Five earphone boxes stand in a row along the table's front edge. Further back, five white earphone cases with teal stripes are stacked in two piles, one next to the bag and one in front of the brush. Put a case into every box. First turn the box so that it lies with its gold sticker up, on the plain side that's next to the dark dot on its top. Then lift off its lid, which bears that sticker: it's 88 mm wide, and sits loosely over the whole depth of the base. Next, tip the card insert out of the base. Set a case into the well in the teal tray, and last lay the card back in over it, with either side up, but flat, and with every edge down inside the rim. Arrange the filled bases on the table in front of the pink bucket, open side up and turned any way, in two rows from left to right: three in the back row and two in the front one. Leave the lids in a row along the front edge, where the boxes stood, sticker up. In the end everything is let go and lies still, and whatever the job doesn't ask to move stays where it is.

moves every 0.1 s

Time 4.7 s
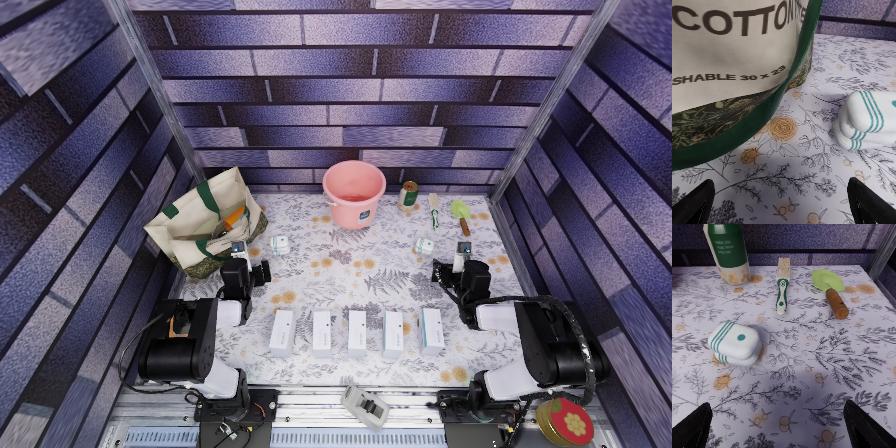C551 R593702378505545589600499495094 L433704378486549586599499517094

R494508476490501501500 L509505482491502499500
R488516452479501503500 L517510464481504497500
R481504431474502505490 L528499445475506496492
R478494420472503506490 L534492433472507495492
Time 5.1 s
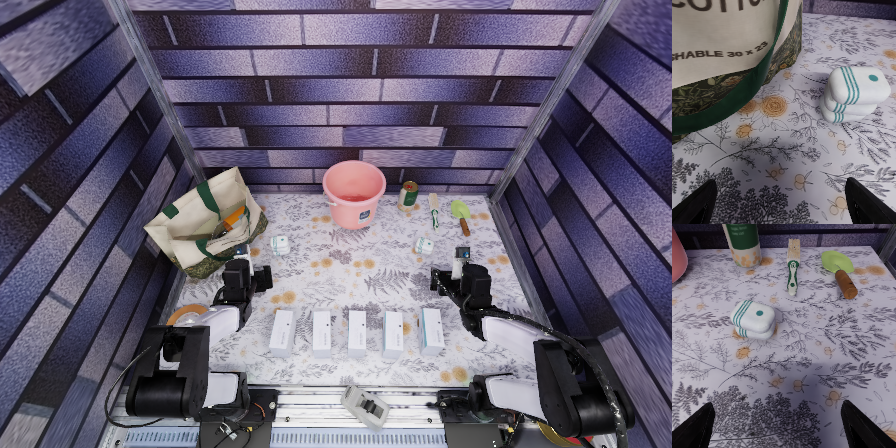C551 R587699366501554584600502498088 L438702369491559580599499512089

R480493413470505506489 L535489426469507495490
R483495410468506505494 L533488425468506495494
R486496410467508503491 L531491422466505496492
R488496410466509501494 L529493419465505497495
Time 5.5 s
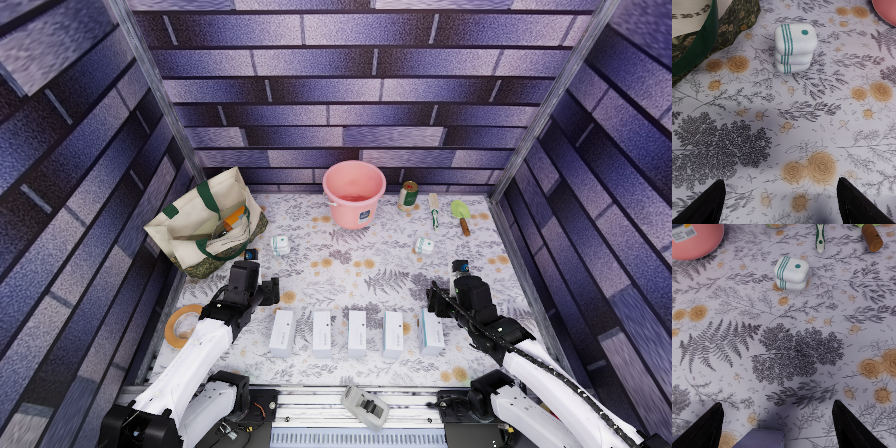C551 R577691346493567574599510500077 L450693353501573569600496502079

R489501418466509496493 L527497419462504501493
R491505426466510490500 L525499420461504504500
R497510447473510487500 L522502428463504506500
R501508465481510487500 L516504435466503508500
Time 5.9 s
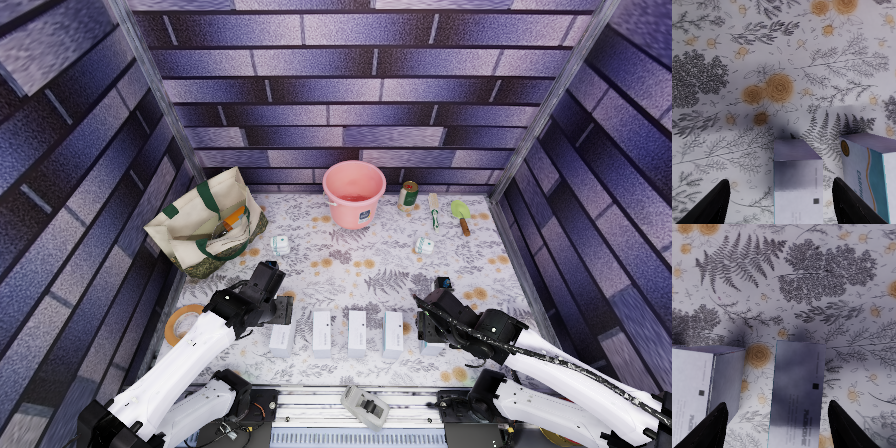C551 R565692323495589545600505500071 L464690331507592537599496490072

R509502483491510492500 L508504452475501507500
R510495493498508496500 L505502467483500506500
R509492498501506498500 L499499480490498504500
R508492499502504497500 L498497488494498502500
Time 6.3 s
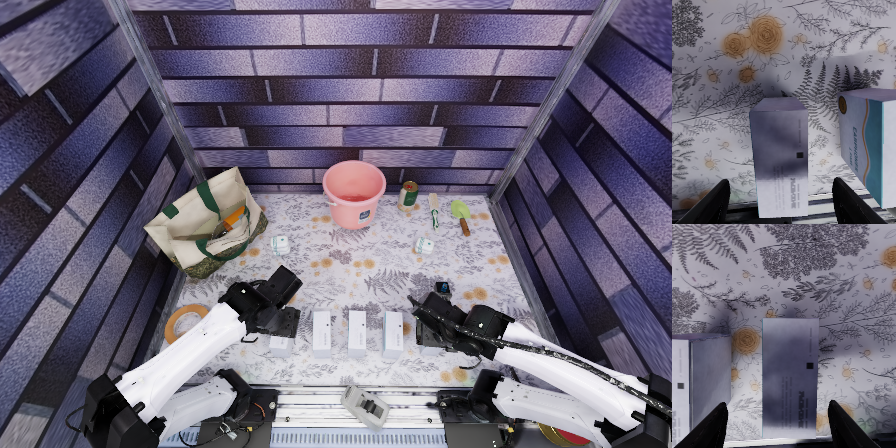C551 R566694320502592539600501493071 L466692322503598521599500488072

R507492500503502498500 L497496493497498501500
R506492501503502498500 L498496495
R505493502502501498500 L498495496
R503495501 L498495496
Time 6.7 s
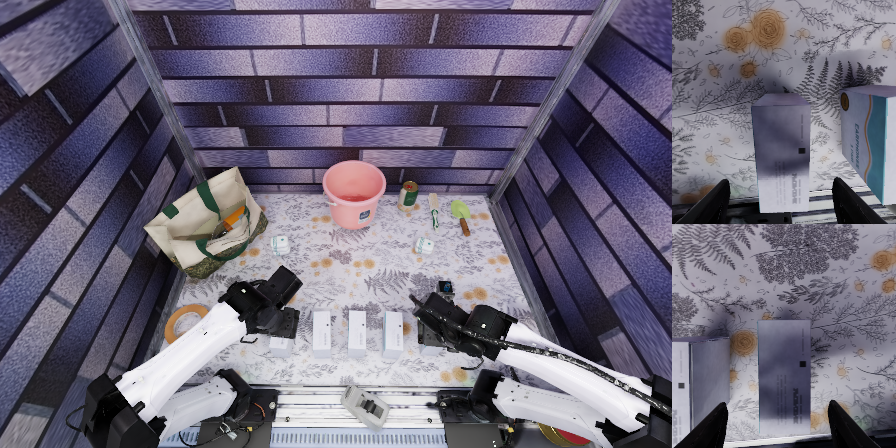C551 R567692320503591540600500492071 L466692321502598520599500489072

R502498500 L499496497
L500498497
L500499498
hold
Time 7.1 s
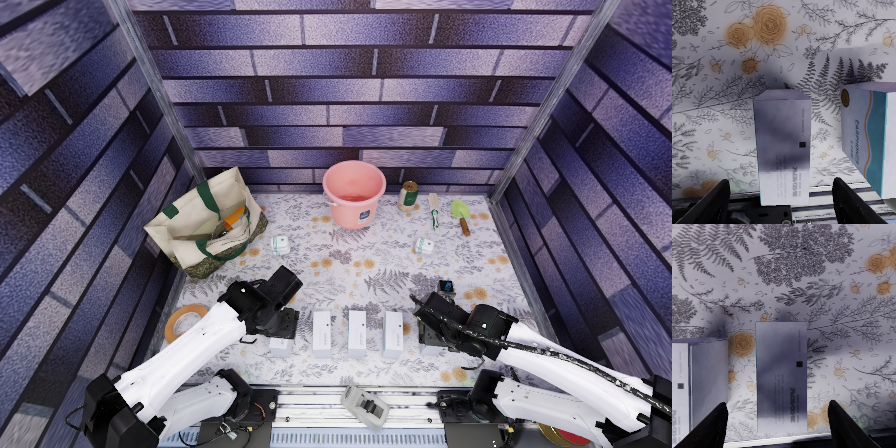C551 R567691320504591541600499491071 L466691321501598519599501490072

hold
hold
hold
R499505501501500502494 L503504501501499499493
R498508501502501503494 L505509502502497499493
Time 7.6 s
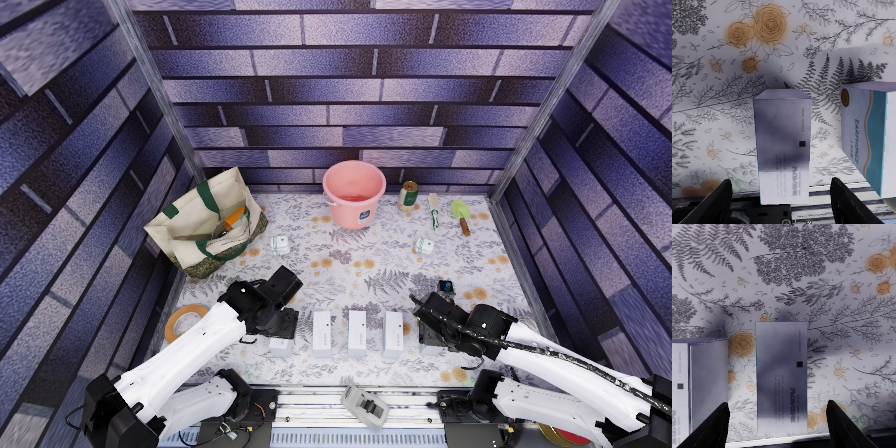C551 R567691320504591541600500491067 L466691321502598519600500490068

R500521505501500502495 L504520505502497499495
R502532508499500500500 L500532508501497501500
R503535510 L496536507500497502500
R502532511498500500500 L496534507500498502500
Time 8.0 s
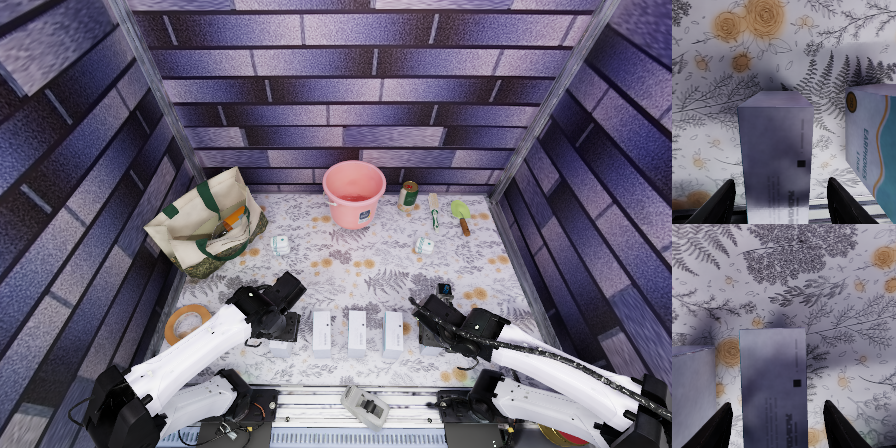C551 R569698322506591541599498490064 L467697321501598518600500491065

R499521507499499501472 L496522506500499501472
R498513502499498502472 L496513504500499501472
R497506499499498502484 L497507503500500501485
R498505499498498502490 L498505503501500502491
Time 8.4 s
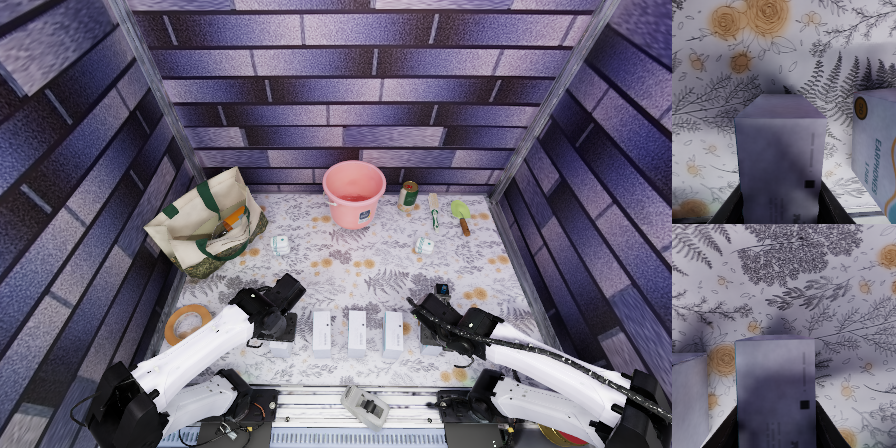C551 R569702323507591541599497489046 L467701321501598518600500493045

R496493504497494503491 L498493511502503503491
R493481510496490504491 L498480519503507504491
R485478524495477511490 L505478535510520509490
R477479536495465517490 L511481546517533512490
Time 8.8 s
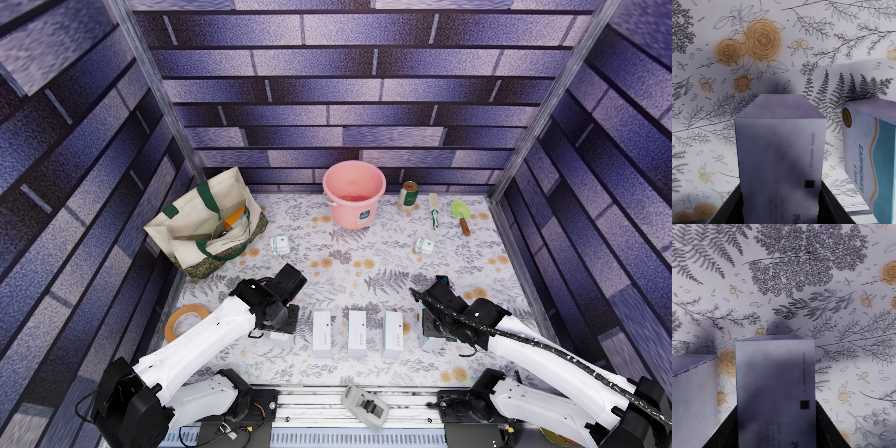C551 R569697328500593537600501496046 L468696327501598522599503484045

R476488538492456521490 L507495547519541518490
R472493536491449524490 L503502547520545522490
R469492531490446527490 L502500550522546522490
R469490527490446530490 L502499551523547523490
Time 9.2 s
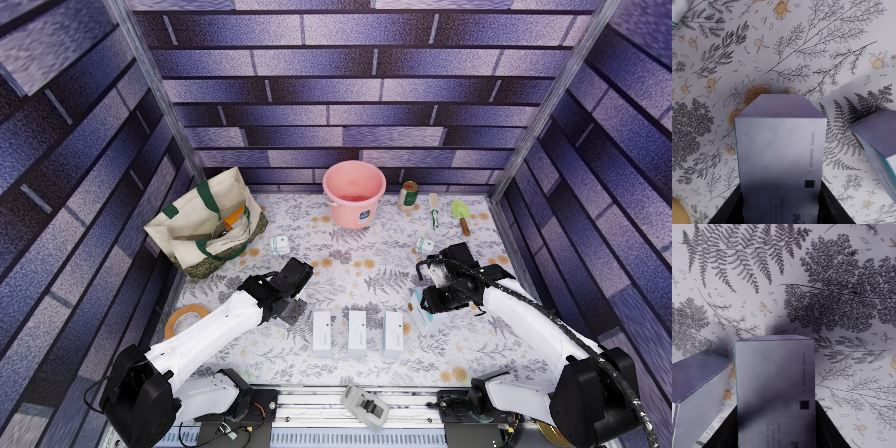C551 R568698341475595517594520528046 L471696338499593538582523447045

R470487524490446531490 L504499551524548523490
R472486521489448532490 L507497552524549522490
R474484521488451533490 L508496552525549522490
R476483519487453534490 L510494553525549521490
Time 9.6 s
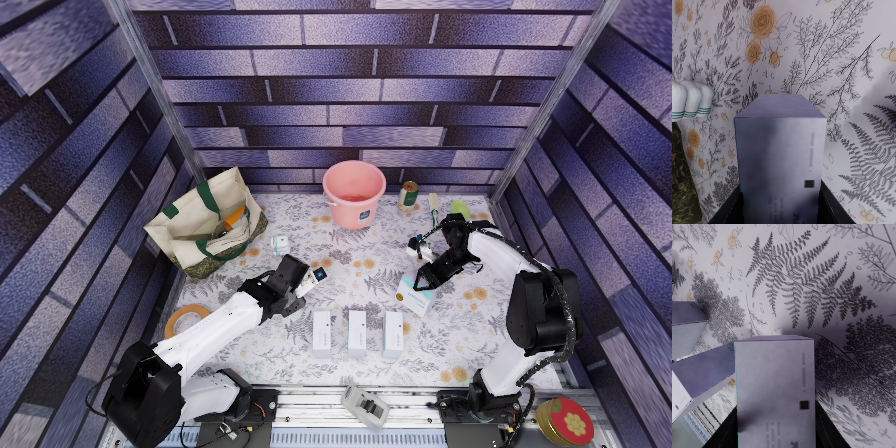C551 R563698355454588487565544562046 L471696350503584553544547423045

R479486517488461531490 L510496548523544518490
R481489514490467527490 L511496544521539515490
R485500502492480521490 L510506532516527510490
R489510494494489516490 L508515522512517505490
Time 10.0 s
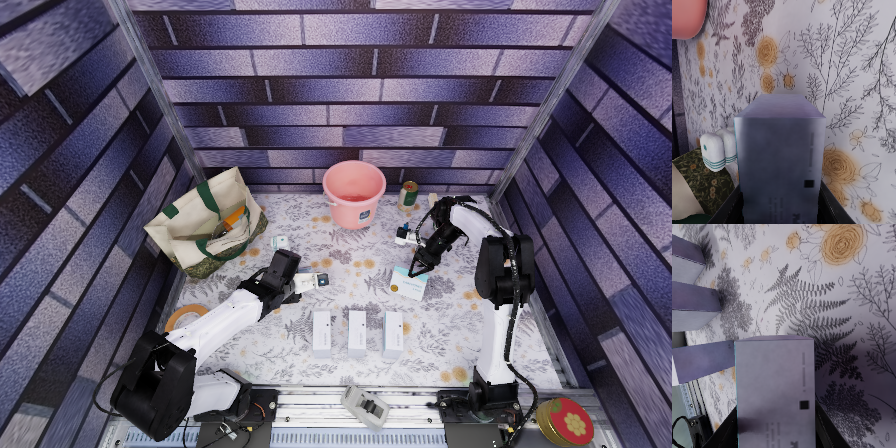C551 R560701365448579467534554577046 L472699360511578562510561421045

R491511485493496512490 L506518513508509502490
R492509486492500510490 L503516509506505500490
R493508488492501508490 L502509507505503499490
R495507489492502507490 L500509504502502499490
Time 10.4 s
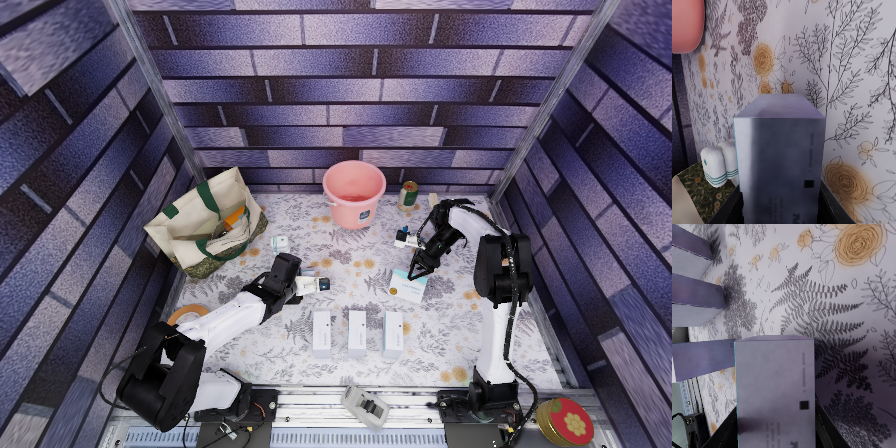C551 R559702364446576465530556577046 L473702362513575565506564424045

R495507490492502506540 L499509502501502500540
R495507490492502506540 L499509501500501500540
R496505492493502506534 L501505501501501499535
R497502494494502505510 L503500501502501498510
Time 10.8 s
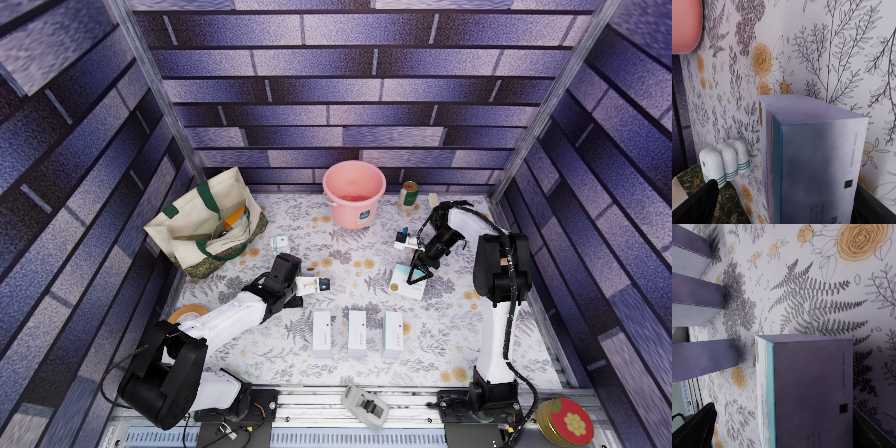C551 R559704364445575464529558576090 L473702362513576564505564424091

R501498508502502501505 L505500486494502498505
R506495522510501497500 L505501471487502498500
R503496521519499488500 L502504472473501497500
R499497514525496480500 L499506480464499496500
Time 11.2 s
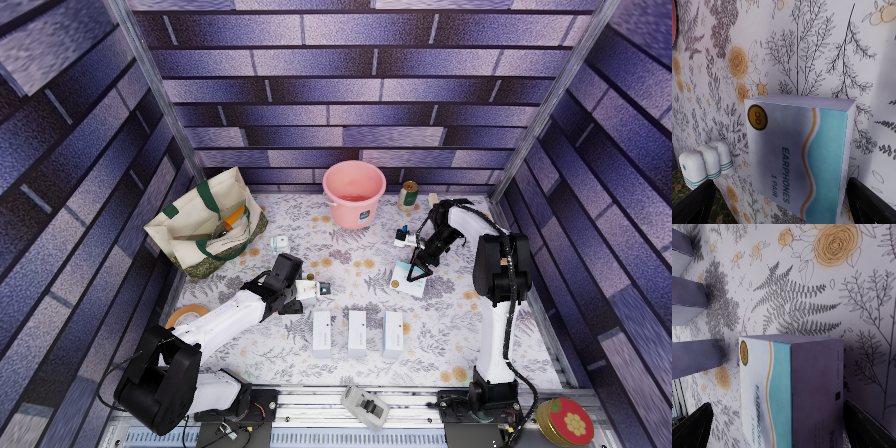C551 R561705368451582471532548582093 L474702357514584553504553415093

R497496503529494474500 L498507492457498495500
R494490499532493472500 L495513491451499496500
R501487502530494477500 L495510490455499497500
R510488504527496482500 L496503491461499498500
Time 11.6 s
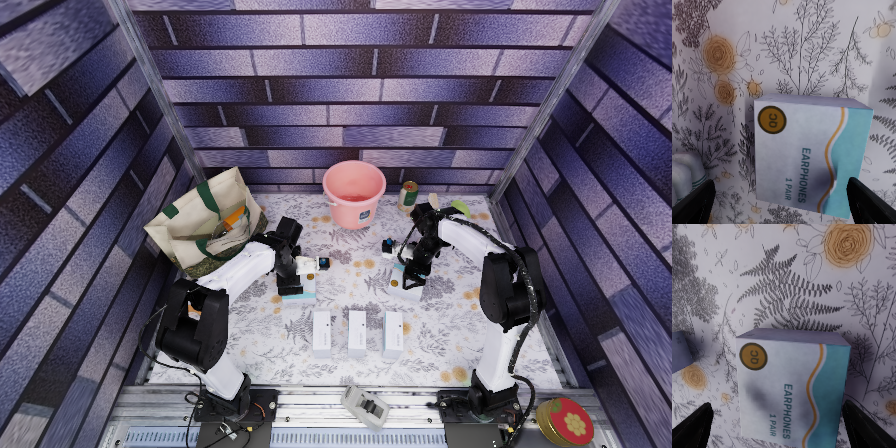C551 R557703364476597492529515594093 L473701363515597518510517402093

R513497507516499489500 L497505487472500499500
R512505506508501493500 L498511485480501500500
R506505506503501497500 L498514481486502500500
R503505502 L498512485490502499500
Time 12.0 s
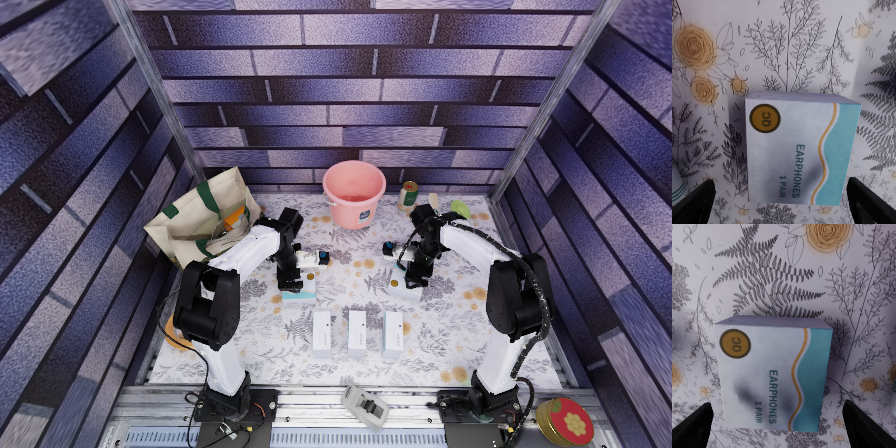C551 R560703366484599501529503596093 L473702362514599503511501401093

R502504499 L500508491494501498500
R501504499 L500506494495501498500
R501504498 L500506494495501498500
R501503498 L500506495496501498500
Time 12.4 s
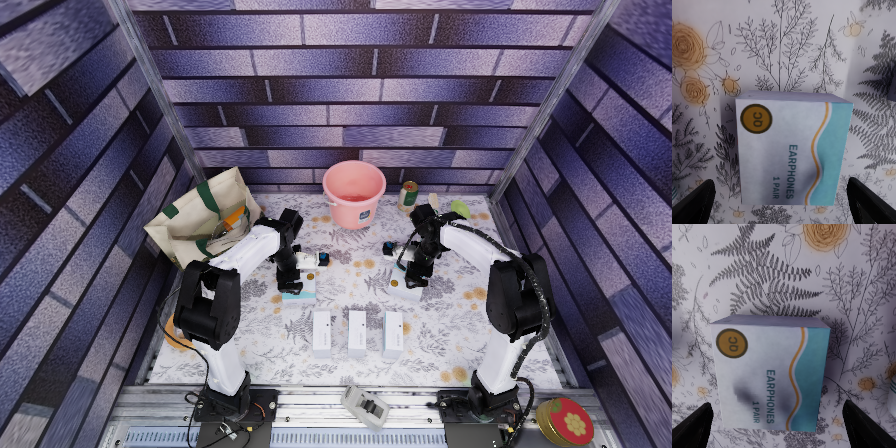C551 R561703366485599502529503596093 L473702361514599500510499401093

R500503498 L500506496497501499500
R499502498 L500504498
R499502499 L500503498
L499502498
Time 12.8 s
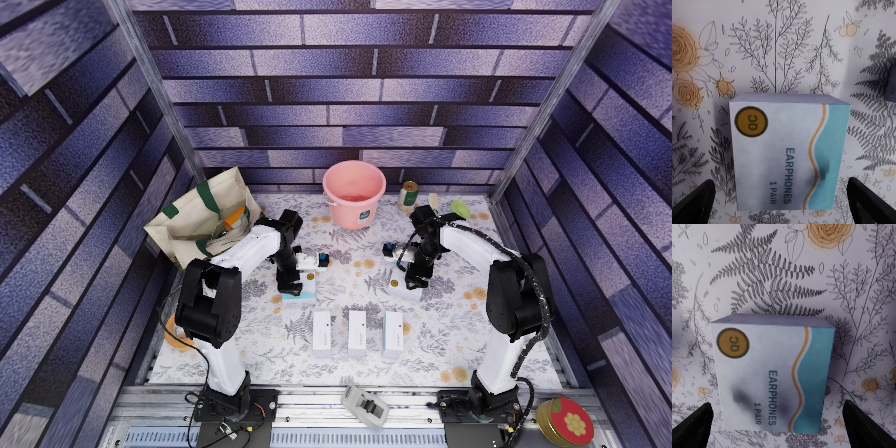C551 R561704366485599501529503596093 L473703360515599499510497400093

L499501499
L499501499
hold
hold
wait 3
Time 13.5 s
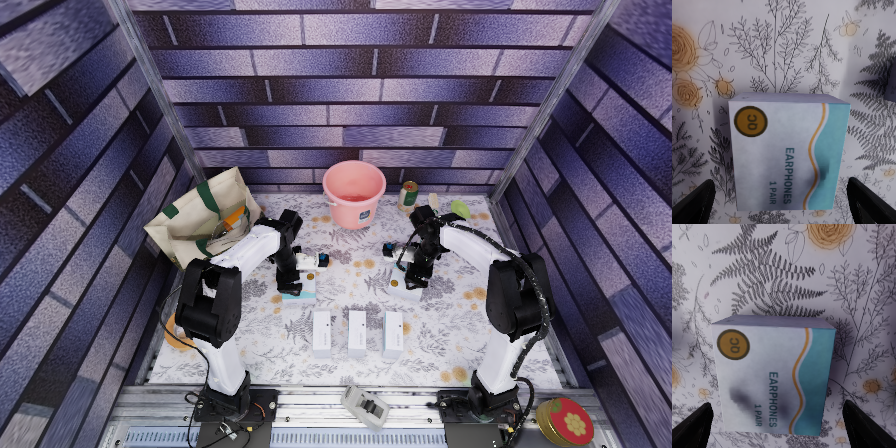C551 R560704366484599501529504596093 L473703360515599499509497400093

hold
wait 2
R498501499499503502500 L503504497498502498500
R495501498497505503500 L507508495496505496500
R496510496495505502500 L506514494494504497500
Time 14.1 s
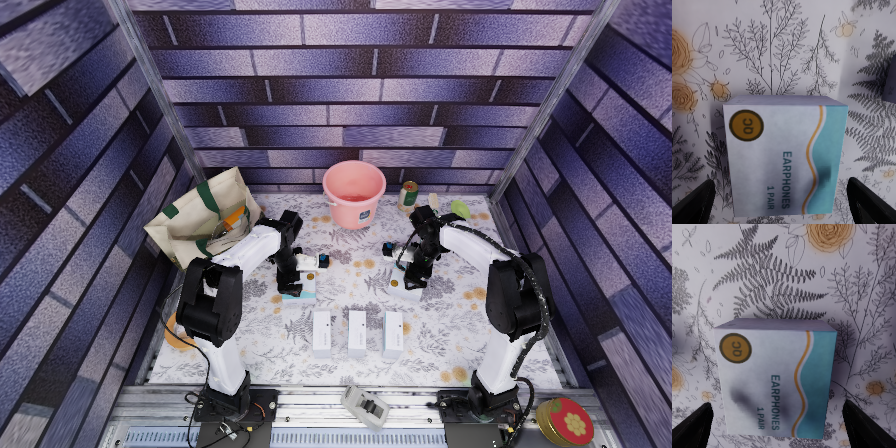C551 R560705365483598500531506595093 L474705360516599496508495400093

R498518496493503500500 L504518494493503498500
R501523498493502498500 L502521497493501500500
R502525500495501497500 L501522500495500501500
R500513504507500497500 L503513504506500500500
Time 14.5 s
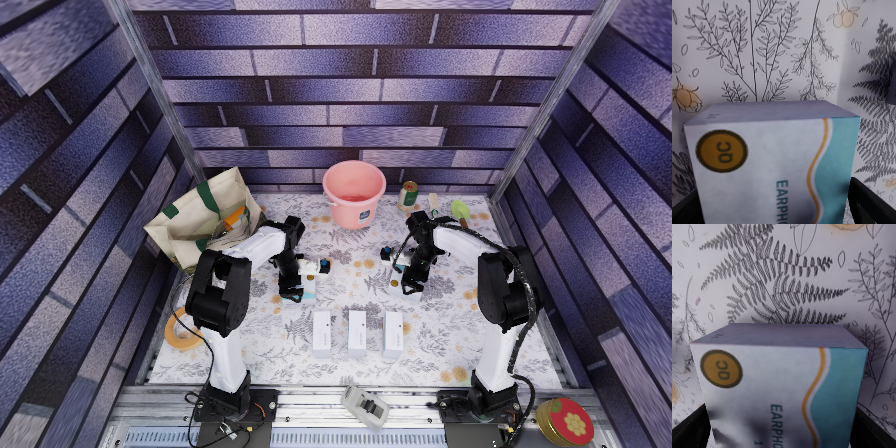C551 R560712364484598493534512593093 L474712358516598488507487401093

R497502506518499497500 L505504507517500499500
R498494504516499497485 L504495506516500499485
R497483507513499498485 L504485508513500499485
R498465507508500499488 L504469509508500500488
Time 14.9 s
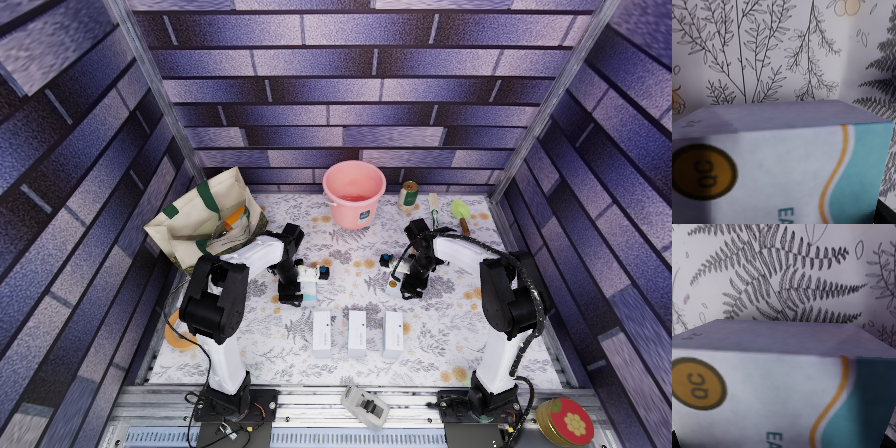C551 R560715362486599500534505594090 L473714356516599494506493400091

R502453501503500498488 L501458503504499501488
R503436501504502498488 L501441502503497501488
R502425502505504498490 L501429502504496501490
R509437479504520497490 L492432488503480504490
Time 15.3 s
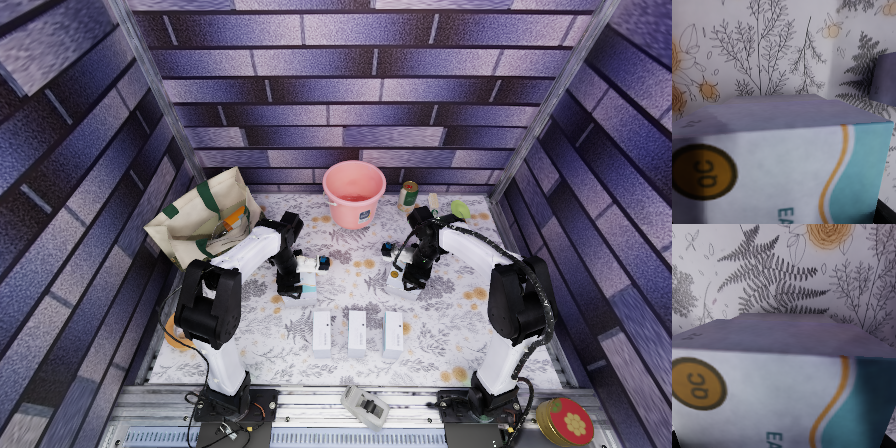C551 R559700364485599503537503593090 L474701358516599496510495401090

R516453456501534495490 L483440471500465506490
R521472434500550496490 L477454456500449506490
R522484429501561497490 L476465453501439506490
R521505434504567499490 L481490454503433503490
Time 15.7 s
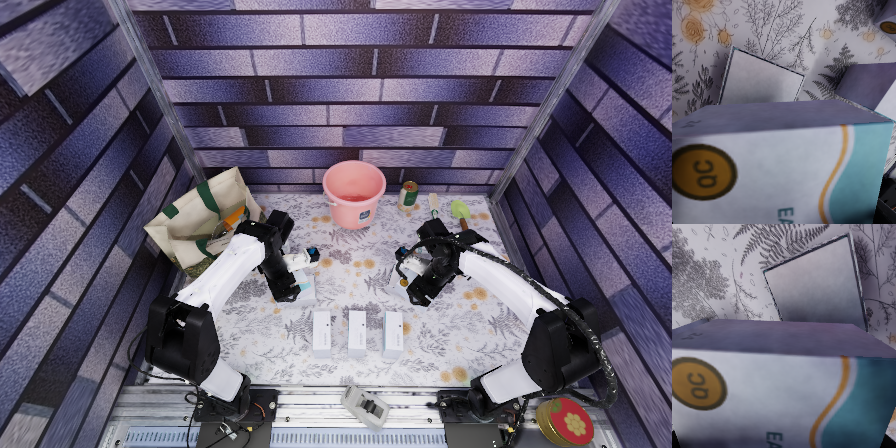C551 R564693343490599507573502568090 L468688346512599503552496414090

R520521441506571500490 L487508462506429500490
R517534451506565501490 L491529463508429499490
R514537461508559502490 L494538467511428498490
R509534482508542501490 L498538475512437497490
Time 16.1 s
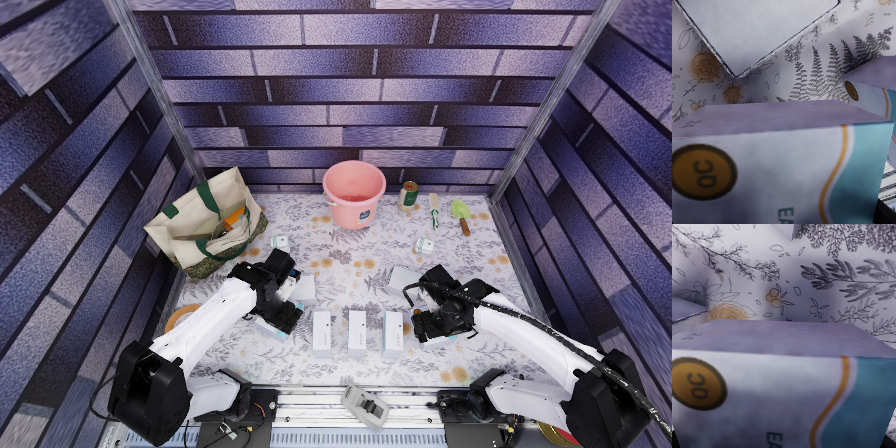C551 R569706321497600507598501518090 L464700325504600505592498461090

R506531497508527499490 L500534482513446497490
R503519510508515499490 L501528498512462498490
R501510512508507499490 L500526507510476499490
R500501513508504499490 L500516514509485499490
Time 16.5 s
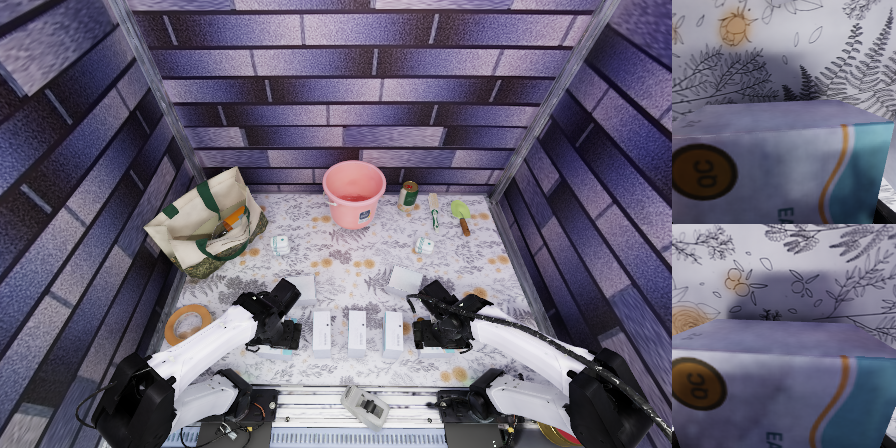C551 R570713318499600508600501501090 L463710318500600508600500492090

R501498512507502499490 L501508515509492500490
R502497510506501498490 L502500515509495500490
R503497508506500498490 L501497514508497500490
R503497507506500497490 L501497512507498501490
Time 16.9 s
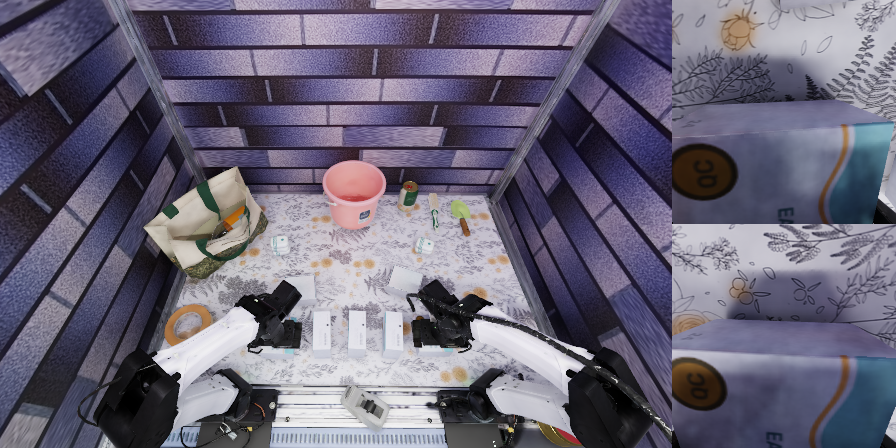C551 R570714320498599510600502500090 L464713319501599510600499498090

R503497507505500497490 L500497510506498501490
R502497506505500498490 L499497510506498501490
R502497505504500499490 L499497509506499501490
R501497504 L500497508505499501490
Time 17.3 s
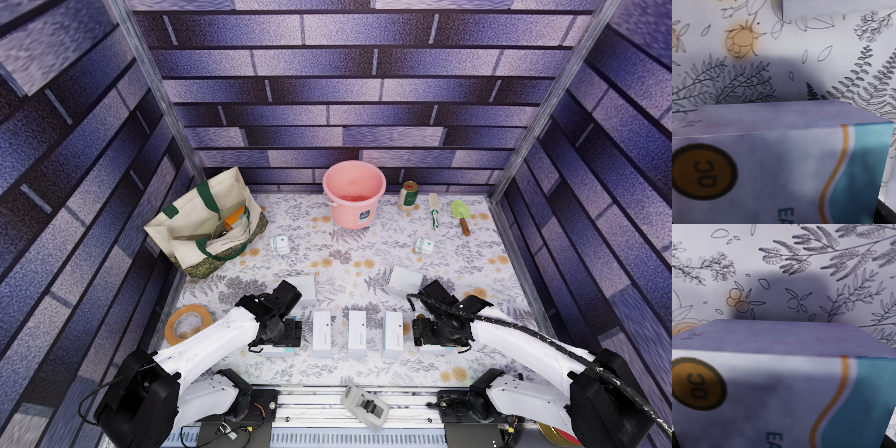C551 R571713321500599514600500500090 L463713320500599513600500499090

R500498502 L500498506504499501490
L500498504
L500498502
hold
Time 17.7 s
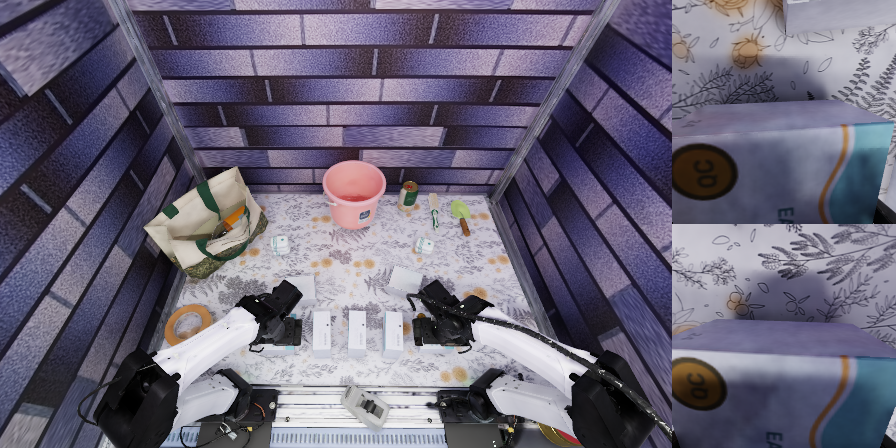C551 R571713321500599515600500500090 L463713322499599516600501500090

hold
hold
hold
R499500500500500500514 L500500499499501500514
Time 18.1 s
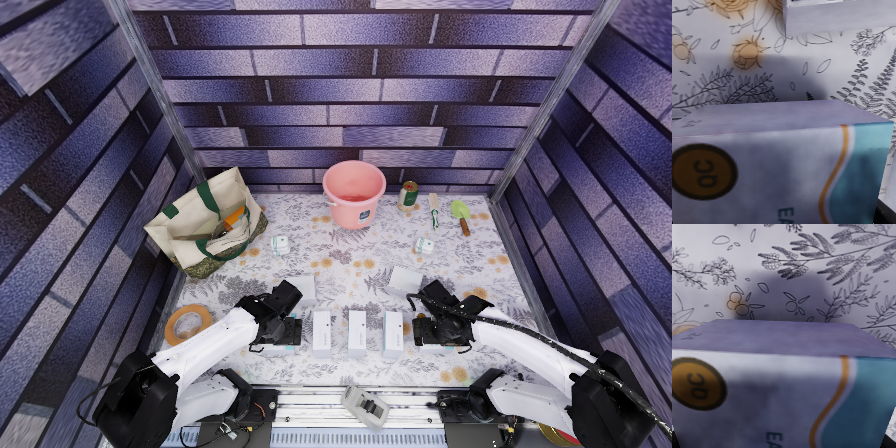C551 R571713321500599515600500500090 L463713322499599516600501500090

hold
R502483496498500499500 L498483496498501500500
R505465493497500498500 L496467492497501501500
R502448503498498500500 L498450501498502501500
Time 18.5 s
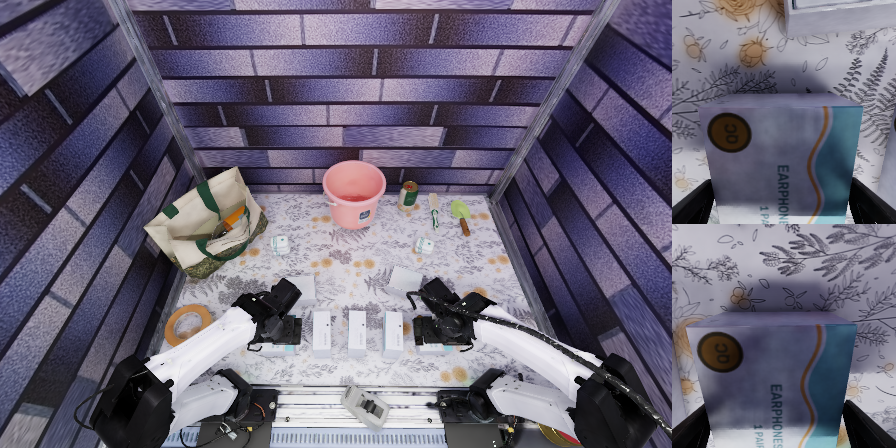C551 R571707321501599514600499500093 L463707322499599516600501500093

R499440512500497501500 L500444508498503500500
R494456528509484506500 L505454521504513496500
R490473539518472511500 L509465531511523491500
R488489549528457514500 L510486535518540488500
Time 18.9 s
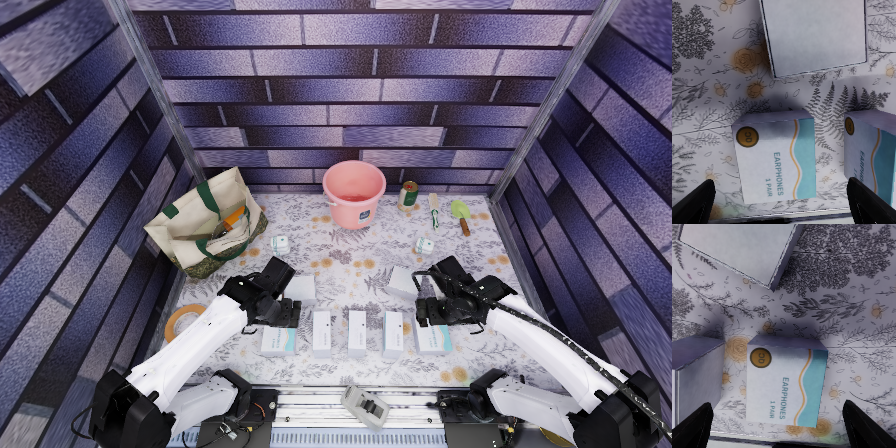C551 R570694331492596525599505513093 L464693329506597523599496490093

R482493559538445518500 L514495541525554484500
R479498561542438519500 L516503543530562481500
R476499562544434520500 L519507543531567480500
R474495561545435521500 L522499547536570478500
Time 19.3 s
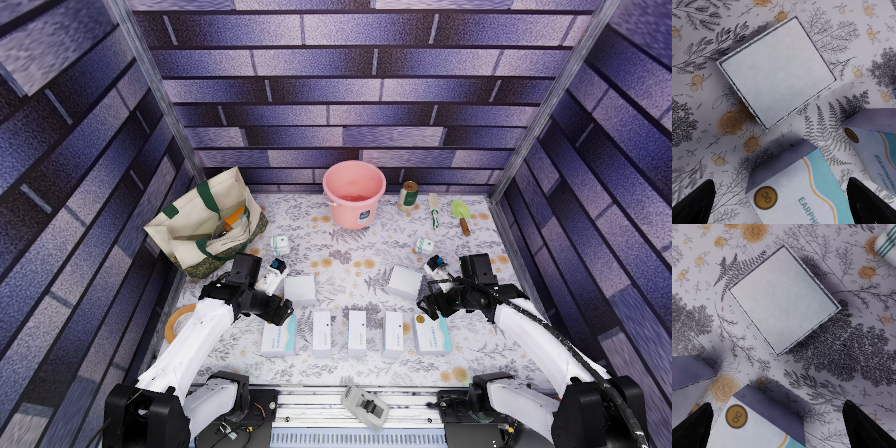C551 R570699347460583539581511558093 L463698340535588531583486445093

R475490559545437523500 L524491550540571477500
R476489551540446521500 L523488545539567474500
R479487546535456520500 L522484543538562473500
R482489530525470516500 L519486539533551475500
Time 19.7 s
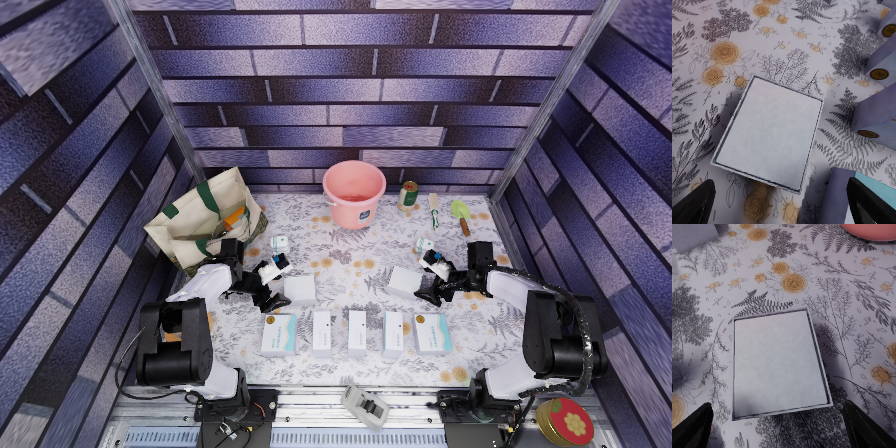C551 R566704362430564532545504589093 L465701354568571519535491407093

R487497513514482512500 L516492531527541478500
R492497501507490509500 L514499513515526483500
R495494500504494507500 L510504502505515486500
R496492500503496507500 L508500495501507489500
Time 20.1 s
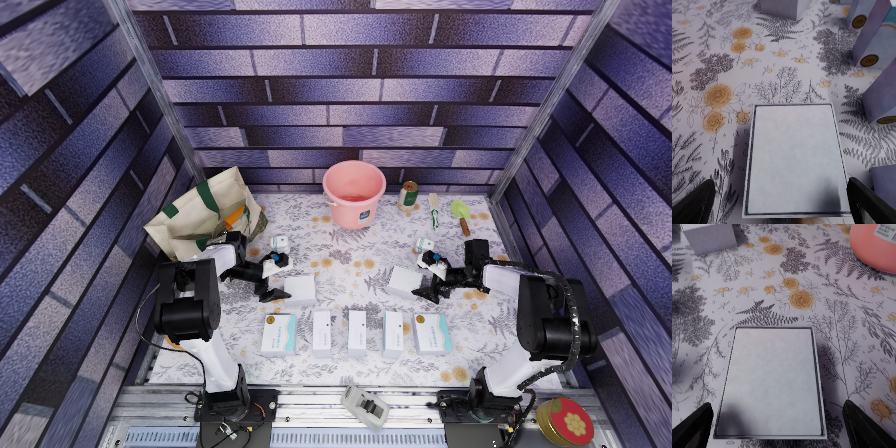C551 R564705363425559529535499594093 L468705360578562508508502400093

R497493501502497506500 L506496498500503490500
R498493501501498506500 L505492501500501491500
R498494501501498506500 L504492501500501492500
R498494501501498505500 L504492501499500492500
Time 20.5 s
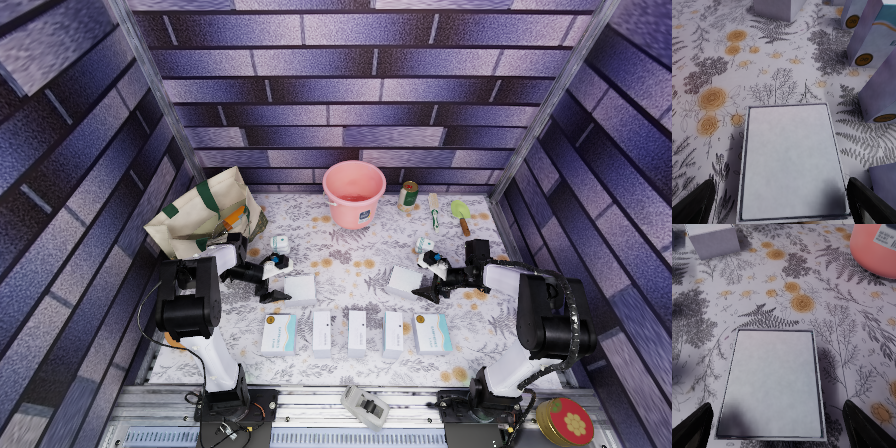C551 R564705363423557529534499594093 L468705359579561507506503400093

R498495501501499504500 L504492501499500492500
R498496500 L503494501499500493500
L502495500499500495500
L501497500500500497500
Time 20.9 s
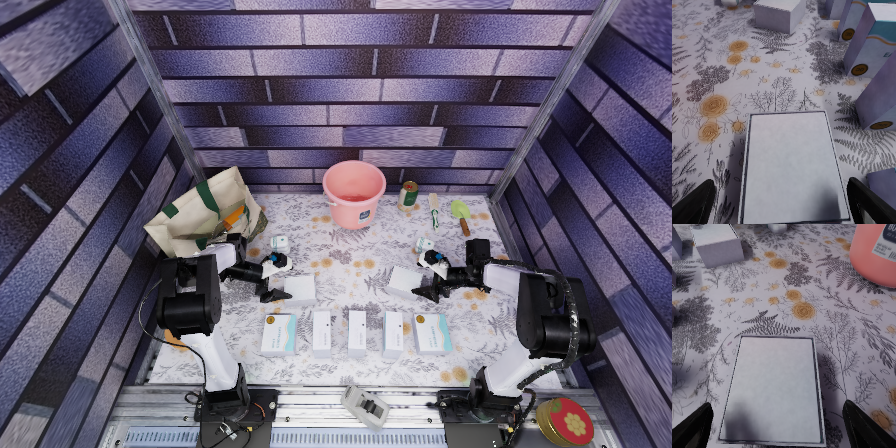C551 R564703364420554528533499594093 L469704359582556506506501400093

L501498500
hold
hold
hold
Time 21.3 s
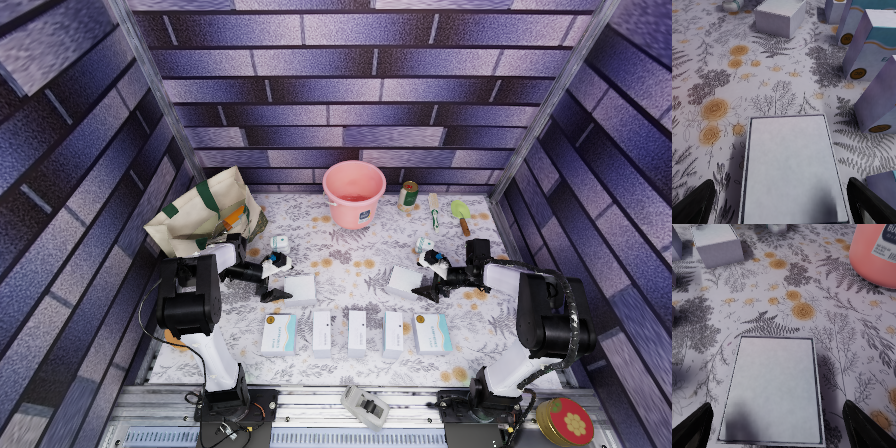C551 R564703364420553528533499594093 L469703359584555506506501400093

hold
R499504499493503502500 L499505496492497501500
R498508497485506506500 L498510492485495501500
R498518495483505505500 L499517490483496501500
R498525493484503504500 L499523490483497501500
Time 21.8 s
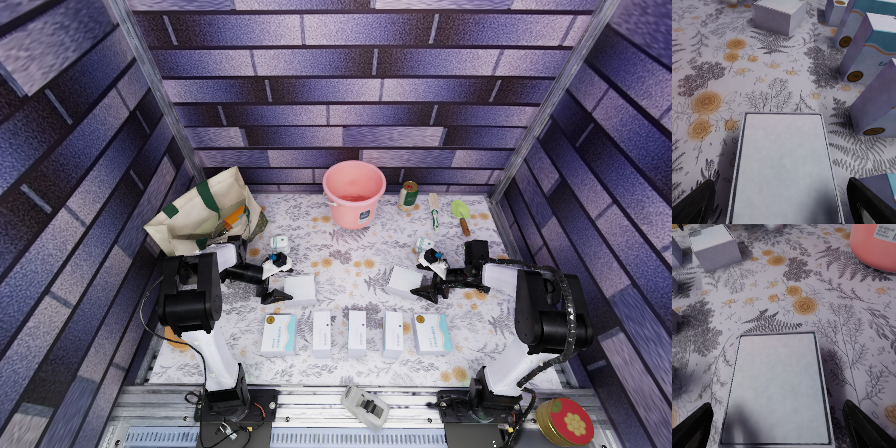C551 R563705363420554527536508593093 L469705358584554504508494401093

R499526495488502502500 L499527493487498501500
R500523497491501501500 L499529496489499502500
R499513501504501498500 L498520501502499503500
R498505505515501495500 L497512505514499505500
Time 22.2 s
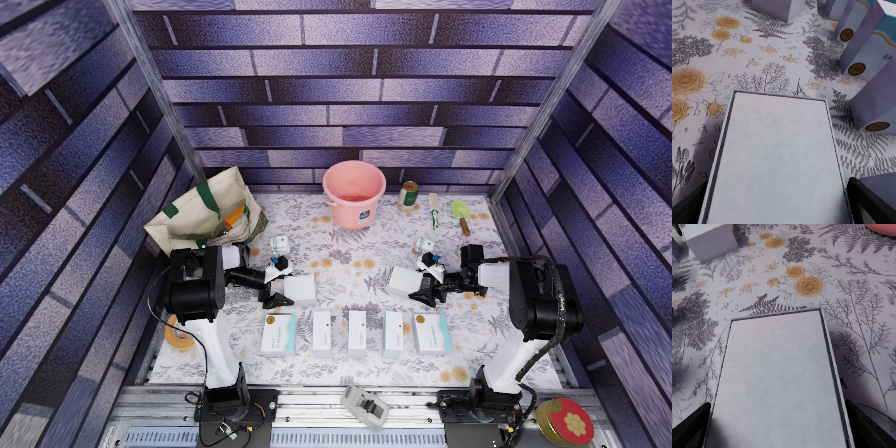C551 R563713362420555524538515591093 L470713357584554500510484402093

R498503502517501494500 L497506504517499505500
R499501502516501494500 L498502503517499505500
R499498505511500495480 L497498506512499504480
R499499504506500496480 L497497505507499503480
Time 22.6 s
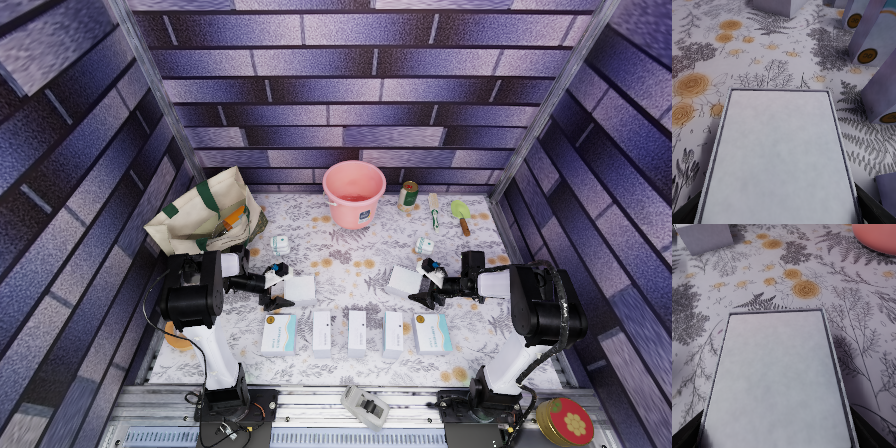C551 R563714362421553531539504592084 L470714357584555506510496401084

R501491501497504498488 L498488503497495502489
R502482498489507500490 L498479501490491502490
R505477498474517505490 L496473502473480500490
R508474500461525510490 L493471504459470499490
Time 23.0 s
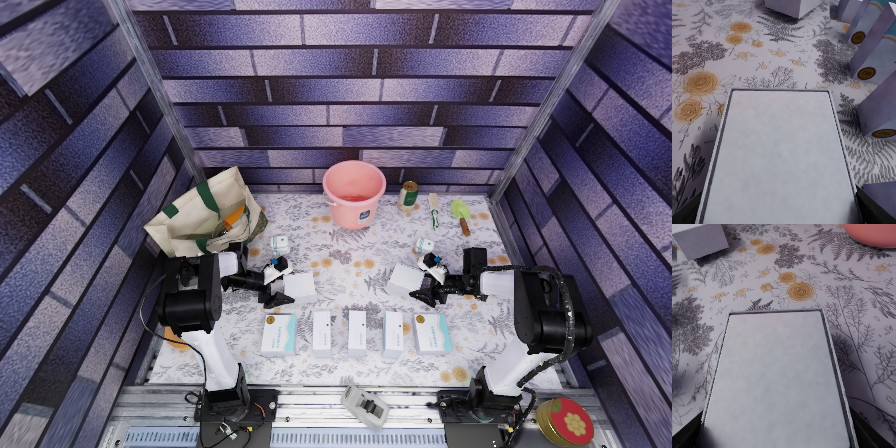C551 R564709362422555531546517587084 L469709358583555508520483404083

R508475499449533514490 L491472504446461497490
R508477496440538517490 L491474502438455496490
R507477494437541517490 L492475501435453495490
R507476494436542517490 L493475502434452495490
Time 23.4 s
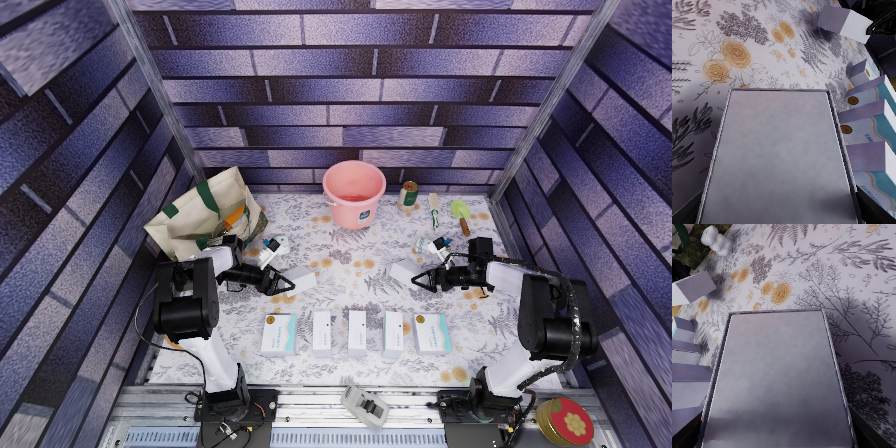C551 R566702363423558527563563545084 L467702359583556509550435443083

R508482494434543516490 L493477504434452495490
R508487494433544516490 L492480504434451495490
R508492494433544515490 L492483504435451495490
R507495494433544514490 L492486504435450495490
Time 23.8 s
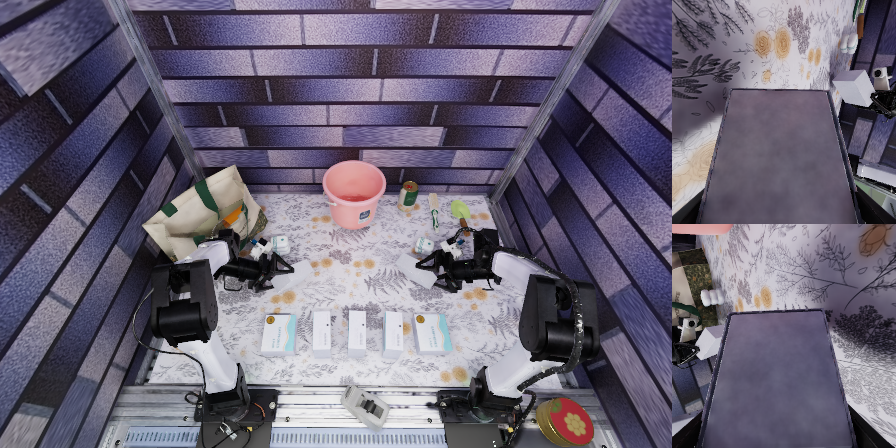C551 R568697363423560522554580473084 L466698361582557510554418519083

R507497495433544513490 L492489504435450495490
R507498496434545513490 L492492505435450495490
R507500496435544512490 L492496507437450495490
R507502497437543511490 L492501509439451495490
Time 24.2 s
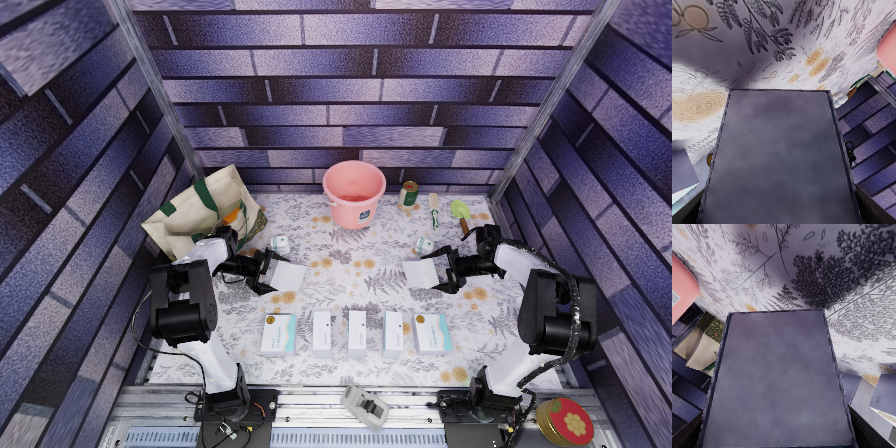C551 R570695363423561518525555421084 L465696362581558511530444577083

R506506497444537509490 L494504506445456495490
R504508496451532507490 L495506504451461496490
R502507495464523504490 L496506503464471498490
R501505496474516502490 L496506502474479500490
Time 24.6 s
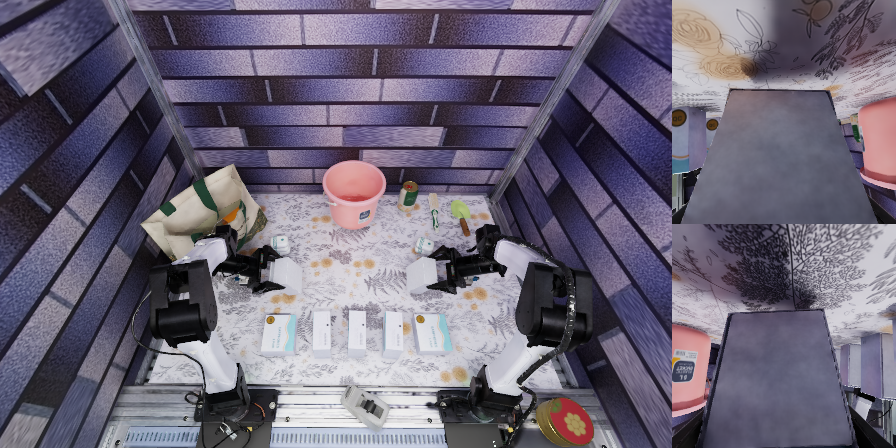C551 R571697363422561514490510401084 L464696363580558512492491599083

R501503497484510500490 L496506501485487501490
R502502498490505499490 L496506501491492502490
R502503498494502498490 L496506500495496503490
R502503498496501498490 L497506499497497503490
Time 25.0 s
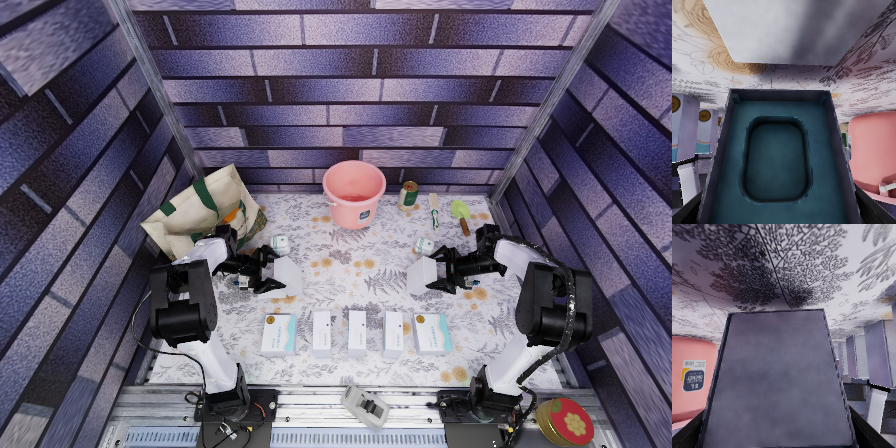C551 R571697363422561514484502401084 L464696363580558513485499599083

R502503497496501498490 L497506499497498504490
R501503497496500498490 L497506499498498504490
R501503497497500498490 L497505498498499503490
R501502498 L498504498
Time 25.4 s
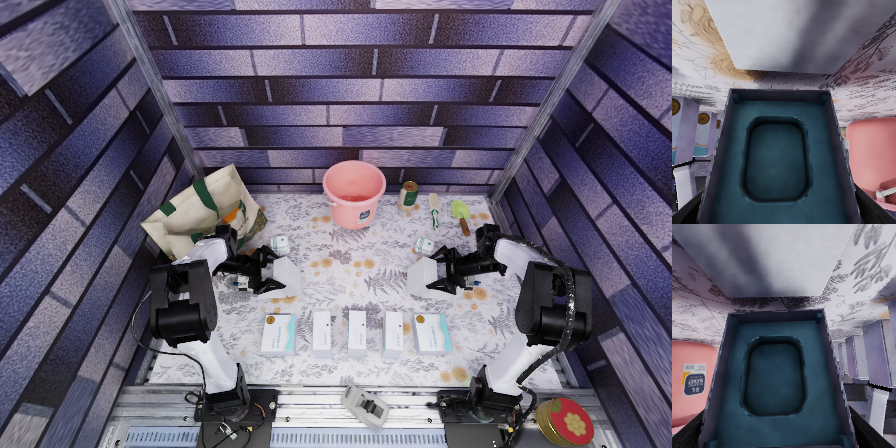C551 R571697363423562513483500401084 L463698363579560513483501599083

R500502498 L499502499
hold
hold
hold
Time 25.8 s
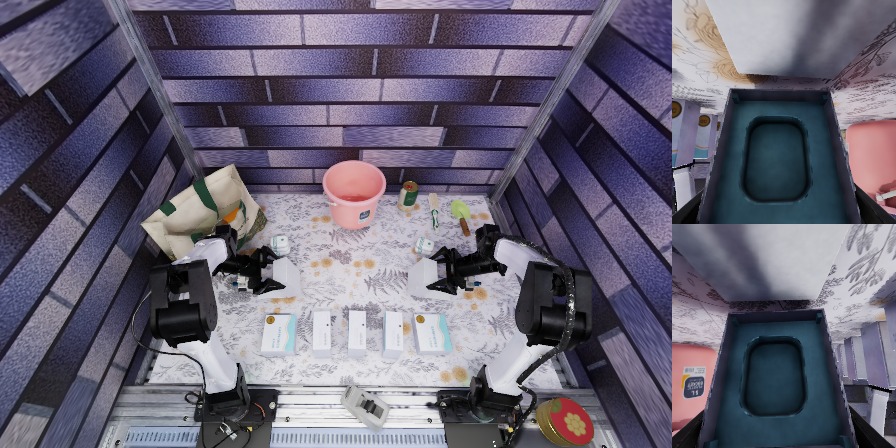C551 R572697363423563513483499401084 L463698363578561513483501599083

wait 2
R496497499511489499490 L504496499511511501490
R493494499521479499490 L508493498522521502490
R490492499536465498490 L512491498537534503490
R487491500547455498490 L513490500548544503490
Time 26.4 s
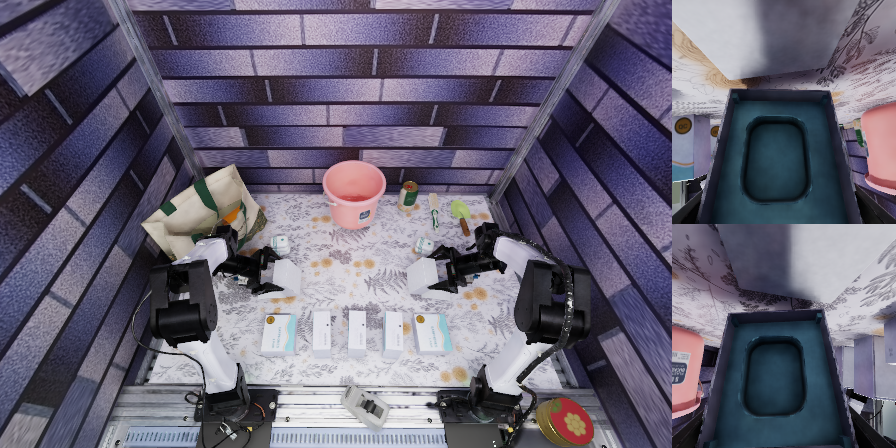C551 R571697363423563510502518402084 L464698362578561510501481598083

R485493499555449498490 L515491503556550503490
R484495499558447499490 L516494504559552502490
R484497498560446501490 L516496502561553501490
R484498499562446503490 L517497502562553499490
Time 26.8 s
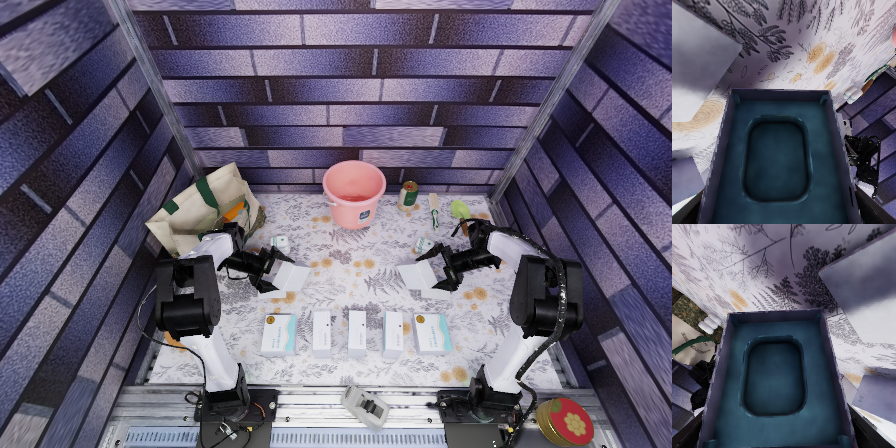C551 R568696363422563504542556428084 L467697362579561505540442571083

R484499500563446505490 L516497504564553497490
R484500501564446506490 L516498504564553496490
R484502504566446507490 L517501506566553495490
R484505506568446508490 L517504508568553495490
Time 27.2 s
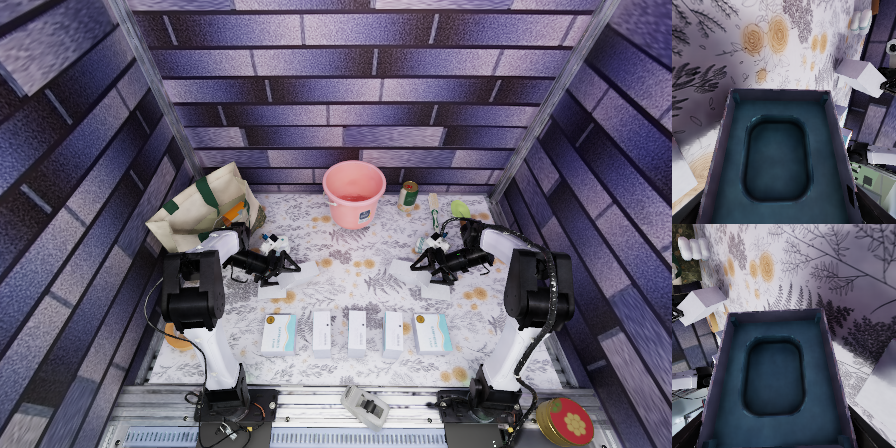C551 R564699364421561497561579506084 L470700362580560498560420493083

R484508505567447509490 L518507508568553493490
R483511504567448510490 L517510509568553492490
R483513504566449512490 L517512509568552490490
R483514504566450513490 L517513509567551489490
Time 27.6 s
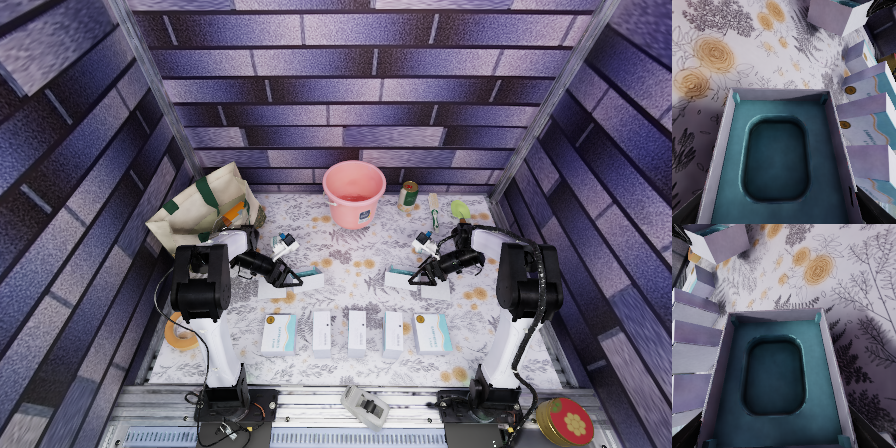C551 R561704364420560492541562567084 L473705362580559492540437433083

R485512504560455513490 L517511508561546488490
R485510504554460513490 L516510508556541488490
R487509503542469512490 L514509507544531489490
R488509501532476511490 L512509505533524490490
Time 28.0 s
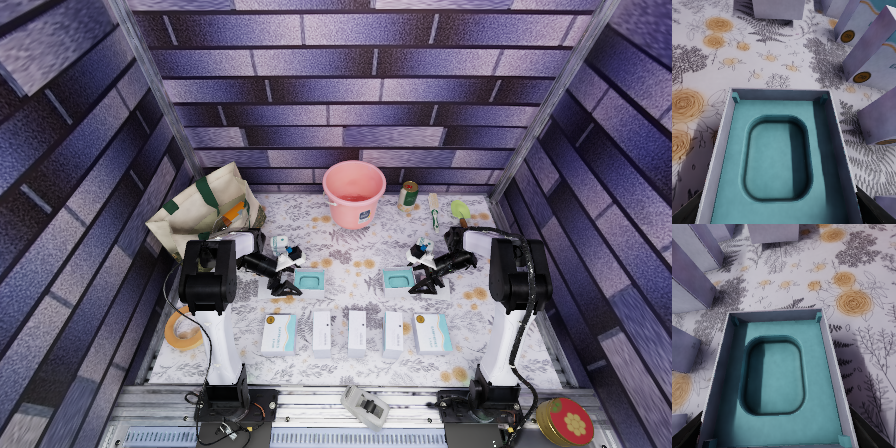C551 R559710364420559488502522597084 L476710362580558488501478402083

R491511498519485509490 L511510502520515491490
R492512496511492507490 L509513499511509493490
R493509495505496506490 L508508499506505494490
R494507493501497504490 L507506497502504495490
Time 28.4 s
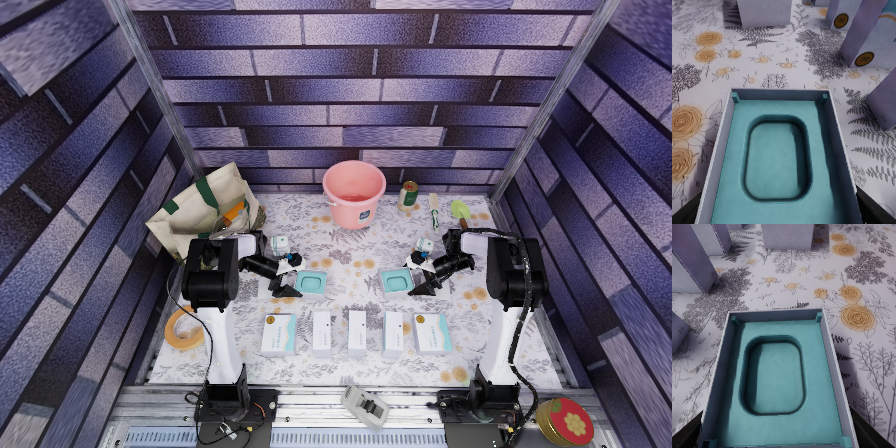C551 R558713365418556489490506599084 L477713363582556488489495401083

R495503494500498503514 L506502498501503497514
R495499495500498502510 L506498500501502497511
R498482495499499502508 L503480499499501498509
R500464494497500501500 L501462499498500499500
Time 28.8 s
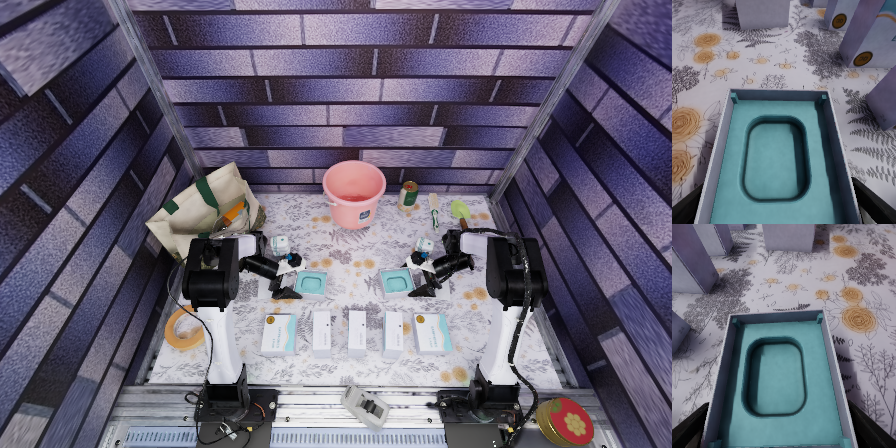C551 R557713364418556488490506599092 L477713363582556488489495401093

R504453498498502499500 L498451505499497500500
R507447502500503497500 L495444512501493501500
R516461520502509489495 L489458524498479504500
R527478536503516481495 L483476533493465507500
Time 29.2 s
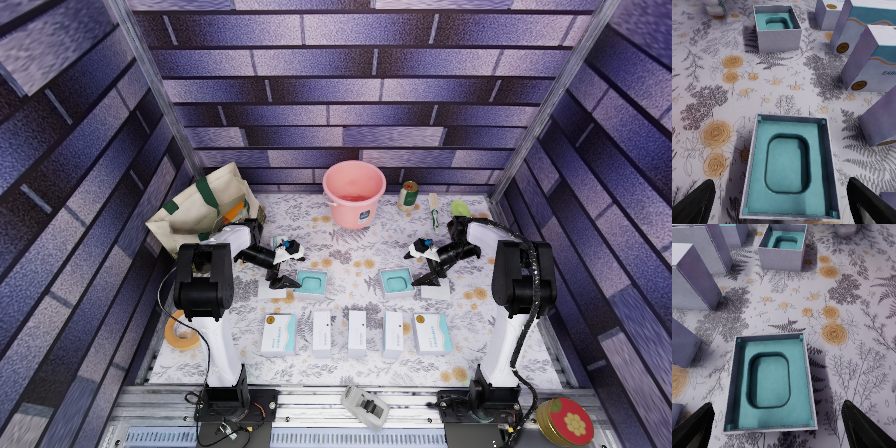C551 R559700369420560493494504600090 L476700367582557496499494400093

R536497551501523473488 L480487540488450510496
R541506560500527467491 L480491545485441512500
R541505565501527465487 L476489550485435514495
R541506566501528465491 L472487553486432515500
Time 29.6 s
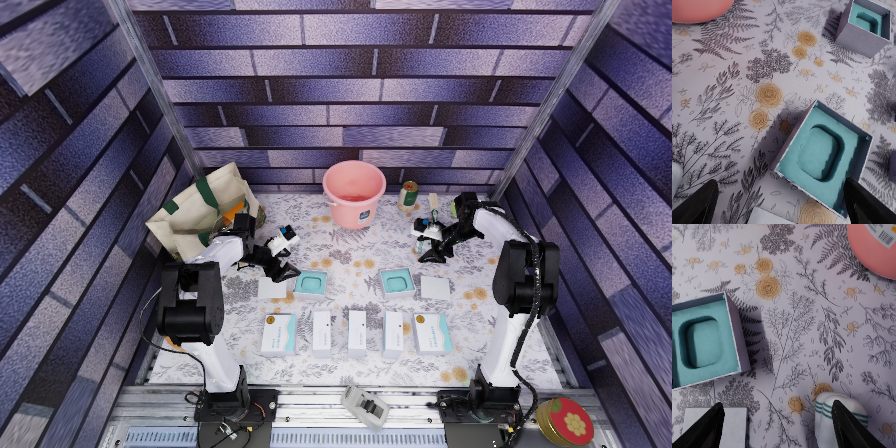C551 R571698388442581512517498598074 L470699375566571524551481416088

R538511555499525470490 L470491552485431516500
R534512543498521475495 L467496548483429517500
R523513525497514483500 L466492548485431518494
R514514512497509490500 L465488549488433519494
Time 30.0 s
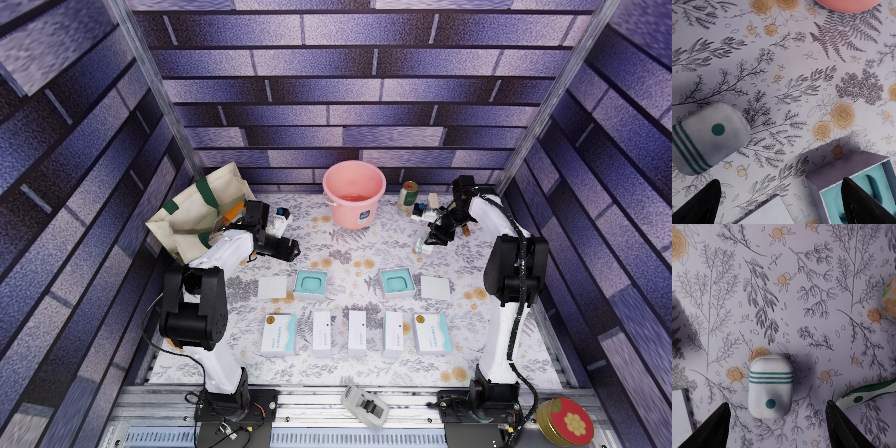C551 R580700401465591521535492593068 L463697388530586541593484467084

R506512502497505495500 L467492542490443516500
R502508500498502497500 L468496533492451514500
R500506500 L476502521494467510500
R499505500 L484505514497480507500
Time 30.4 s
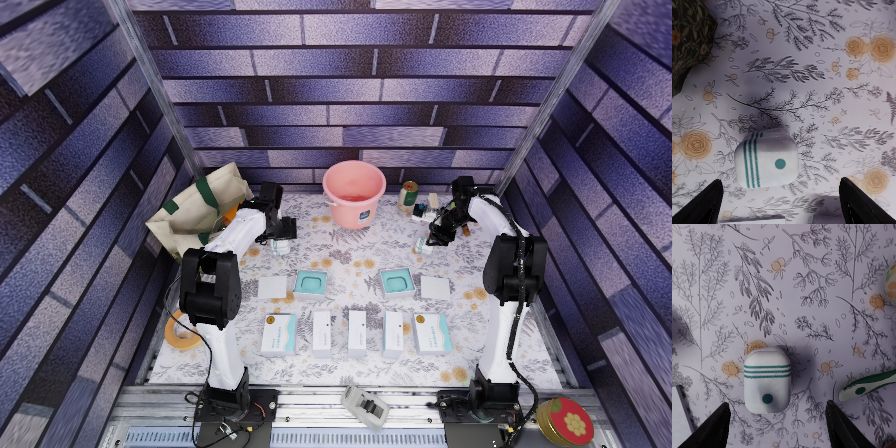C551 R581701401469593520537493593068 L457696398502592539599494510082

R498505501 L492505507499490505500
R497505501 L497502506500495503500
R498504501 L499497508502497503500
R498503501 L500496510503499503500
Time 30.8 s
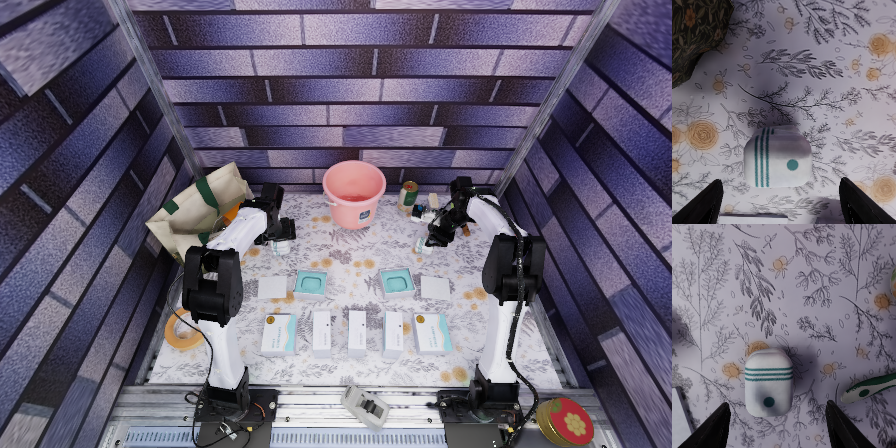C551 R581702401469593519537493593068 L455698397498593536599496516082

L500496510503499503500
L501496510503500502500
L501497509503500502500
L501498506
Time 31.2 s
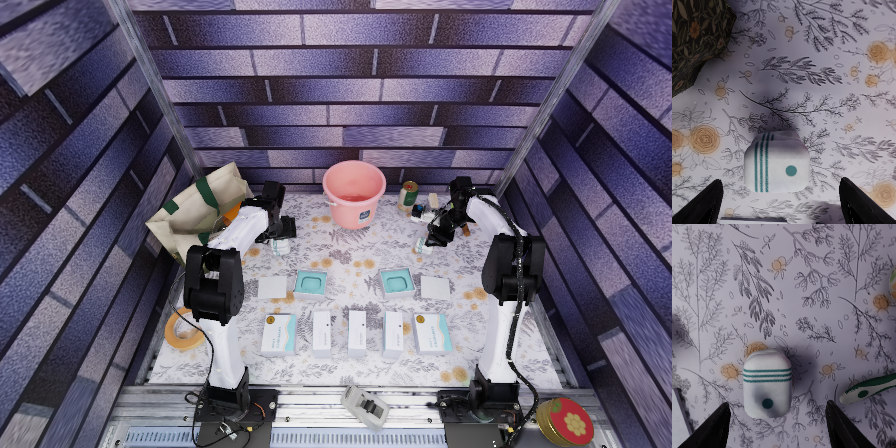C551 R581702402469593520537493593068 L455697399496593538599497516082

L500499504
L500499504
L500498503
L501499502
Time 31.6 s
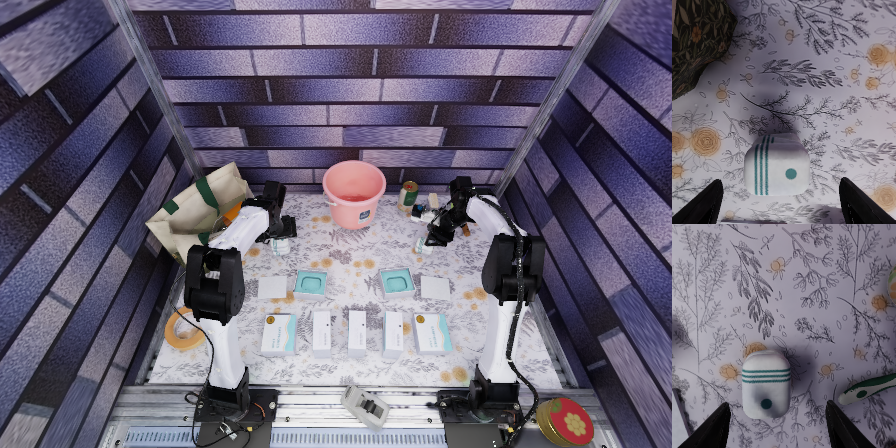C551 R581702402469593520537492593068 L455697399495592538599498516082

L501499502
hold
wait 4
R500509495495502501500 L499512495496500500500
R500517492491505501500 L499523492492500501500
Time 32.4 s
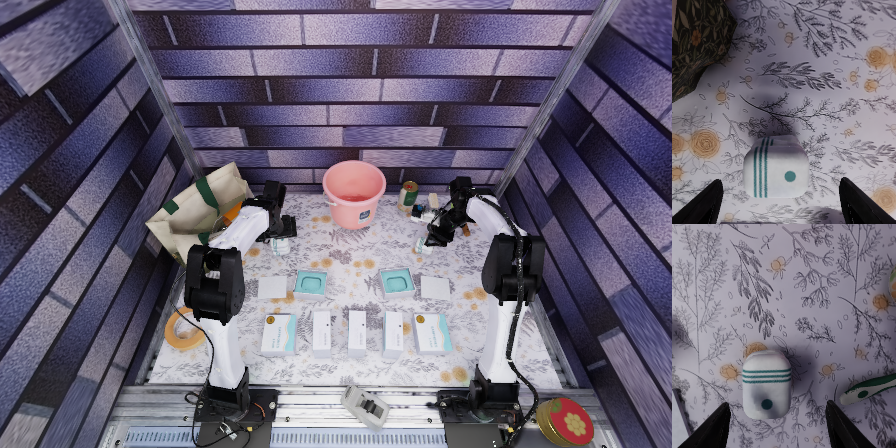C551 R581703402469593519538494592068 L455698400495592538599498516082

R500525490489505501500 L499531491490500501500
R500528490489504501500 L499534491489500501500
R500523492491502501500 L499522492492500501467
R500519493493501500500 L499510493495500500467
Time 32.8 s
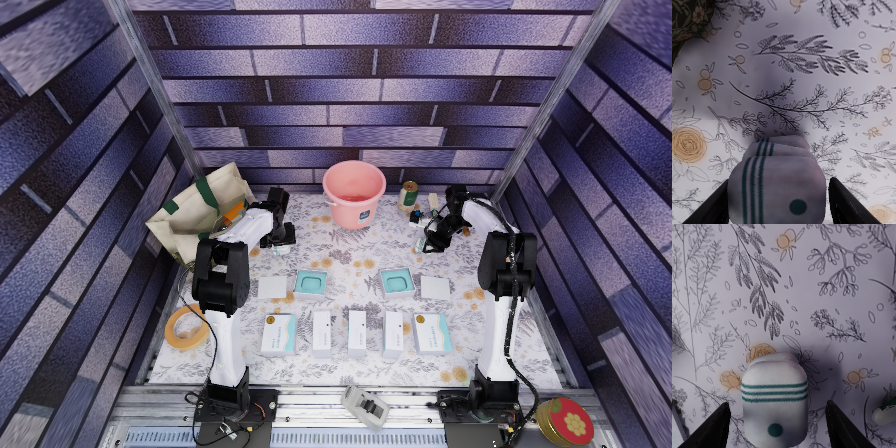C551 R581711400469594511541503591068 L455707399494595530599501516063

R500511495495500500466 L500498495498500500482
R500504496497500500466 L500494496500500500489
R500497498499500500481 L505477495501501499489
R500494499500500500489 L509462493502503499489
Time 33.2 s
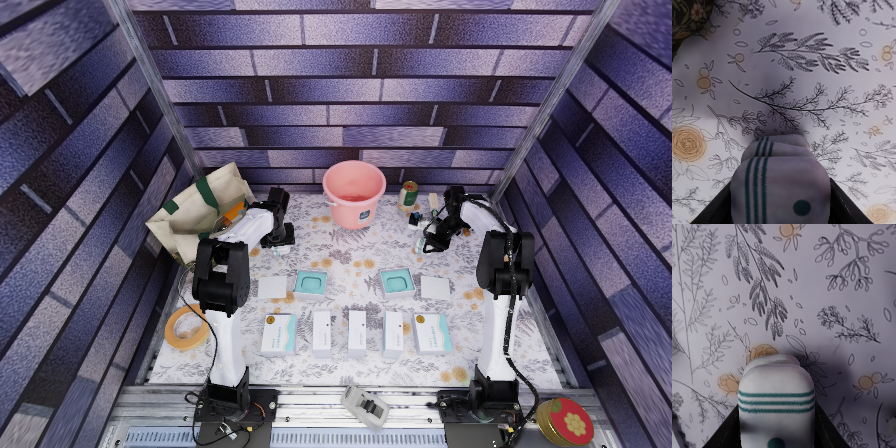C551 R581713399469595509541504591046 L455707398494595530599501516060

R495477497502497500489 L523458479505506498490
R491460495503494500488 L535459464508509497490
R477453478506486501490 L544463447509512496490
R464447465511479501490 L547468443509512496490
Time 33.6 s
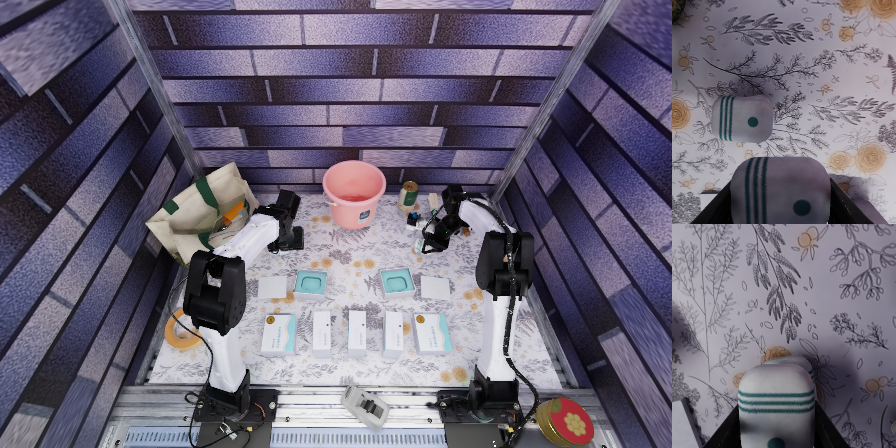C551 R577710395469595506536505593046 L467697387499594535600499505060

R455444451514473502490 L547479446510511495490
R452445449515471502490 L546489449510510495490
R451458453516471502490 L537506454507508496490
R451472453516473503490 L529518461505507497490
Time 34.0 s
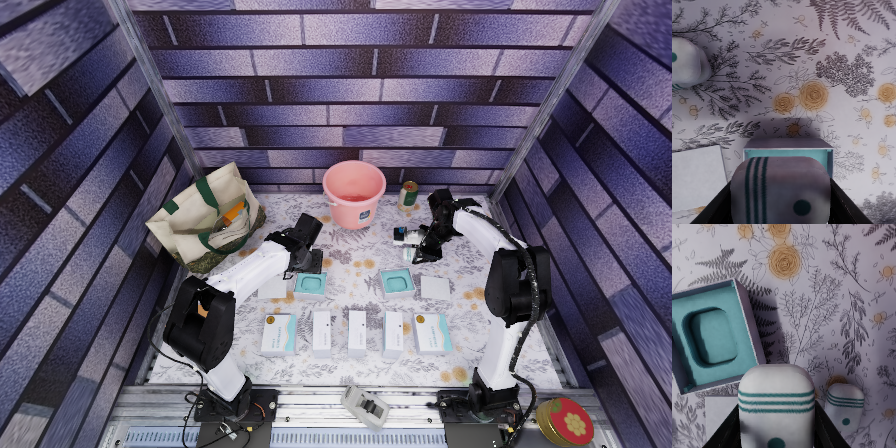C551 R562698377467594506508496600046 L482697369508592539599496490060

R457494456512478503490 L514521478502502499490
R463507462509484503490 L503519490500499500490
R478512481505491502490 L498506501
R489511494503495502490 L496504502
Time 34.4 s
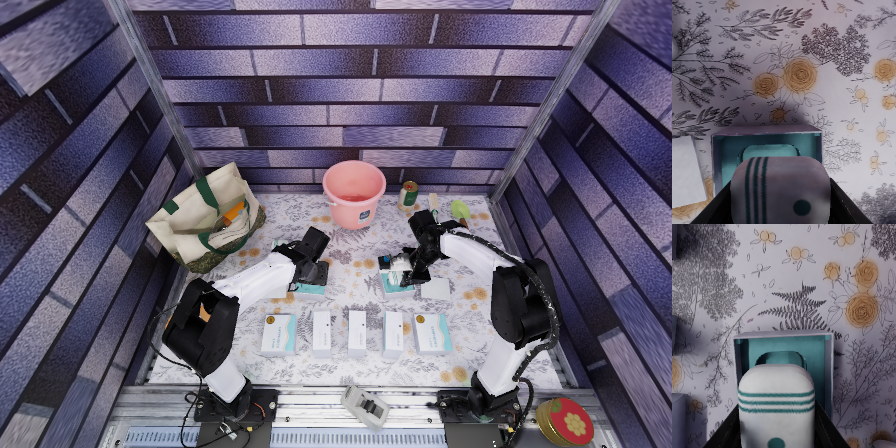C551 R552703362467594502491495599046 L486702365509592538599496488060

R496500506504498502490 L495504499
R498497507503499502490 L494505497
R499497504 L494505497
R500497503 L494505497
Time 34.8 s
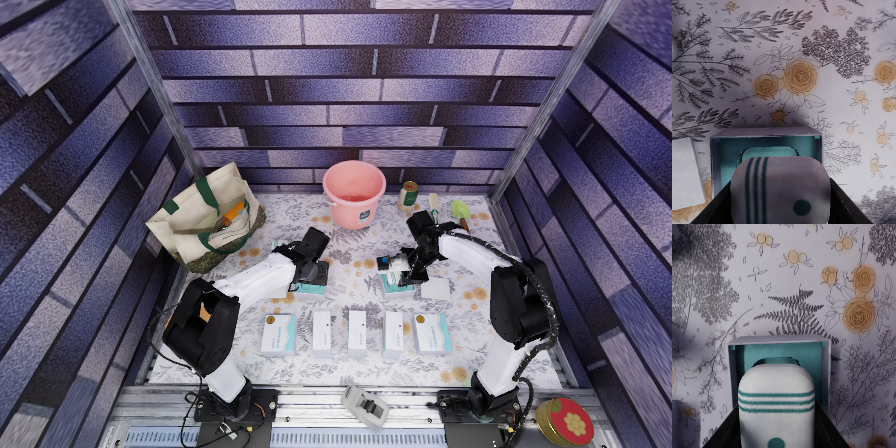C551 R550704363466594503490493599046 L486702365509592539599495488060

R500496503 L495503497
R500496503 L497501498
R500496503
R500496503 L499498500
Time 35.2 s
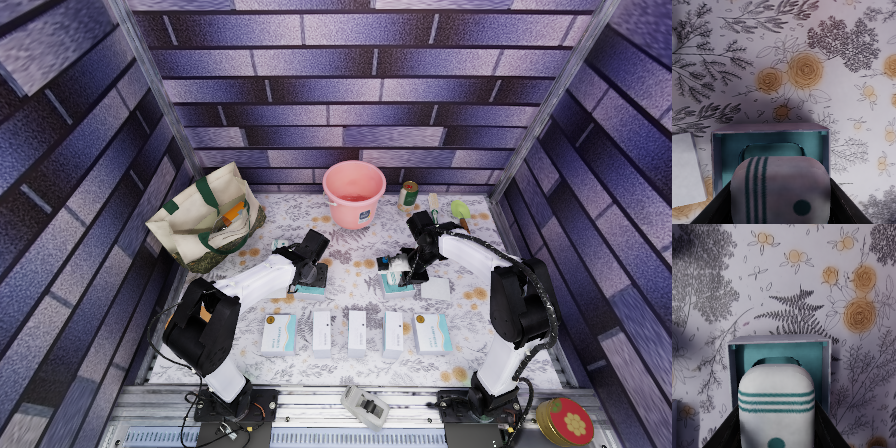C551 R551704363466594503489493599046 L485704364508592538599496489060

R499496503 L500497501
R498496502 L500497501
R498496502 L500497501
R498496502 L500497500
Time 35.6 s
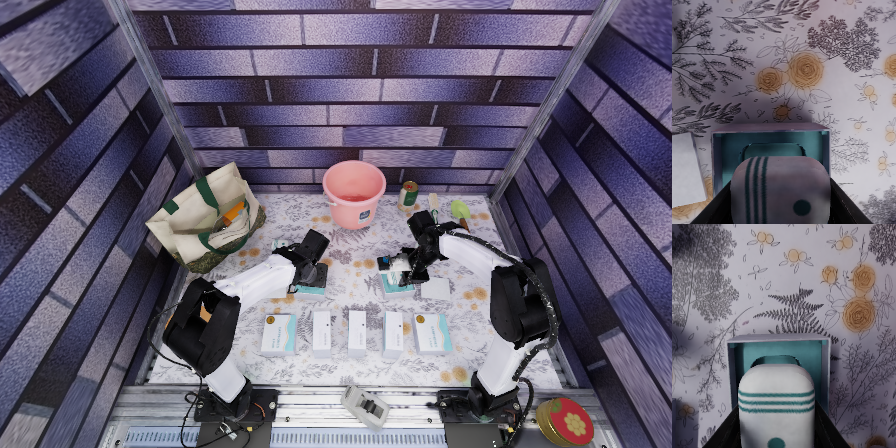C551 R551704363466594503489493599046 L485704364508592538599496489060

R498496502 L500497500
R499497501 L500497500
R499498500 L500497500
L500497500
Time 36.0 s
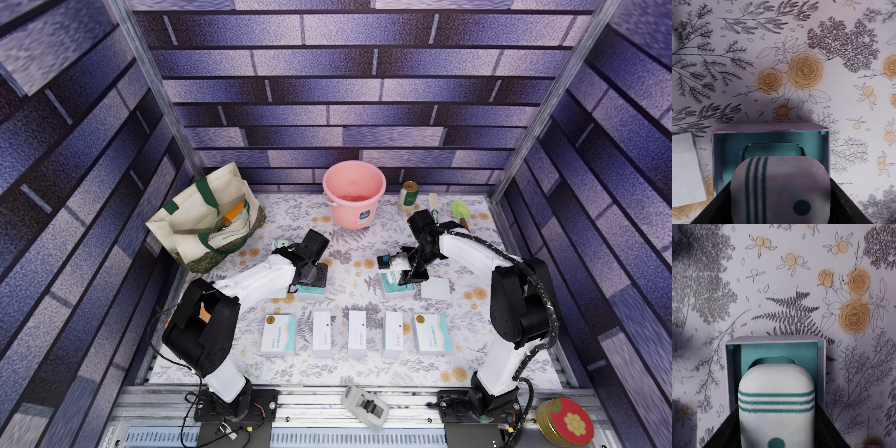C551 R550704364465594504489492599046 L485704364508592538599496489060

hold
hold
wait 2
R502509500499501498490 L498511500498500503490
R505518501497502496490 L496521501496499505490
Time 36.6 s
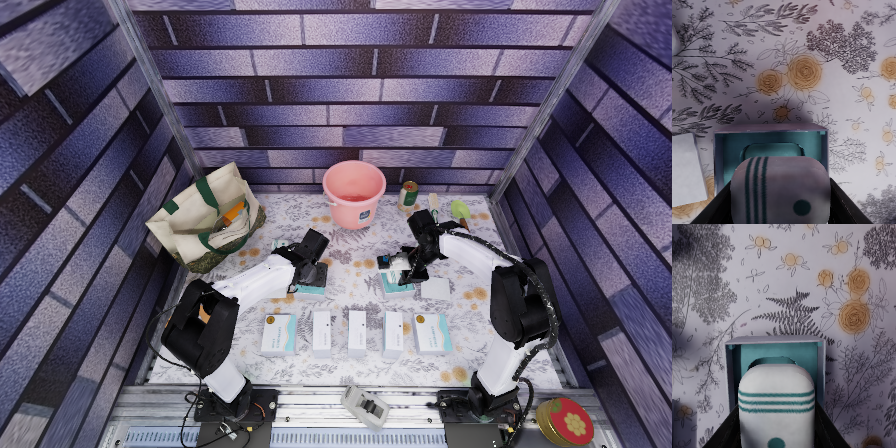C551 R550704364465594504489492599046 L485703364508592539599496489060

R505524499495501495490 L495527500494499506490
R506529497493501495490 L496532498492499507490
R506524497494501495490 L497525498494500505490
R505516498496501496490 L498516499496500503490
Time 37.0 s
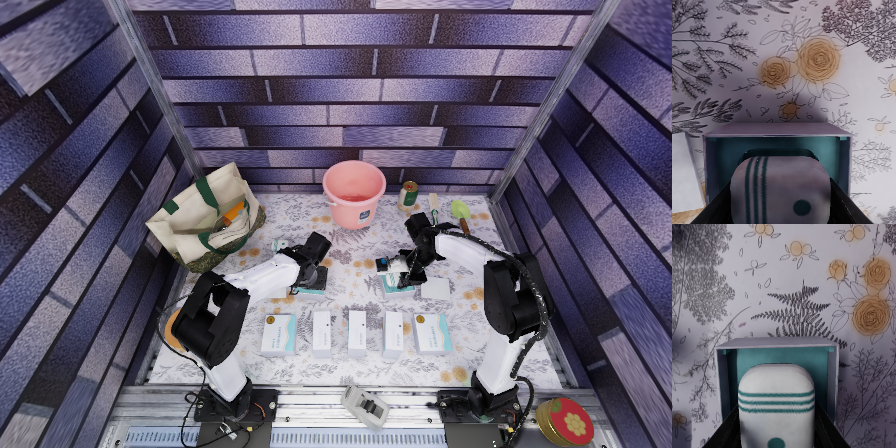C551 R550708364466594500489496599046 L483709364503594534599500490060

R505510499498501496490 L499509500
R505509499498501497490 L499509500
R505509499498501497490 L499509500
R505509499498501497490 L499509500
R505508499498501497490 L499508499
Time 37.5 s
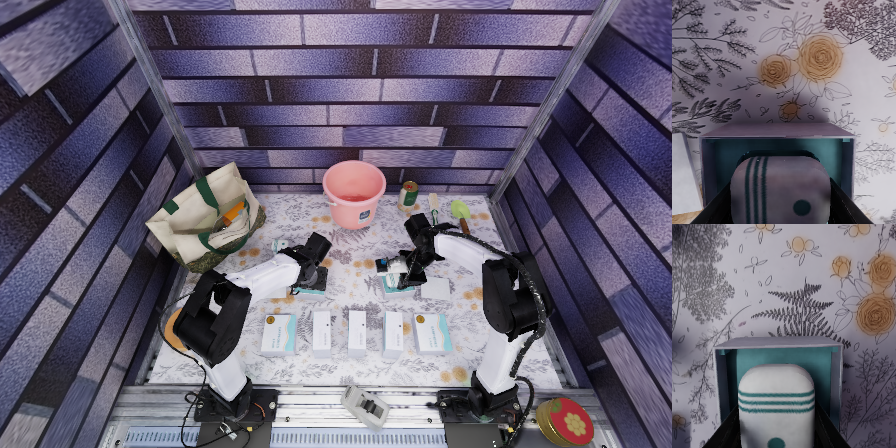C551 R551710363467595499489497599046 L483711364503594533599501490060

R504506499499501497490 L499505500
R503503499
R502501499
hold
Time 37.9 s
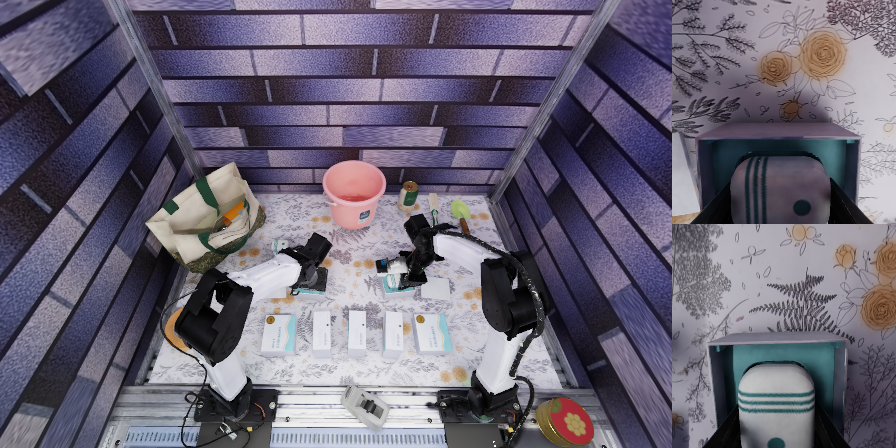C551 R552711364469595499490498599046 L483711364502594533599501490060

hold
hold
hold
hold
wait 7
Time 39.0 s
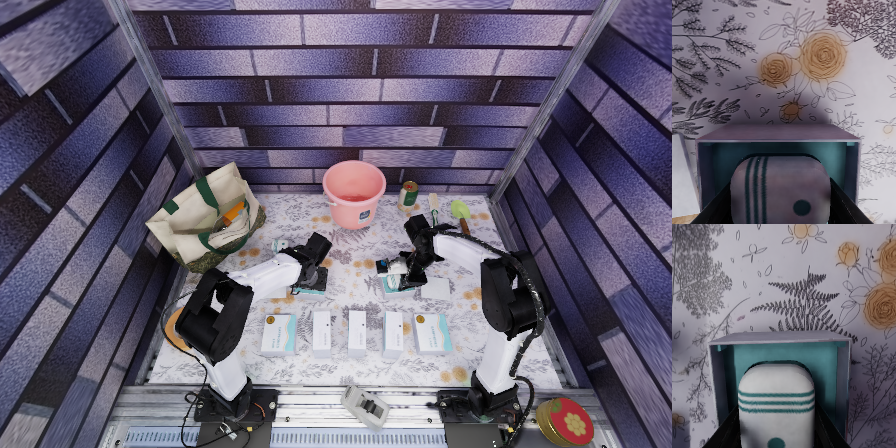C551 R552711363470595498490498599046 L483711364502594533599501490060

R499499500500500500514 L500501499500500500514
R499499500500500500505 L500500499500500500506
R500483499 L498485495499502501500
R501468497 L498470491497504502500
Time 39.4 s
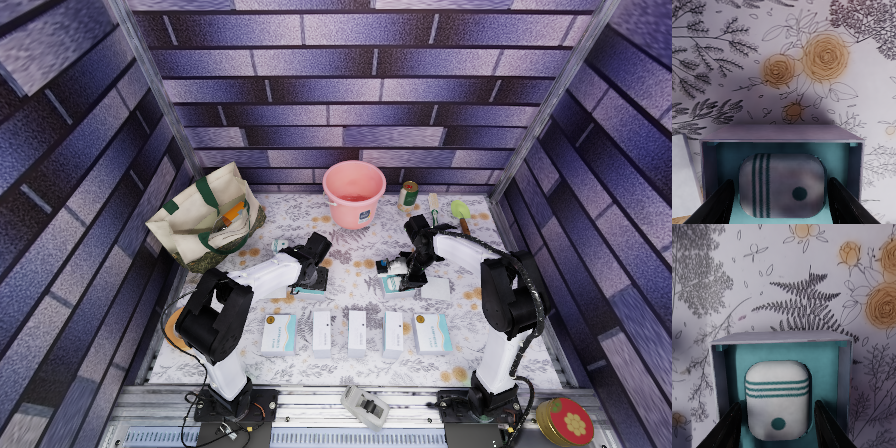C551 R552711363470595497490500599051 L483711364501595532599503490066

R514460502503501497500 L489453495495517506500
R526455509507503496500 L482438501495530508500
R549472512510506491512 L470444504496544509510
R566490511510508488512 L464458501495555510510
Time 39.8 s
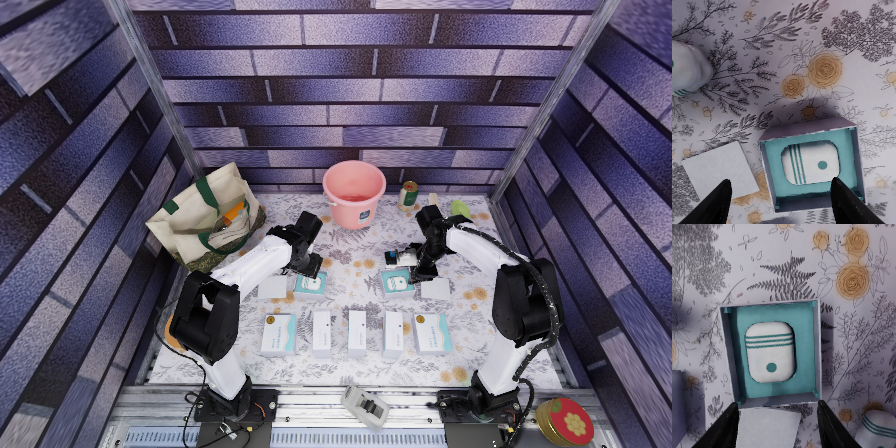C551 R558701365472596503495495600055 L478698369500595530595509471070

R573509507508508486525 L458489493494563511512
R574520505507508485518 L457510490495569511507
R562524504505505487522 L456527487494571508510
R552523504504504489513 L456537485493571506507
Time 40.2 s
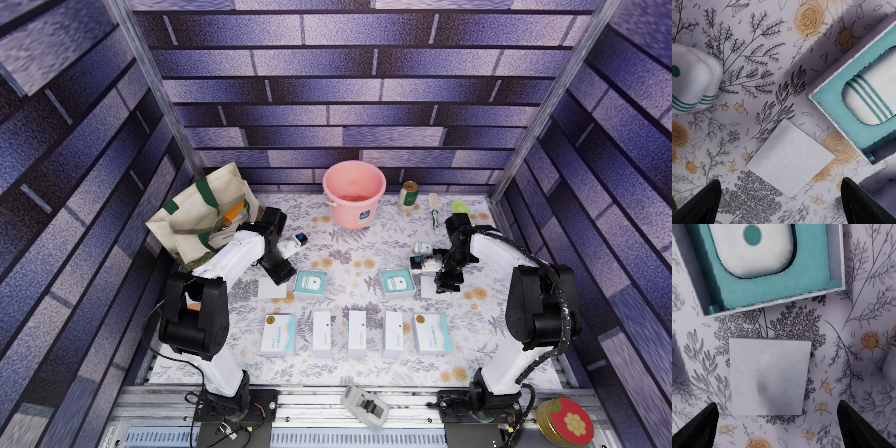C551 R583708364486599508508493599088 L456701368502598519558514420086

R531516505503501492509 L462532490495563503508
R516512505501499495500 L468529493495556502505
R506507504500497497500 L486522494496540499500
R502506502499497498500 L501515494497526497500
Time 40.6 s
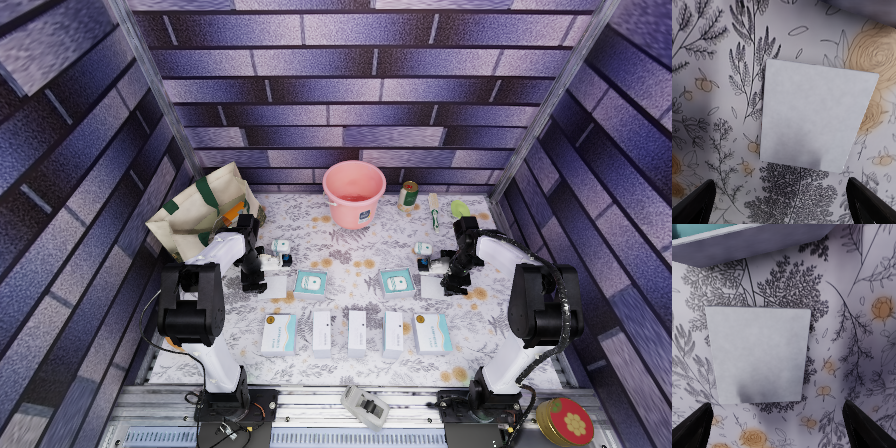C551 R588711365490599510510491599093 L443710366503599510520509402092

R502504502499497498500 L510507494498515495500
R501503502500498498500 L513503494499509494500
R502503502 L513501494499505494500
R502503502 L512500494499503494500
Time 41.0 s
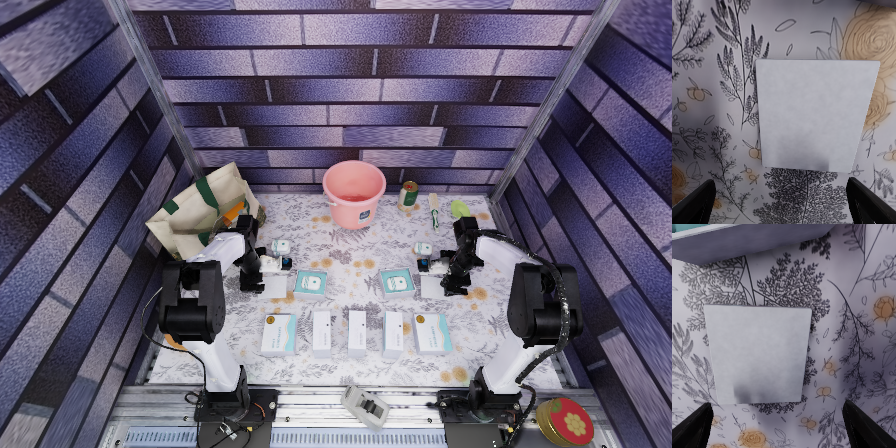C551 R589712365491599510509491599093 L442712367503599510508510401092

R501503501 L512500493499502494500
L512500493499502494500
L510500494499502495500
L508498497500501497500
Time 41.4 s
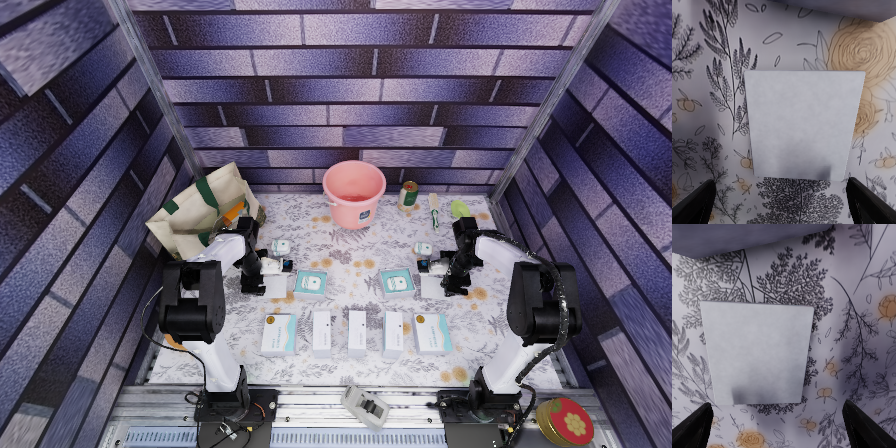C551 R589712365492599509508491599093 L444713365507599508507508401092

L505497499
L503497499
L500497499
L499496500
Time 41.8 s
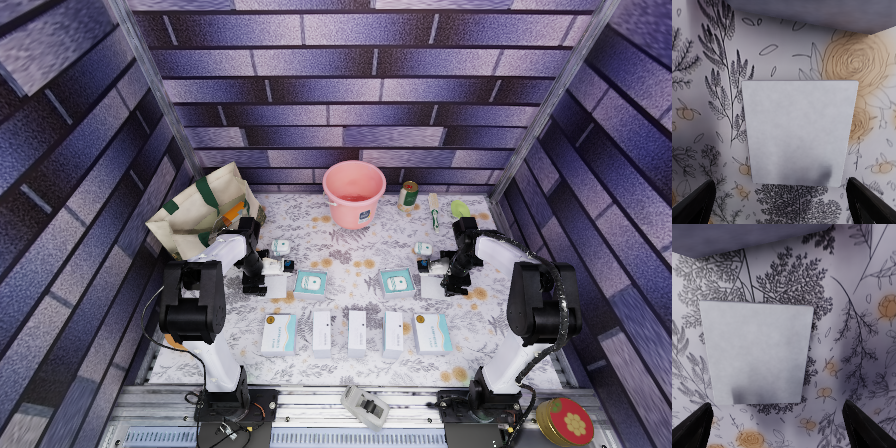C551 R589712365492599509508491599093 L445713365509599508507507401092

L499496500
L499496501
L499498500
hold
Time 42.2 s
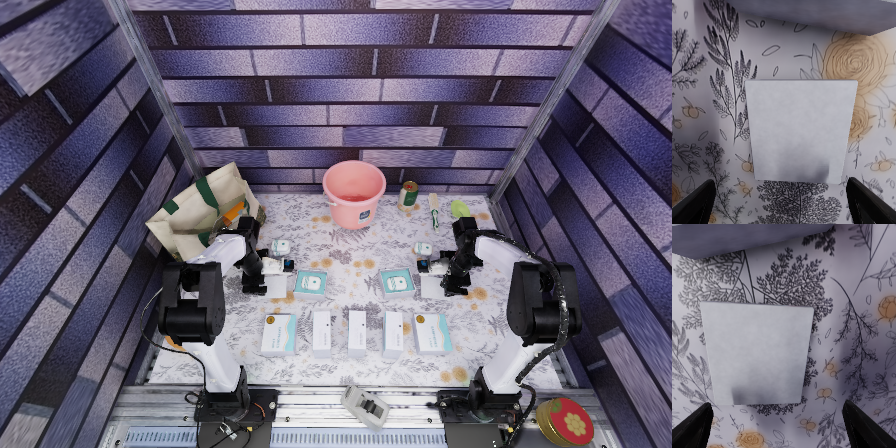C551 R589712365492599509508491599093 L445712365509599509507508401092

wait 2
R498509496499505502500 L501509497496499499500
R497519491498509503500 L504518494492498497500
R497524486495509503500 L504523493491498497500
R497525484492507503500 L503526493490498498500
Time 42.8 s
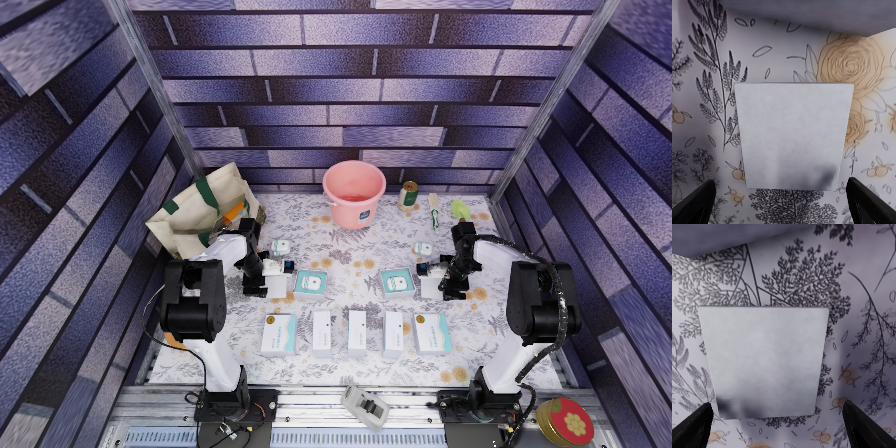C551 R589717363492599507512494599093 L446715364509599505508504400092

R497519490493504503500 L502523494492499498500
R497516492494503503500 L502520495493499499500
R497512493496502502500 L502516496494499499500
R496512493496502503500 L502513497495499499500
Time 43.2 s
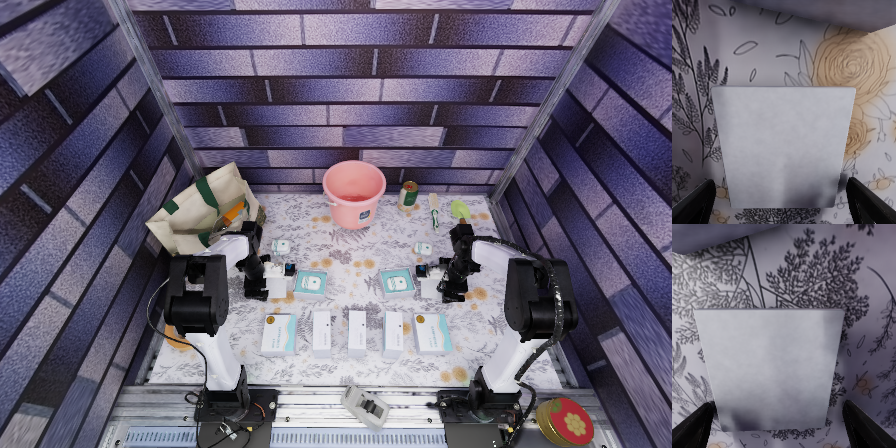C551 R589719362492600505513496599093 L446718363510600501508500400092

R497512493496502503476 L502510498496500499477
R497512493496502503476 L502509498497500499477
R497508497498502502486 L502507499498500499487
R497504501500502502493 L502505500498500499493
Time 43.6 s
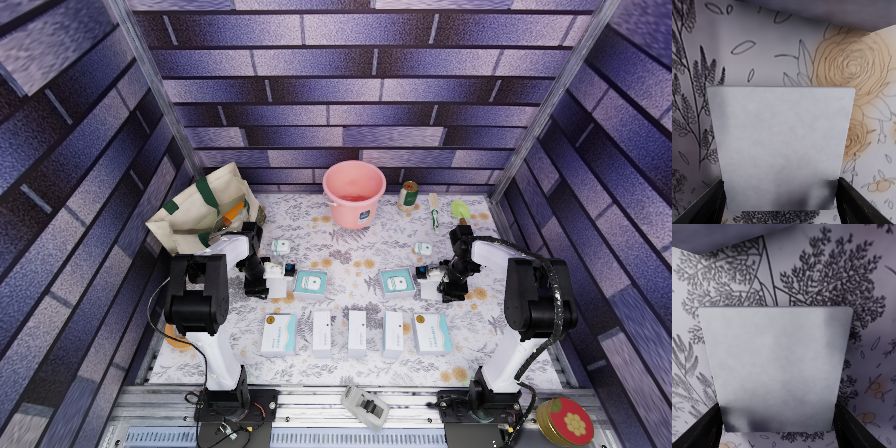C551 R589719361492600502514499599077 L446719363510600500509499400076

R497497500500502502493 L502498499498500499493
R497491500500502502493 L501492498498500499493
R498474498 L501475496
R500457496499501501490 L500459496498499500490
R493441495501495497490 L507444500500500501490
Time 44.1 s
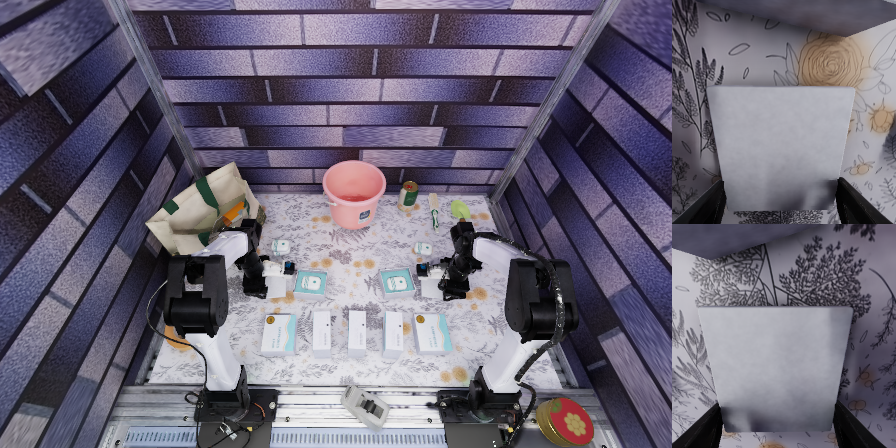C551 R589716361492600501514500599077 L446715361510599497509496400076

R487432494504489494490 L514435501502500501490
R472449496503486492490 L528449503503504504490
R462470499501486491490 L538466503503506506490
R457491507501490493490 L544490506504508509490
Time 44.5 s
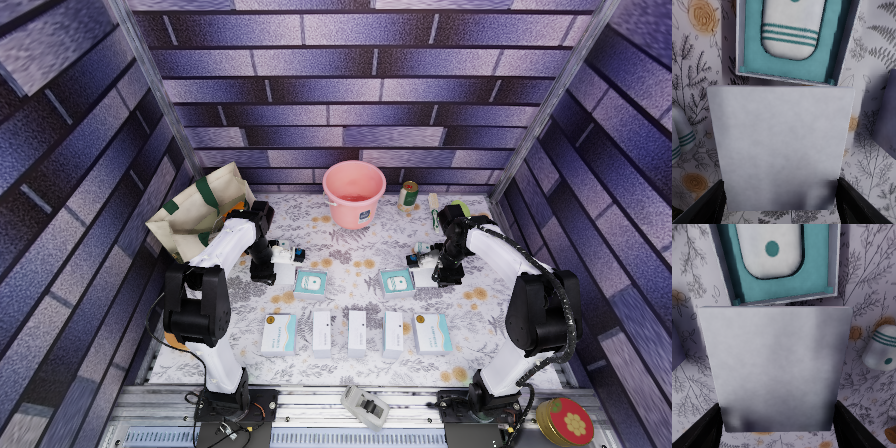C551 R577698364497600508497492600077 L457698364508600502501502400076

R456503515502493494490 L544504511506509510490
R465510514502498497490 L533514509505506508490
R472510512 L524521508503503506504
R484508505501503499490 L513517508502500504500
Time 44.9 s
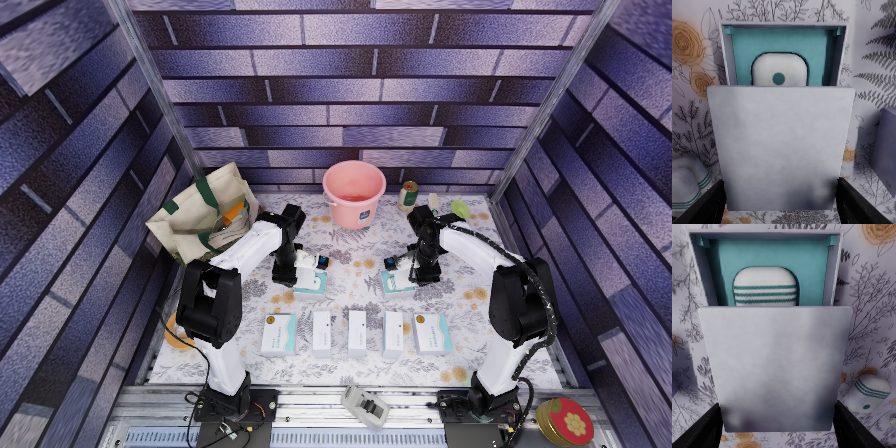C551 R565702366500600508489492599077 L470700364503600505491505401076

R491506501501503499490 L507514506502498504490
R496503501 L502510505502498503490
L499508504501498503490
L497507505
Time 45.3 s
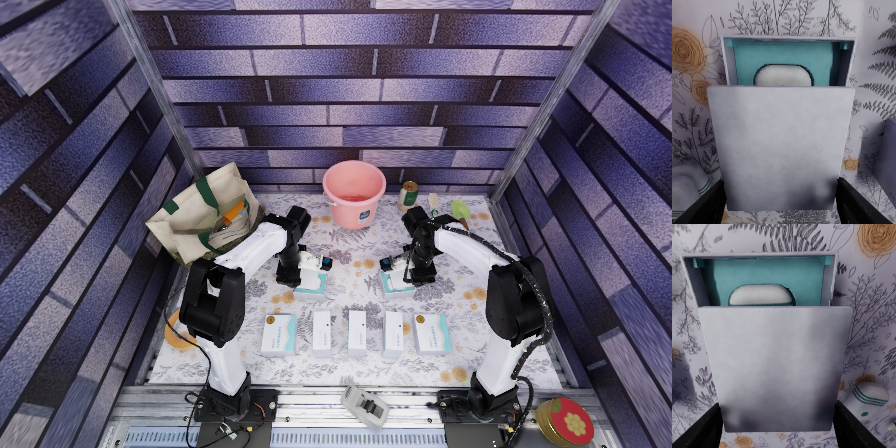C551 R563703366500600508490492599077 L472701364502600505492506400076

R502501500 L497507505501499502504
L497507505501499502490
L497507504501499502493
L497507503500500502493
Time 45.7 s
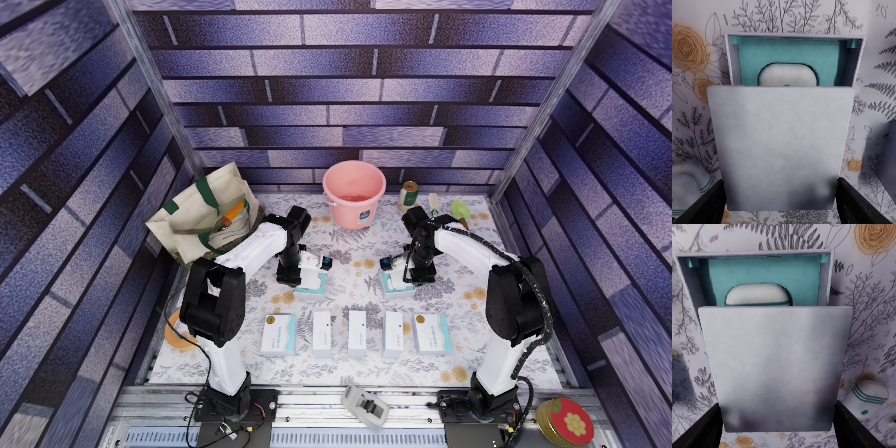C551 R563703367501600509491491599077 L472701365501600506492507401076

R501501499 L497505502500500502493
R501501499 L498503501
R501501499
hold
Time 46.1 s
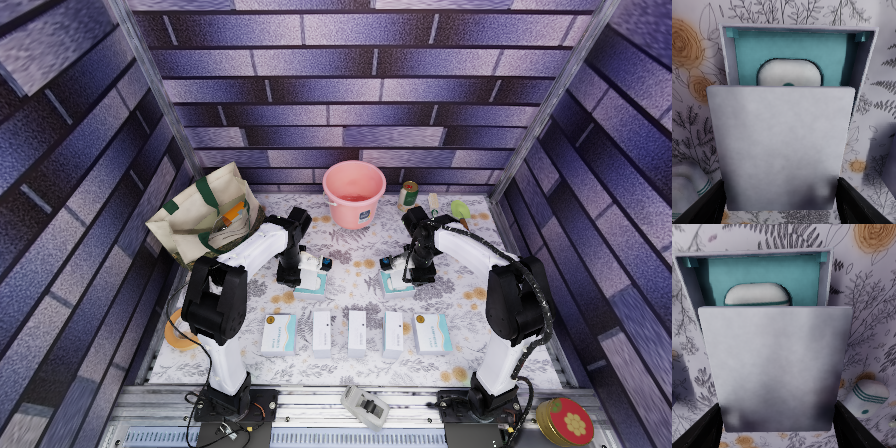C551 R563703366501600509491491599077 L471703365499600506492506400076

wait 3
R493504498499498499490 L506502499
R486507497499497498490 L512506497500500501490
R486509496499497498490 L515507496
R489508497 L515509494
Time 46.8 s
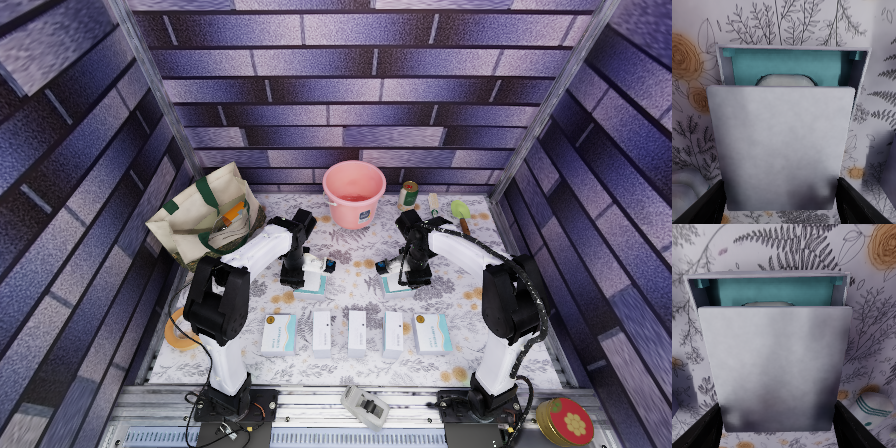C551 R560705365502600507488493599077 L474704364499600507491507401076

R496504500 L508507496
R499502501 L503505499
L501502501
L501502501
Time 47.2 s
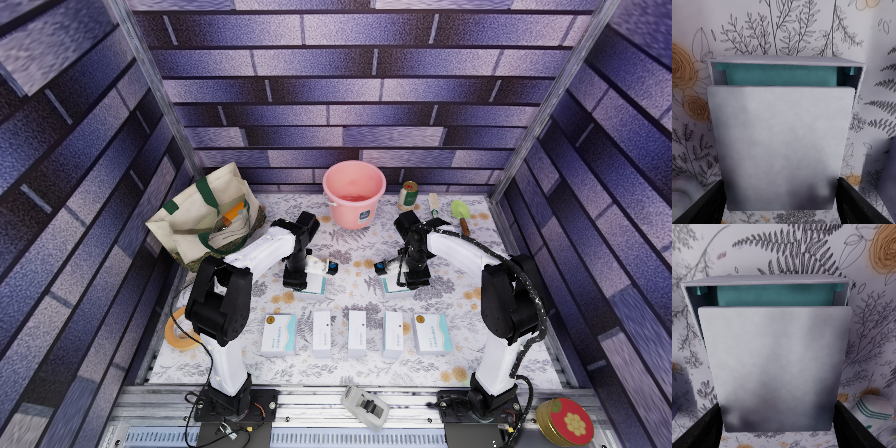C551 R560706365503600508489492599077 L475705364499600507492506401076

L501502500
L501502500
L501502500
hold
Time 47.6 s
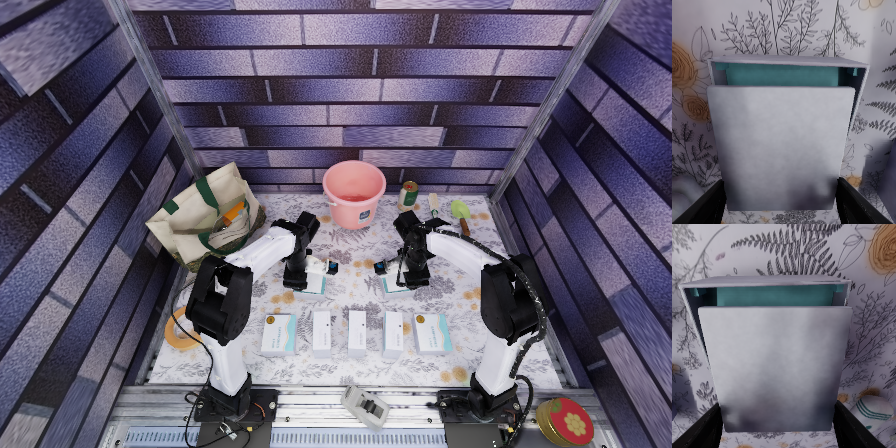C551 R559706365503600508489492599077 L475706364498600506492506400076

hold
hold
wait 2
L500499500500500500504
R496499498500499500490 L504499499500501500490
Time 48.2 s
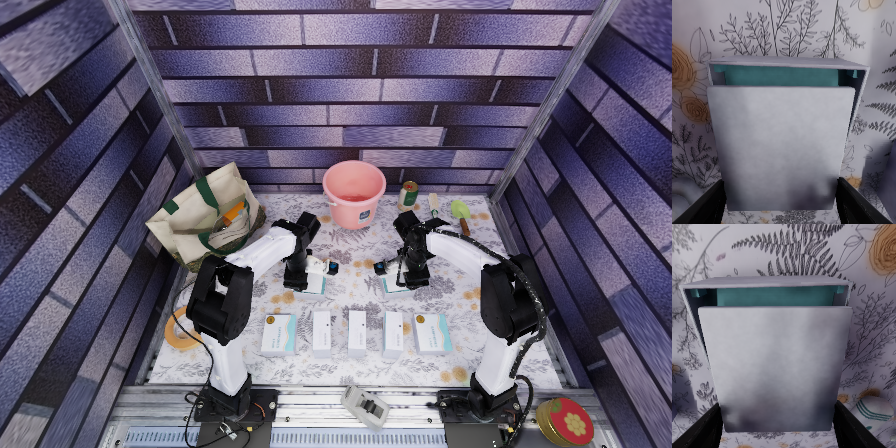C551 R559706365503600508489492599077 L475706364498600506492506400076

R493499497500497500490 L508499497500502500493
R492499496500497500490 L509499496500503500493
R493499497 L508499497500503500493
R495499497500498500490 L506499497
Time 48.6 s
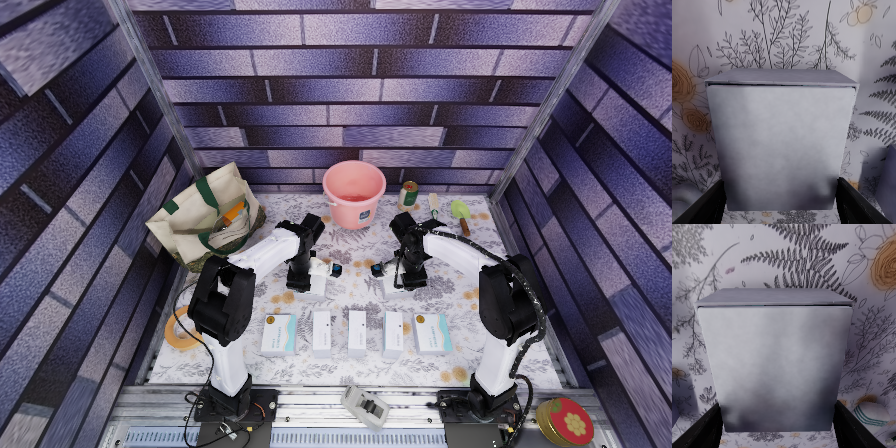C551 R557706364503600508486492599077 L478706363498600507490506401076

R495499497 L506499497500502500490
R495499498 L505499498
R496499498 L504499498
R498499499 L502499499
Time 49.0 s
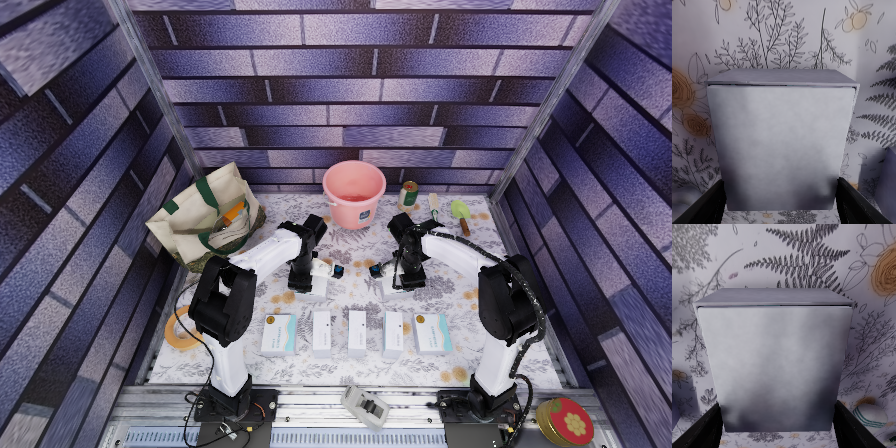C551 R556706364503600508485492599077 L479706362498600507488507401076

hold
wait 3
R499499499499499501518 L501499499499500499518
R499499499499499501518 L501499499499500499518
R499500499499499501513 L501500499499500499513
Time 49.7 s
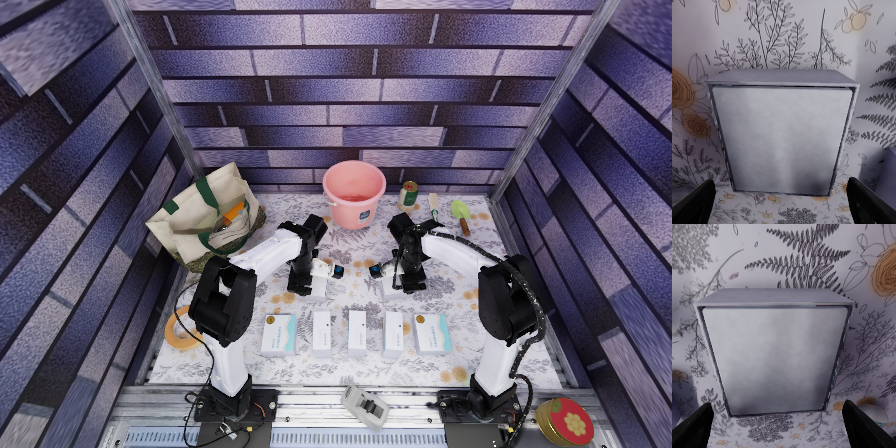C551 R556706364503600508485492599093 L479706362498600507488507401093

R498500499
R498486497497499506500 L502484495497501494500
R498473496495498512500 L502469491494502488500
R497465499492497527500 L504455489492503474500
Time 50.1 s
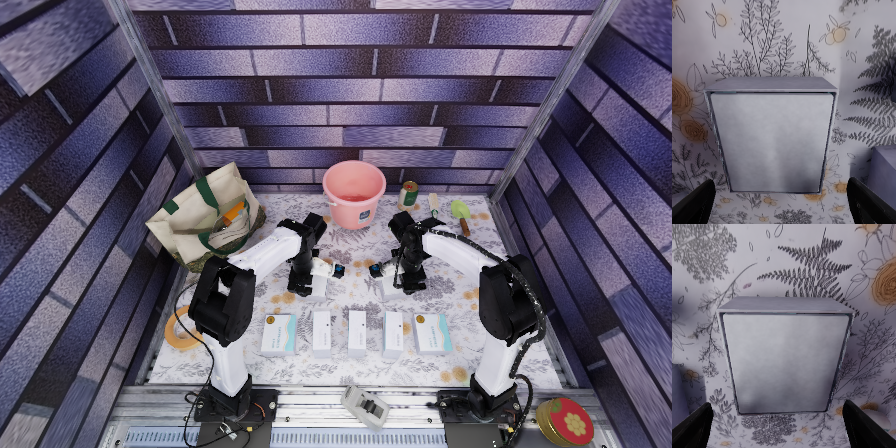C551 R555704363496600503484496599093 L481703360504600502488502401093

R497461503491498540500 L504444487492504462500
R499482504491499544500 L503464493493504456500
R495502504493499545500 L506486500495505454500
R490511500496497536500 L508513506497505458500
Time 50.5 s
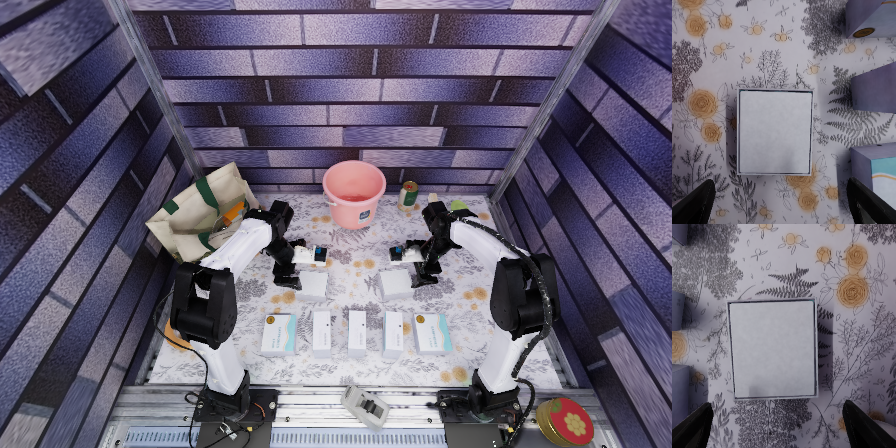C551 R558701365460591495490501599093 L478695361541591495490498400093

R488516497497497526500 L507530509499504463500
R488508500500497517500 L508528510500503472500
R491500502502498511500 L508517509502502480500
R494497503503499507500 L508502508505502487500
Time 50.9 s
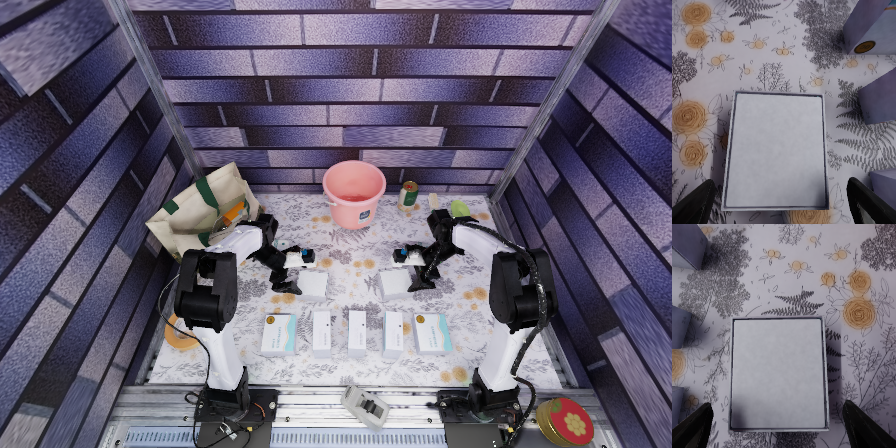C551 R556704364447584492488502599093 L478704362560579490490494401093

R498499501502500504500 L506497505505502491500
R499500500501500503500 L504498501503501494500
L502499500502501496500
L501500498501501497500
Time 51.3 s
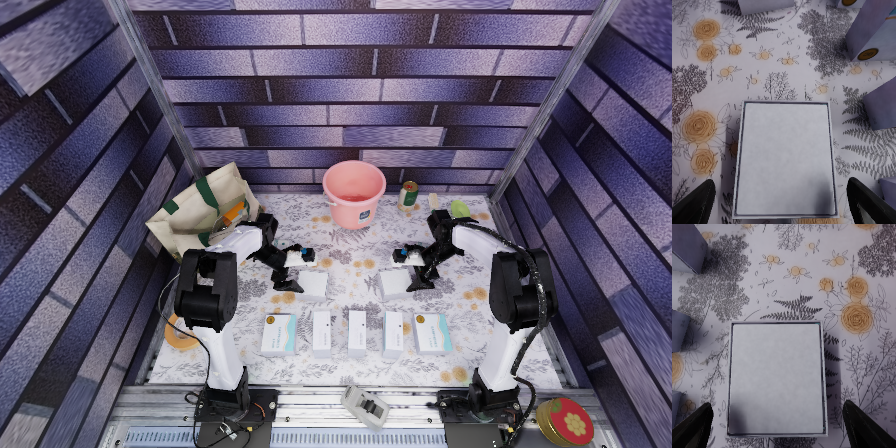C551 R555704364445583492487501599093 L479704363564576492489498401093

L500500499501501497500
hold
hold
hold
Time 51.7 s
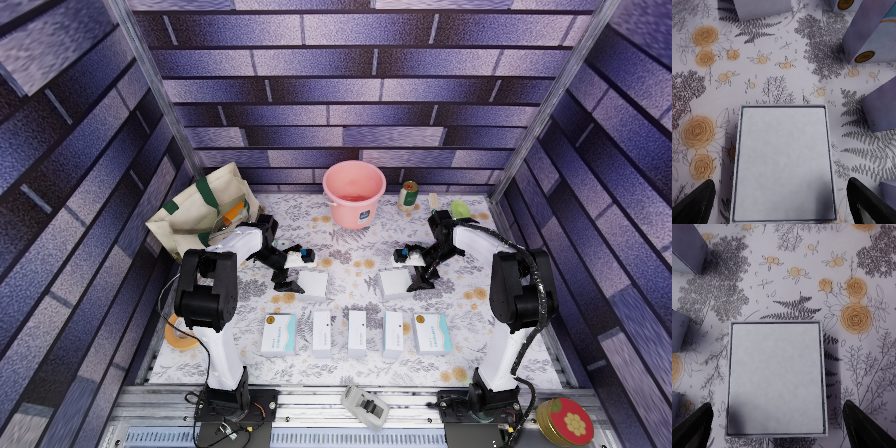C551 R555704364444582492487500599093 L480704363566575491488499401093

hold
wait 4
L498502499499499501500
L497504499498498503500
L497513498495498503500
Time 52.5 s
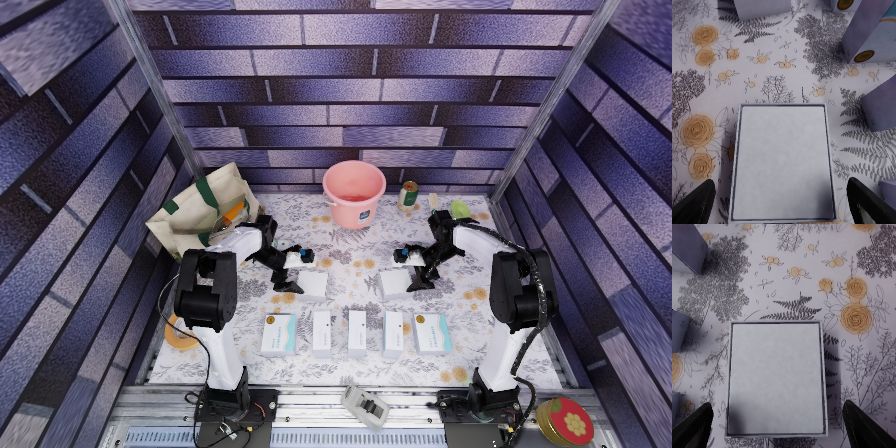C551 R555704364444582492487500599093 L479704363566575491488499401093

L497520497493499503500
L498527497491499503500
L498529498491499503500
L498518502501499502500
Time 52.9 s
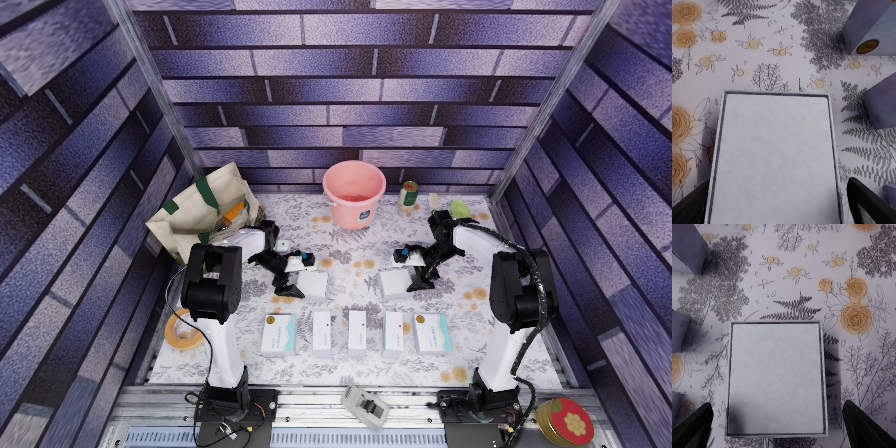C551 R555704364444582492487500599093 L479711362565574486488491401093

L498508505510499501500
L498500505510499501480
L498492506508499502480
L504478510505499502489
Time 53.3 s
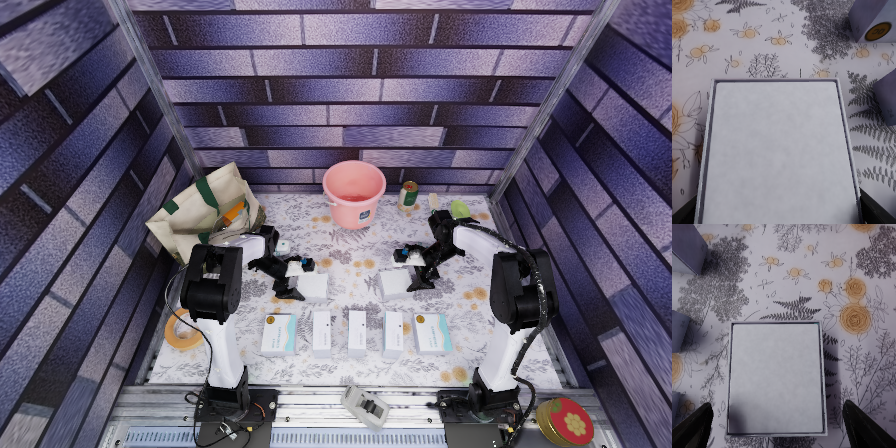C551 R555704364444582493487500599093 L479715361566575489488495401084

L509469512503498502490
L524473529503496502490
L539480544504495501490
L552488552503494501490
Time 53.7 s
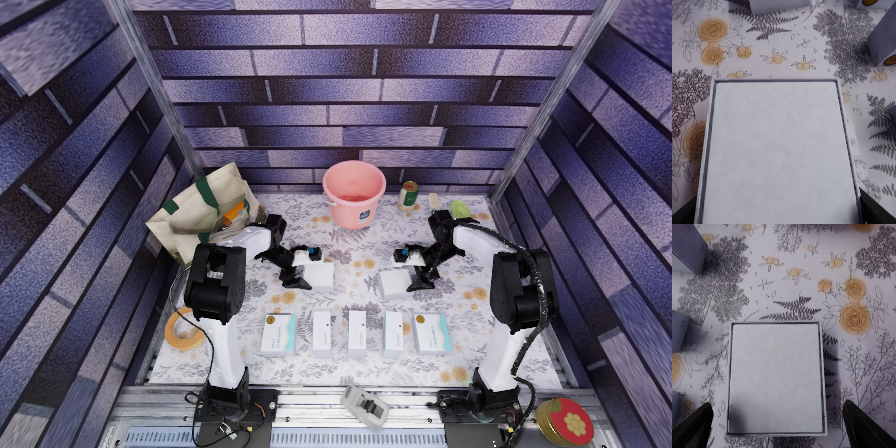C551 R555704364444582493487500599093 L486709369566575493490499400084

L557499553500493502490
L555502550497492502490
L553499550497491503490
L547496546499492502490
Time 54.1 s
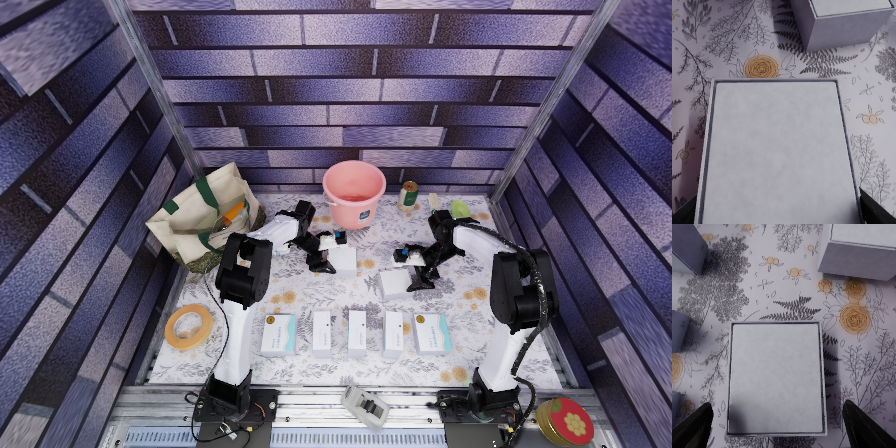C551 R555704364444582493487500599093 L502711382565575493493497400084

L541495541500492502490
L528500530501494501490
L519506523503495501490
L509513511502497502490
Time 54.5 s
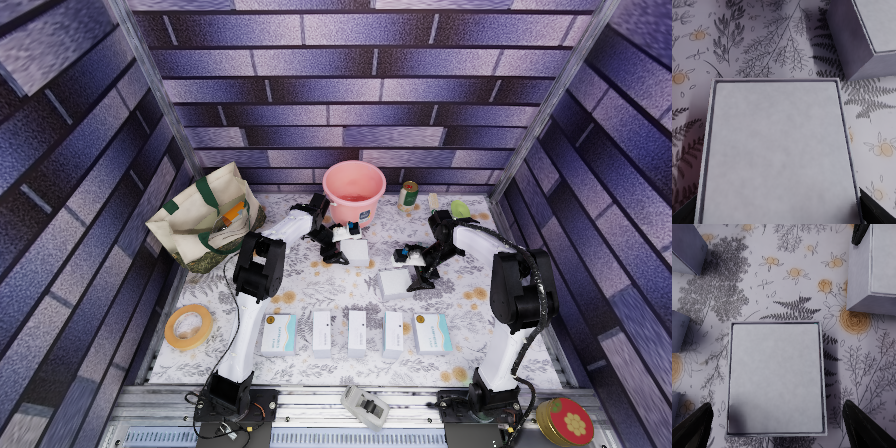C551 R555704364444582493487500599093 L513713392565576495498495400084

L504516506501498502490
L504510505
L504507504
L502502506503499501514
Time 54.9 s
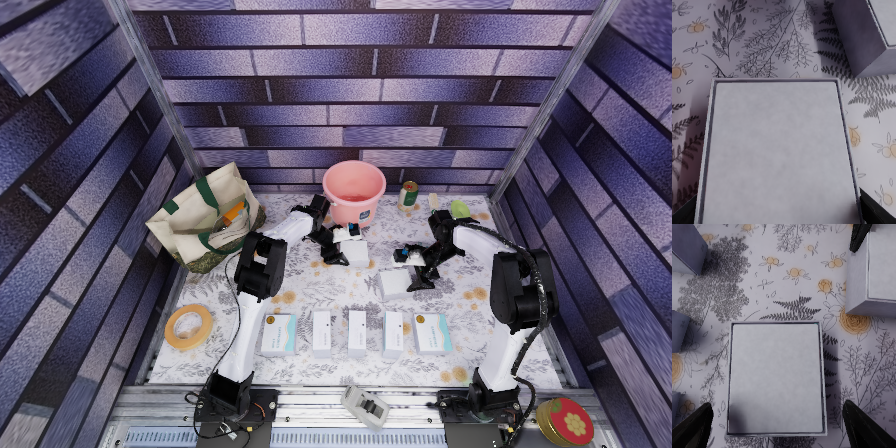C551 R555704364444582493487500599093 L513714392565576495499495400085

L500498508504498501510
L493480507503498502508
L487462504501498502500
L483443499498494504500
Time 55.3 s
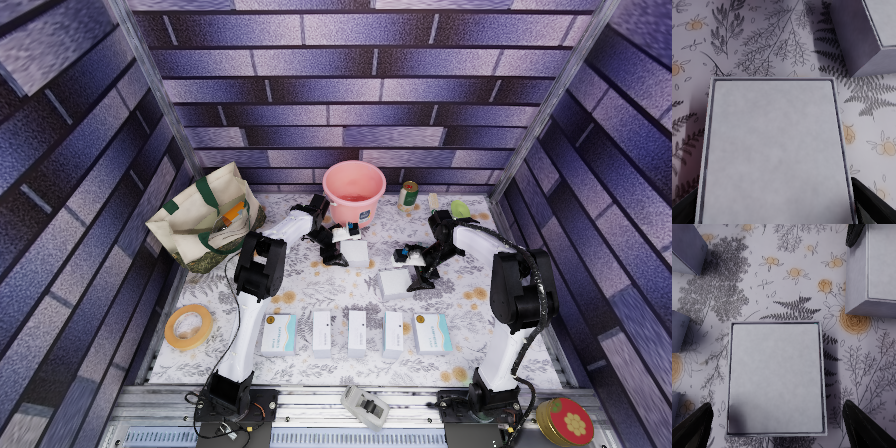C551 R555704364444582493487500599093 L511713392565576494499492400093

L480428498497491506500
L480428477490480513500
L482433457483471520500
L480448441481460521495
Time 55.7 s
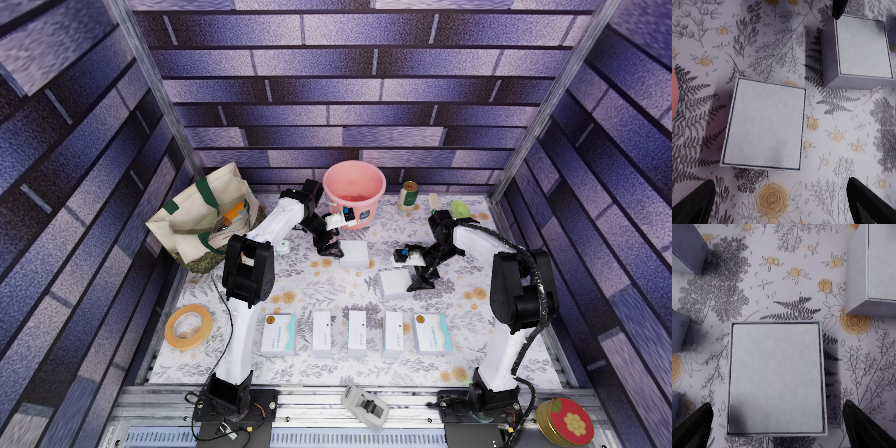C551 R555704364444582493487500599093 L506694386558581497518483403092

L483463436484453520495
L481483431489447519492
L481491436495443519495
L481496439499441518493
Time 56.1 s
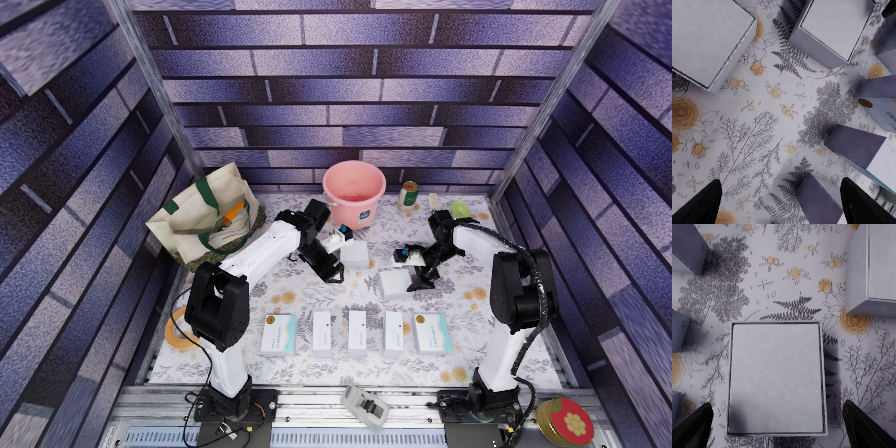C551 R555704364444582493487500599093 L500690356539592500561475424083

L481497442502439517495
L478499442504439518493
L475501439504439519495
L477500446505444517494
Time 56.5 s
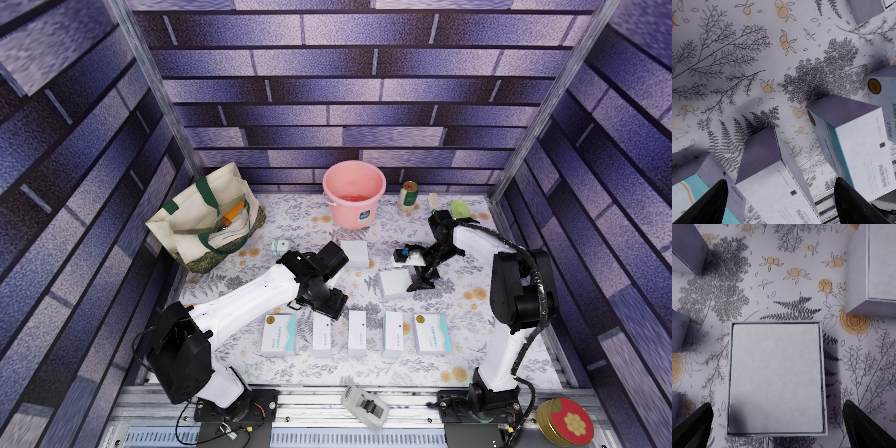C551 R555704364444582493487500599093 L498691334520598510589486457075

L478500452505449516500
L483498471506461511500
L488496484507471507500
L490494498508480504500
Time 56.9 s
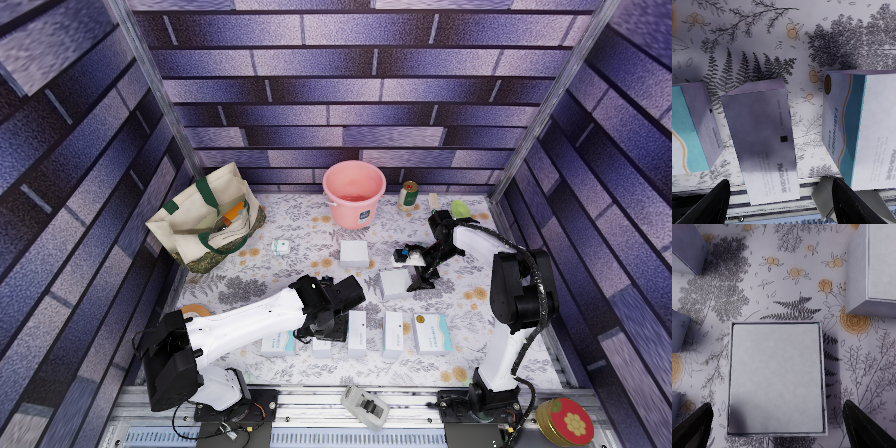C551 R555704364444582493487500599093 L496693318503599512600498492072

L490493504508487503500
L491493507508492503500
L492493507508495503500
L493493507508497503500
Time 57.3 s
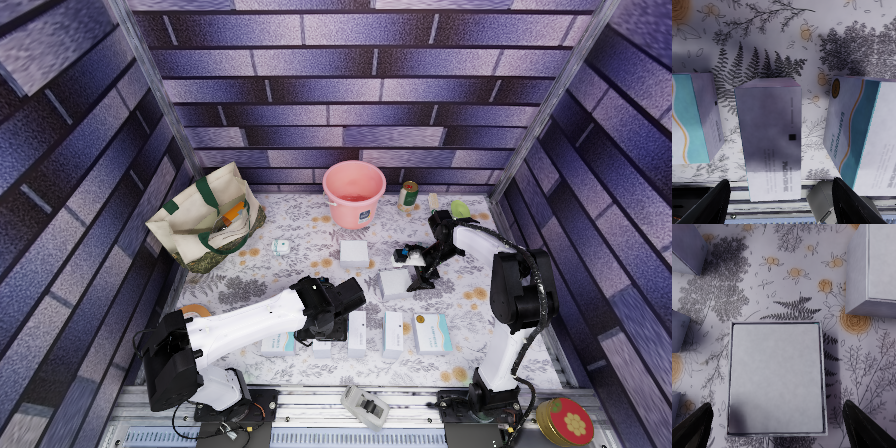C551 R555704364444582493487500599093 L495693318501599513600499500072

L493493507508498502500
L494493506507498502500
L495495505505499501500
L497498504503500502500
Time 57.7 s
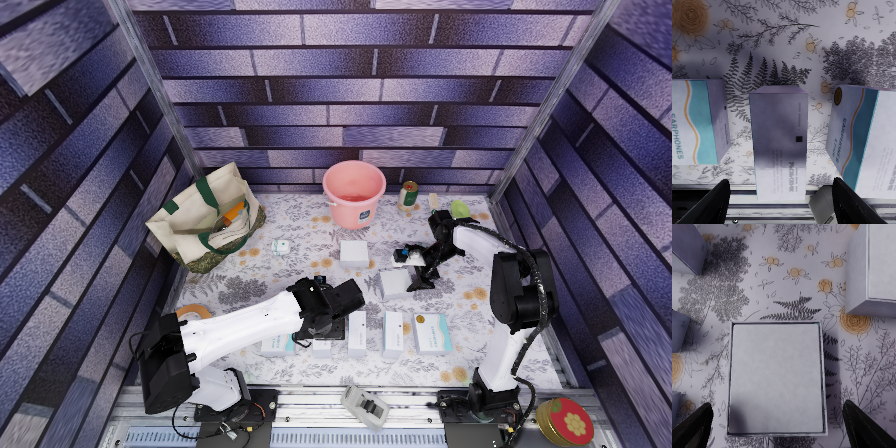C551 R555704364444582493487500599093 L494691319500598519600500501072

L499500502
hold
hold
hold
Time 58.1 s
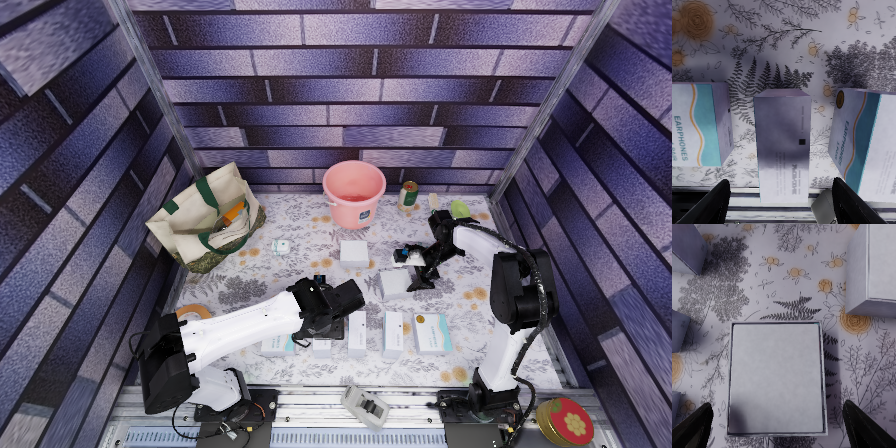C551 R555704364444582493487500599093 L493691319499598520600501501072

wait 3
R503502500499501498500 L504506500499499499493
R505505501498502496500 L506513501499497498493
R505513499496502496500 L506524504499497498495
R503519498493502497500 L505533507498498498500
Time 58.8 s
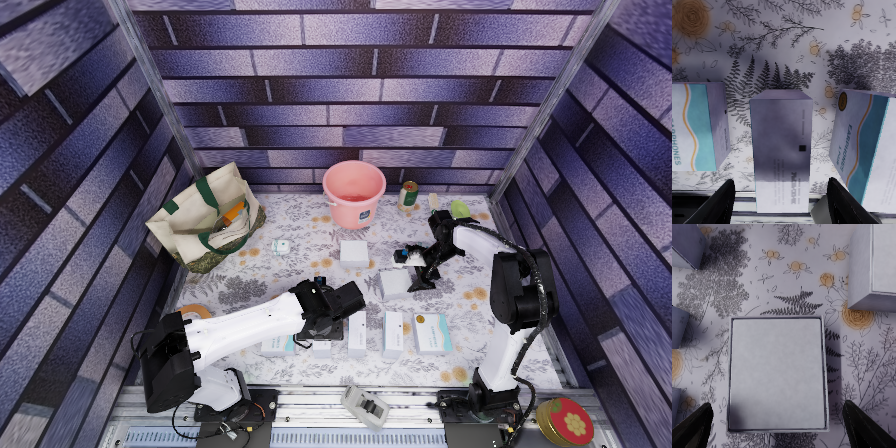C551 R556705364446584492488501599093 L493695320498598520600502502065

R502526498492501498500 L503533507
R501532498491501498500 L503529507499499498500
R501525501499501500500 L504518505499500498472
R500515506509501501500 L504510503499500498472
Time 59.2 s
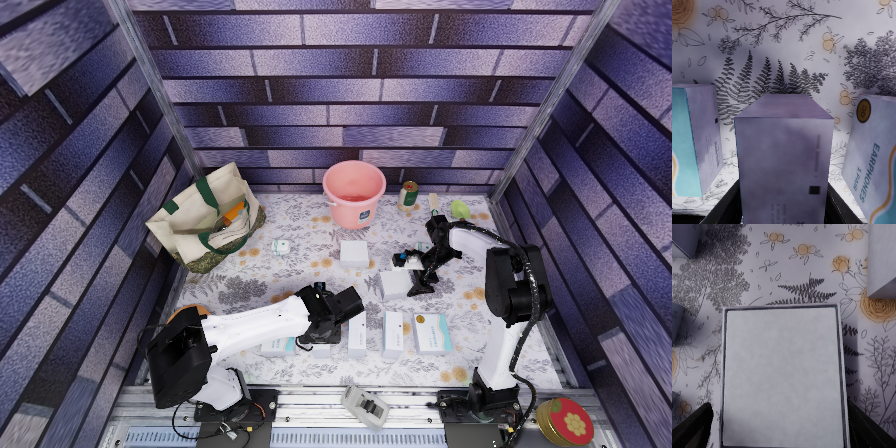C551 R556711363447584488488506599093 L493702320497598519600503503049

R500509505508501501480 L504502503499500497485
R499502506505501501480 L503499502499500497491
R502490513501503500488 L499482505499501498491
R506481518498506500490 L495466508498502500491
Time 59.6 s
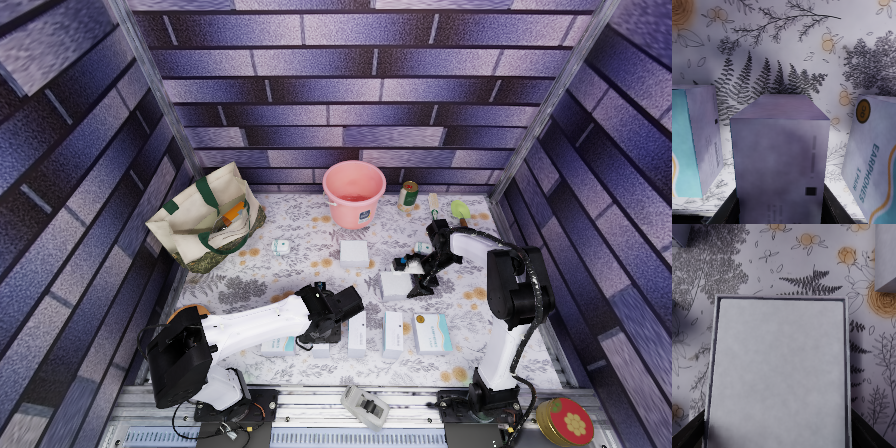C551 R557713362447584491488503599084 L493702320497598518600503503046

R509478545498510500490 L495445516502509500490
R509480568499513501490 L496431521505516499490
R491497573498510502490 L495439520511530501490
R473511564497505501490 L494450519516540503490
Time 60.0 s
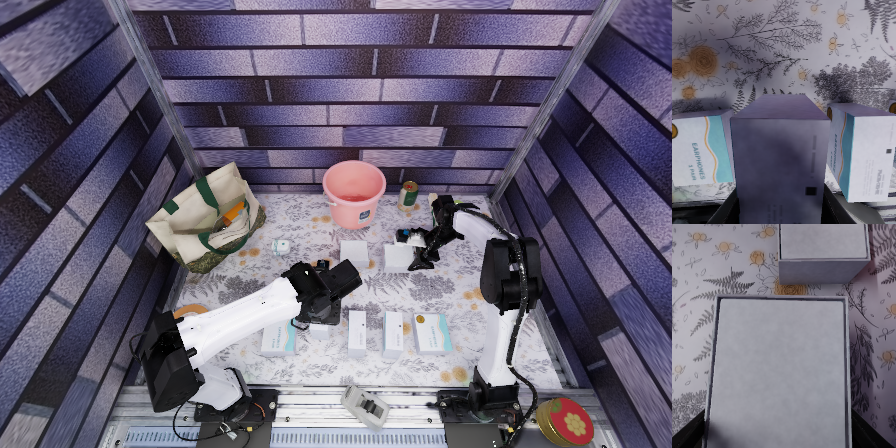C551 R560706385447585501500499600084 L493684327502597525599501487046

R469520544497501502490 L490474523519546510490
R469522531499499502490 L490487532520548514490
R481523511498500502490 L490501545523547518490
R490523503497501502490 L493507552525547519490
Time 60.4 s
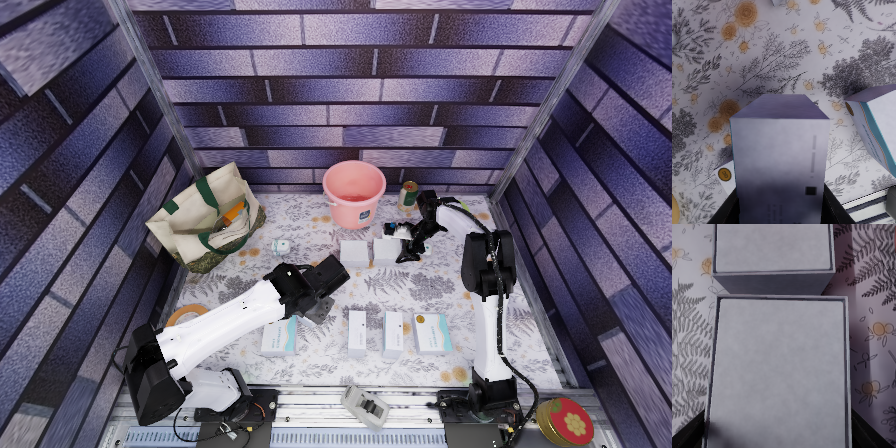C551 R553712393447585499499501600084 L488683334502593536582519447046

R494517502 L497507557527547519490
R494514501 L500504561529547518490
R497509503500500502514 L503505563530548518490
R499505505501500502510 L505508564529548518490
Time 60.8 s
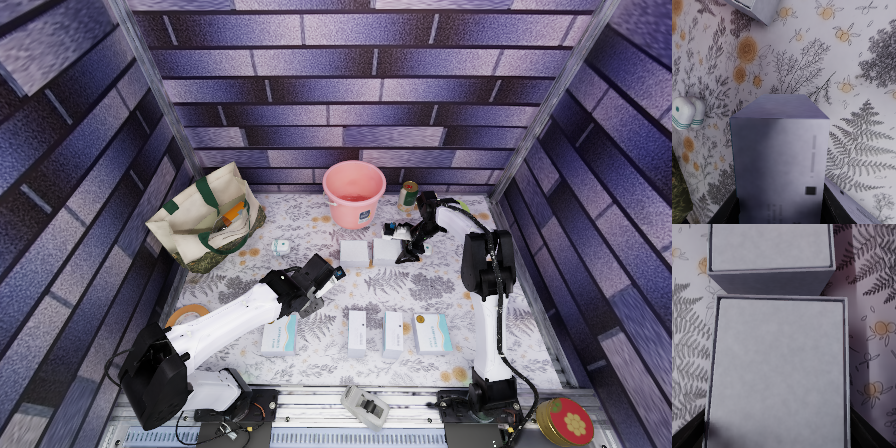C551 R553713393447585499500501600089 L483693347502587550545544422046

R504485503500500501509 L504508561528545516490
R508466500499500501500 L504506560527542514490
R511451502500504500500 L507509544520530508490
R511443505501507499500 L511512530515519502490
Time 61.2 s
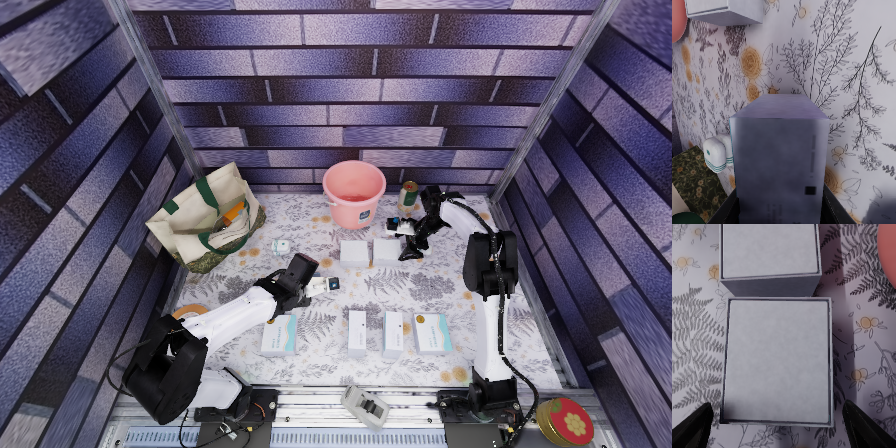C551 R555707394447585498501503600093 L478701358505581559512558419046

R500455482498520493500 L514507520511511497490
R488469461495532487500 L513509513507507496490
R485480435489544481493 L510507507503505496490
R481483431489551477493 L508506504501504496490
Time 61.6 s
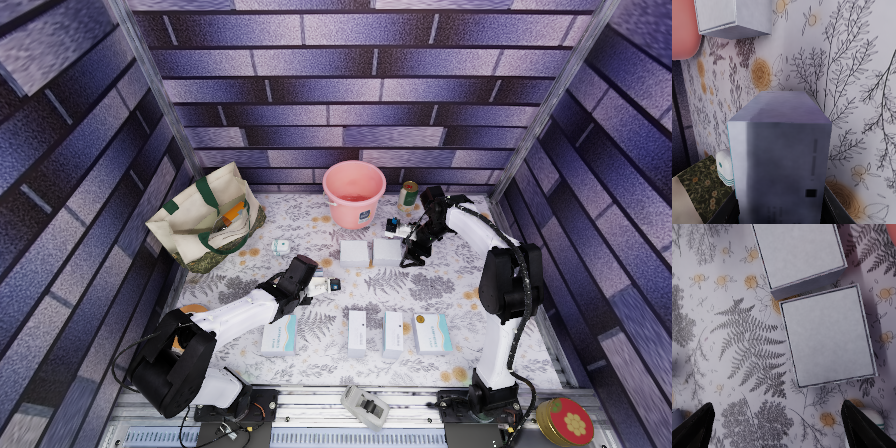C551 R555696379458591502524509597091 L479703362508575565506565424045

R487485434491557476491 L507505502500504497540
R494489434491562476495 L507505501500504497540
R494493438498566483493 L509500501501504496535
R492496440504567490495 L511493503502503494510
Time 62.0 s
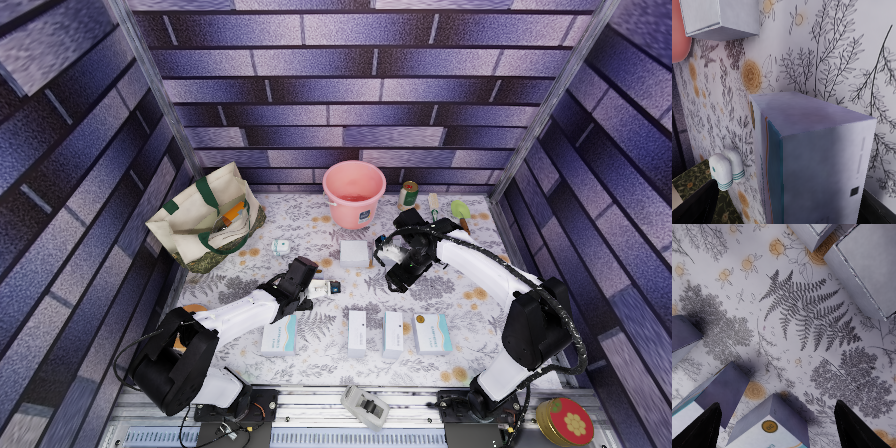C551 R548691350486599508573505568080 L479705361509577563504563423091

R491499438513568497493 L512492490496503494505
R489499441521568503500 L512492475488503494500
R490500446524562505495 L508495476475501494500
R491500450526558506500 L504496484465498493500
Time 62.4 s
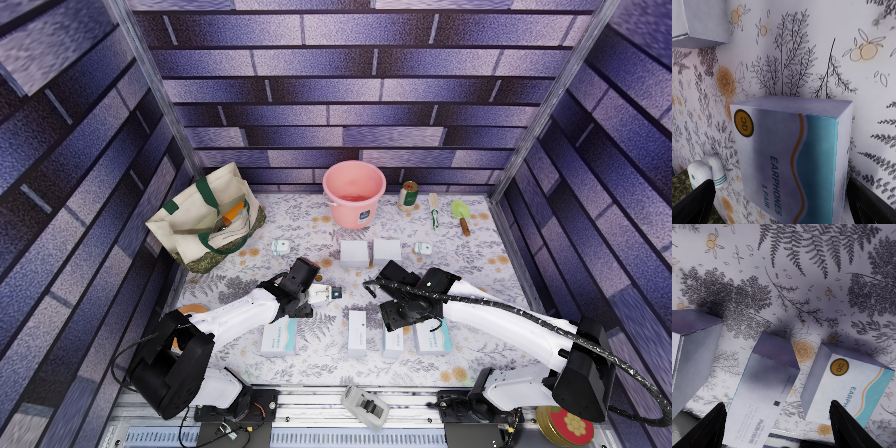C551 R544691325498597524597496525073 L481705355512585551502551414093

R490501465522546506500 L503495496458497493500
R490502479518536505500 L499502495452498494500
R496501496513526504500 L499500494457499495500
R499501506510517502500 L500493495463499495500
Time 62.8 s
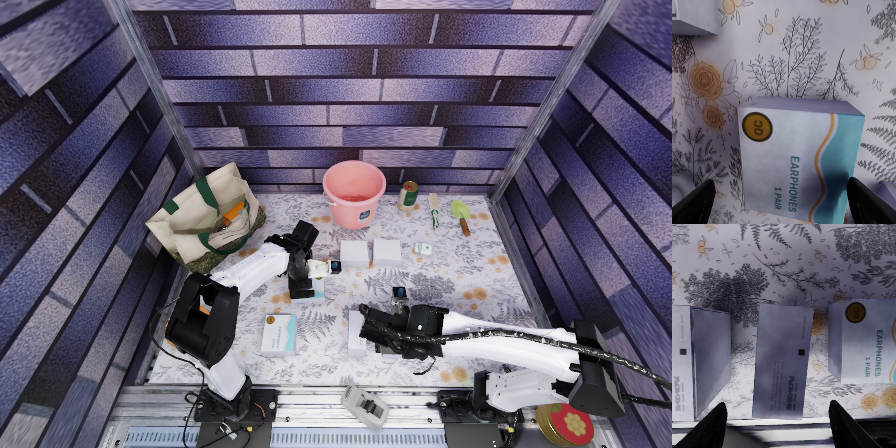C551 R541692315502594535600498498072 L481704361513597520509519402093

R500501509507510500500 L501496491474500496500
R500501508506506499500 L502502489481500497500
R499501507505503499500 L502505485487501498500
R499501507505502498500 L502502488491501498500
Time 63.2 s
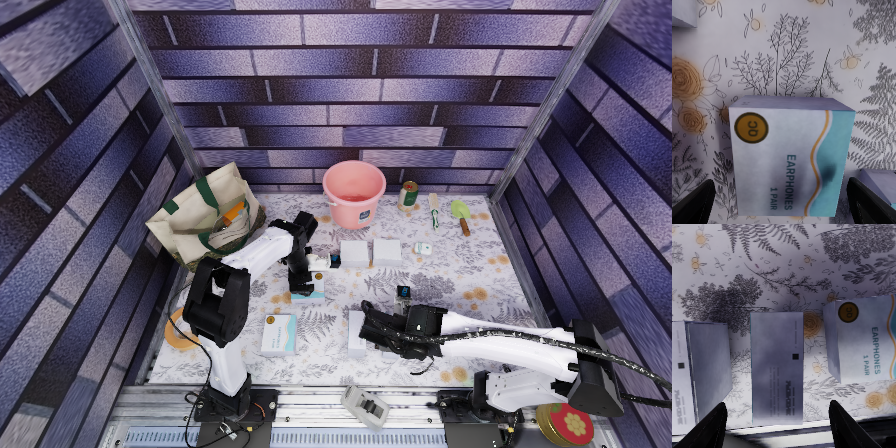C551 R542692316504592538599500489072 L480705360513599500510499401093

R498501505504501499500 L504498494496501497500
R498501503 L505496498498500497500
R497500502 L505496499498500497500
R498500501 L504496499498500497500
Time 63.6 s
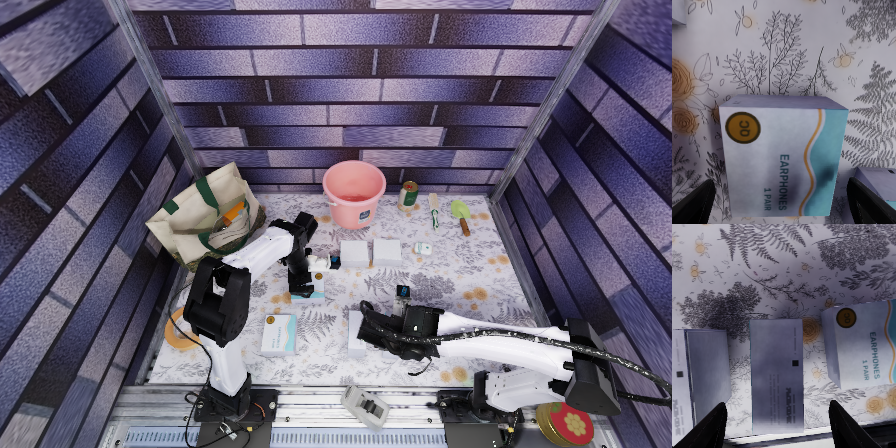C551 R542692317506591541599499488072 L481704360513599499510497401093

L503497500498500497500
L503499499
hold
hold
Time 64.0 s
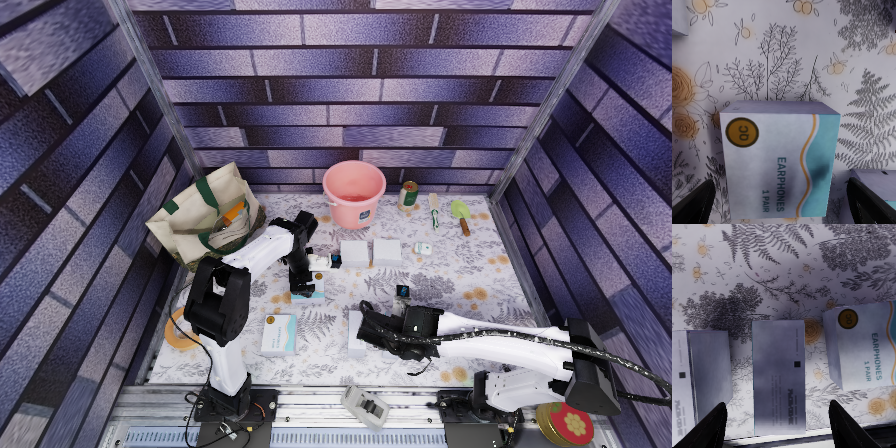C551 R541692318505591541599499488072 L482704359516599497510496401093

hold
hold
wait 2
R499505500499500500493 L495501503502502503500
R498511502499501501493 L491503504503503506500
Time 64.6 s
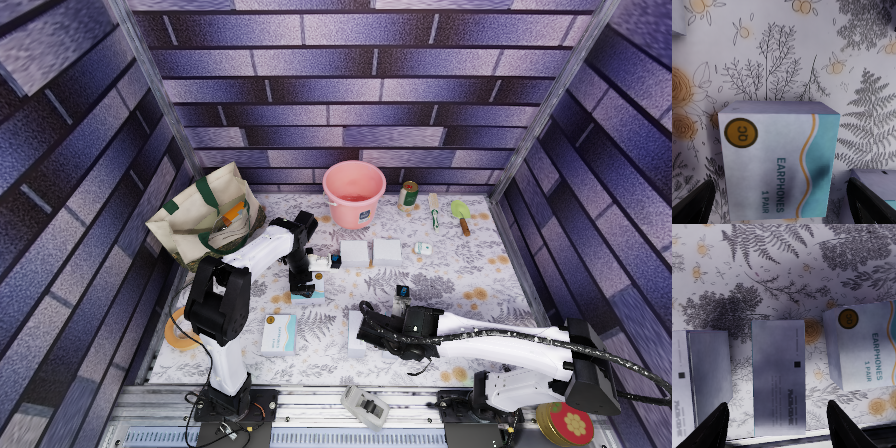C551 R541693318505591541599499488068 L482704359515599497509496400093

R498521506499500501495 L491511502500503507500
R499528510498500500500 L491519500497502507500
R500528512 L493525500495501506500
R499525512498500501500 L495525501496500506500
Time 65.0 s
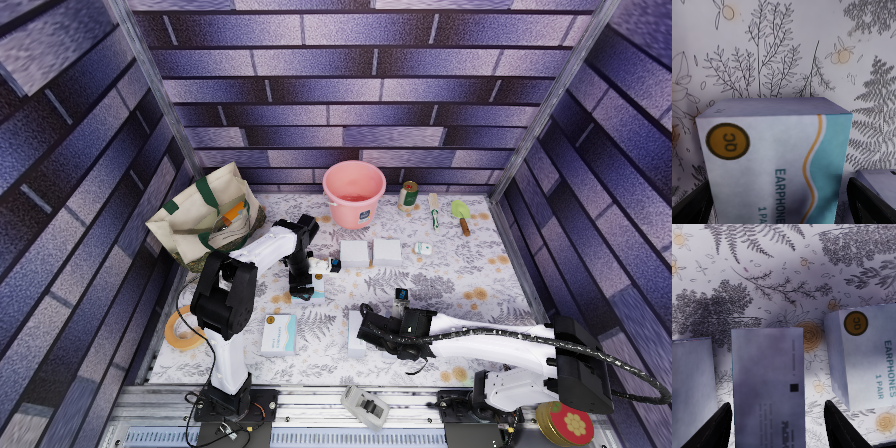C551 R543701320508591541599497488065 L480709359511599492507491401093

R497515507498500501471 L498514504505500503500
R496507503498500501471 L501504507514500500500
R496500501498500502484 L500498504513500500485
R497497501498500502491 L500491503510500501485
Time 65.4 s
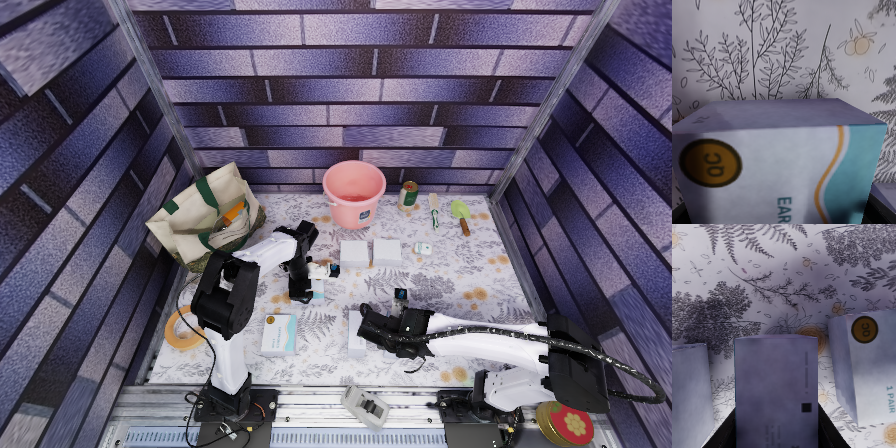C551 R543703321508591541599497488046 L479713359511599495507495400089

R501479503497498500491 L500473501506499502489
R506462506495496498491 L497459495502499503490
R507444513488489495490 L498441494502495503490
R506434518482482494490 L499429494503492502490
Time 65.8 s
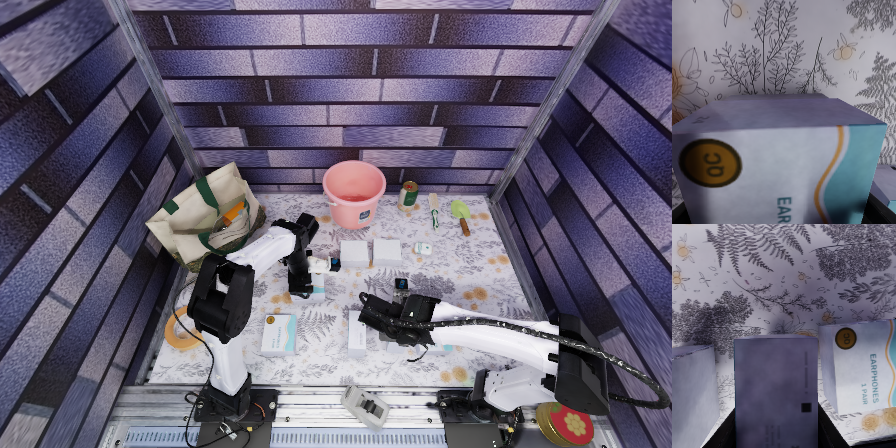C551 R544696323509592538599494490046 L480706359510599496508495400089

R507447524478468499490 L512433482502472504490
R510468525475456504490 L524442468501454505490
R513497526476449512490 L535454455499439505490
R508511528480445522490 L537459452500429503490
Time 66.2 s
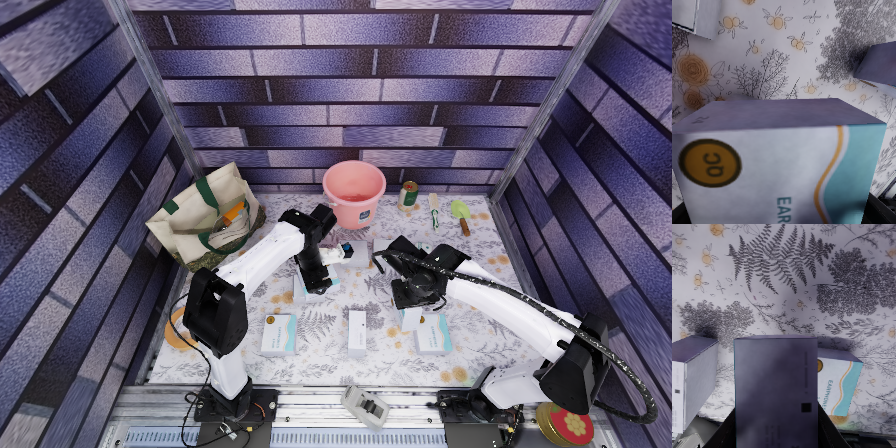C551 R549683336500598520599497515046 L489689354509600501536498407089

R501512529484444533490 L527481453502424501490
R497509530487444539490 L519500453505421498490
R495508530487446543490 L502527450506426497490
R493503532489448546490 L492547451507431496490
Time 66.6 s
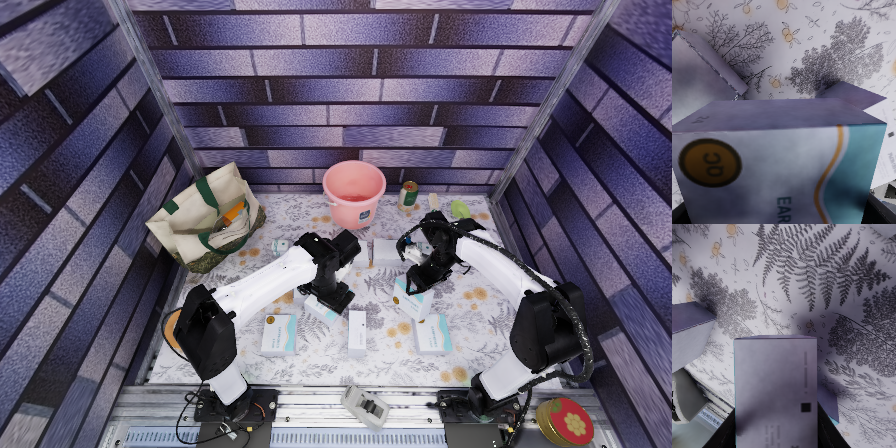C551 R558692349468594488577533554046 L497690333503600502587498451089

R494500536491453547490 L486553459508441496490
R496500536492458546490 L489548471510450495490
R494508524496471536490 L495541489510466496490
R492515510498482526490 L497537500509478498490
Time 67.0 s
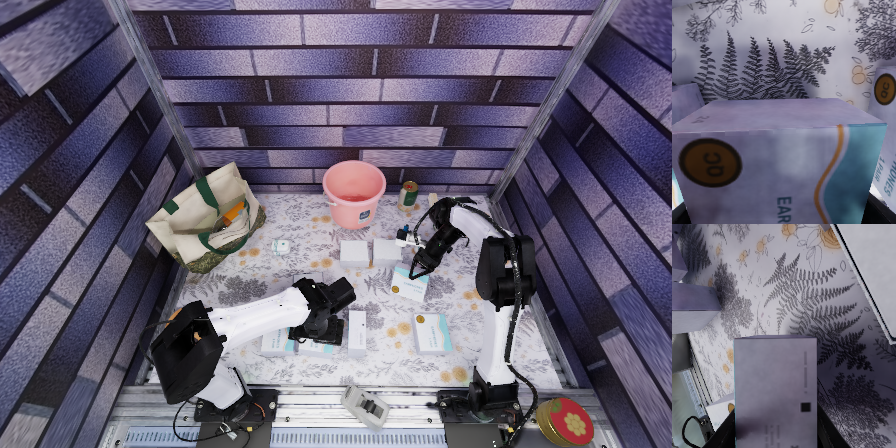C551 R561700364451580467542555572046 L491706319499600503599501488089

R490508494498492518490 L499524508508487499490
R490506494497496512490 L500516509507493500490
R491505494496499509490 L499508508507496500490
R492503495495501507490 L497505506506497501490
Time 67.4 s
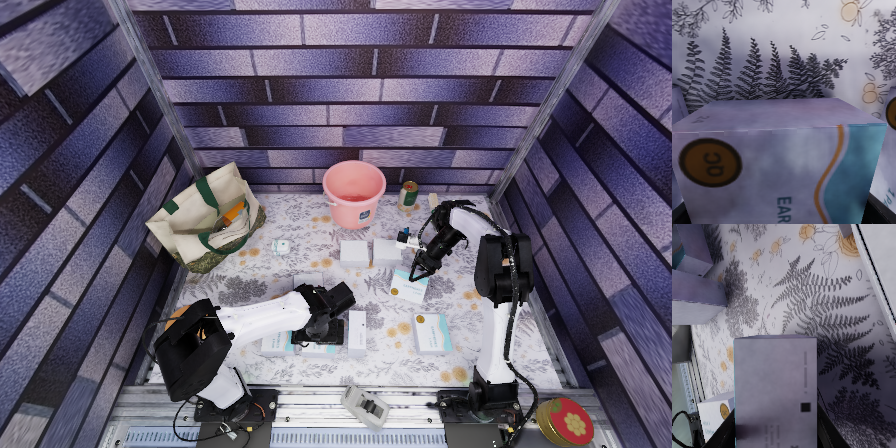C551 R560702363445575464530558576046 L492712320501600505600499498089

R493503495495501506540 L495504504505498502490
R494502496495501505540 L494503504505498502490
R494501497496501505535 L494503503505498503490
R495499499497502504510 L493503503505498503490
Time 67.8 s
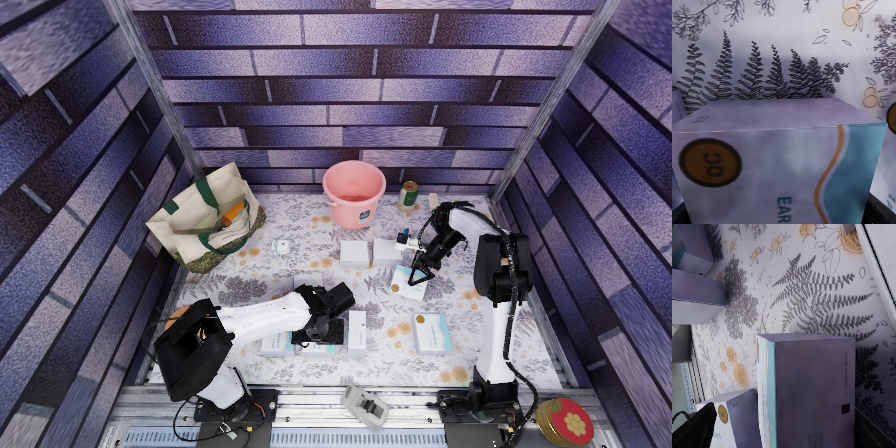C551 R560703363445575463530559575088 L492712320502600506600499499089

R500496513504502501505 L494502502504499502490
R505494526511502496500 L497500502503499501490
R502495525521499487500 L499499502
R499498519527496478500 L499498502
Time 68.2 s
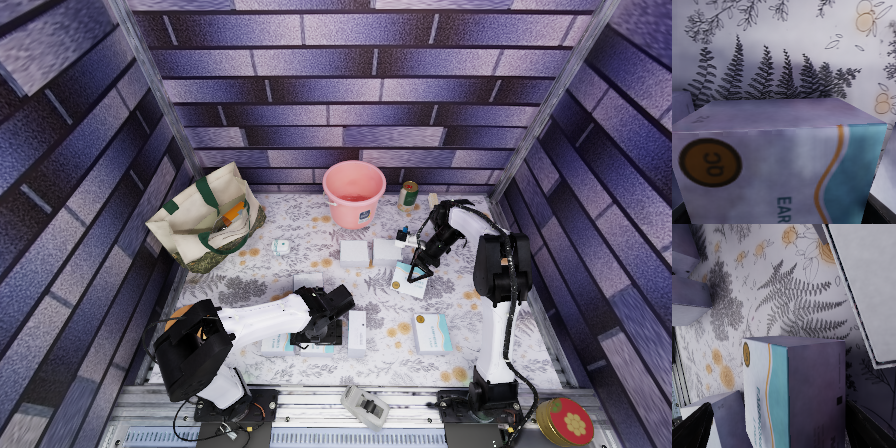C551 R560705367450581469532550580093 L490713321499600509600501500089

R497496507531494473500 L500498500
R496488505535493471500 L501498500
R505484509533495476500
R513484513530497481500
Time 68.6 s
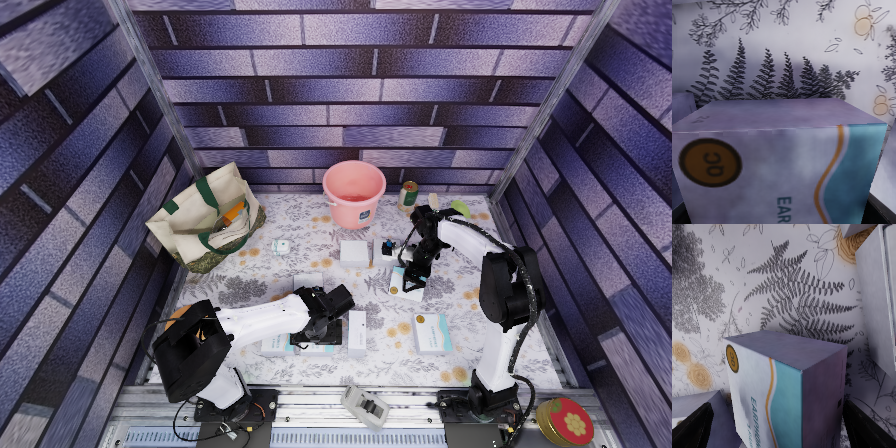C551 R557704363475596489528518594093 L490713321499599510600501500089

R514493514520500488500
R513501512511502492500
R508500511506502496500
R504498509504502498500
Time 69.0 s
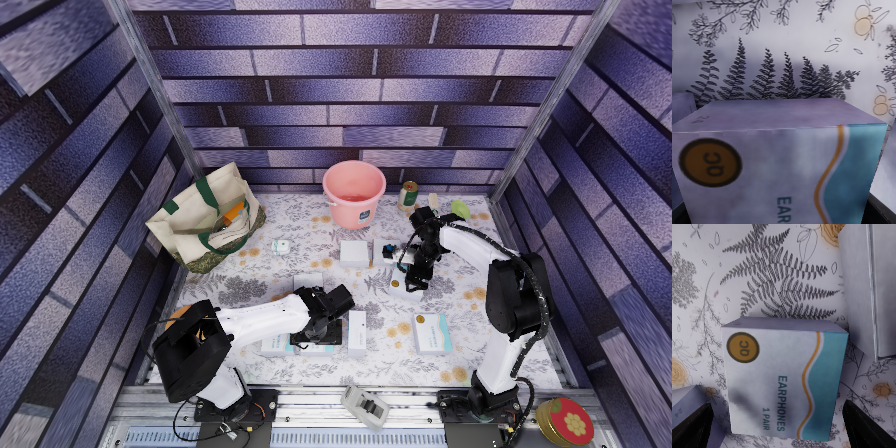C551 R560705364483599498528507596093 L490713321499599510600501500089

R503497507503502499500
R502496506503502499500
R502496506503502500500
R502496506503502500500
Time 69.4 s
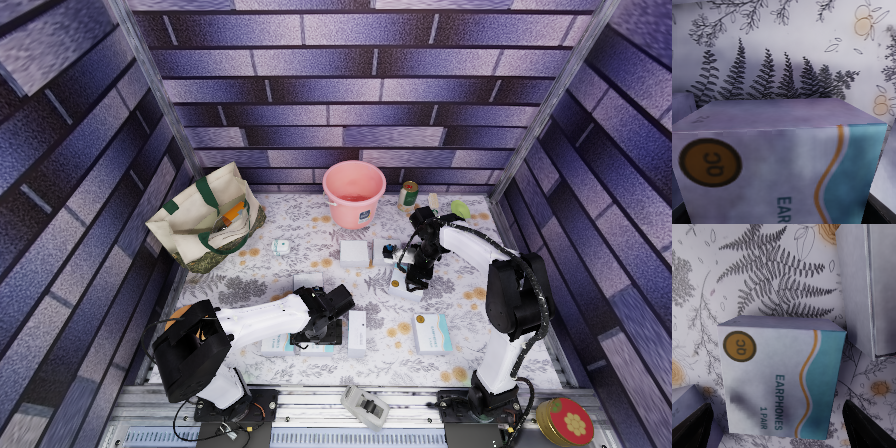C551 R561705364484599499528506596093 L490713321499599510600501500089

R501496506503502500500
R501496504
R500497503
R500497502
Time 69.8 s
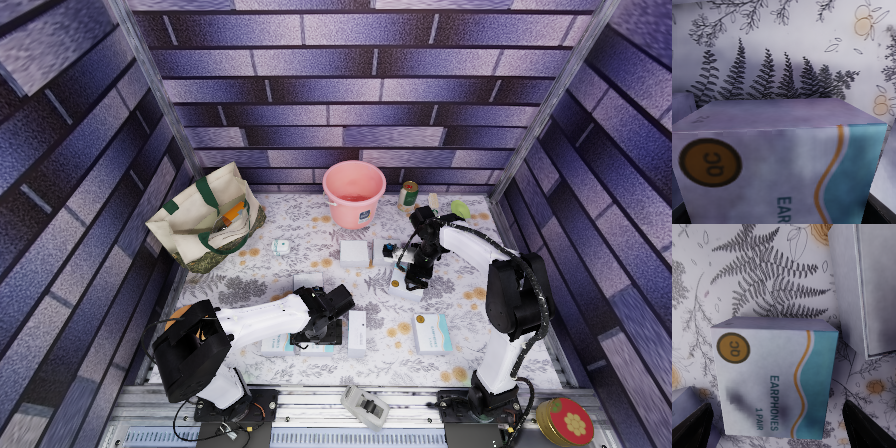C551 R561705365485599500530504595093 L490713321499600510600501500089

R500497501
R500497501
R500497500
R500497500
R500497500
R500498500
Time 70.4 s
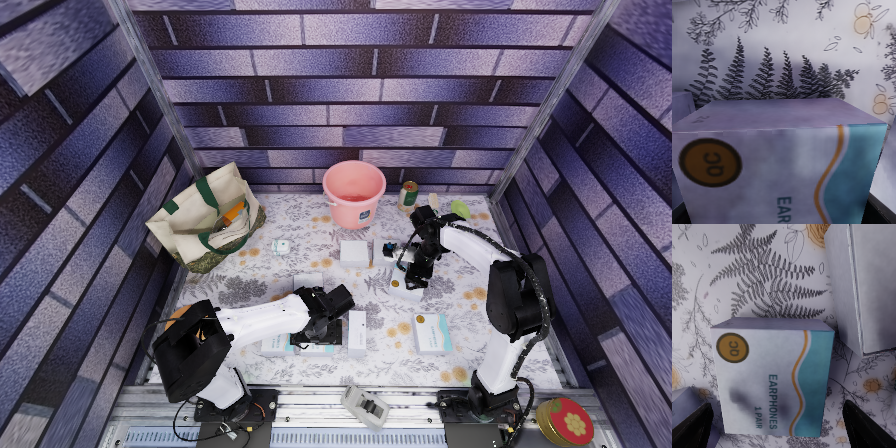C551 R561704366484599501530503595093 L490713321499600510600501500089

hold
hold
hold
R497502498498502502500 L500500500500500500514
R494504497496504504500 L500499500500500500505
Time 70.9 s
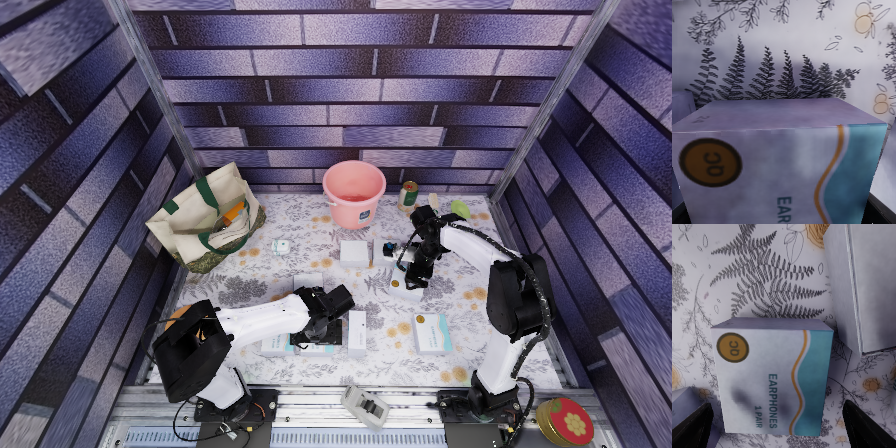C551 R561704366484599501530503595093 L490713321499600509600501500091

R495512496493504503500 L497482498499501501500
R495520494491503501500 L494465495498501502500
R497527496491502500500 L496448503500502501500
R499533498491501499500 L497442510501503500500
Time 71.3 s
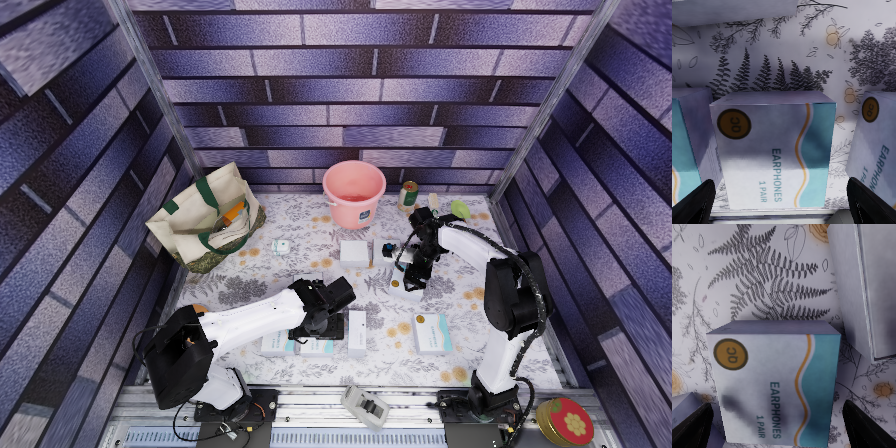C551 R560707365484599498533507594093 L492701322502599511600498499093

R497524501502500498500 L496460521506513496500
R494515502512500498500 L495479530510522493500
R496512500511500498485 L489495537519538488500
R496512500505499498485 L491502544528551483500
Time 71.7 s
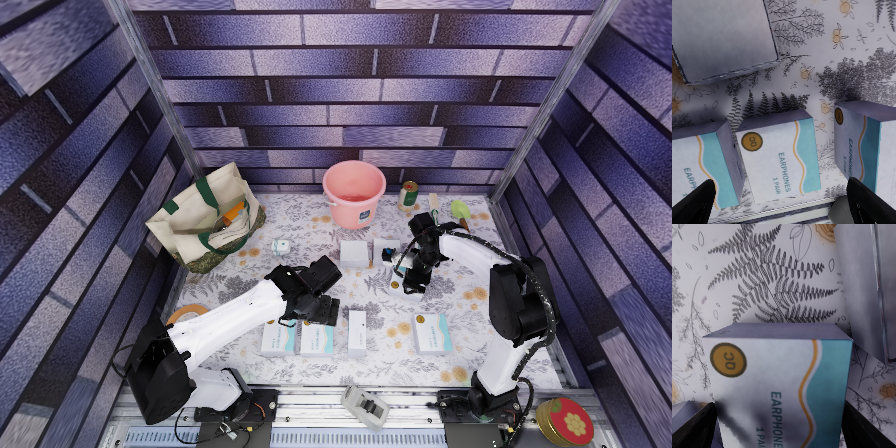C551 R560708364484599505533501594083 L488693330514597520597490479093

R499497499499500497491 L491504546534560480500
R502483494495500497500 L497499549539565478500
R500465496496502497500 L501501548540567477500
R498451498498505498500 L501504544539568476500
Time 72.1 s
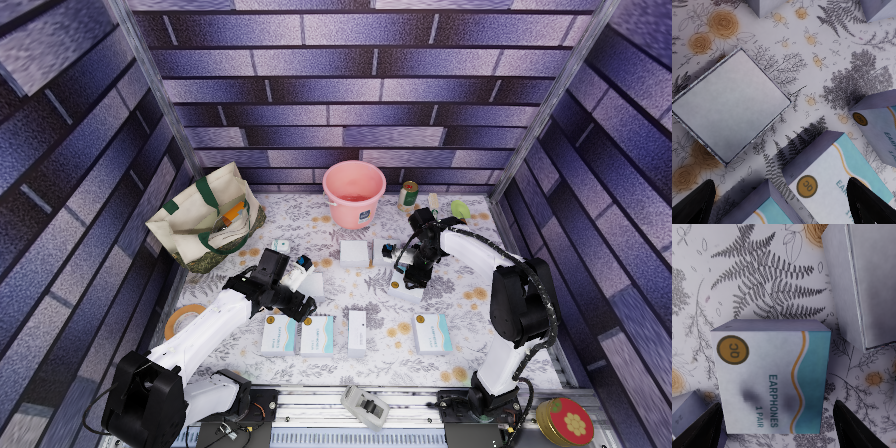C551 R560701365486599505535500594079 L479696343545584529573484433093

R488462484500521499500 L500502542538566475500
R480477468500537500500 L499499540537563474500
R470491446498554501500 L500495538534553475500
R465499438497567501500 L500493537531544477500
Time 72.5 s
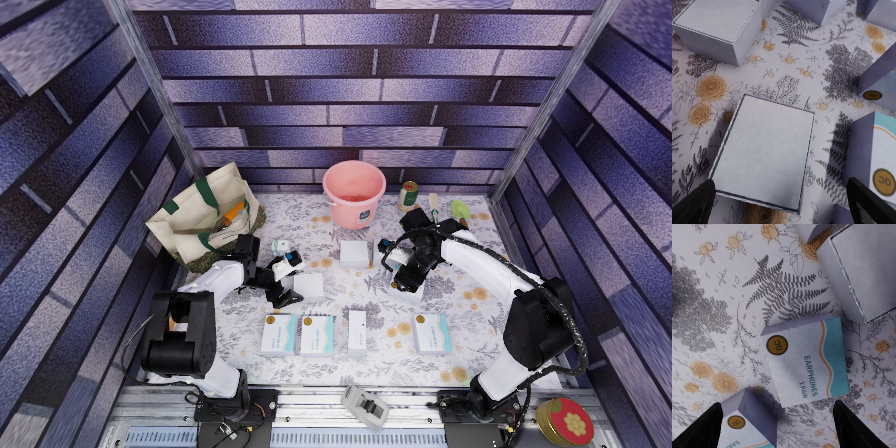C551 R552692353488599511561499579079 L475701357573567516528493404093

R465502437498575501500 L504501519519530483500
R466502438499579500500 L506509502508518487500
R472512441500572501500 L507508491502509491500
R475521442501564503500 L506504493500505493500
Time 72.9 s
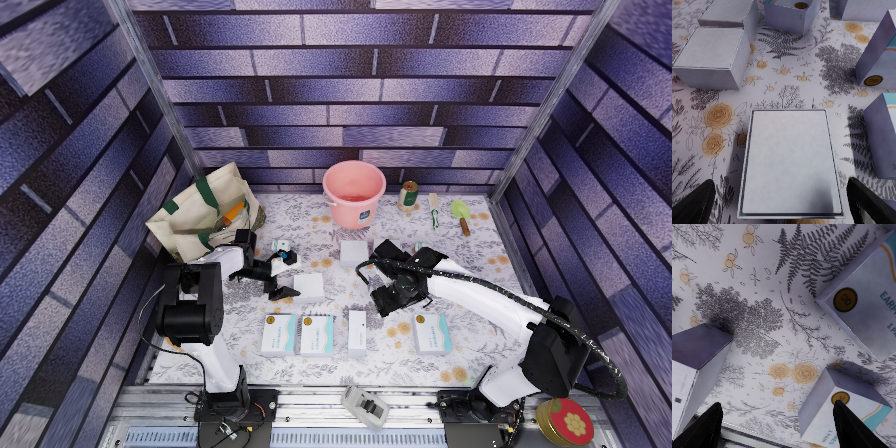C551 R541692337493599513591501540079 L474703361580559510510502401093

R496536454501548503500 L504502495499503494500
R513545472503533503500 L504502495498502494500
R519546494503521501500 L503503496497501494500
R511542503503512499500 L503503497497500494500
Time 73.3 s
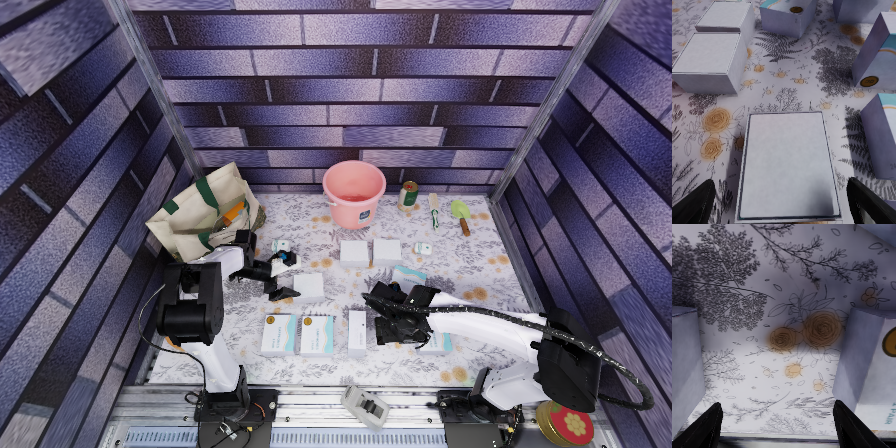C551 R544707319500599511600500505079 L475702361581557508508503400093

R501528508504507500500 L502503497498500495500
R499520509504504499500 L502502498499500497500
R500512508503503499500 L501501498
R501509506502502498500 L500502499
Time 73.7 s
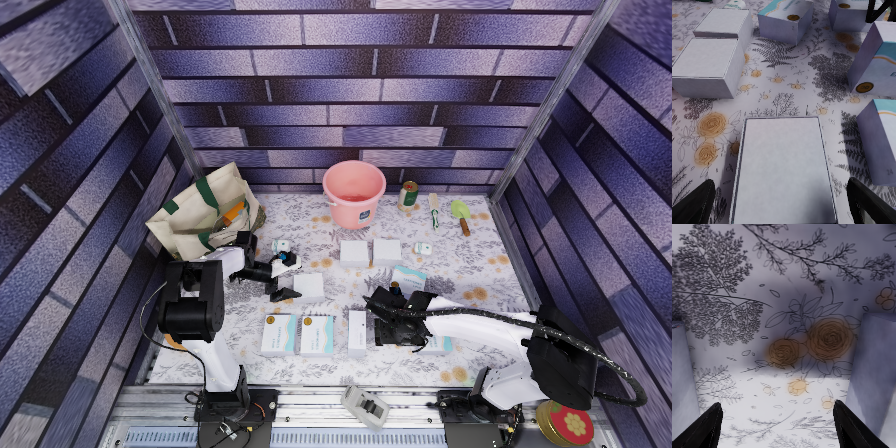C551 R543711321498599513600502502079 L476703360583555507507501400093

R503508505501501497500 L500502500
R504508504501501496500
R505508503501501496500
R505508503501501496500
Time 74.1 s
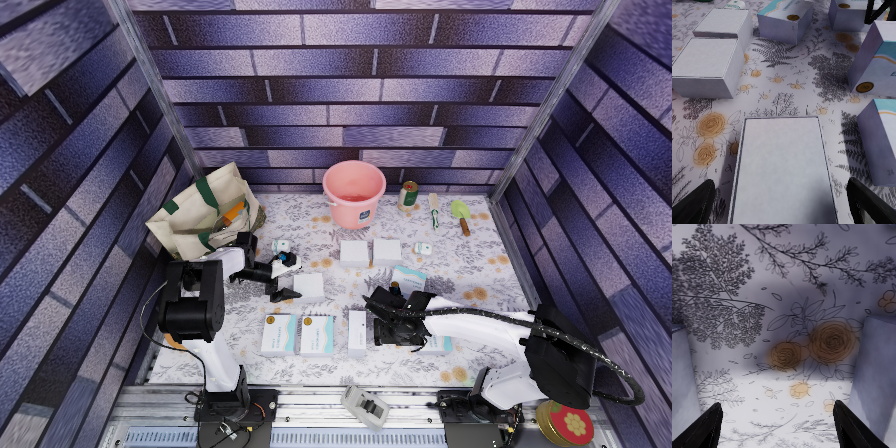C551 R543712321498599514600502501079 L476703360584554507507502400093

R505506503501501497500
R503504502
R502501502
hold
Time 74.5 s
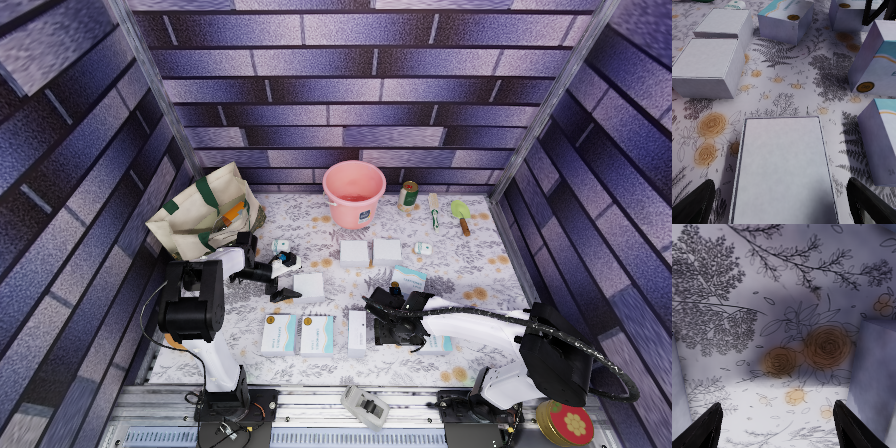C551 R544713322500599515600500501079 L476703360584554507507502400093

hold
hold
hold
R503482497498500498515
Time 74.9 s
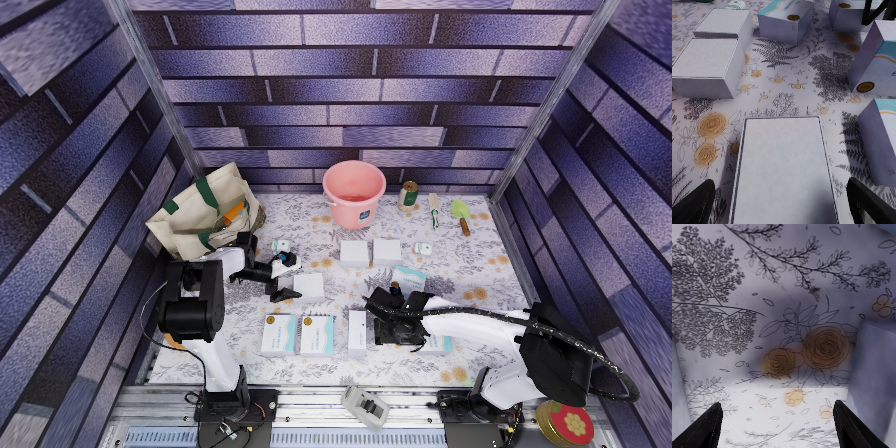C551 R544713322500599515600500500079 L476703360584554507507502400093

R507465494498499497515
R504445502499497499509
R500432512501495502500
R501449531502480503500
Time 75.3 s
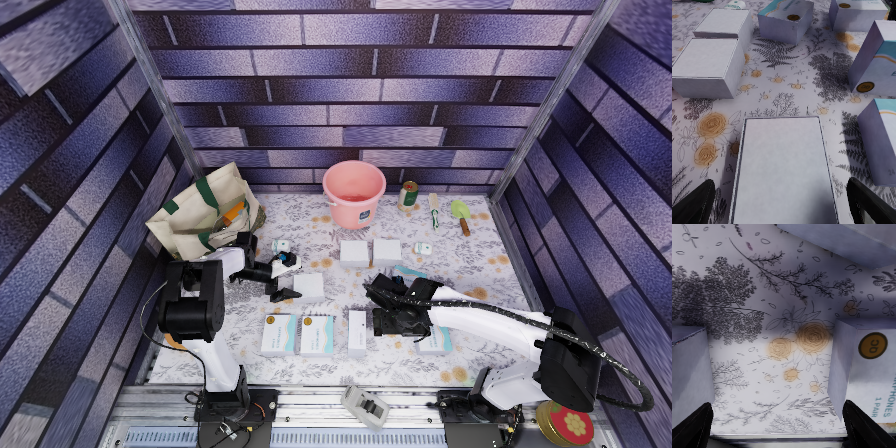C551 R544699325500599516600500501093 L476703360584554507507502400093

R505472543501464502500
R516496552500445500500
R518506559501430501500
R516508564501422503500
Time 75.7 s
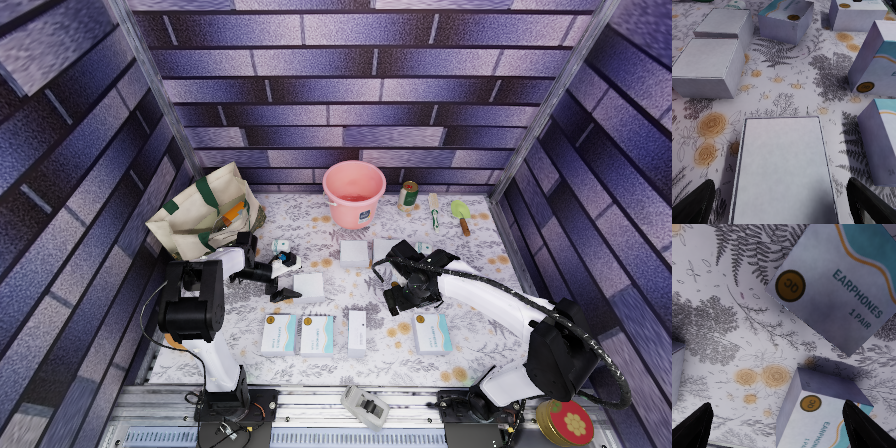C551 R553699341498599512593497537093 L476703360584554507508502400093

R514506569503418506500
R513504567502423507500
R514504562502429507500
R506506543500446507500
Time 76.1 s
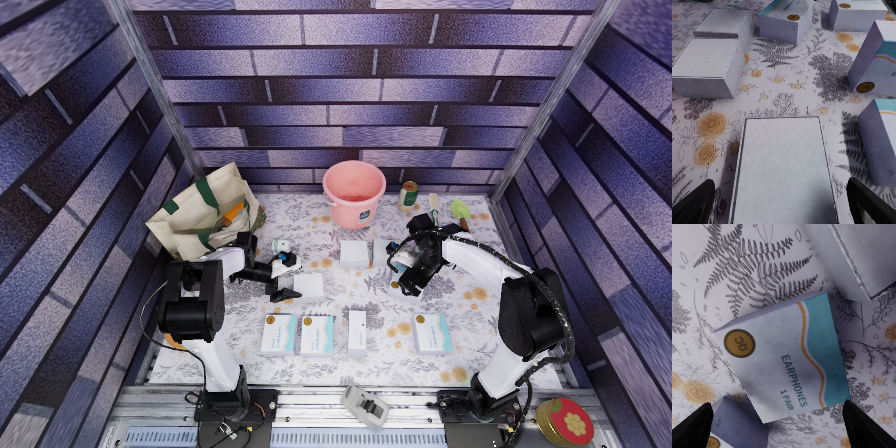C551 R562703361491599507559500581093 L476703360584554507508502400093

R496506521499462506500
R488501501498476506500
R484496496498484506500
R485493498499490506500
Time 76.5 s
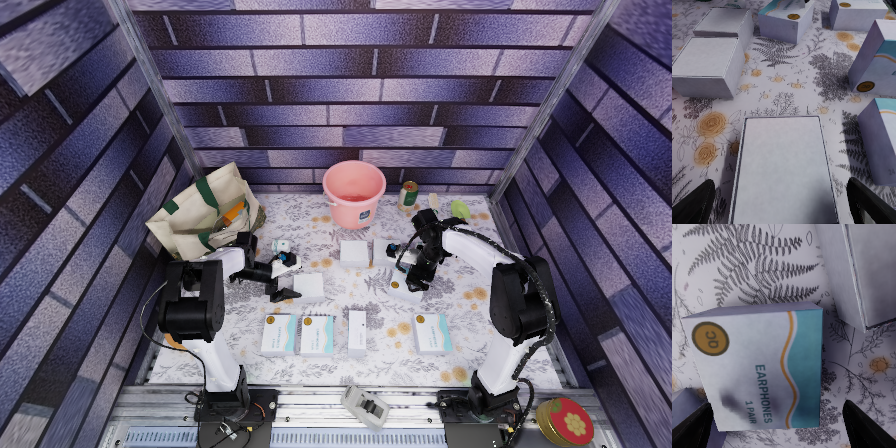C551 R564705364489599503540501592093 L476703360583555507508502400093

R486493499499493506500
R486493499499495506500
R486493499499496506500
R488495499500496505500
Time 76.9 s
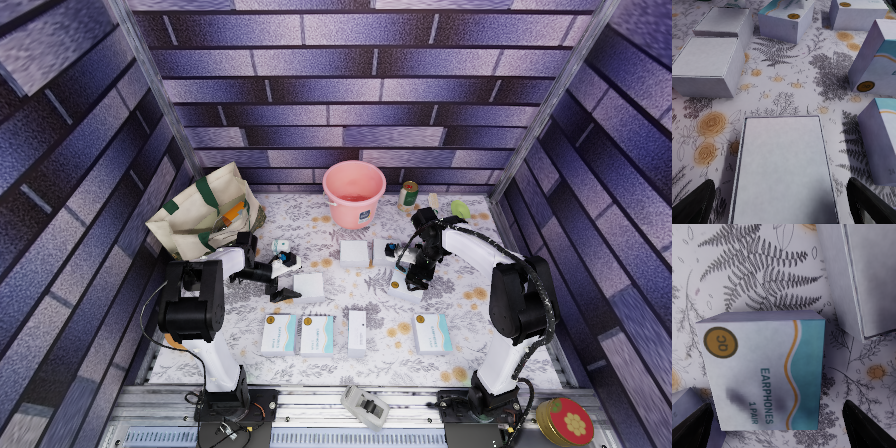C551 R562704365486599503536502593093 L476703360583555507508502400093

R492497498499498503500
R497499498
hold
hold
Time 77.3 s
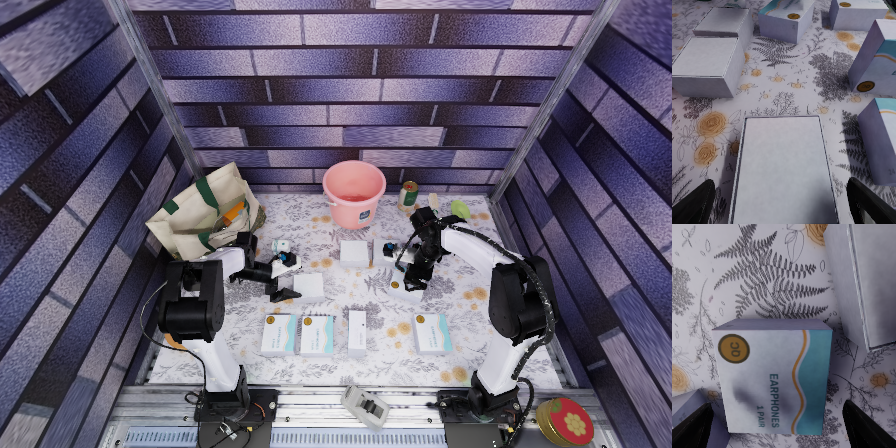C551 R560704364484599502535504594093 L476703360583555507508502400093

hold
hold
R499504500499501501500 L497505499497498503500
R497507498497502501500 L494510500494497506500
R498515497495502500500 L495517498492497505500
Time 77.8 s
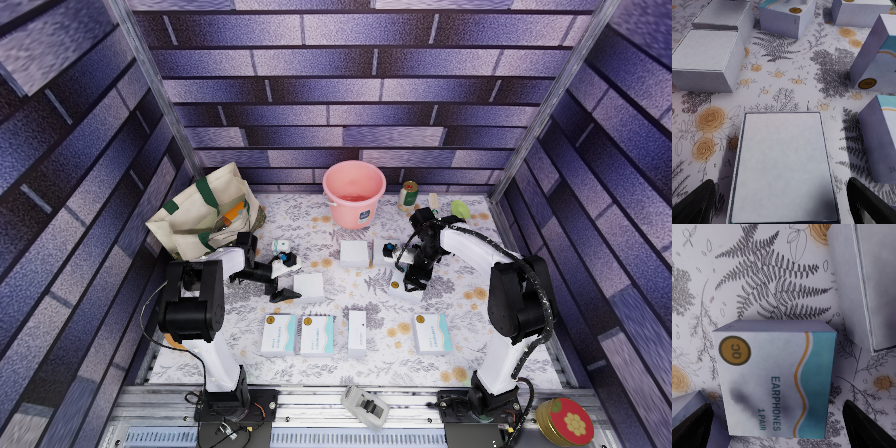C551 R560705364484599500535506594093 L475704360582557507509499400093

R500521496493502499500 L497522496490498503500
R501523499494502498500 L499526496490499501500
R501522502496502498500 L499528496491500500500
R499512505507501498500 L499518501502500501500
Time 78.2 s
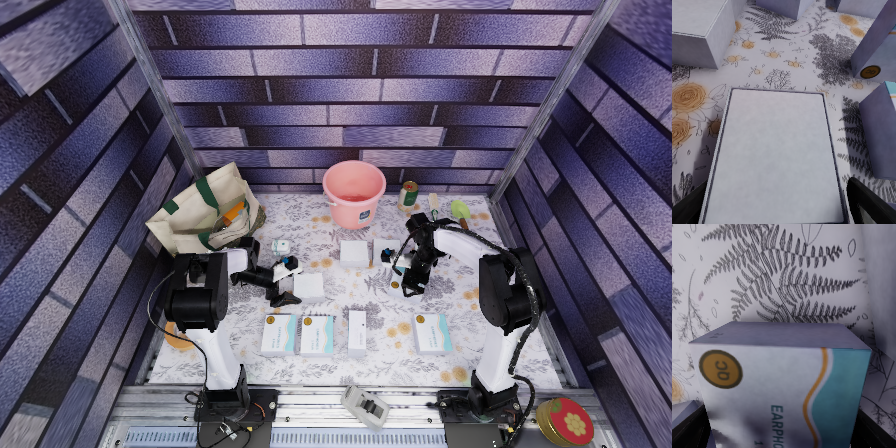C551 R560711362485599493535512593093 L475711358581559502510490401093

R496502507518501498500 L499509507513500501500
R498497503516501498485 L499501507513500501480
R500490503512501498485 L499494509510500501480
R503474503506502498489 L500480510502496500488
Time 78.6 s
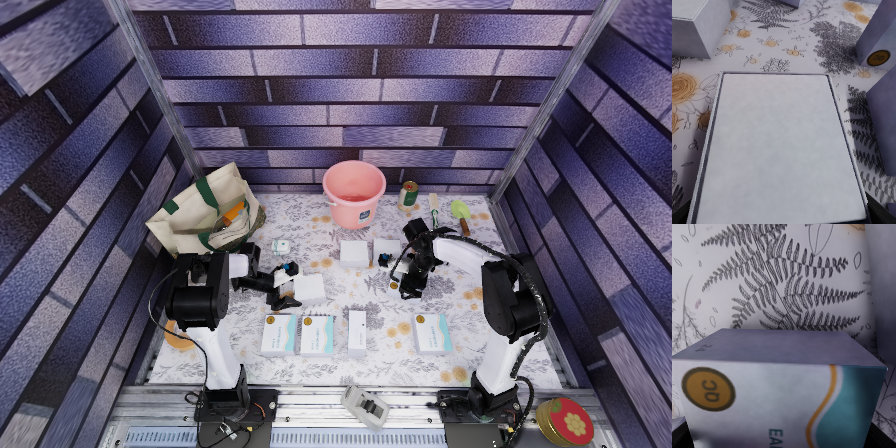C551 R558713362486599501533504594090 L475716357580559504511493401085

R507462498502503497489 L500471509494492499489
R506444499502505497489 L500465509478480497489
R504433500504508498490 L499463510465470495490
R494447485504525498490 L498464508452460494490
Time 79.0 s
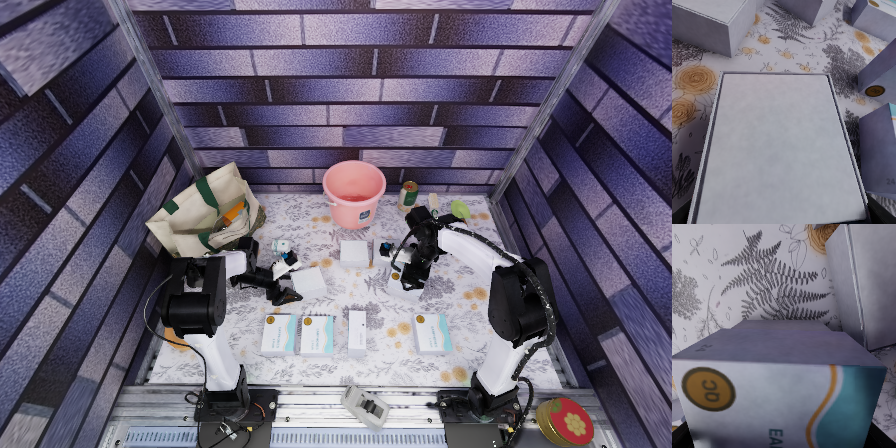C551 R558699364486599504538501593090 L474710358580560506529470409085

R485467468503541499490 L496465507444454493490
R475483445500558498490 L495465508440451492490
R472490435498570498490 L495465509439450491490
R471492435500577498490 L495467509439450491490
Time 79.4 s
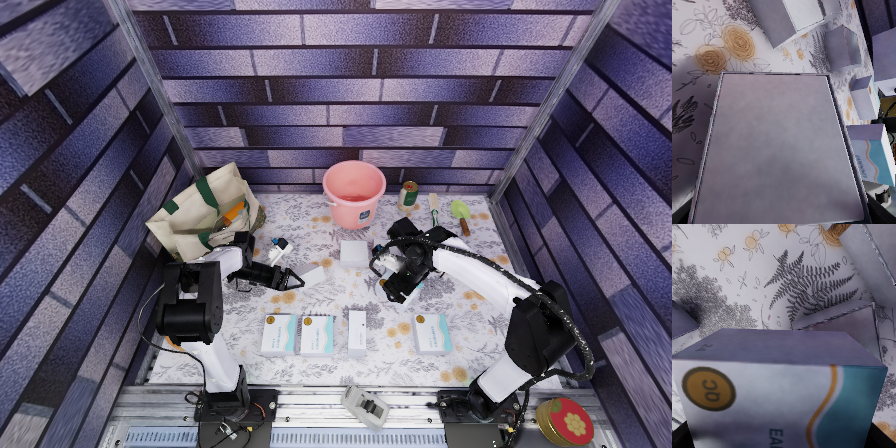C551 R546693347490599508572502570089 L473703359580560507558428462085

R472492437502582499490 L497469508439450490490
R478505442504573500490 L497472508439449490490
R482517444505564503490 L497474508439449490490
R502534457506549503490 L497478508439449489490
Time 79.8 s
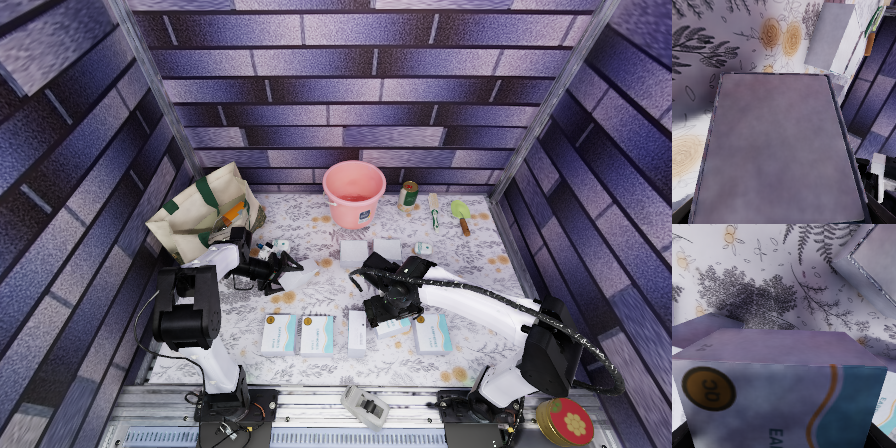C551 R537696326497600508597501525089 L472698360580559509552424539085

R518543476507534503490 L498480508438450489490
R522542498507523502490 L498487506439451489490
R514538507507514501490 L499494505440452490490
R504524512508509502490 L499498504445457491490
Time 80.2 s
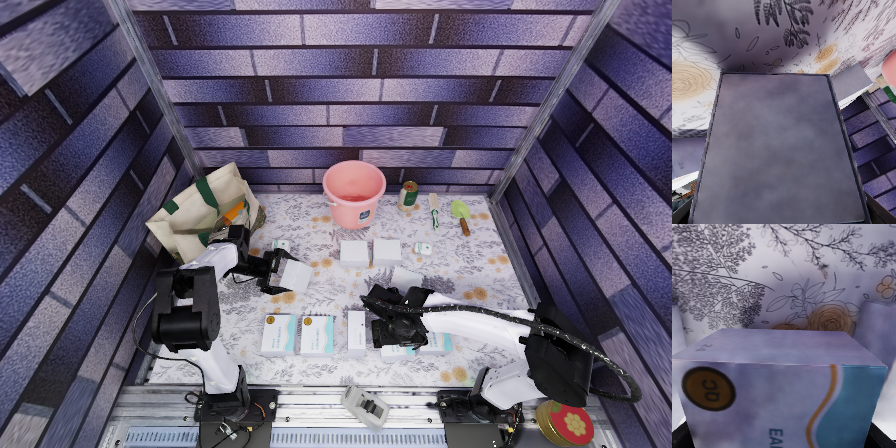C551 R543709318501600507600499506089 L472697362580558511520455587085

R502515513508506501490 L499502502450462492490
R503508512507505500490 L499501501463472494490
R504504511507504500490 L499500502475480496490
R507504509506504499490 L499499503486488497490
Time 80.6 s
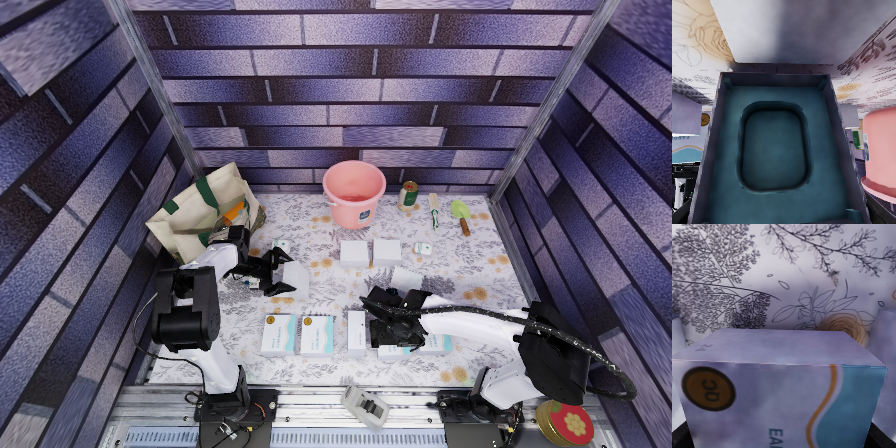C551 R542712319498600509600501504089 L472697362580559512489495599085

R508504508505504498490 L500499503493493499490
R508503508505504498490 L500499503497496499490
R508502508505503498490 L500499502
R508502507504503498490 L499498502
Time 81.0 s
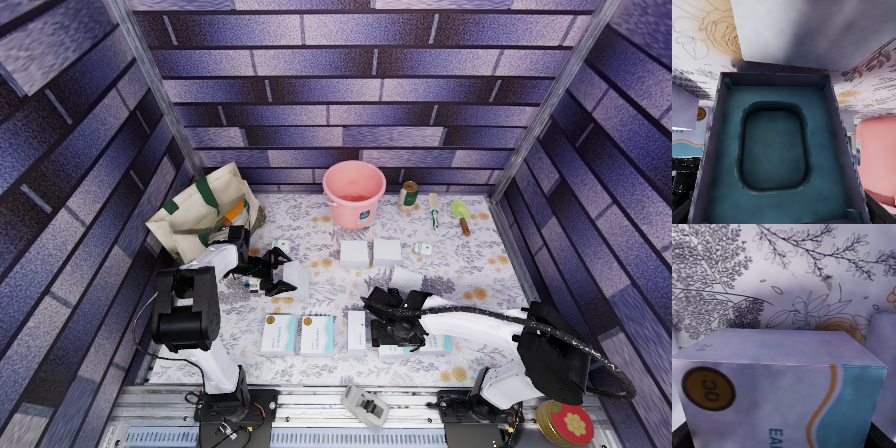C551 R543713320500599511600500502089 L472698362580559512484502599085

R505500505503502499490 L500498502
R502499503 L500498502
R500498502 L500498502
L500498501
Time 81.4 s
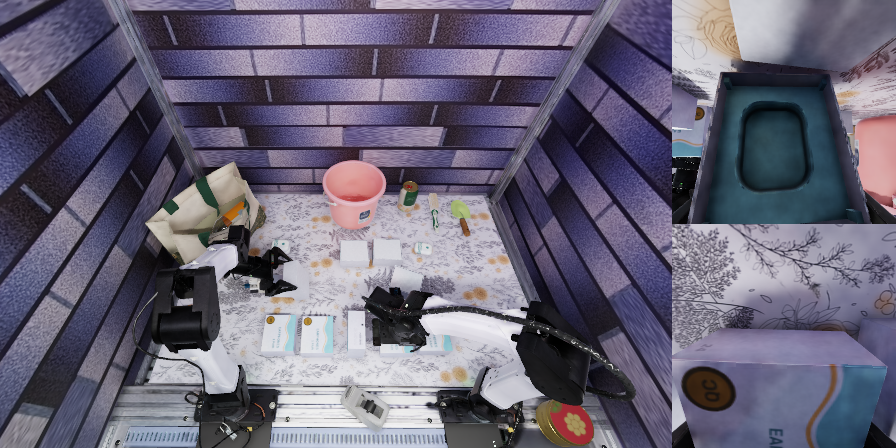C551 R544713321501599513600499500089 L472698362580559513483502599085

R499498500 L500498500
R499498500
hold
hold
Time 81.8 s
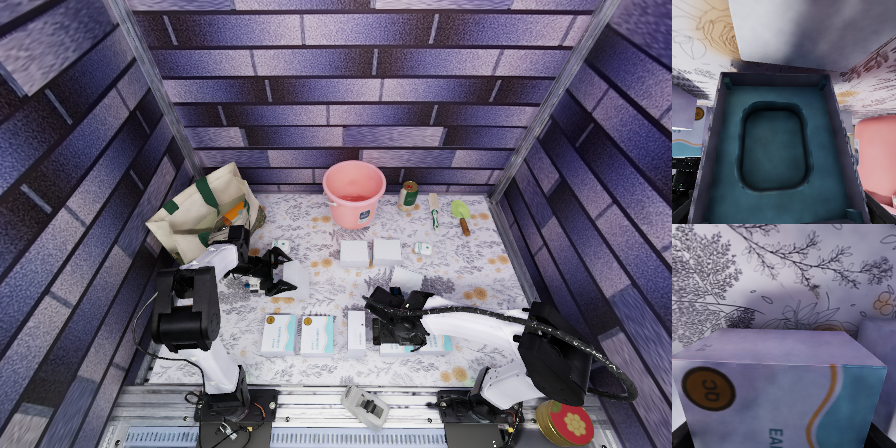C551 R544713321501599513600499500089 L472698362580559513483502599085

hold
hold
R500500499500500500514 L503495499511511502490
R500500499500500500505 L506492497521521503490
R503482497499500498500 L509489498537534505490
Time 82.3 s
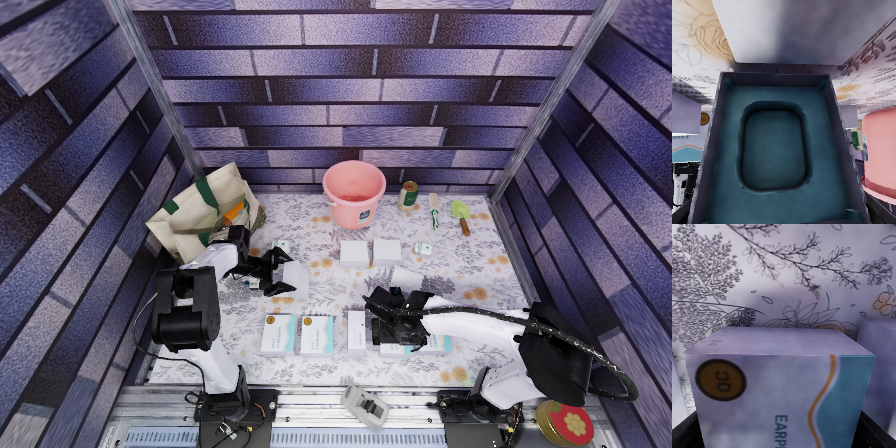C551 R544713321501599513600499500093 L472697362580559512492491599085

R507465494498499497500 L511487500548544506490
R503446504500498499500 L513492501555550506490
R498436513502496501500 L514498500557553506490
R501454529510484506500 L513506499558553504490
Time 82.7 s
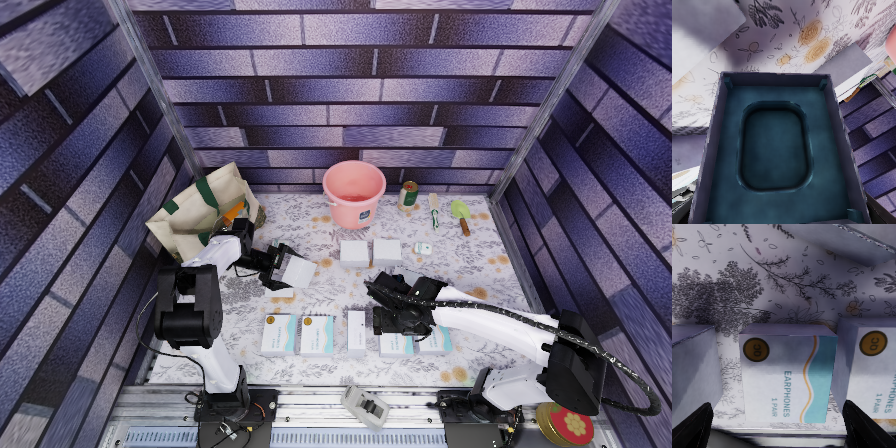C551 R543697325496598517600504501093 L475693362581559506535444575085

R505475539517473508500 L513509499558554503490
R515492547528457512500 L512511501560554502490
R513497554537445515500 L512512502561555500490
R512497556544437518500 L513515503563555499490
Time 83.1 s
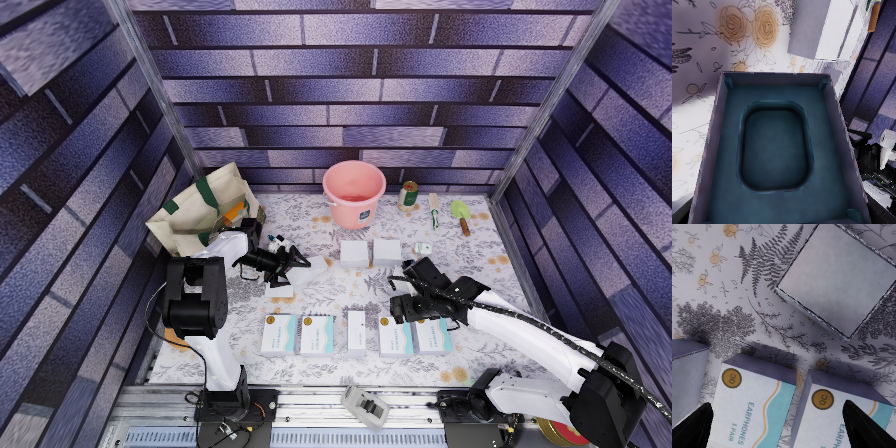C551 R554696337479592534595511531093 L478696362581559498559420511085

R506492558548432519500 L513519504563555498490
R503491560549431520500 L513522505564555496490
R505491560550431521500 L512525507565555495490
R504497551542440520500 L512526507564554493490
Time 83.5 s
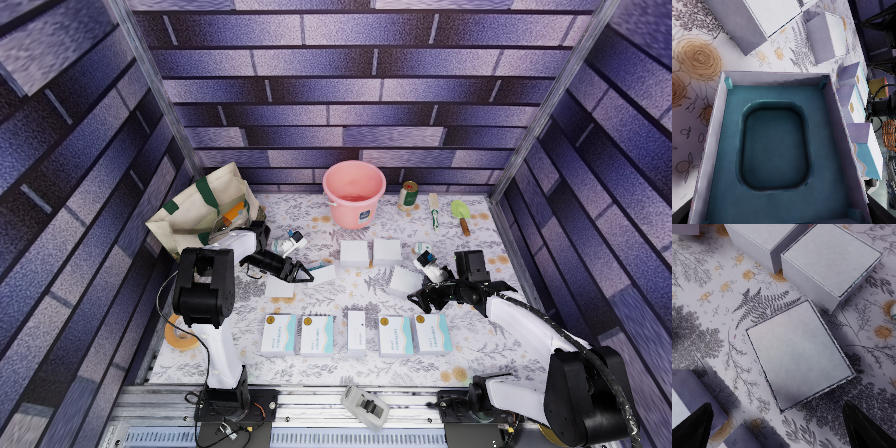C551 R565701354447574542569508572093 L481703362580559491543433439085

R502501539534449519500 L513527506563554492490
R491496524525462516500 L512525506557549492490
R484495512517474513500 L512523505551545492490
R483493502511483510500 L509520505540535493490
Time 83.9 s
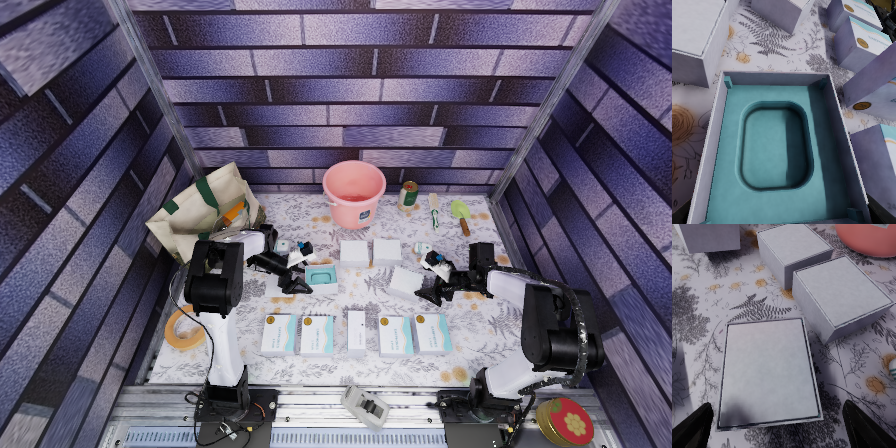C551 R567705362428561534543501590093 L484709363579559485502472404085

R487494499506490508500 L507519505531527495490
R490492501505493507500 L505522500518517497490
R491493502503494506500 L503525496509511498490
R491493501503495506500 L503521495503507499490
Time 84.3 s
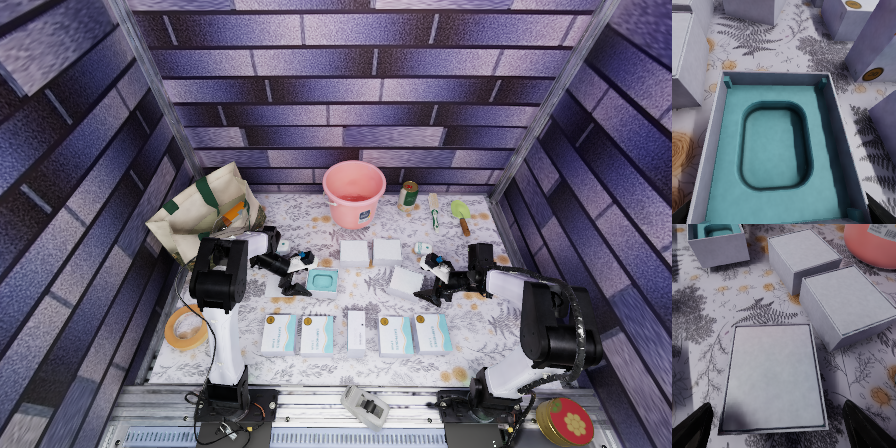C551 R566705361425558532539499592093 L485714363579559484486492401085

R492494501502495506500 L503517493500505500490
R493495501501497505500 L503509495499503500514
R495496501501498504500 L503503497500503500509
R497497501 L503485496498502500508
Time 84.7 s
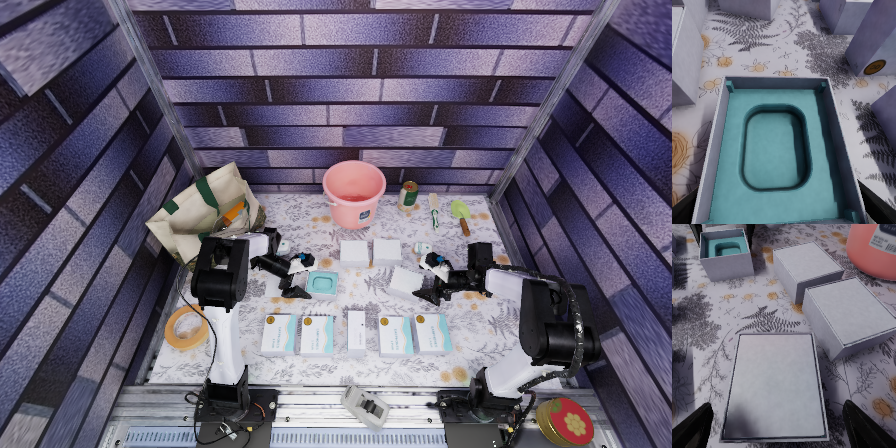C551 R565704362422555531537499593093 L485715363579559484485493401093

R498499501 L502467494496501501500
L498448498494494507500
L494434502493488512500
L485430511491471522500
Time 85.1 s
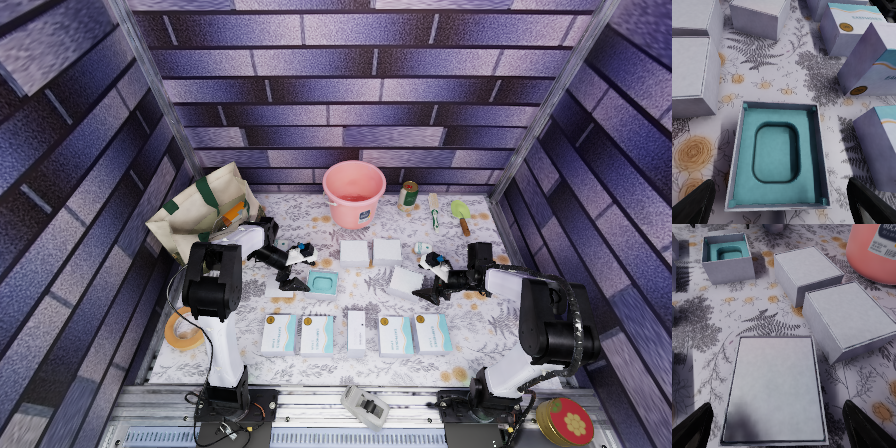C551 R564703362421553531536499593093 L484700365576564488493491401093

L477435517487457530500
L465458533488443528493
L456478549491434523493
L451505560496428514494
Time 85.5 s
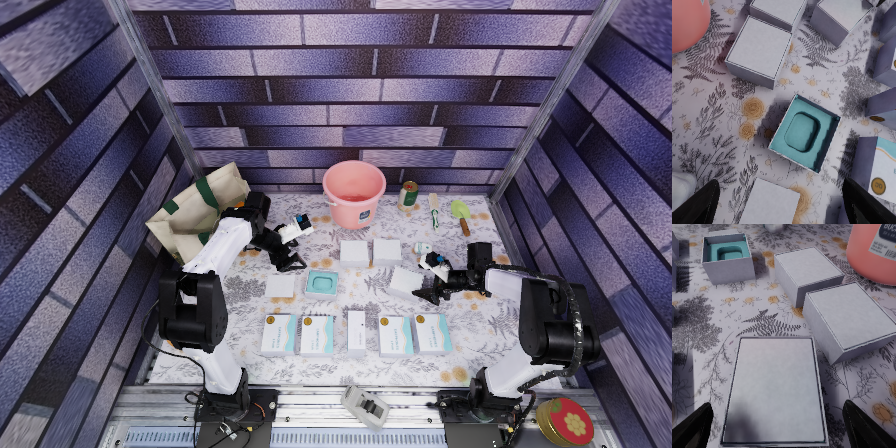C551 R564703362421553531536499593093 L476684373557580517543488411086

L450518568501426509500
L453531568504427506500
L458533571508430506500
L461527568510437505495
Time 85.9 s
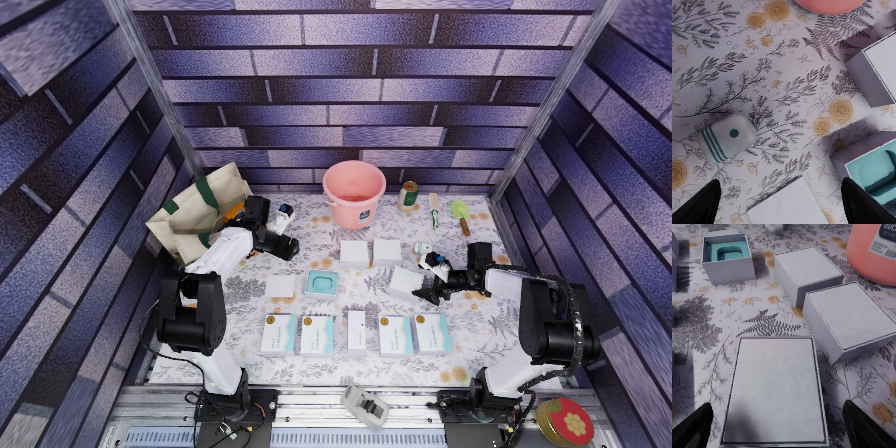C551 R564703362421553531536499593093 L464693385531586541587492451085

L464525562510445505495
L473521543507461504500
L482515530505476504500
L490505522506487503500
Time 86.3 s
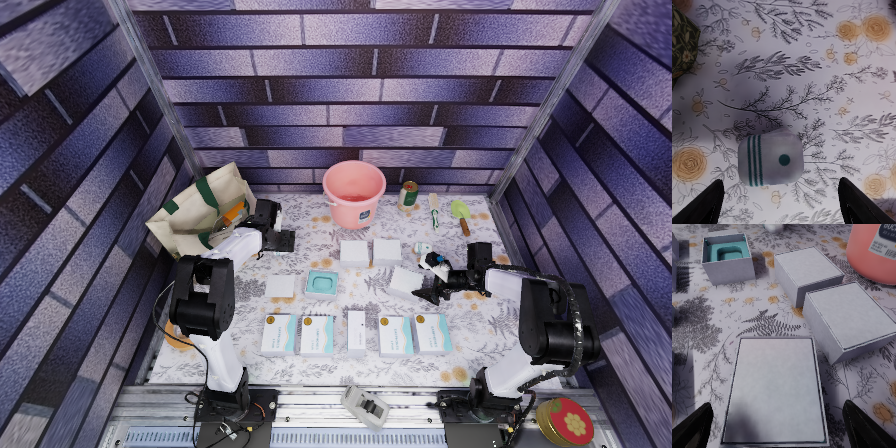C551 R564703362421553531536499593093 L456703396507586550600496492081

L496499519506493503500
L498497517505496502500
L500498515505498502500
L500498515504499502500
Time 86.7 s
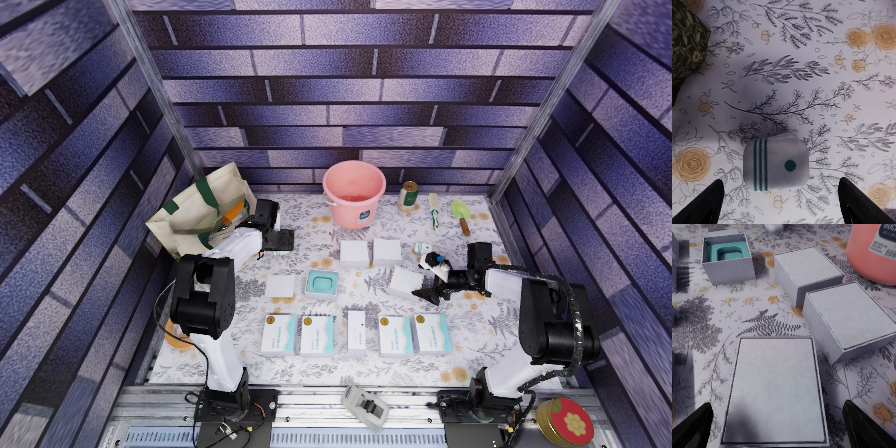C551 R564703362421553531536499593093 L455703397505586551600497496081

L500498514504499503500
L500499512504499502500
L501499508503499502500
L500499504
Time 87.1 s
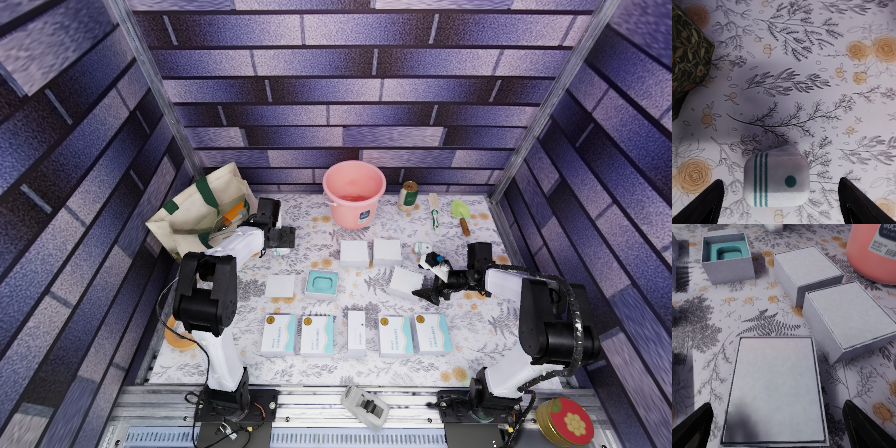C551 R564703362421554531536499593093 L455702400503584554600498497081

L499500502
hold
hold
hold
R500512497493501501500 L500514498496499499500
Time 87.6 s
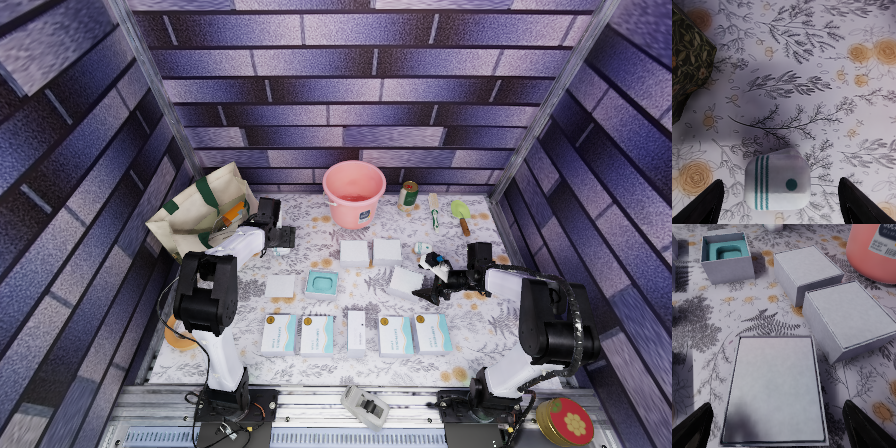C551 R564704362422554531536499593093 L455702401502584555600499497081

R500524494486502502500 L500528496493498499500
R500530494485502502500 L500533494491498499500
R500528494488502501500 L499531493492498499500
R500514500500501499500 L500516495495499499468
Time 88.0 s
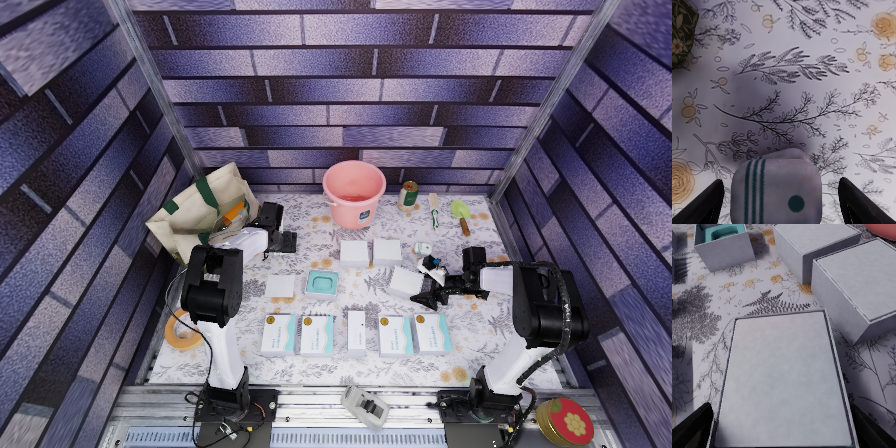C551 R564712360421556525538512592093 L455711400501587549600499499081

R500504504510501497500 L500506496498499499468
R499502502512500497500 L500499497499500499483
R499502499511500497500 L500496498500500499489
R501497502508500498480 L505480494500500500489
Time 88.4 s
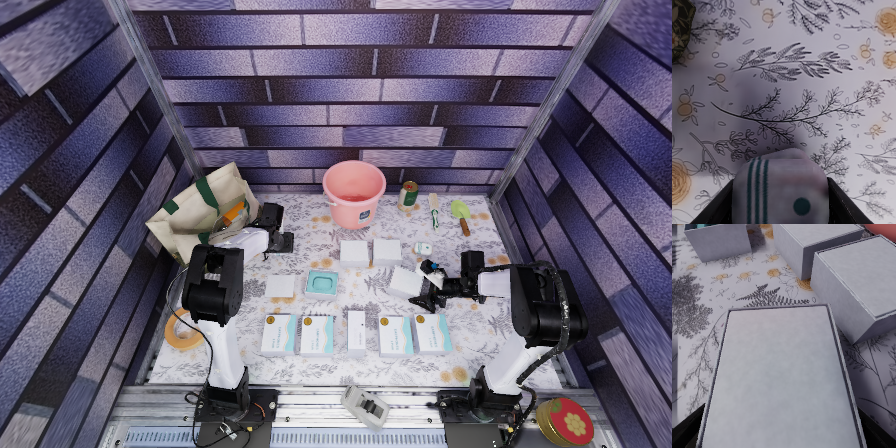C551 R564715361423557529538505592093 L455712400501588548600499500060

R502494503505501499480 L509463489500500500489
R503486500497505502488 L526458471
R504478499490508504490 L541455455
R505472498474518509490 L552456444503501499490
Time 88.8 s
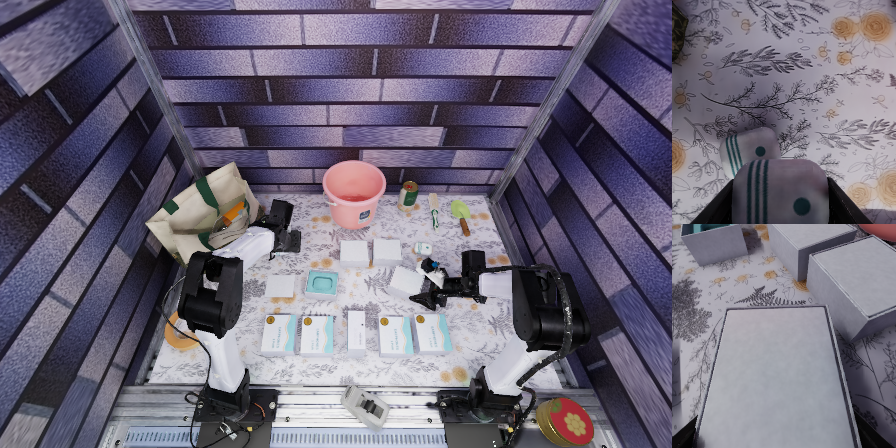C551 R564712361424557530542509590084 L465702393502587550600499497060

R506470499461526513490 L554464438502500499490
R507471499450534517490 L553476441503500497490
R509472496442539519490 L553483445506499496490
R509473495438542520490 L544503449506500496490
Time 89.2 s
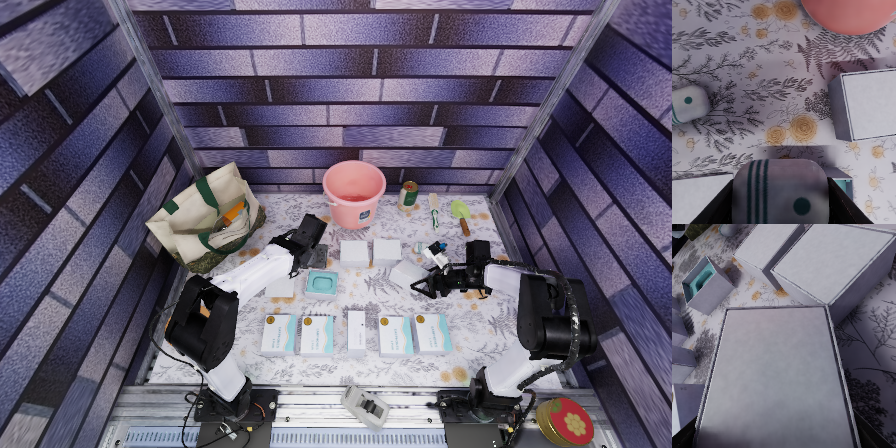C551 R565706362424559527559545567083 L485694378508585553600496491060

R509472496437544520490 L536518455506501495490
R508477496436544519490 L515526470503499498490
R508482495434545518490 L502525484500498501490
R508485496435545517490 L496509498502497500490
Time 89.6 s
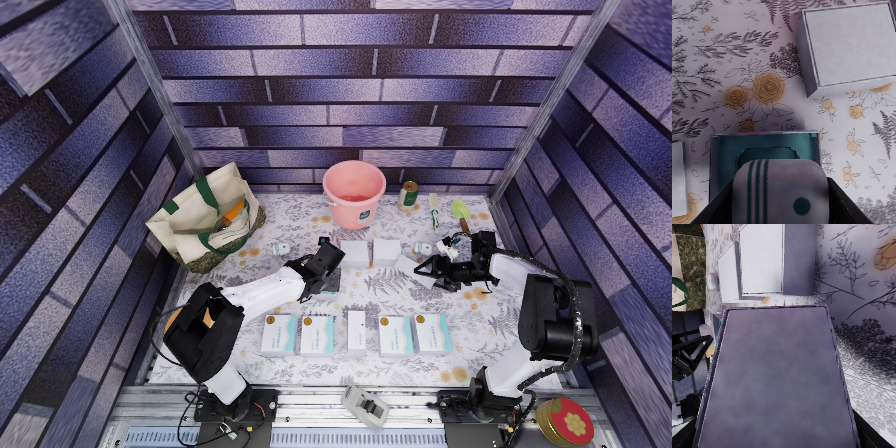C551 R568699363424561522561579491083 L495702364511584553599495487060

R508489496435545517490 L495504502502497500490
R508492496435546516490 L493504500
R508493496434546516490 L492505498
R508495498436545515490 L492506497
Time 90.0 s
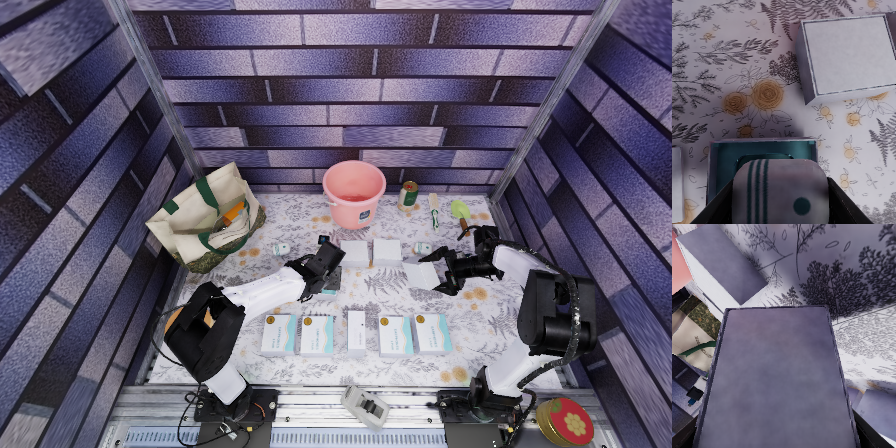C551 R570696363424562517532559426083 L495702365511583554599494488060

R508497499438544514490 L492506497
R506501498445539512490 L494505496
R504504497452533510490 L496502498
R502502497465524507490 L498500500
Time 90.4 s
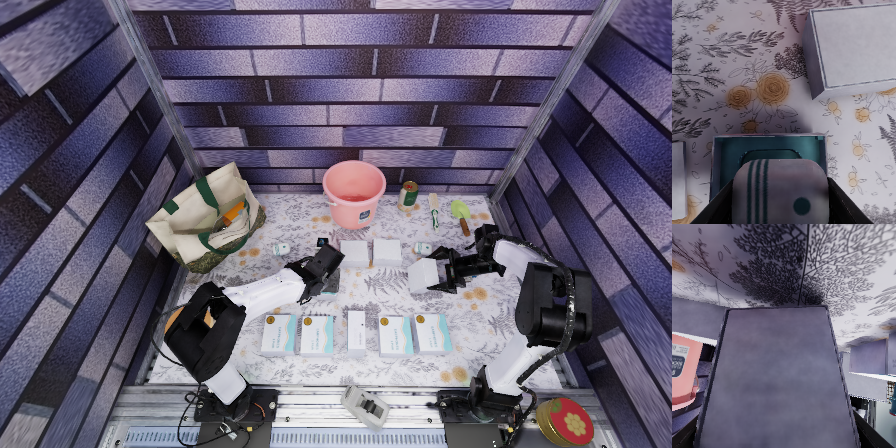C551 R571698363423562513496516401083 L494704364510584554599496489060

R502500498476518505490 L499499500
R502497498486511503490
R503496499492507502490
R502497498496504502490
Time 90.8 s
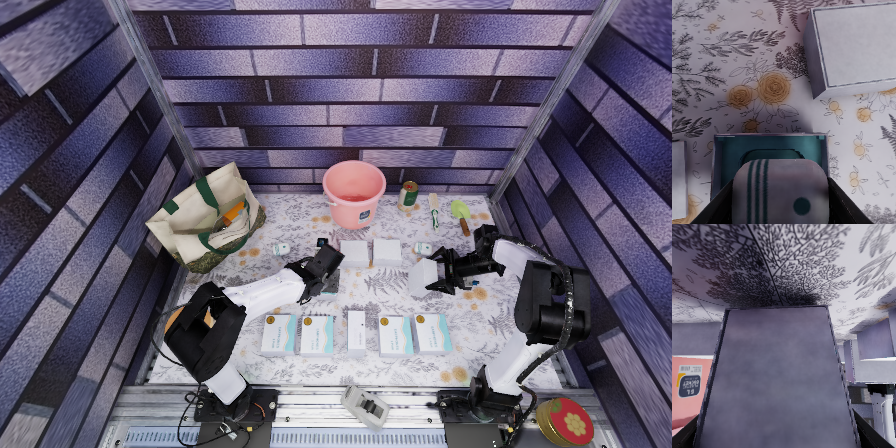C551 R571698363423562513485501401083 L494704364509584554599496489060

R502496499497502501490
R502496498
R502496499
R502497498
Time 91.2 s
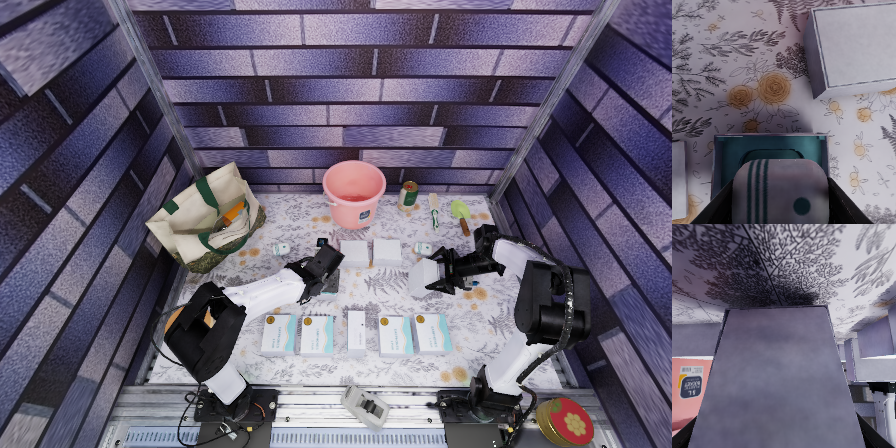C551 R571698363423562512484500401083 L494704364509584554599496489060

R502497499
R502498499
R501498499
hold
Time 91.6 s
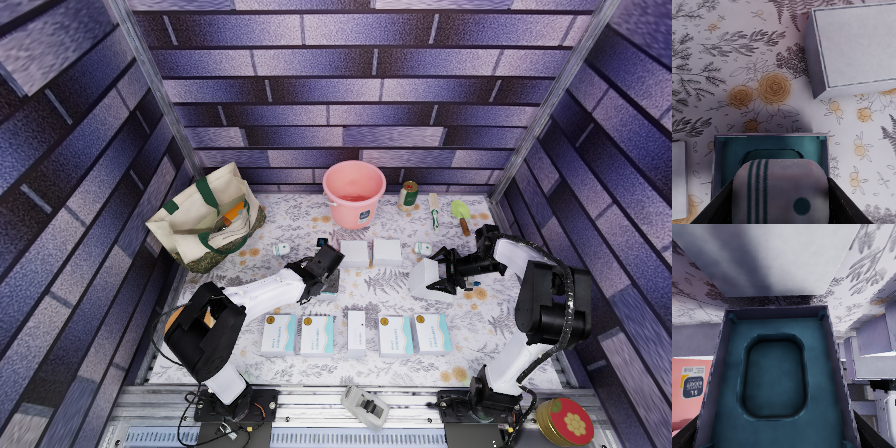C551 R571698363423562512483498401083 L494704364509584554599496489060

hold
hold
hold
R496496500511489500490 L498508501499500502490
R492494499522479499490 L496517503498499505490
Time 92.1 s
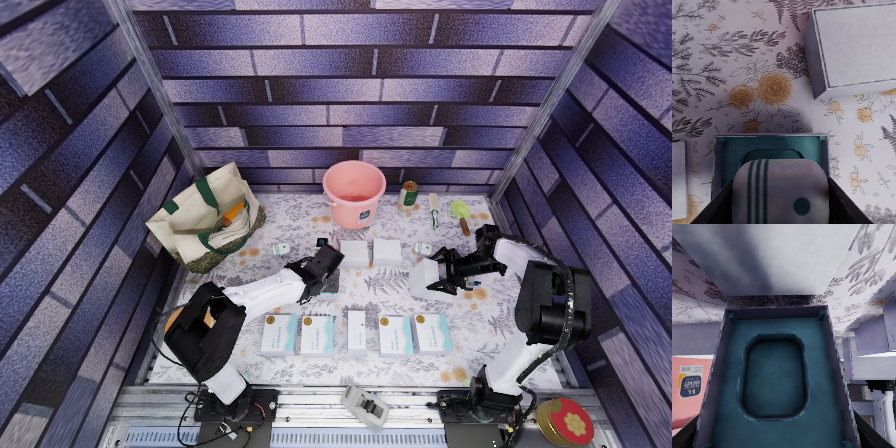C551 R571697363423562512487502401083 L494704364509584554599496489060

R489493499537465498490 L496522502497499506490
R487494499547456497490 L496526500496500506490
R484498498554450497490 L497522499496500505490
R483501498557447498490 L499515500497500503490
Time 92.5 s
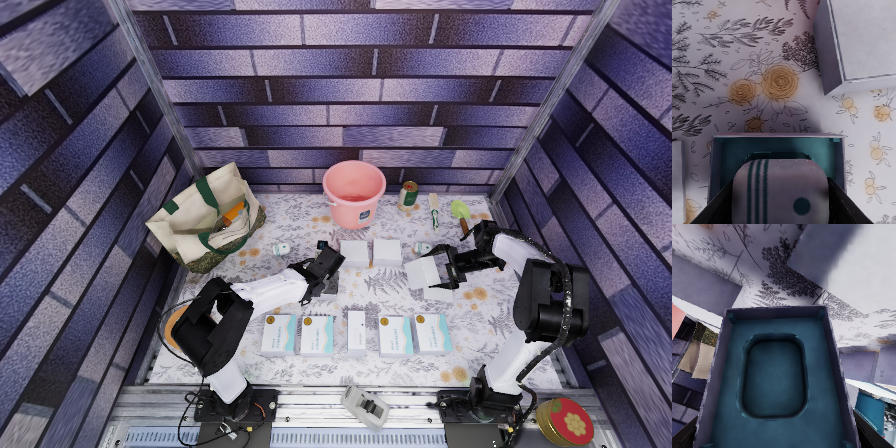C551 R569695363422562508525543413084 L493708365506585552599499490060

R483503498559446499490 L499511501498500503490
R484505499560445500490 L499510500498500503490
R484506500561445501490 L500509500498500503490
R483508500562445502490 L500509500498500502490
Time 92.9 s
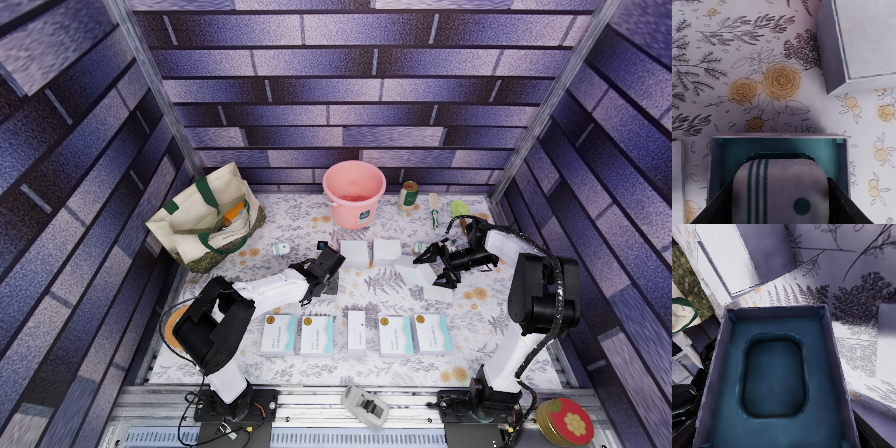C551 R566696364421561501558575470084 L492709364505586552600500490060

R483511502564446504490 L500507500
R483514503565446505490 L501502501
R484517504565446506490 L501499501
R483519505566446507490 L501499501
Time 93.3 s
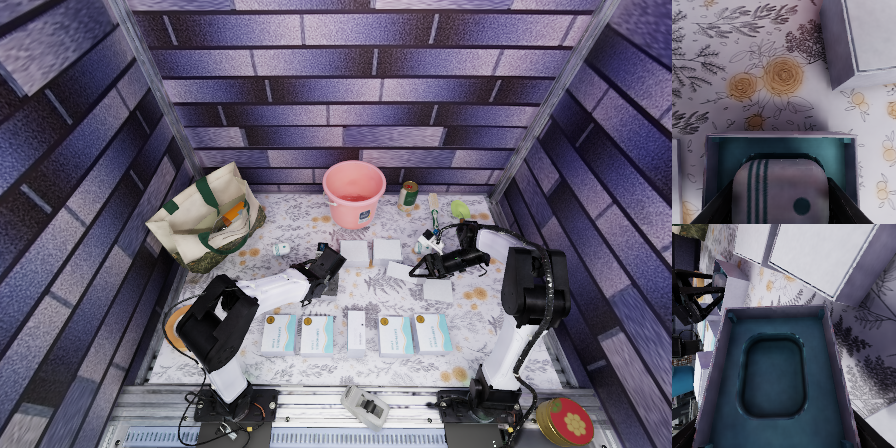C551 R563701364421561496553572544084 L492711364504586551600501490060

R483520504565447509490 L502499501
R483521503564448510490 L501499501
R484520503557453510490 L501499501
R485518502552458510490
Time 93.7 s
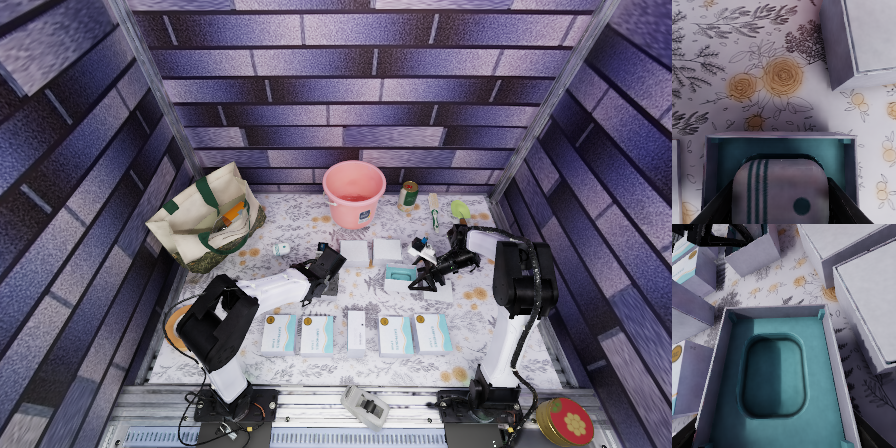C551 R559708364421560491515535593084 L492711364504586551600501490060

R486516501540467509490
R488516498530474508490
R490517496517484507490
R491519494509490505490
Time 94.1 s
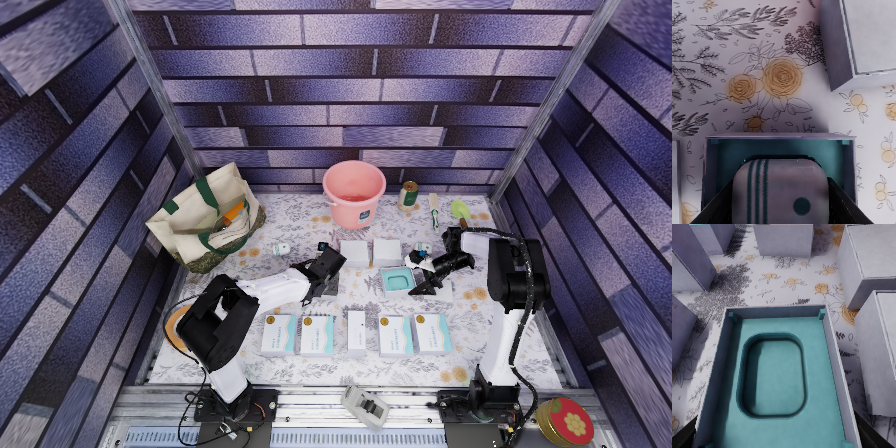C551 R558713364421560489491507599084 L492711365504586551600501490060

R492514493503495505490
R492509492500497504490
R493504492499498504514
R493500493499498503511
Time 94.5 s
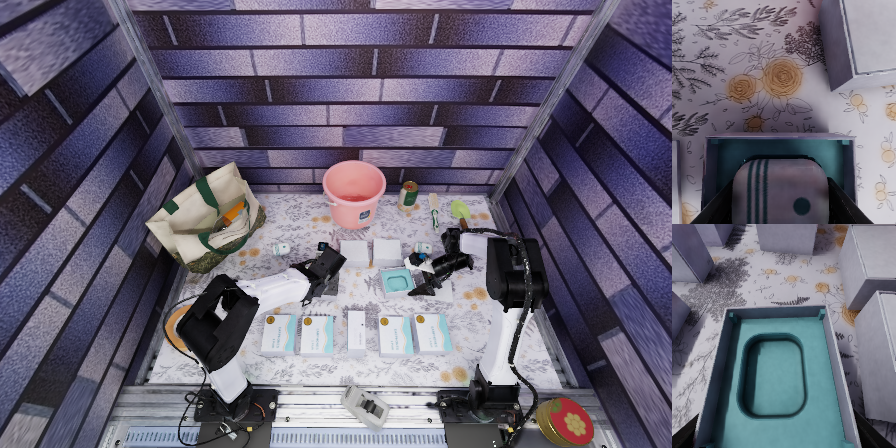C551 R558714365420560489489503599089 L492711365504586551600501490060

R495482493497499503509
R497464492496500502500
R500454499497503501500
R503449506499506500500
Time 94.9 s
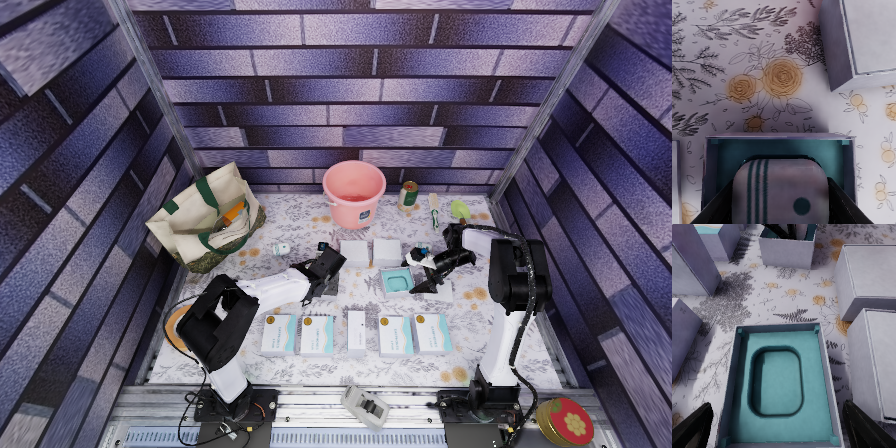C551 R558706366420559490490503599093 L492711365504586551600501490060

R509467518496521497500
R516488528492536494500
R519502535487551492496
R519508542484560489500
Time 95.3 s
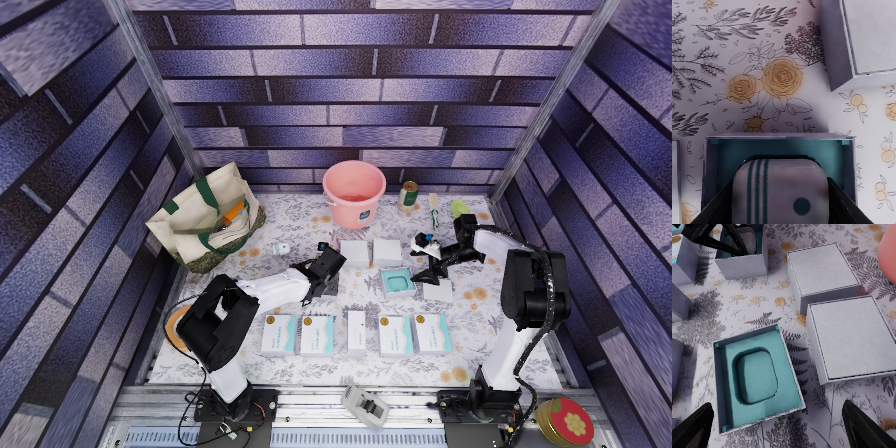C551 R562700372424564511522510597091 L492711365504586551600501490060

R522508547484566488495
R527506550484571487500
R529508550484572486500
R532511550484574485500
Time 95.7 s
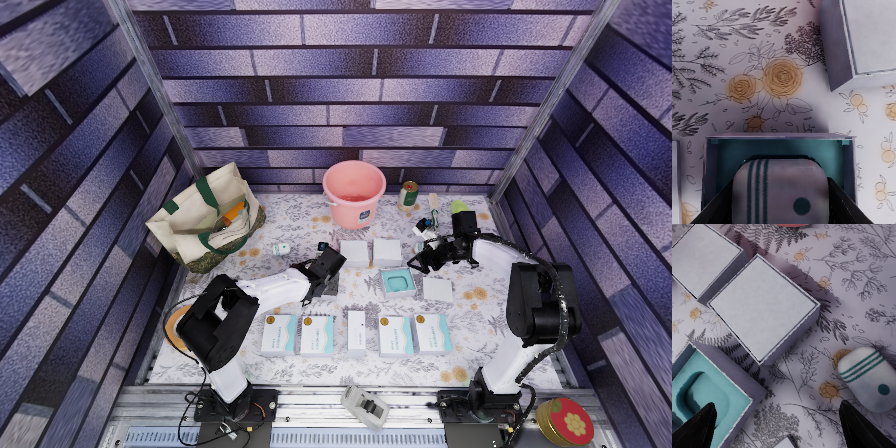C551 R568703382451579536576519562088 L492711365504586551600501490060

R535511546485572484494
R536510545486570482494
R535511539488561484495
R532511532490552486500
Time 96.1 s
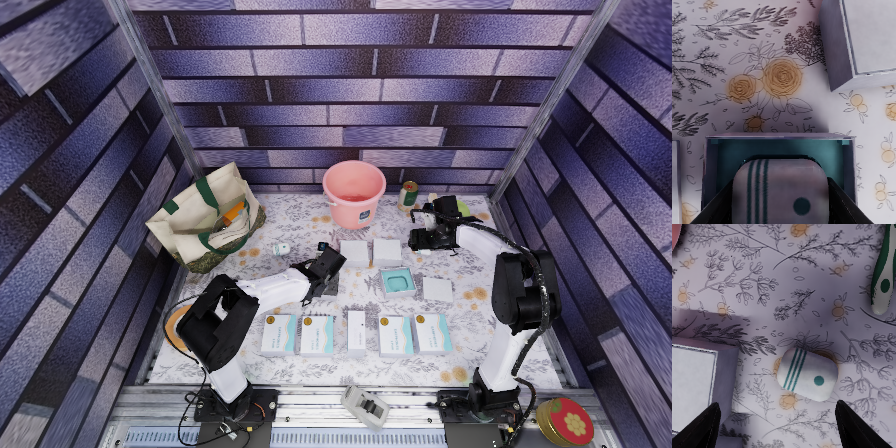C551 R575704397488590543599511505081 L492711365504586551600501490060

R525513519494536490500
R517514511496523492500
R510513503498512494500
R505509503499507495500
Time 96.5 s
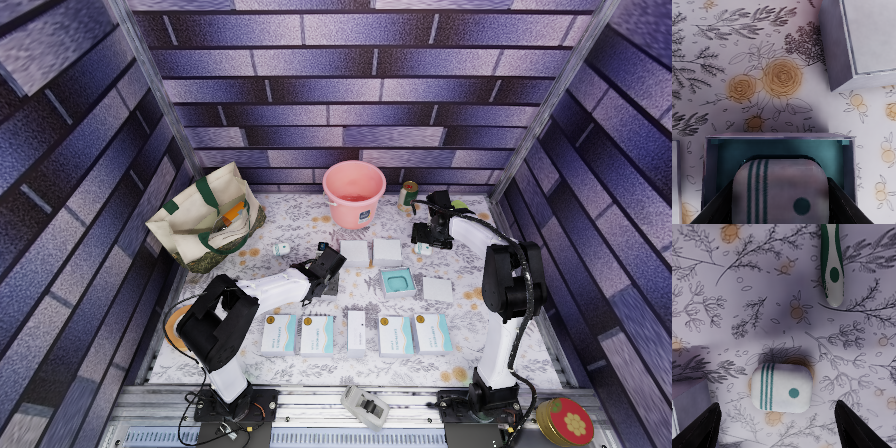C551 R579706400501592538598506483081 L492711365504586551600501490060

R503505504501504496500
R501503506502502497500
R500503507503502497500
R500503507503501497500
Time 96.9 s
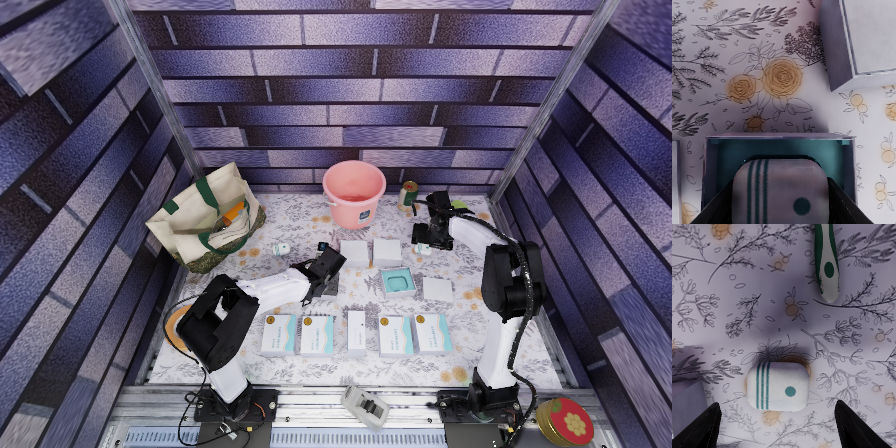C551 R580707399503593537598504480081 L492711365504586551600501490060

R500503507503501497500
R500502506502501498500
R501501504
R501500503
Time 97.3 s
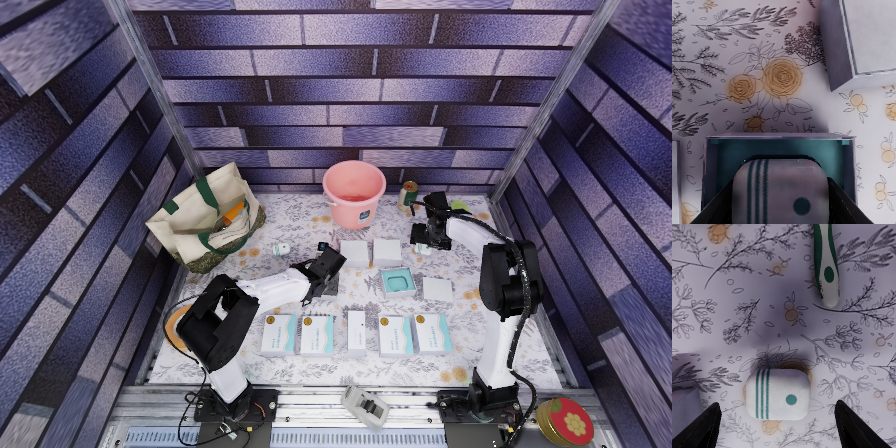C551 R580708400506592538598502479081 L492711365504586551600501490060

R500498502
hold
hold
hold
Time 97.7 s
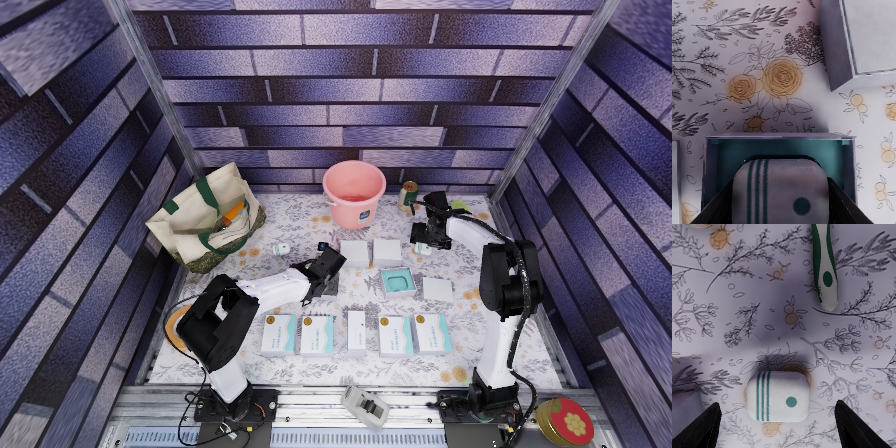C551 R580708401506592539598502479081 L492711365504586551600501490060

hold
hold
R498508498498501502500 L500500500500500500514
R497516496496503503500 L500500500500500500506
R497524494494503503500 L498485497498502502500
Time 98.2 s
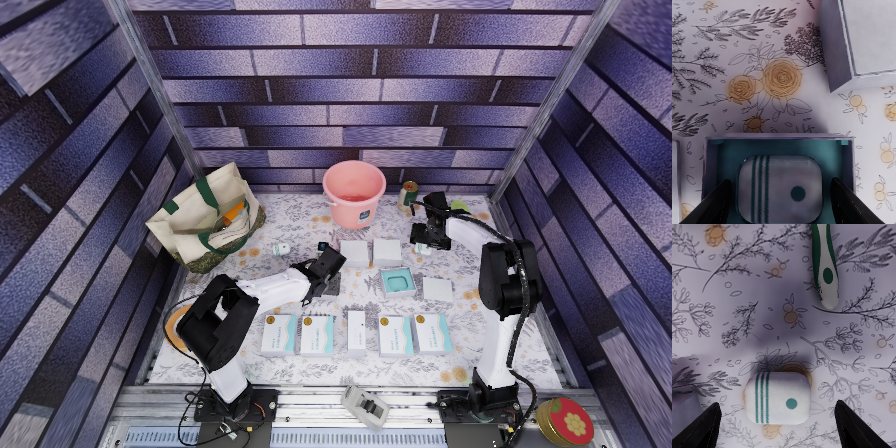C551 R580710401506592538597502478081 L492710365504586551600501490068

R497529493493502502500 L495472493496503504500
R497526493493501502500 L486454491493517511500
R497521494494500502500 L477443489490529517500
R497513496496500502468 L465456490489544520509
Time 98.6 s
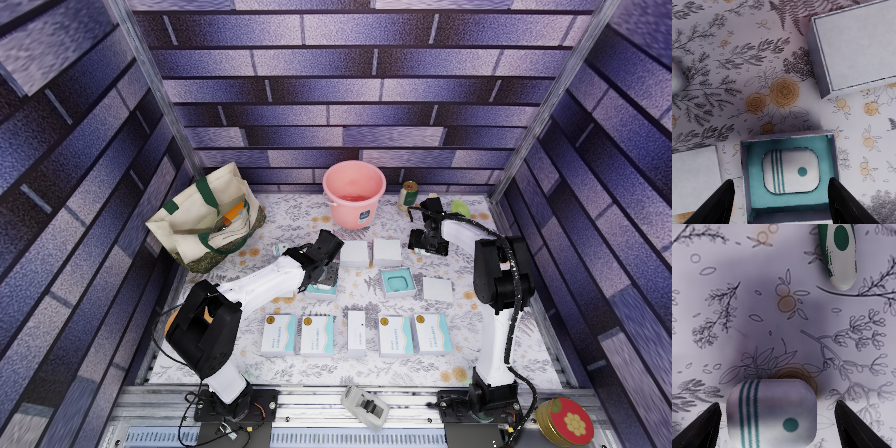C551 R580717399507595531597501476074 L490695367505587548597508476068

R497506497498499502468 L459476489487553522509
R497499498500499502482 L450517482483562523512
R497496499500499502489 L448542478480567522507
R492479495501497502489 L448551479481569518511
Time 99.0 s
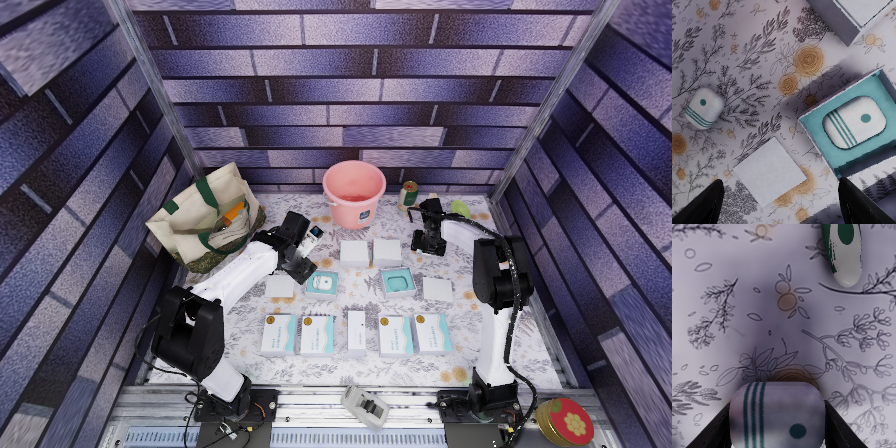C551 R580718399507595531597501475060 L474693368506593537576520438081

R488461492501495501489 L449555480481570515507
R476451473502490502490 L456548487483563511509
R466443457504486502490 L462539492487556508505
R461441444506484502490 L481529491490540504500
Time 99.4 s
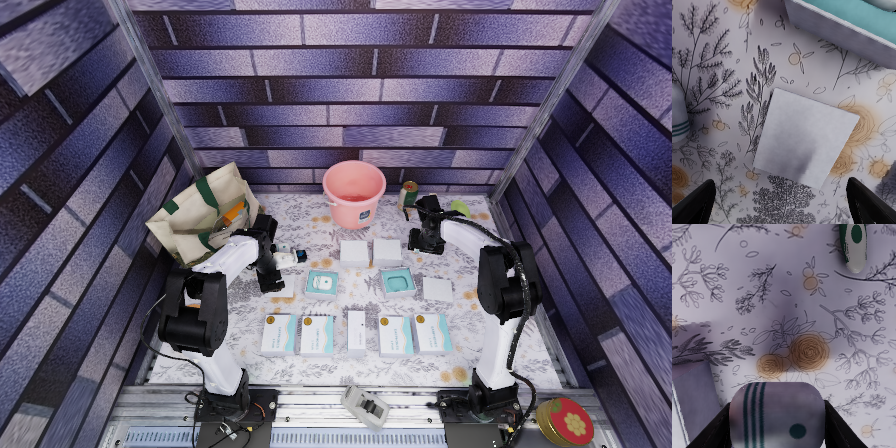C551 R573706392504594534599502483060 L454708366506599515525513404093

R460448438505483501490 L496520492492527500500
R457466440506484501490 L506511492494516498500
R455479443508485502490 L508508492495509497500
R460503447506487502490 L507506492496505497500
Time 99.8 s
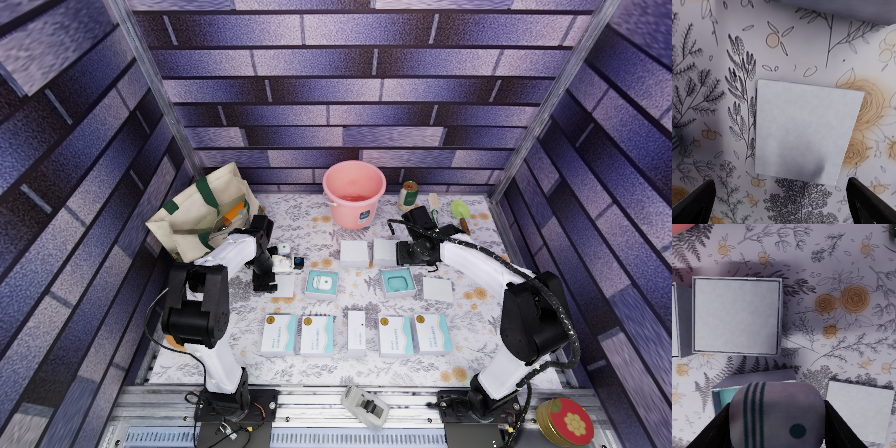C551 R556695373495591540600504503060 L452711367507599512509512401093

R465517455504489502490 L507506491496503497500
R482523473501494501490 L507506491496503497500
R494522487499498499490 L507506492496502497500
R501510498 L506506492496502498500
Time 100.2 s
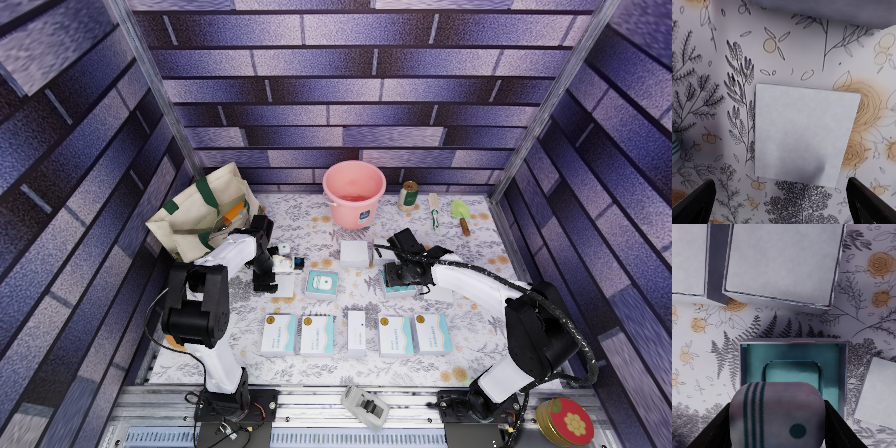C551 R549702364491592538599504512060 L453711367508599512508511401093

R503506500 L504505492496501499500
R505505499 L503504493496501499500
R505505498 L501503494
R505505497 L500502496
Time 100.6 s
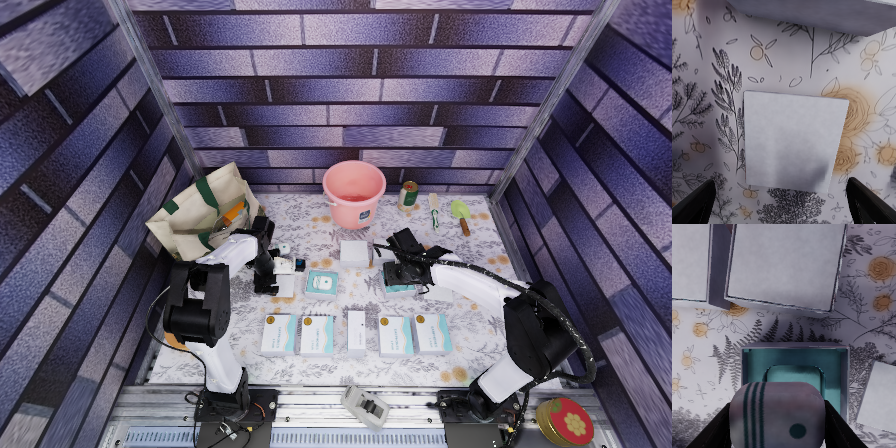C551 R548702364491592539599504512061 L454712365510599509507508401093

R505506497 L499501498
R505505497
R503502498
hold
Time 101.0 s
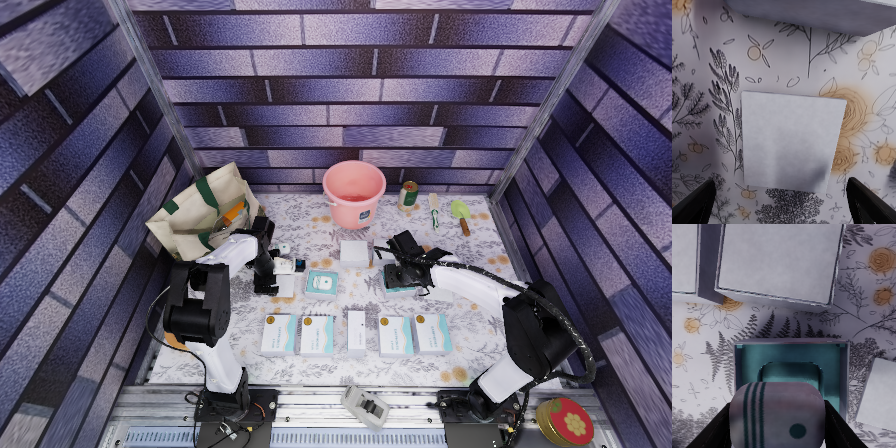C551 R549704363492592538599503512061 L454712365510599508507508401093

hold
hold
R505504504502502497490
R508508509503502494490
R508516507500502493490
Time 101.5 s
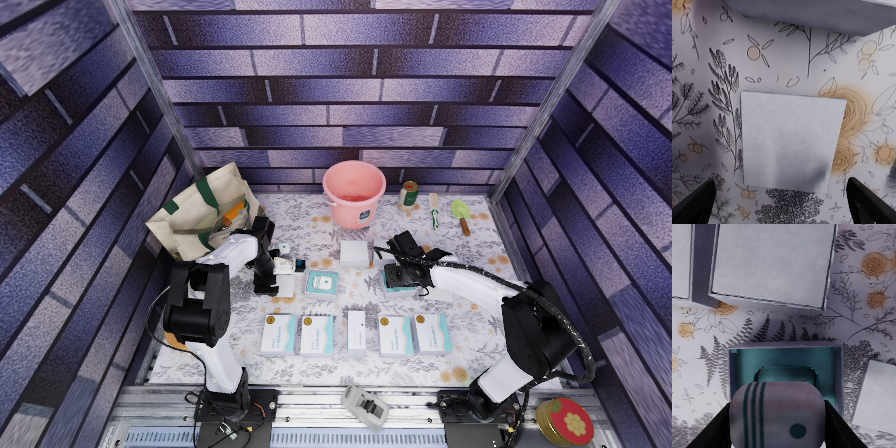C551 R550704364495591540599501510061 L454712365510599508507508401093

R506523503497501493490
R505522500496500495490
R503516499496500496490
R502509500498500498490
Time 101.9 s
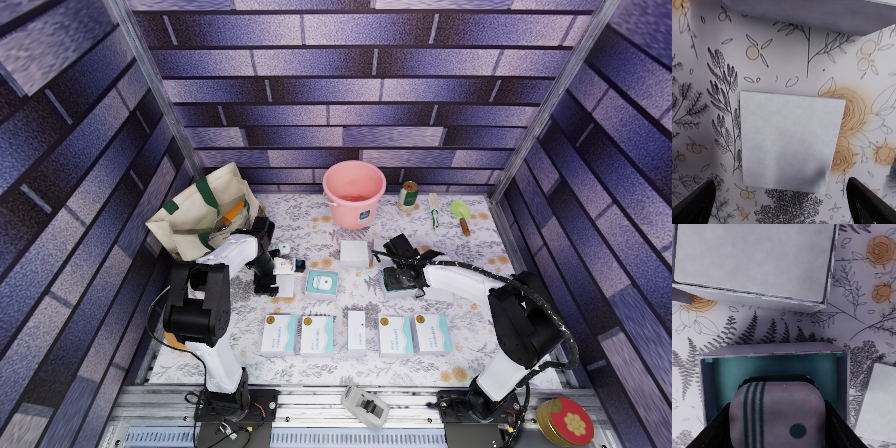C551 R552710364500593537599496509061 L454712365510599508507507401093

R501505500
R501503501
R501503500
R501503500
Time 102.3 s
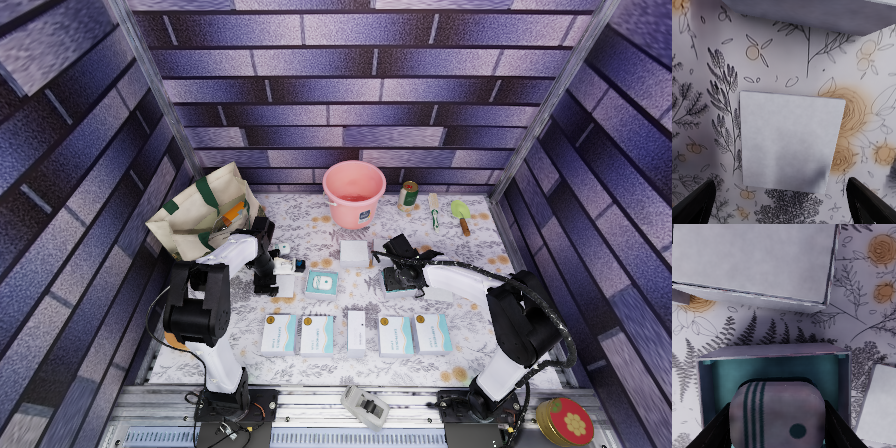C551 R552711365500593537599496509061 L454712365510599508507507401093

R501503500
R501503500
R501502500
R501502500
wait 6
R501501500499500499514 L497507502500504503500
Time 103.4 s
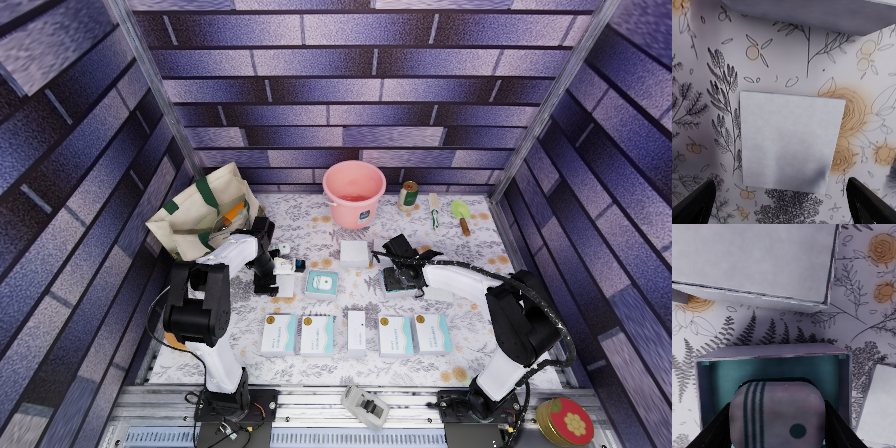C551 R552711365500593537599496509062 L454712365510599508506507400093

R501501500499500499506 L493514503500508506500
R502486496498498498500 L493518502498507506500
R502472490496496497500 L494518500497505505500
R511452492494481493500 L496514501497502503500
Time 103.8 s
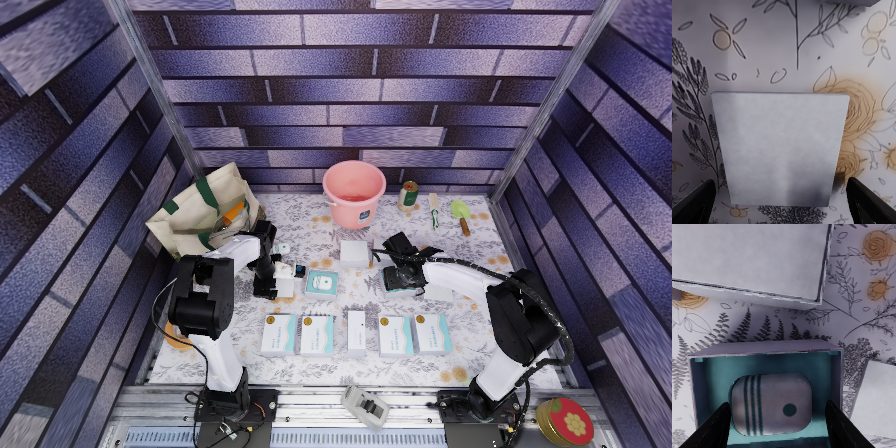C551 R553709364503594533599493511067 L453718364506600503501503400093

R517435497493467491500 L497510501498501502500
R526438501494453490504 L498508501498501502500
R531450500495444490500 L498508501
R538486493493436490511 L498508501
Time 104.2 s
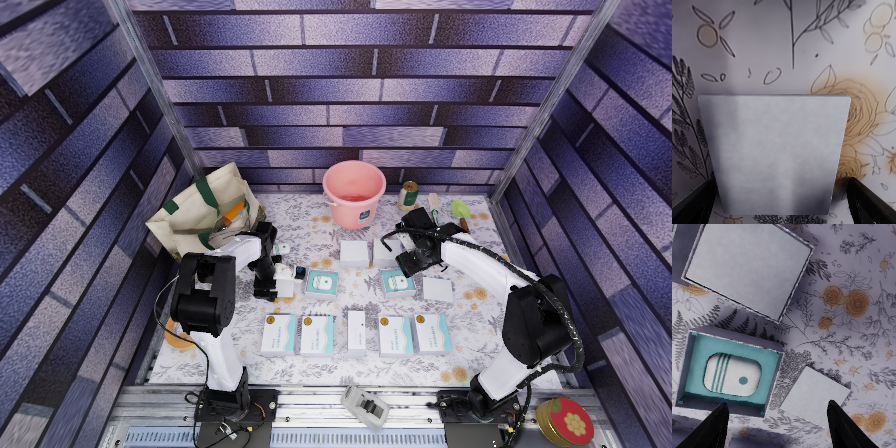C551 R564695369502595530587483546072 L453719363506600501500501400093

R541512490492431490508 L498508501
R543529489492429493513 L498508501499500502477
R543538489492429495509 L498509501499501502477
R536535493493437498512 L498506501499500502487
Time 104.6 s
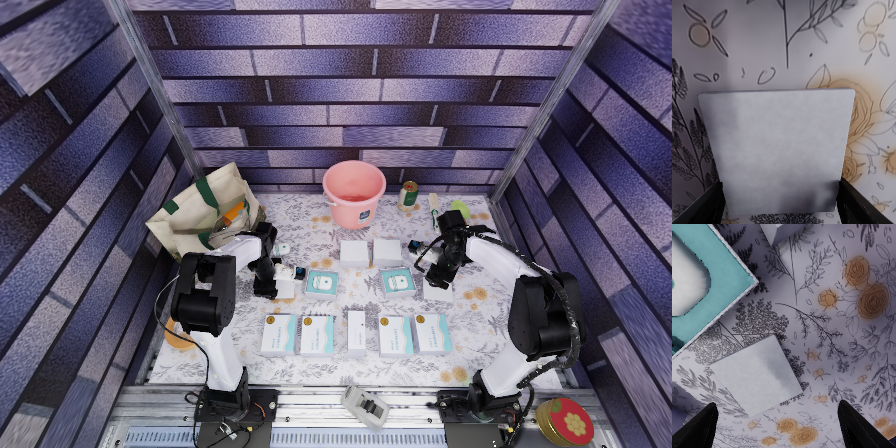C551 R583705367499599517546486588087 L452719363506600500500500400077

R530529495495445499507 L498504501500500502493
R511518495497460502505 L497496499499500502493
R497511494497473504500 L497488498499499502493
R489504494498484505500 L499466498499500503490
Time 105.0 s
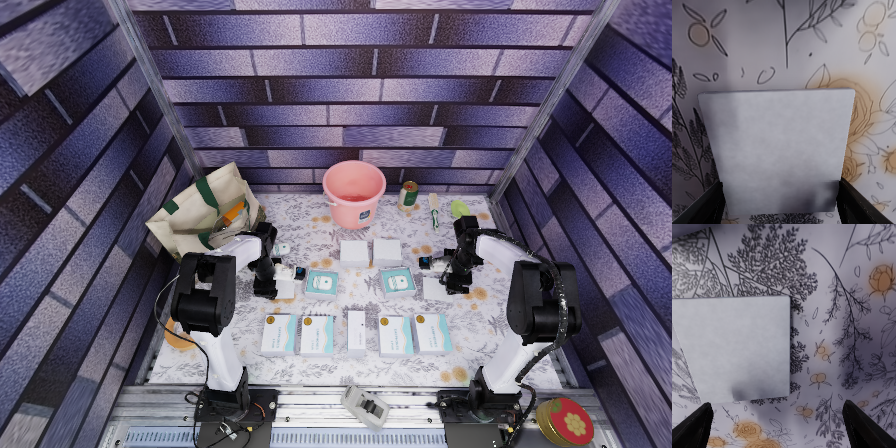C551 R592713367497599510514490599093 L452719362505600499500499400077

R486500494499490505500 L501444497499500504490
R487496495500494505500 L519434503505503508490
R488495495500496506500 L536432505510506511490
R488495495500496506500 L554453502507505509490
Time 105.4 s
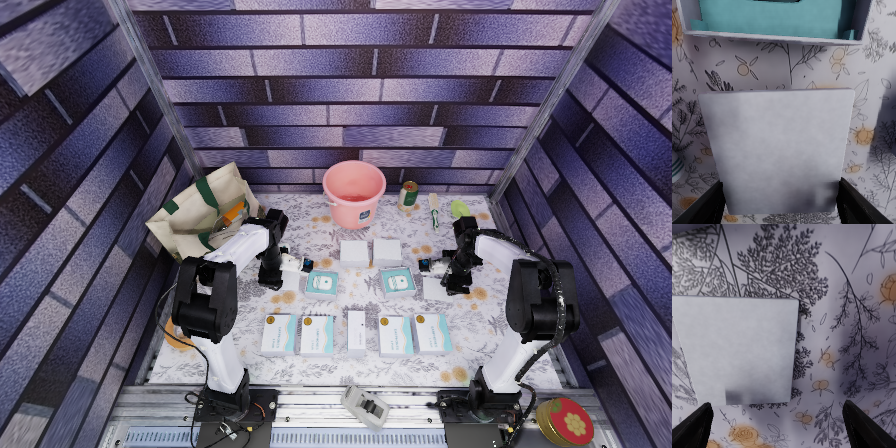C551 R592713367496599510509491599093 L461704365499600503492503400077

R488495495500497506500 L560474502503501506490
R490495495500498504500 L549490502501496503490
R492495495500499503500 L539500503500495502490
R494495496 L524502501501494501490
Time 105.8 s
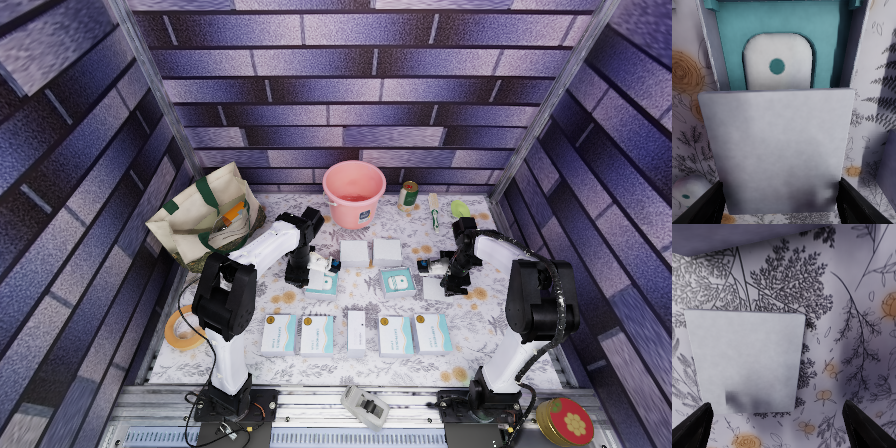C551 R590714366493599509508492599093 L477703365496600504488503401077

R497495498 L516500503503495500490
R499496499 L509495504504496500490
L505494506504497500490
L503494505503497500490
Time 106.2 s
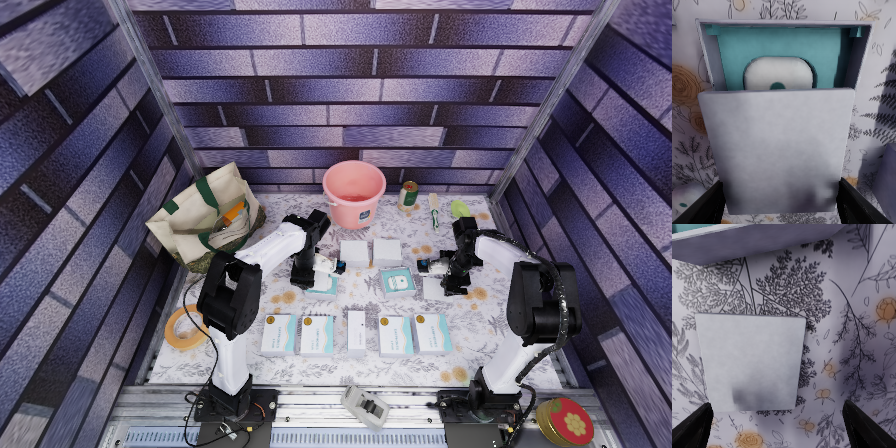C551 R589712365491599510507491599093 L480704364495600504490503401077

L503494505503498500490
L503493505503498499490
L503493505503498499490
L503493505503499499490
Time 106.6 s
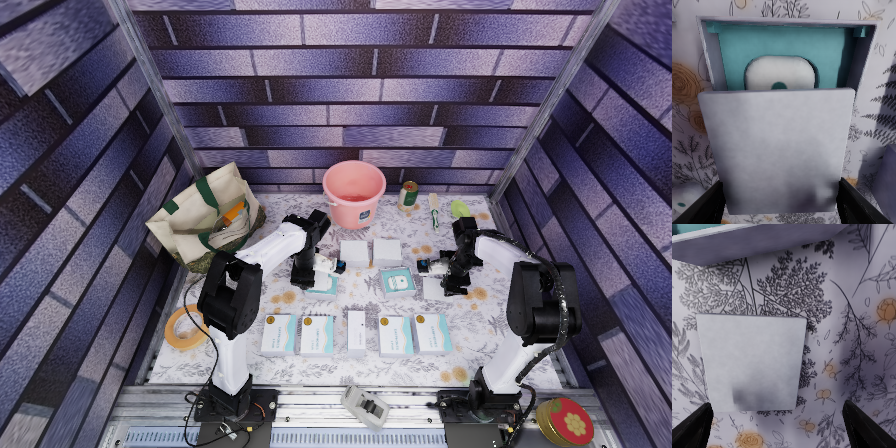C551 R589712365491599509507491599093 L480704364494600504492503400077

L503493504
L502494503
L501496502
L500496501
L500497501
L500497501
L500497501
L500497501
L500497500
L500498500
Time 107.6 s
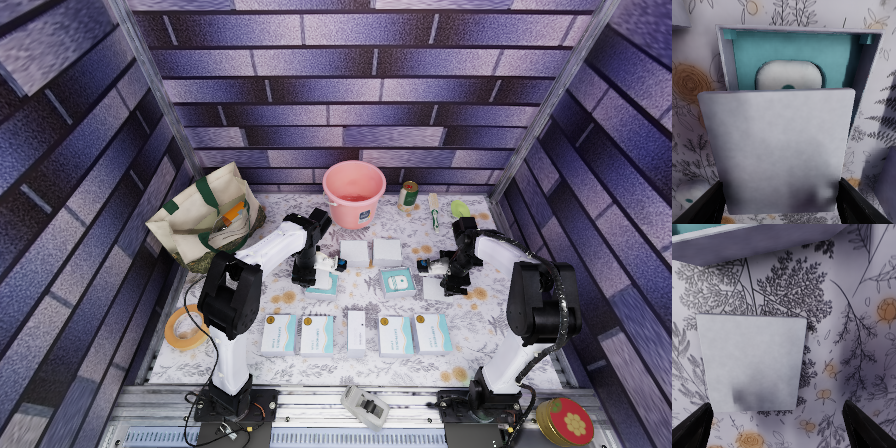C551 R589712365492599509507491599093 L481703365495600506492505400077

L500498500
L500498500
L500498500
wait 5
R502509495499503499500 L505505498500502501490
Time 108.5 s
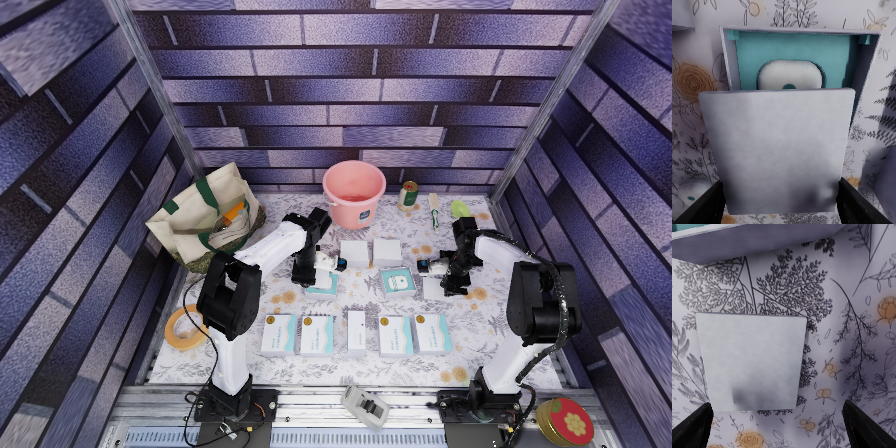C551 R589712365492599509507491599093 L481703365495600506492506400077

R504518490498507499500 L511510495500504501490
R504518488498508499500 L514511495500505501490
R503512492499507499500 L513513494499504501490
R503510498499505499500 L505513494
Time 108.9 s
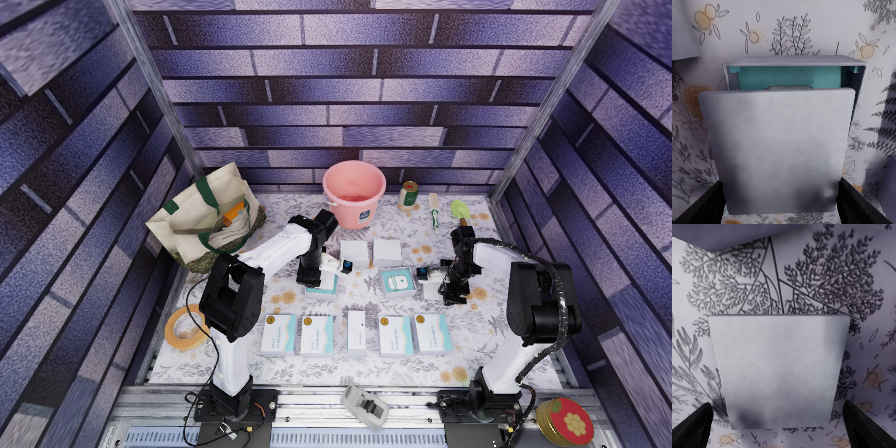C551 R590718360494600505514496599093 L485703365496600509487508401077

R502511499498503499500 L500513495
R501512498497502500500 L498513495497499502490
R501515497496501500500 L497513495497499502490
R501514497496500500500 L497513494497499502490
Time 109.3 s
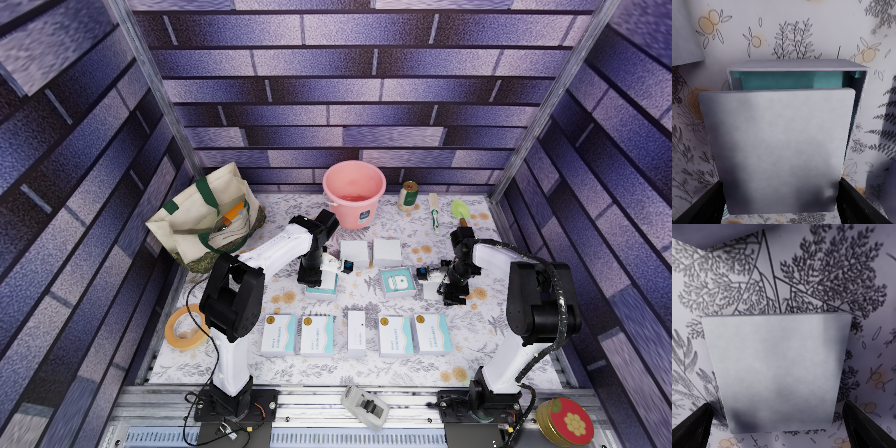C551 R590719360494600505515496599093 L486703365497599510487509401077

R501513497496500500500 L497513494497499502490
R501512497496500500476 L497511495497499502490
R501512497496500500476 L499507498
R501509501498500500486 L500506499
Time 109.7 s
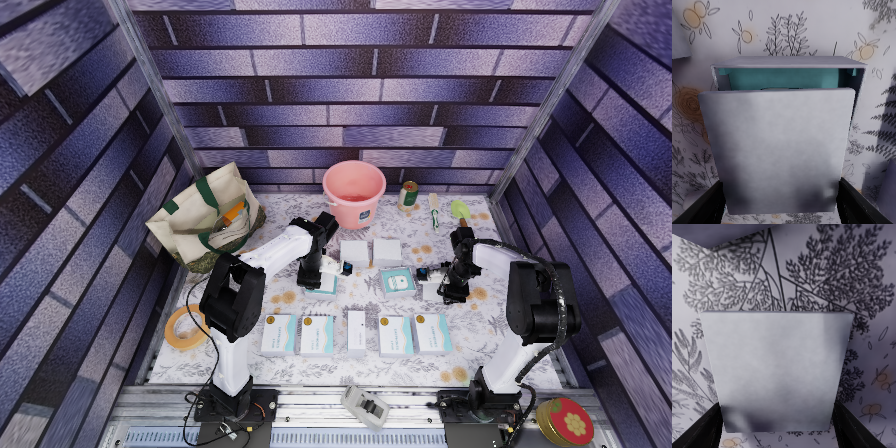C551 R590719359494600504515497599077 L485705364496600508488508401077

R501506503499500500493 L500506499
R501499502499500500493 L500505499
R501493501499500500493 L500502499
R501475499498500500490
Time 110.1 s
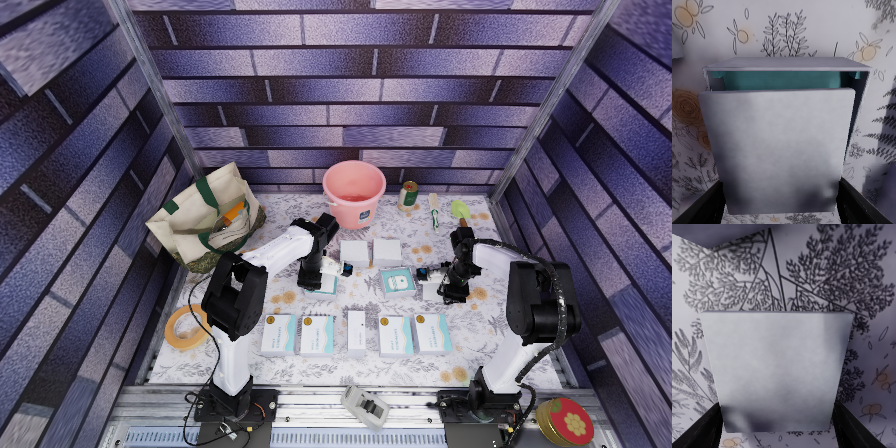C551 R590719359494600503515498599077 L485706364495600507488507401077

R502458496497499499490
R494442503500494497490
R486433506503488494490
R470449510503485493490
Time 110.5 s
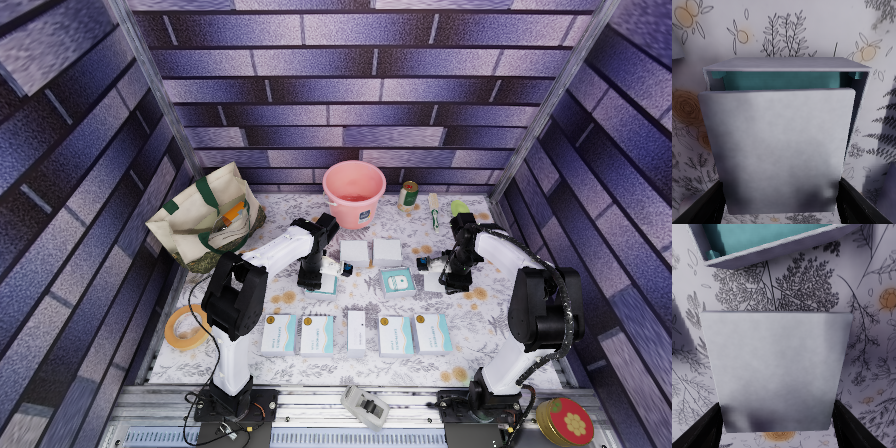C551 R587704362497600506509495599077 L485706364495600507488507401077

R459468510502485492490
R453489511502488493490
R452502515503492494490
R462509514502496496490
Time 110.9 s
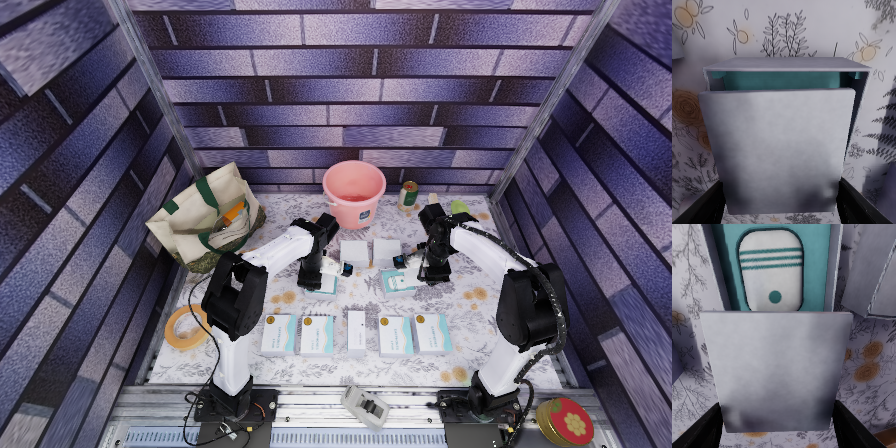C551 R570700365502600508492492599077 L485706364495600507488507401077

R470510513502499498490
R482507508
R489506504502502500490
R494503504
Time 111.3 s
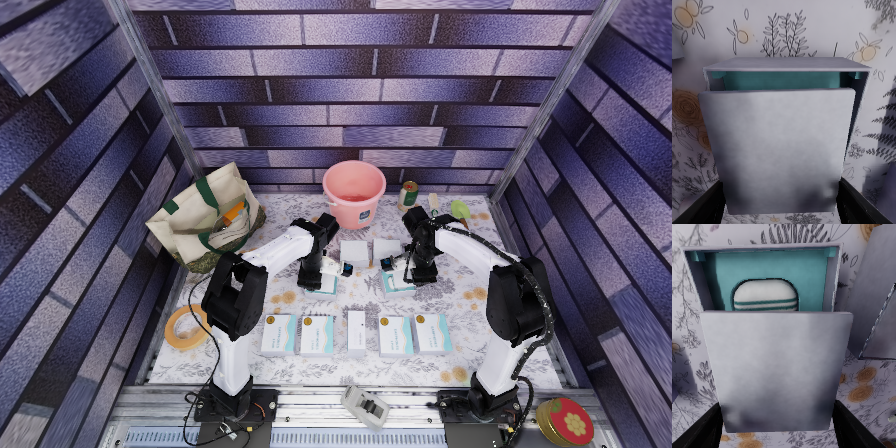C551 R564702366503600509491491599077 L485706364495600507488506401077

R498503502
R500503502
R500503501
R500503501
R500503501
R500503501
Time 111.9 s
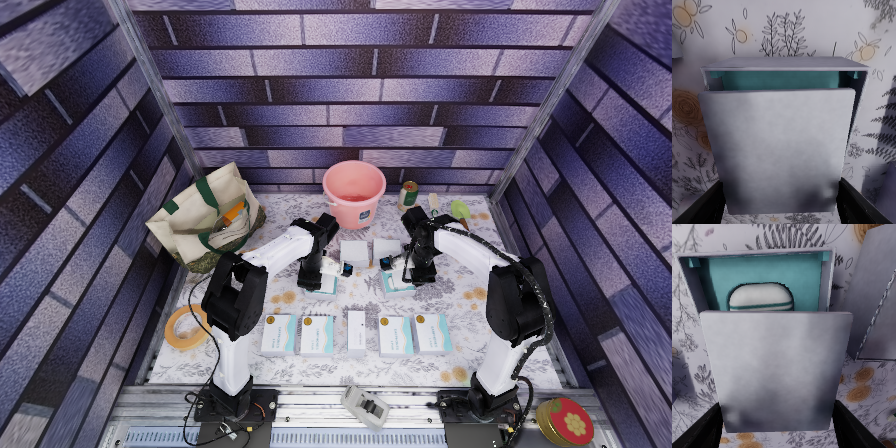C551 R564703367503599510492491599077 L485706364495600507488506401077

R500503500
hold
hold
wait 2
R492504499500497499490 L504500498500501500490
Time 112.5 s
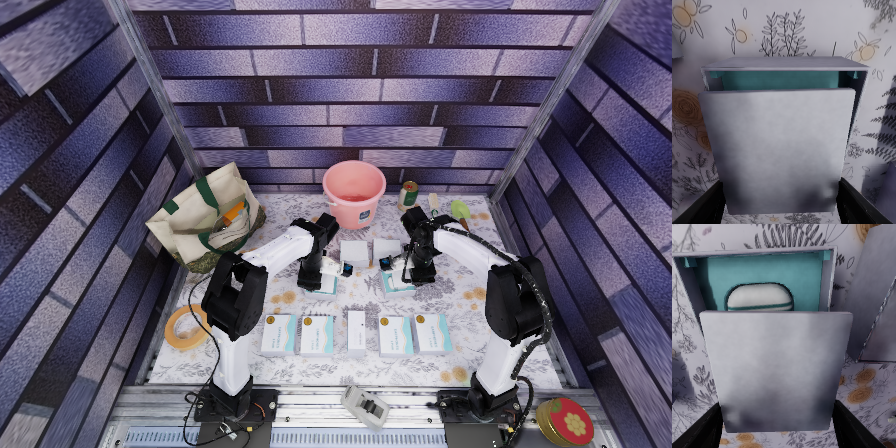C551 R563703367504599510492491599077 L485706364495600507488506401077

R483508498501494498490 L507500496500503500490
R484508497500494498490 L508500496500503500490
R490506497500497499490 L507500496
R499502499 L505500497500502500490
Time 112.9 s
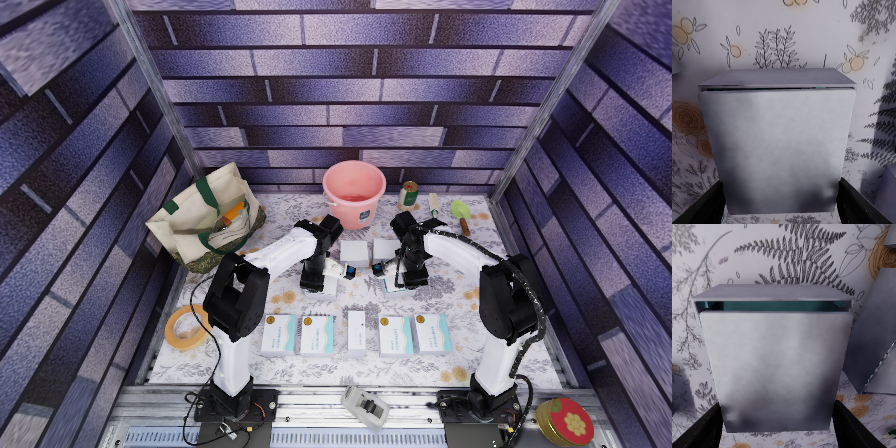C551 R558706365504599509486492599077 L487706363495600507485506401077

L505500497
R502499501 L505500497
R502498502 L504500498
R502498502 L503500499
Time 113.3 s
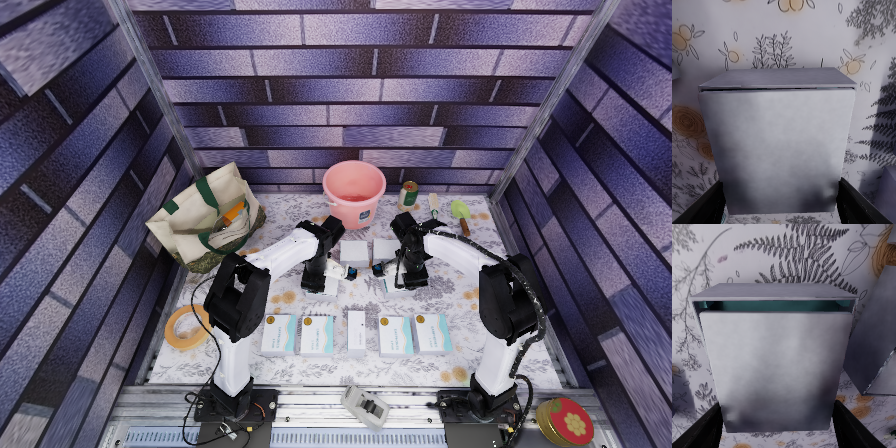C551 R559706365505599509486492599077 L488706362494600507484506401077

R501498502 L502500499
R501498501 L502500499
R501498501 L502500499
R501498501 L502500499
R501498501
R501498501
R500498501
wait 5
R497499499500500501490
R495499498499500503490
R495499498499500503490
R495499499
R495499499
R496499499
R496499499
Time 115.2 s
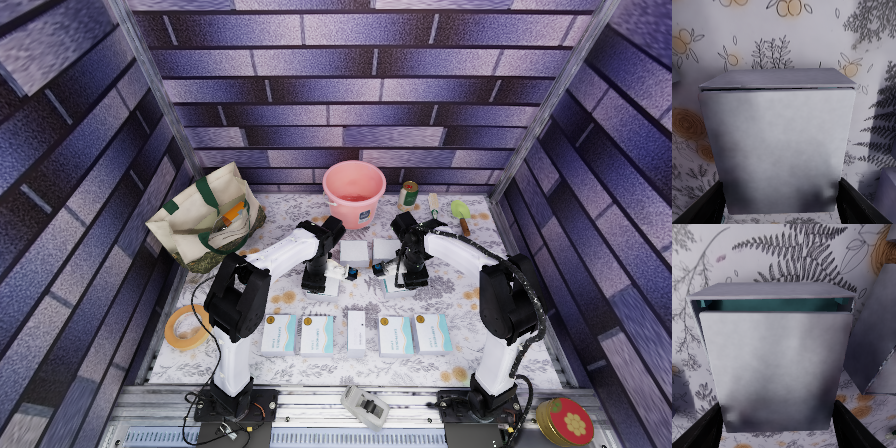C551 R559706365505599509487492599077 L488706362495600507484506401077

R496498499
R496499499
R497499499
R498498500
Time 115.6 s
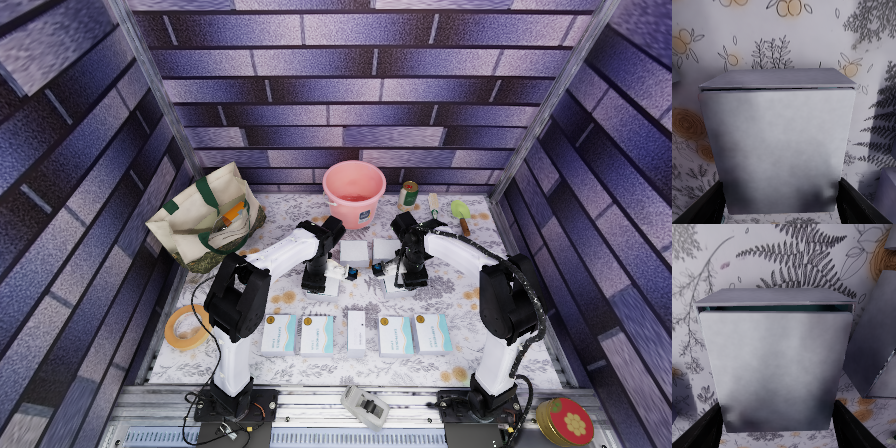C551 R558706365503600508487492599077 L488706362495600507484506401077

hold
hold
hold
hold
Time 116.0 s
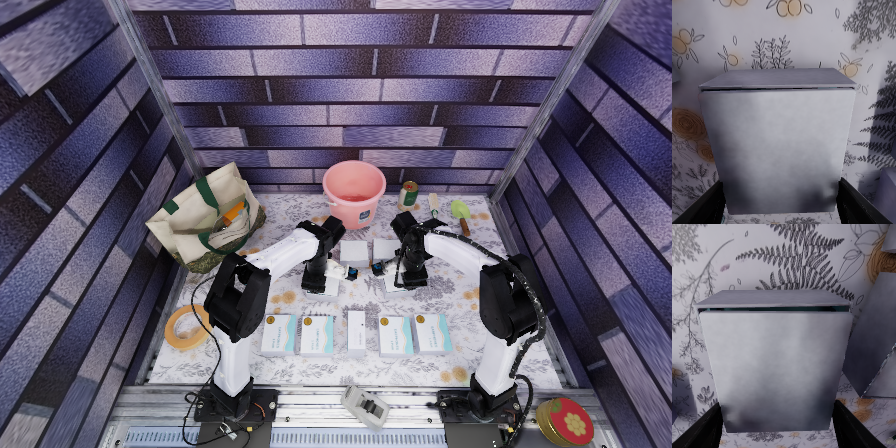C551 R558706365502600508487492599077 L488706362495600507484506401077

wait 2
R497500498500498500490
R494500497
R495500498
R496500498
R497500498
R497500499
R497500499
R497500499
R497500499
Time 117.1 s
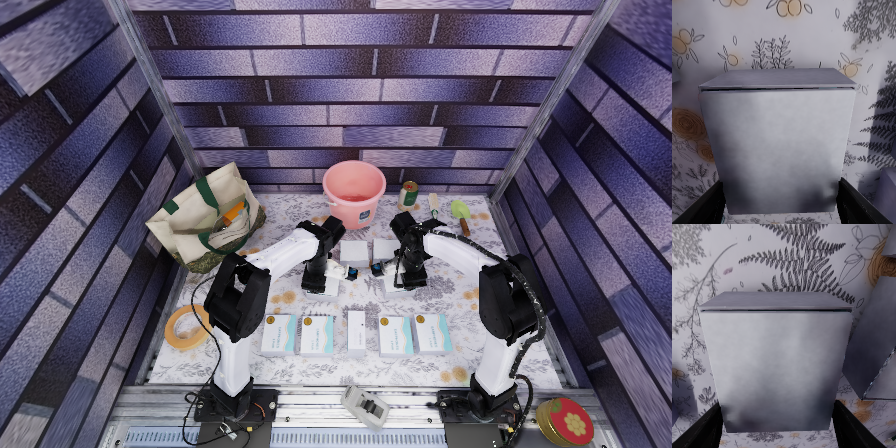C551 R557706365502600508486492599077 L488706362495600507484506401077

R498500499
hold
hold
hold
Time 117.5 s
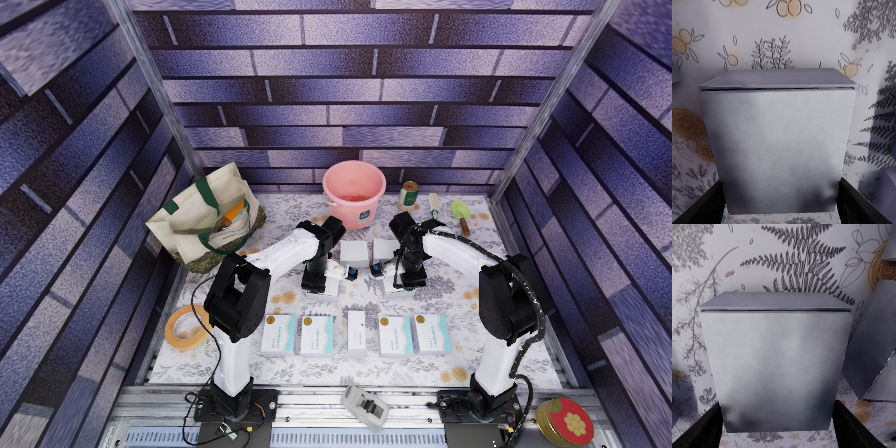C551 R556706364502600508486492599077 L488706362495600507484506401077

R500500500500499500517 L500500500500501500518
R500500500500499500517 L500500500500501500518
R500500499500499500513 L500500500500501500513
hold
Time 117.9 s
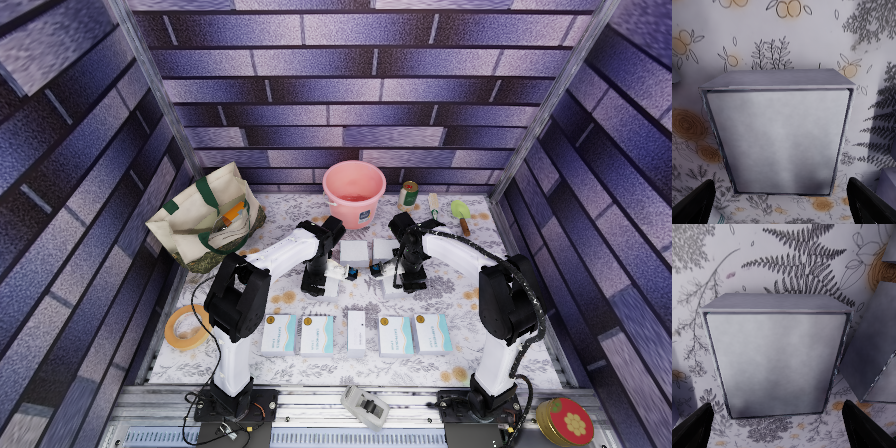C551 R556706364502600508485492599092 L488706362495600507484506401093

R499491499498501503500 L499483499497501493500
R497482499495501506500 L498465498494502485500
R492482503493502512500 L497458500491501472500
R487489505491502518500 L495456505491500461500
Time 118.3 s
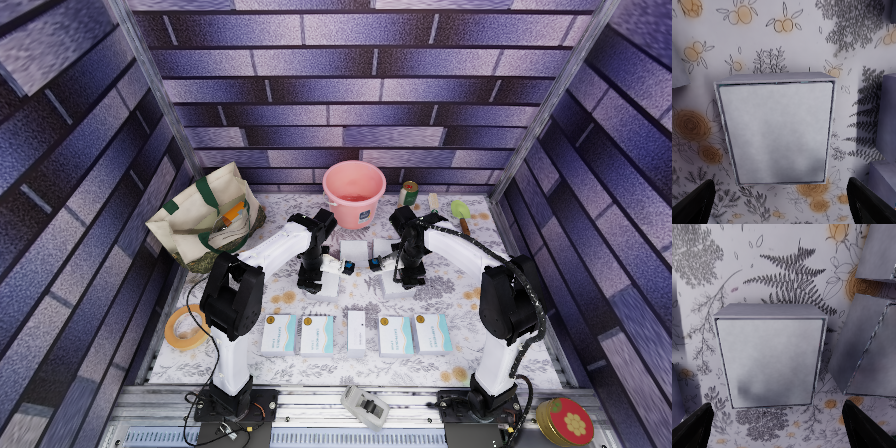C551 R553700366494600507487492599092 L487701362510600499485500401093

R494506500490503515500 L500478506494500455500
R499519494489502511500 L510500507497501452500
R500522493491500505500 L515515499498502462500
R501520493493499502500 L517516497499502472500
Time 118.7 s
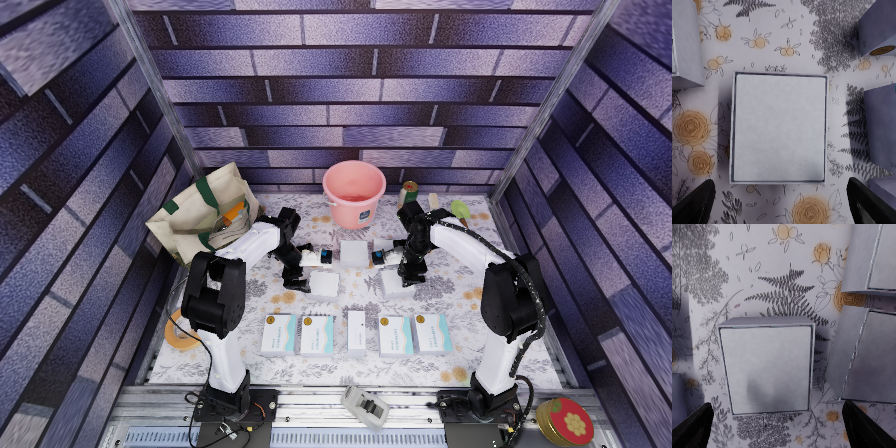C551 R552700366483599503490496599092 L484703362543590492491496401093

R502518495495499501500 L516504502502503482500
R503516496495500500500 L511499505503502488500
R504516496495500500500 L507498504503501493500
R504515497496500500500 L504499503502501495500
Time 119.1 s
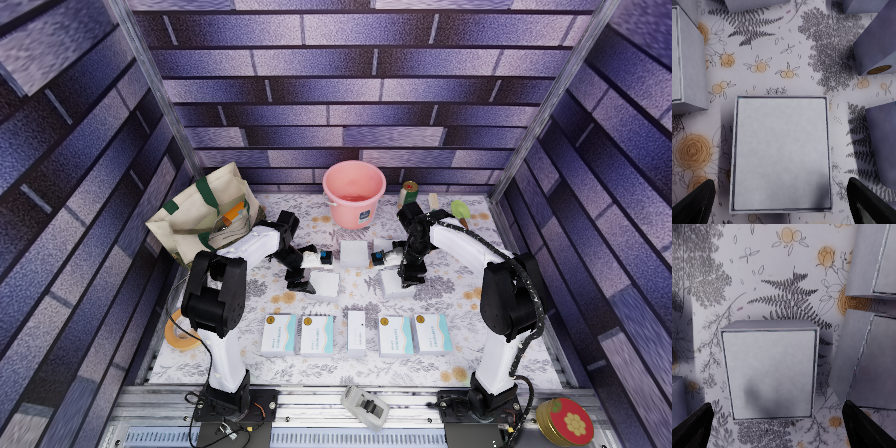C551 R552701365482598501489497599092 L488704362554584492488498401093

R504514497496500499500 L502499501501500497500
R503509498
R501503500
hold
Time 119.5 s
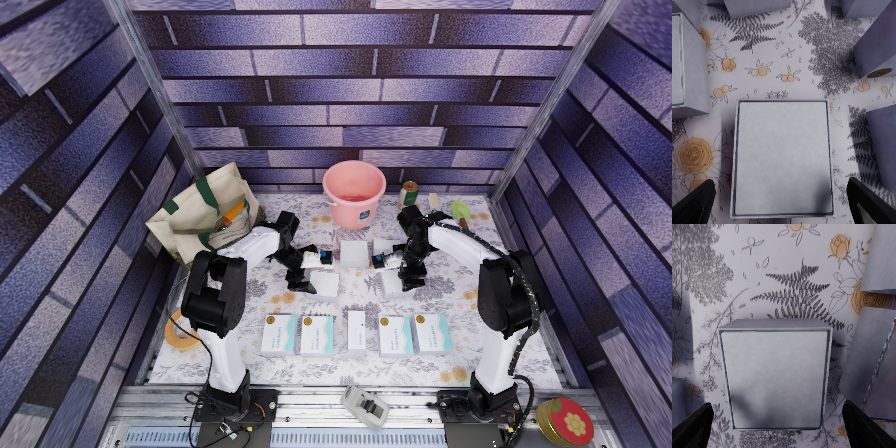C551 R553704365483598498489500599092 L489704363556582492488499401093

hold
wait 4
R502501501500501499500 L497502500500500501500
R504502502500502497500 L495504501500500503500
R505512500498502496500 L496512499497500504500
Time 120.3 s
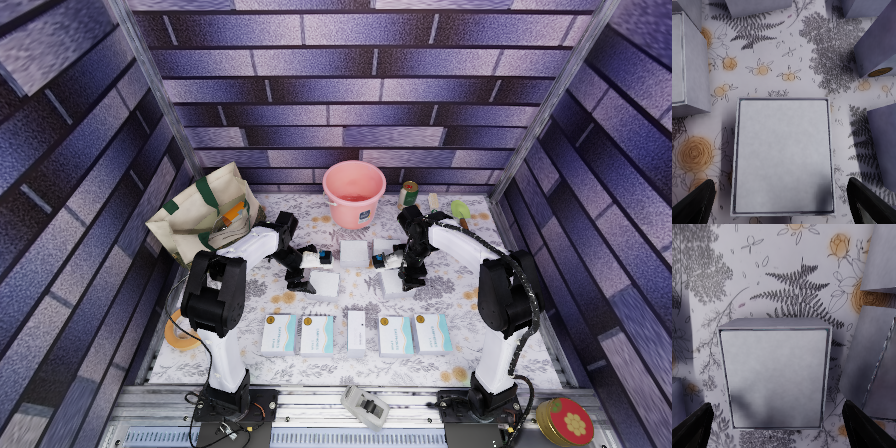C551 R553704365483598498489501599092 L488704363557582493488499401093

R505521498495502495500 L496520498495500504500
R505528498494502495500 L496527497493500504500
R504530499494502495500 L497531498493500504500
R503519503502502497500 L497522501501500503500
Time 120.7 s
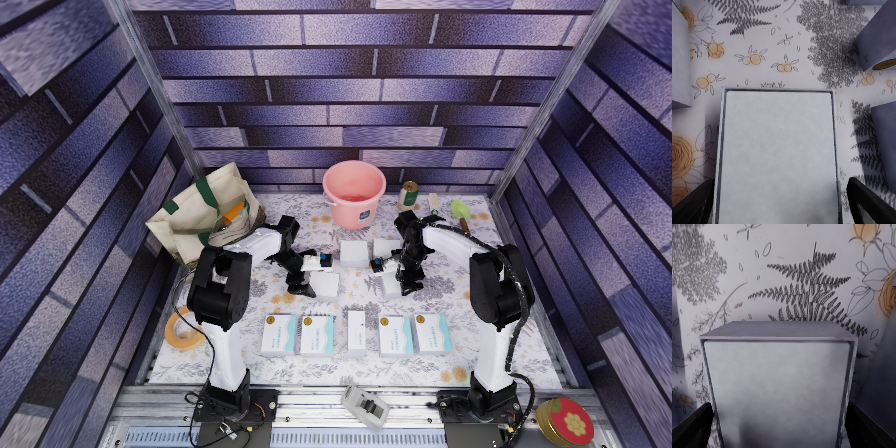C551 R553712364485599492489507599092 L488710362555582488488493401093

R502508506510502500500 L498511505509500501500
R502499504510501500481 L498503504509500501480
R501490505509501500481 L499494506507500501480
R495476505506502499488 L494480510504499502489
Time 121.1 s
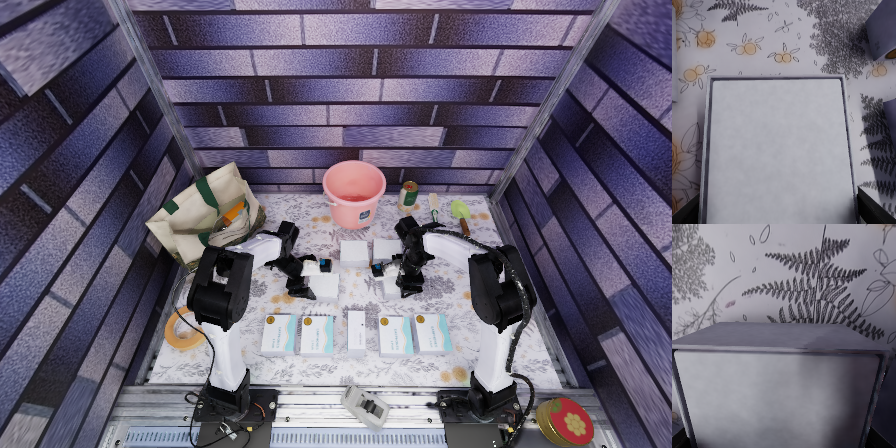C551 R554715363485599495490504599084 L488714361556582490488496401083

R491468502504503499490 L490470512502499502490
R475473504503506498490 L479471531501496503490
R458480507503508498490 L470478548500493503490
R451487507503509499490 L471489561499491503490
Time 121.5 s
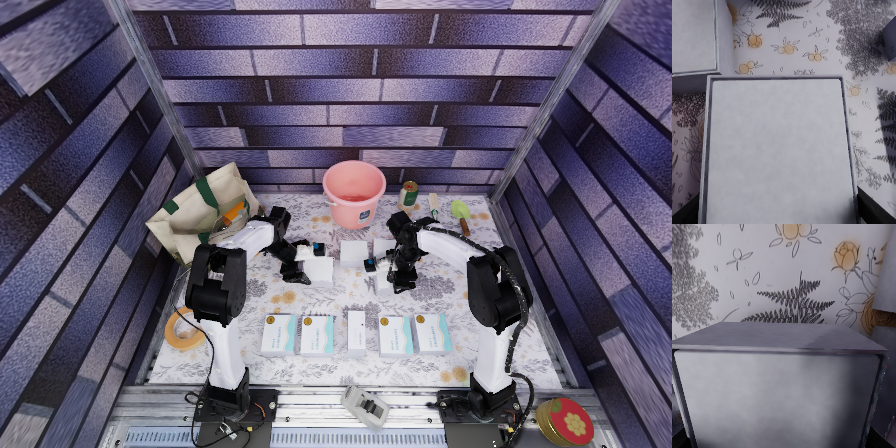C551 R546710365485599498493501600084 L482706373556583496494500400083

R454497505501509498490 L475501562496490503490
R473509503500508498490 L503508550496495503490
R486514504501507498490 L526508541497499502490
R495513504502505498490 L533511527499501502490
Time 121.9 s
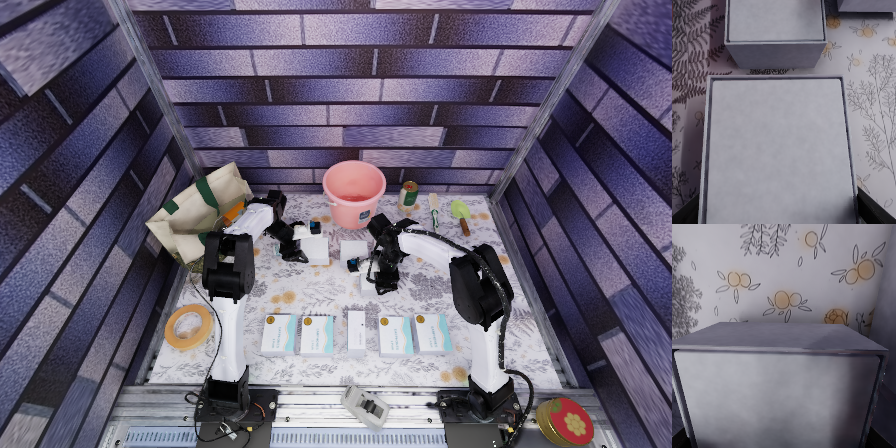C551 R536713365485599497497503600084 L481709392556583499499500400083

R498512503502503498490 L528514518501501501490
R500509502502502498490 L512518505499499502490
R500506501 L503520502498498502490
R501499504502502499514 L499516501498498502490
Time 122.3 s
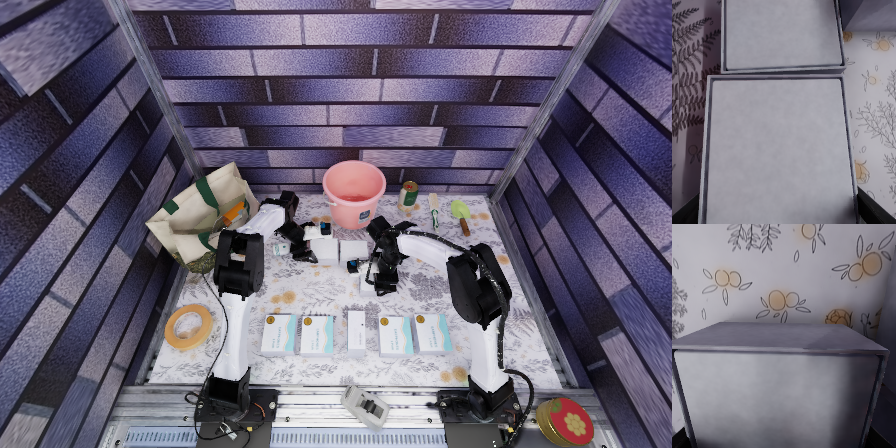C551 R536715365486599497498503600084 L487713393556583497497499400083

R502493506503502499510 L499513500498498502490
R505475504502502499509 L497505502499498502514
R507457501501502499500 L494500504500498502511
R506441503502502501500 L489482501500498502509
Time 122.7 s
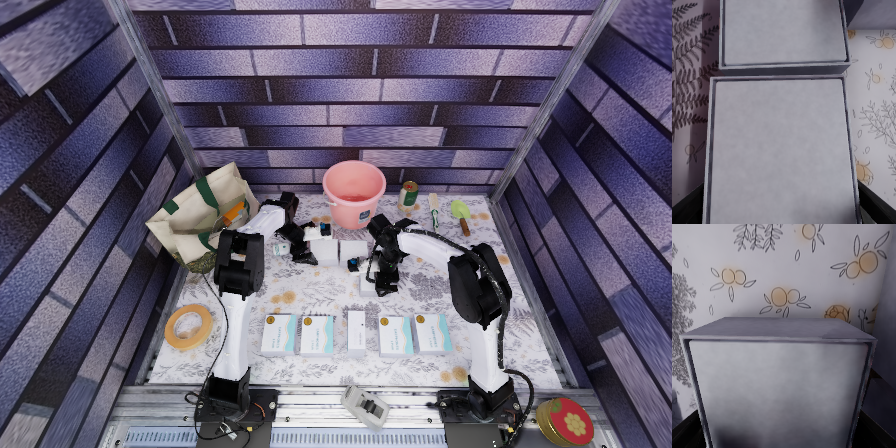C551 R537712365486599496499504600093 L486714393556583497498498400093

R504430505504502503500 L484464499499498502500
R518442500506506508500 L485449502500497502500
R532460494506510512500 L488437507504496502500
R555475483504516515500 L505448493503488503500
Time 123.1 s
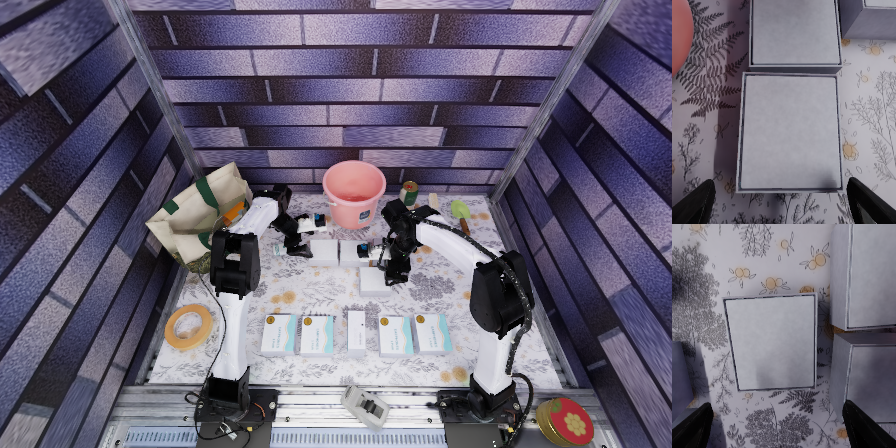C551 R544697365479598501507501600093 L482704395556583500502498400093

R564481483505519517500 L519463476501480504500
R558482485506518517500 L527477454496468507495
R549481487506516517500 L534483447496460509495
R531484493506510513500 L532485446496453510493
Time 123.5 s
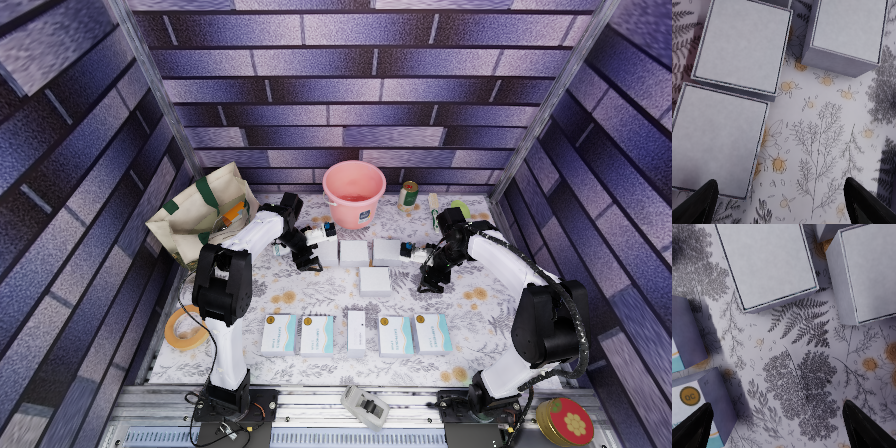C551 R565694359468594508529502596093 L489699377550586502521490403089

R519489496505507509500 L527484450497448510500
R505492500504502506500 L522486451496444512494
R498493500504500504500 L519489448495442513500
R496493501504499503500 L519488448496442512494
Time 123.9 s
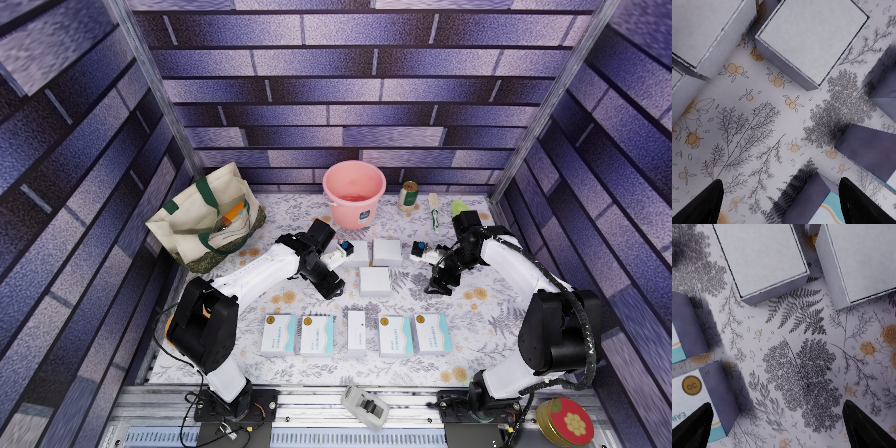C551 R570693358462592511535503594093 L502695351533594513564488424081

R497493501503499502500 L519485449497441512500
R498493501503499501500 L517489448497442513494
R498493501503500501500 L516493447497443514500
R499494501503500501500 L515492454499449512495
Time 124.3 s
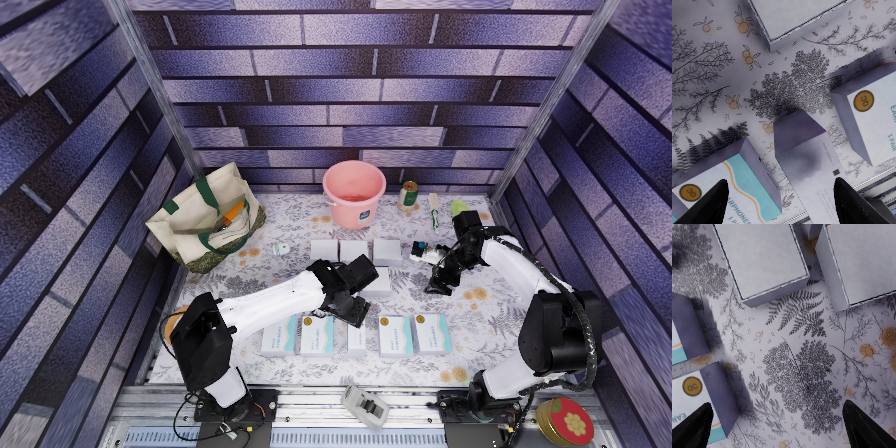C551 R570693358461591512534502594093 L512693329515598515591493458074

R499495501 L514494460500455511500
L508494475502465509500
L505492487504474506500
R500502499 L499493499506482504500
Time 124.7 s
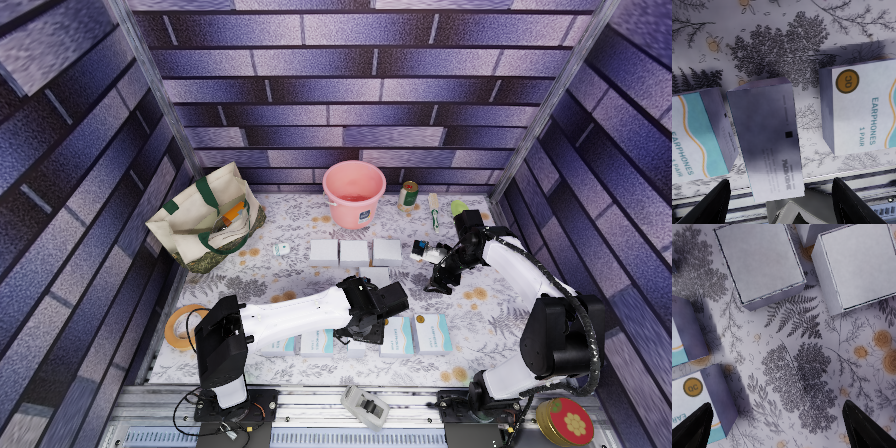C551 R570691358461591514534500594093 L518693318505599513599497486072

L496494505507488504500
L496495508507493504500
L498495508507496503500
L499495508507497503500
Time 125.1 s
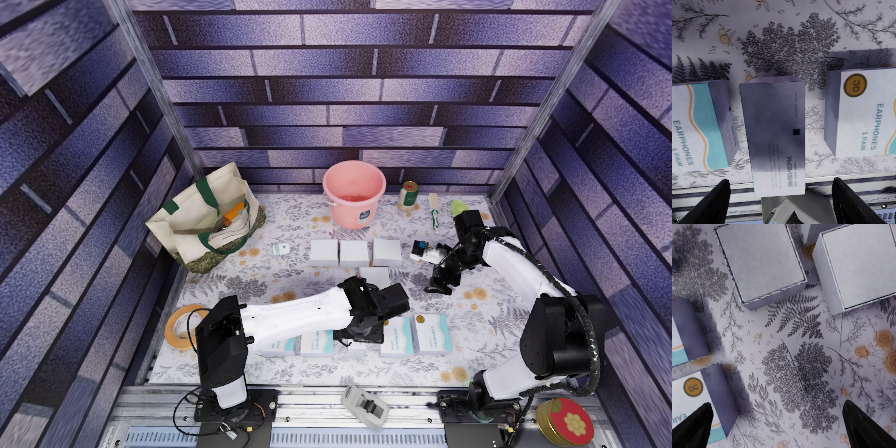C551 R570692358461591514534501594093 L517692318503599514600498493072

L499496508506498503500
L499496507506499502500
L498498506504499502500
L498499504503500502500
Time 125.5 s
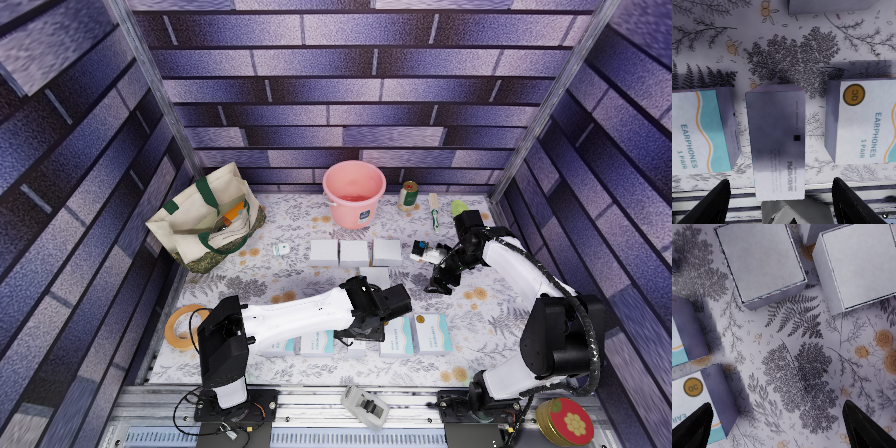C551 R570692358461591514534501594093 L517691319501598519600500494072

L499499502
hold
hold
hold
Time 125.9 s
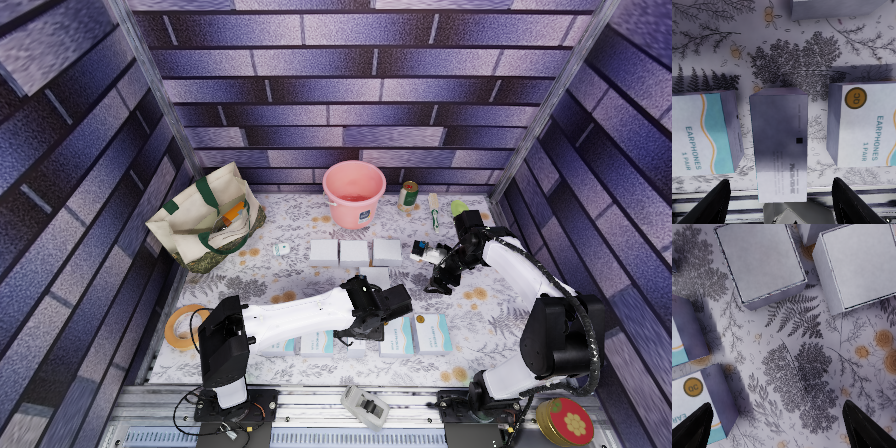C551 R570692358461591514534501594093 L517691320500598520600501494072

hold
L502506502499498498494
L503511505499495497494
L502523508499496498495
L501535508498497499500
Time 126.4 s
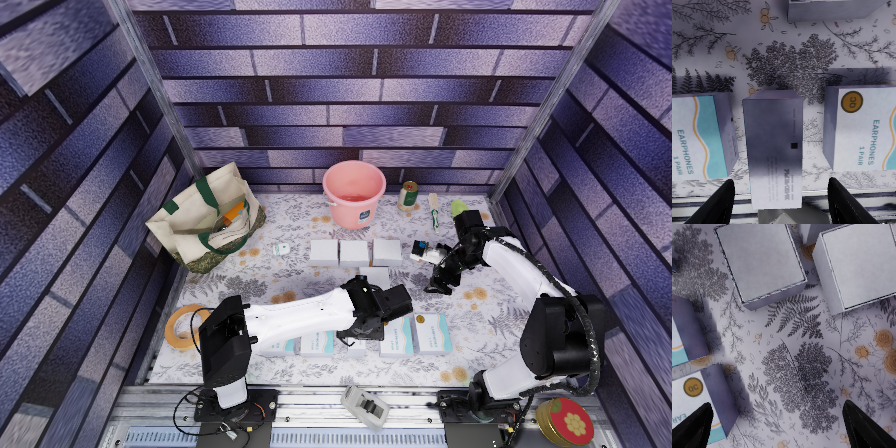C551 R570692358461591514534501594093 L518694320501598520600500495065

L498538507
L498534506498499500500
L500521504498500499472
L501512502499500498472
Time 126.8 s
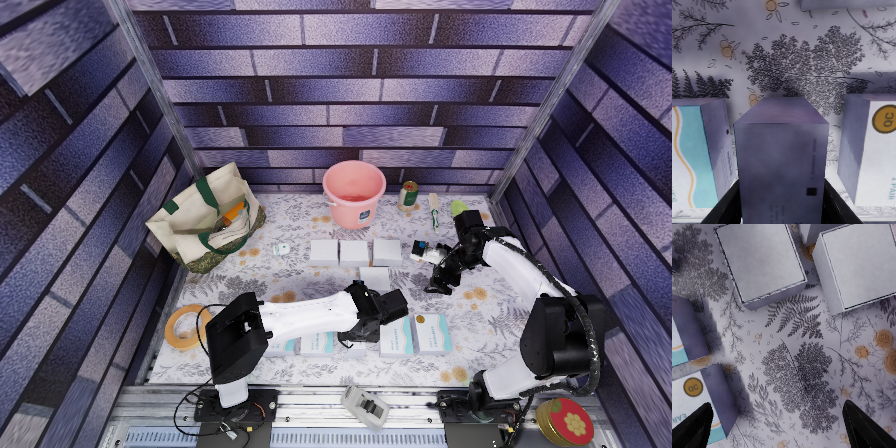C551 R570692358461591514534501594093 L517702322498598519600503497049

L500504501499500498485
L499500501499500498491
L496483504498501499491
L493467508498502500491
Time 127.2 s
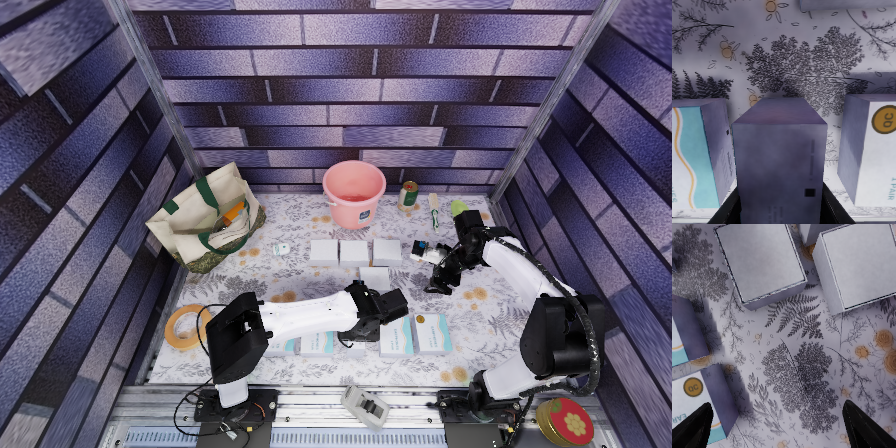C551 R570692358461591514534501594093 L516701322498598519600503497046

L492447521502509500490
L490435531505516499490
L480446538510530501490
L471458543515540502490
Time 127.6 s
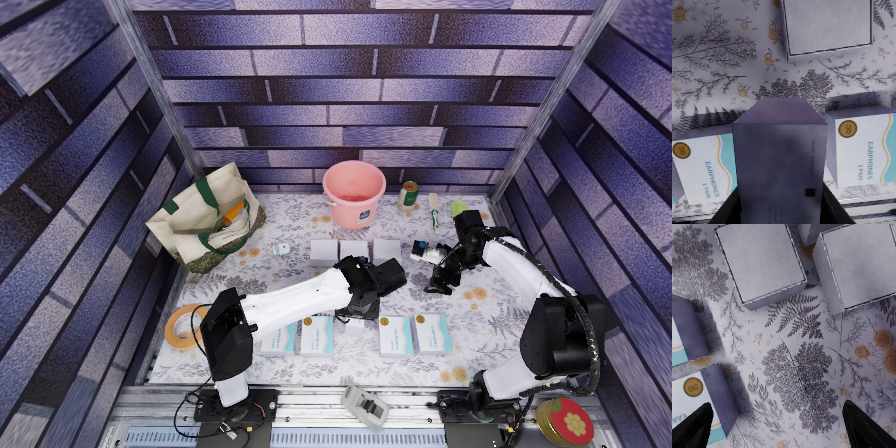C551 R570692358461591514534501594093 L515686333502597524598502482045

L464472542519547507490
L465481543522550510490
L470490543524550513490
L473496545526549515490
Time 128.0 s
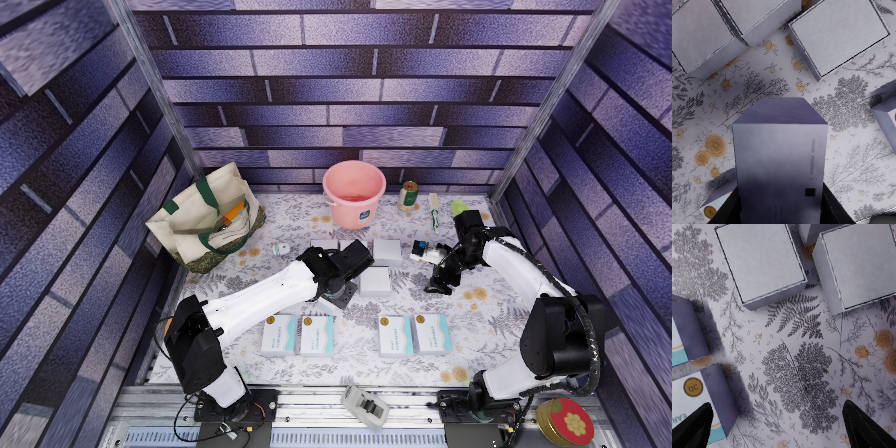C551 R570692358461591514534501594093 L501683343504593536581518444045

L474500544528548517490
L476502544530547518490
L479502544532546518490
L482501545533546517490
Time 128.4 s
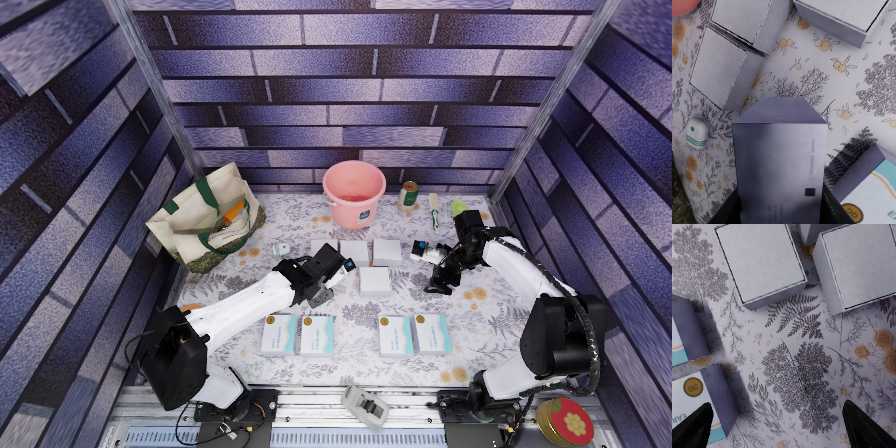C551 R570692358461591514534501594093 L489692352504587549544543421045

L483502543531542516490
L483501542530538514490
L493507531522528508490
L503513522515518502490
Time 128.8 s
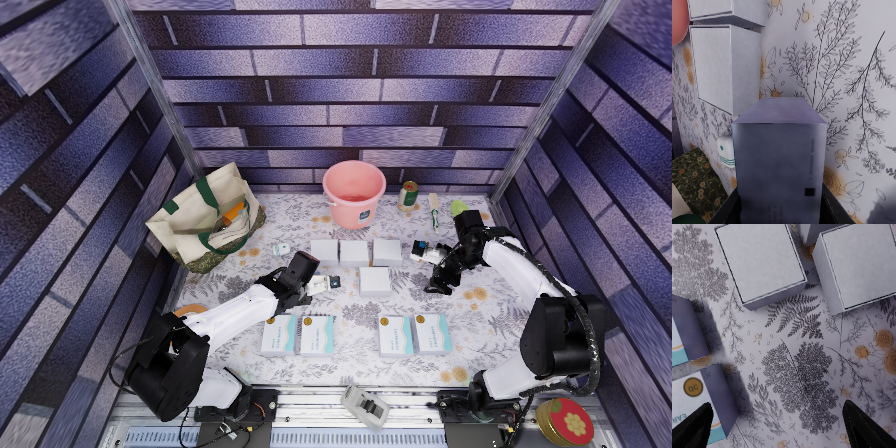C551 R570692358461591514534501594093 L478700358505581559511558419045

L511508516511511497490
L512509510507507496490
L508508504504505496490
L506507501502504497490
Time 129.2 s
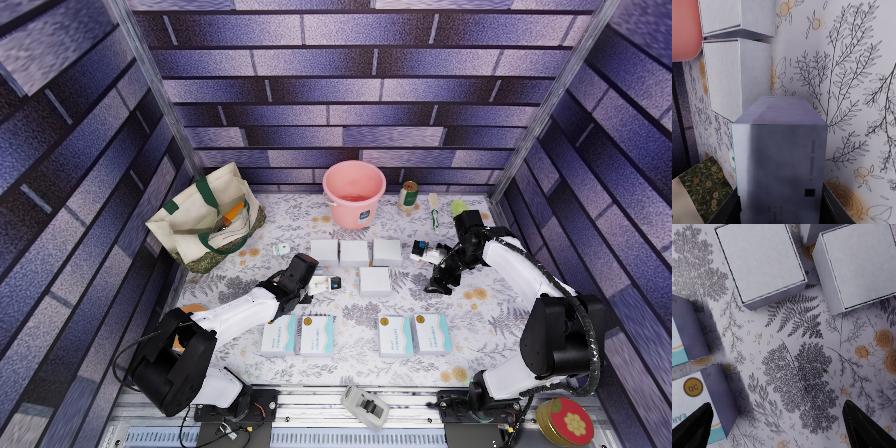C551 R570692358461591514534501594093 L480702362509575565506565424045

L504507499500504497540
L504507498500504497540
L506502498500504496535
L510495499502504495510
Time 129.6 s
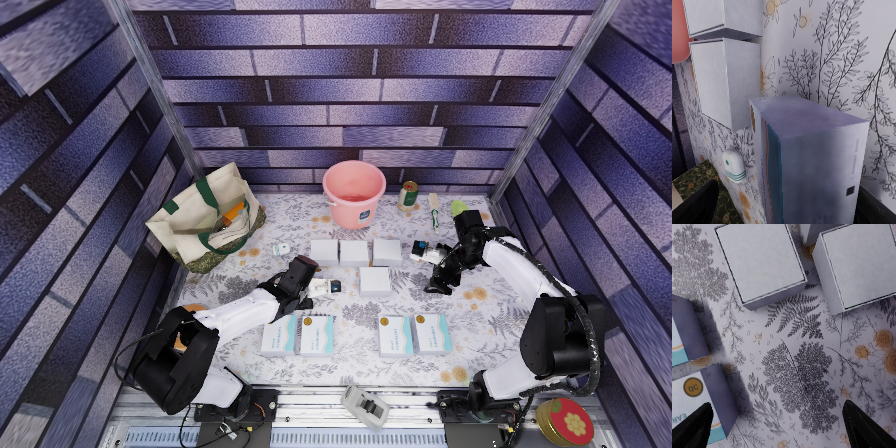C551 R570692358461591514534501594093 L480704361509577563504563423091

L511492487495503495505
L511492473488503495500
L507495473475501494500
L503496482465499493500
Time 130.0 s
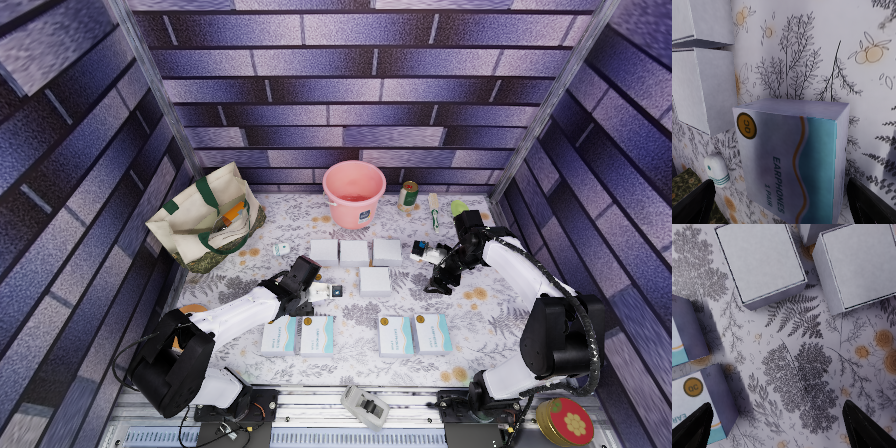C551 R570692358461591514534501594093 L481705356511583554502554416093

L502497493458498492500
L499503493452498493500
L499502490456499494500
L499495490462499495500
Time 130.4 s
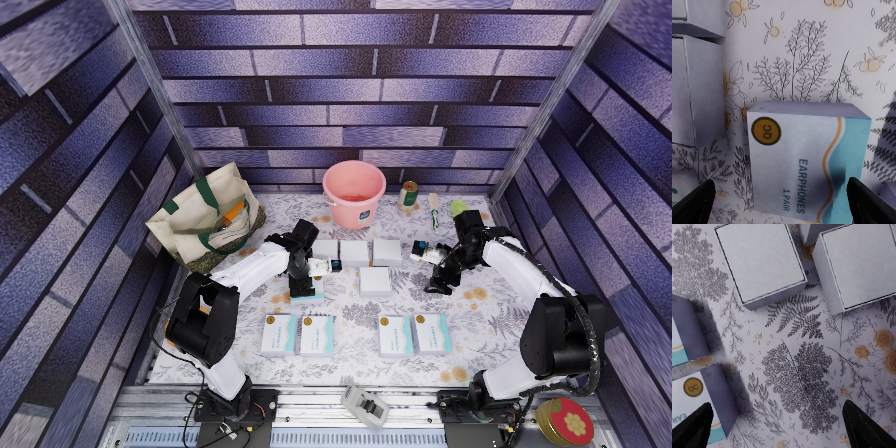C551 R570692358461591514534501594093 L481703362513598517510516402093

L500497487473500496500
L502502486481501497500
L502505483487501498500
L502503487491501498500
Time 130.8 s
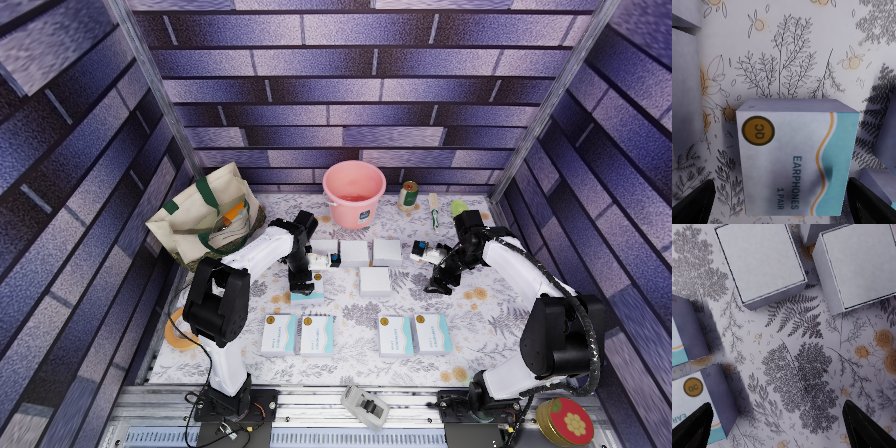C551 R570692358461591514534501594093 L480704361512599501511500401093

L503498493495501497500
L504496496497501496500
L504496497497501496500
L504497497497500496500
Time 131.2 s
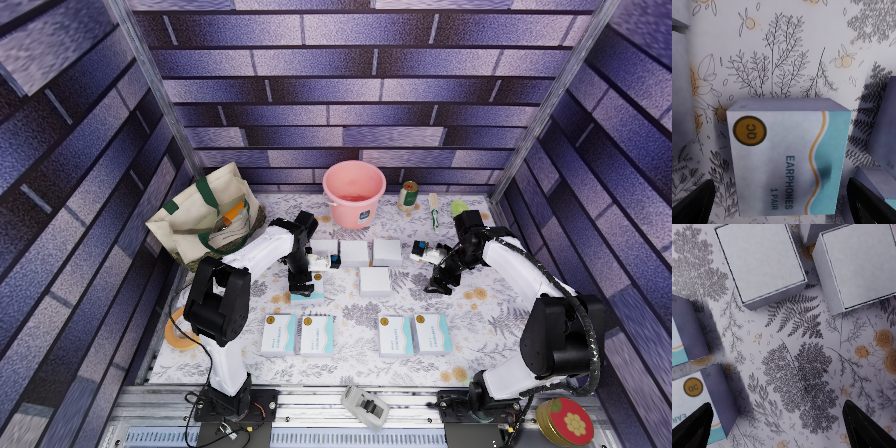C551 R570692358461591514534501594093 L481704360513599499510498401093

L504498497498500497500
L502499498
hold
hold
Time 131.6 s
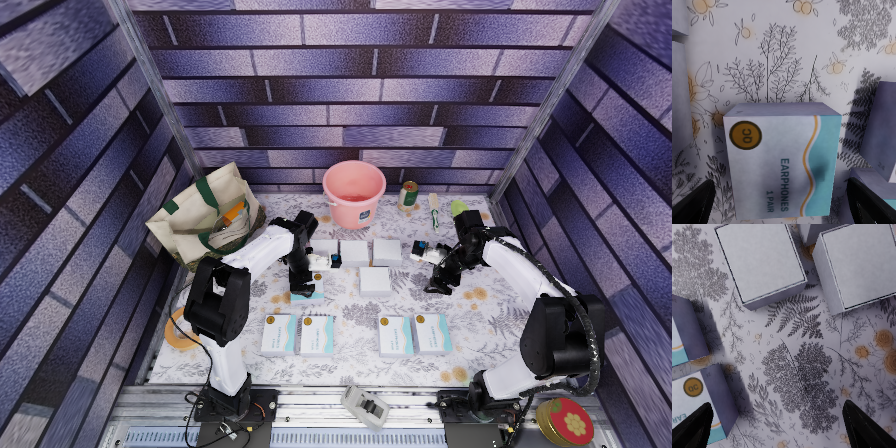C551 R570692358461591514534501594093 L482703359515599497510496401093

hold
hold
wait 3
L499512499497500501500
L498523497493500503500
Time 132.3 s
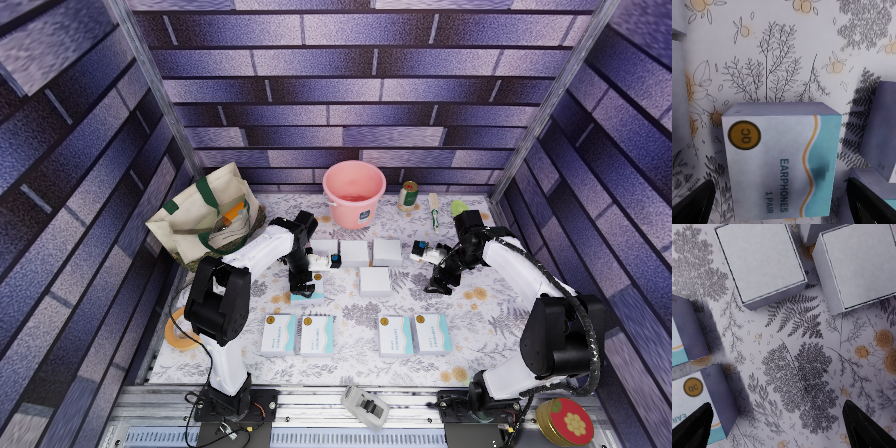C551 R570692358461591514534501594093 L482704359515599497510495401093

L498529498493500503500
L499527500494500503500
L502513504506500501500
L505503507517501499500
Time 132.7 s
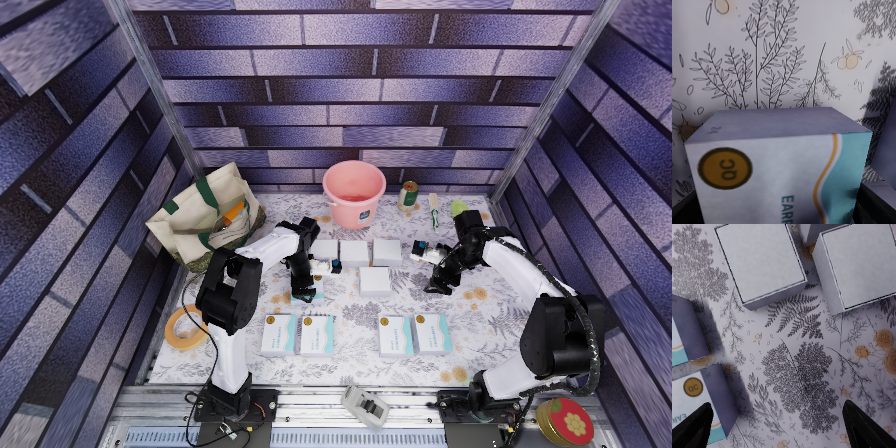C551 R570692358461591514534501594093 L481713358512599490510489401093

L503498503515501499485
L502490502512500500485
L502471502507499501489
L498459496502499502489
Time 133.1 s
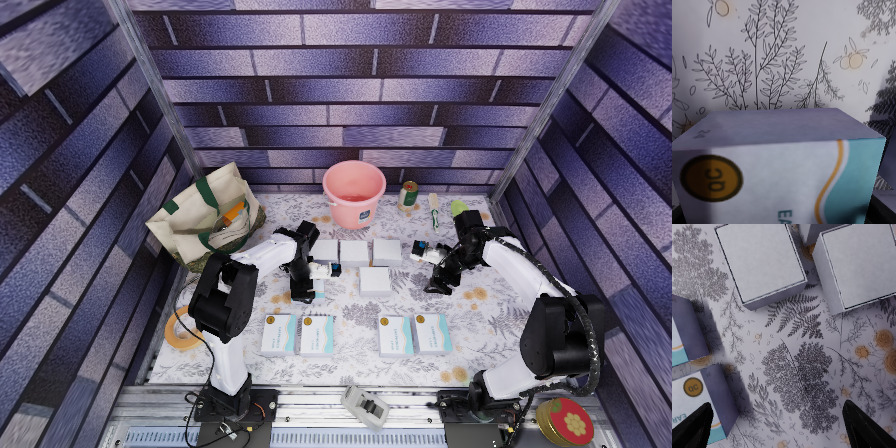C551 R570692358461591514534501594093 L481712358513599497509495401089

L499443496502496502489
L501432497503493501490
L515442491504476501490
L529457483503460502490
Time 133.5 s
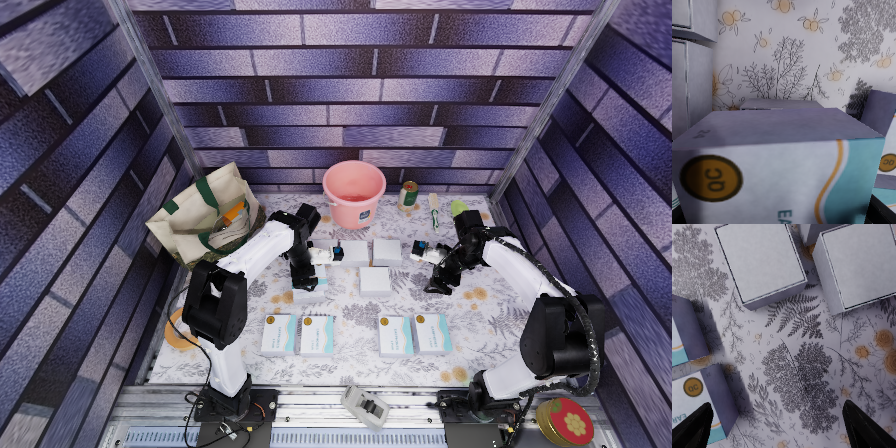C551 R570692358461591514534501594093 L485695360514599502520499402089

L542476471499443503490
L548486469498431504490
L549484472501423504490
L550481476503418504490
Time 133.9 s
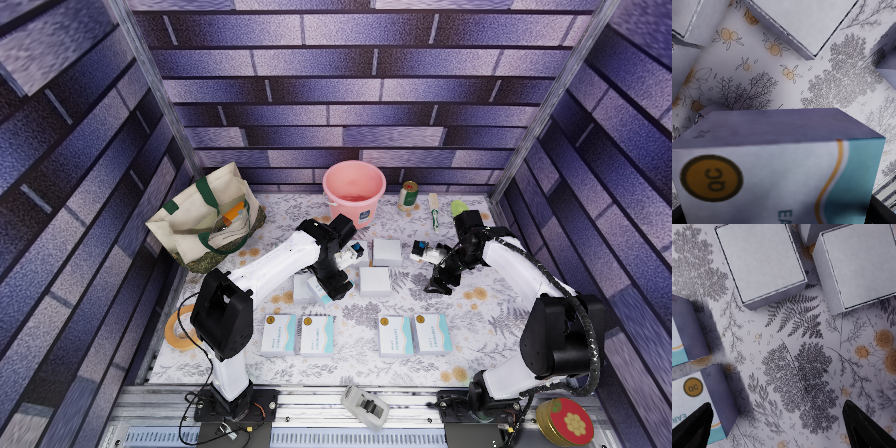C551 R570692358461591514534501594093 L502690349509599504566497425089

L555487474504417502490
L559495469504416501490
L547516457504431498490
L535533449505445496490
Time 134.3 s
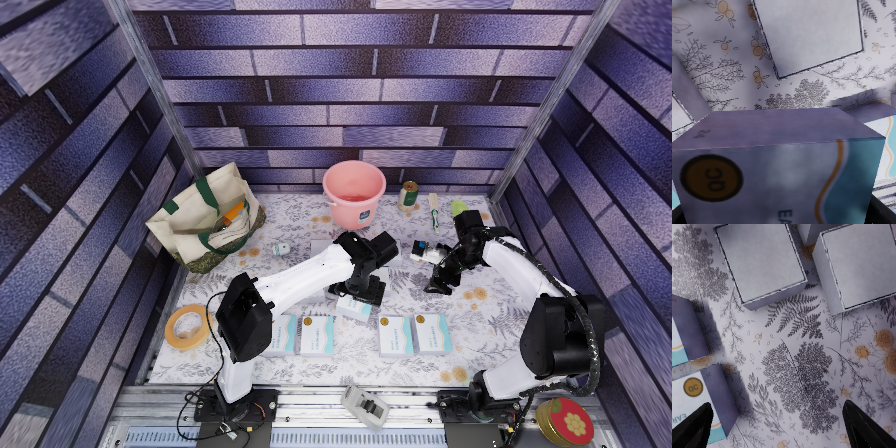C551 R570692358461591514534501594093 L519690337504600508597498475089

L513546450505463497490
L497549461506478498490
L493537484508486497490
L497531500509491496490
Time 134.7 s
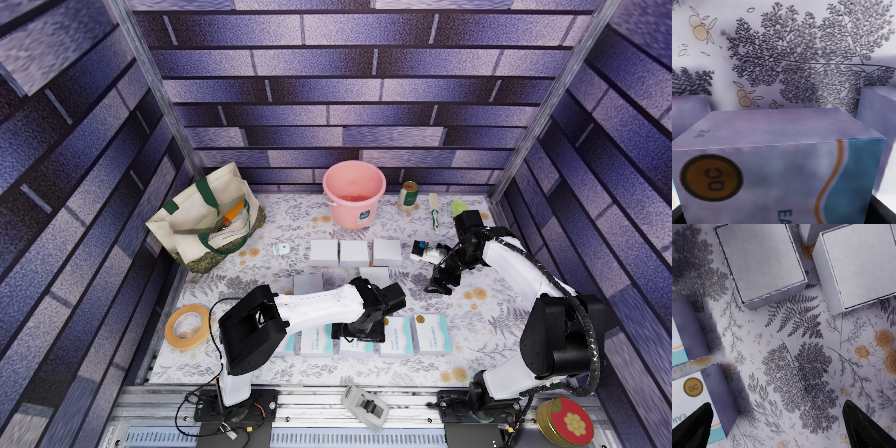C551 R570692358461591514534501594093 L517708321496600505600504494089

L501517508509494496490
L502509508508496497490
L502502507507497498490
L499500505506498499490
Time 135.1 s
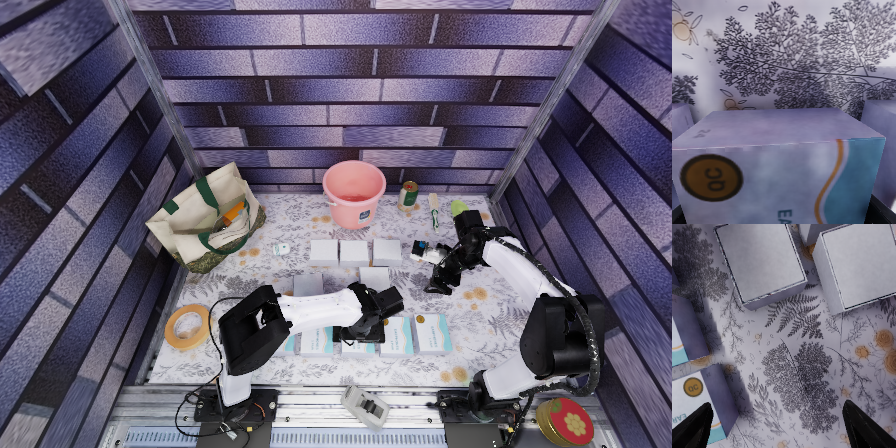C551 R570692358461591514534501594093 L518713322500600508600500498089

L496500504505499501490
L495500503505499502490
L495500503505499502490
L495500503505499501490
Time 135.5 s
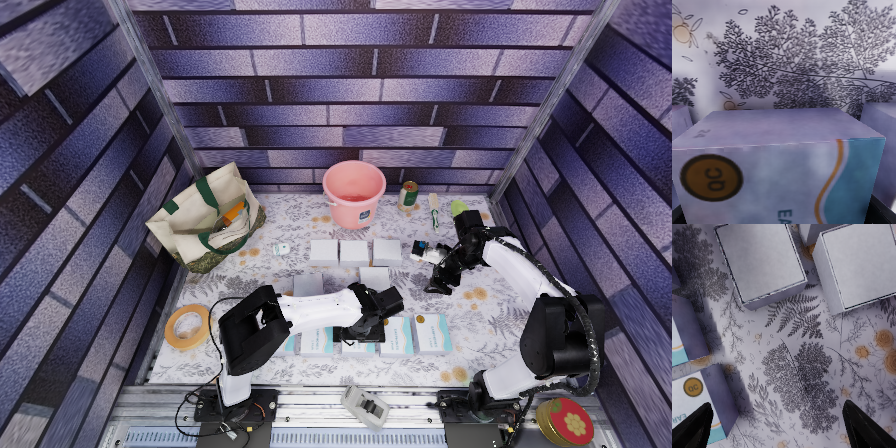C551 R570692358461591514534501594093 L518713322500600509600500499089

L495500502504499501490
L497498502503499500490
L499496502
L499496502
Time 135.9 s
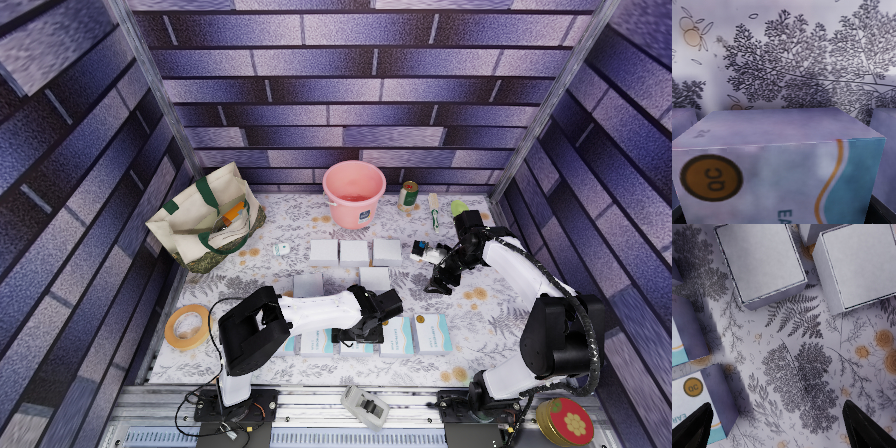C551 R570692358461591514534501594093 L517714323498599511600502500089

L500496501
L501497500
hold
hold
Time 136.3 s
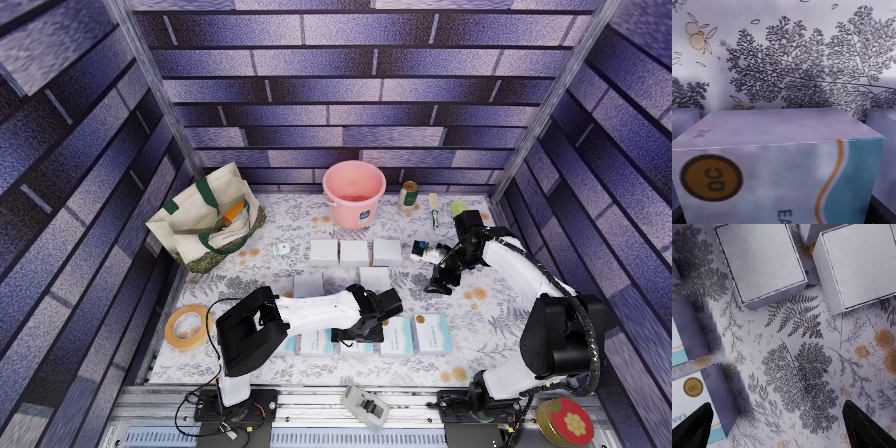C551 R570692358461591514534501594093 L517713323499599512600501500089

hold
hold
L500500499500500500514
L500500499500500500505
L497483498499501501500
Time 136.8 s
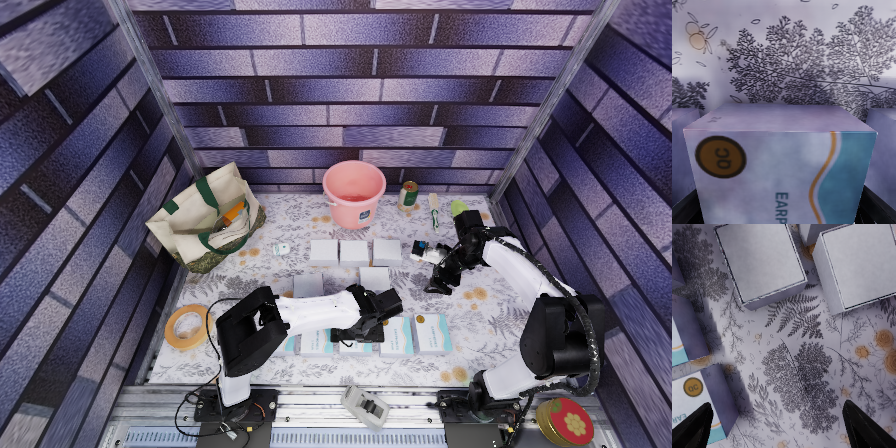C551 R570692358461591514534501594093 L517713323499599512600501500093

L494466496499501503500
L496447503500502501500
L501436512501503499500
L496450524507512495500
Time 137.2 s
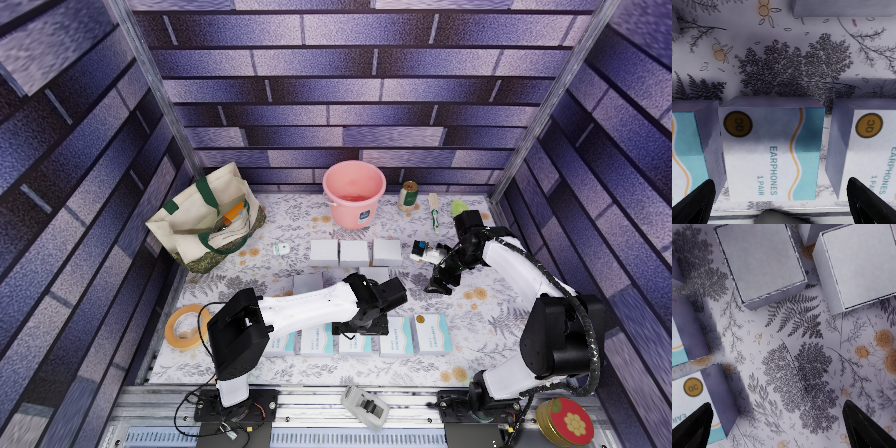C551 R570692358461591514534501594093 L518700324502599514600498499093

L489469533512521493500
L471489538520537489500
L466497543528550484500
L463498544533559480500
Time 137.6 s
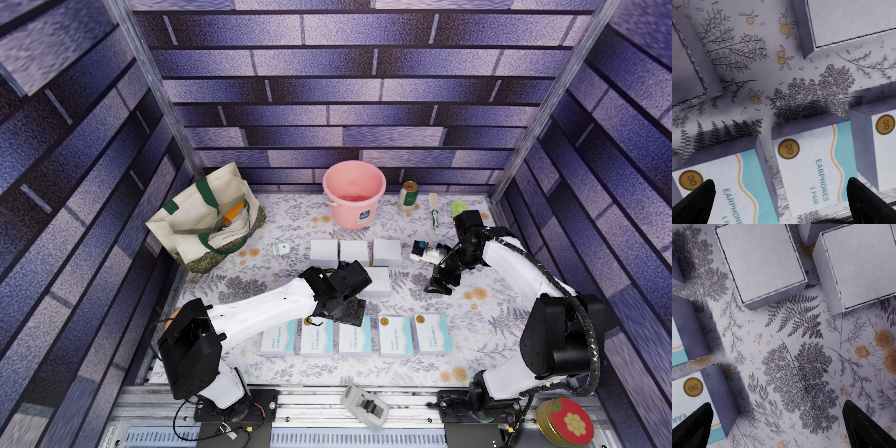C551 R570692358461591514534501594093 L506695332515596523597491476093

L472492545537565477500
L478494543538569476500
L478499538538572476500
L475498537538571475500
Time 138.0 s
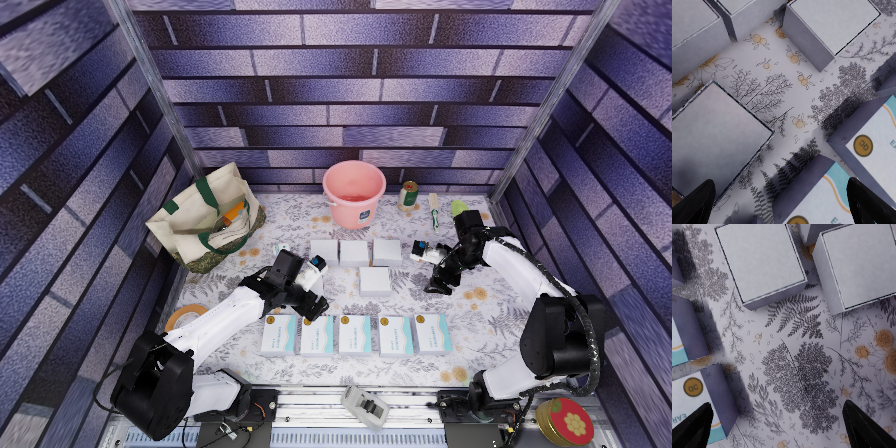C551 R570692358461591514534501594093 L487699346548582530568487428093

L470493536539569472500
L471496536534561473500
L472497537531552474500
L484497527523539477500
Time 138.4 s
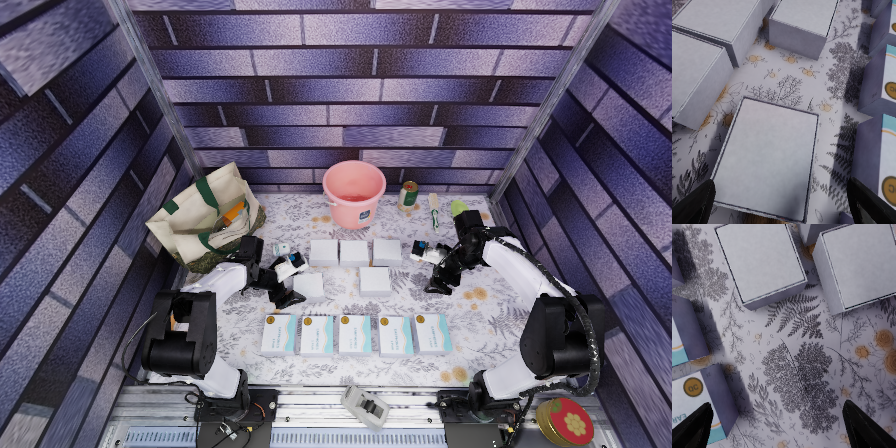C551 R570692358461591514534501594093 L475703358571568518530494405093

L496502512515527481500
L508499496508518486500
L513494492505512489500
L510491497503507490500
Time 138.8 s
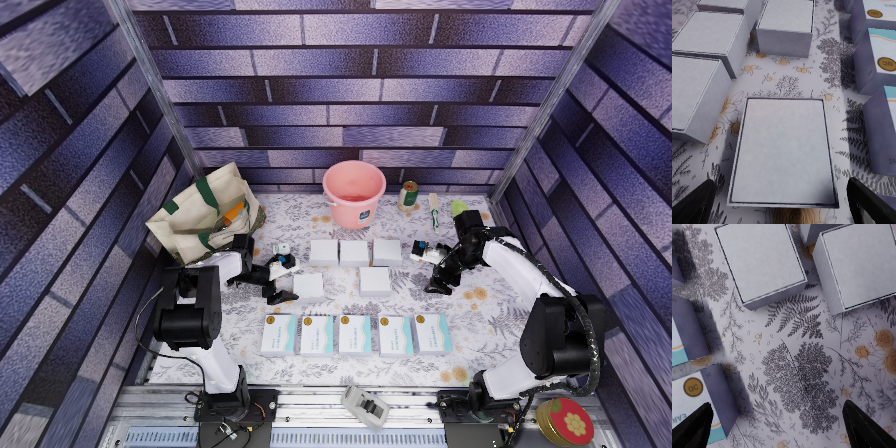C551 R570692358461591514534501594093 L473705359578561512514501401093

L509493500502505491500
L508494501501503492500
L507494501500503493500
L506495501500502494500
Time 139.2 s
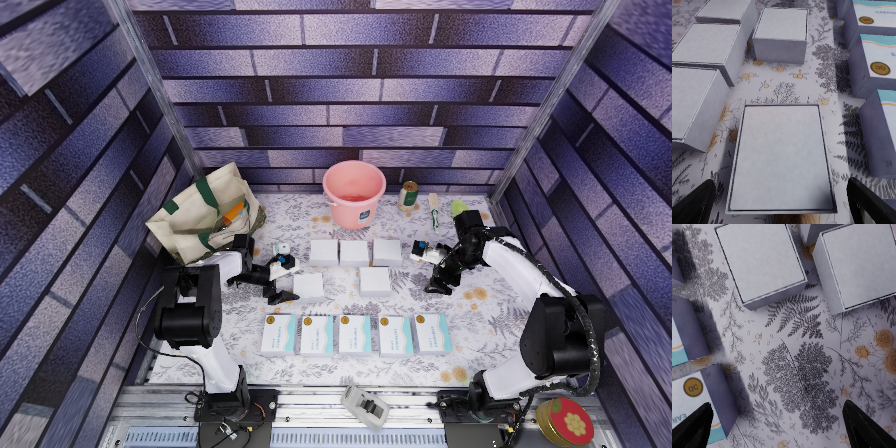C551 R570692358461591514534501594093 L474704359581558510511502401093

L505496501500501495500
L503497500500501497500
L502499500
hold
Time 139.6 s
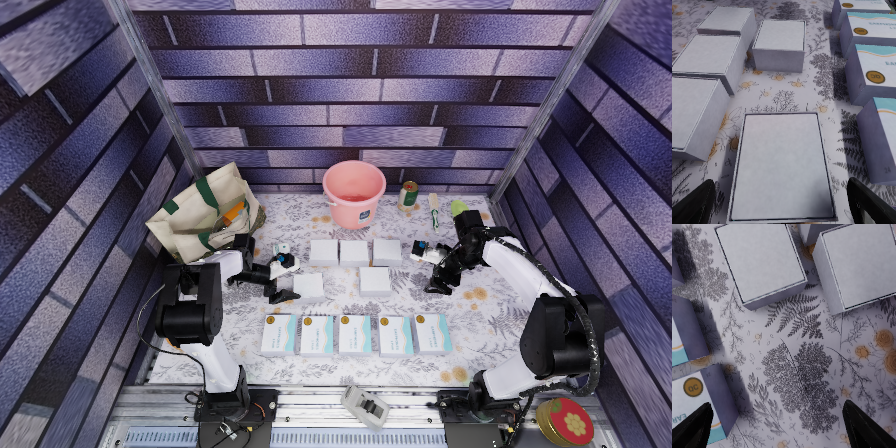C551 R570692358461591514534501594093 L475703359583554509510502401093

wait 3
L501503503498498498500
L502505506497498496500
L502515503493498496500
L501523500491498497500
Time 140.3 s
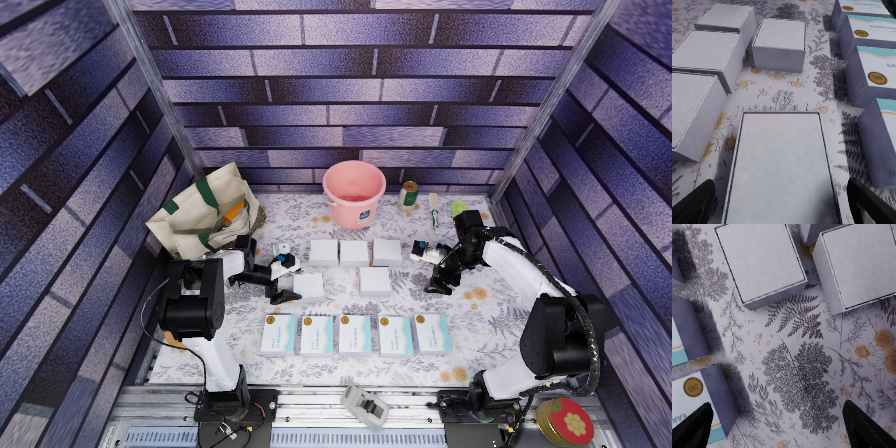C551 R570692358461591514534501594093 L476706359585553507511496401093

L500525499491498499500
L499525500493498500500
L499516503503499501500
L499509505513499502500
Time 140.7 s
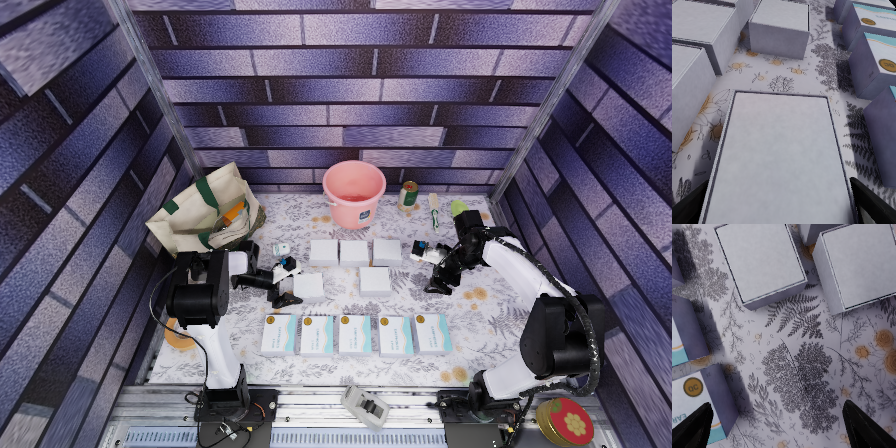C551 R570692358461591514534501594093 L476713359585552505511492401093

L499503503511499502480
L499499500507499502480
L499484503498495501489
L499475501491492501490
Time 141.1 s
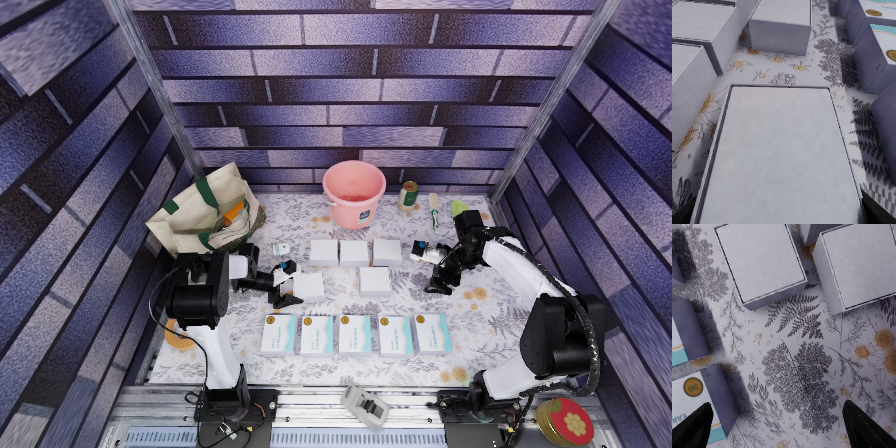C551 R570692358461591514534501594093 L476714359585552508513494401084

L498470500473481500490
L496469502459472499490
L495472502446463498490
L494474501437457498490
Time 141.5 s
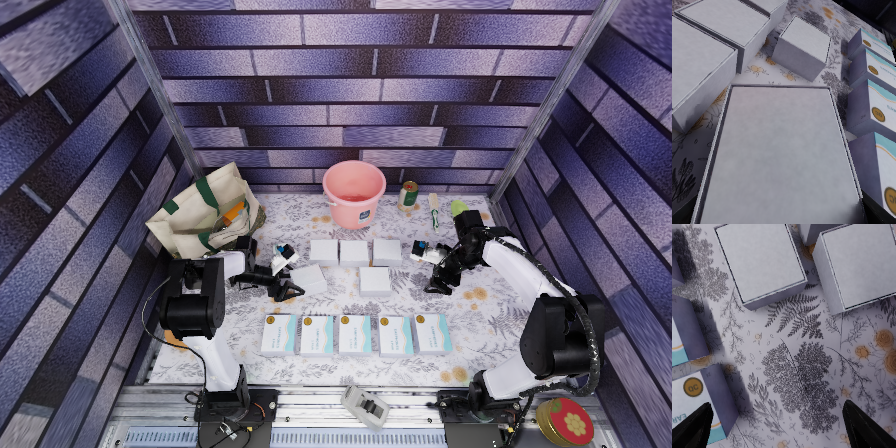C551 R570692358461591514534501594093 L476705360584553508535458416084

L493475500434454498490
L493475502433452498490
L493477503434451497490
L493480503434450497490
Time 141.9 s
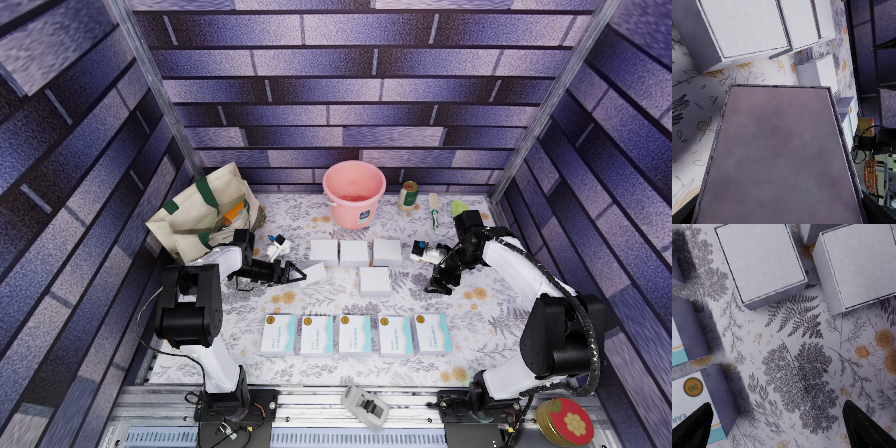C551 R570692358461591514534501594093 L475700360583556509555423469084

L492484503434450497490
L492486504435449497490
L492488504436449497490
L492489504437448497490
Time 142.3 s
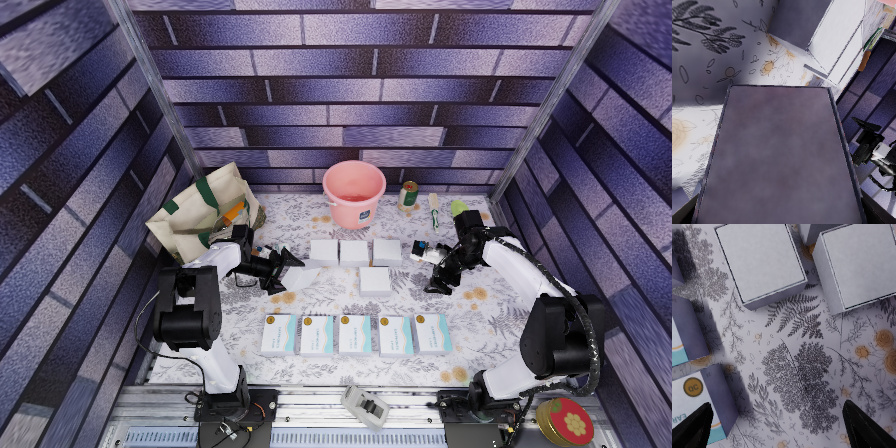C551 R570692358461591514534501594093 L474697361581558509545430555084

L491493507440448497490
L491497509442448497490
L492502506447453498490
L492505504453458498490
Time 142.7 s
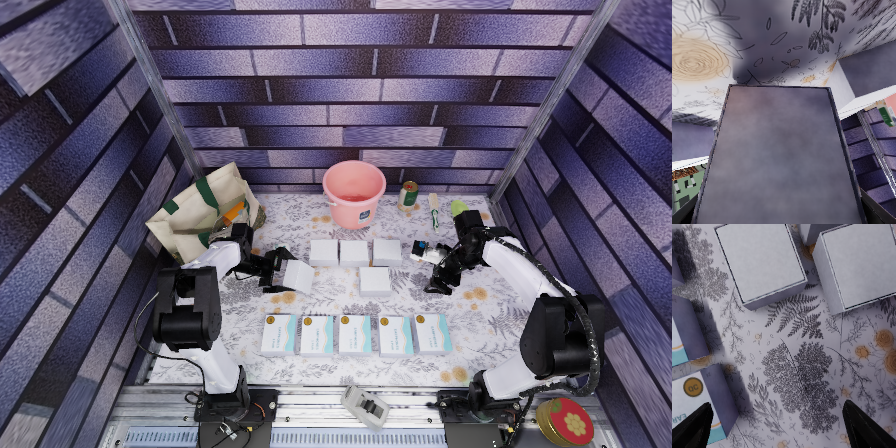C551 R570692358461591514534501594093 L473697362579561510507475597084

L493504503466468499490
L494503502476477500490
L494503501486485502490
L494503500492491503490
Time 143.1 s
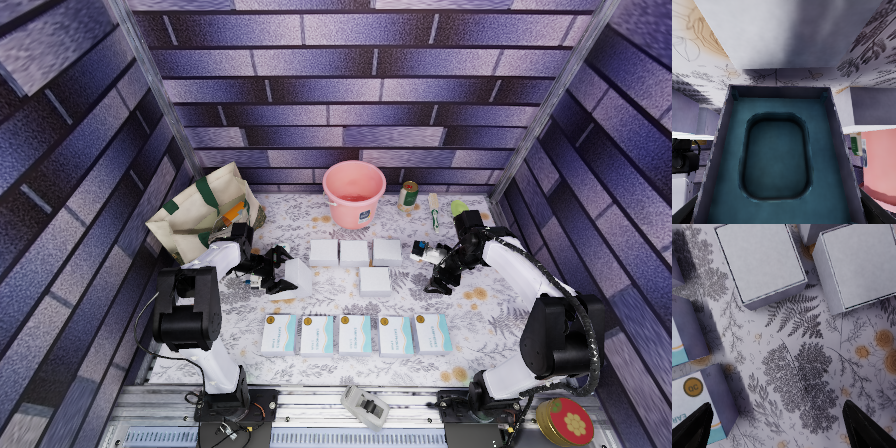C551 R570692358461591514534501594093 L473697362578561511487499599084

L494503500496494504490
L494503500498496504490
L495503500499496504490
L495502500499497504490
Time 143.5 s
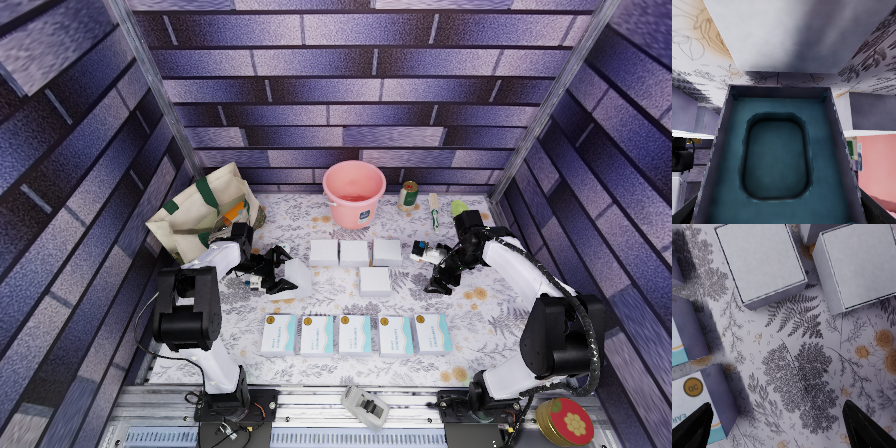C551 R570692358461591514534501594093 L473698363578562511485501599084

L495502499500498503490
L497500499
L498499499
L499498499
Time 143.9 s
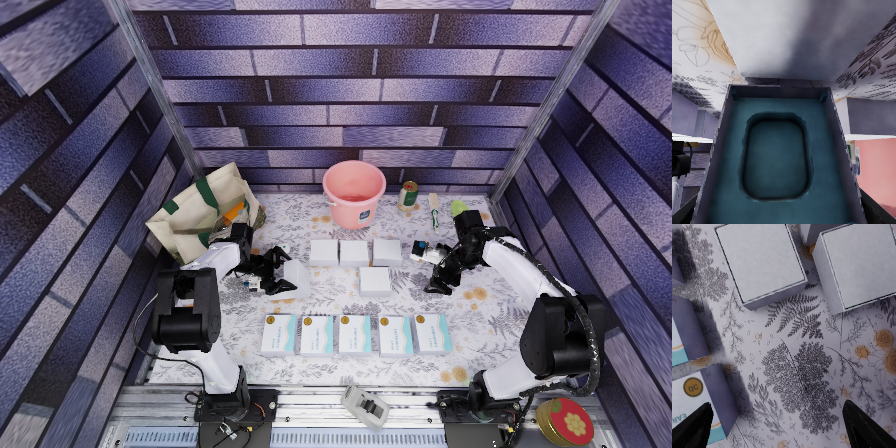C551 R570692358461591514534501594093 L472698362576564512483501599084

hold
hold
hold
hold
L504497499510511500490
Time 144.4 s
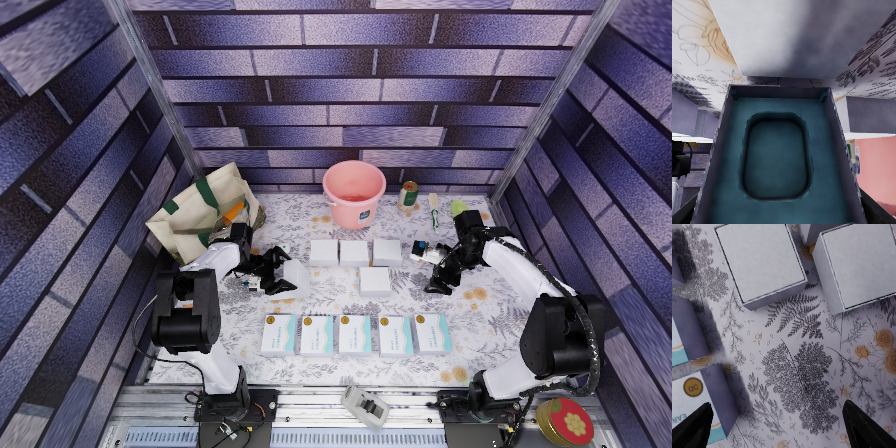C551 R570692358461591514534501594093 L472698362575564513484500599084

L507494498520521501490
L511491498534536502490
L514489500545546502490
L516490502553552501490
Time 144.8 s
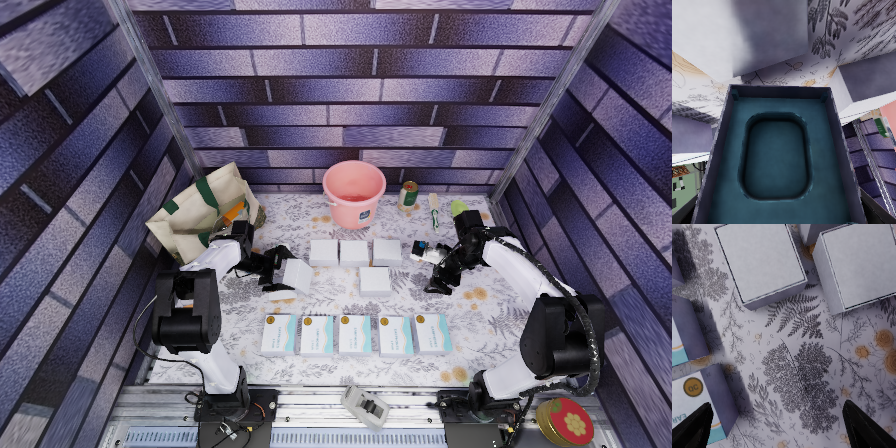C551 R570692358461591514534501594093 L473696362576564510514469594084

L517497501555555499490
L516502500556555498490
L516503501558555497490
L517503502560555495490
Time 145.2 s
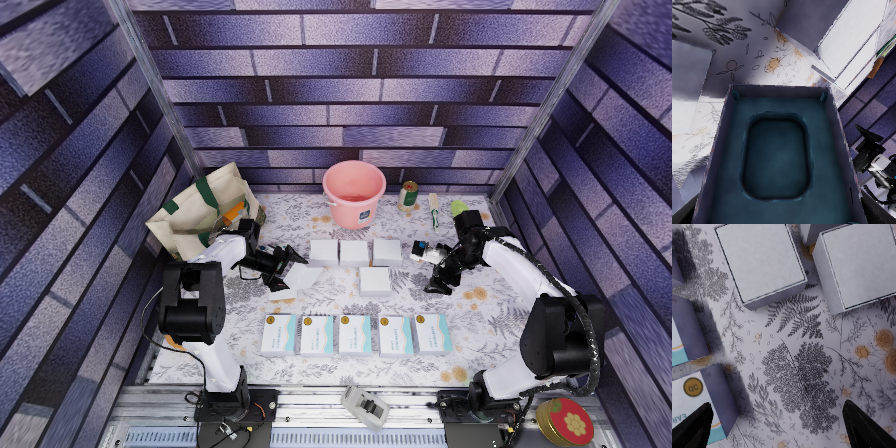C551 R570692358461591514534501594093 L477697362578562502554431548084

L517503502561555494490
L517507505563554493490
L517510507565553492490
L517513507565553490490
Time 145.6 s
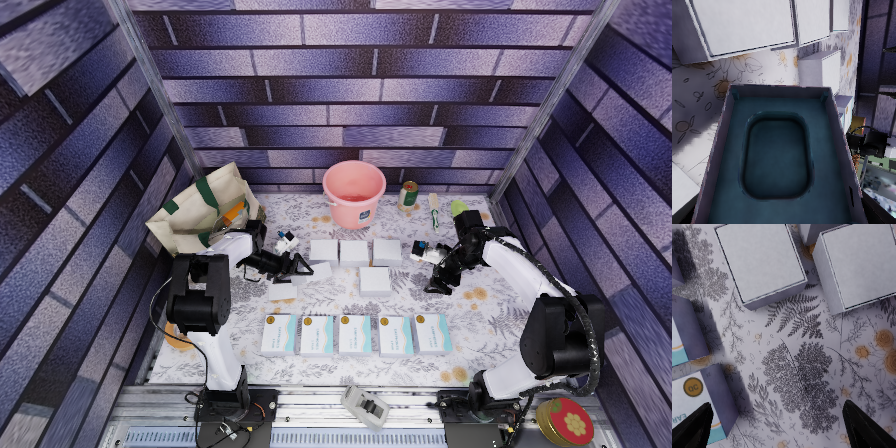C551 R570692358461591514534501594093 L480700362580560496557422474084

L518515508566552489490
L518517508566551487490
L518519506565550486490
L516518506559545486490
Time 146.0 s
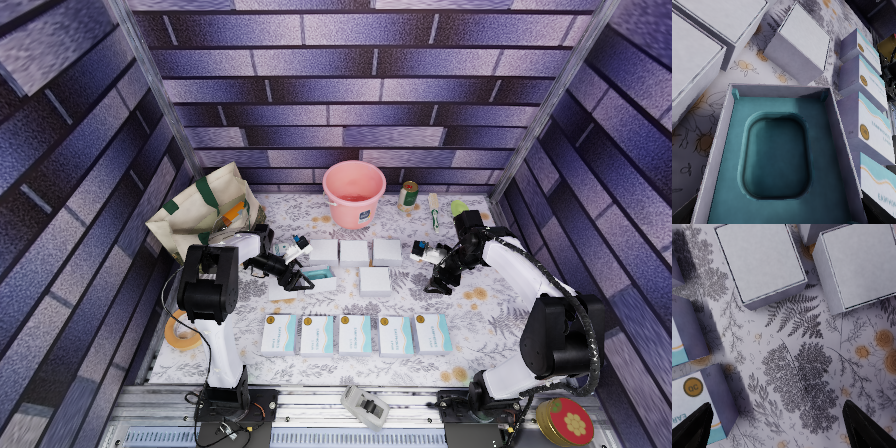C551 R570692358461591514534501594093 L483706362581558491529447421084

L515516506553540486490
L514513507542531487490
L513511507532524489490
L510514502519515491490
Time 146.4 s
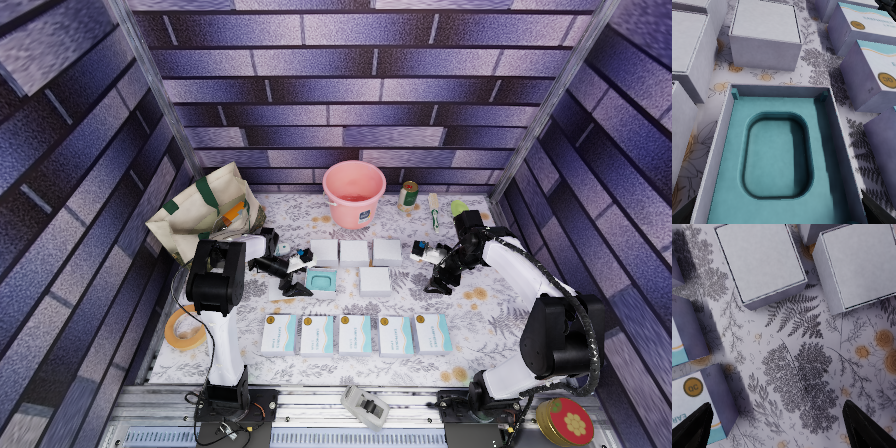C551 R570692358461591514534501594093 L485712363582556487493487401084

L508517497509509492490
L507513496503505493490
L507509494499503494490
L506503496499502495514
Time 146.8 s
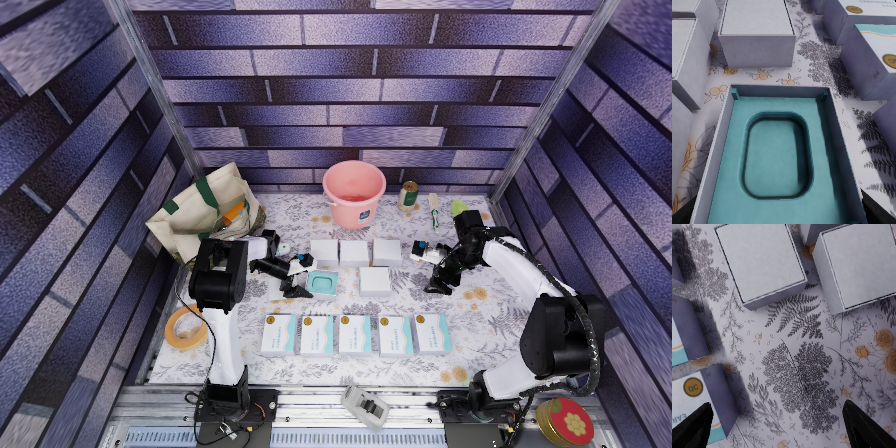C551 R570692358461591514534501594093 L486714363582555487488494401084

L506500498499502496511
L505483497497501497509
L505466496495500498500
L503447493491495503500
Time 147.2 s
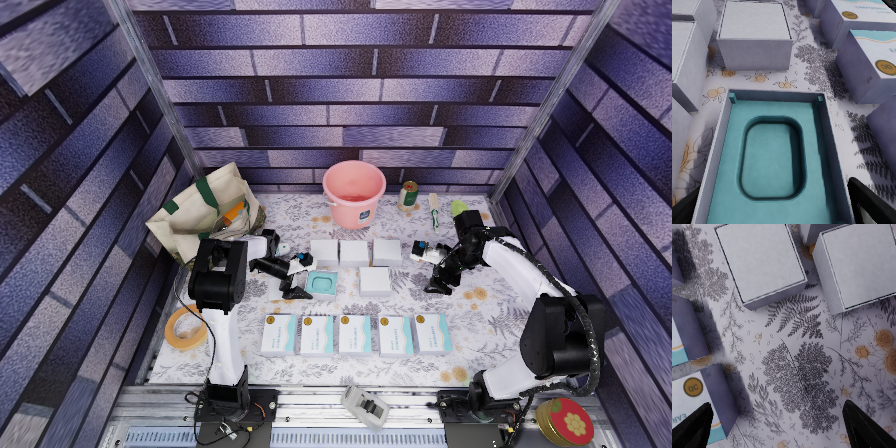C551 R570692358461591514534501594093 L486713362582555486488492401093

L502433493489490508500
L500434487483478519500
L498443483477468527500
L486467501476454527500
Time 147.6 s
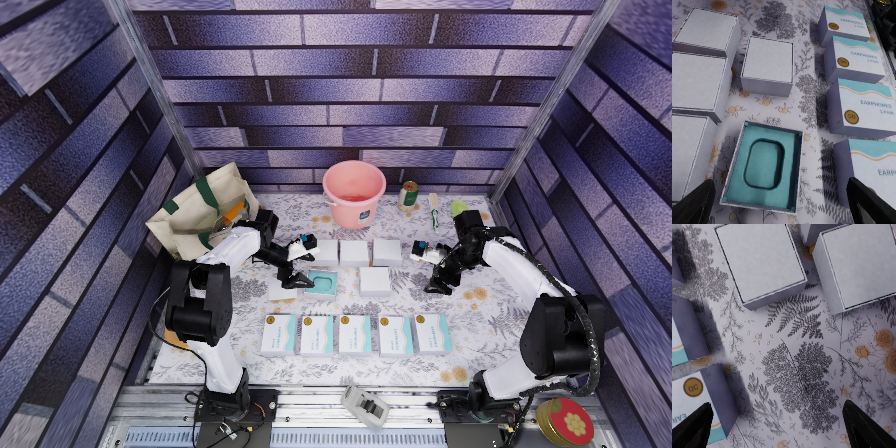C551 R570692358461591514534501594093 L486688360574567497510484402093

L473488523478444525500
L458517549481434521495
L449535565485430518495
L450535573491429515494
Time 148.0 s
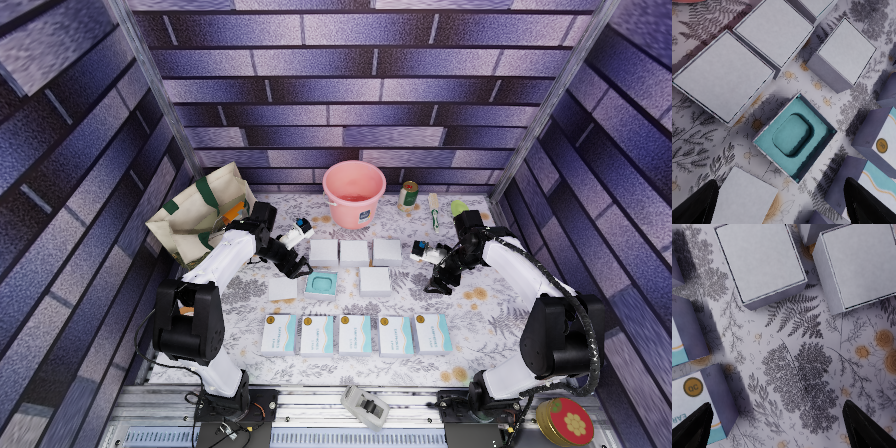C551 R570692358461591514534501594093 L477690369552583520566476428088

L454531576496430514500
L454531576498431515495
L450529575500431515500
L455524569502440514500
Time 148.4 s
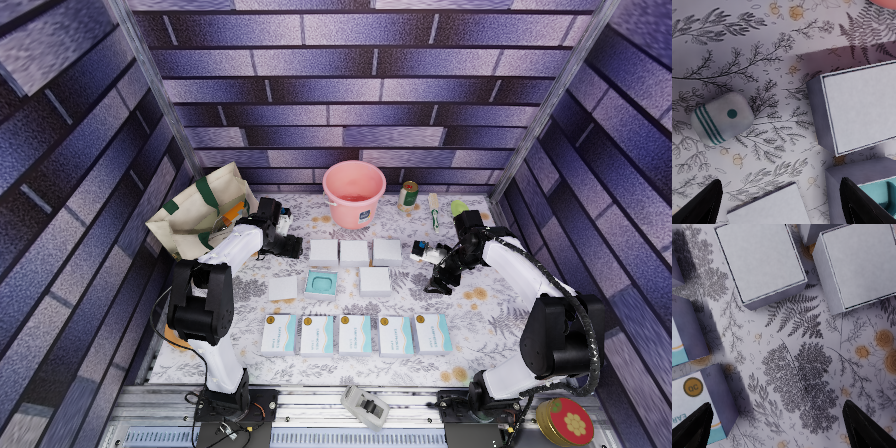C551 R570692358461591514534501594093 L464701388518591536598486485083

L459521559502448513500
L472518540501465510500
L483517525500479507500
L491513511499490505500
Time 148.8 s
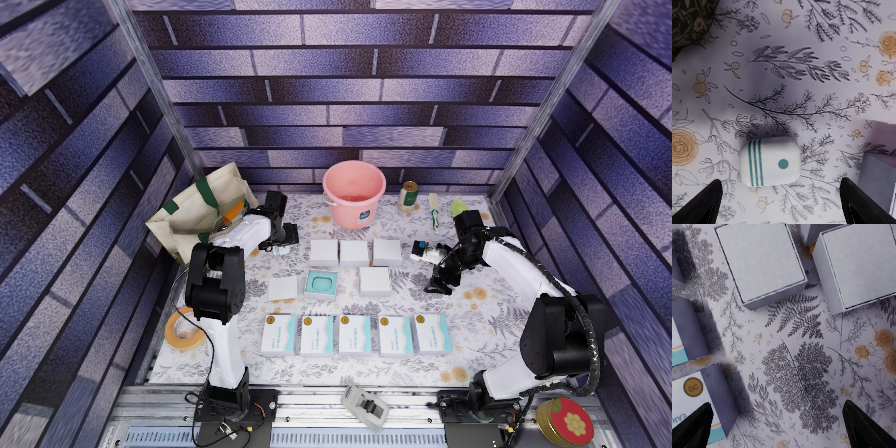C551 R570692358461591514534501594093 L456706399498592539598494519083

L496509507499495504500
L498506508500497503500
L499505508501498503500
L499506508501499503500
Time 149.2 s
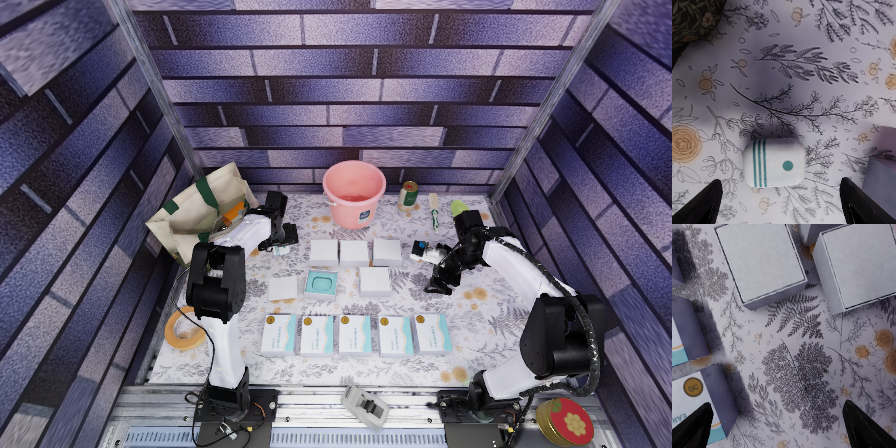C551 R570692358461591514534501594093 L455706399496592538597495522083

L499506508500499503500
L500505507
L500502505
hold
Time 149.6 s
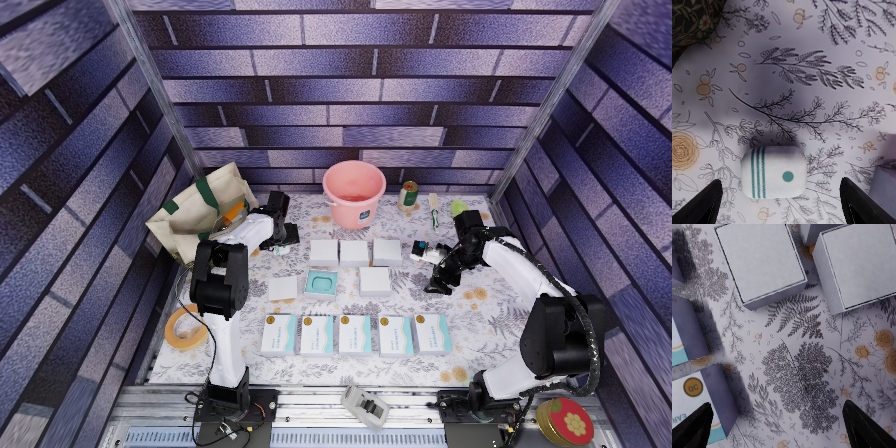C551 R570692358461591514534501594093 L455708400494592538597497522083

hold
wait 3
L500513498497499500500
L500528496494498500500
L499533494493497500500
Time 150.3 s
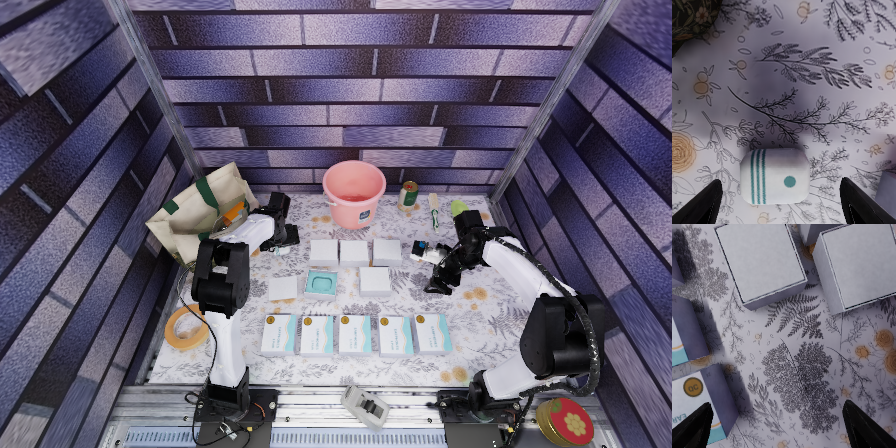C551 R570692358461591514534501594093 L455712400493593535597498523083

L499533493493498500500
L500518495496499500466
L500508497498499500466
L500501499500500500482
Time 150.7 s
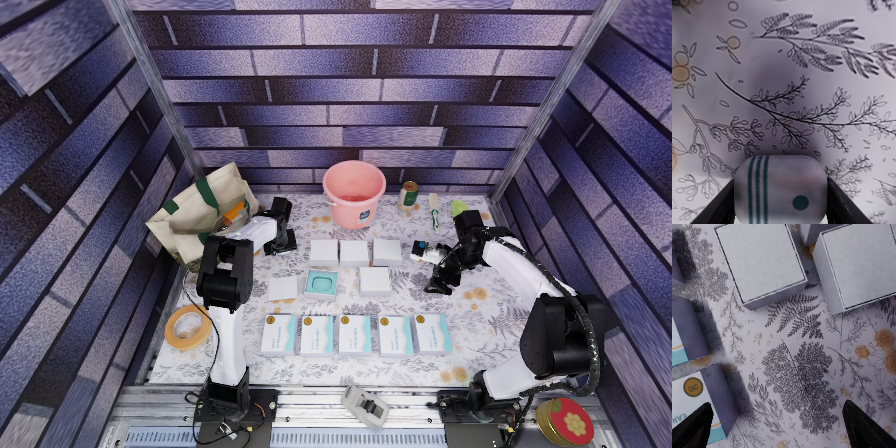C551 R570692358461591514534501594093 L455717399492595531597500525060

L500499499500500499489
L506481494500501499489
L512464489501503499489
L529455471501507499490
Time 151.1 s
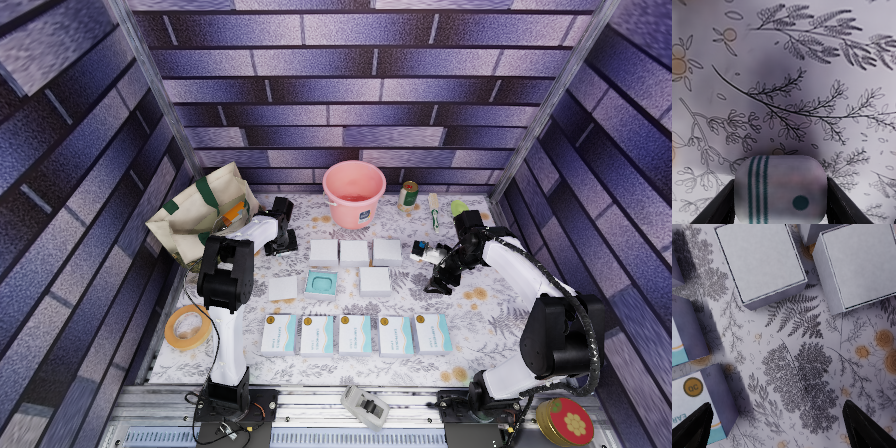C551 R570692358461591514534501594093 L457715397493595530597500524060

L543448456503510499490
L552445446505512499490
L552451441504513499490
L553464445505513498490
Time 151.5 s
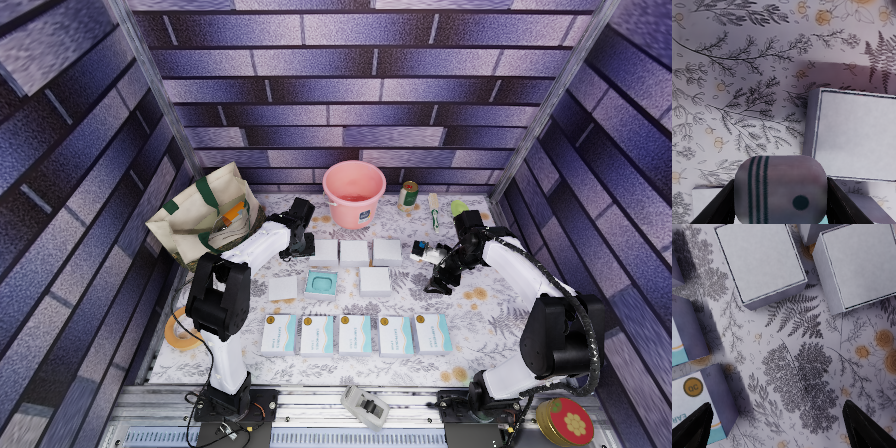C551 R570692358461591514534501594093 L476699383500593536600497508060

L554473448507513497490
L548496450506513497490
L542513455505513496490
L522522471502508498490
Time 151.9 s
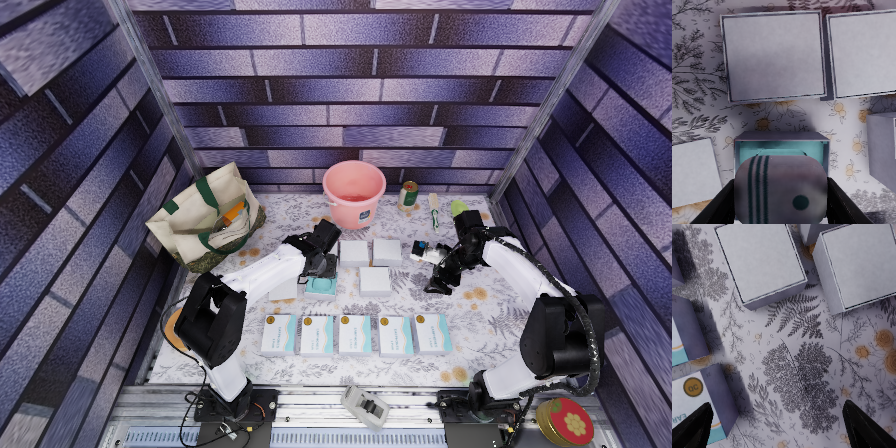C551 R570692358461591514534501594093 L492699366507592537599496490060

L508522486500503500490
L502509499
L500504502
L496505501
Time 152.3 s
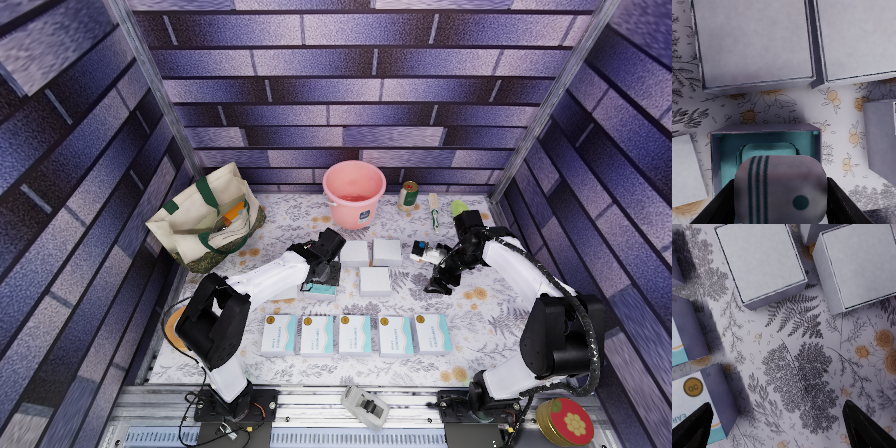C551 R570692358461591514534501594093 L494702364509592538599495488060

L495505499
L495506499
L495506498
L496505498
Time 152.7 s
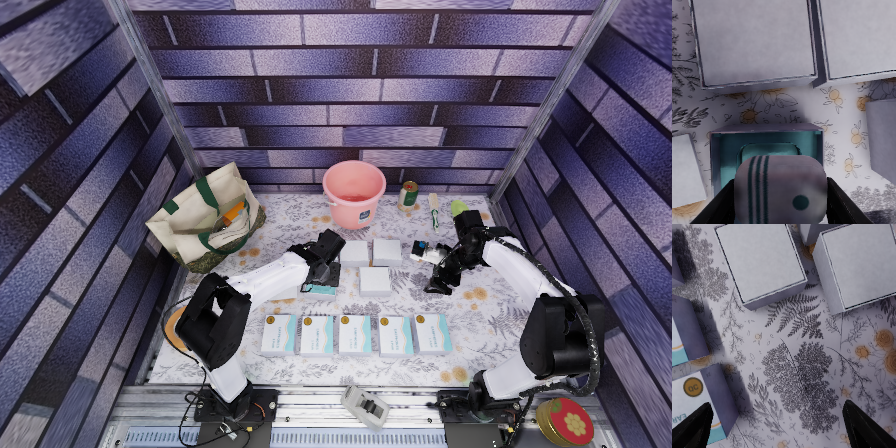C551 R570692358461591514534501594093 L494703364509592538599495488060

L497502499
hold
hold
hold
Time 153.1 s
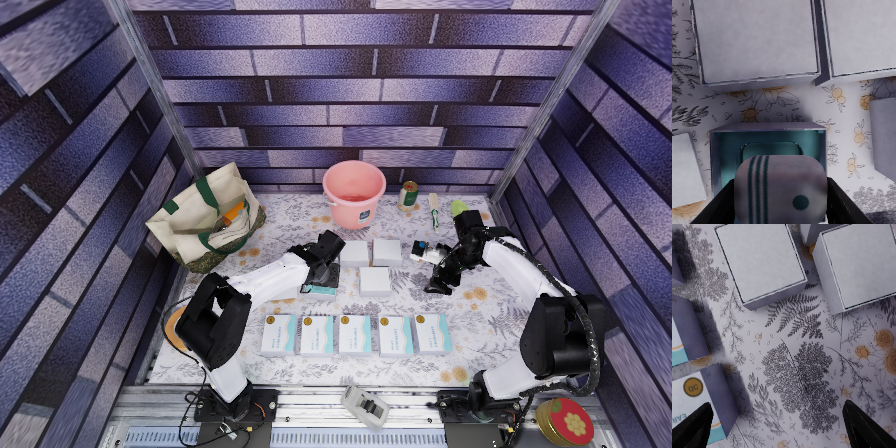C551 R570692358461591514534501594093 L494703364508592538599496488060

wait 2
L497509502499499503490
L494518504498498506490
L494524502497498507490
L495525500495499506490
L497515500497499504490
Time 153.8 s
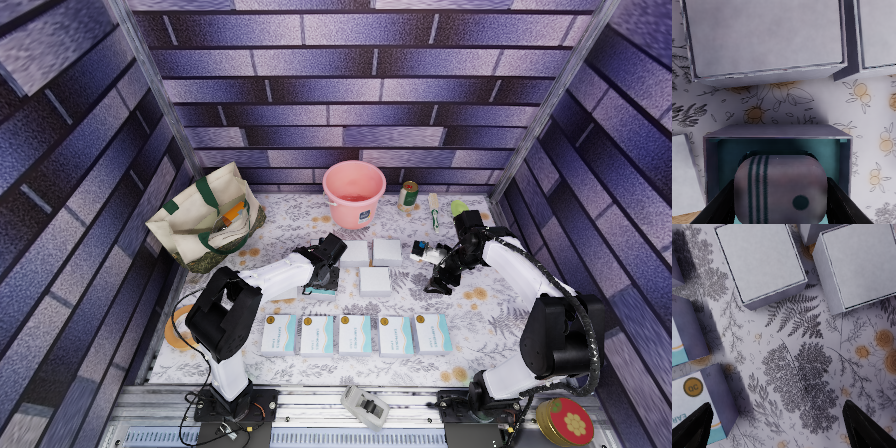C551 R570692358461591514534501594093 L492710364502594535599502490060

L499507500
L499502501
hold
hold
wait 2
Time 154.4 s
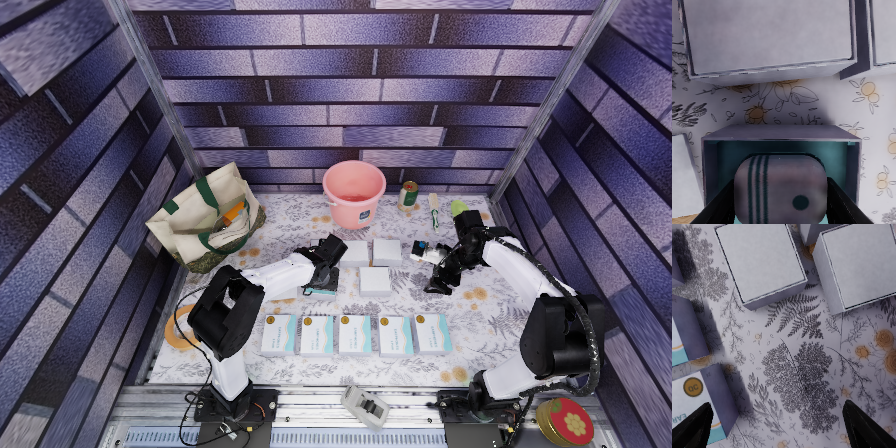C551 R570692358461591514534501594093 L492711364501594534599503490060

hold
hold
hold
L501499501500500500514
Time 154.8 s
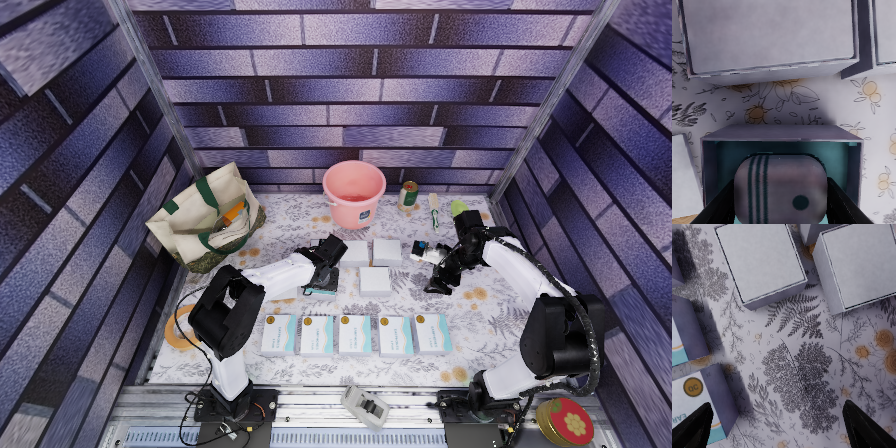C551 R570692358461591514534501594093 L491711364501594534599503490060

L501499501500501500506
L499484497499502501500
L497469493497504502500
L486453497495517505504
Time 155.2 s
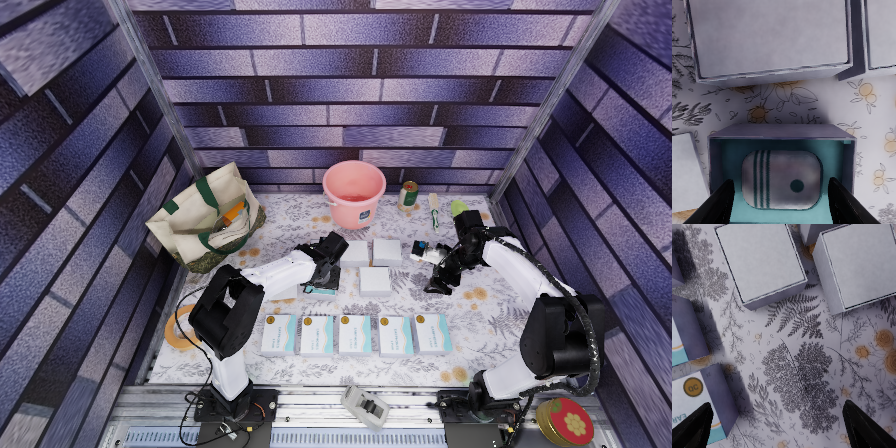C551 R570692358461591514534501594093 L491708365499594533599505489067

L475444499493531508500
L462449500493546510510
L458460498493557512507
L456490491493565512510
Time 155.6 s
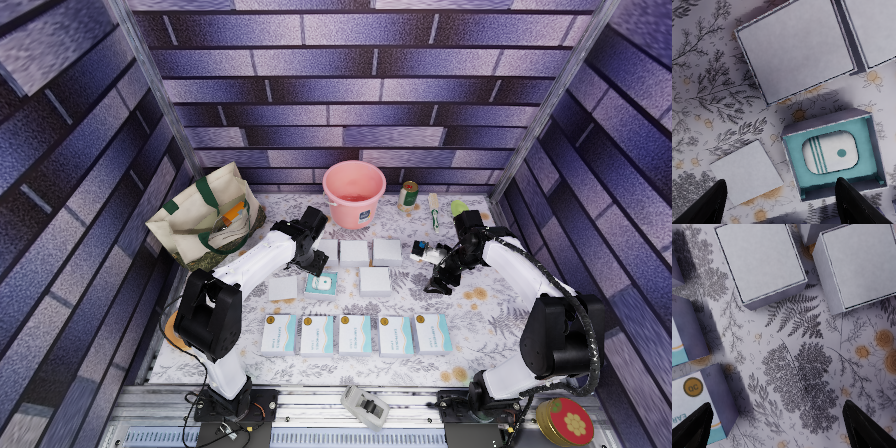C551 R570692358461591514534501594093 L479694370501596529589513456078

L457511489494570511507
L456531485493572509510
L457542484493572507506
L464538487494565504508
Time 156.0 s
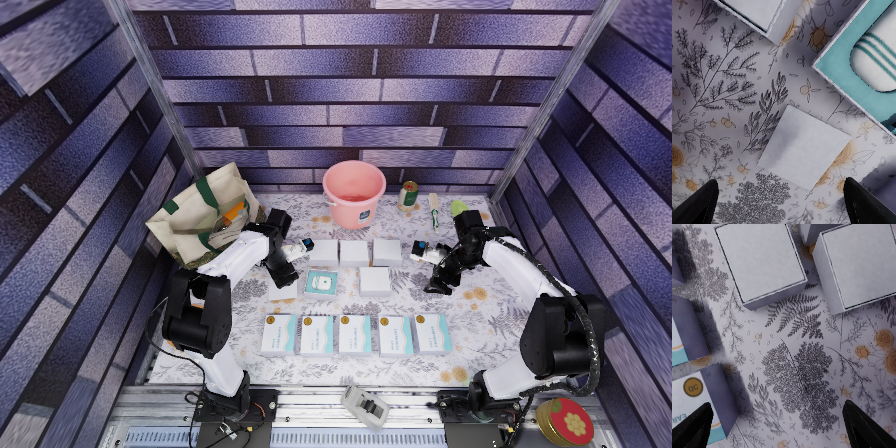C551 R570692358461591514534501594093 L462702367502598518553514416088

L470533490495557502505
L487526492495541499500
L500520491495527497500
L509511492497517495500
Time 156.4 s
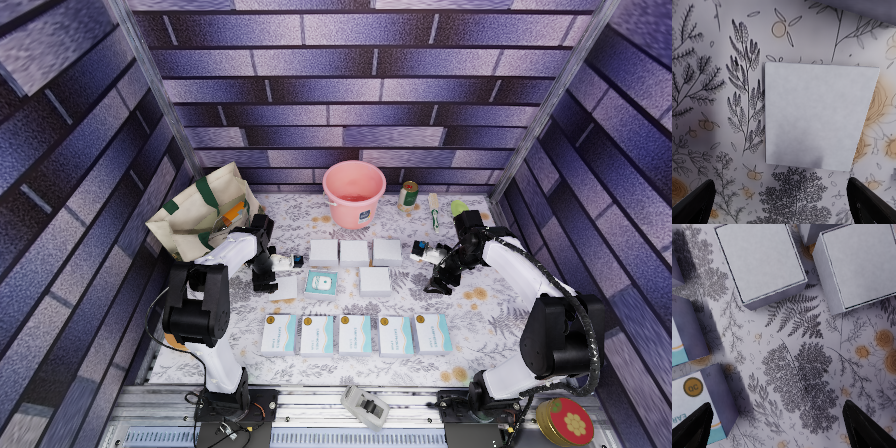C551 R570692358461591514534501594093 L451711367504599510514510401093

L511506492498511495500
L511504491498507495500
L510504490497505495500
L510504490497504495500
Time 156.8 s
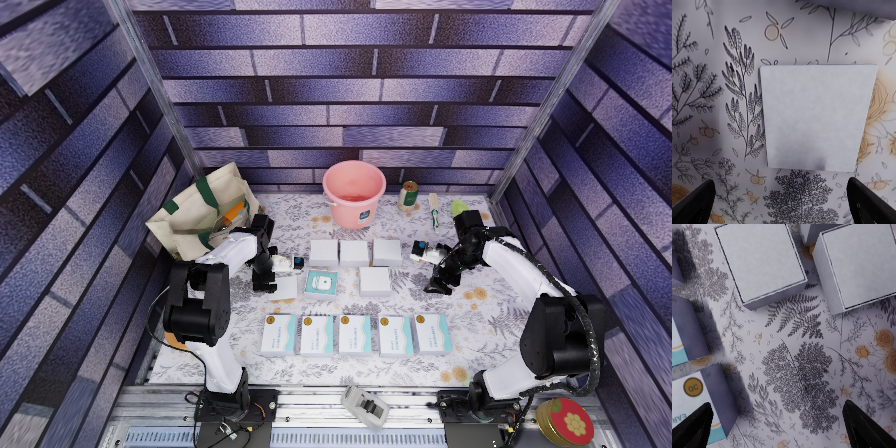C551 R570692358461591514534501594093 L452711367505599511509510401093

L510504490497503495500
L509503491497503495500
L507501495498502496500
L505499497
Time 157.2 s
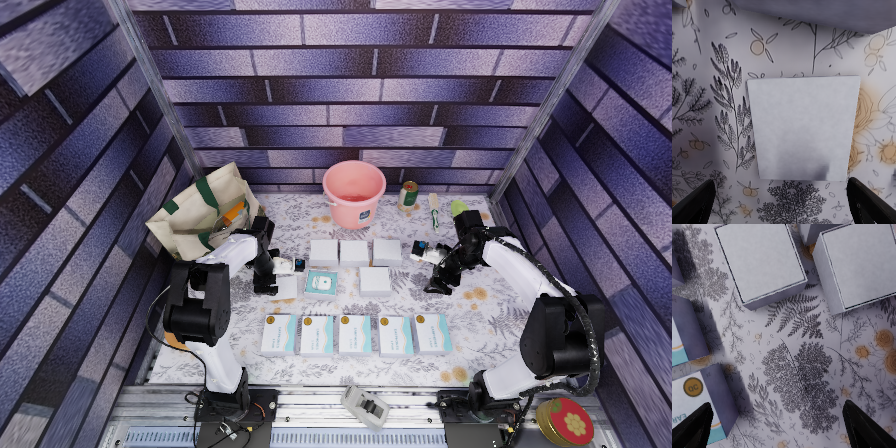C551 R570692358461591514534501594093 L453712365509599509507508401093

L502499498
L500500498
L499500498
hold
hold
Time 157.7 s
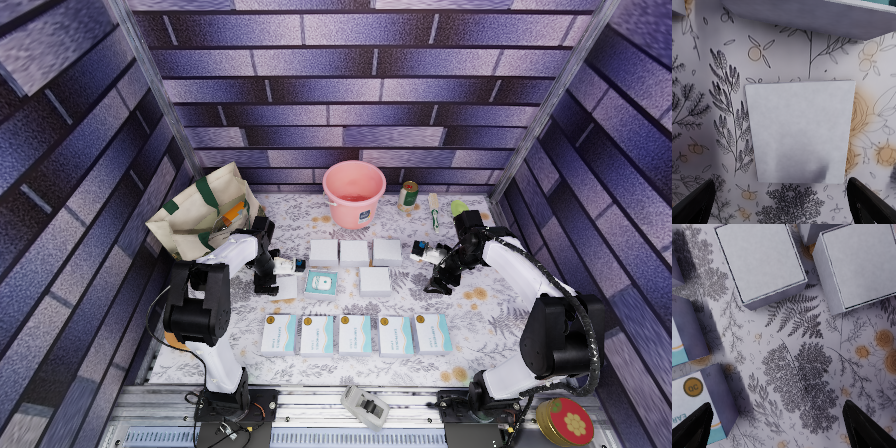C551 R570692358461591514534501594093 L454712365510599508507508401093

hold
hold
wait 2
L500508495498497504500
L502516489495495506500
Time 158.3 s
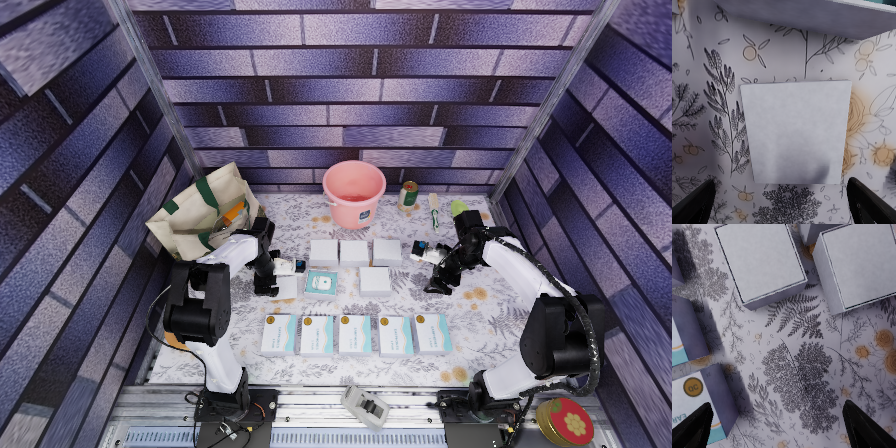C551 R570692358461591514534501594093 L455713364509599507507506400093

L502519488493494507500
L500520491493495507500
L496518495494495506500
L495515496495497504500
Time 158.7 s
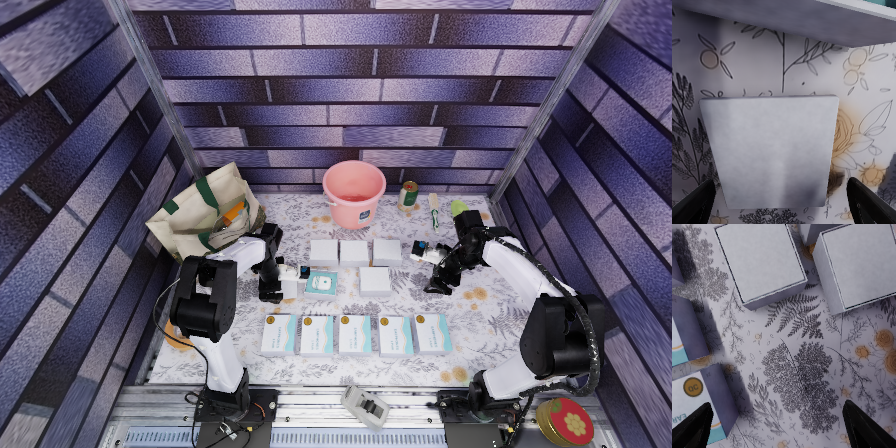C551 R570692358461591514534501594093 L456718360505600500509500400093

L495513496496497504500
L496513496496498503500
L496511497497498503500
L496509498497498503500
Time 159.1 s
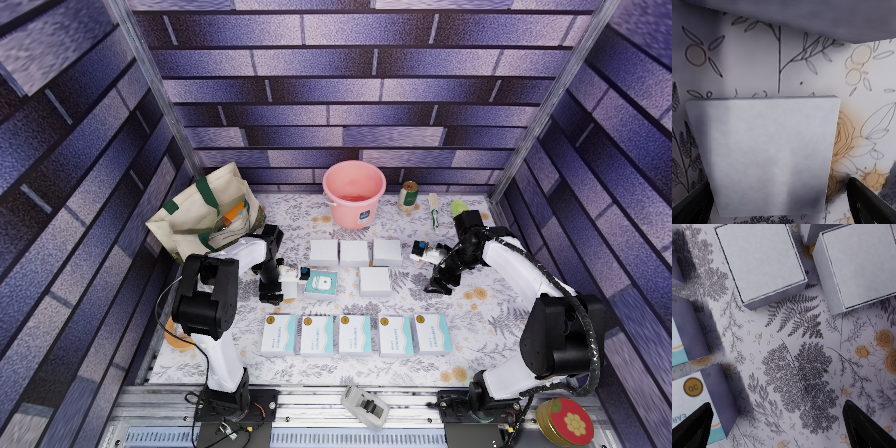C551 R570692358461591514534501594093 L456719360505600499510498401093

L496510498497498503476
L496510498497499503476
L497506499498499502487
L497503501499499502493
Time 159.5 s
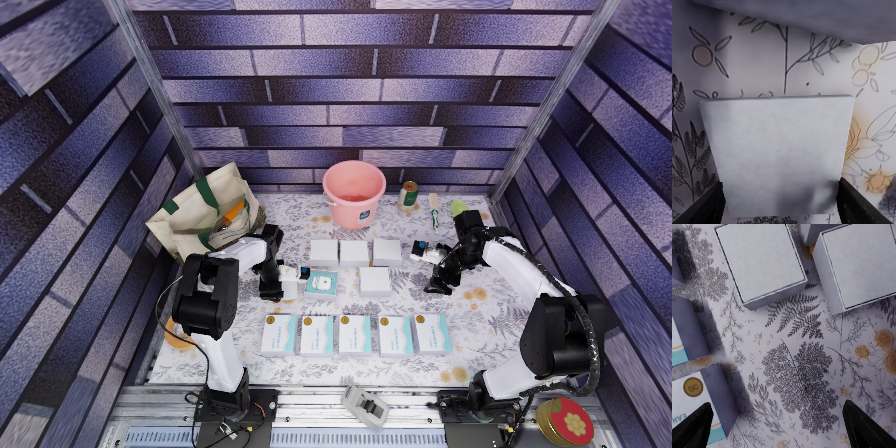C551 R570692358461591514534501594093 L456719361504600500510499401077

L497496500499499502493
L497489499499499502493
L496472496498499502490
L496455495497499502490
L501443505
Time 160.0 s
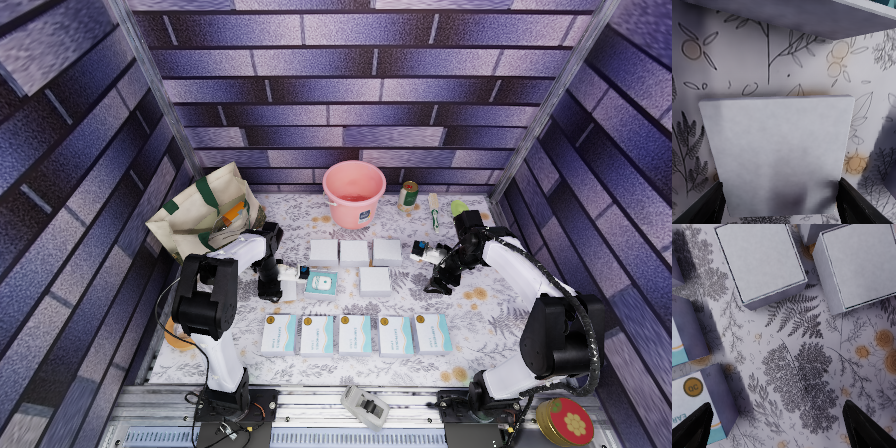C551 R570692358461591514534501594093 L455714359503600495510494401077

L505438512501499502490
L521449515504503505490
L535463513506507507490
L547482509507511508490
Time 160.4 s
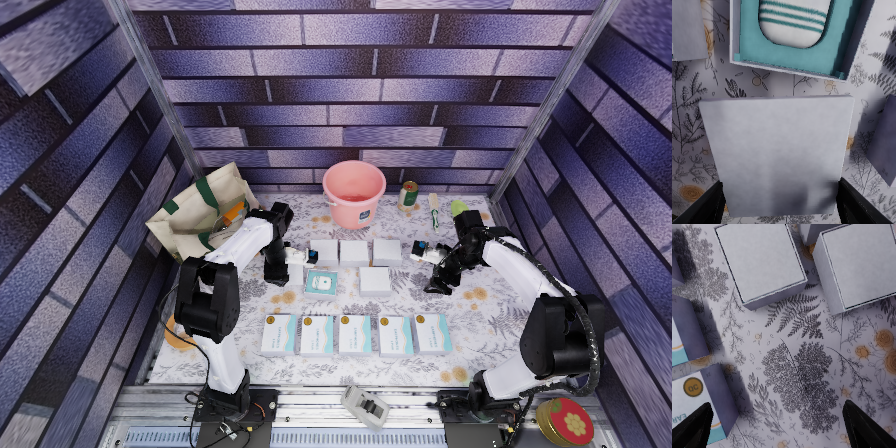C551 R570692358461591514534501594093 L462700364501600500506500400077

L550495511508512508490
L540504511507508507490
L531507512506505504490
L518505510505501502490
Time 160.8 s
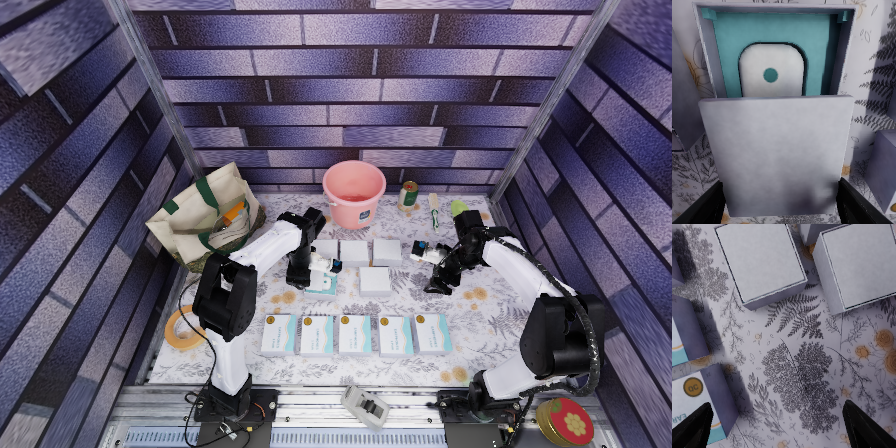C551 R570692358461591514534501594093 L478702363495600502491501400077

L510504509505499501490
L505500510505498501490
L503499509505498500490
L502499508504498500490
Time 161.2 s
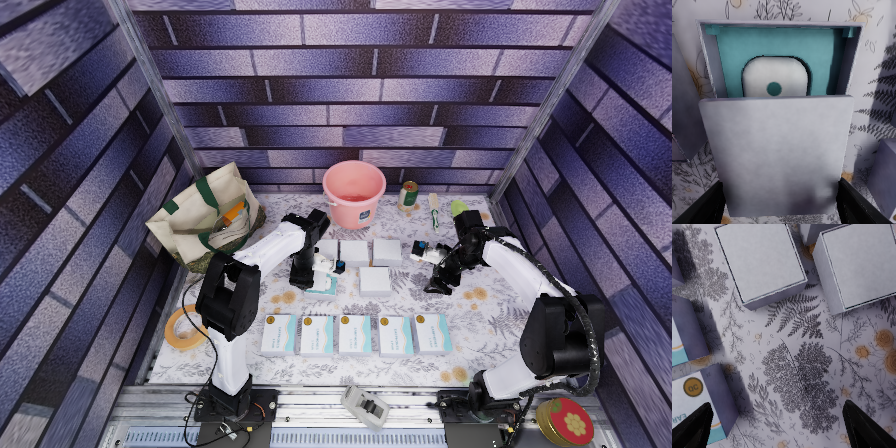C551 R570692358461591514534501594093 L479703363494600503491503400077

L501499508504499500490
L501499507503499501490
L501499507503499501490
L501499506
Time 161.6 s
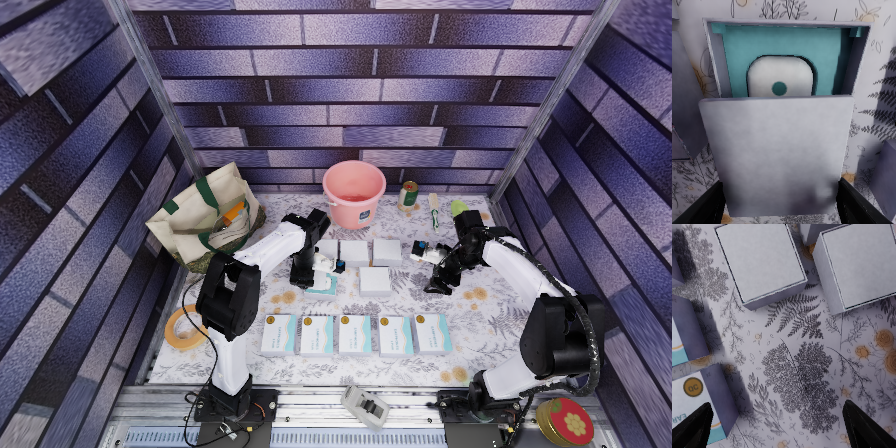C551 R570692358461591514534501594093 L479703364494600505492504400077

L501499505
L501498504
L501498503
L501498502
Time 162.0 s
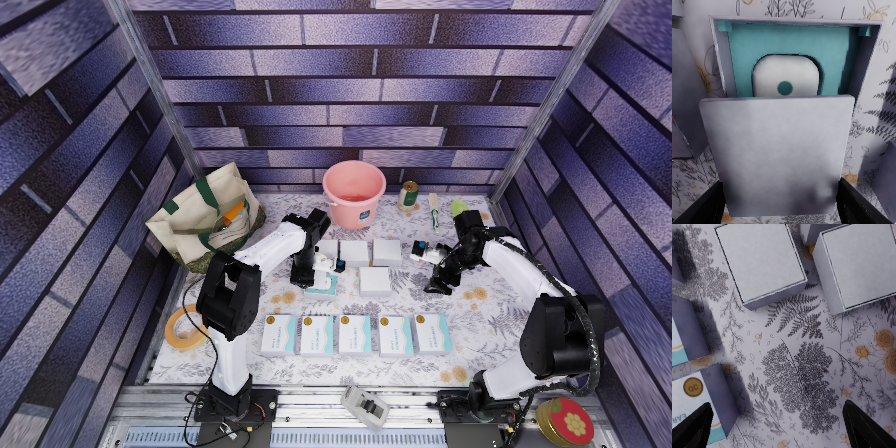C551 R570692358461591514534501594093 L479703365493600506492505400077

L501498502
L502498502
L501499501
hold
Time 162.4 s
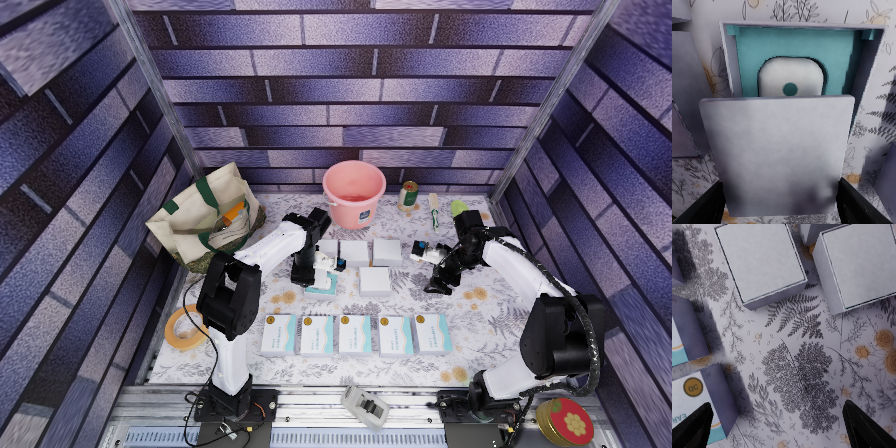C551 R570692358461591514534501594093 L480703366494600506492506400077

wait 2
L507505498500501500490
L514509497500502500490
L517511495500503500490
L516510494
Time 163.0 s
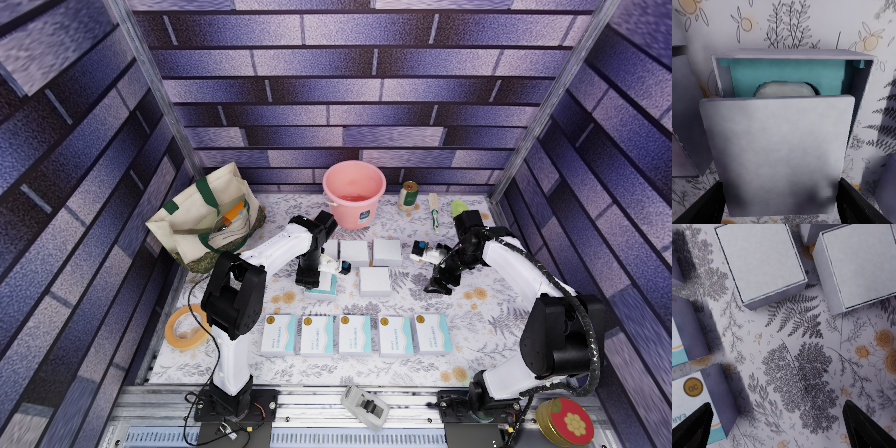C551 R570692358461591514534501594093 L484705365494600507489506401077

L508507496
L502505497
L498505497
L497505497
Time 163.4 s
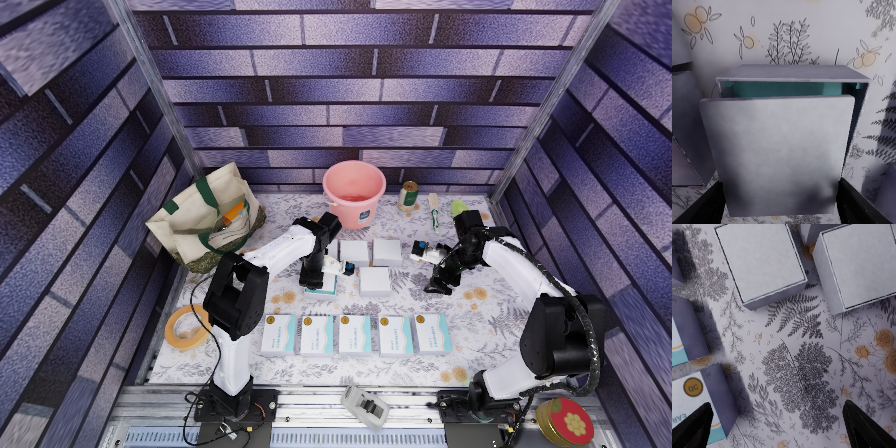C551 R570692358461591514534501594093 L486705364494600508489507401077

L497505496
L497505496
L497503497
hold
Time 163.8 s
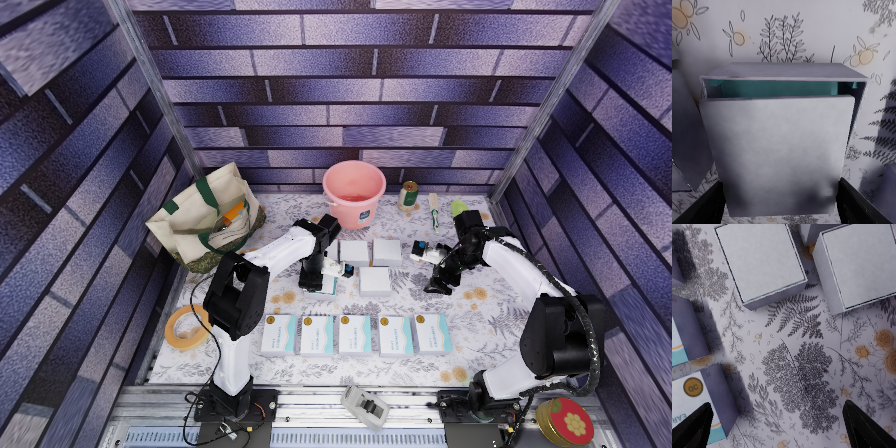C551 R570692358461591514534501594093 L485706363494600506489506401077

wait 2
L504499498500502501490
L508499496500503501490
L510499495500504500490
L510499494499504500490
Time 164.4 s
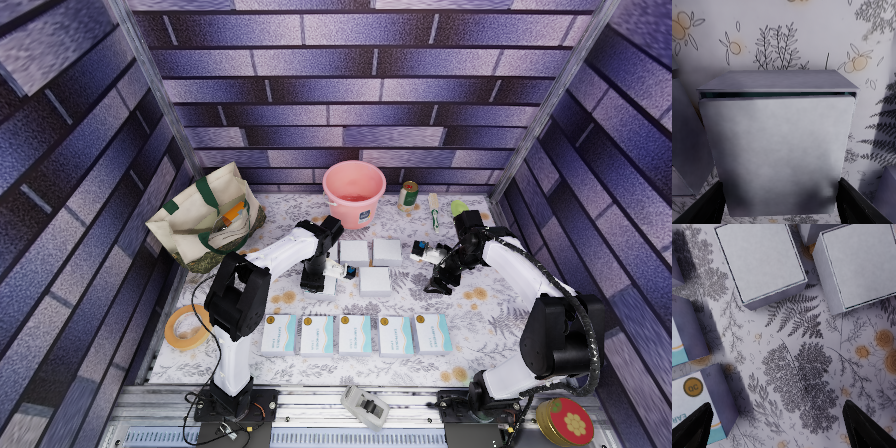C551 R570692358461591514534501594093 L487706363493600507487506401077

L506499496
L505499497
L504499498
L504499498
L504499498
L504499498
L504499498
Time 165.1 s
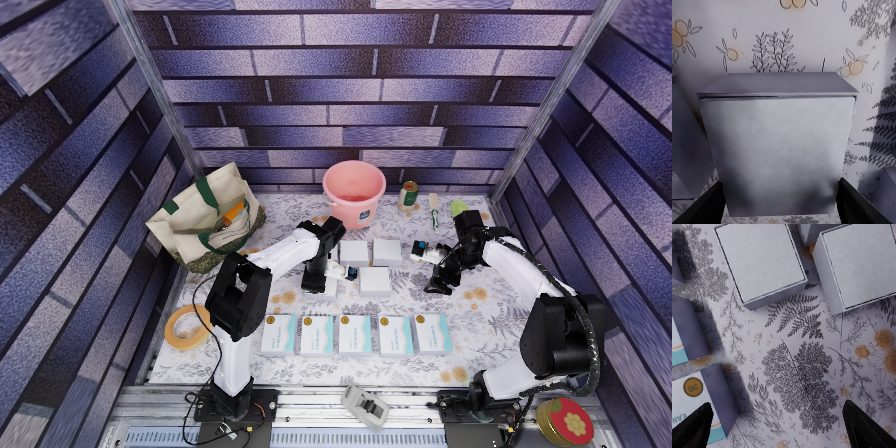C551 R570692358461591514534501594093 L488706362493600507486506401077

L503499499
L502499499
hold
hold
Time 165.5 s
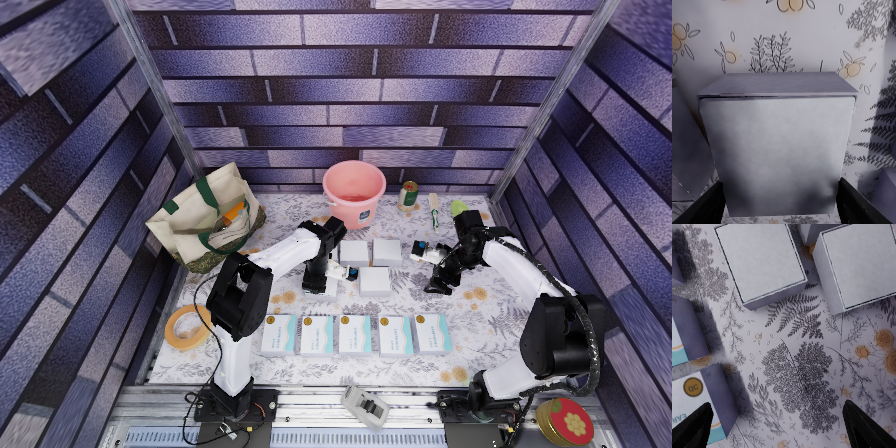C551 R570692358461591514534501594093 L488706362493600506485505401077

L501499499500500499518
L501499499500500499518
L501499499500500499513
hold
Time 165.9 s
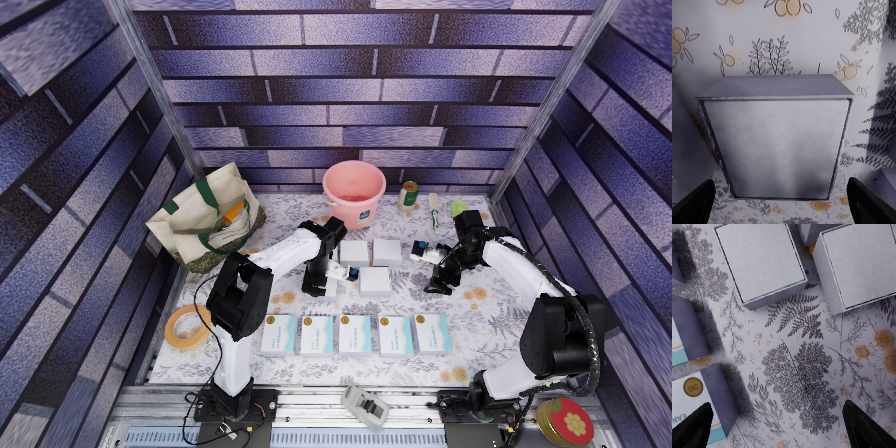C551 R570692358461591514534501594093 L489706362493600506485505401093

L501488500498500496500
L503477500496500492500
L506481503495499485500
L507490504494498479500
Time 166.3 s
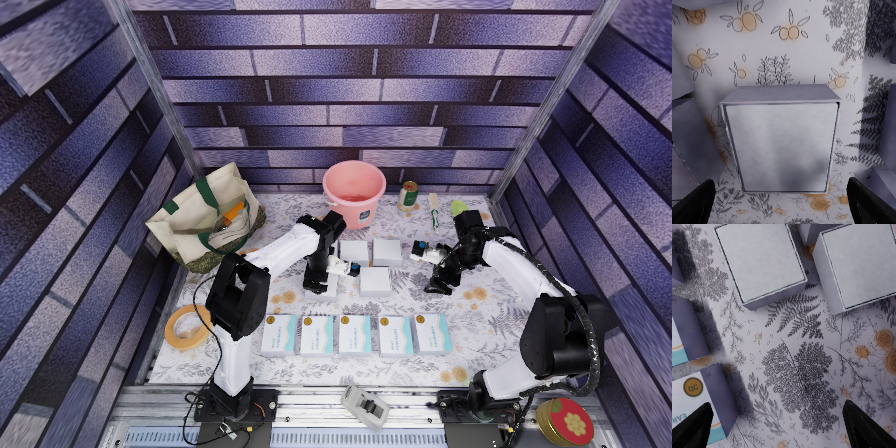C551 R570692358461591514534501594093 L491703362502600502486502401093

L501502502494498481500
L500506501495498485500
L502504499498500490500
L503501500500501493500
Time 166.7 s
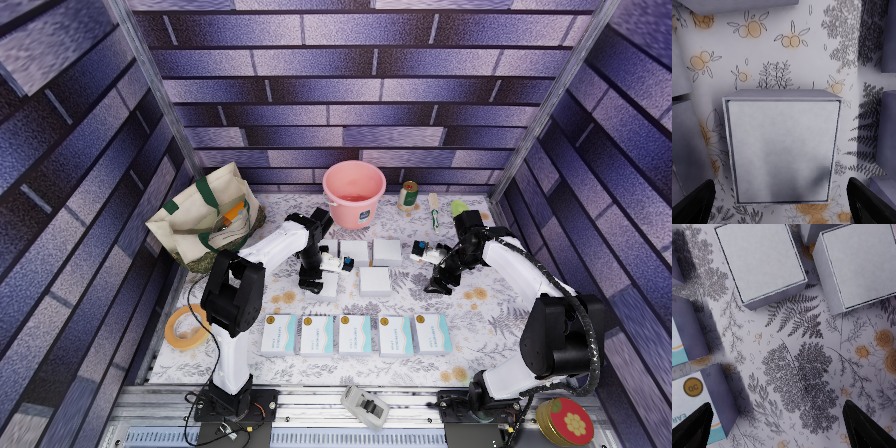C551 R570692358461591514534501594093 L490704362514599496489498401093

L502500501501501495500
L500499501501500497500
hold
hold
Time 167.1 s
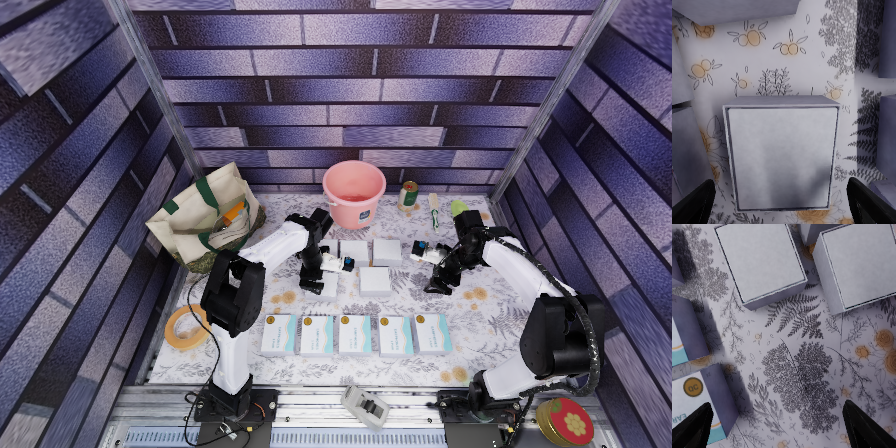C551 R570692358461591514534501594093 L491705362516599496488498401093

hold
L499497501
L499496502
L499496502
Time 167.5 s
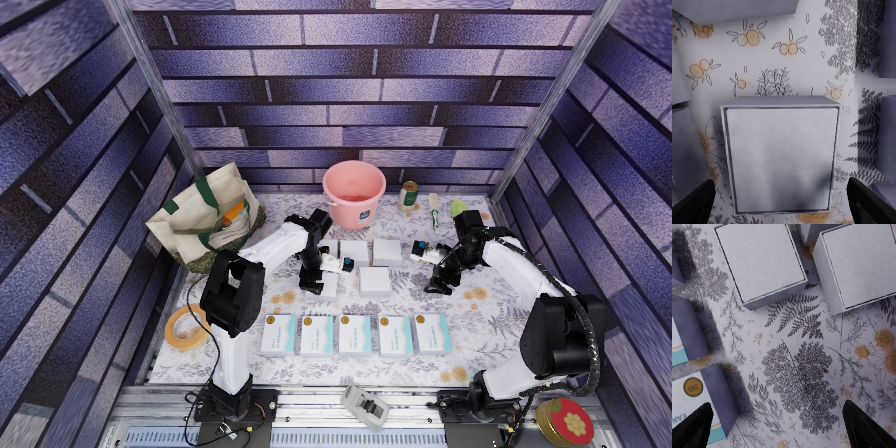C551 R570692358461591514534501594093 L491705362517598496488498401093

L499497501
hold
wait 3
L499511497497500502500
L498522496494500503500
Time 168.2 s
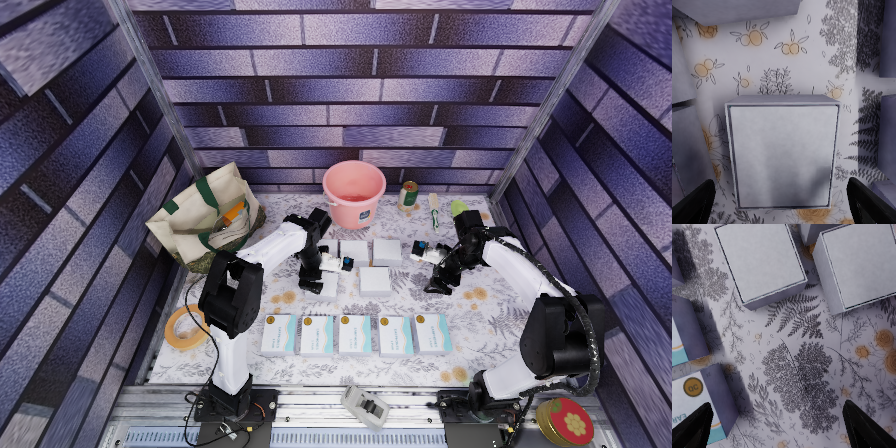C551 R570692358461591514534501594093 L491704362518598497488499401093

L499529497492500504500
L499536498492500504500
L501529501499500502500
L503517504507499499500
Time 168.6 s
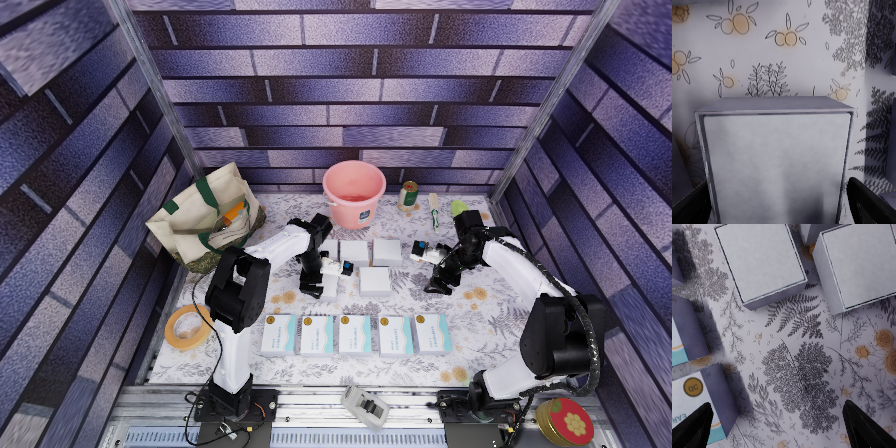C551 R570692358461591514534501594093 L490712361515599492488494401093

L502507503507499499480
L502497505506499499480
L506482505503497501489
L510473503501495502491
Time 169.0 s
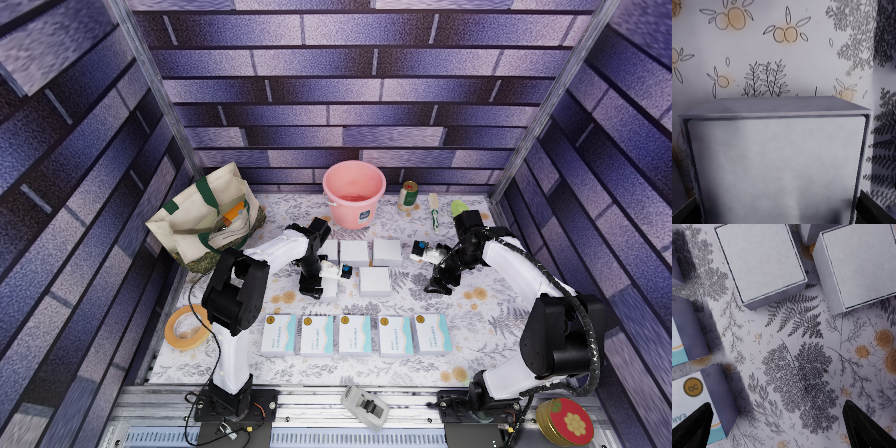C551 R570692358461591514534501594093 L490712361517598495489497401083

L526477509501491502491
L541486516501488501491
L535508514500490501490
L522530509498492503490
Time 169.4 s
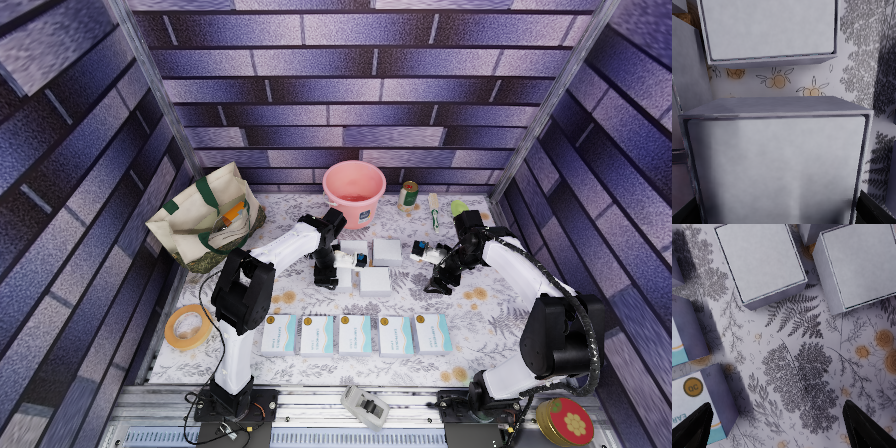C551 R570692358461591514534501594093 L501706365519598500495500400083

L506536502496494504490
L501530502498496504490
L500520503499497503490
L500514504500498503490
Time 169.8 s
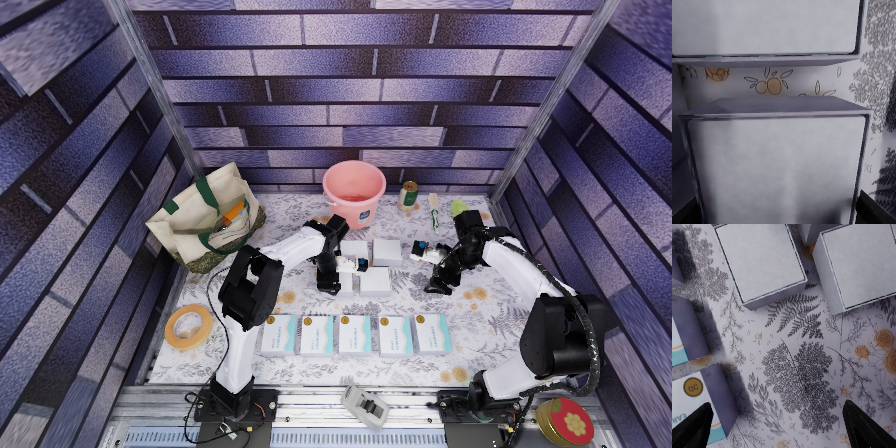C551 R570692358461591514534501594093 L502712364518598497498497400083

L498508505500498502514
L497505507501498502511
L493489504500498503509
L490473502499498504500
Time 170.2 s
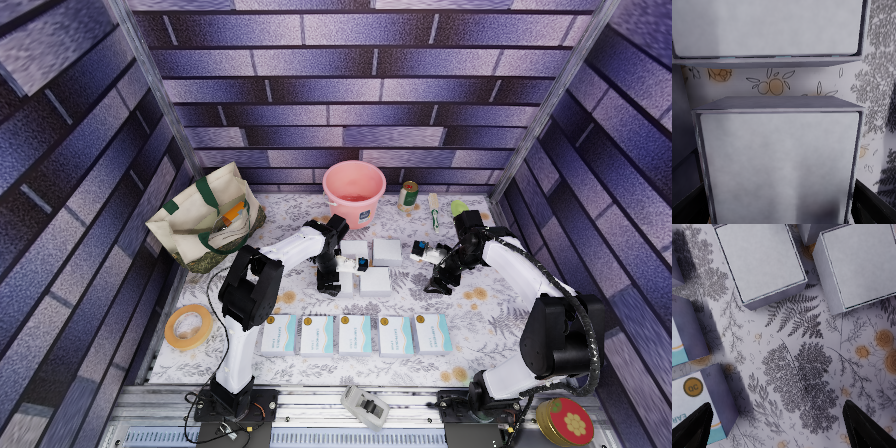C551 R570692358461591514534501594093 L501712364518598497498497400093

L490454502499498503500
L491440501
L496439493501500502500
L500445484
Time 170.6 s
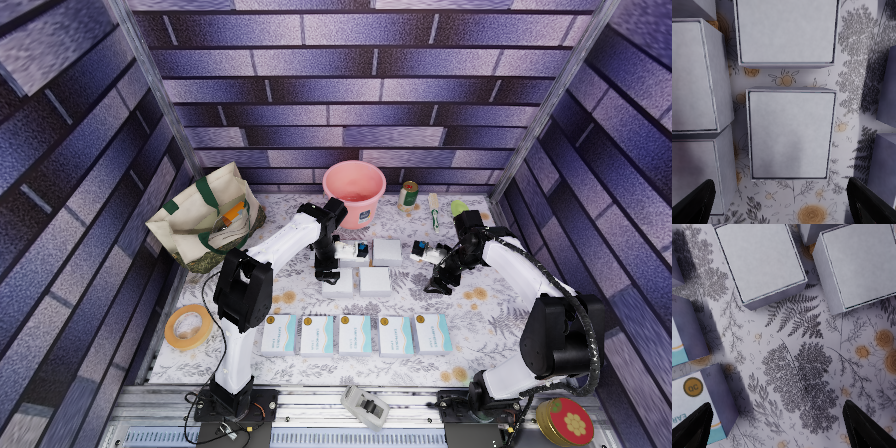C551 R570692358461591514534501594093 L501695366519598500500500400093

L499465483499500503500
L499481487498500503500
L498493492498500503500
L499496497499499503500
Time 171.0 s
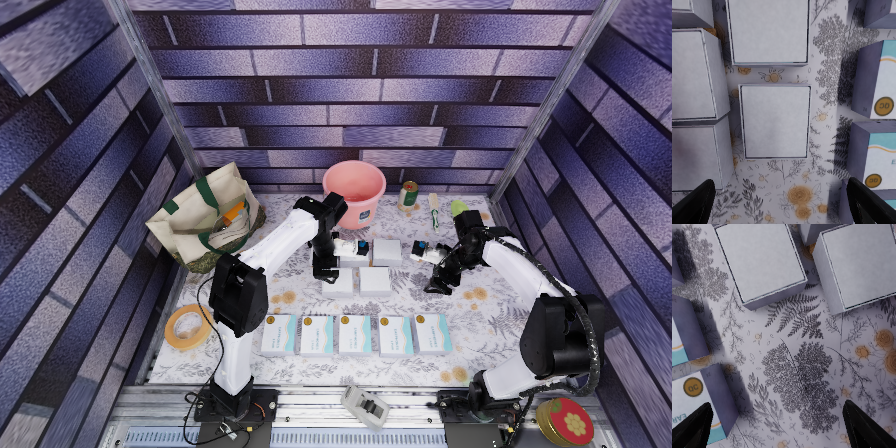C551 R570692358461591514534501594093 L500689363518598498499498400093

L501496500
L502496501
L502497501
L502497501
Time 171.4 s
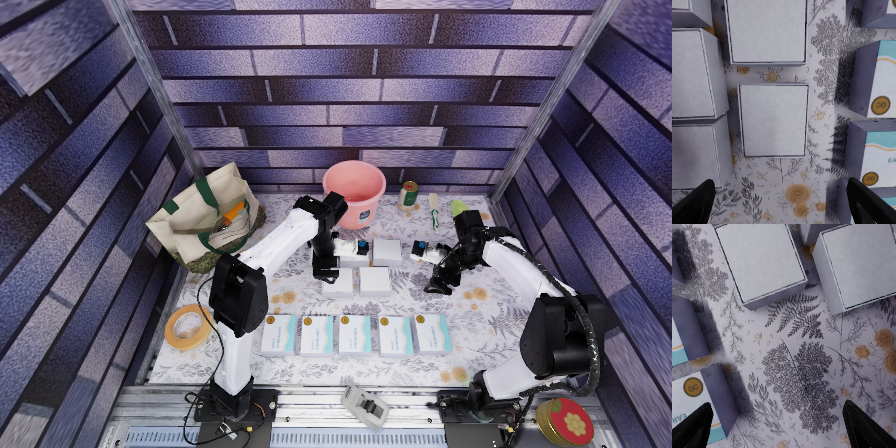C551 R570692358461591514534501594093 L500688363518598498499498400093

L501498501
hold
L499502501
L499502501
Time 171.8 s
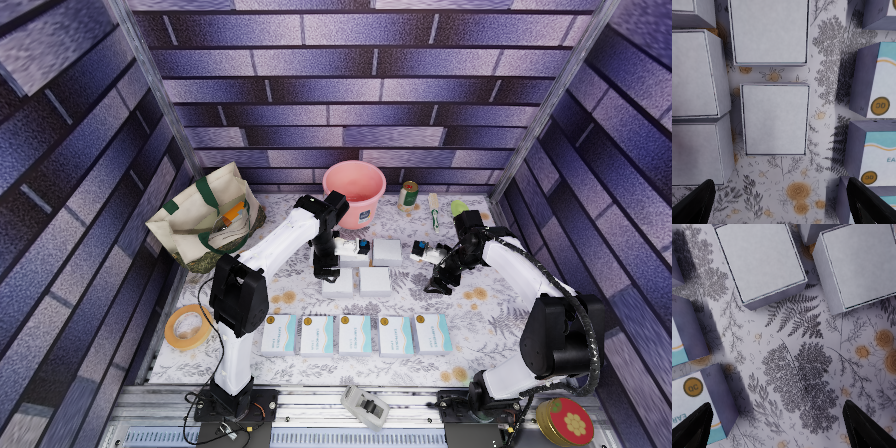C551 R570692358461591514534501594093 L500687363517599499500499400093

L500502501
L500503501
L501503500
L501503500
L488490502499494496500
L475477504498488491500
L460456510500481484489
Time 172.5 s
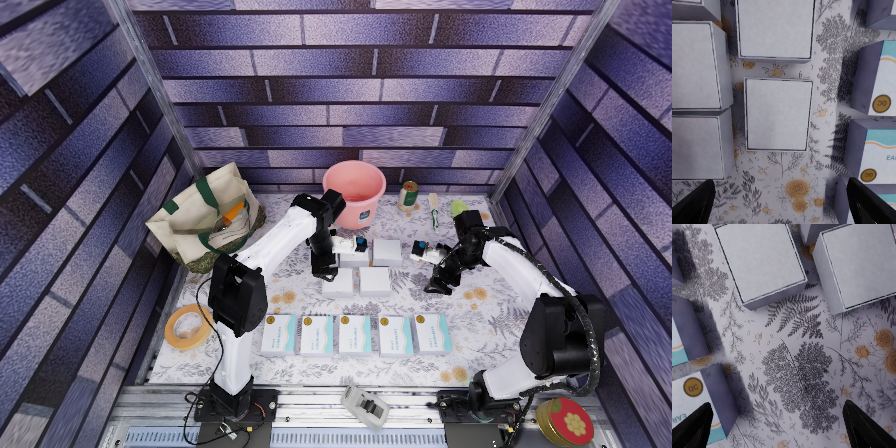C551 R570692358461591514534501594093 L497686365519598499506497400091

L449435515504476478489
L445425514507476476487
L447425513508477475493
L444446512508482477491
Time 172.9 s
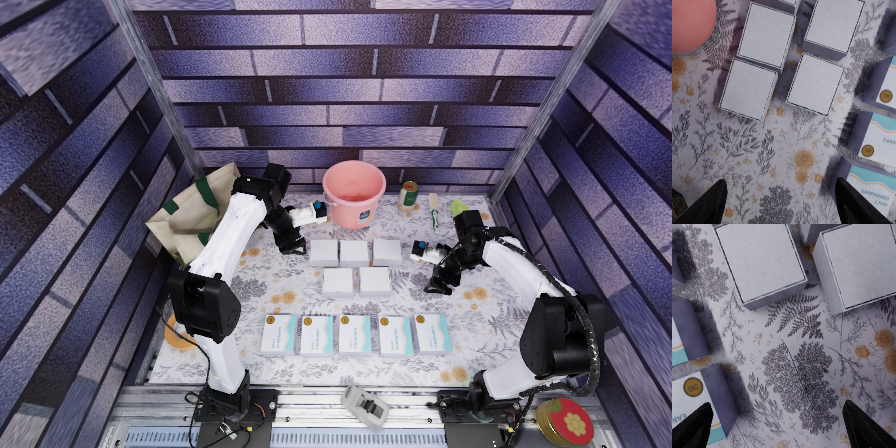C551 R570692358461591514534501594093 L476666372536592514534501406075

L438466511508485479494
L433482516508486482492
L431489523510487483495
L432488530512487484493
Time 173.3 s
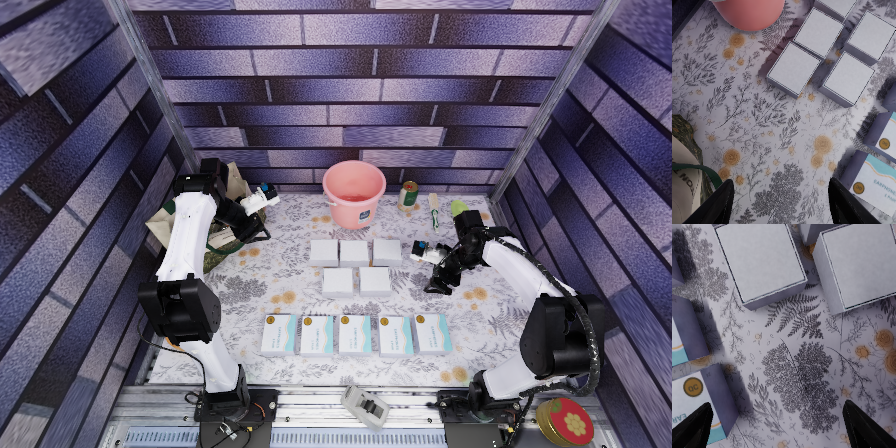C551 R570692358461591514534501594093 L450660378544585528556499417066

L432489534513487484495
L438490535512487485493
L444490533511488486500
L463489524510492490500
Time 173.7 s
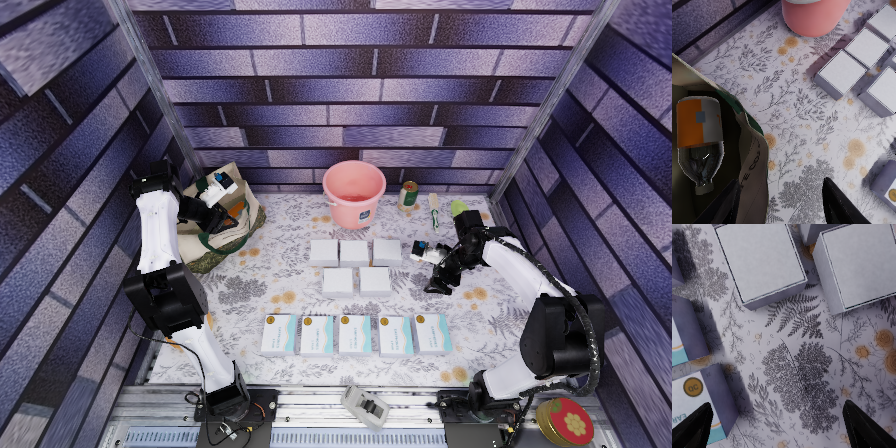C551 R570692358461591514534501594093 L427660387546578543570497429058

L477489517509496493500
L493490509507499495500
L499491507506501495500
L501494506505501496500
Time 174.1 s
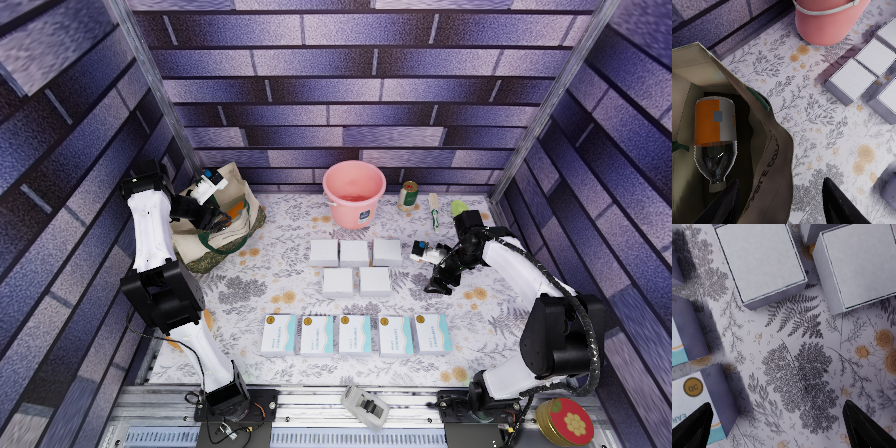C551 R570692358461591514534501594093 L424658389547575546572498431058

L501495506505501497500
L500495505504501497500
L500496505504501497500
L500497504503501497500
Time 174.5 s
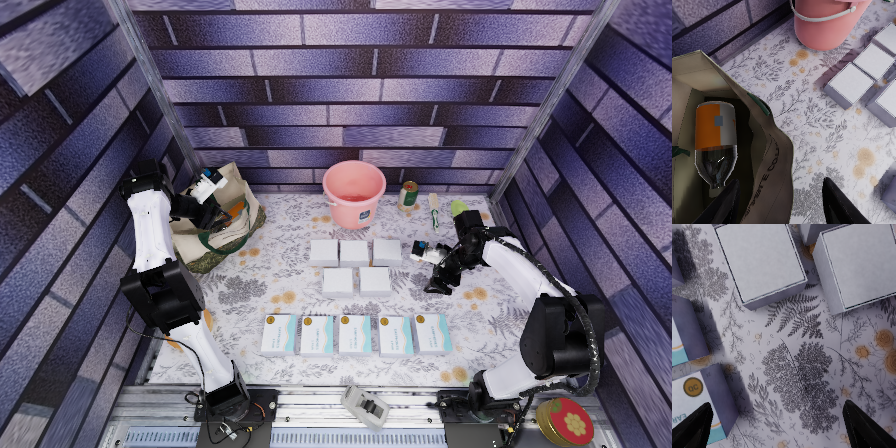C551 R570692358461591514534501594093 L424658390549573548572498430058

L499498503503500498500
L498499502
hold
hold
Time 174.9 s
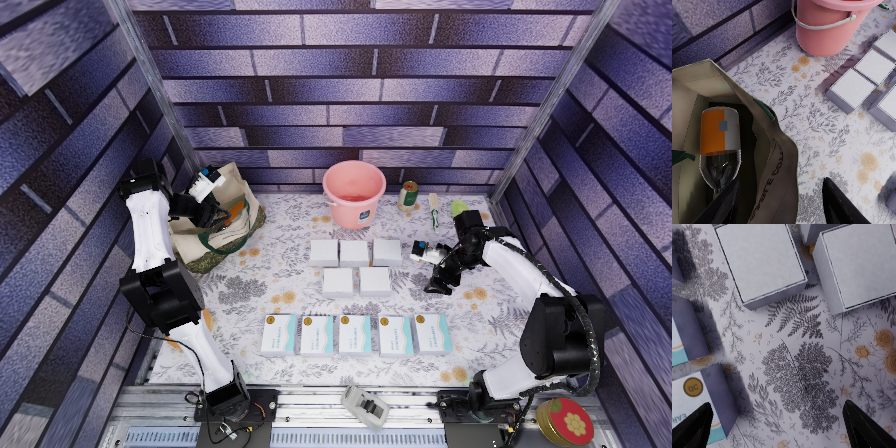C551 R570692358461591514534501594093 L424657391550571550572499430058

L501502499
L501502498
L500502498
L500502498
hold
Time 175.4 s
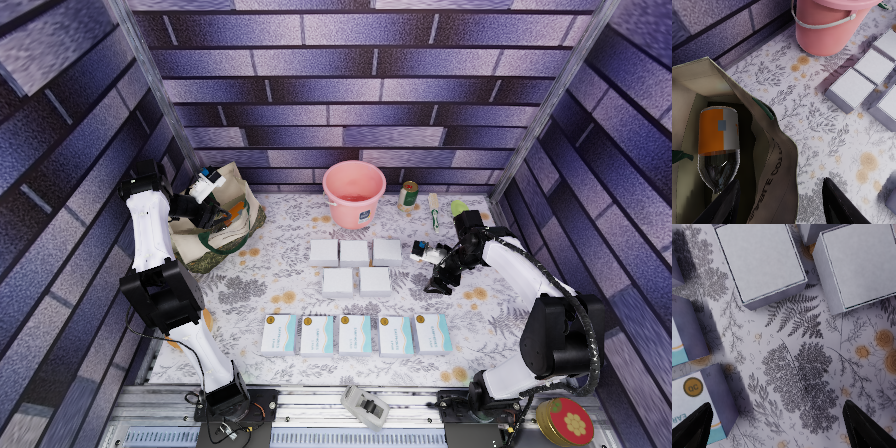C551 R570692358461591514534501594093 L424657391550571549571498430058

hold
hold
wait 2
L501502501505499512500
L503506503510497523500
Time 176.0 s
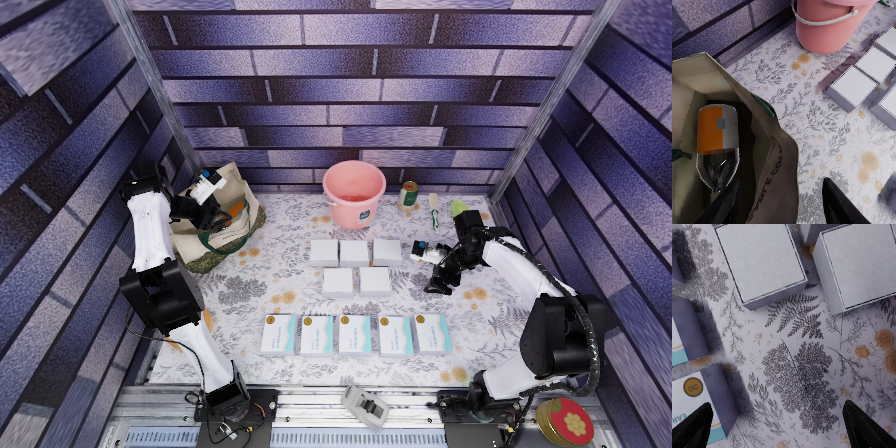C551 R570692358461591514534501594093 L424659391550571549572498430058

L506509498512496530500
L509503499515497533500
L503500503514498526500
L496503507512498519500
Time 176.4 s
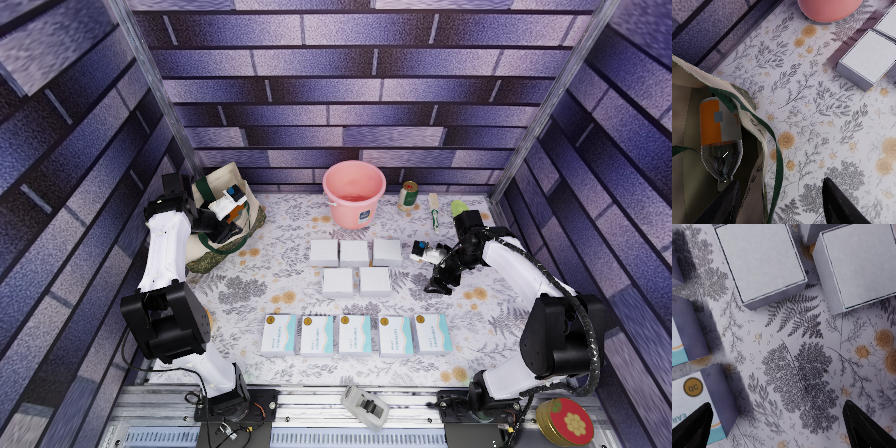C551 R570692358461591514534501594093 L430666386531578554568521430058

L486511511507497512500
L483519511503496508500
L486512510503497506500
L490508509502498505500
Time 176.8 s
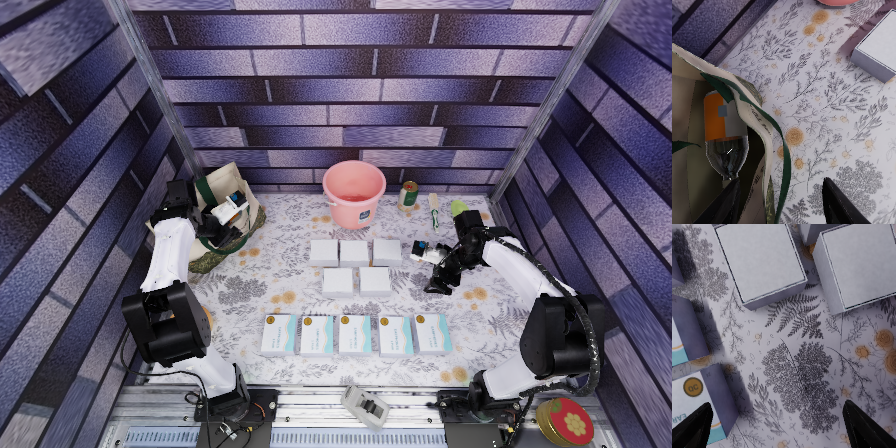C551 R570692358461591514534501594093 L428671387527578556568526432058

L492504508502499504500
L493503506501499504500
L493504505501499503495
L494504505500499503495
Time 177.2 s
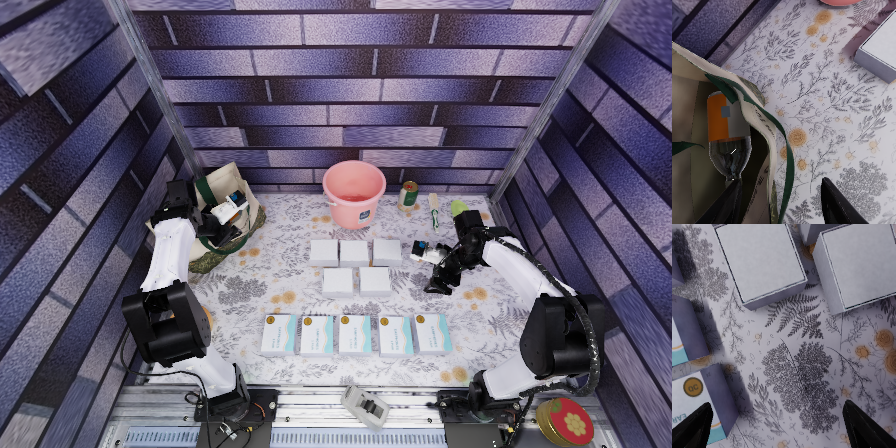C551 R570692358461591514534501594093 L428671387526578557568527432055

L494504505500499503494
L494504504500499503494
L495503504501499503494
L496501503501499502494
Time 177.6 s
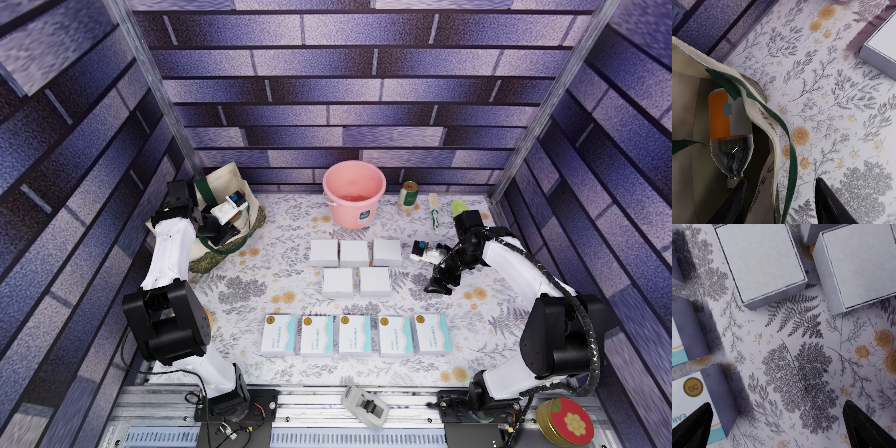C551 R570692358461591514534501594093 L427672388524578557568528433046

L498500502501500502494
L499501500500500501494
L500501500500500500494
L501501500500500500494
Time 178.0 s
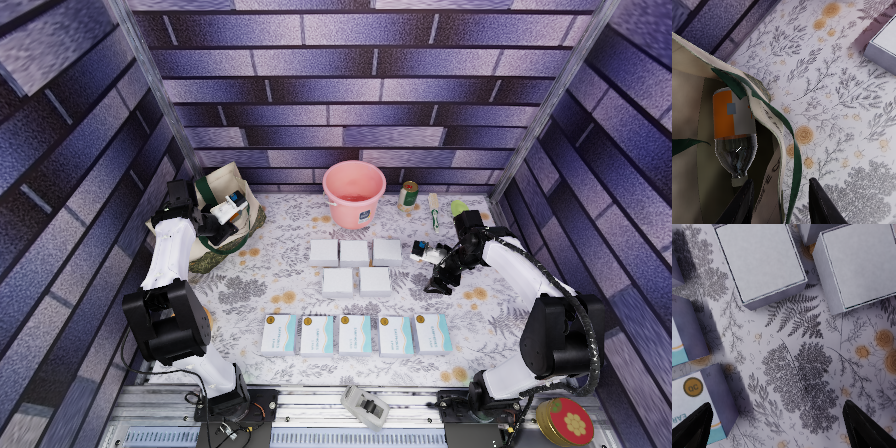C551 R570692358461591514534501594093 L426671389523578558568530433038

L501501499499500500494
L501500499499500500494
L501500499499500499494
L501500499500500499494
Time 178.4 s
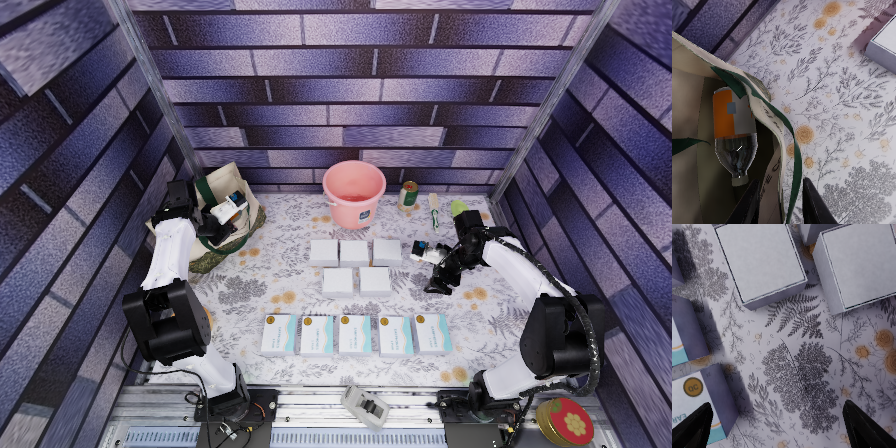C551 R570692358461591514534501594093 L426672389523578558568530433029

L501500499500500499494
L501500499500500499494
L501500499500500499494
L501500499500500500494
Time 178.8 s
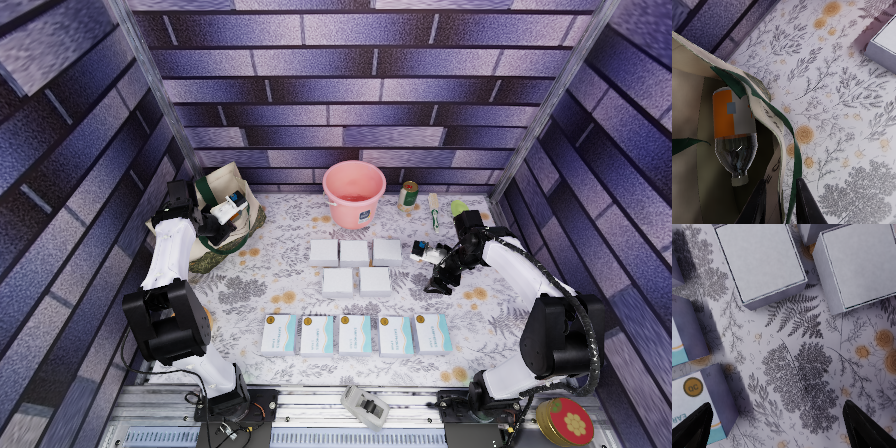C551 R570692358461591514534501594093 L426672389523578558568530433020

L501500499500500500494
L501500499500500500494
L501499500500500500494
L501498500500500500495
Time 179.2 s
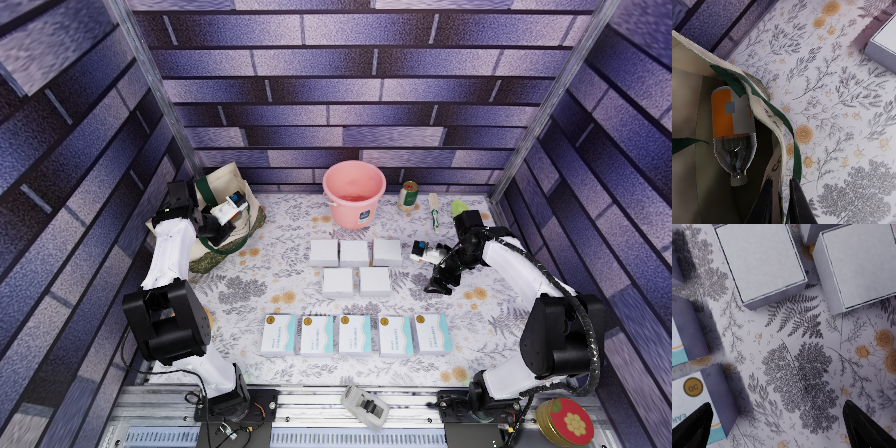C551 R570692358461591514534501594093 L426672389523578558568529433012

L501498500500500500495
L500498500500500500495
L500499500500500500495
L500498500500500500495
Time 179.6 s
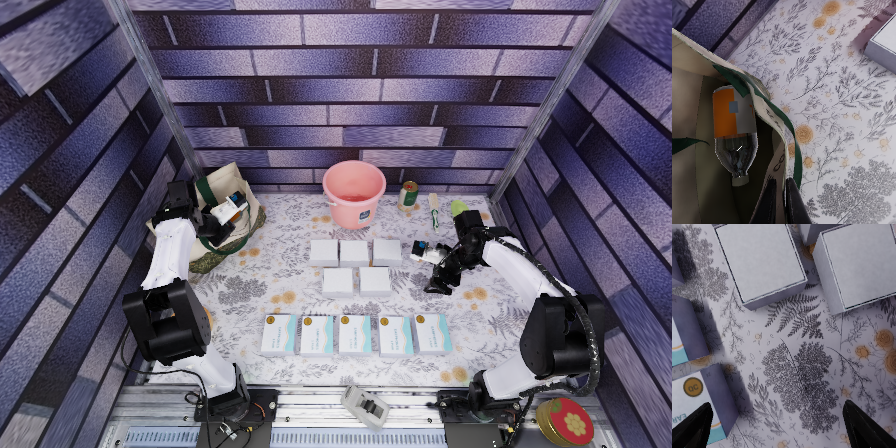C551 R570692358461591514534501594093 L426672389523578558568529433008

L500498500500500500495
L500498500500500500507
hold
hold
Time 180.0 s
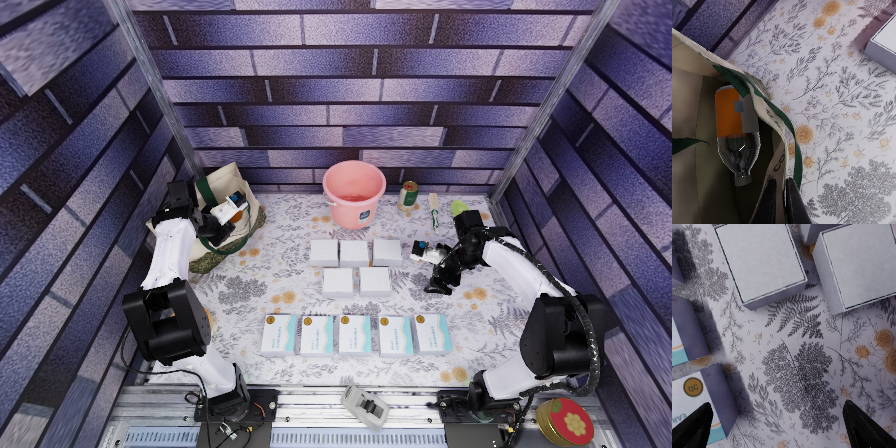C551 R570692358461591514534501594093 L426672389523578558568529433008

hold
L500492496501501500500
L501486493
L501490487501503500500
L501495482500503499500
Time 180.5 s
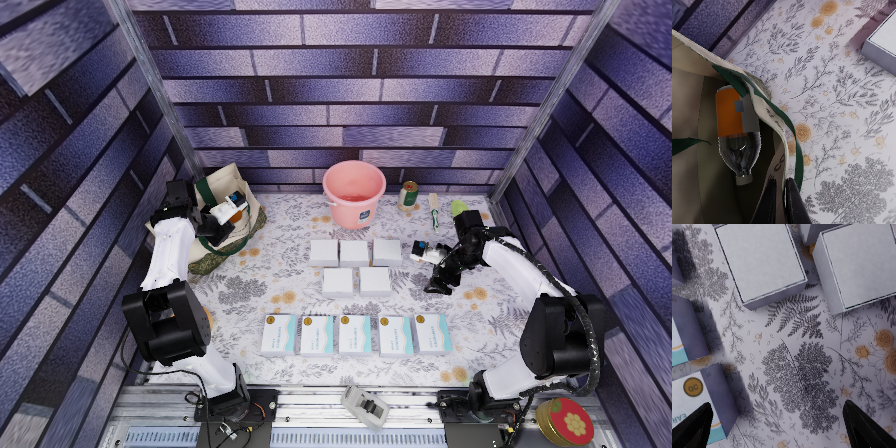C551 R570692358461591514534501594093 L426671387523579557568528432008

L502497481500504499500
L505498481501505500500
L506501487501505500500
L506503492501504500500
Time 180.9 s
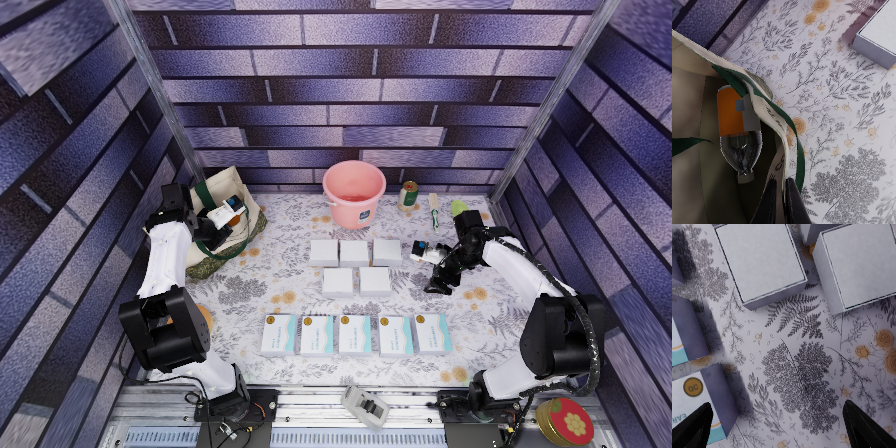C551 R570692358461591514534501594093 L426671384524579556567529431008

L505503495501503499500
L504503496501503499500
L504502495
L504502496
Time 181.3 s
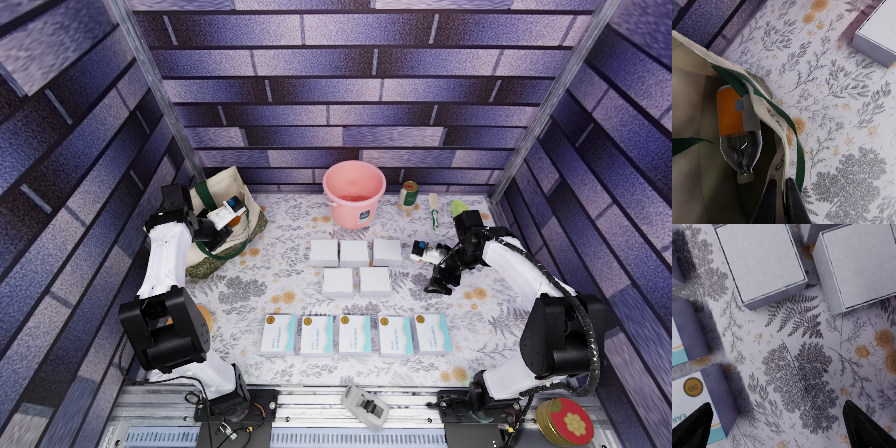C551 R570692358461591514534501594093 L426671383524579556566529431008

L505502496
L505501496
L504501496
L504500498
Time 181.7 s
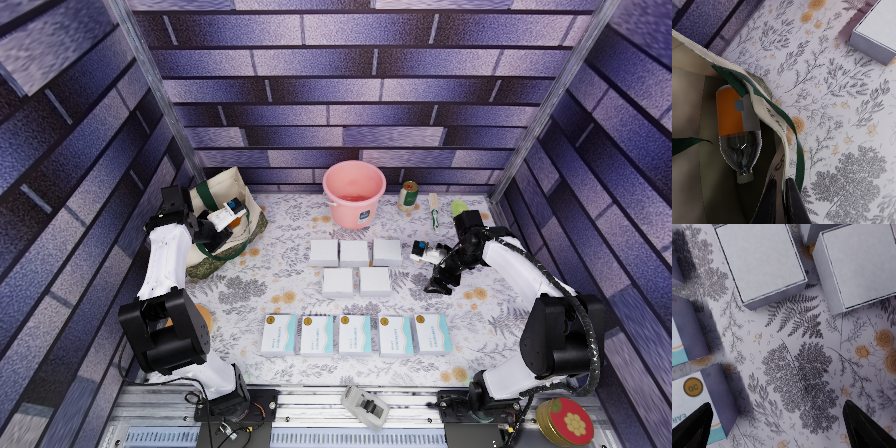C551 R570692358461591514534501594093 L426672383525579556565530430008

L503500499
L503499500
L503499500
L503499500
L503499500
L502499500
L502499500
hold
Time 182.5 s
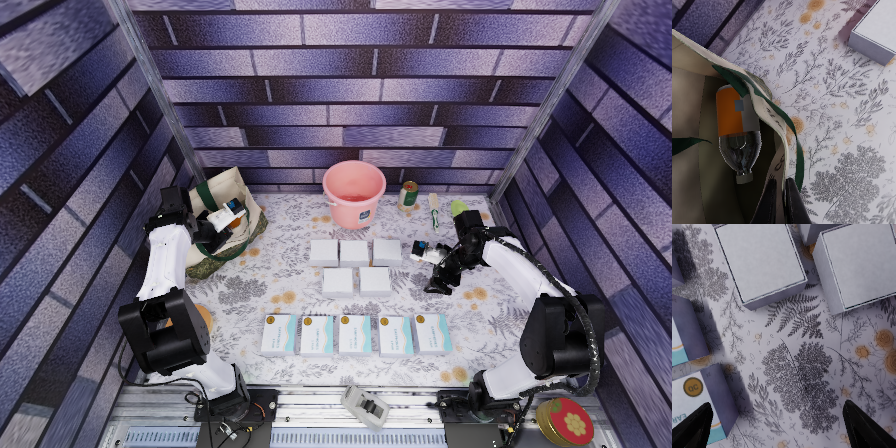C551 R570692358461591514534501594093 L426672382525579556565530430008

hold
L501499500500500499537
L501499500500499499537
L497500500500499501521
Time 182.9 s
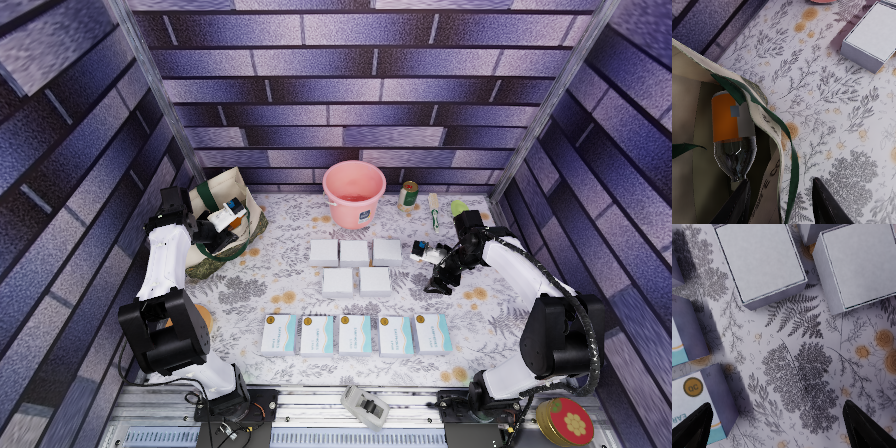C551 R570692358461591514534501594093 L428671382529577556565527429044

L494501501500498504500
L498490497500498504500
L503478492499498504500
L505469489499498504506
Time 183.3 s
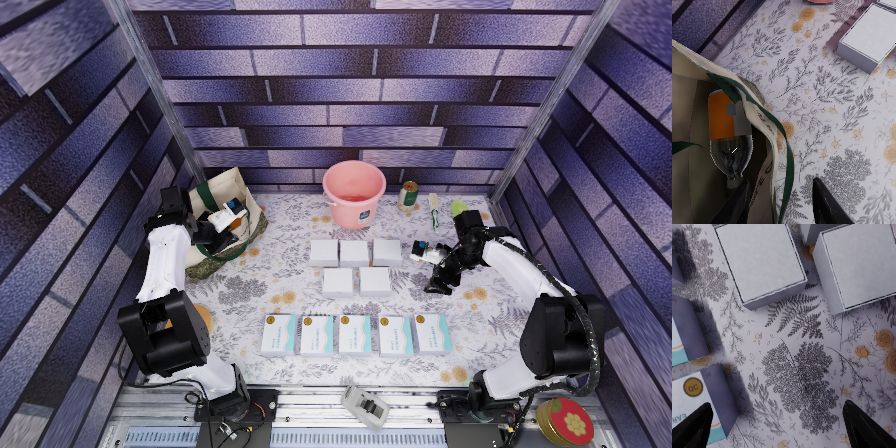C551 R570692358461591514534501594093 L429669380530578555565525429045

L507462489501498504506
L511465482501498504534
L517472473499498504531
L514479477499498504530
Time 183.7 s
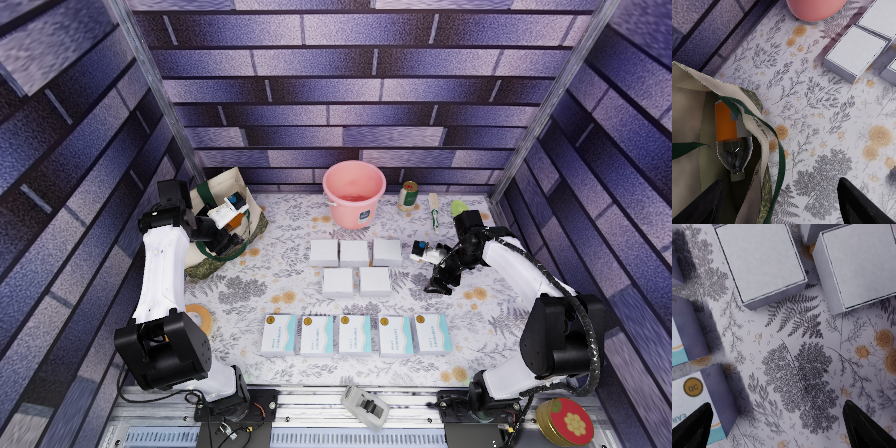C551 R570692358461591514534501594093 L434659375529577556565527429083

L508484484500498504514
L499493493499497503508
L495499499499498503500
L495500502499498504500
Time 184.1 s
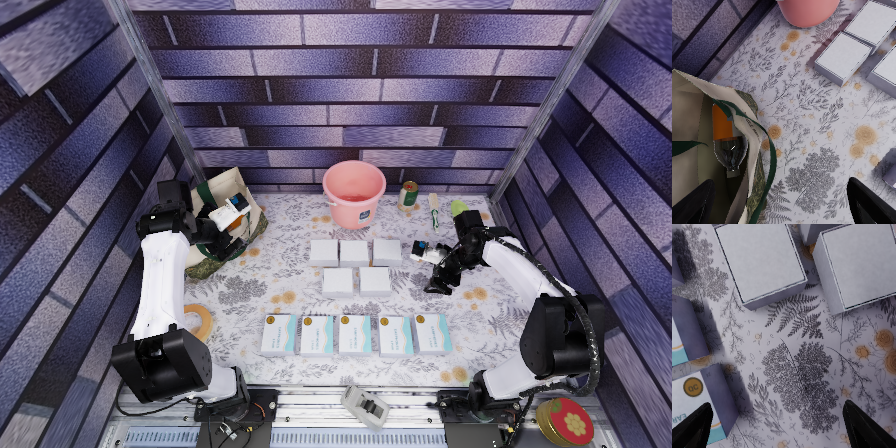C551 R570692358461591514534501594093 L436656371529577556565527429093

L494499503500498504500
L494499503500498504500
L495499503500498504500
L495499503500499504500
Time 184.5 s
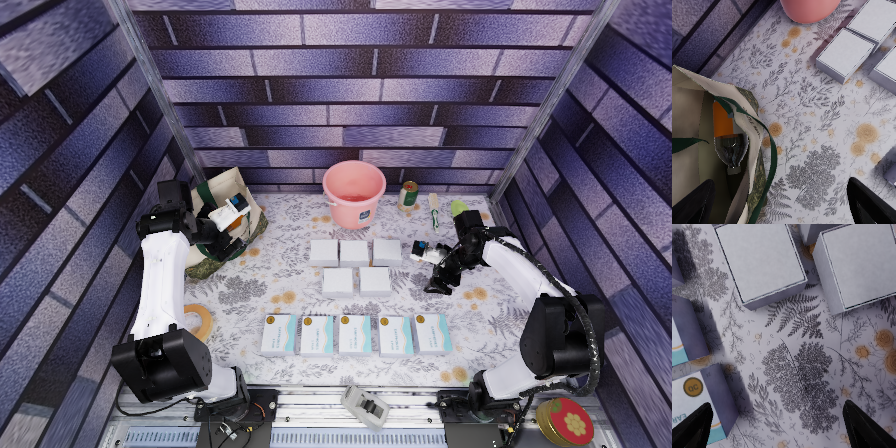C551 R570692358461591514534501594093 L436656371527578556565528430093

L497498503
L498498503
L499501502
L500503502
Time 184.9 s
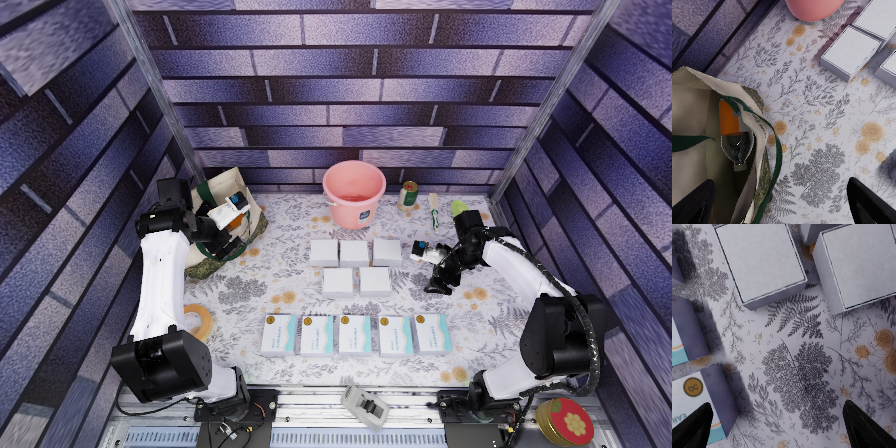C551 R570692358461591514534501594093 L435655372525578557565530430093

L500503501
L500502501
hold
hold
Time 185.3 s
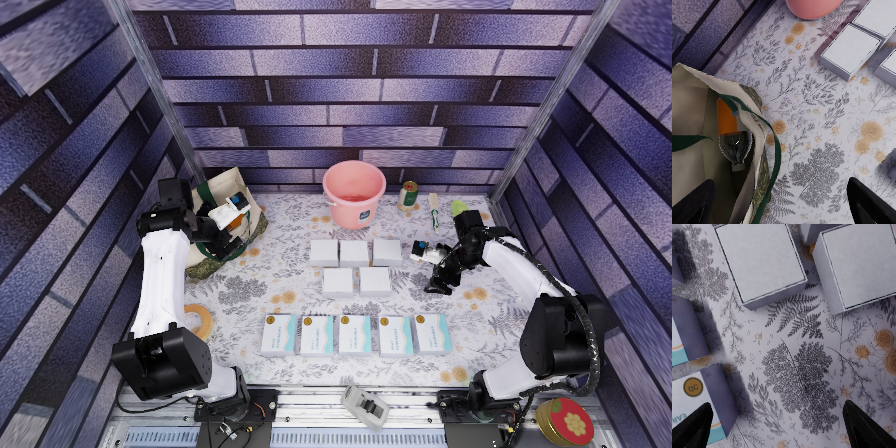C551 R570692358461591514534501594093 L435656372525579556565529430093

hold
hold
hold
hold
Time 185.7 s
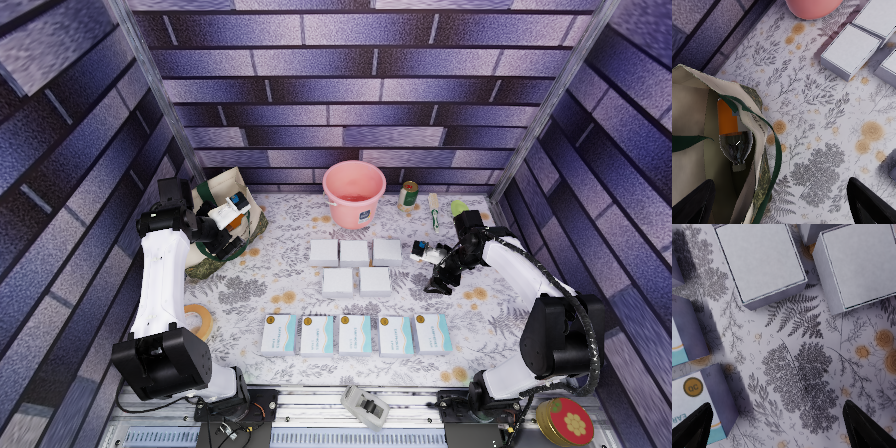C551 R570692358461591514534501594093 L435656372525579556565529430093

hold
hold
hold
hold
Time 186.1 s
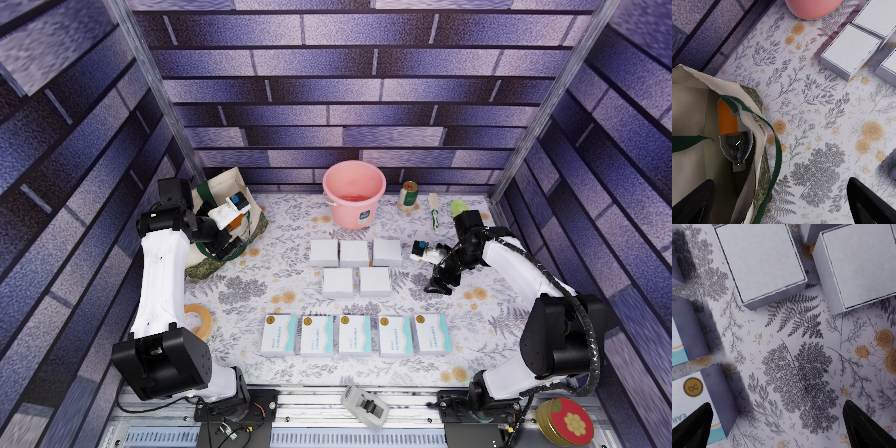C551 R570692358461591514534501594093 L435656372525579556565529430093

hold
hold
hold
hold
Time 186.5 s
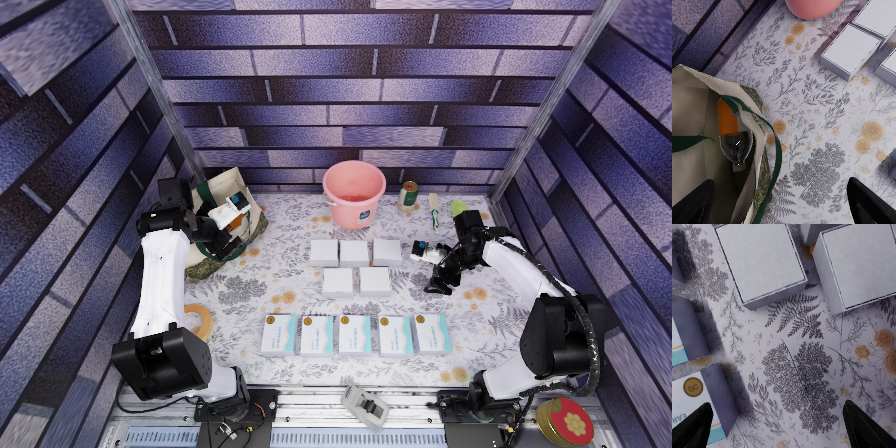C551 R570692358461591514534501594093 L435656372525579556565529430093

done
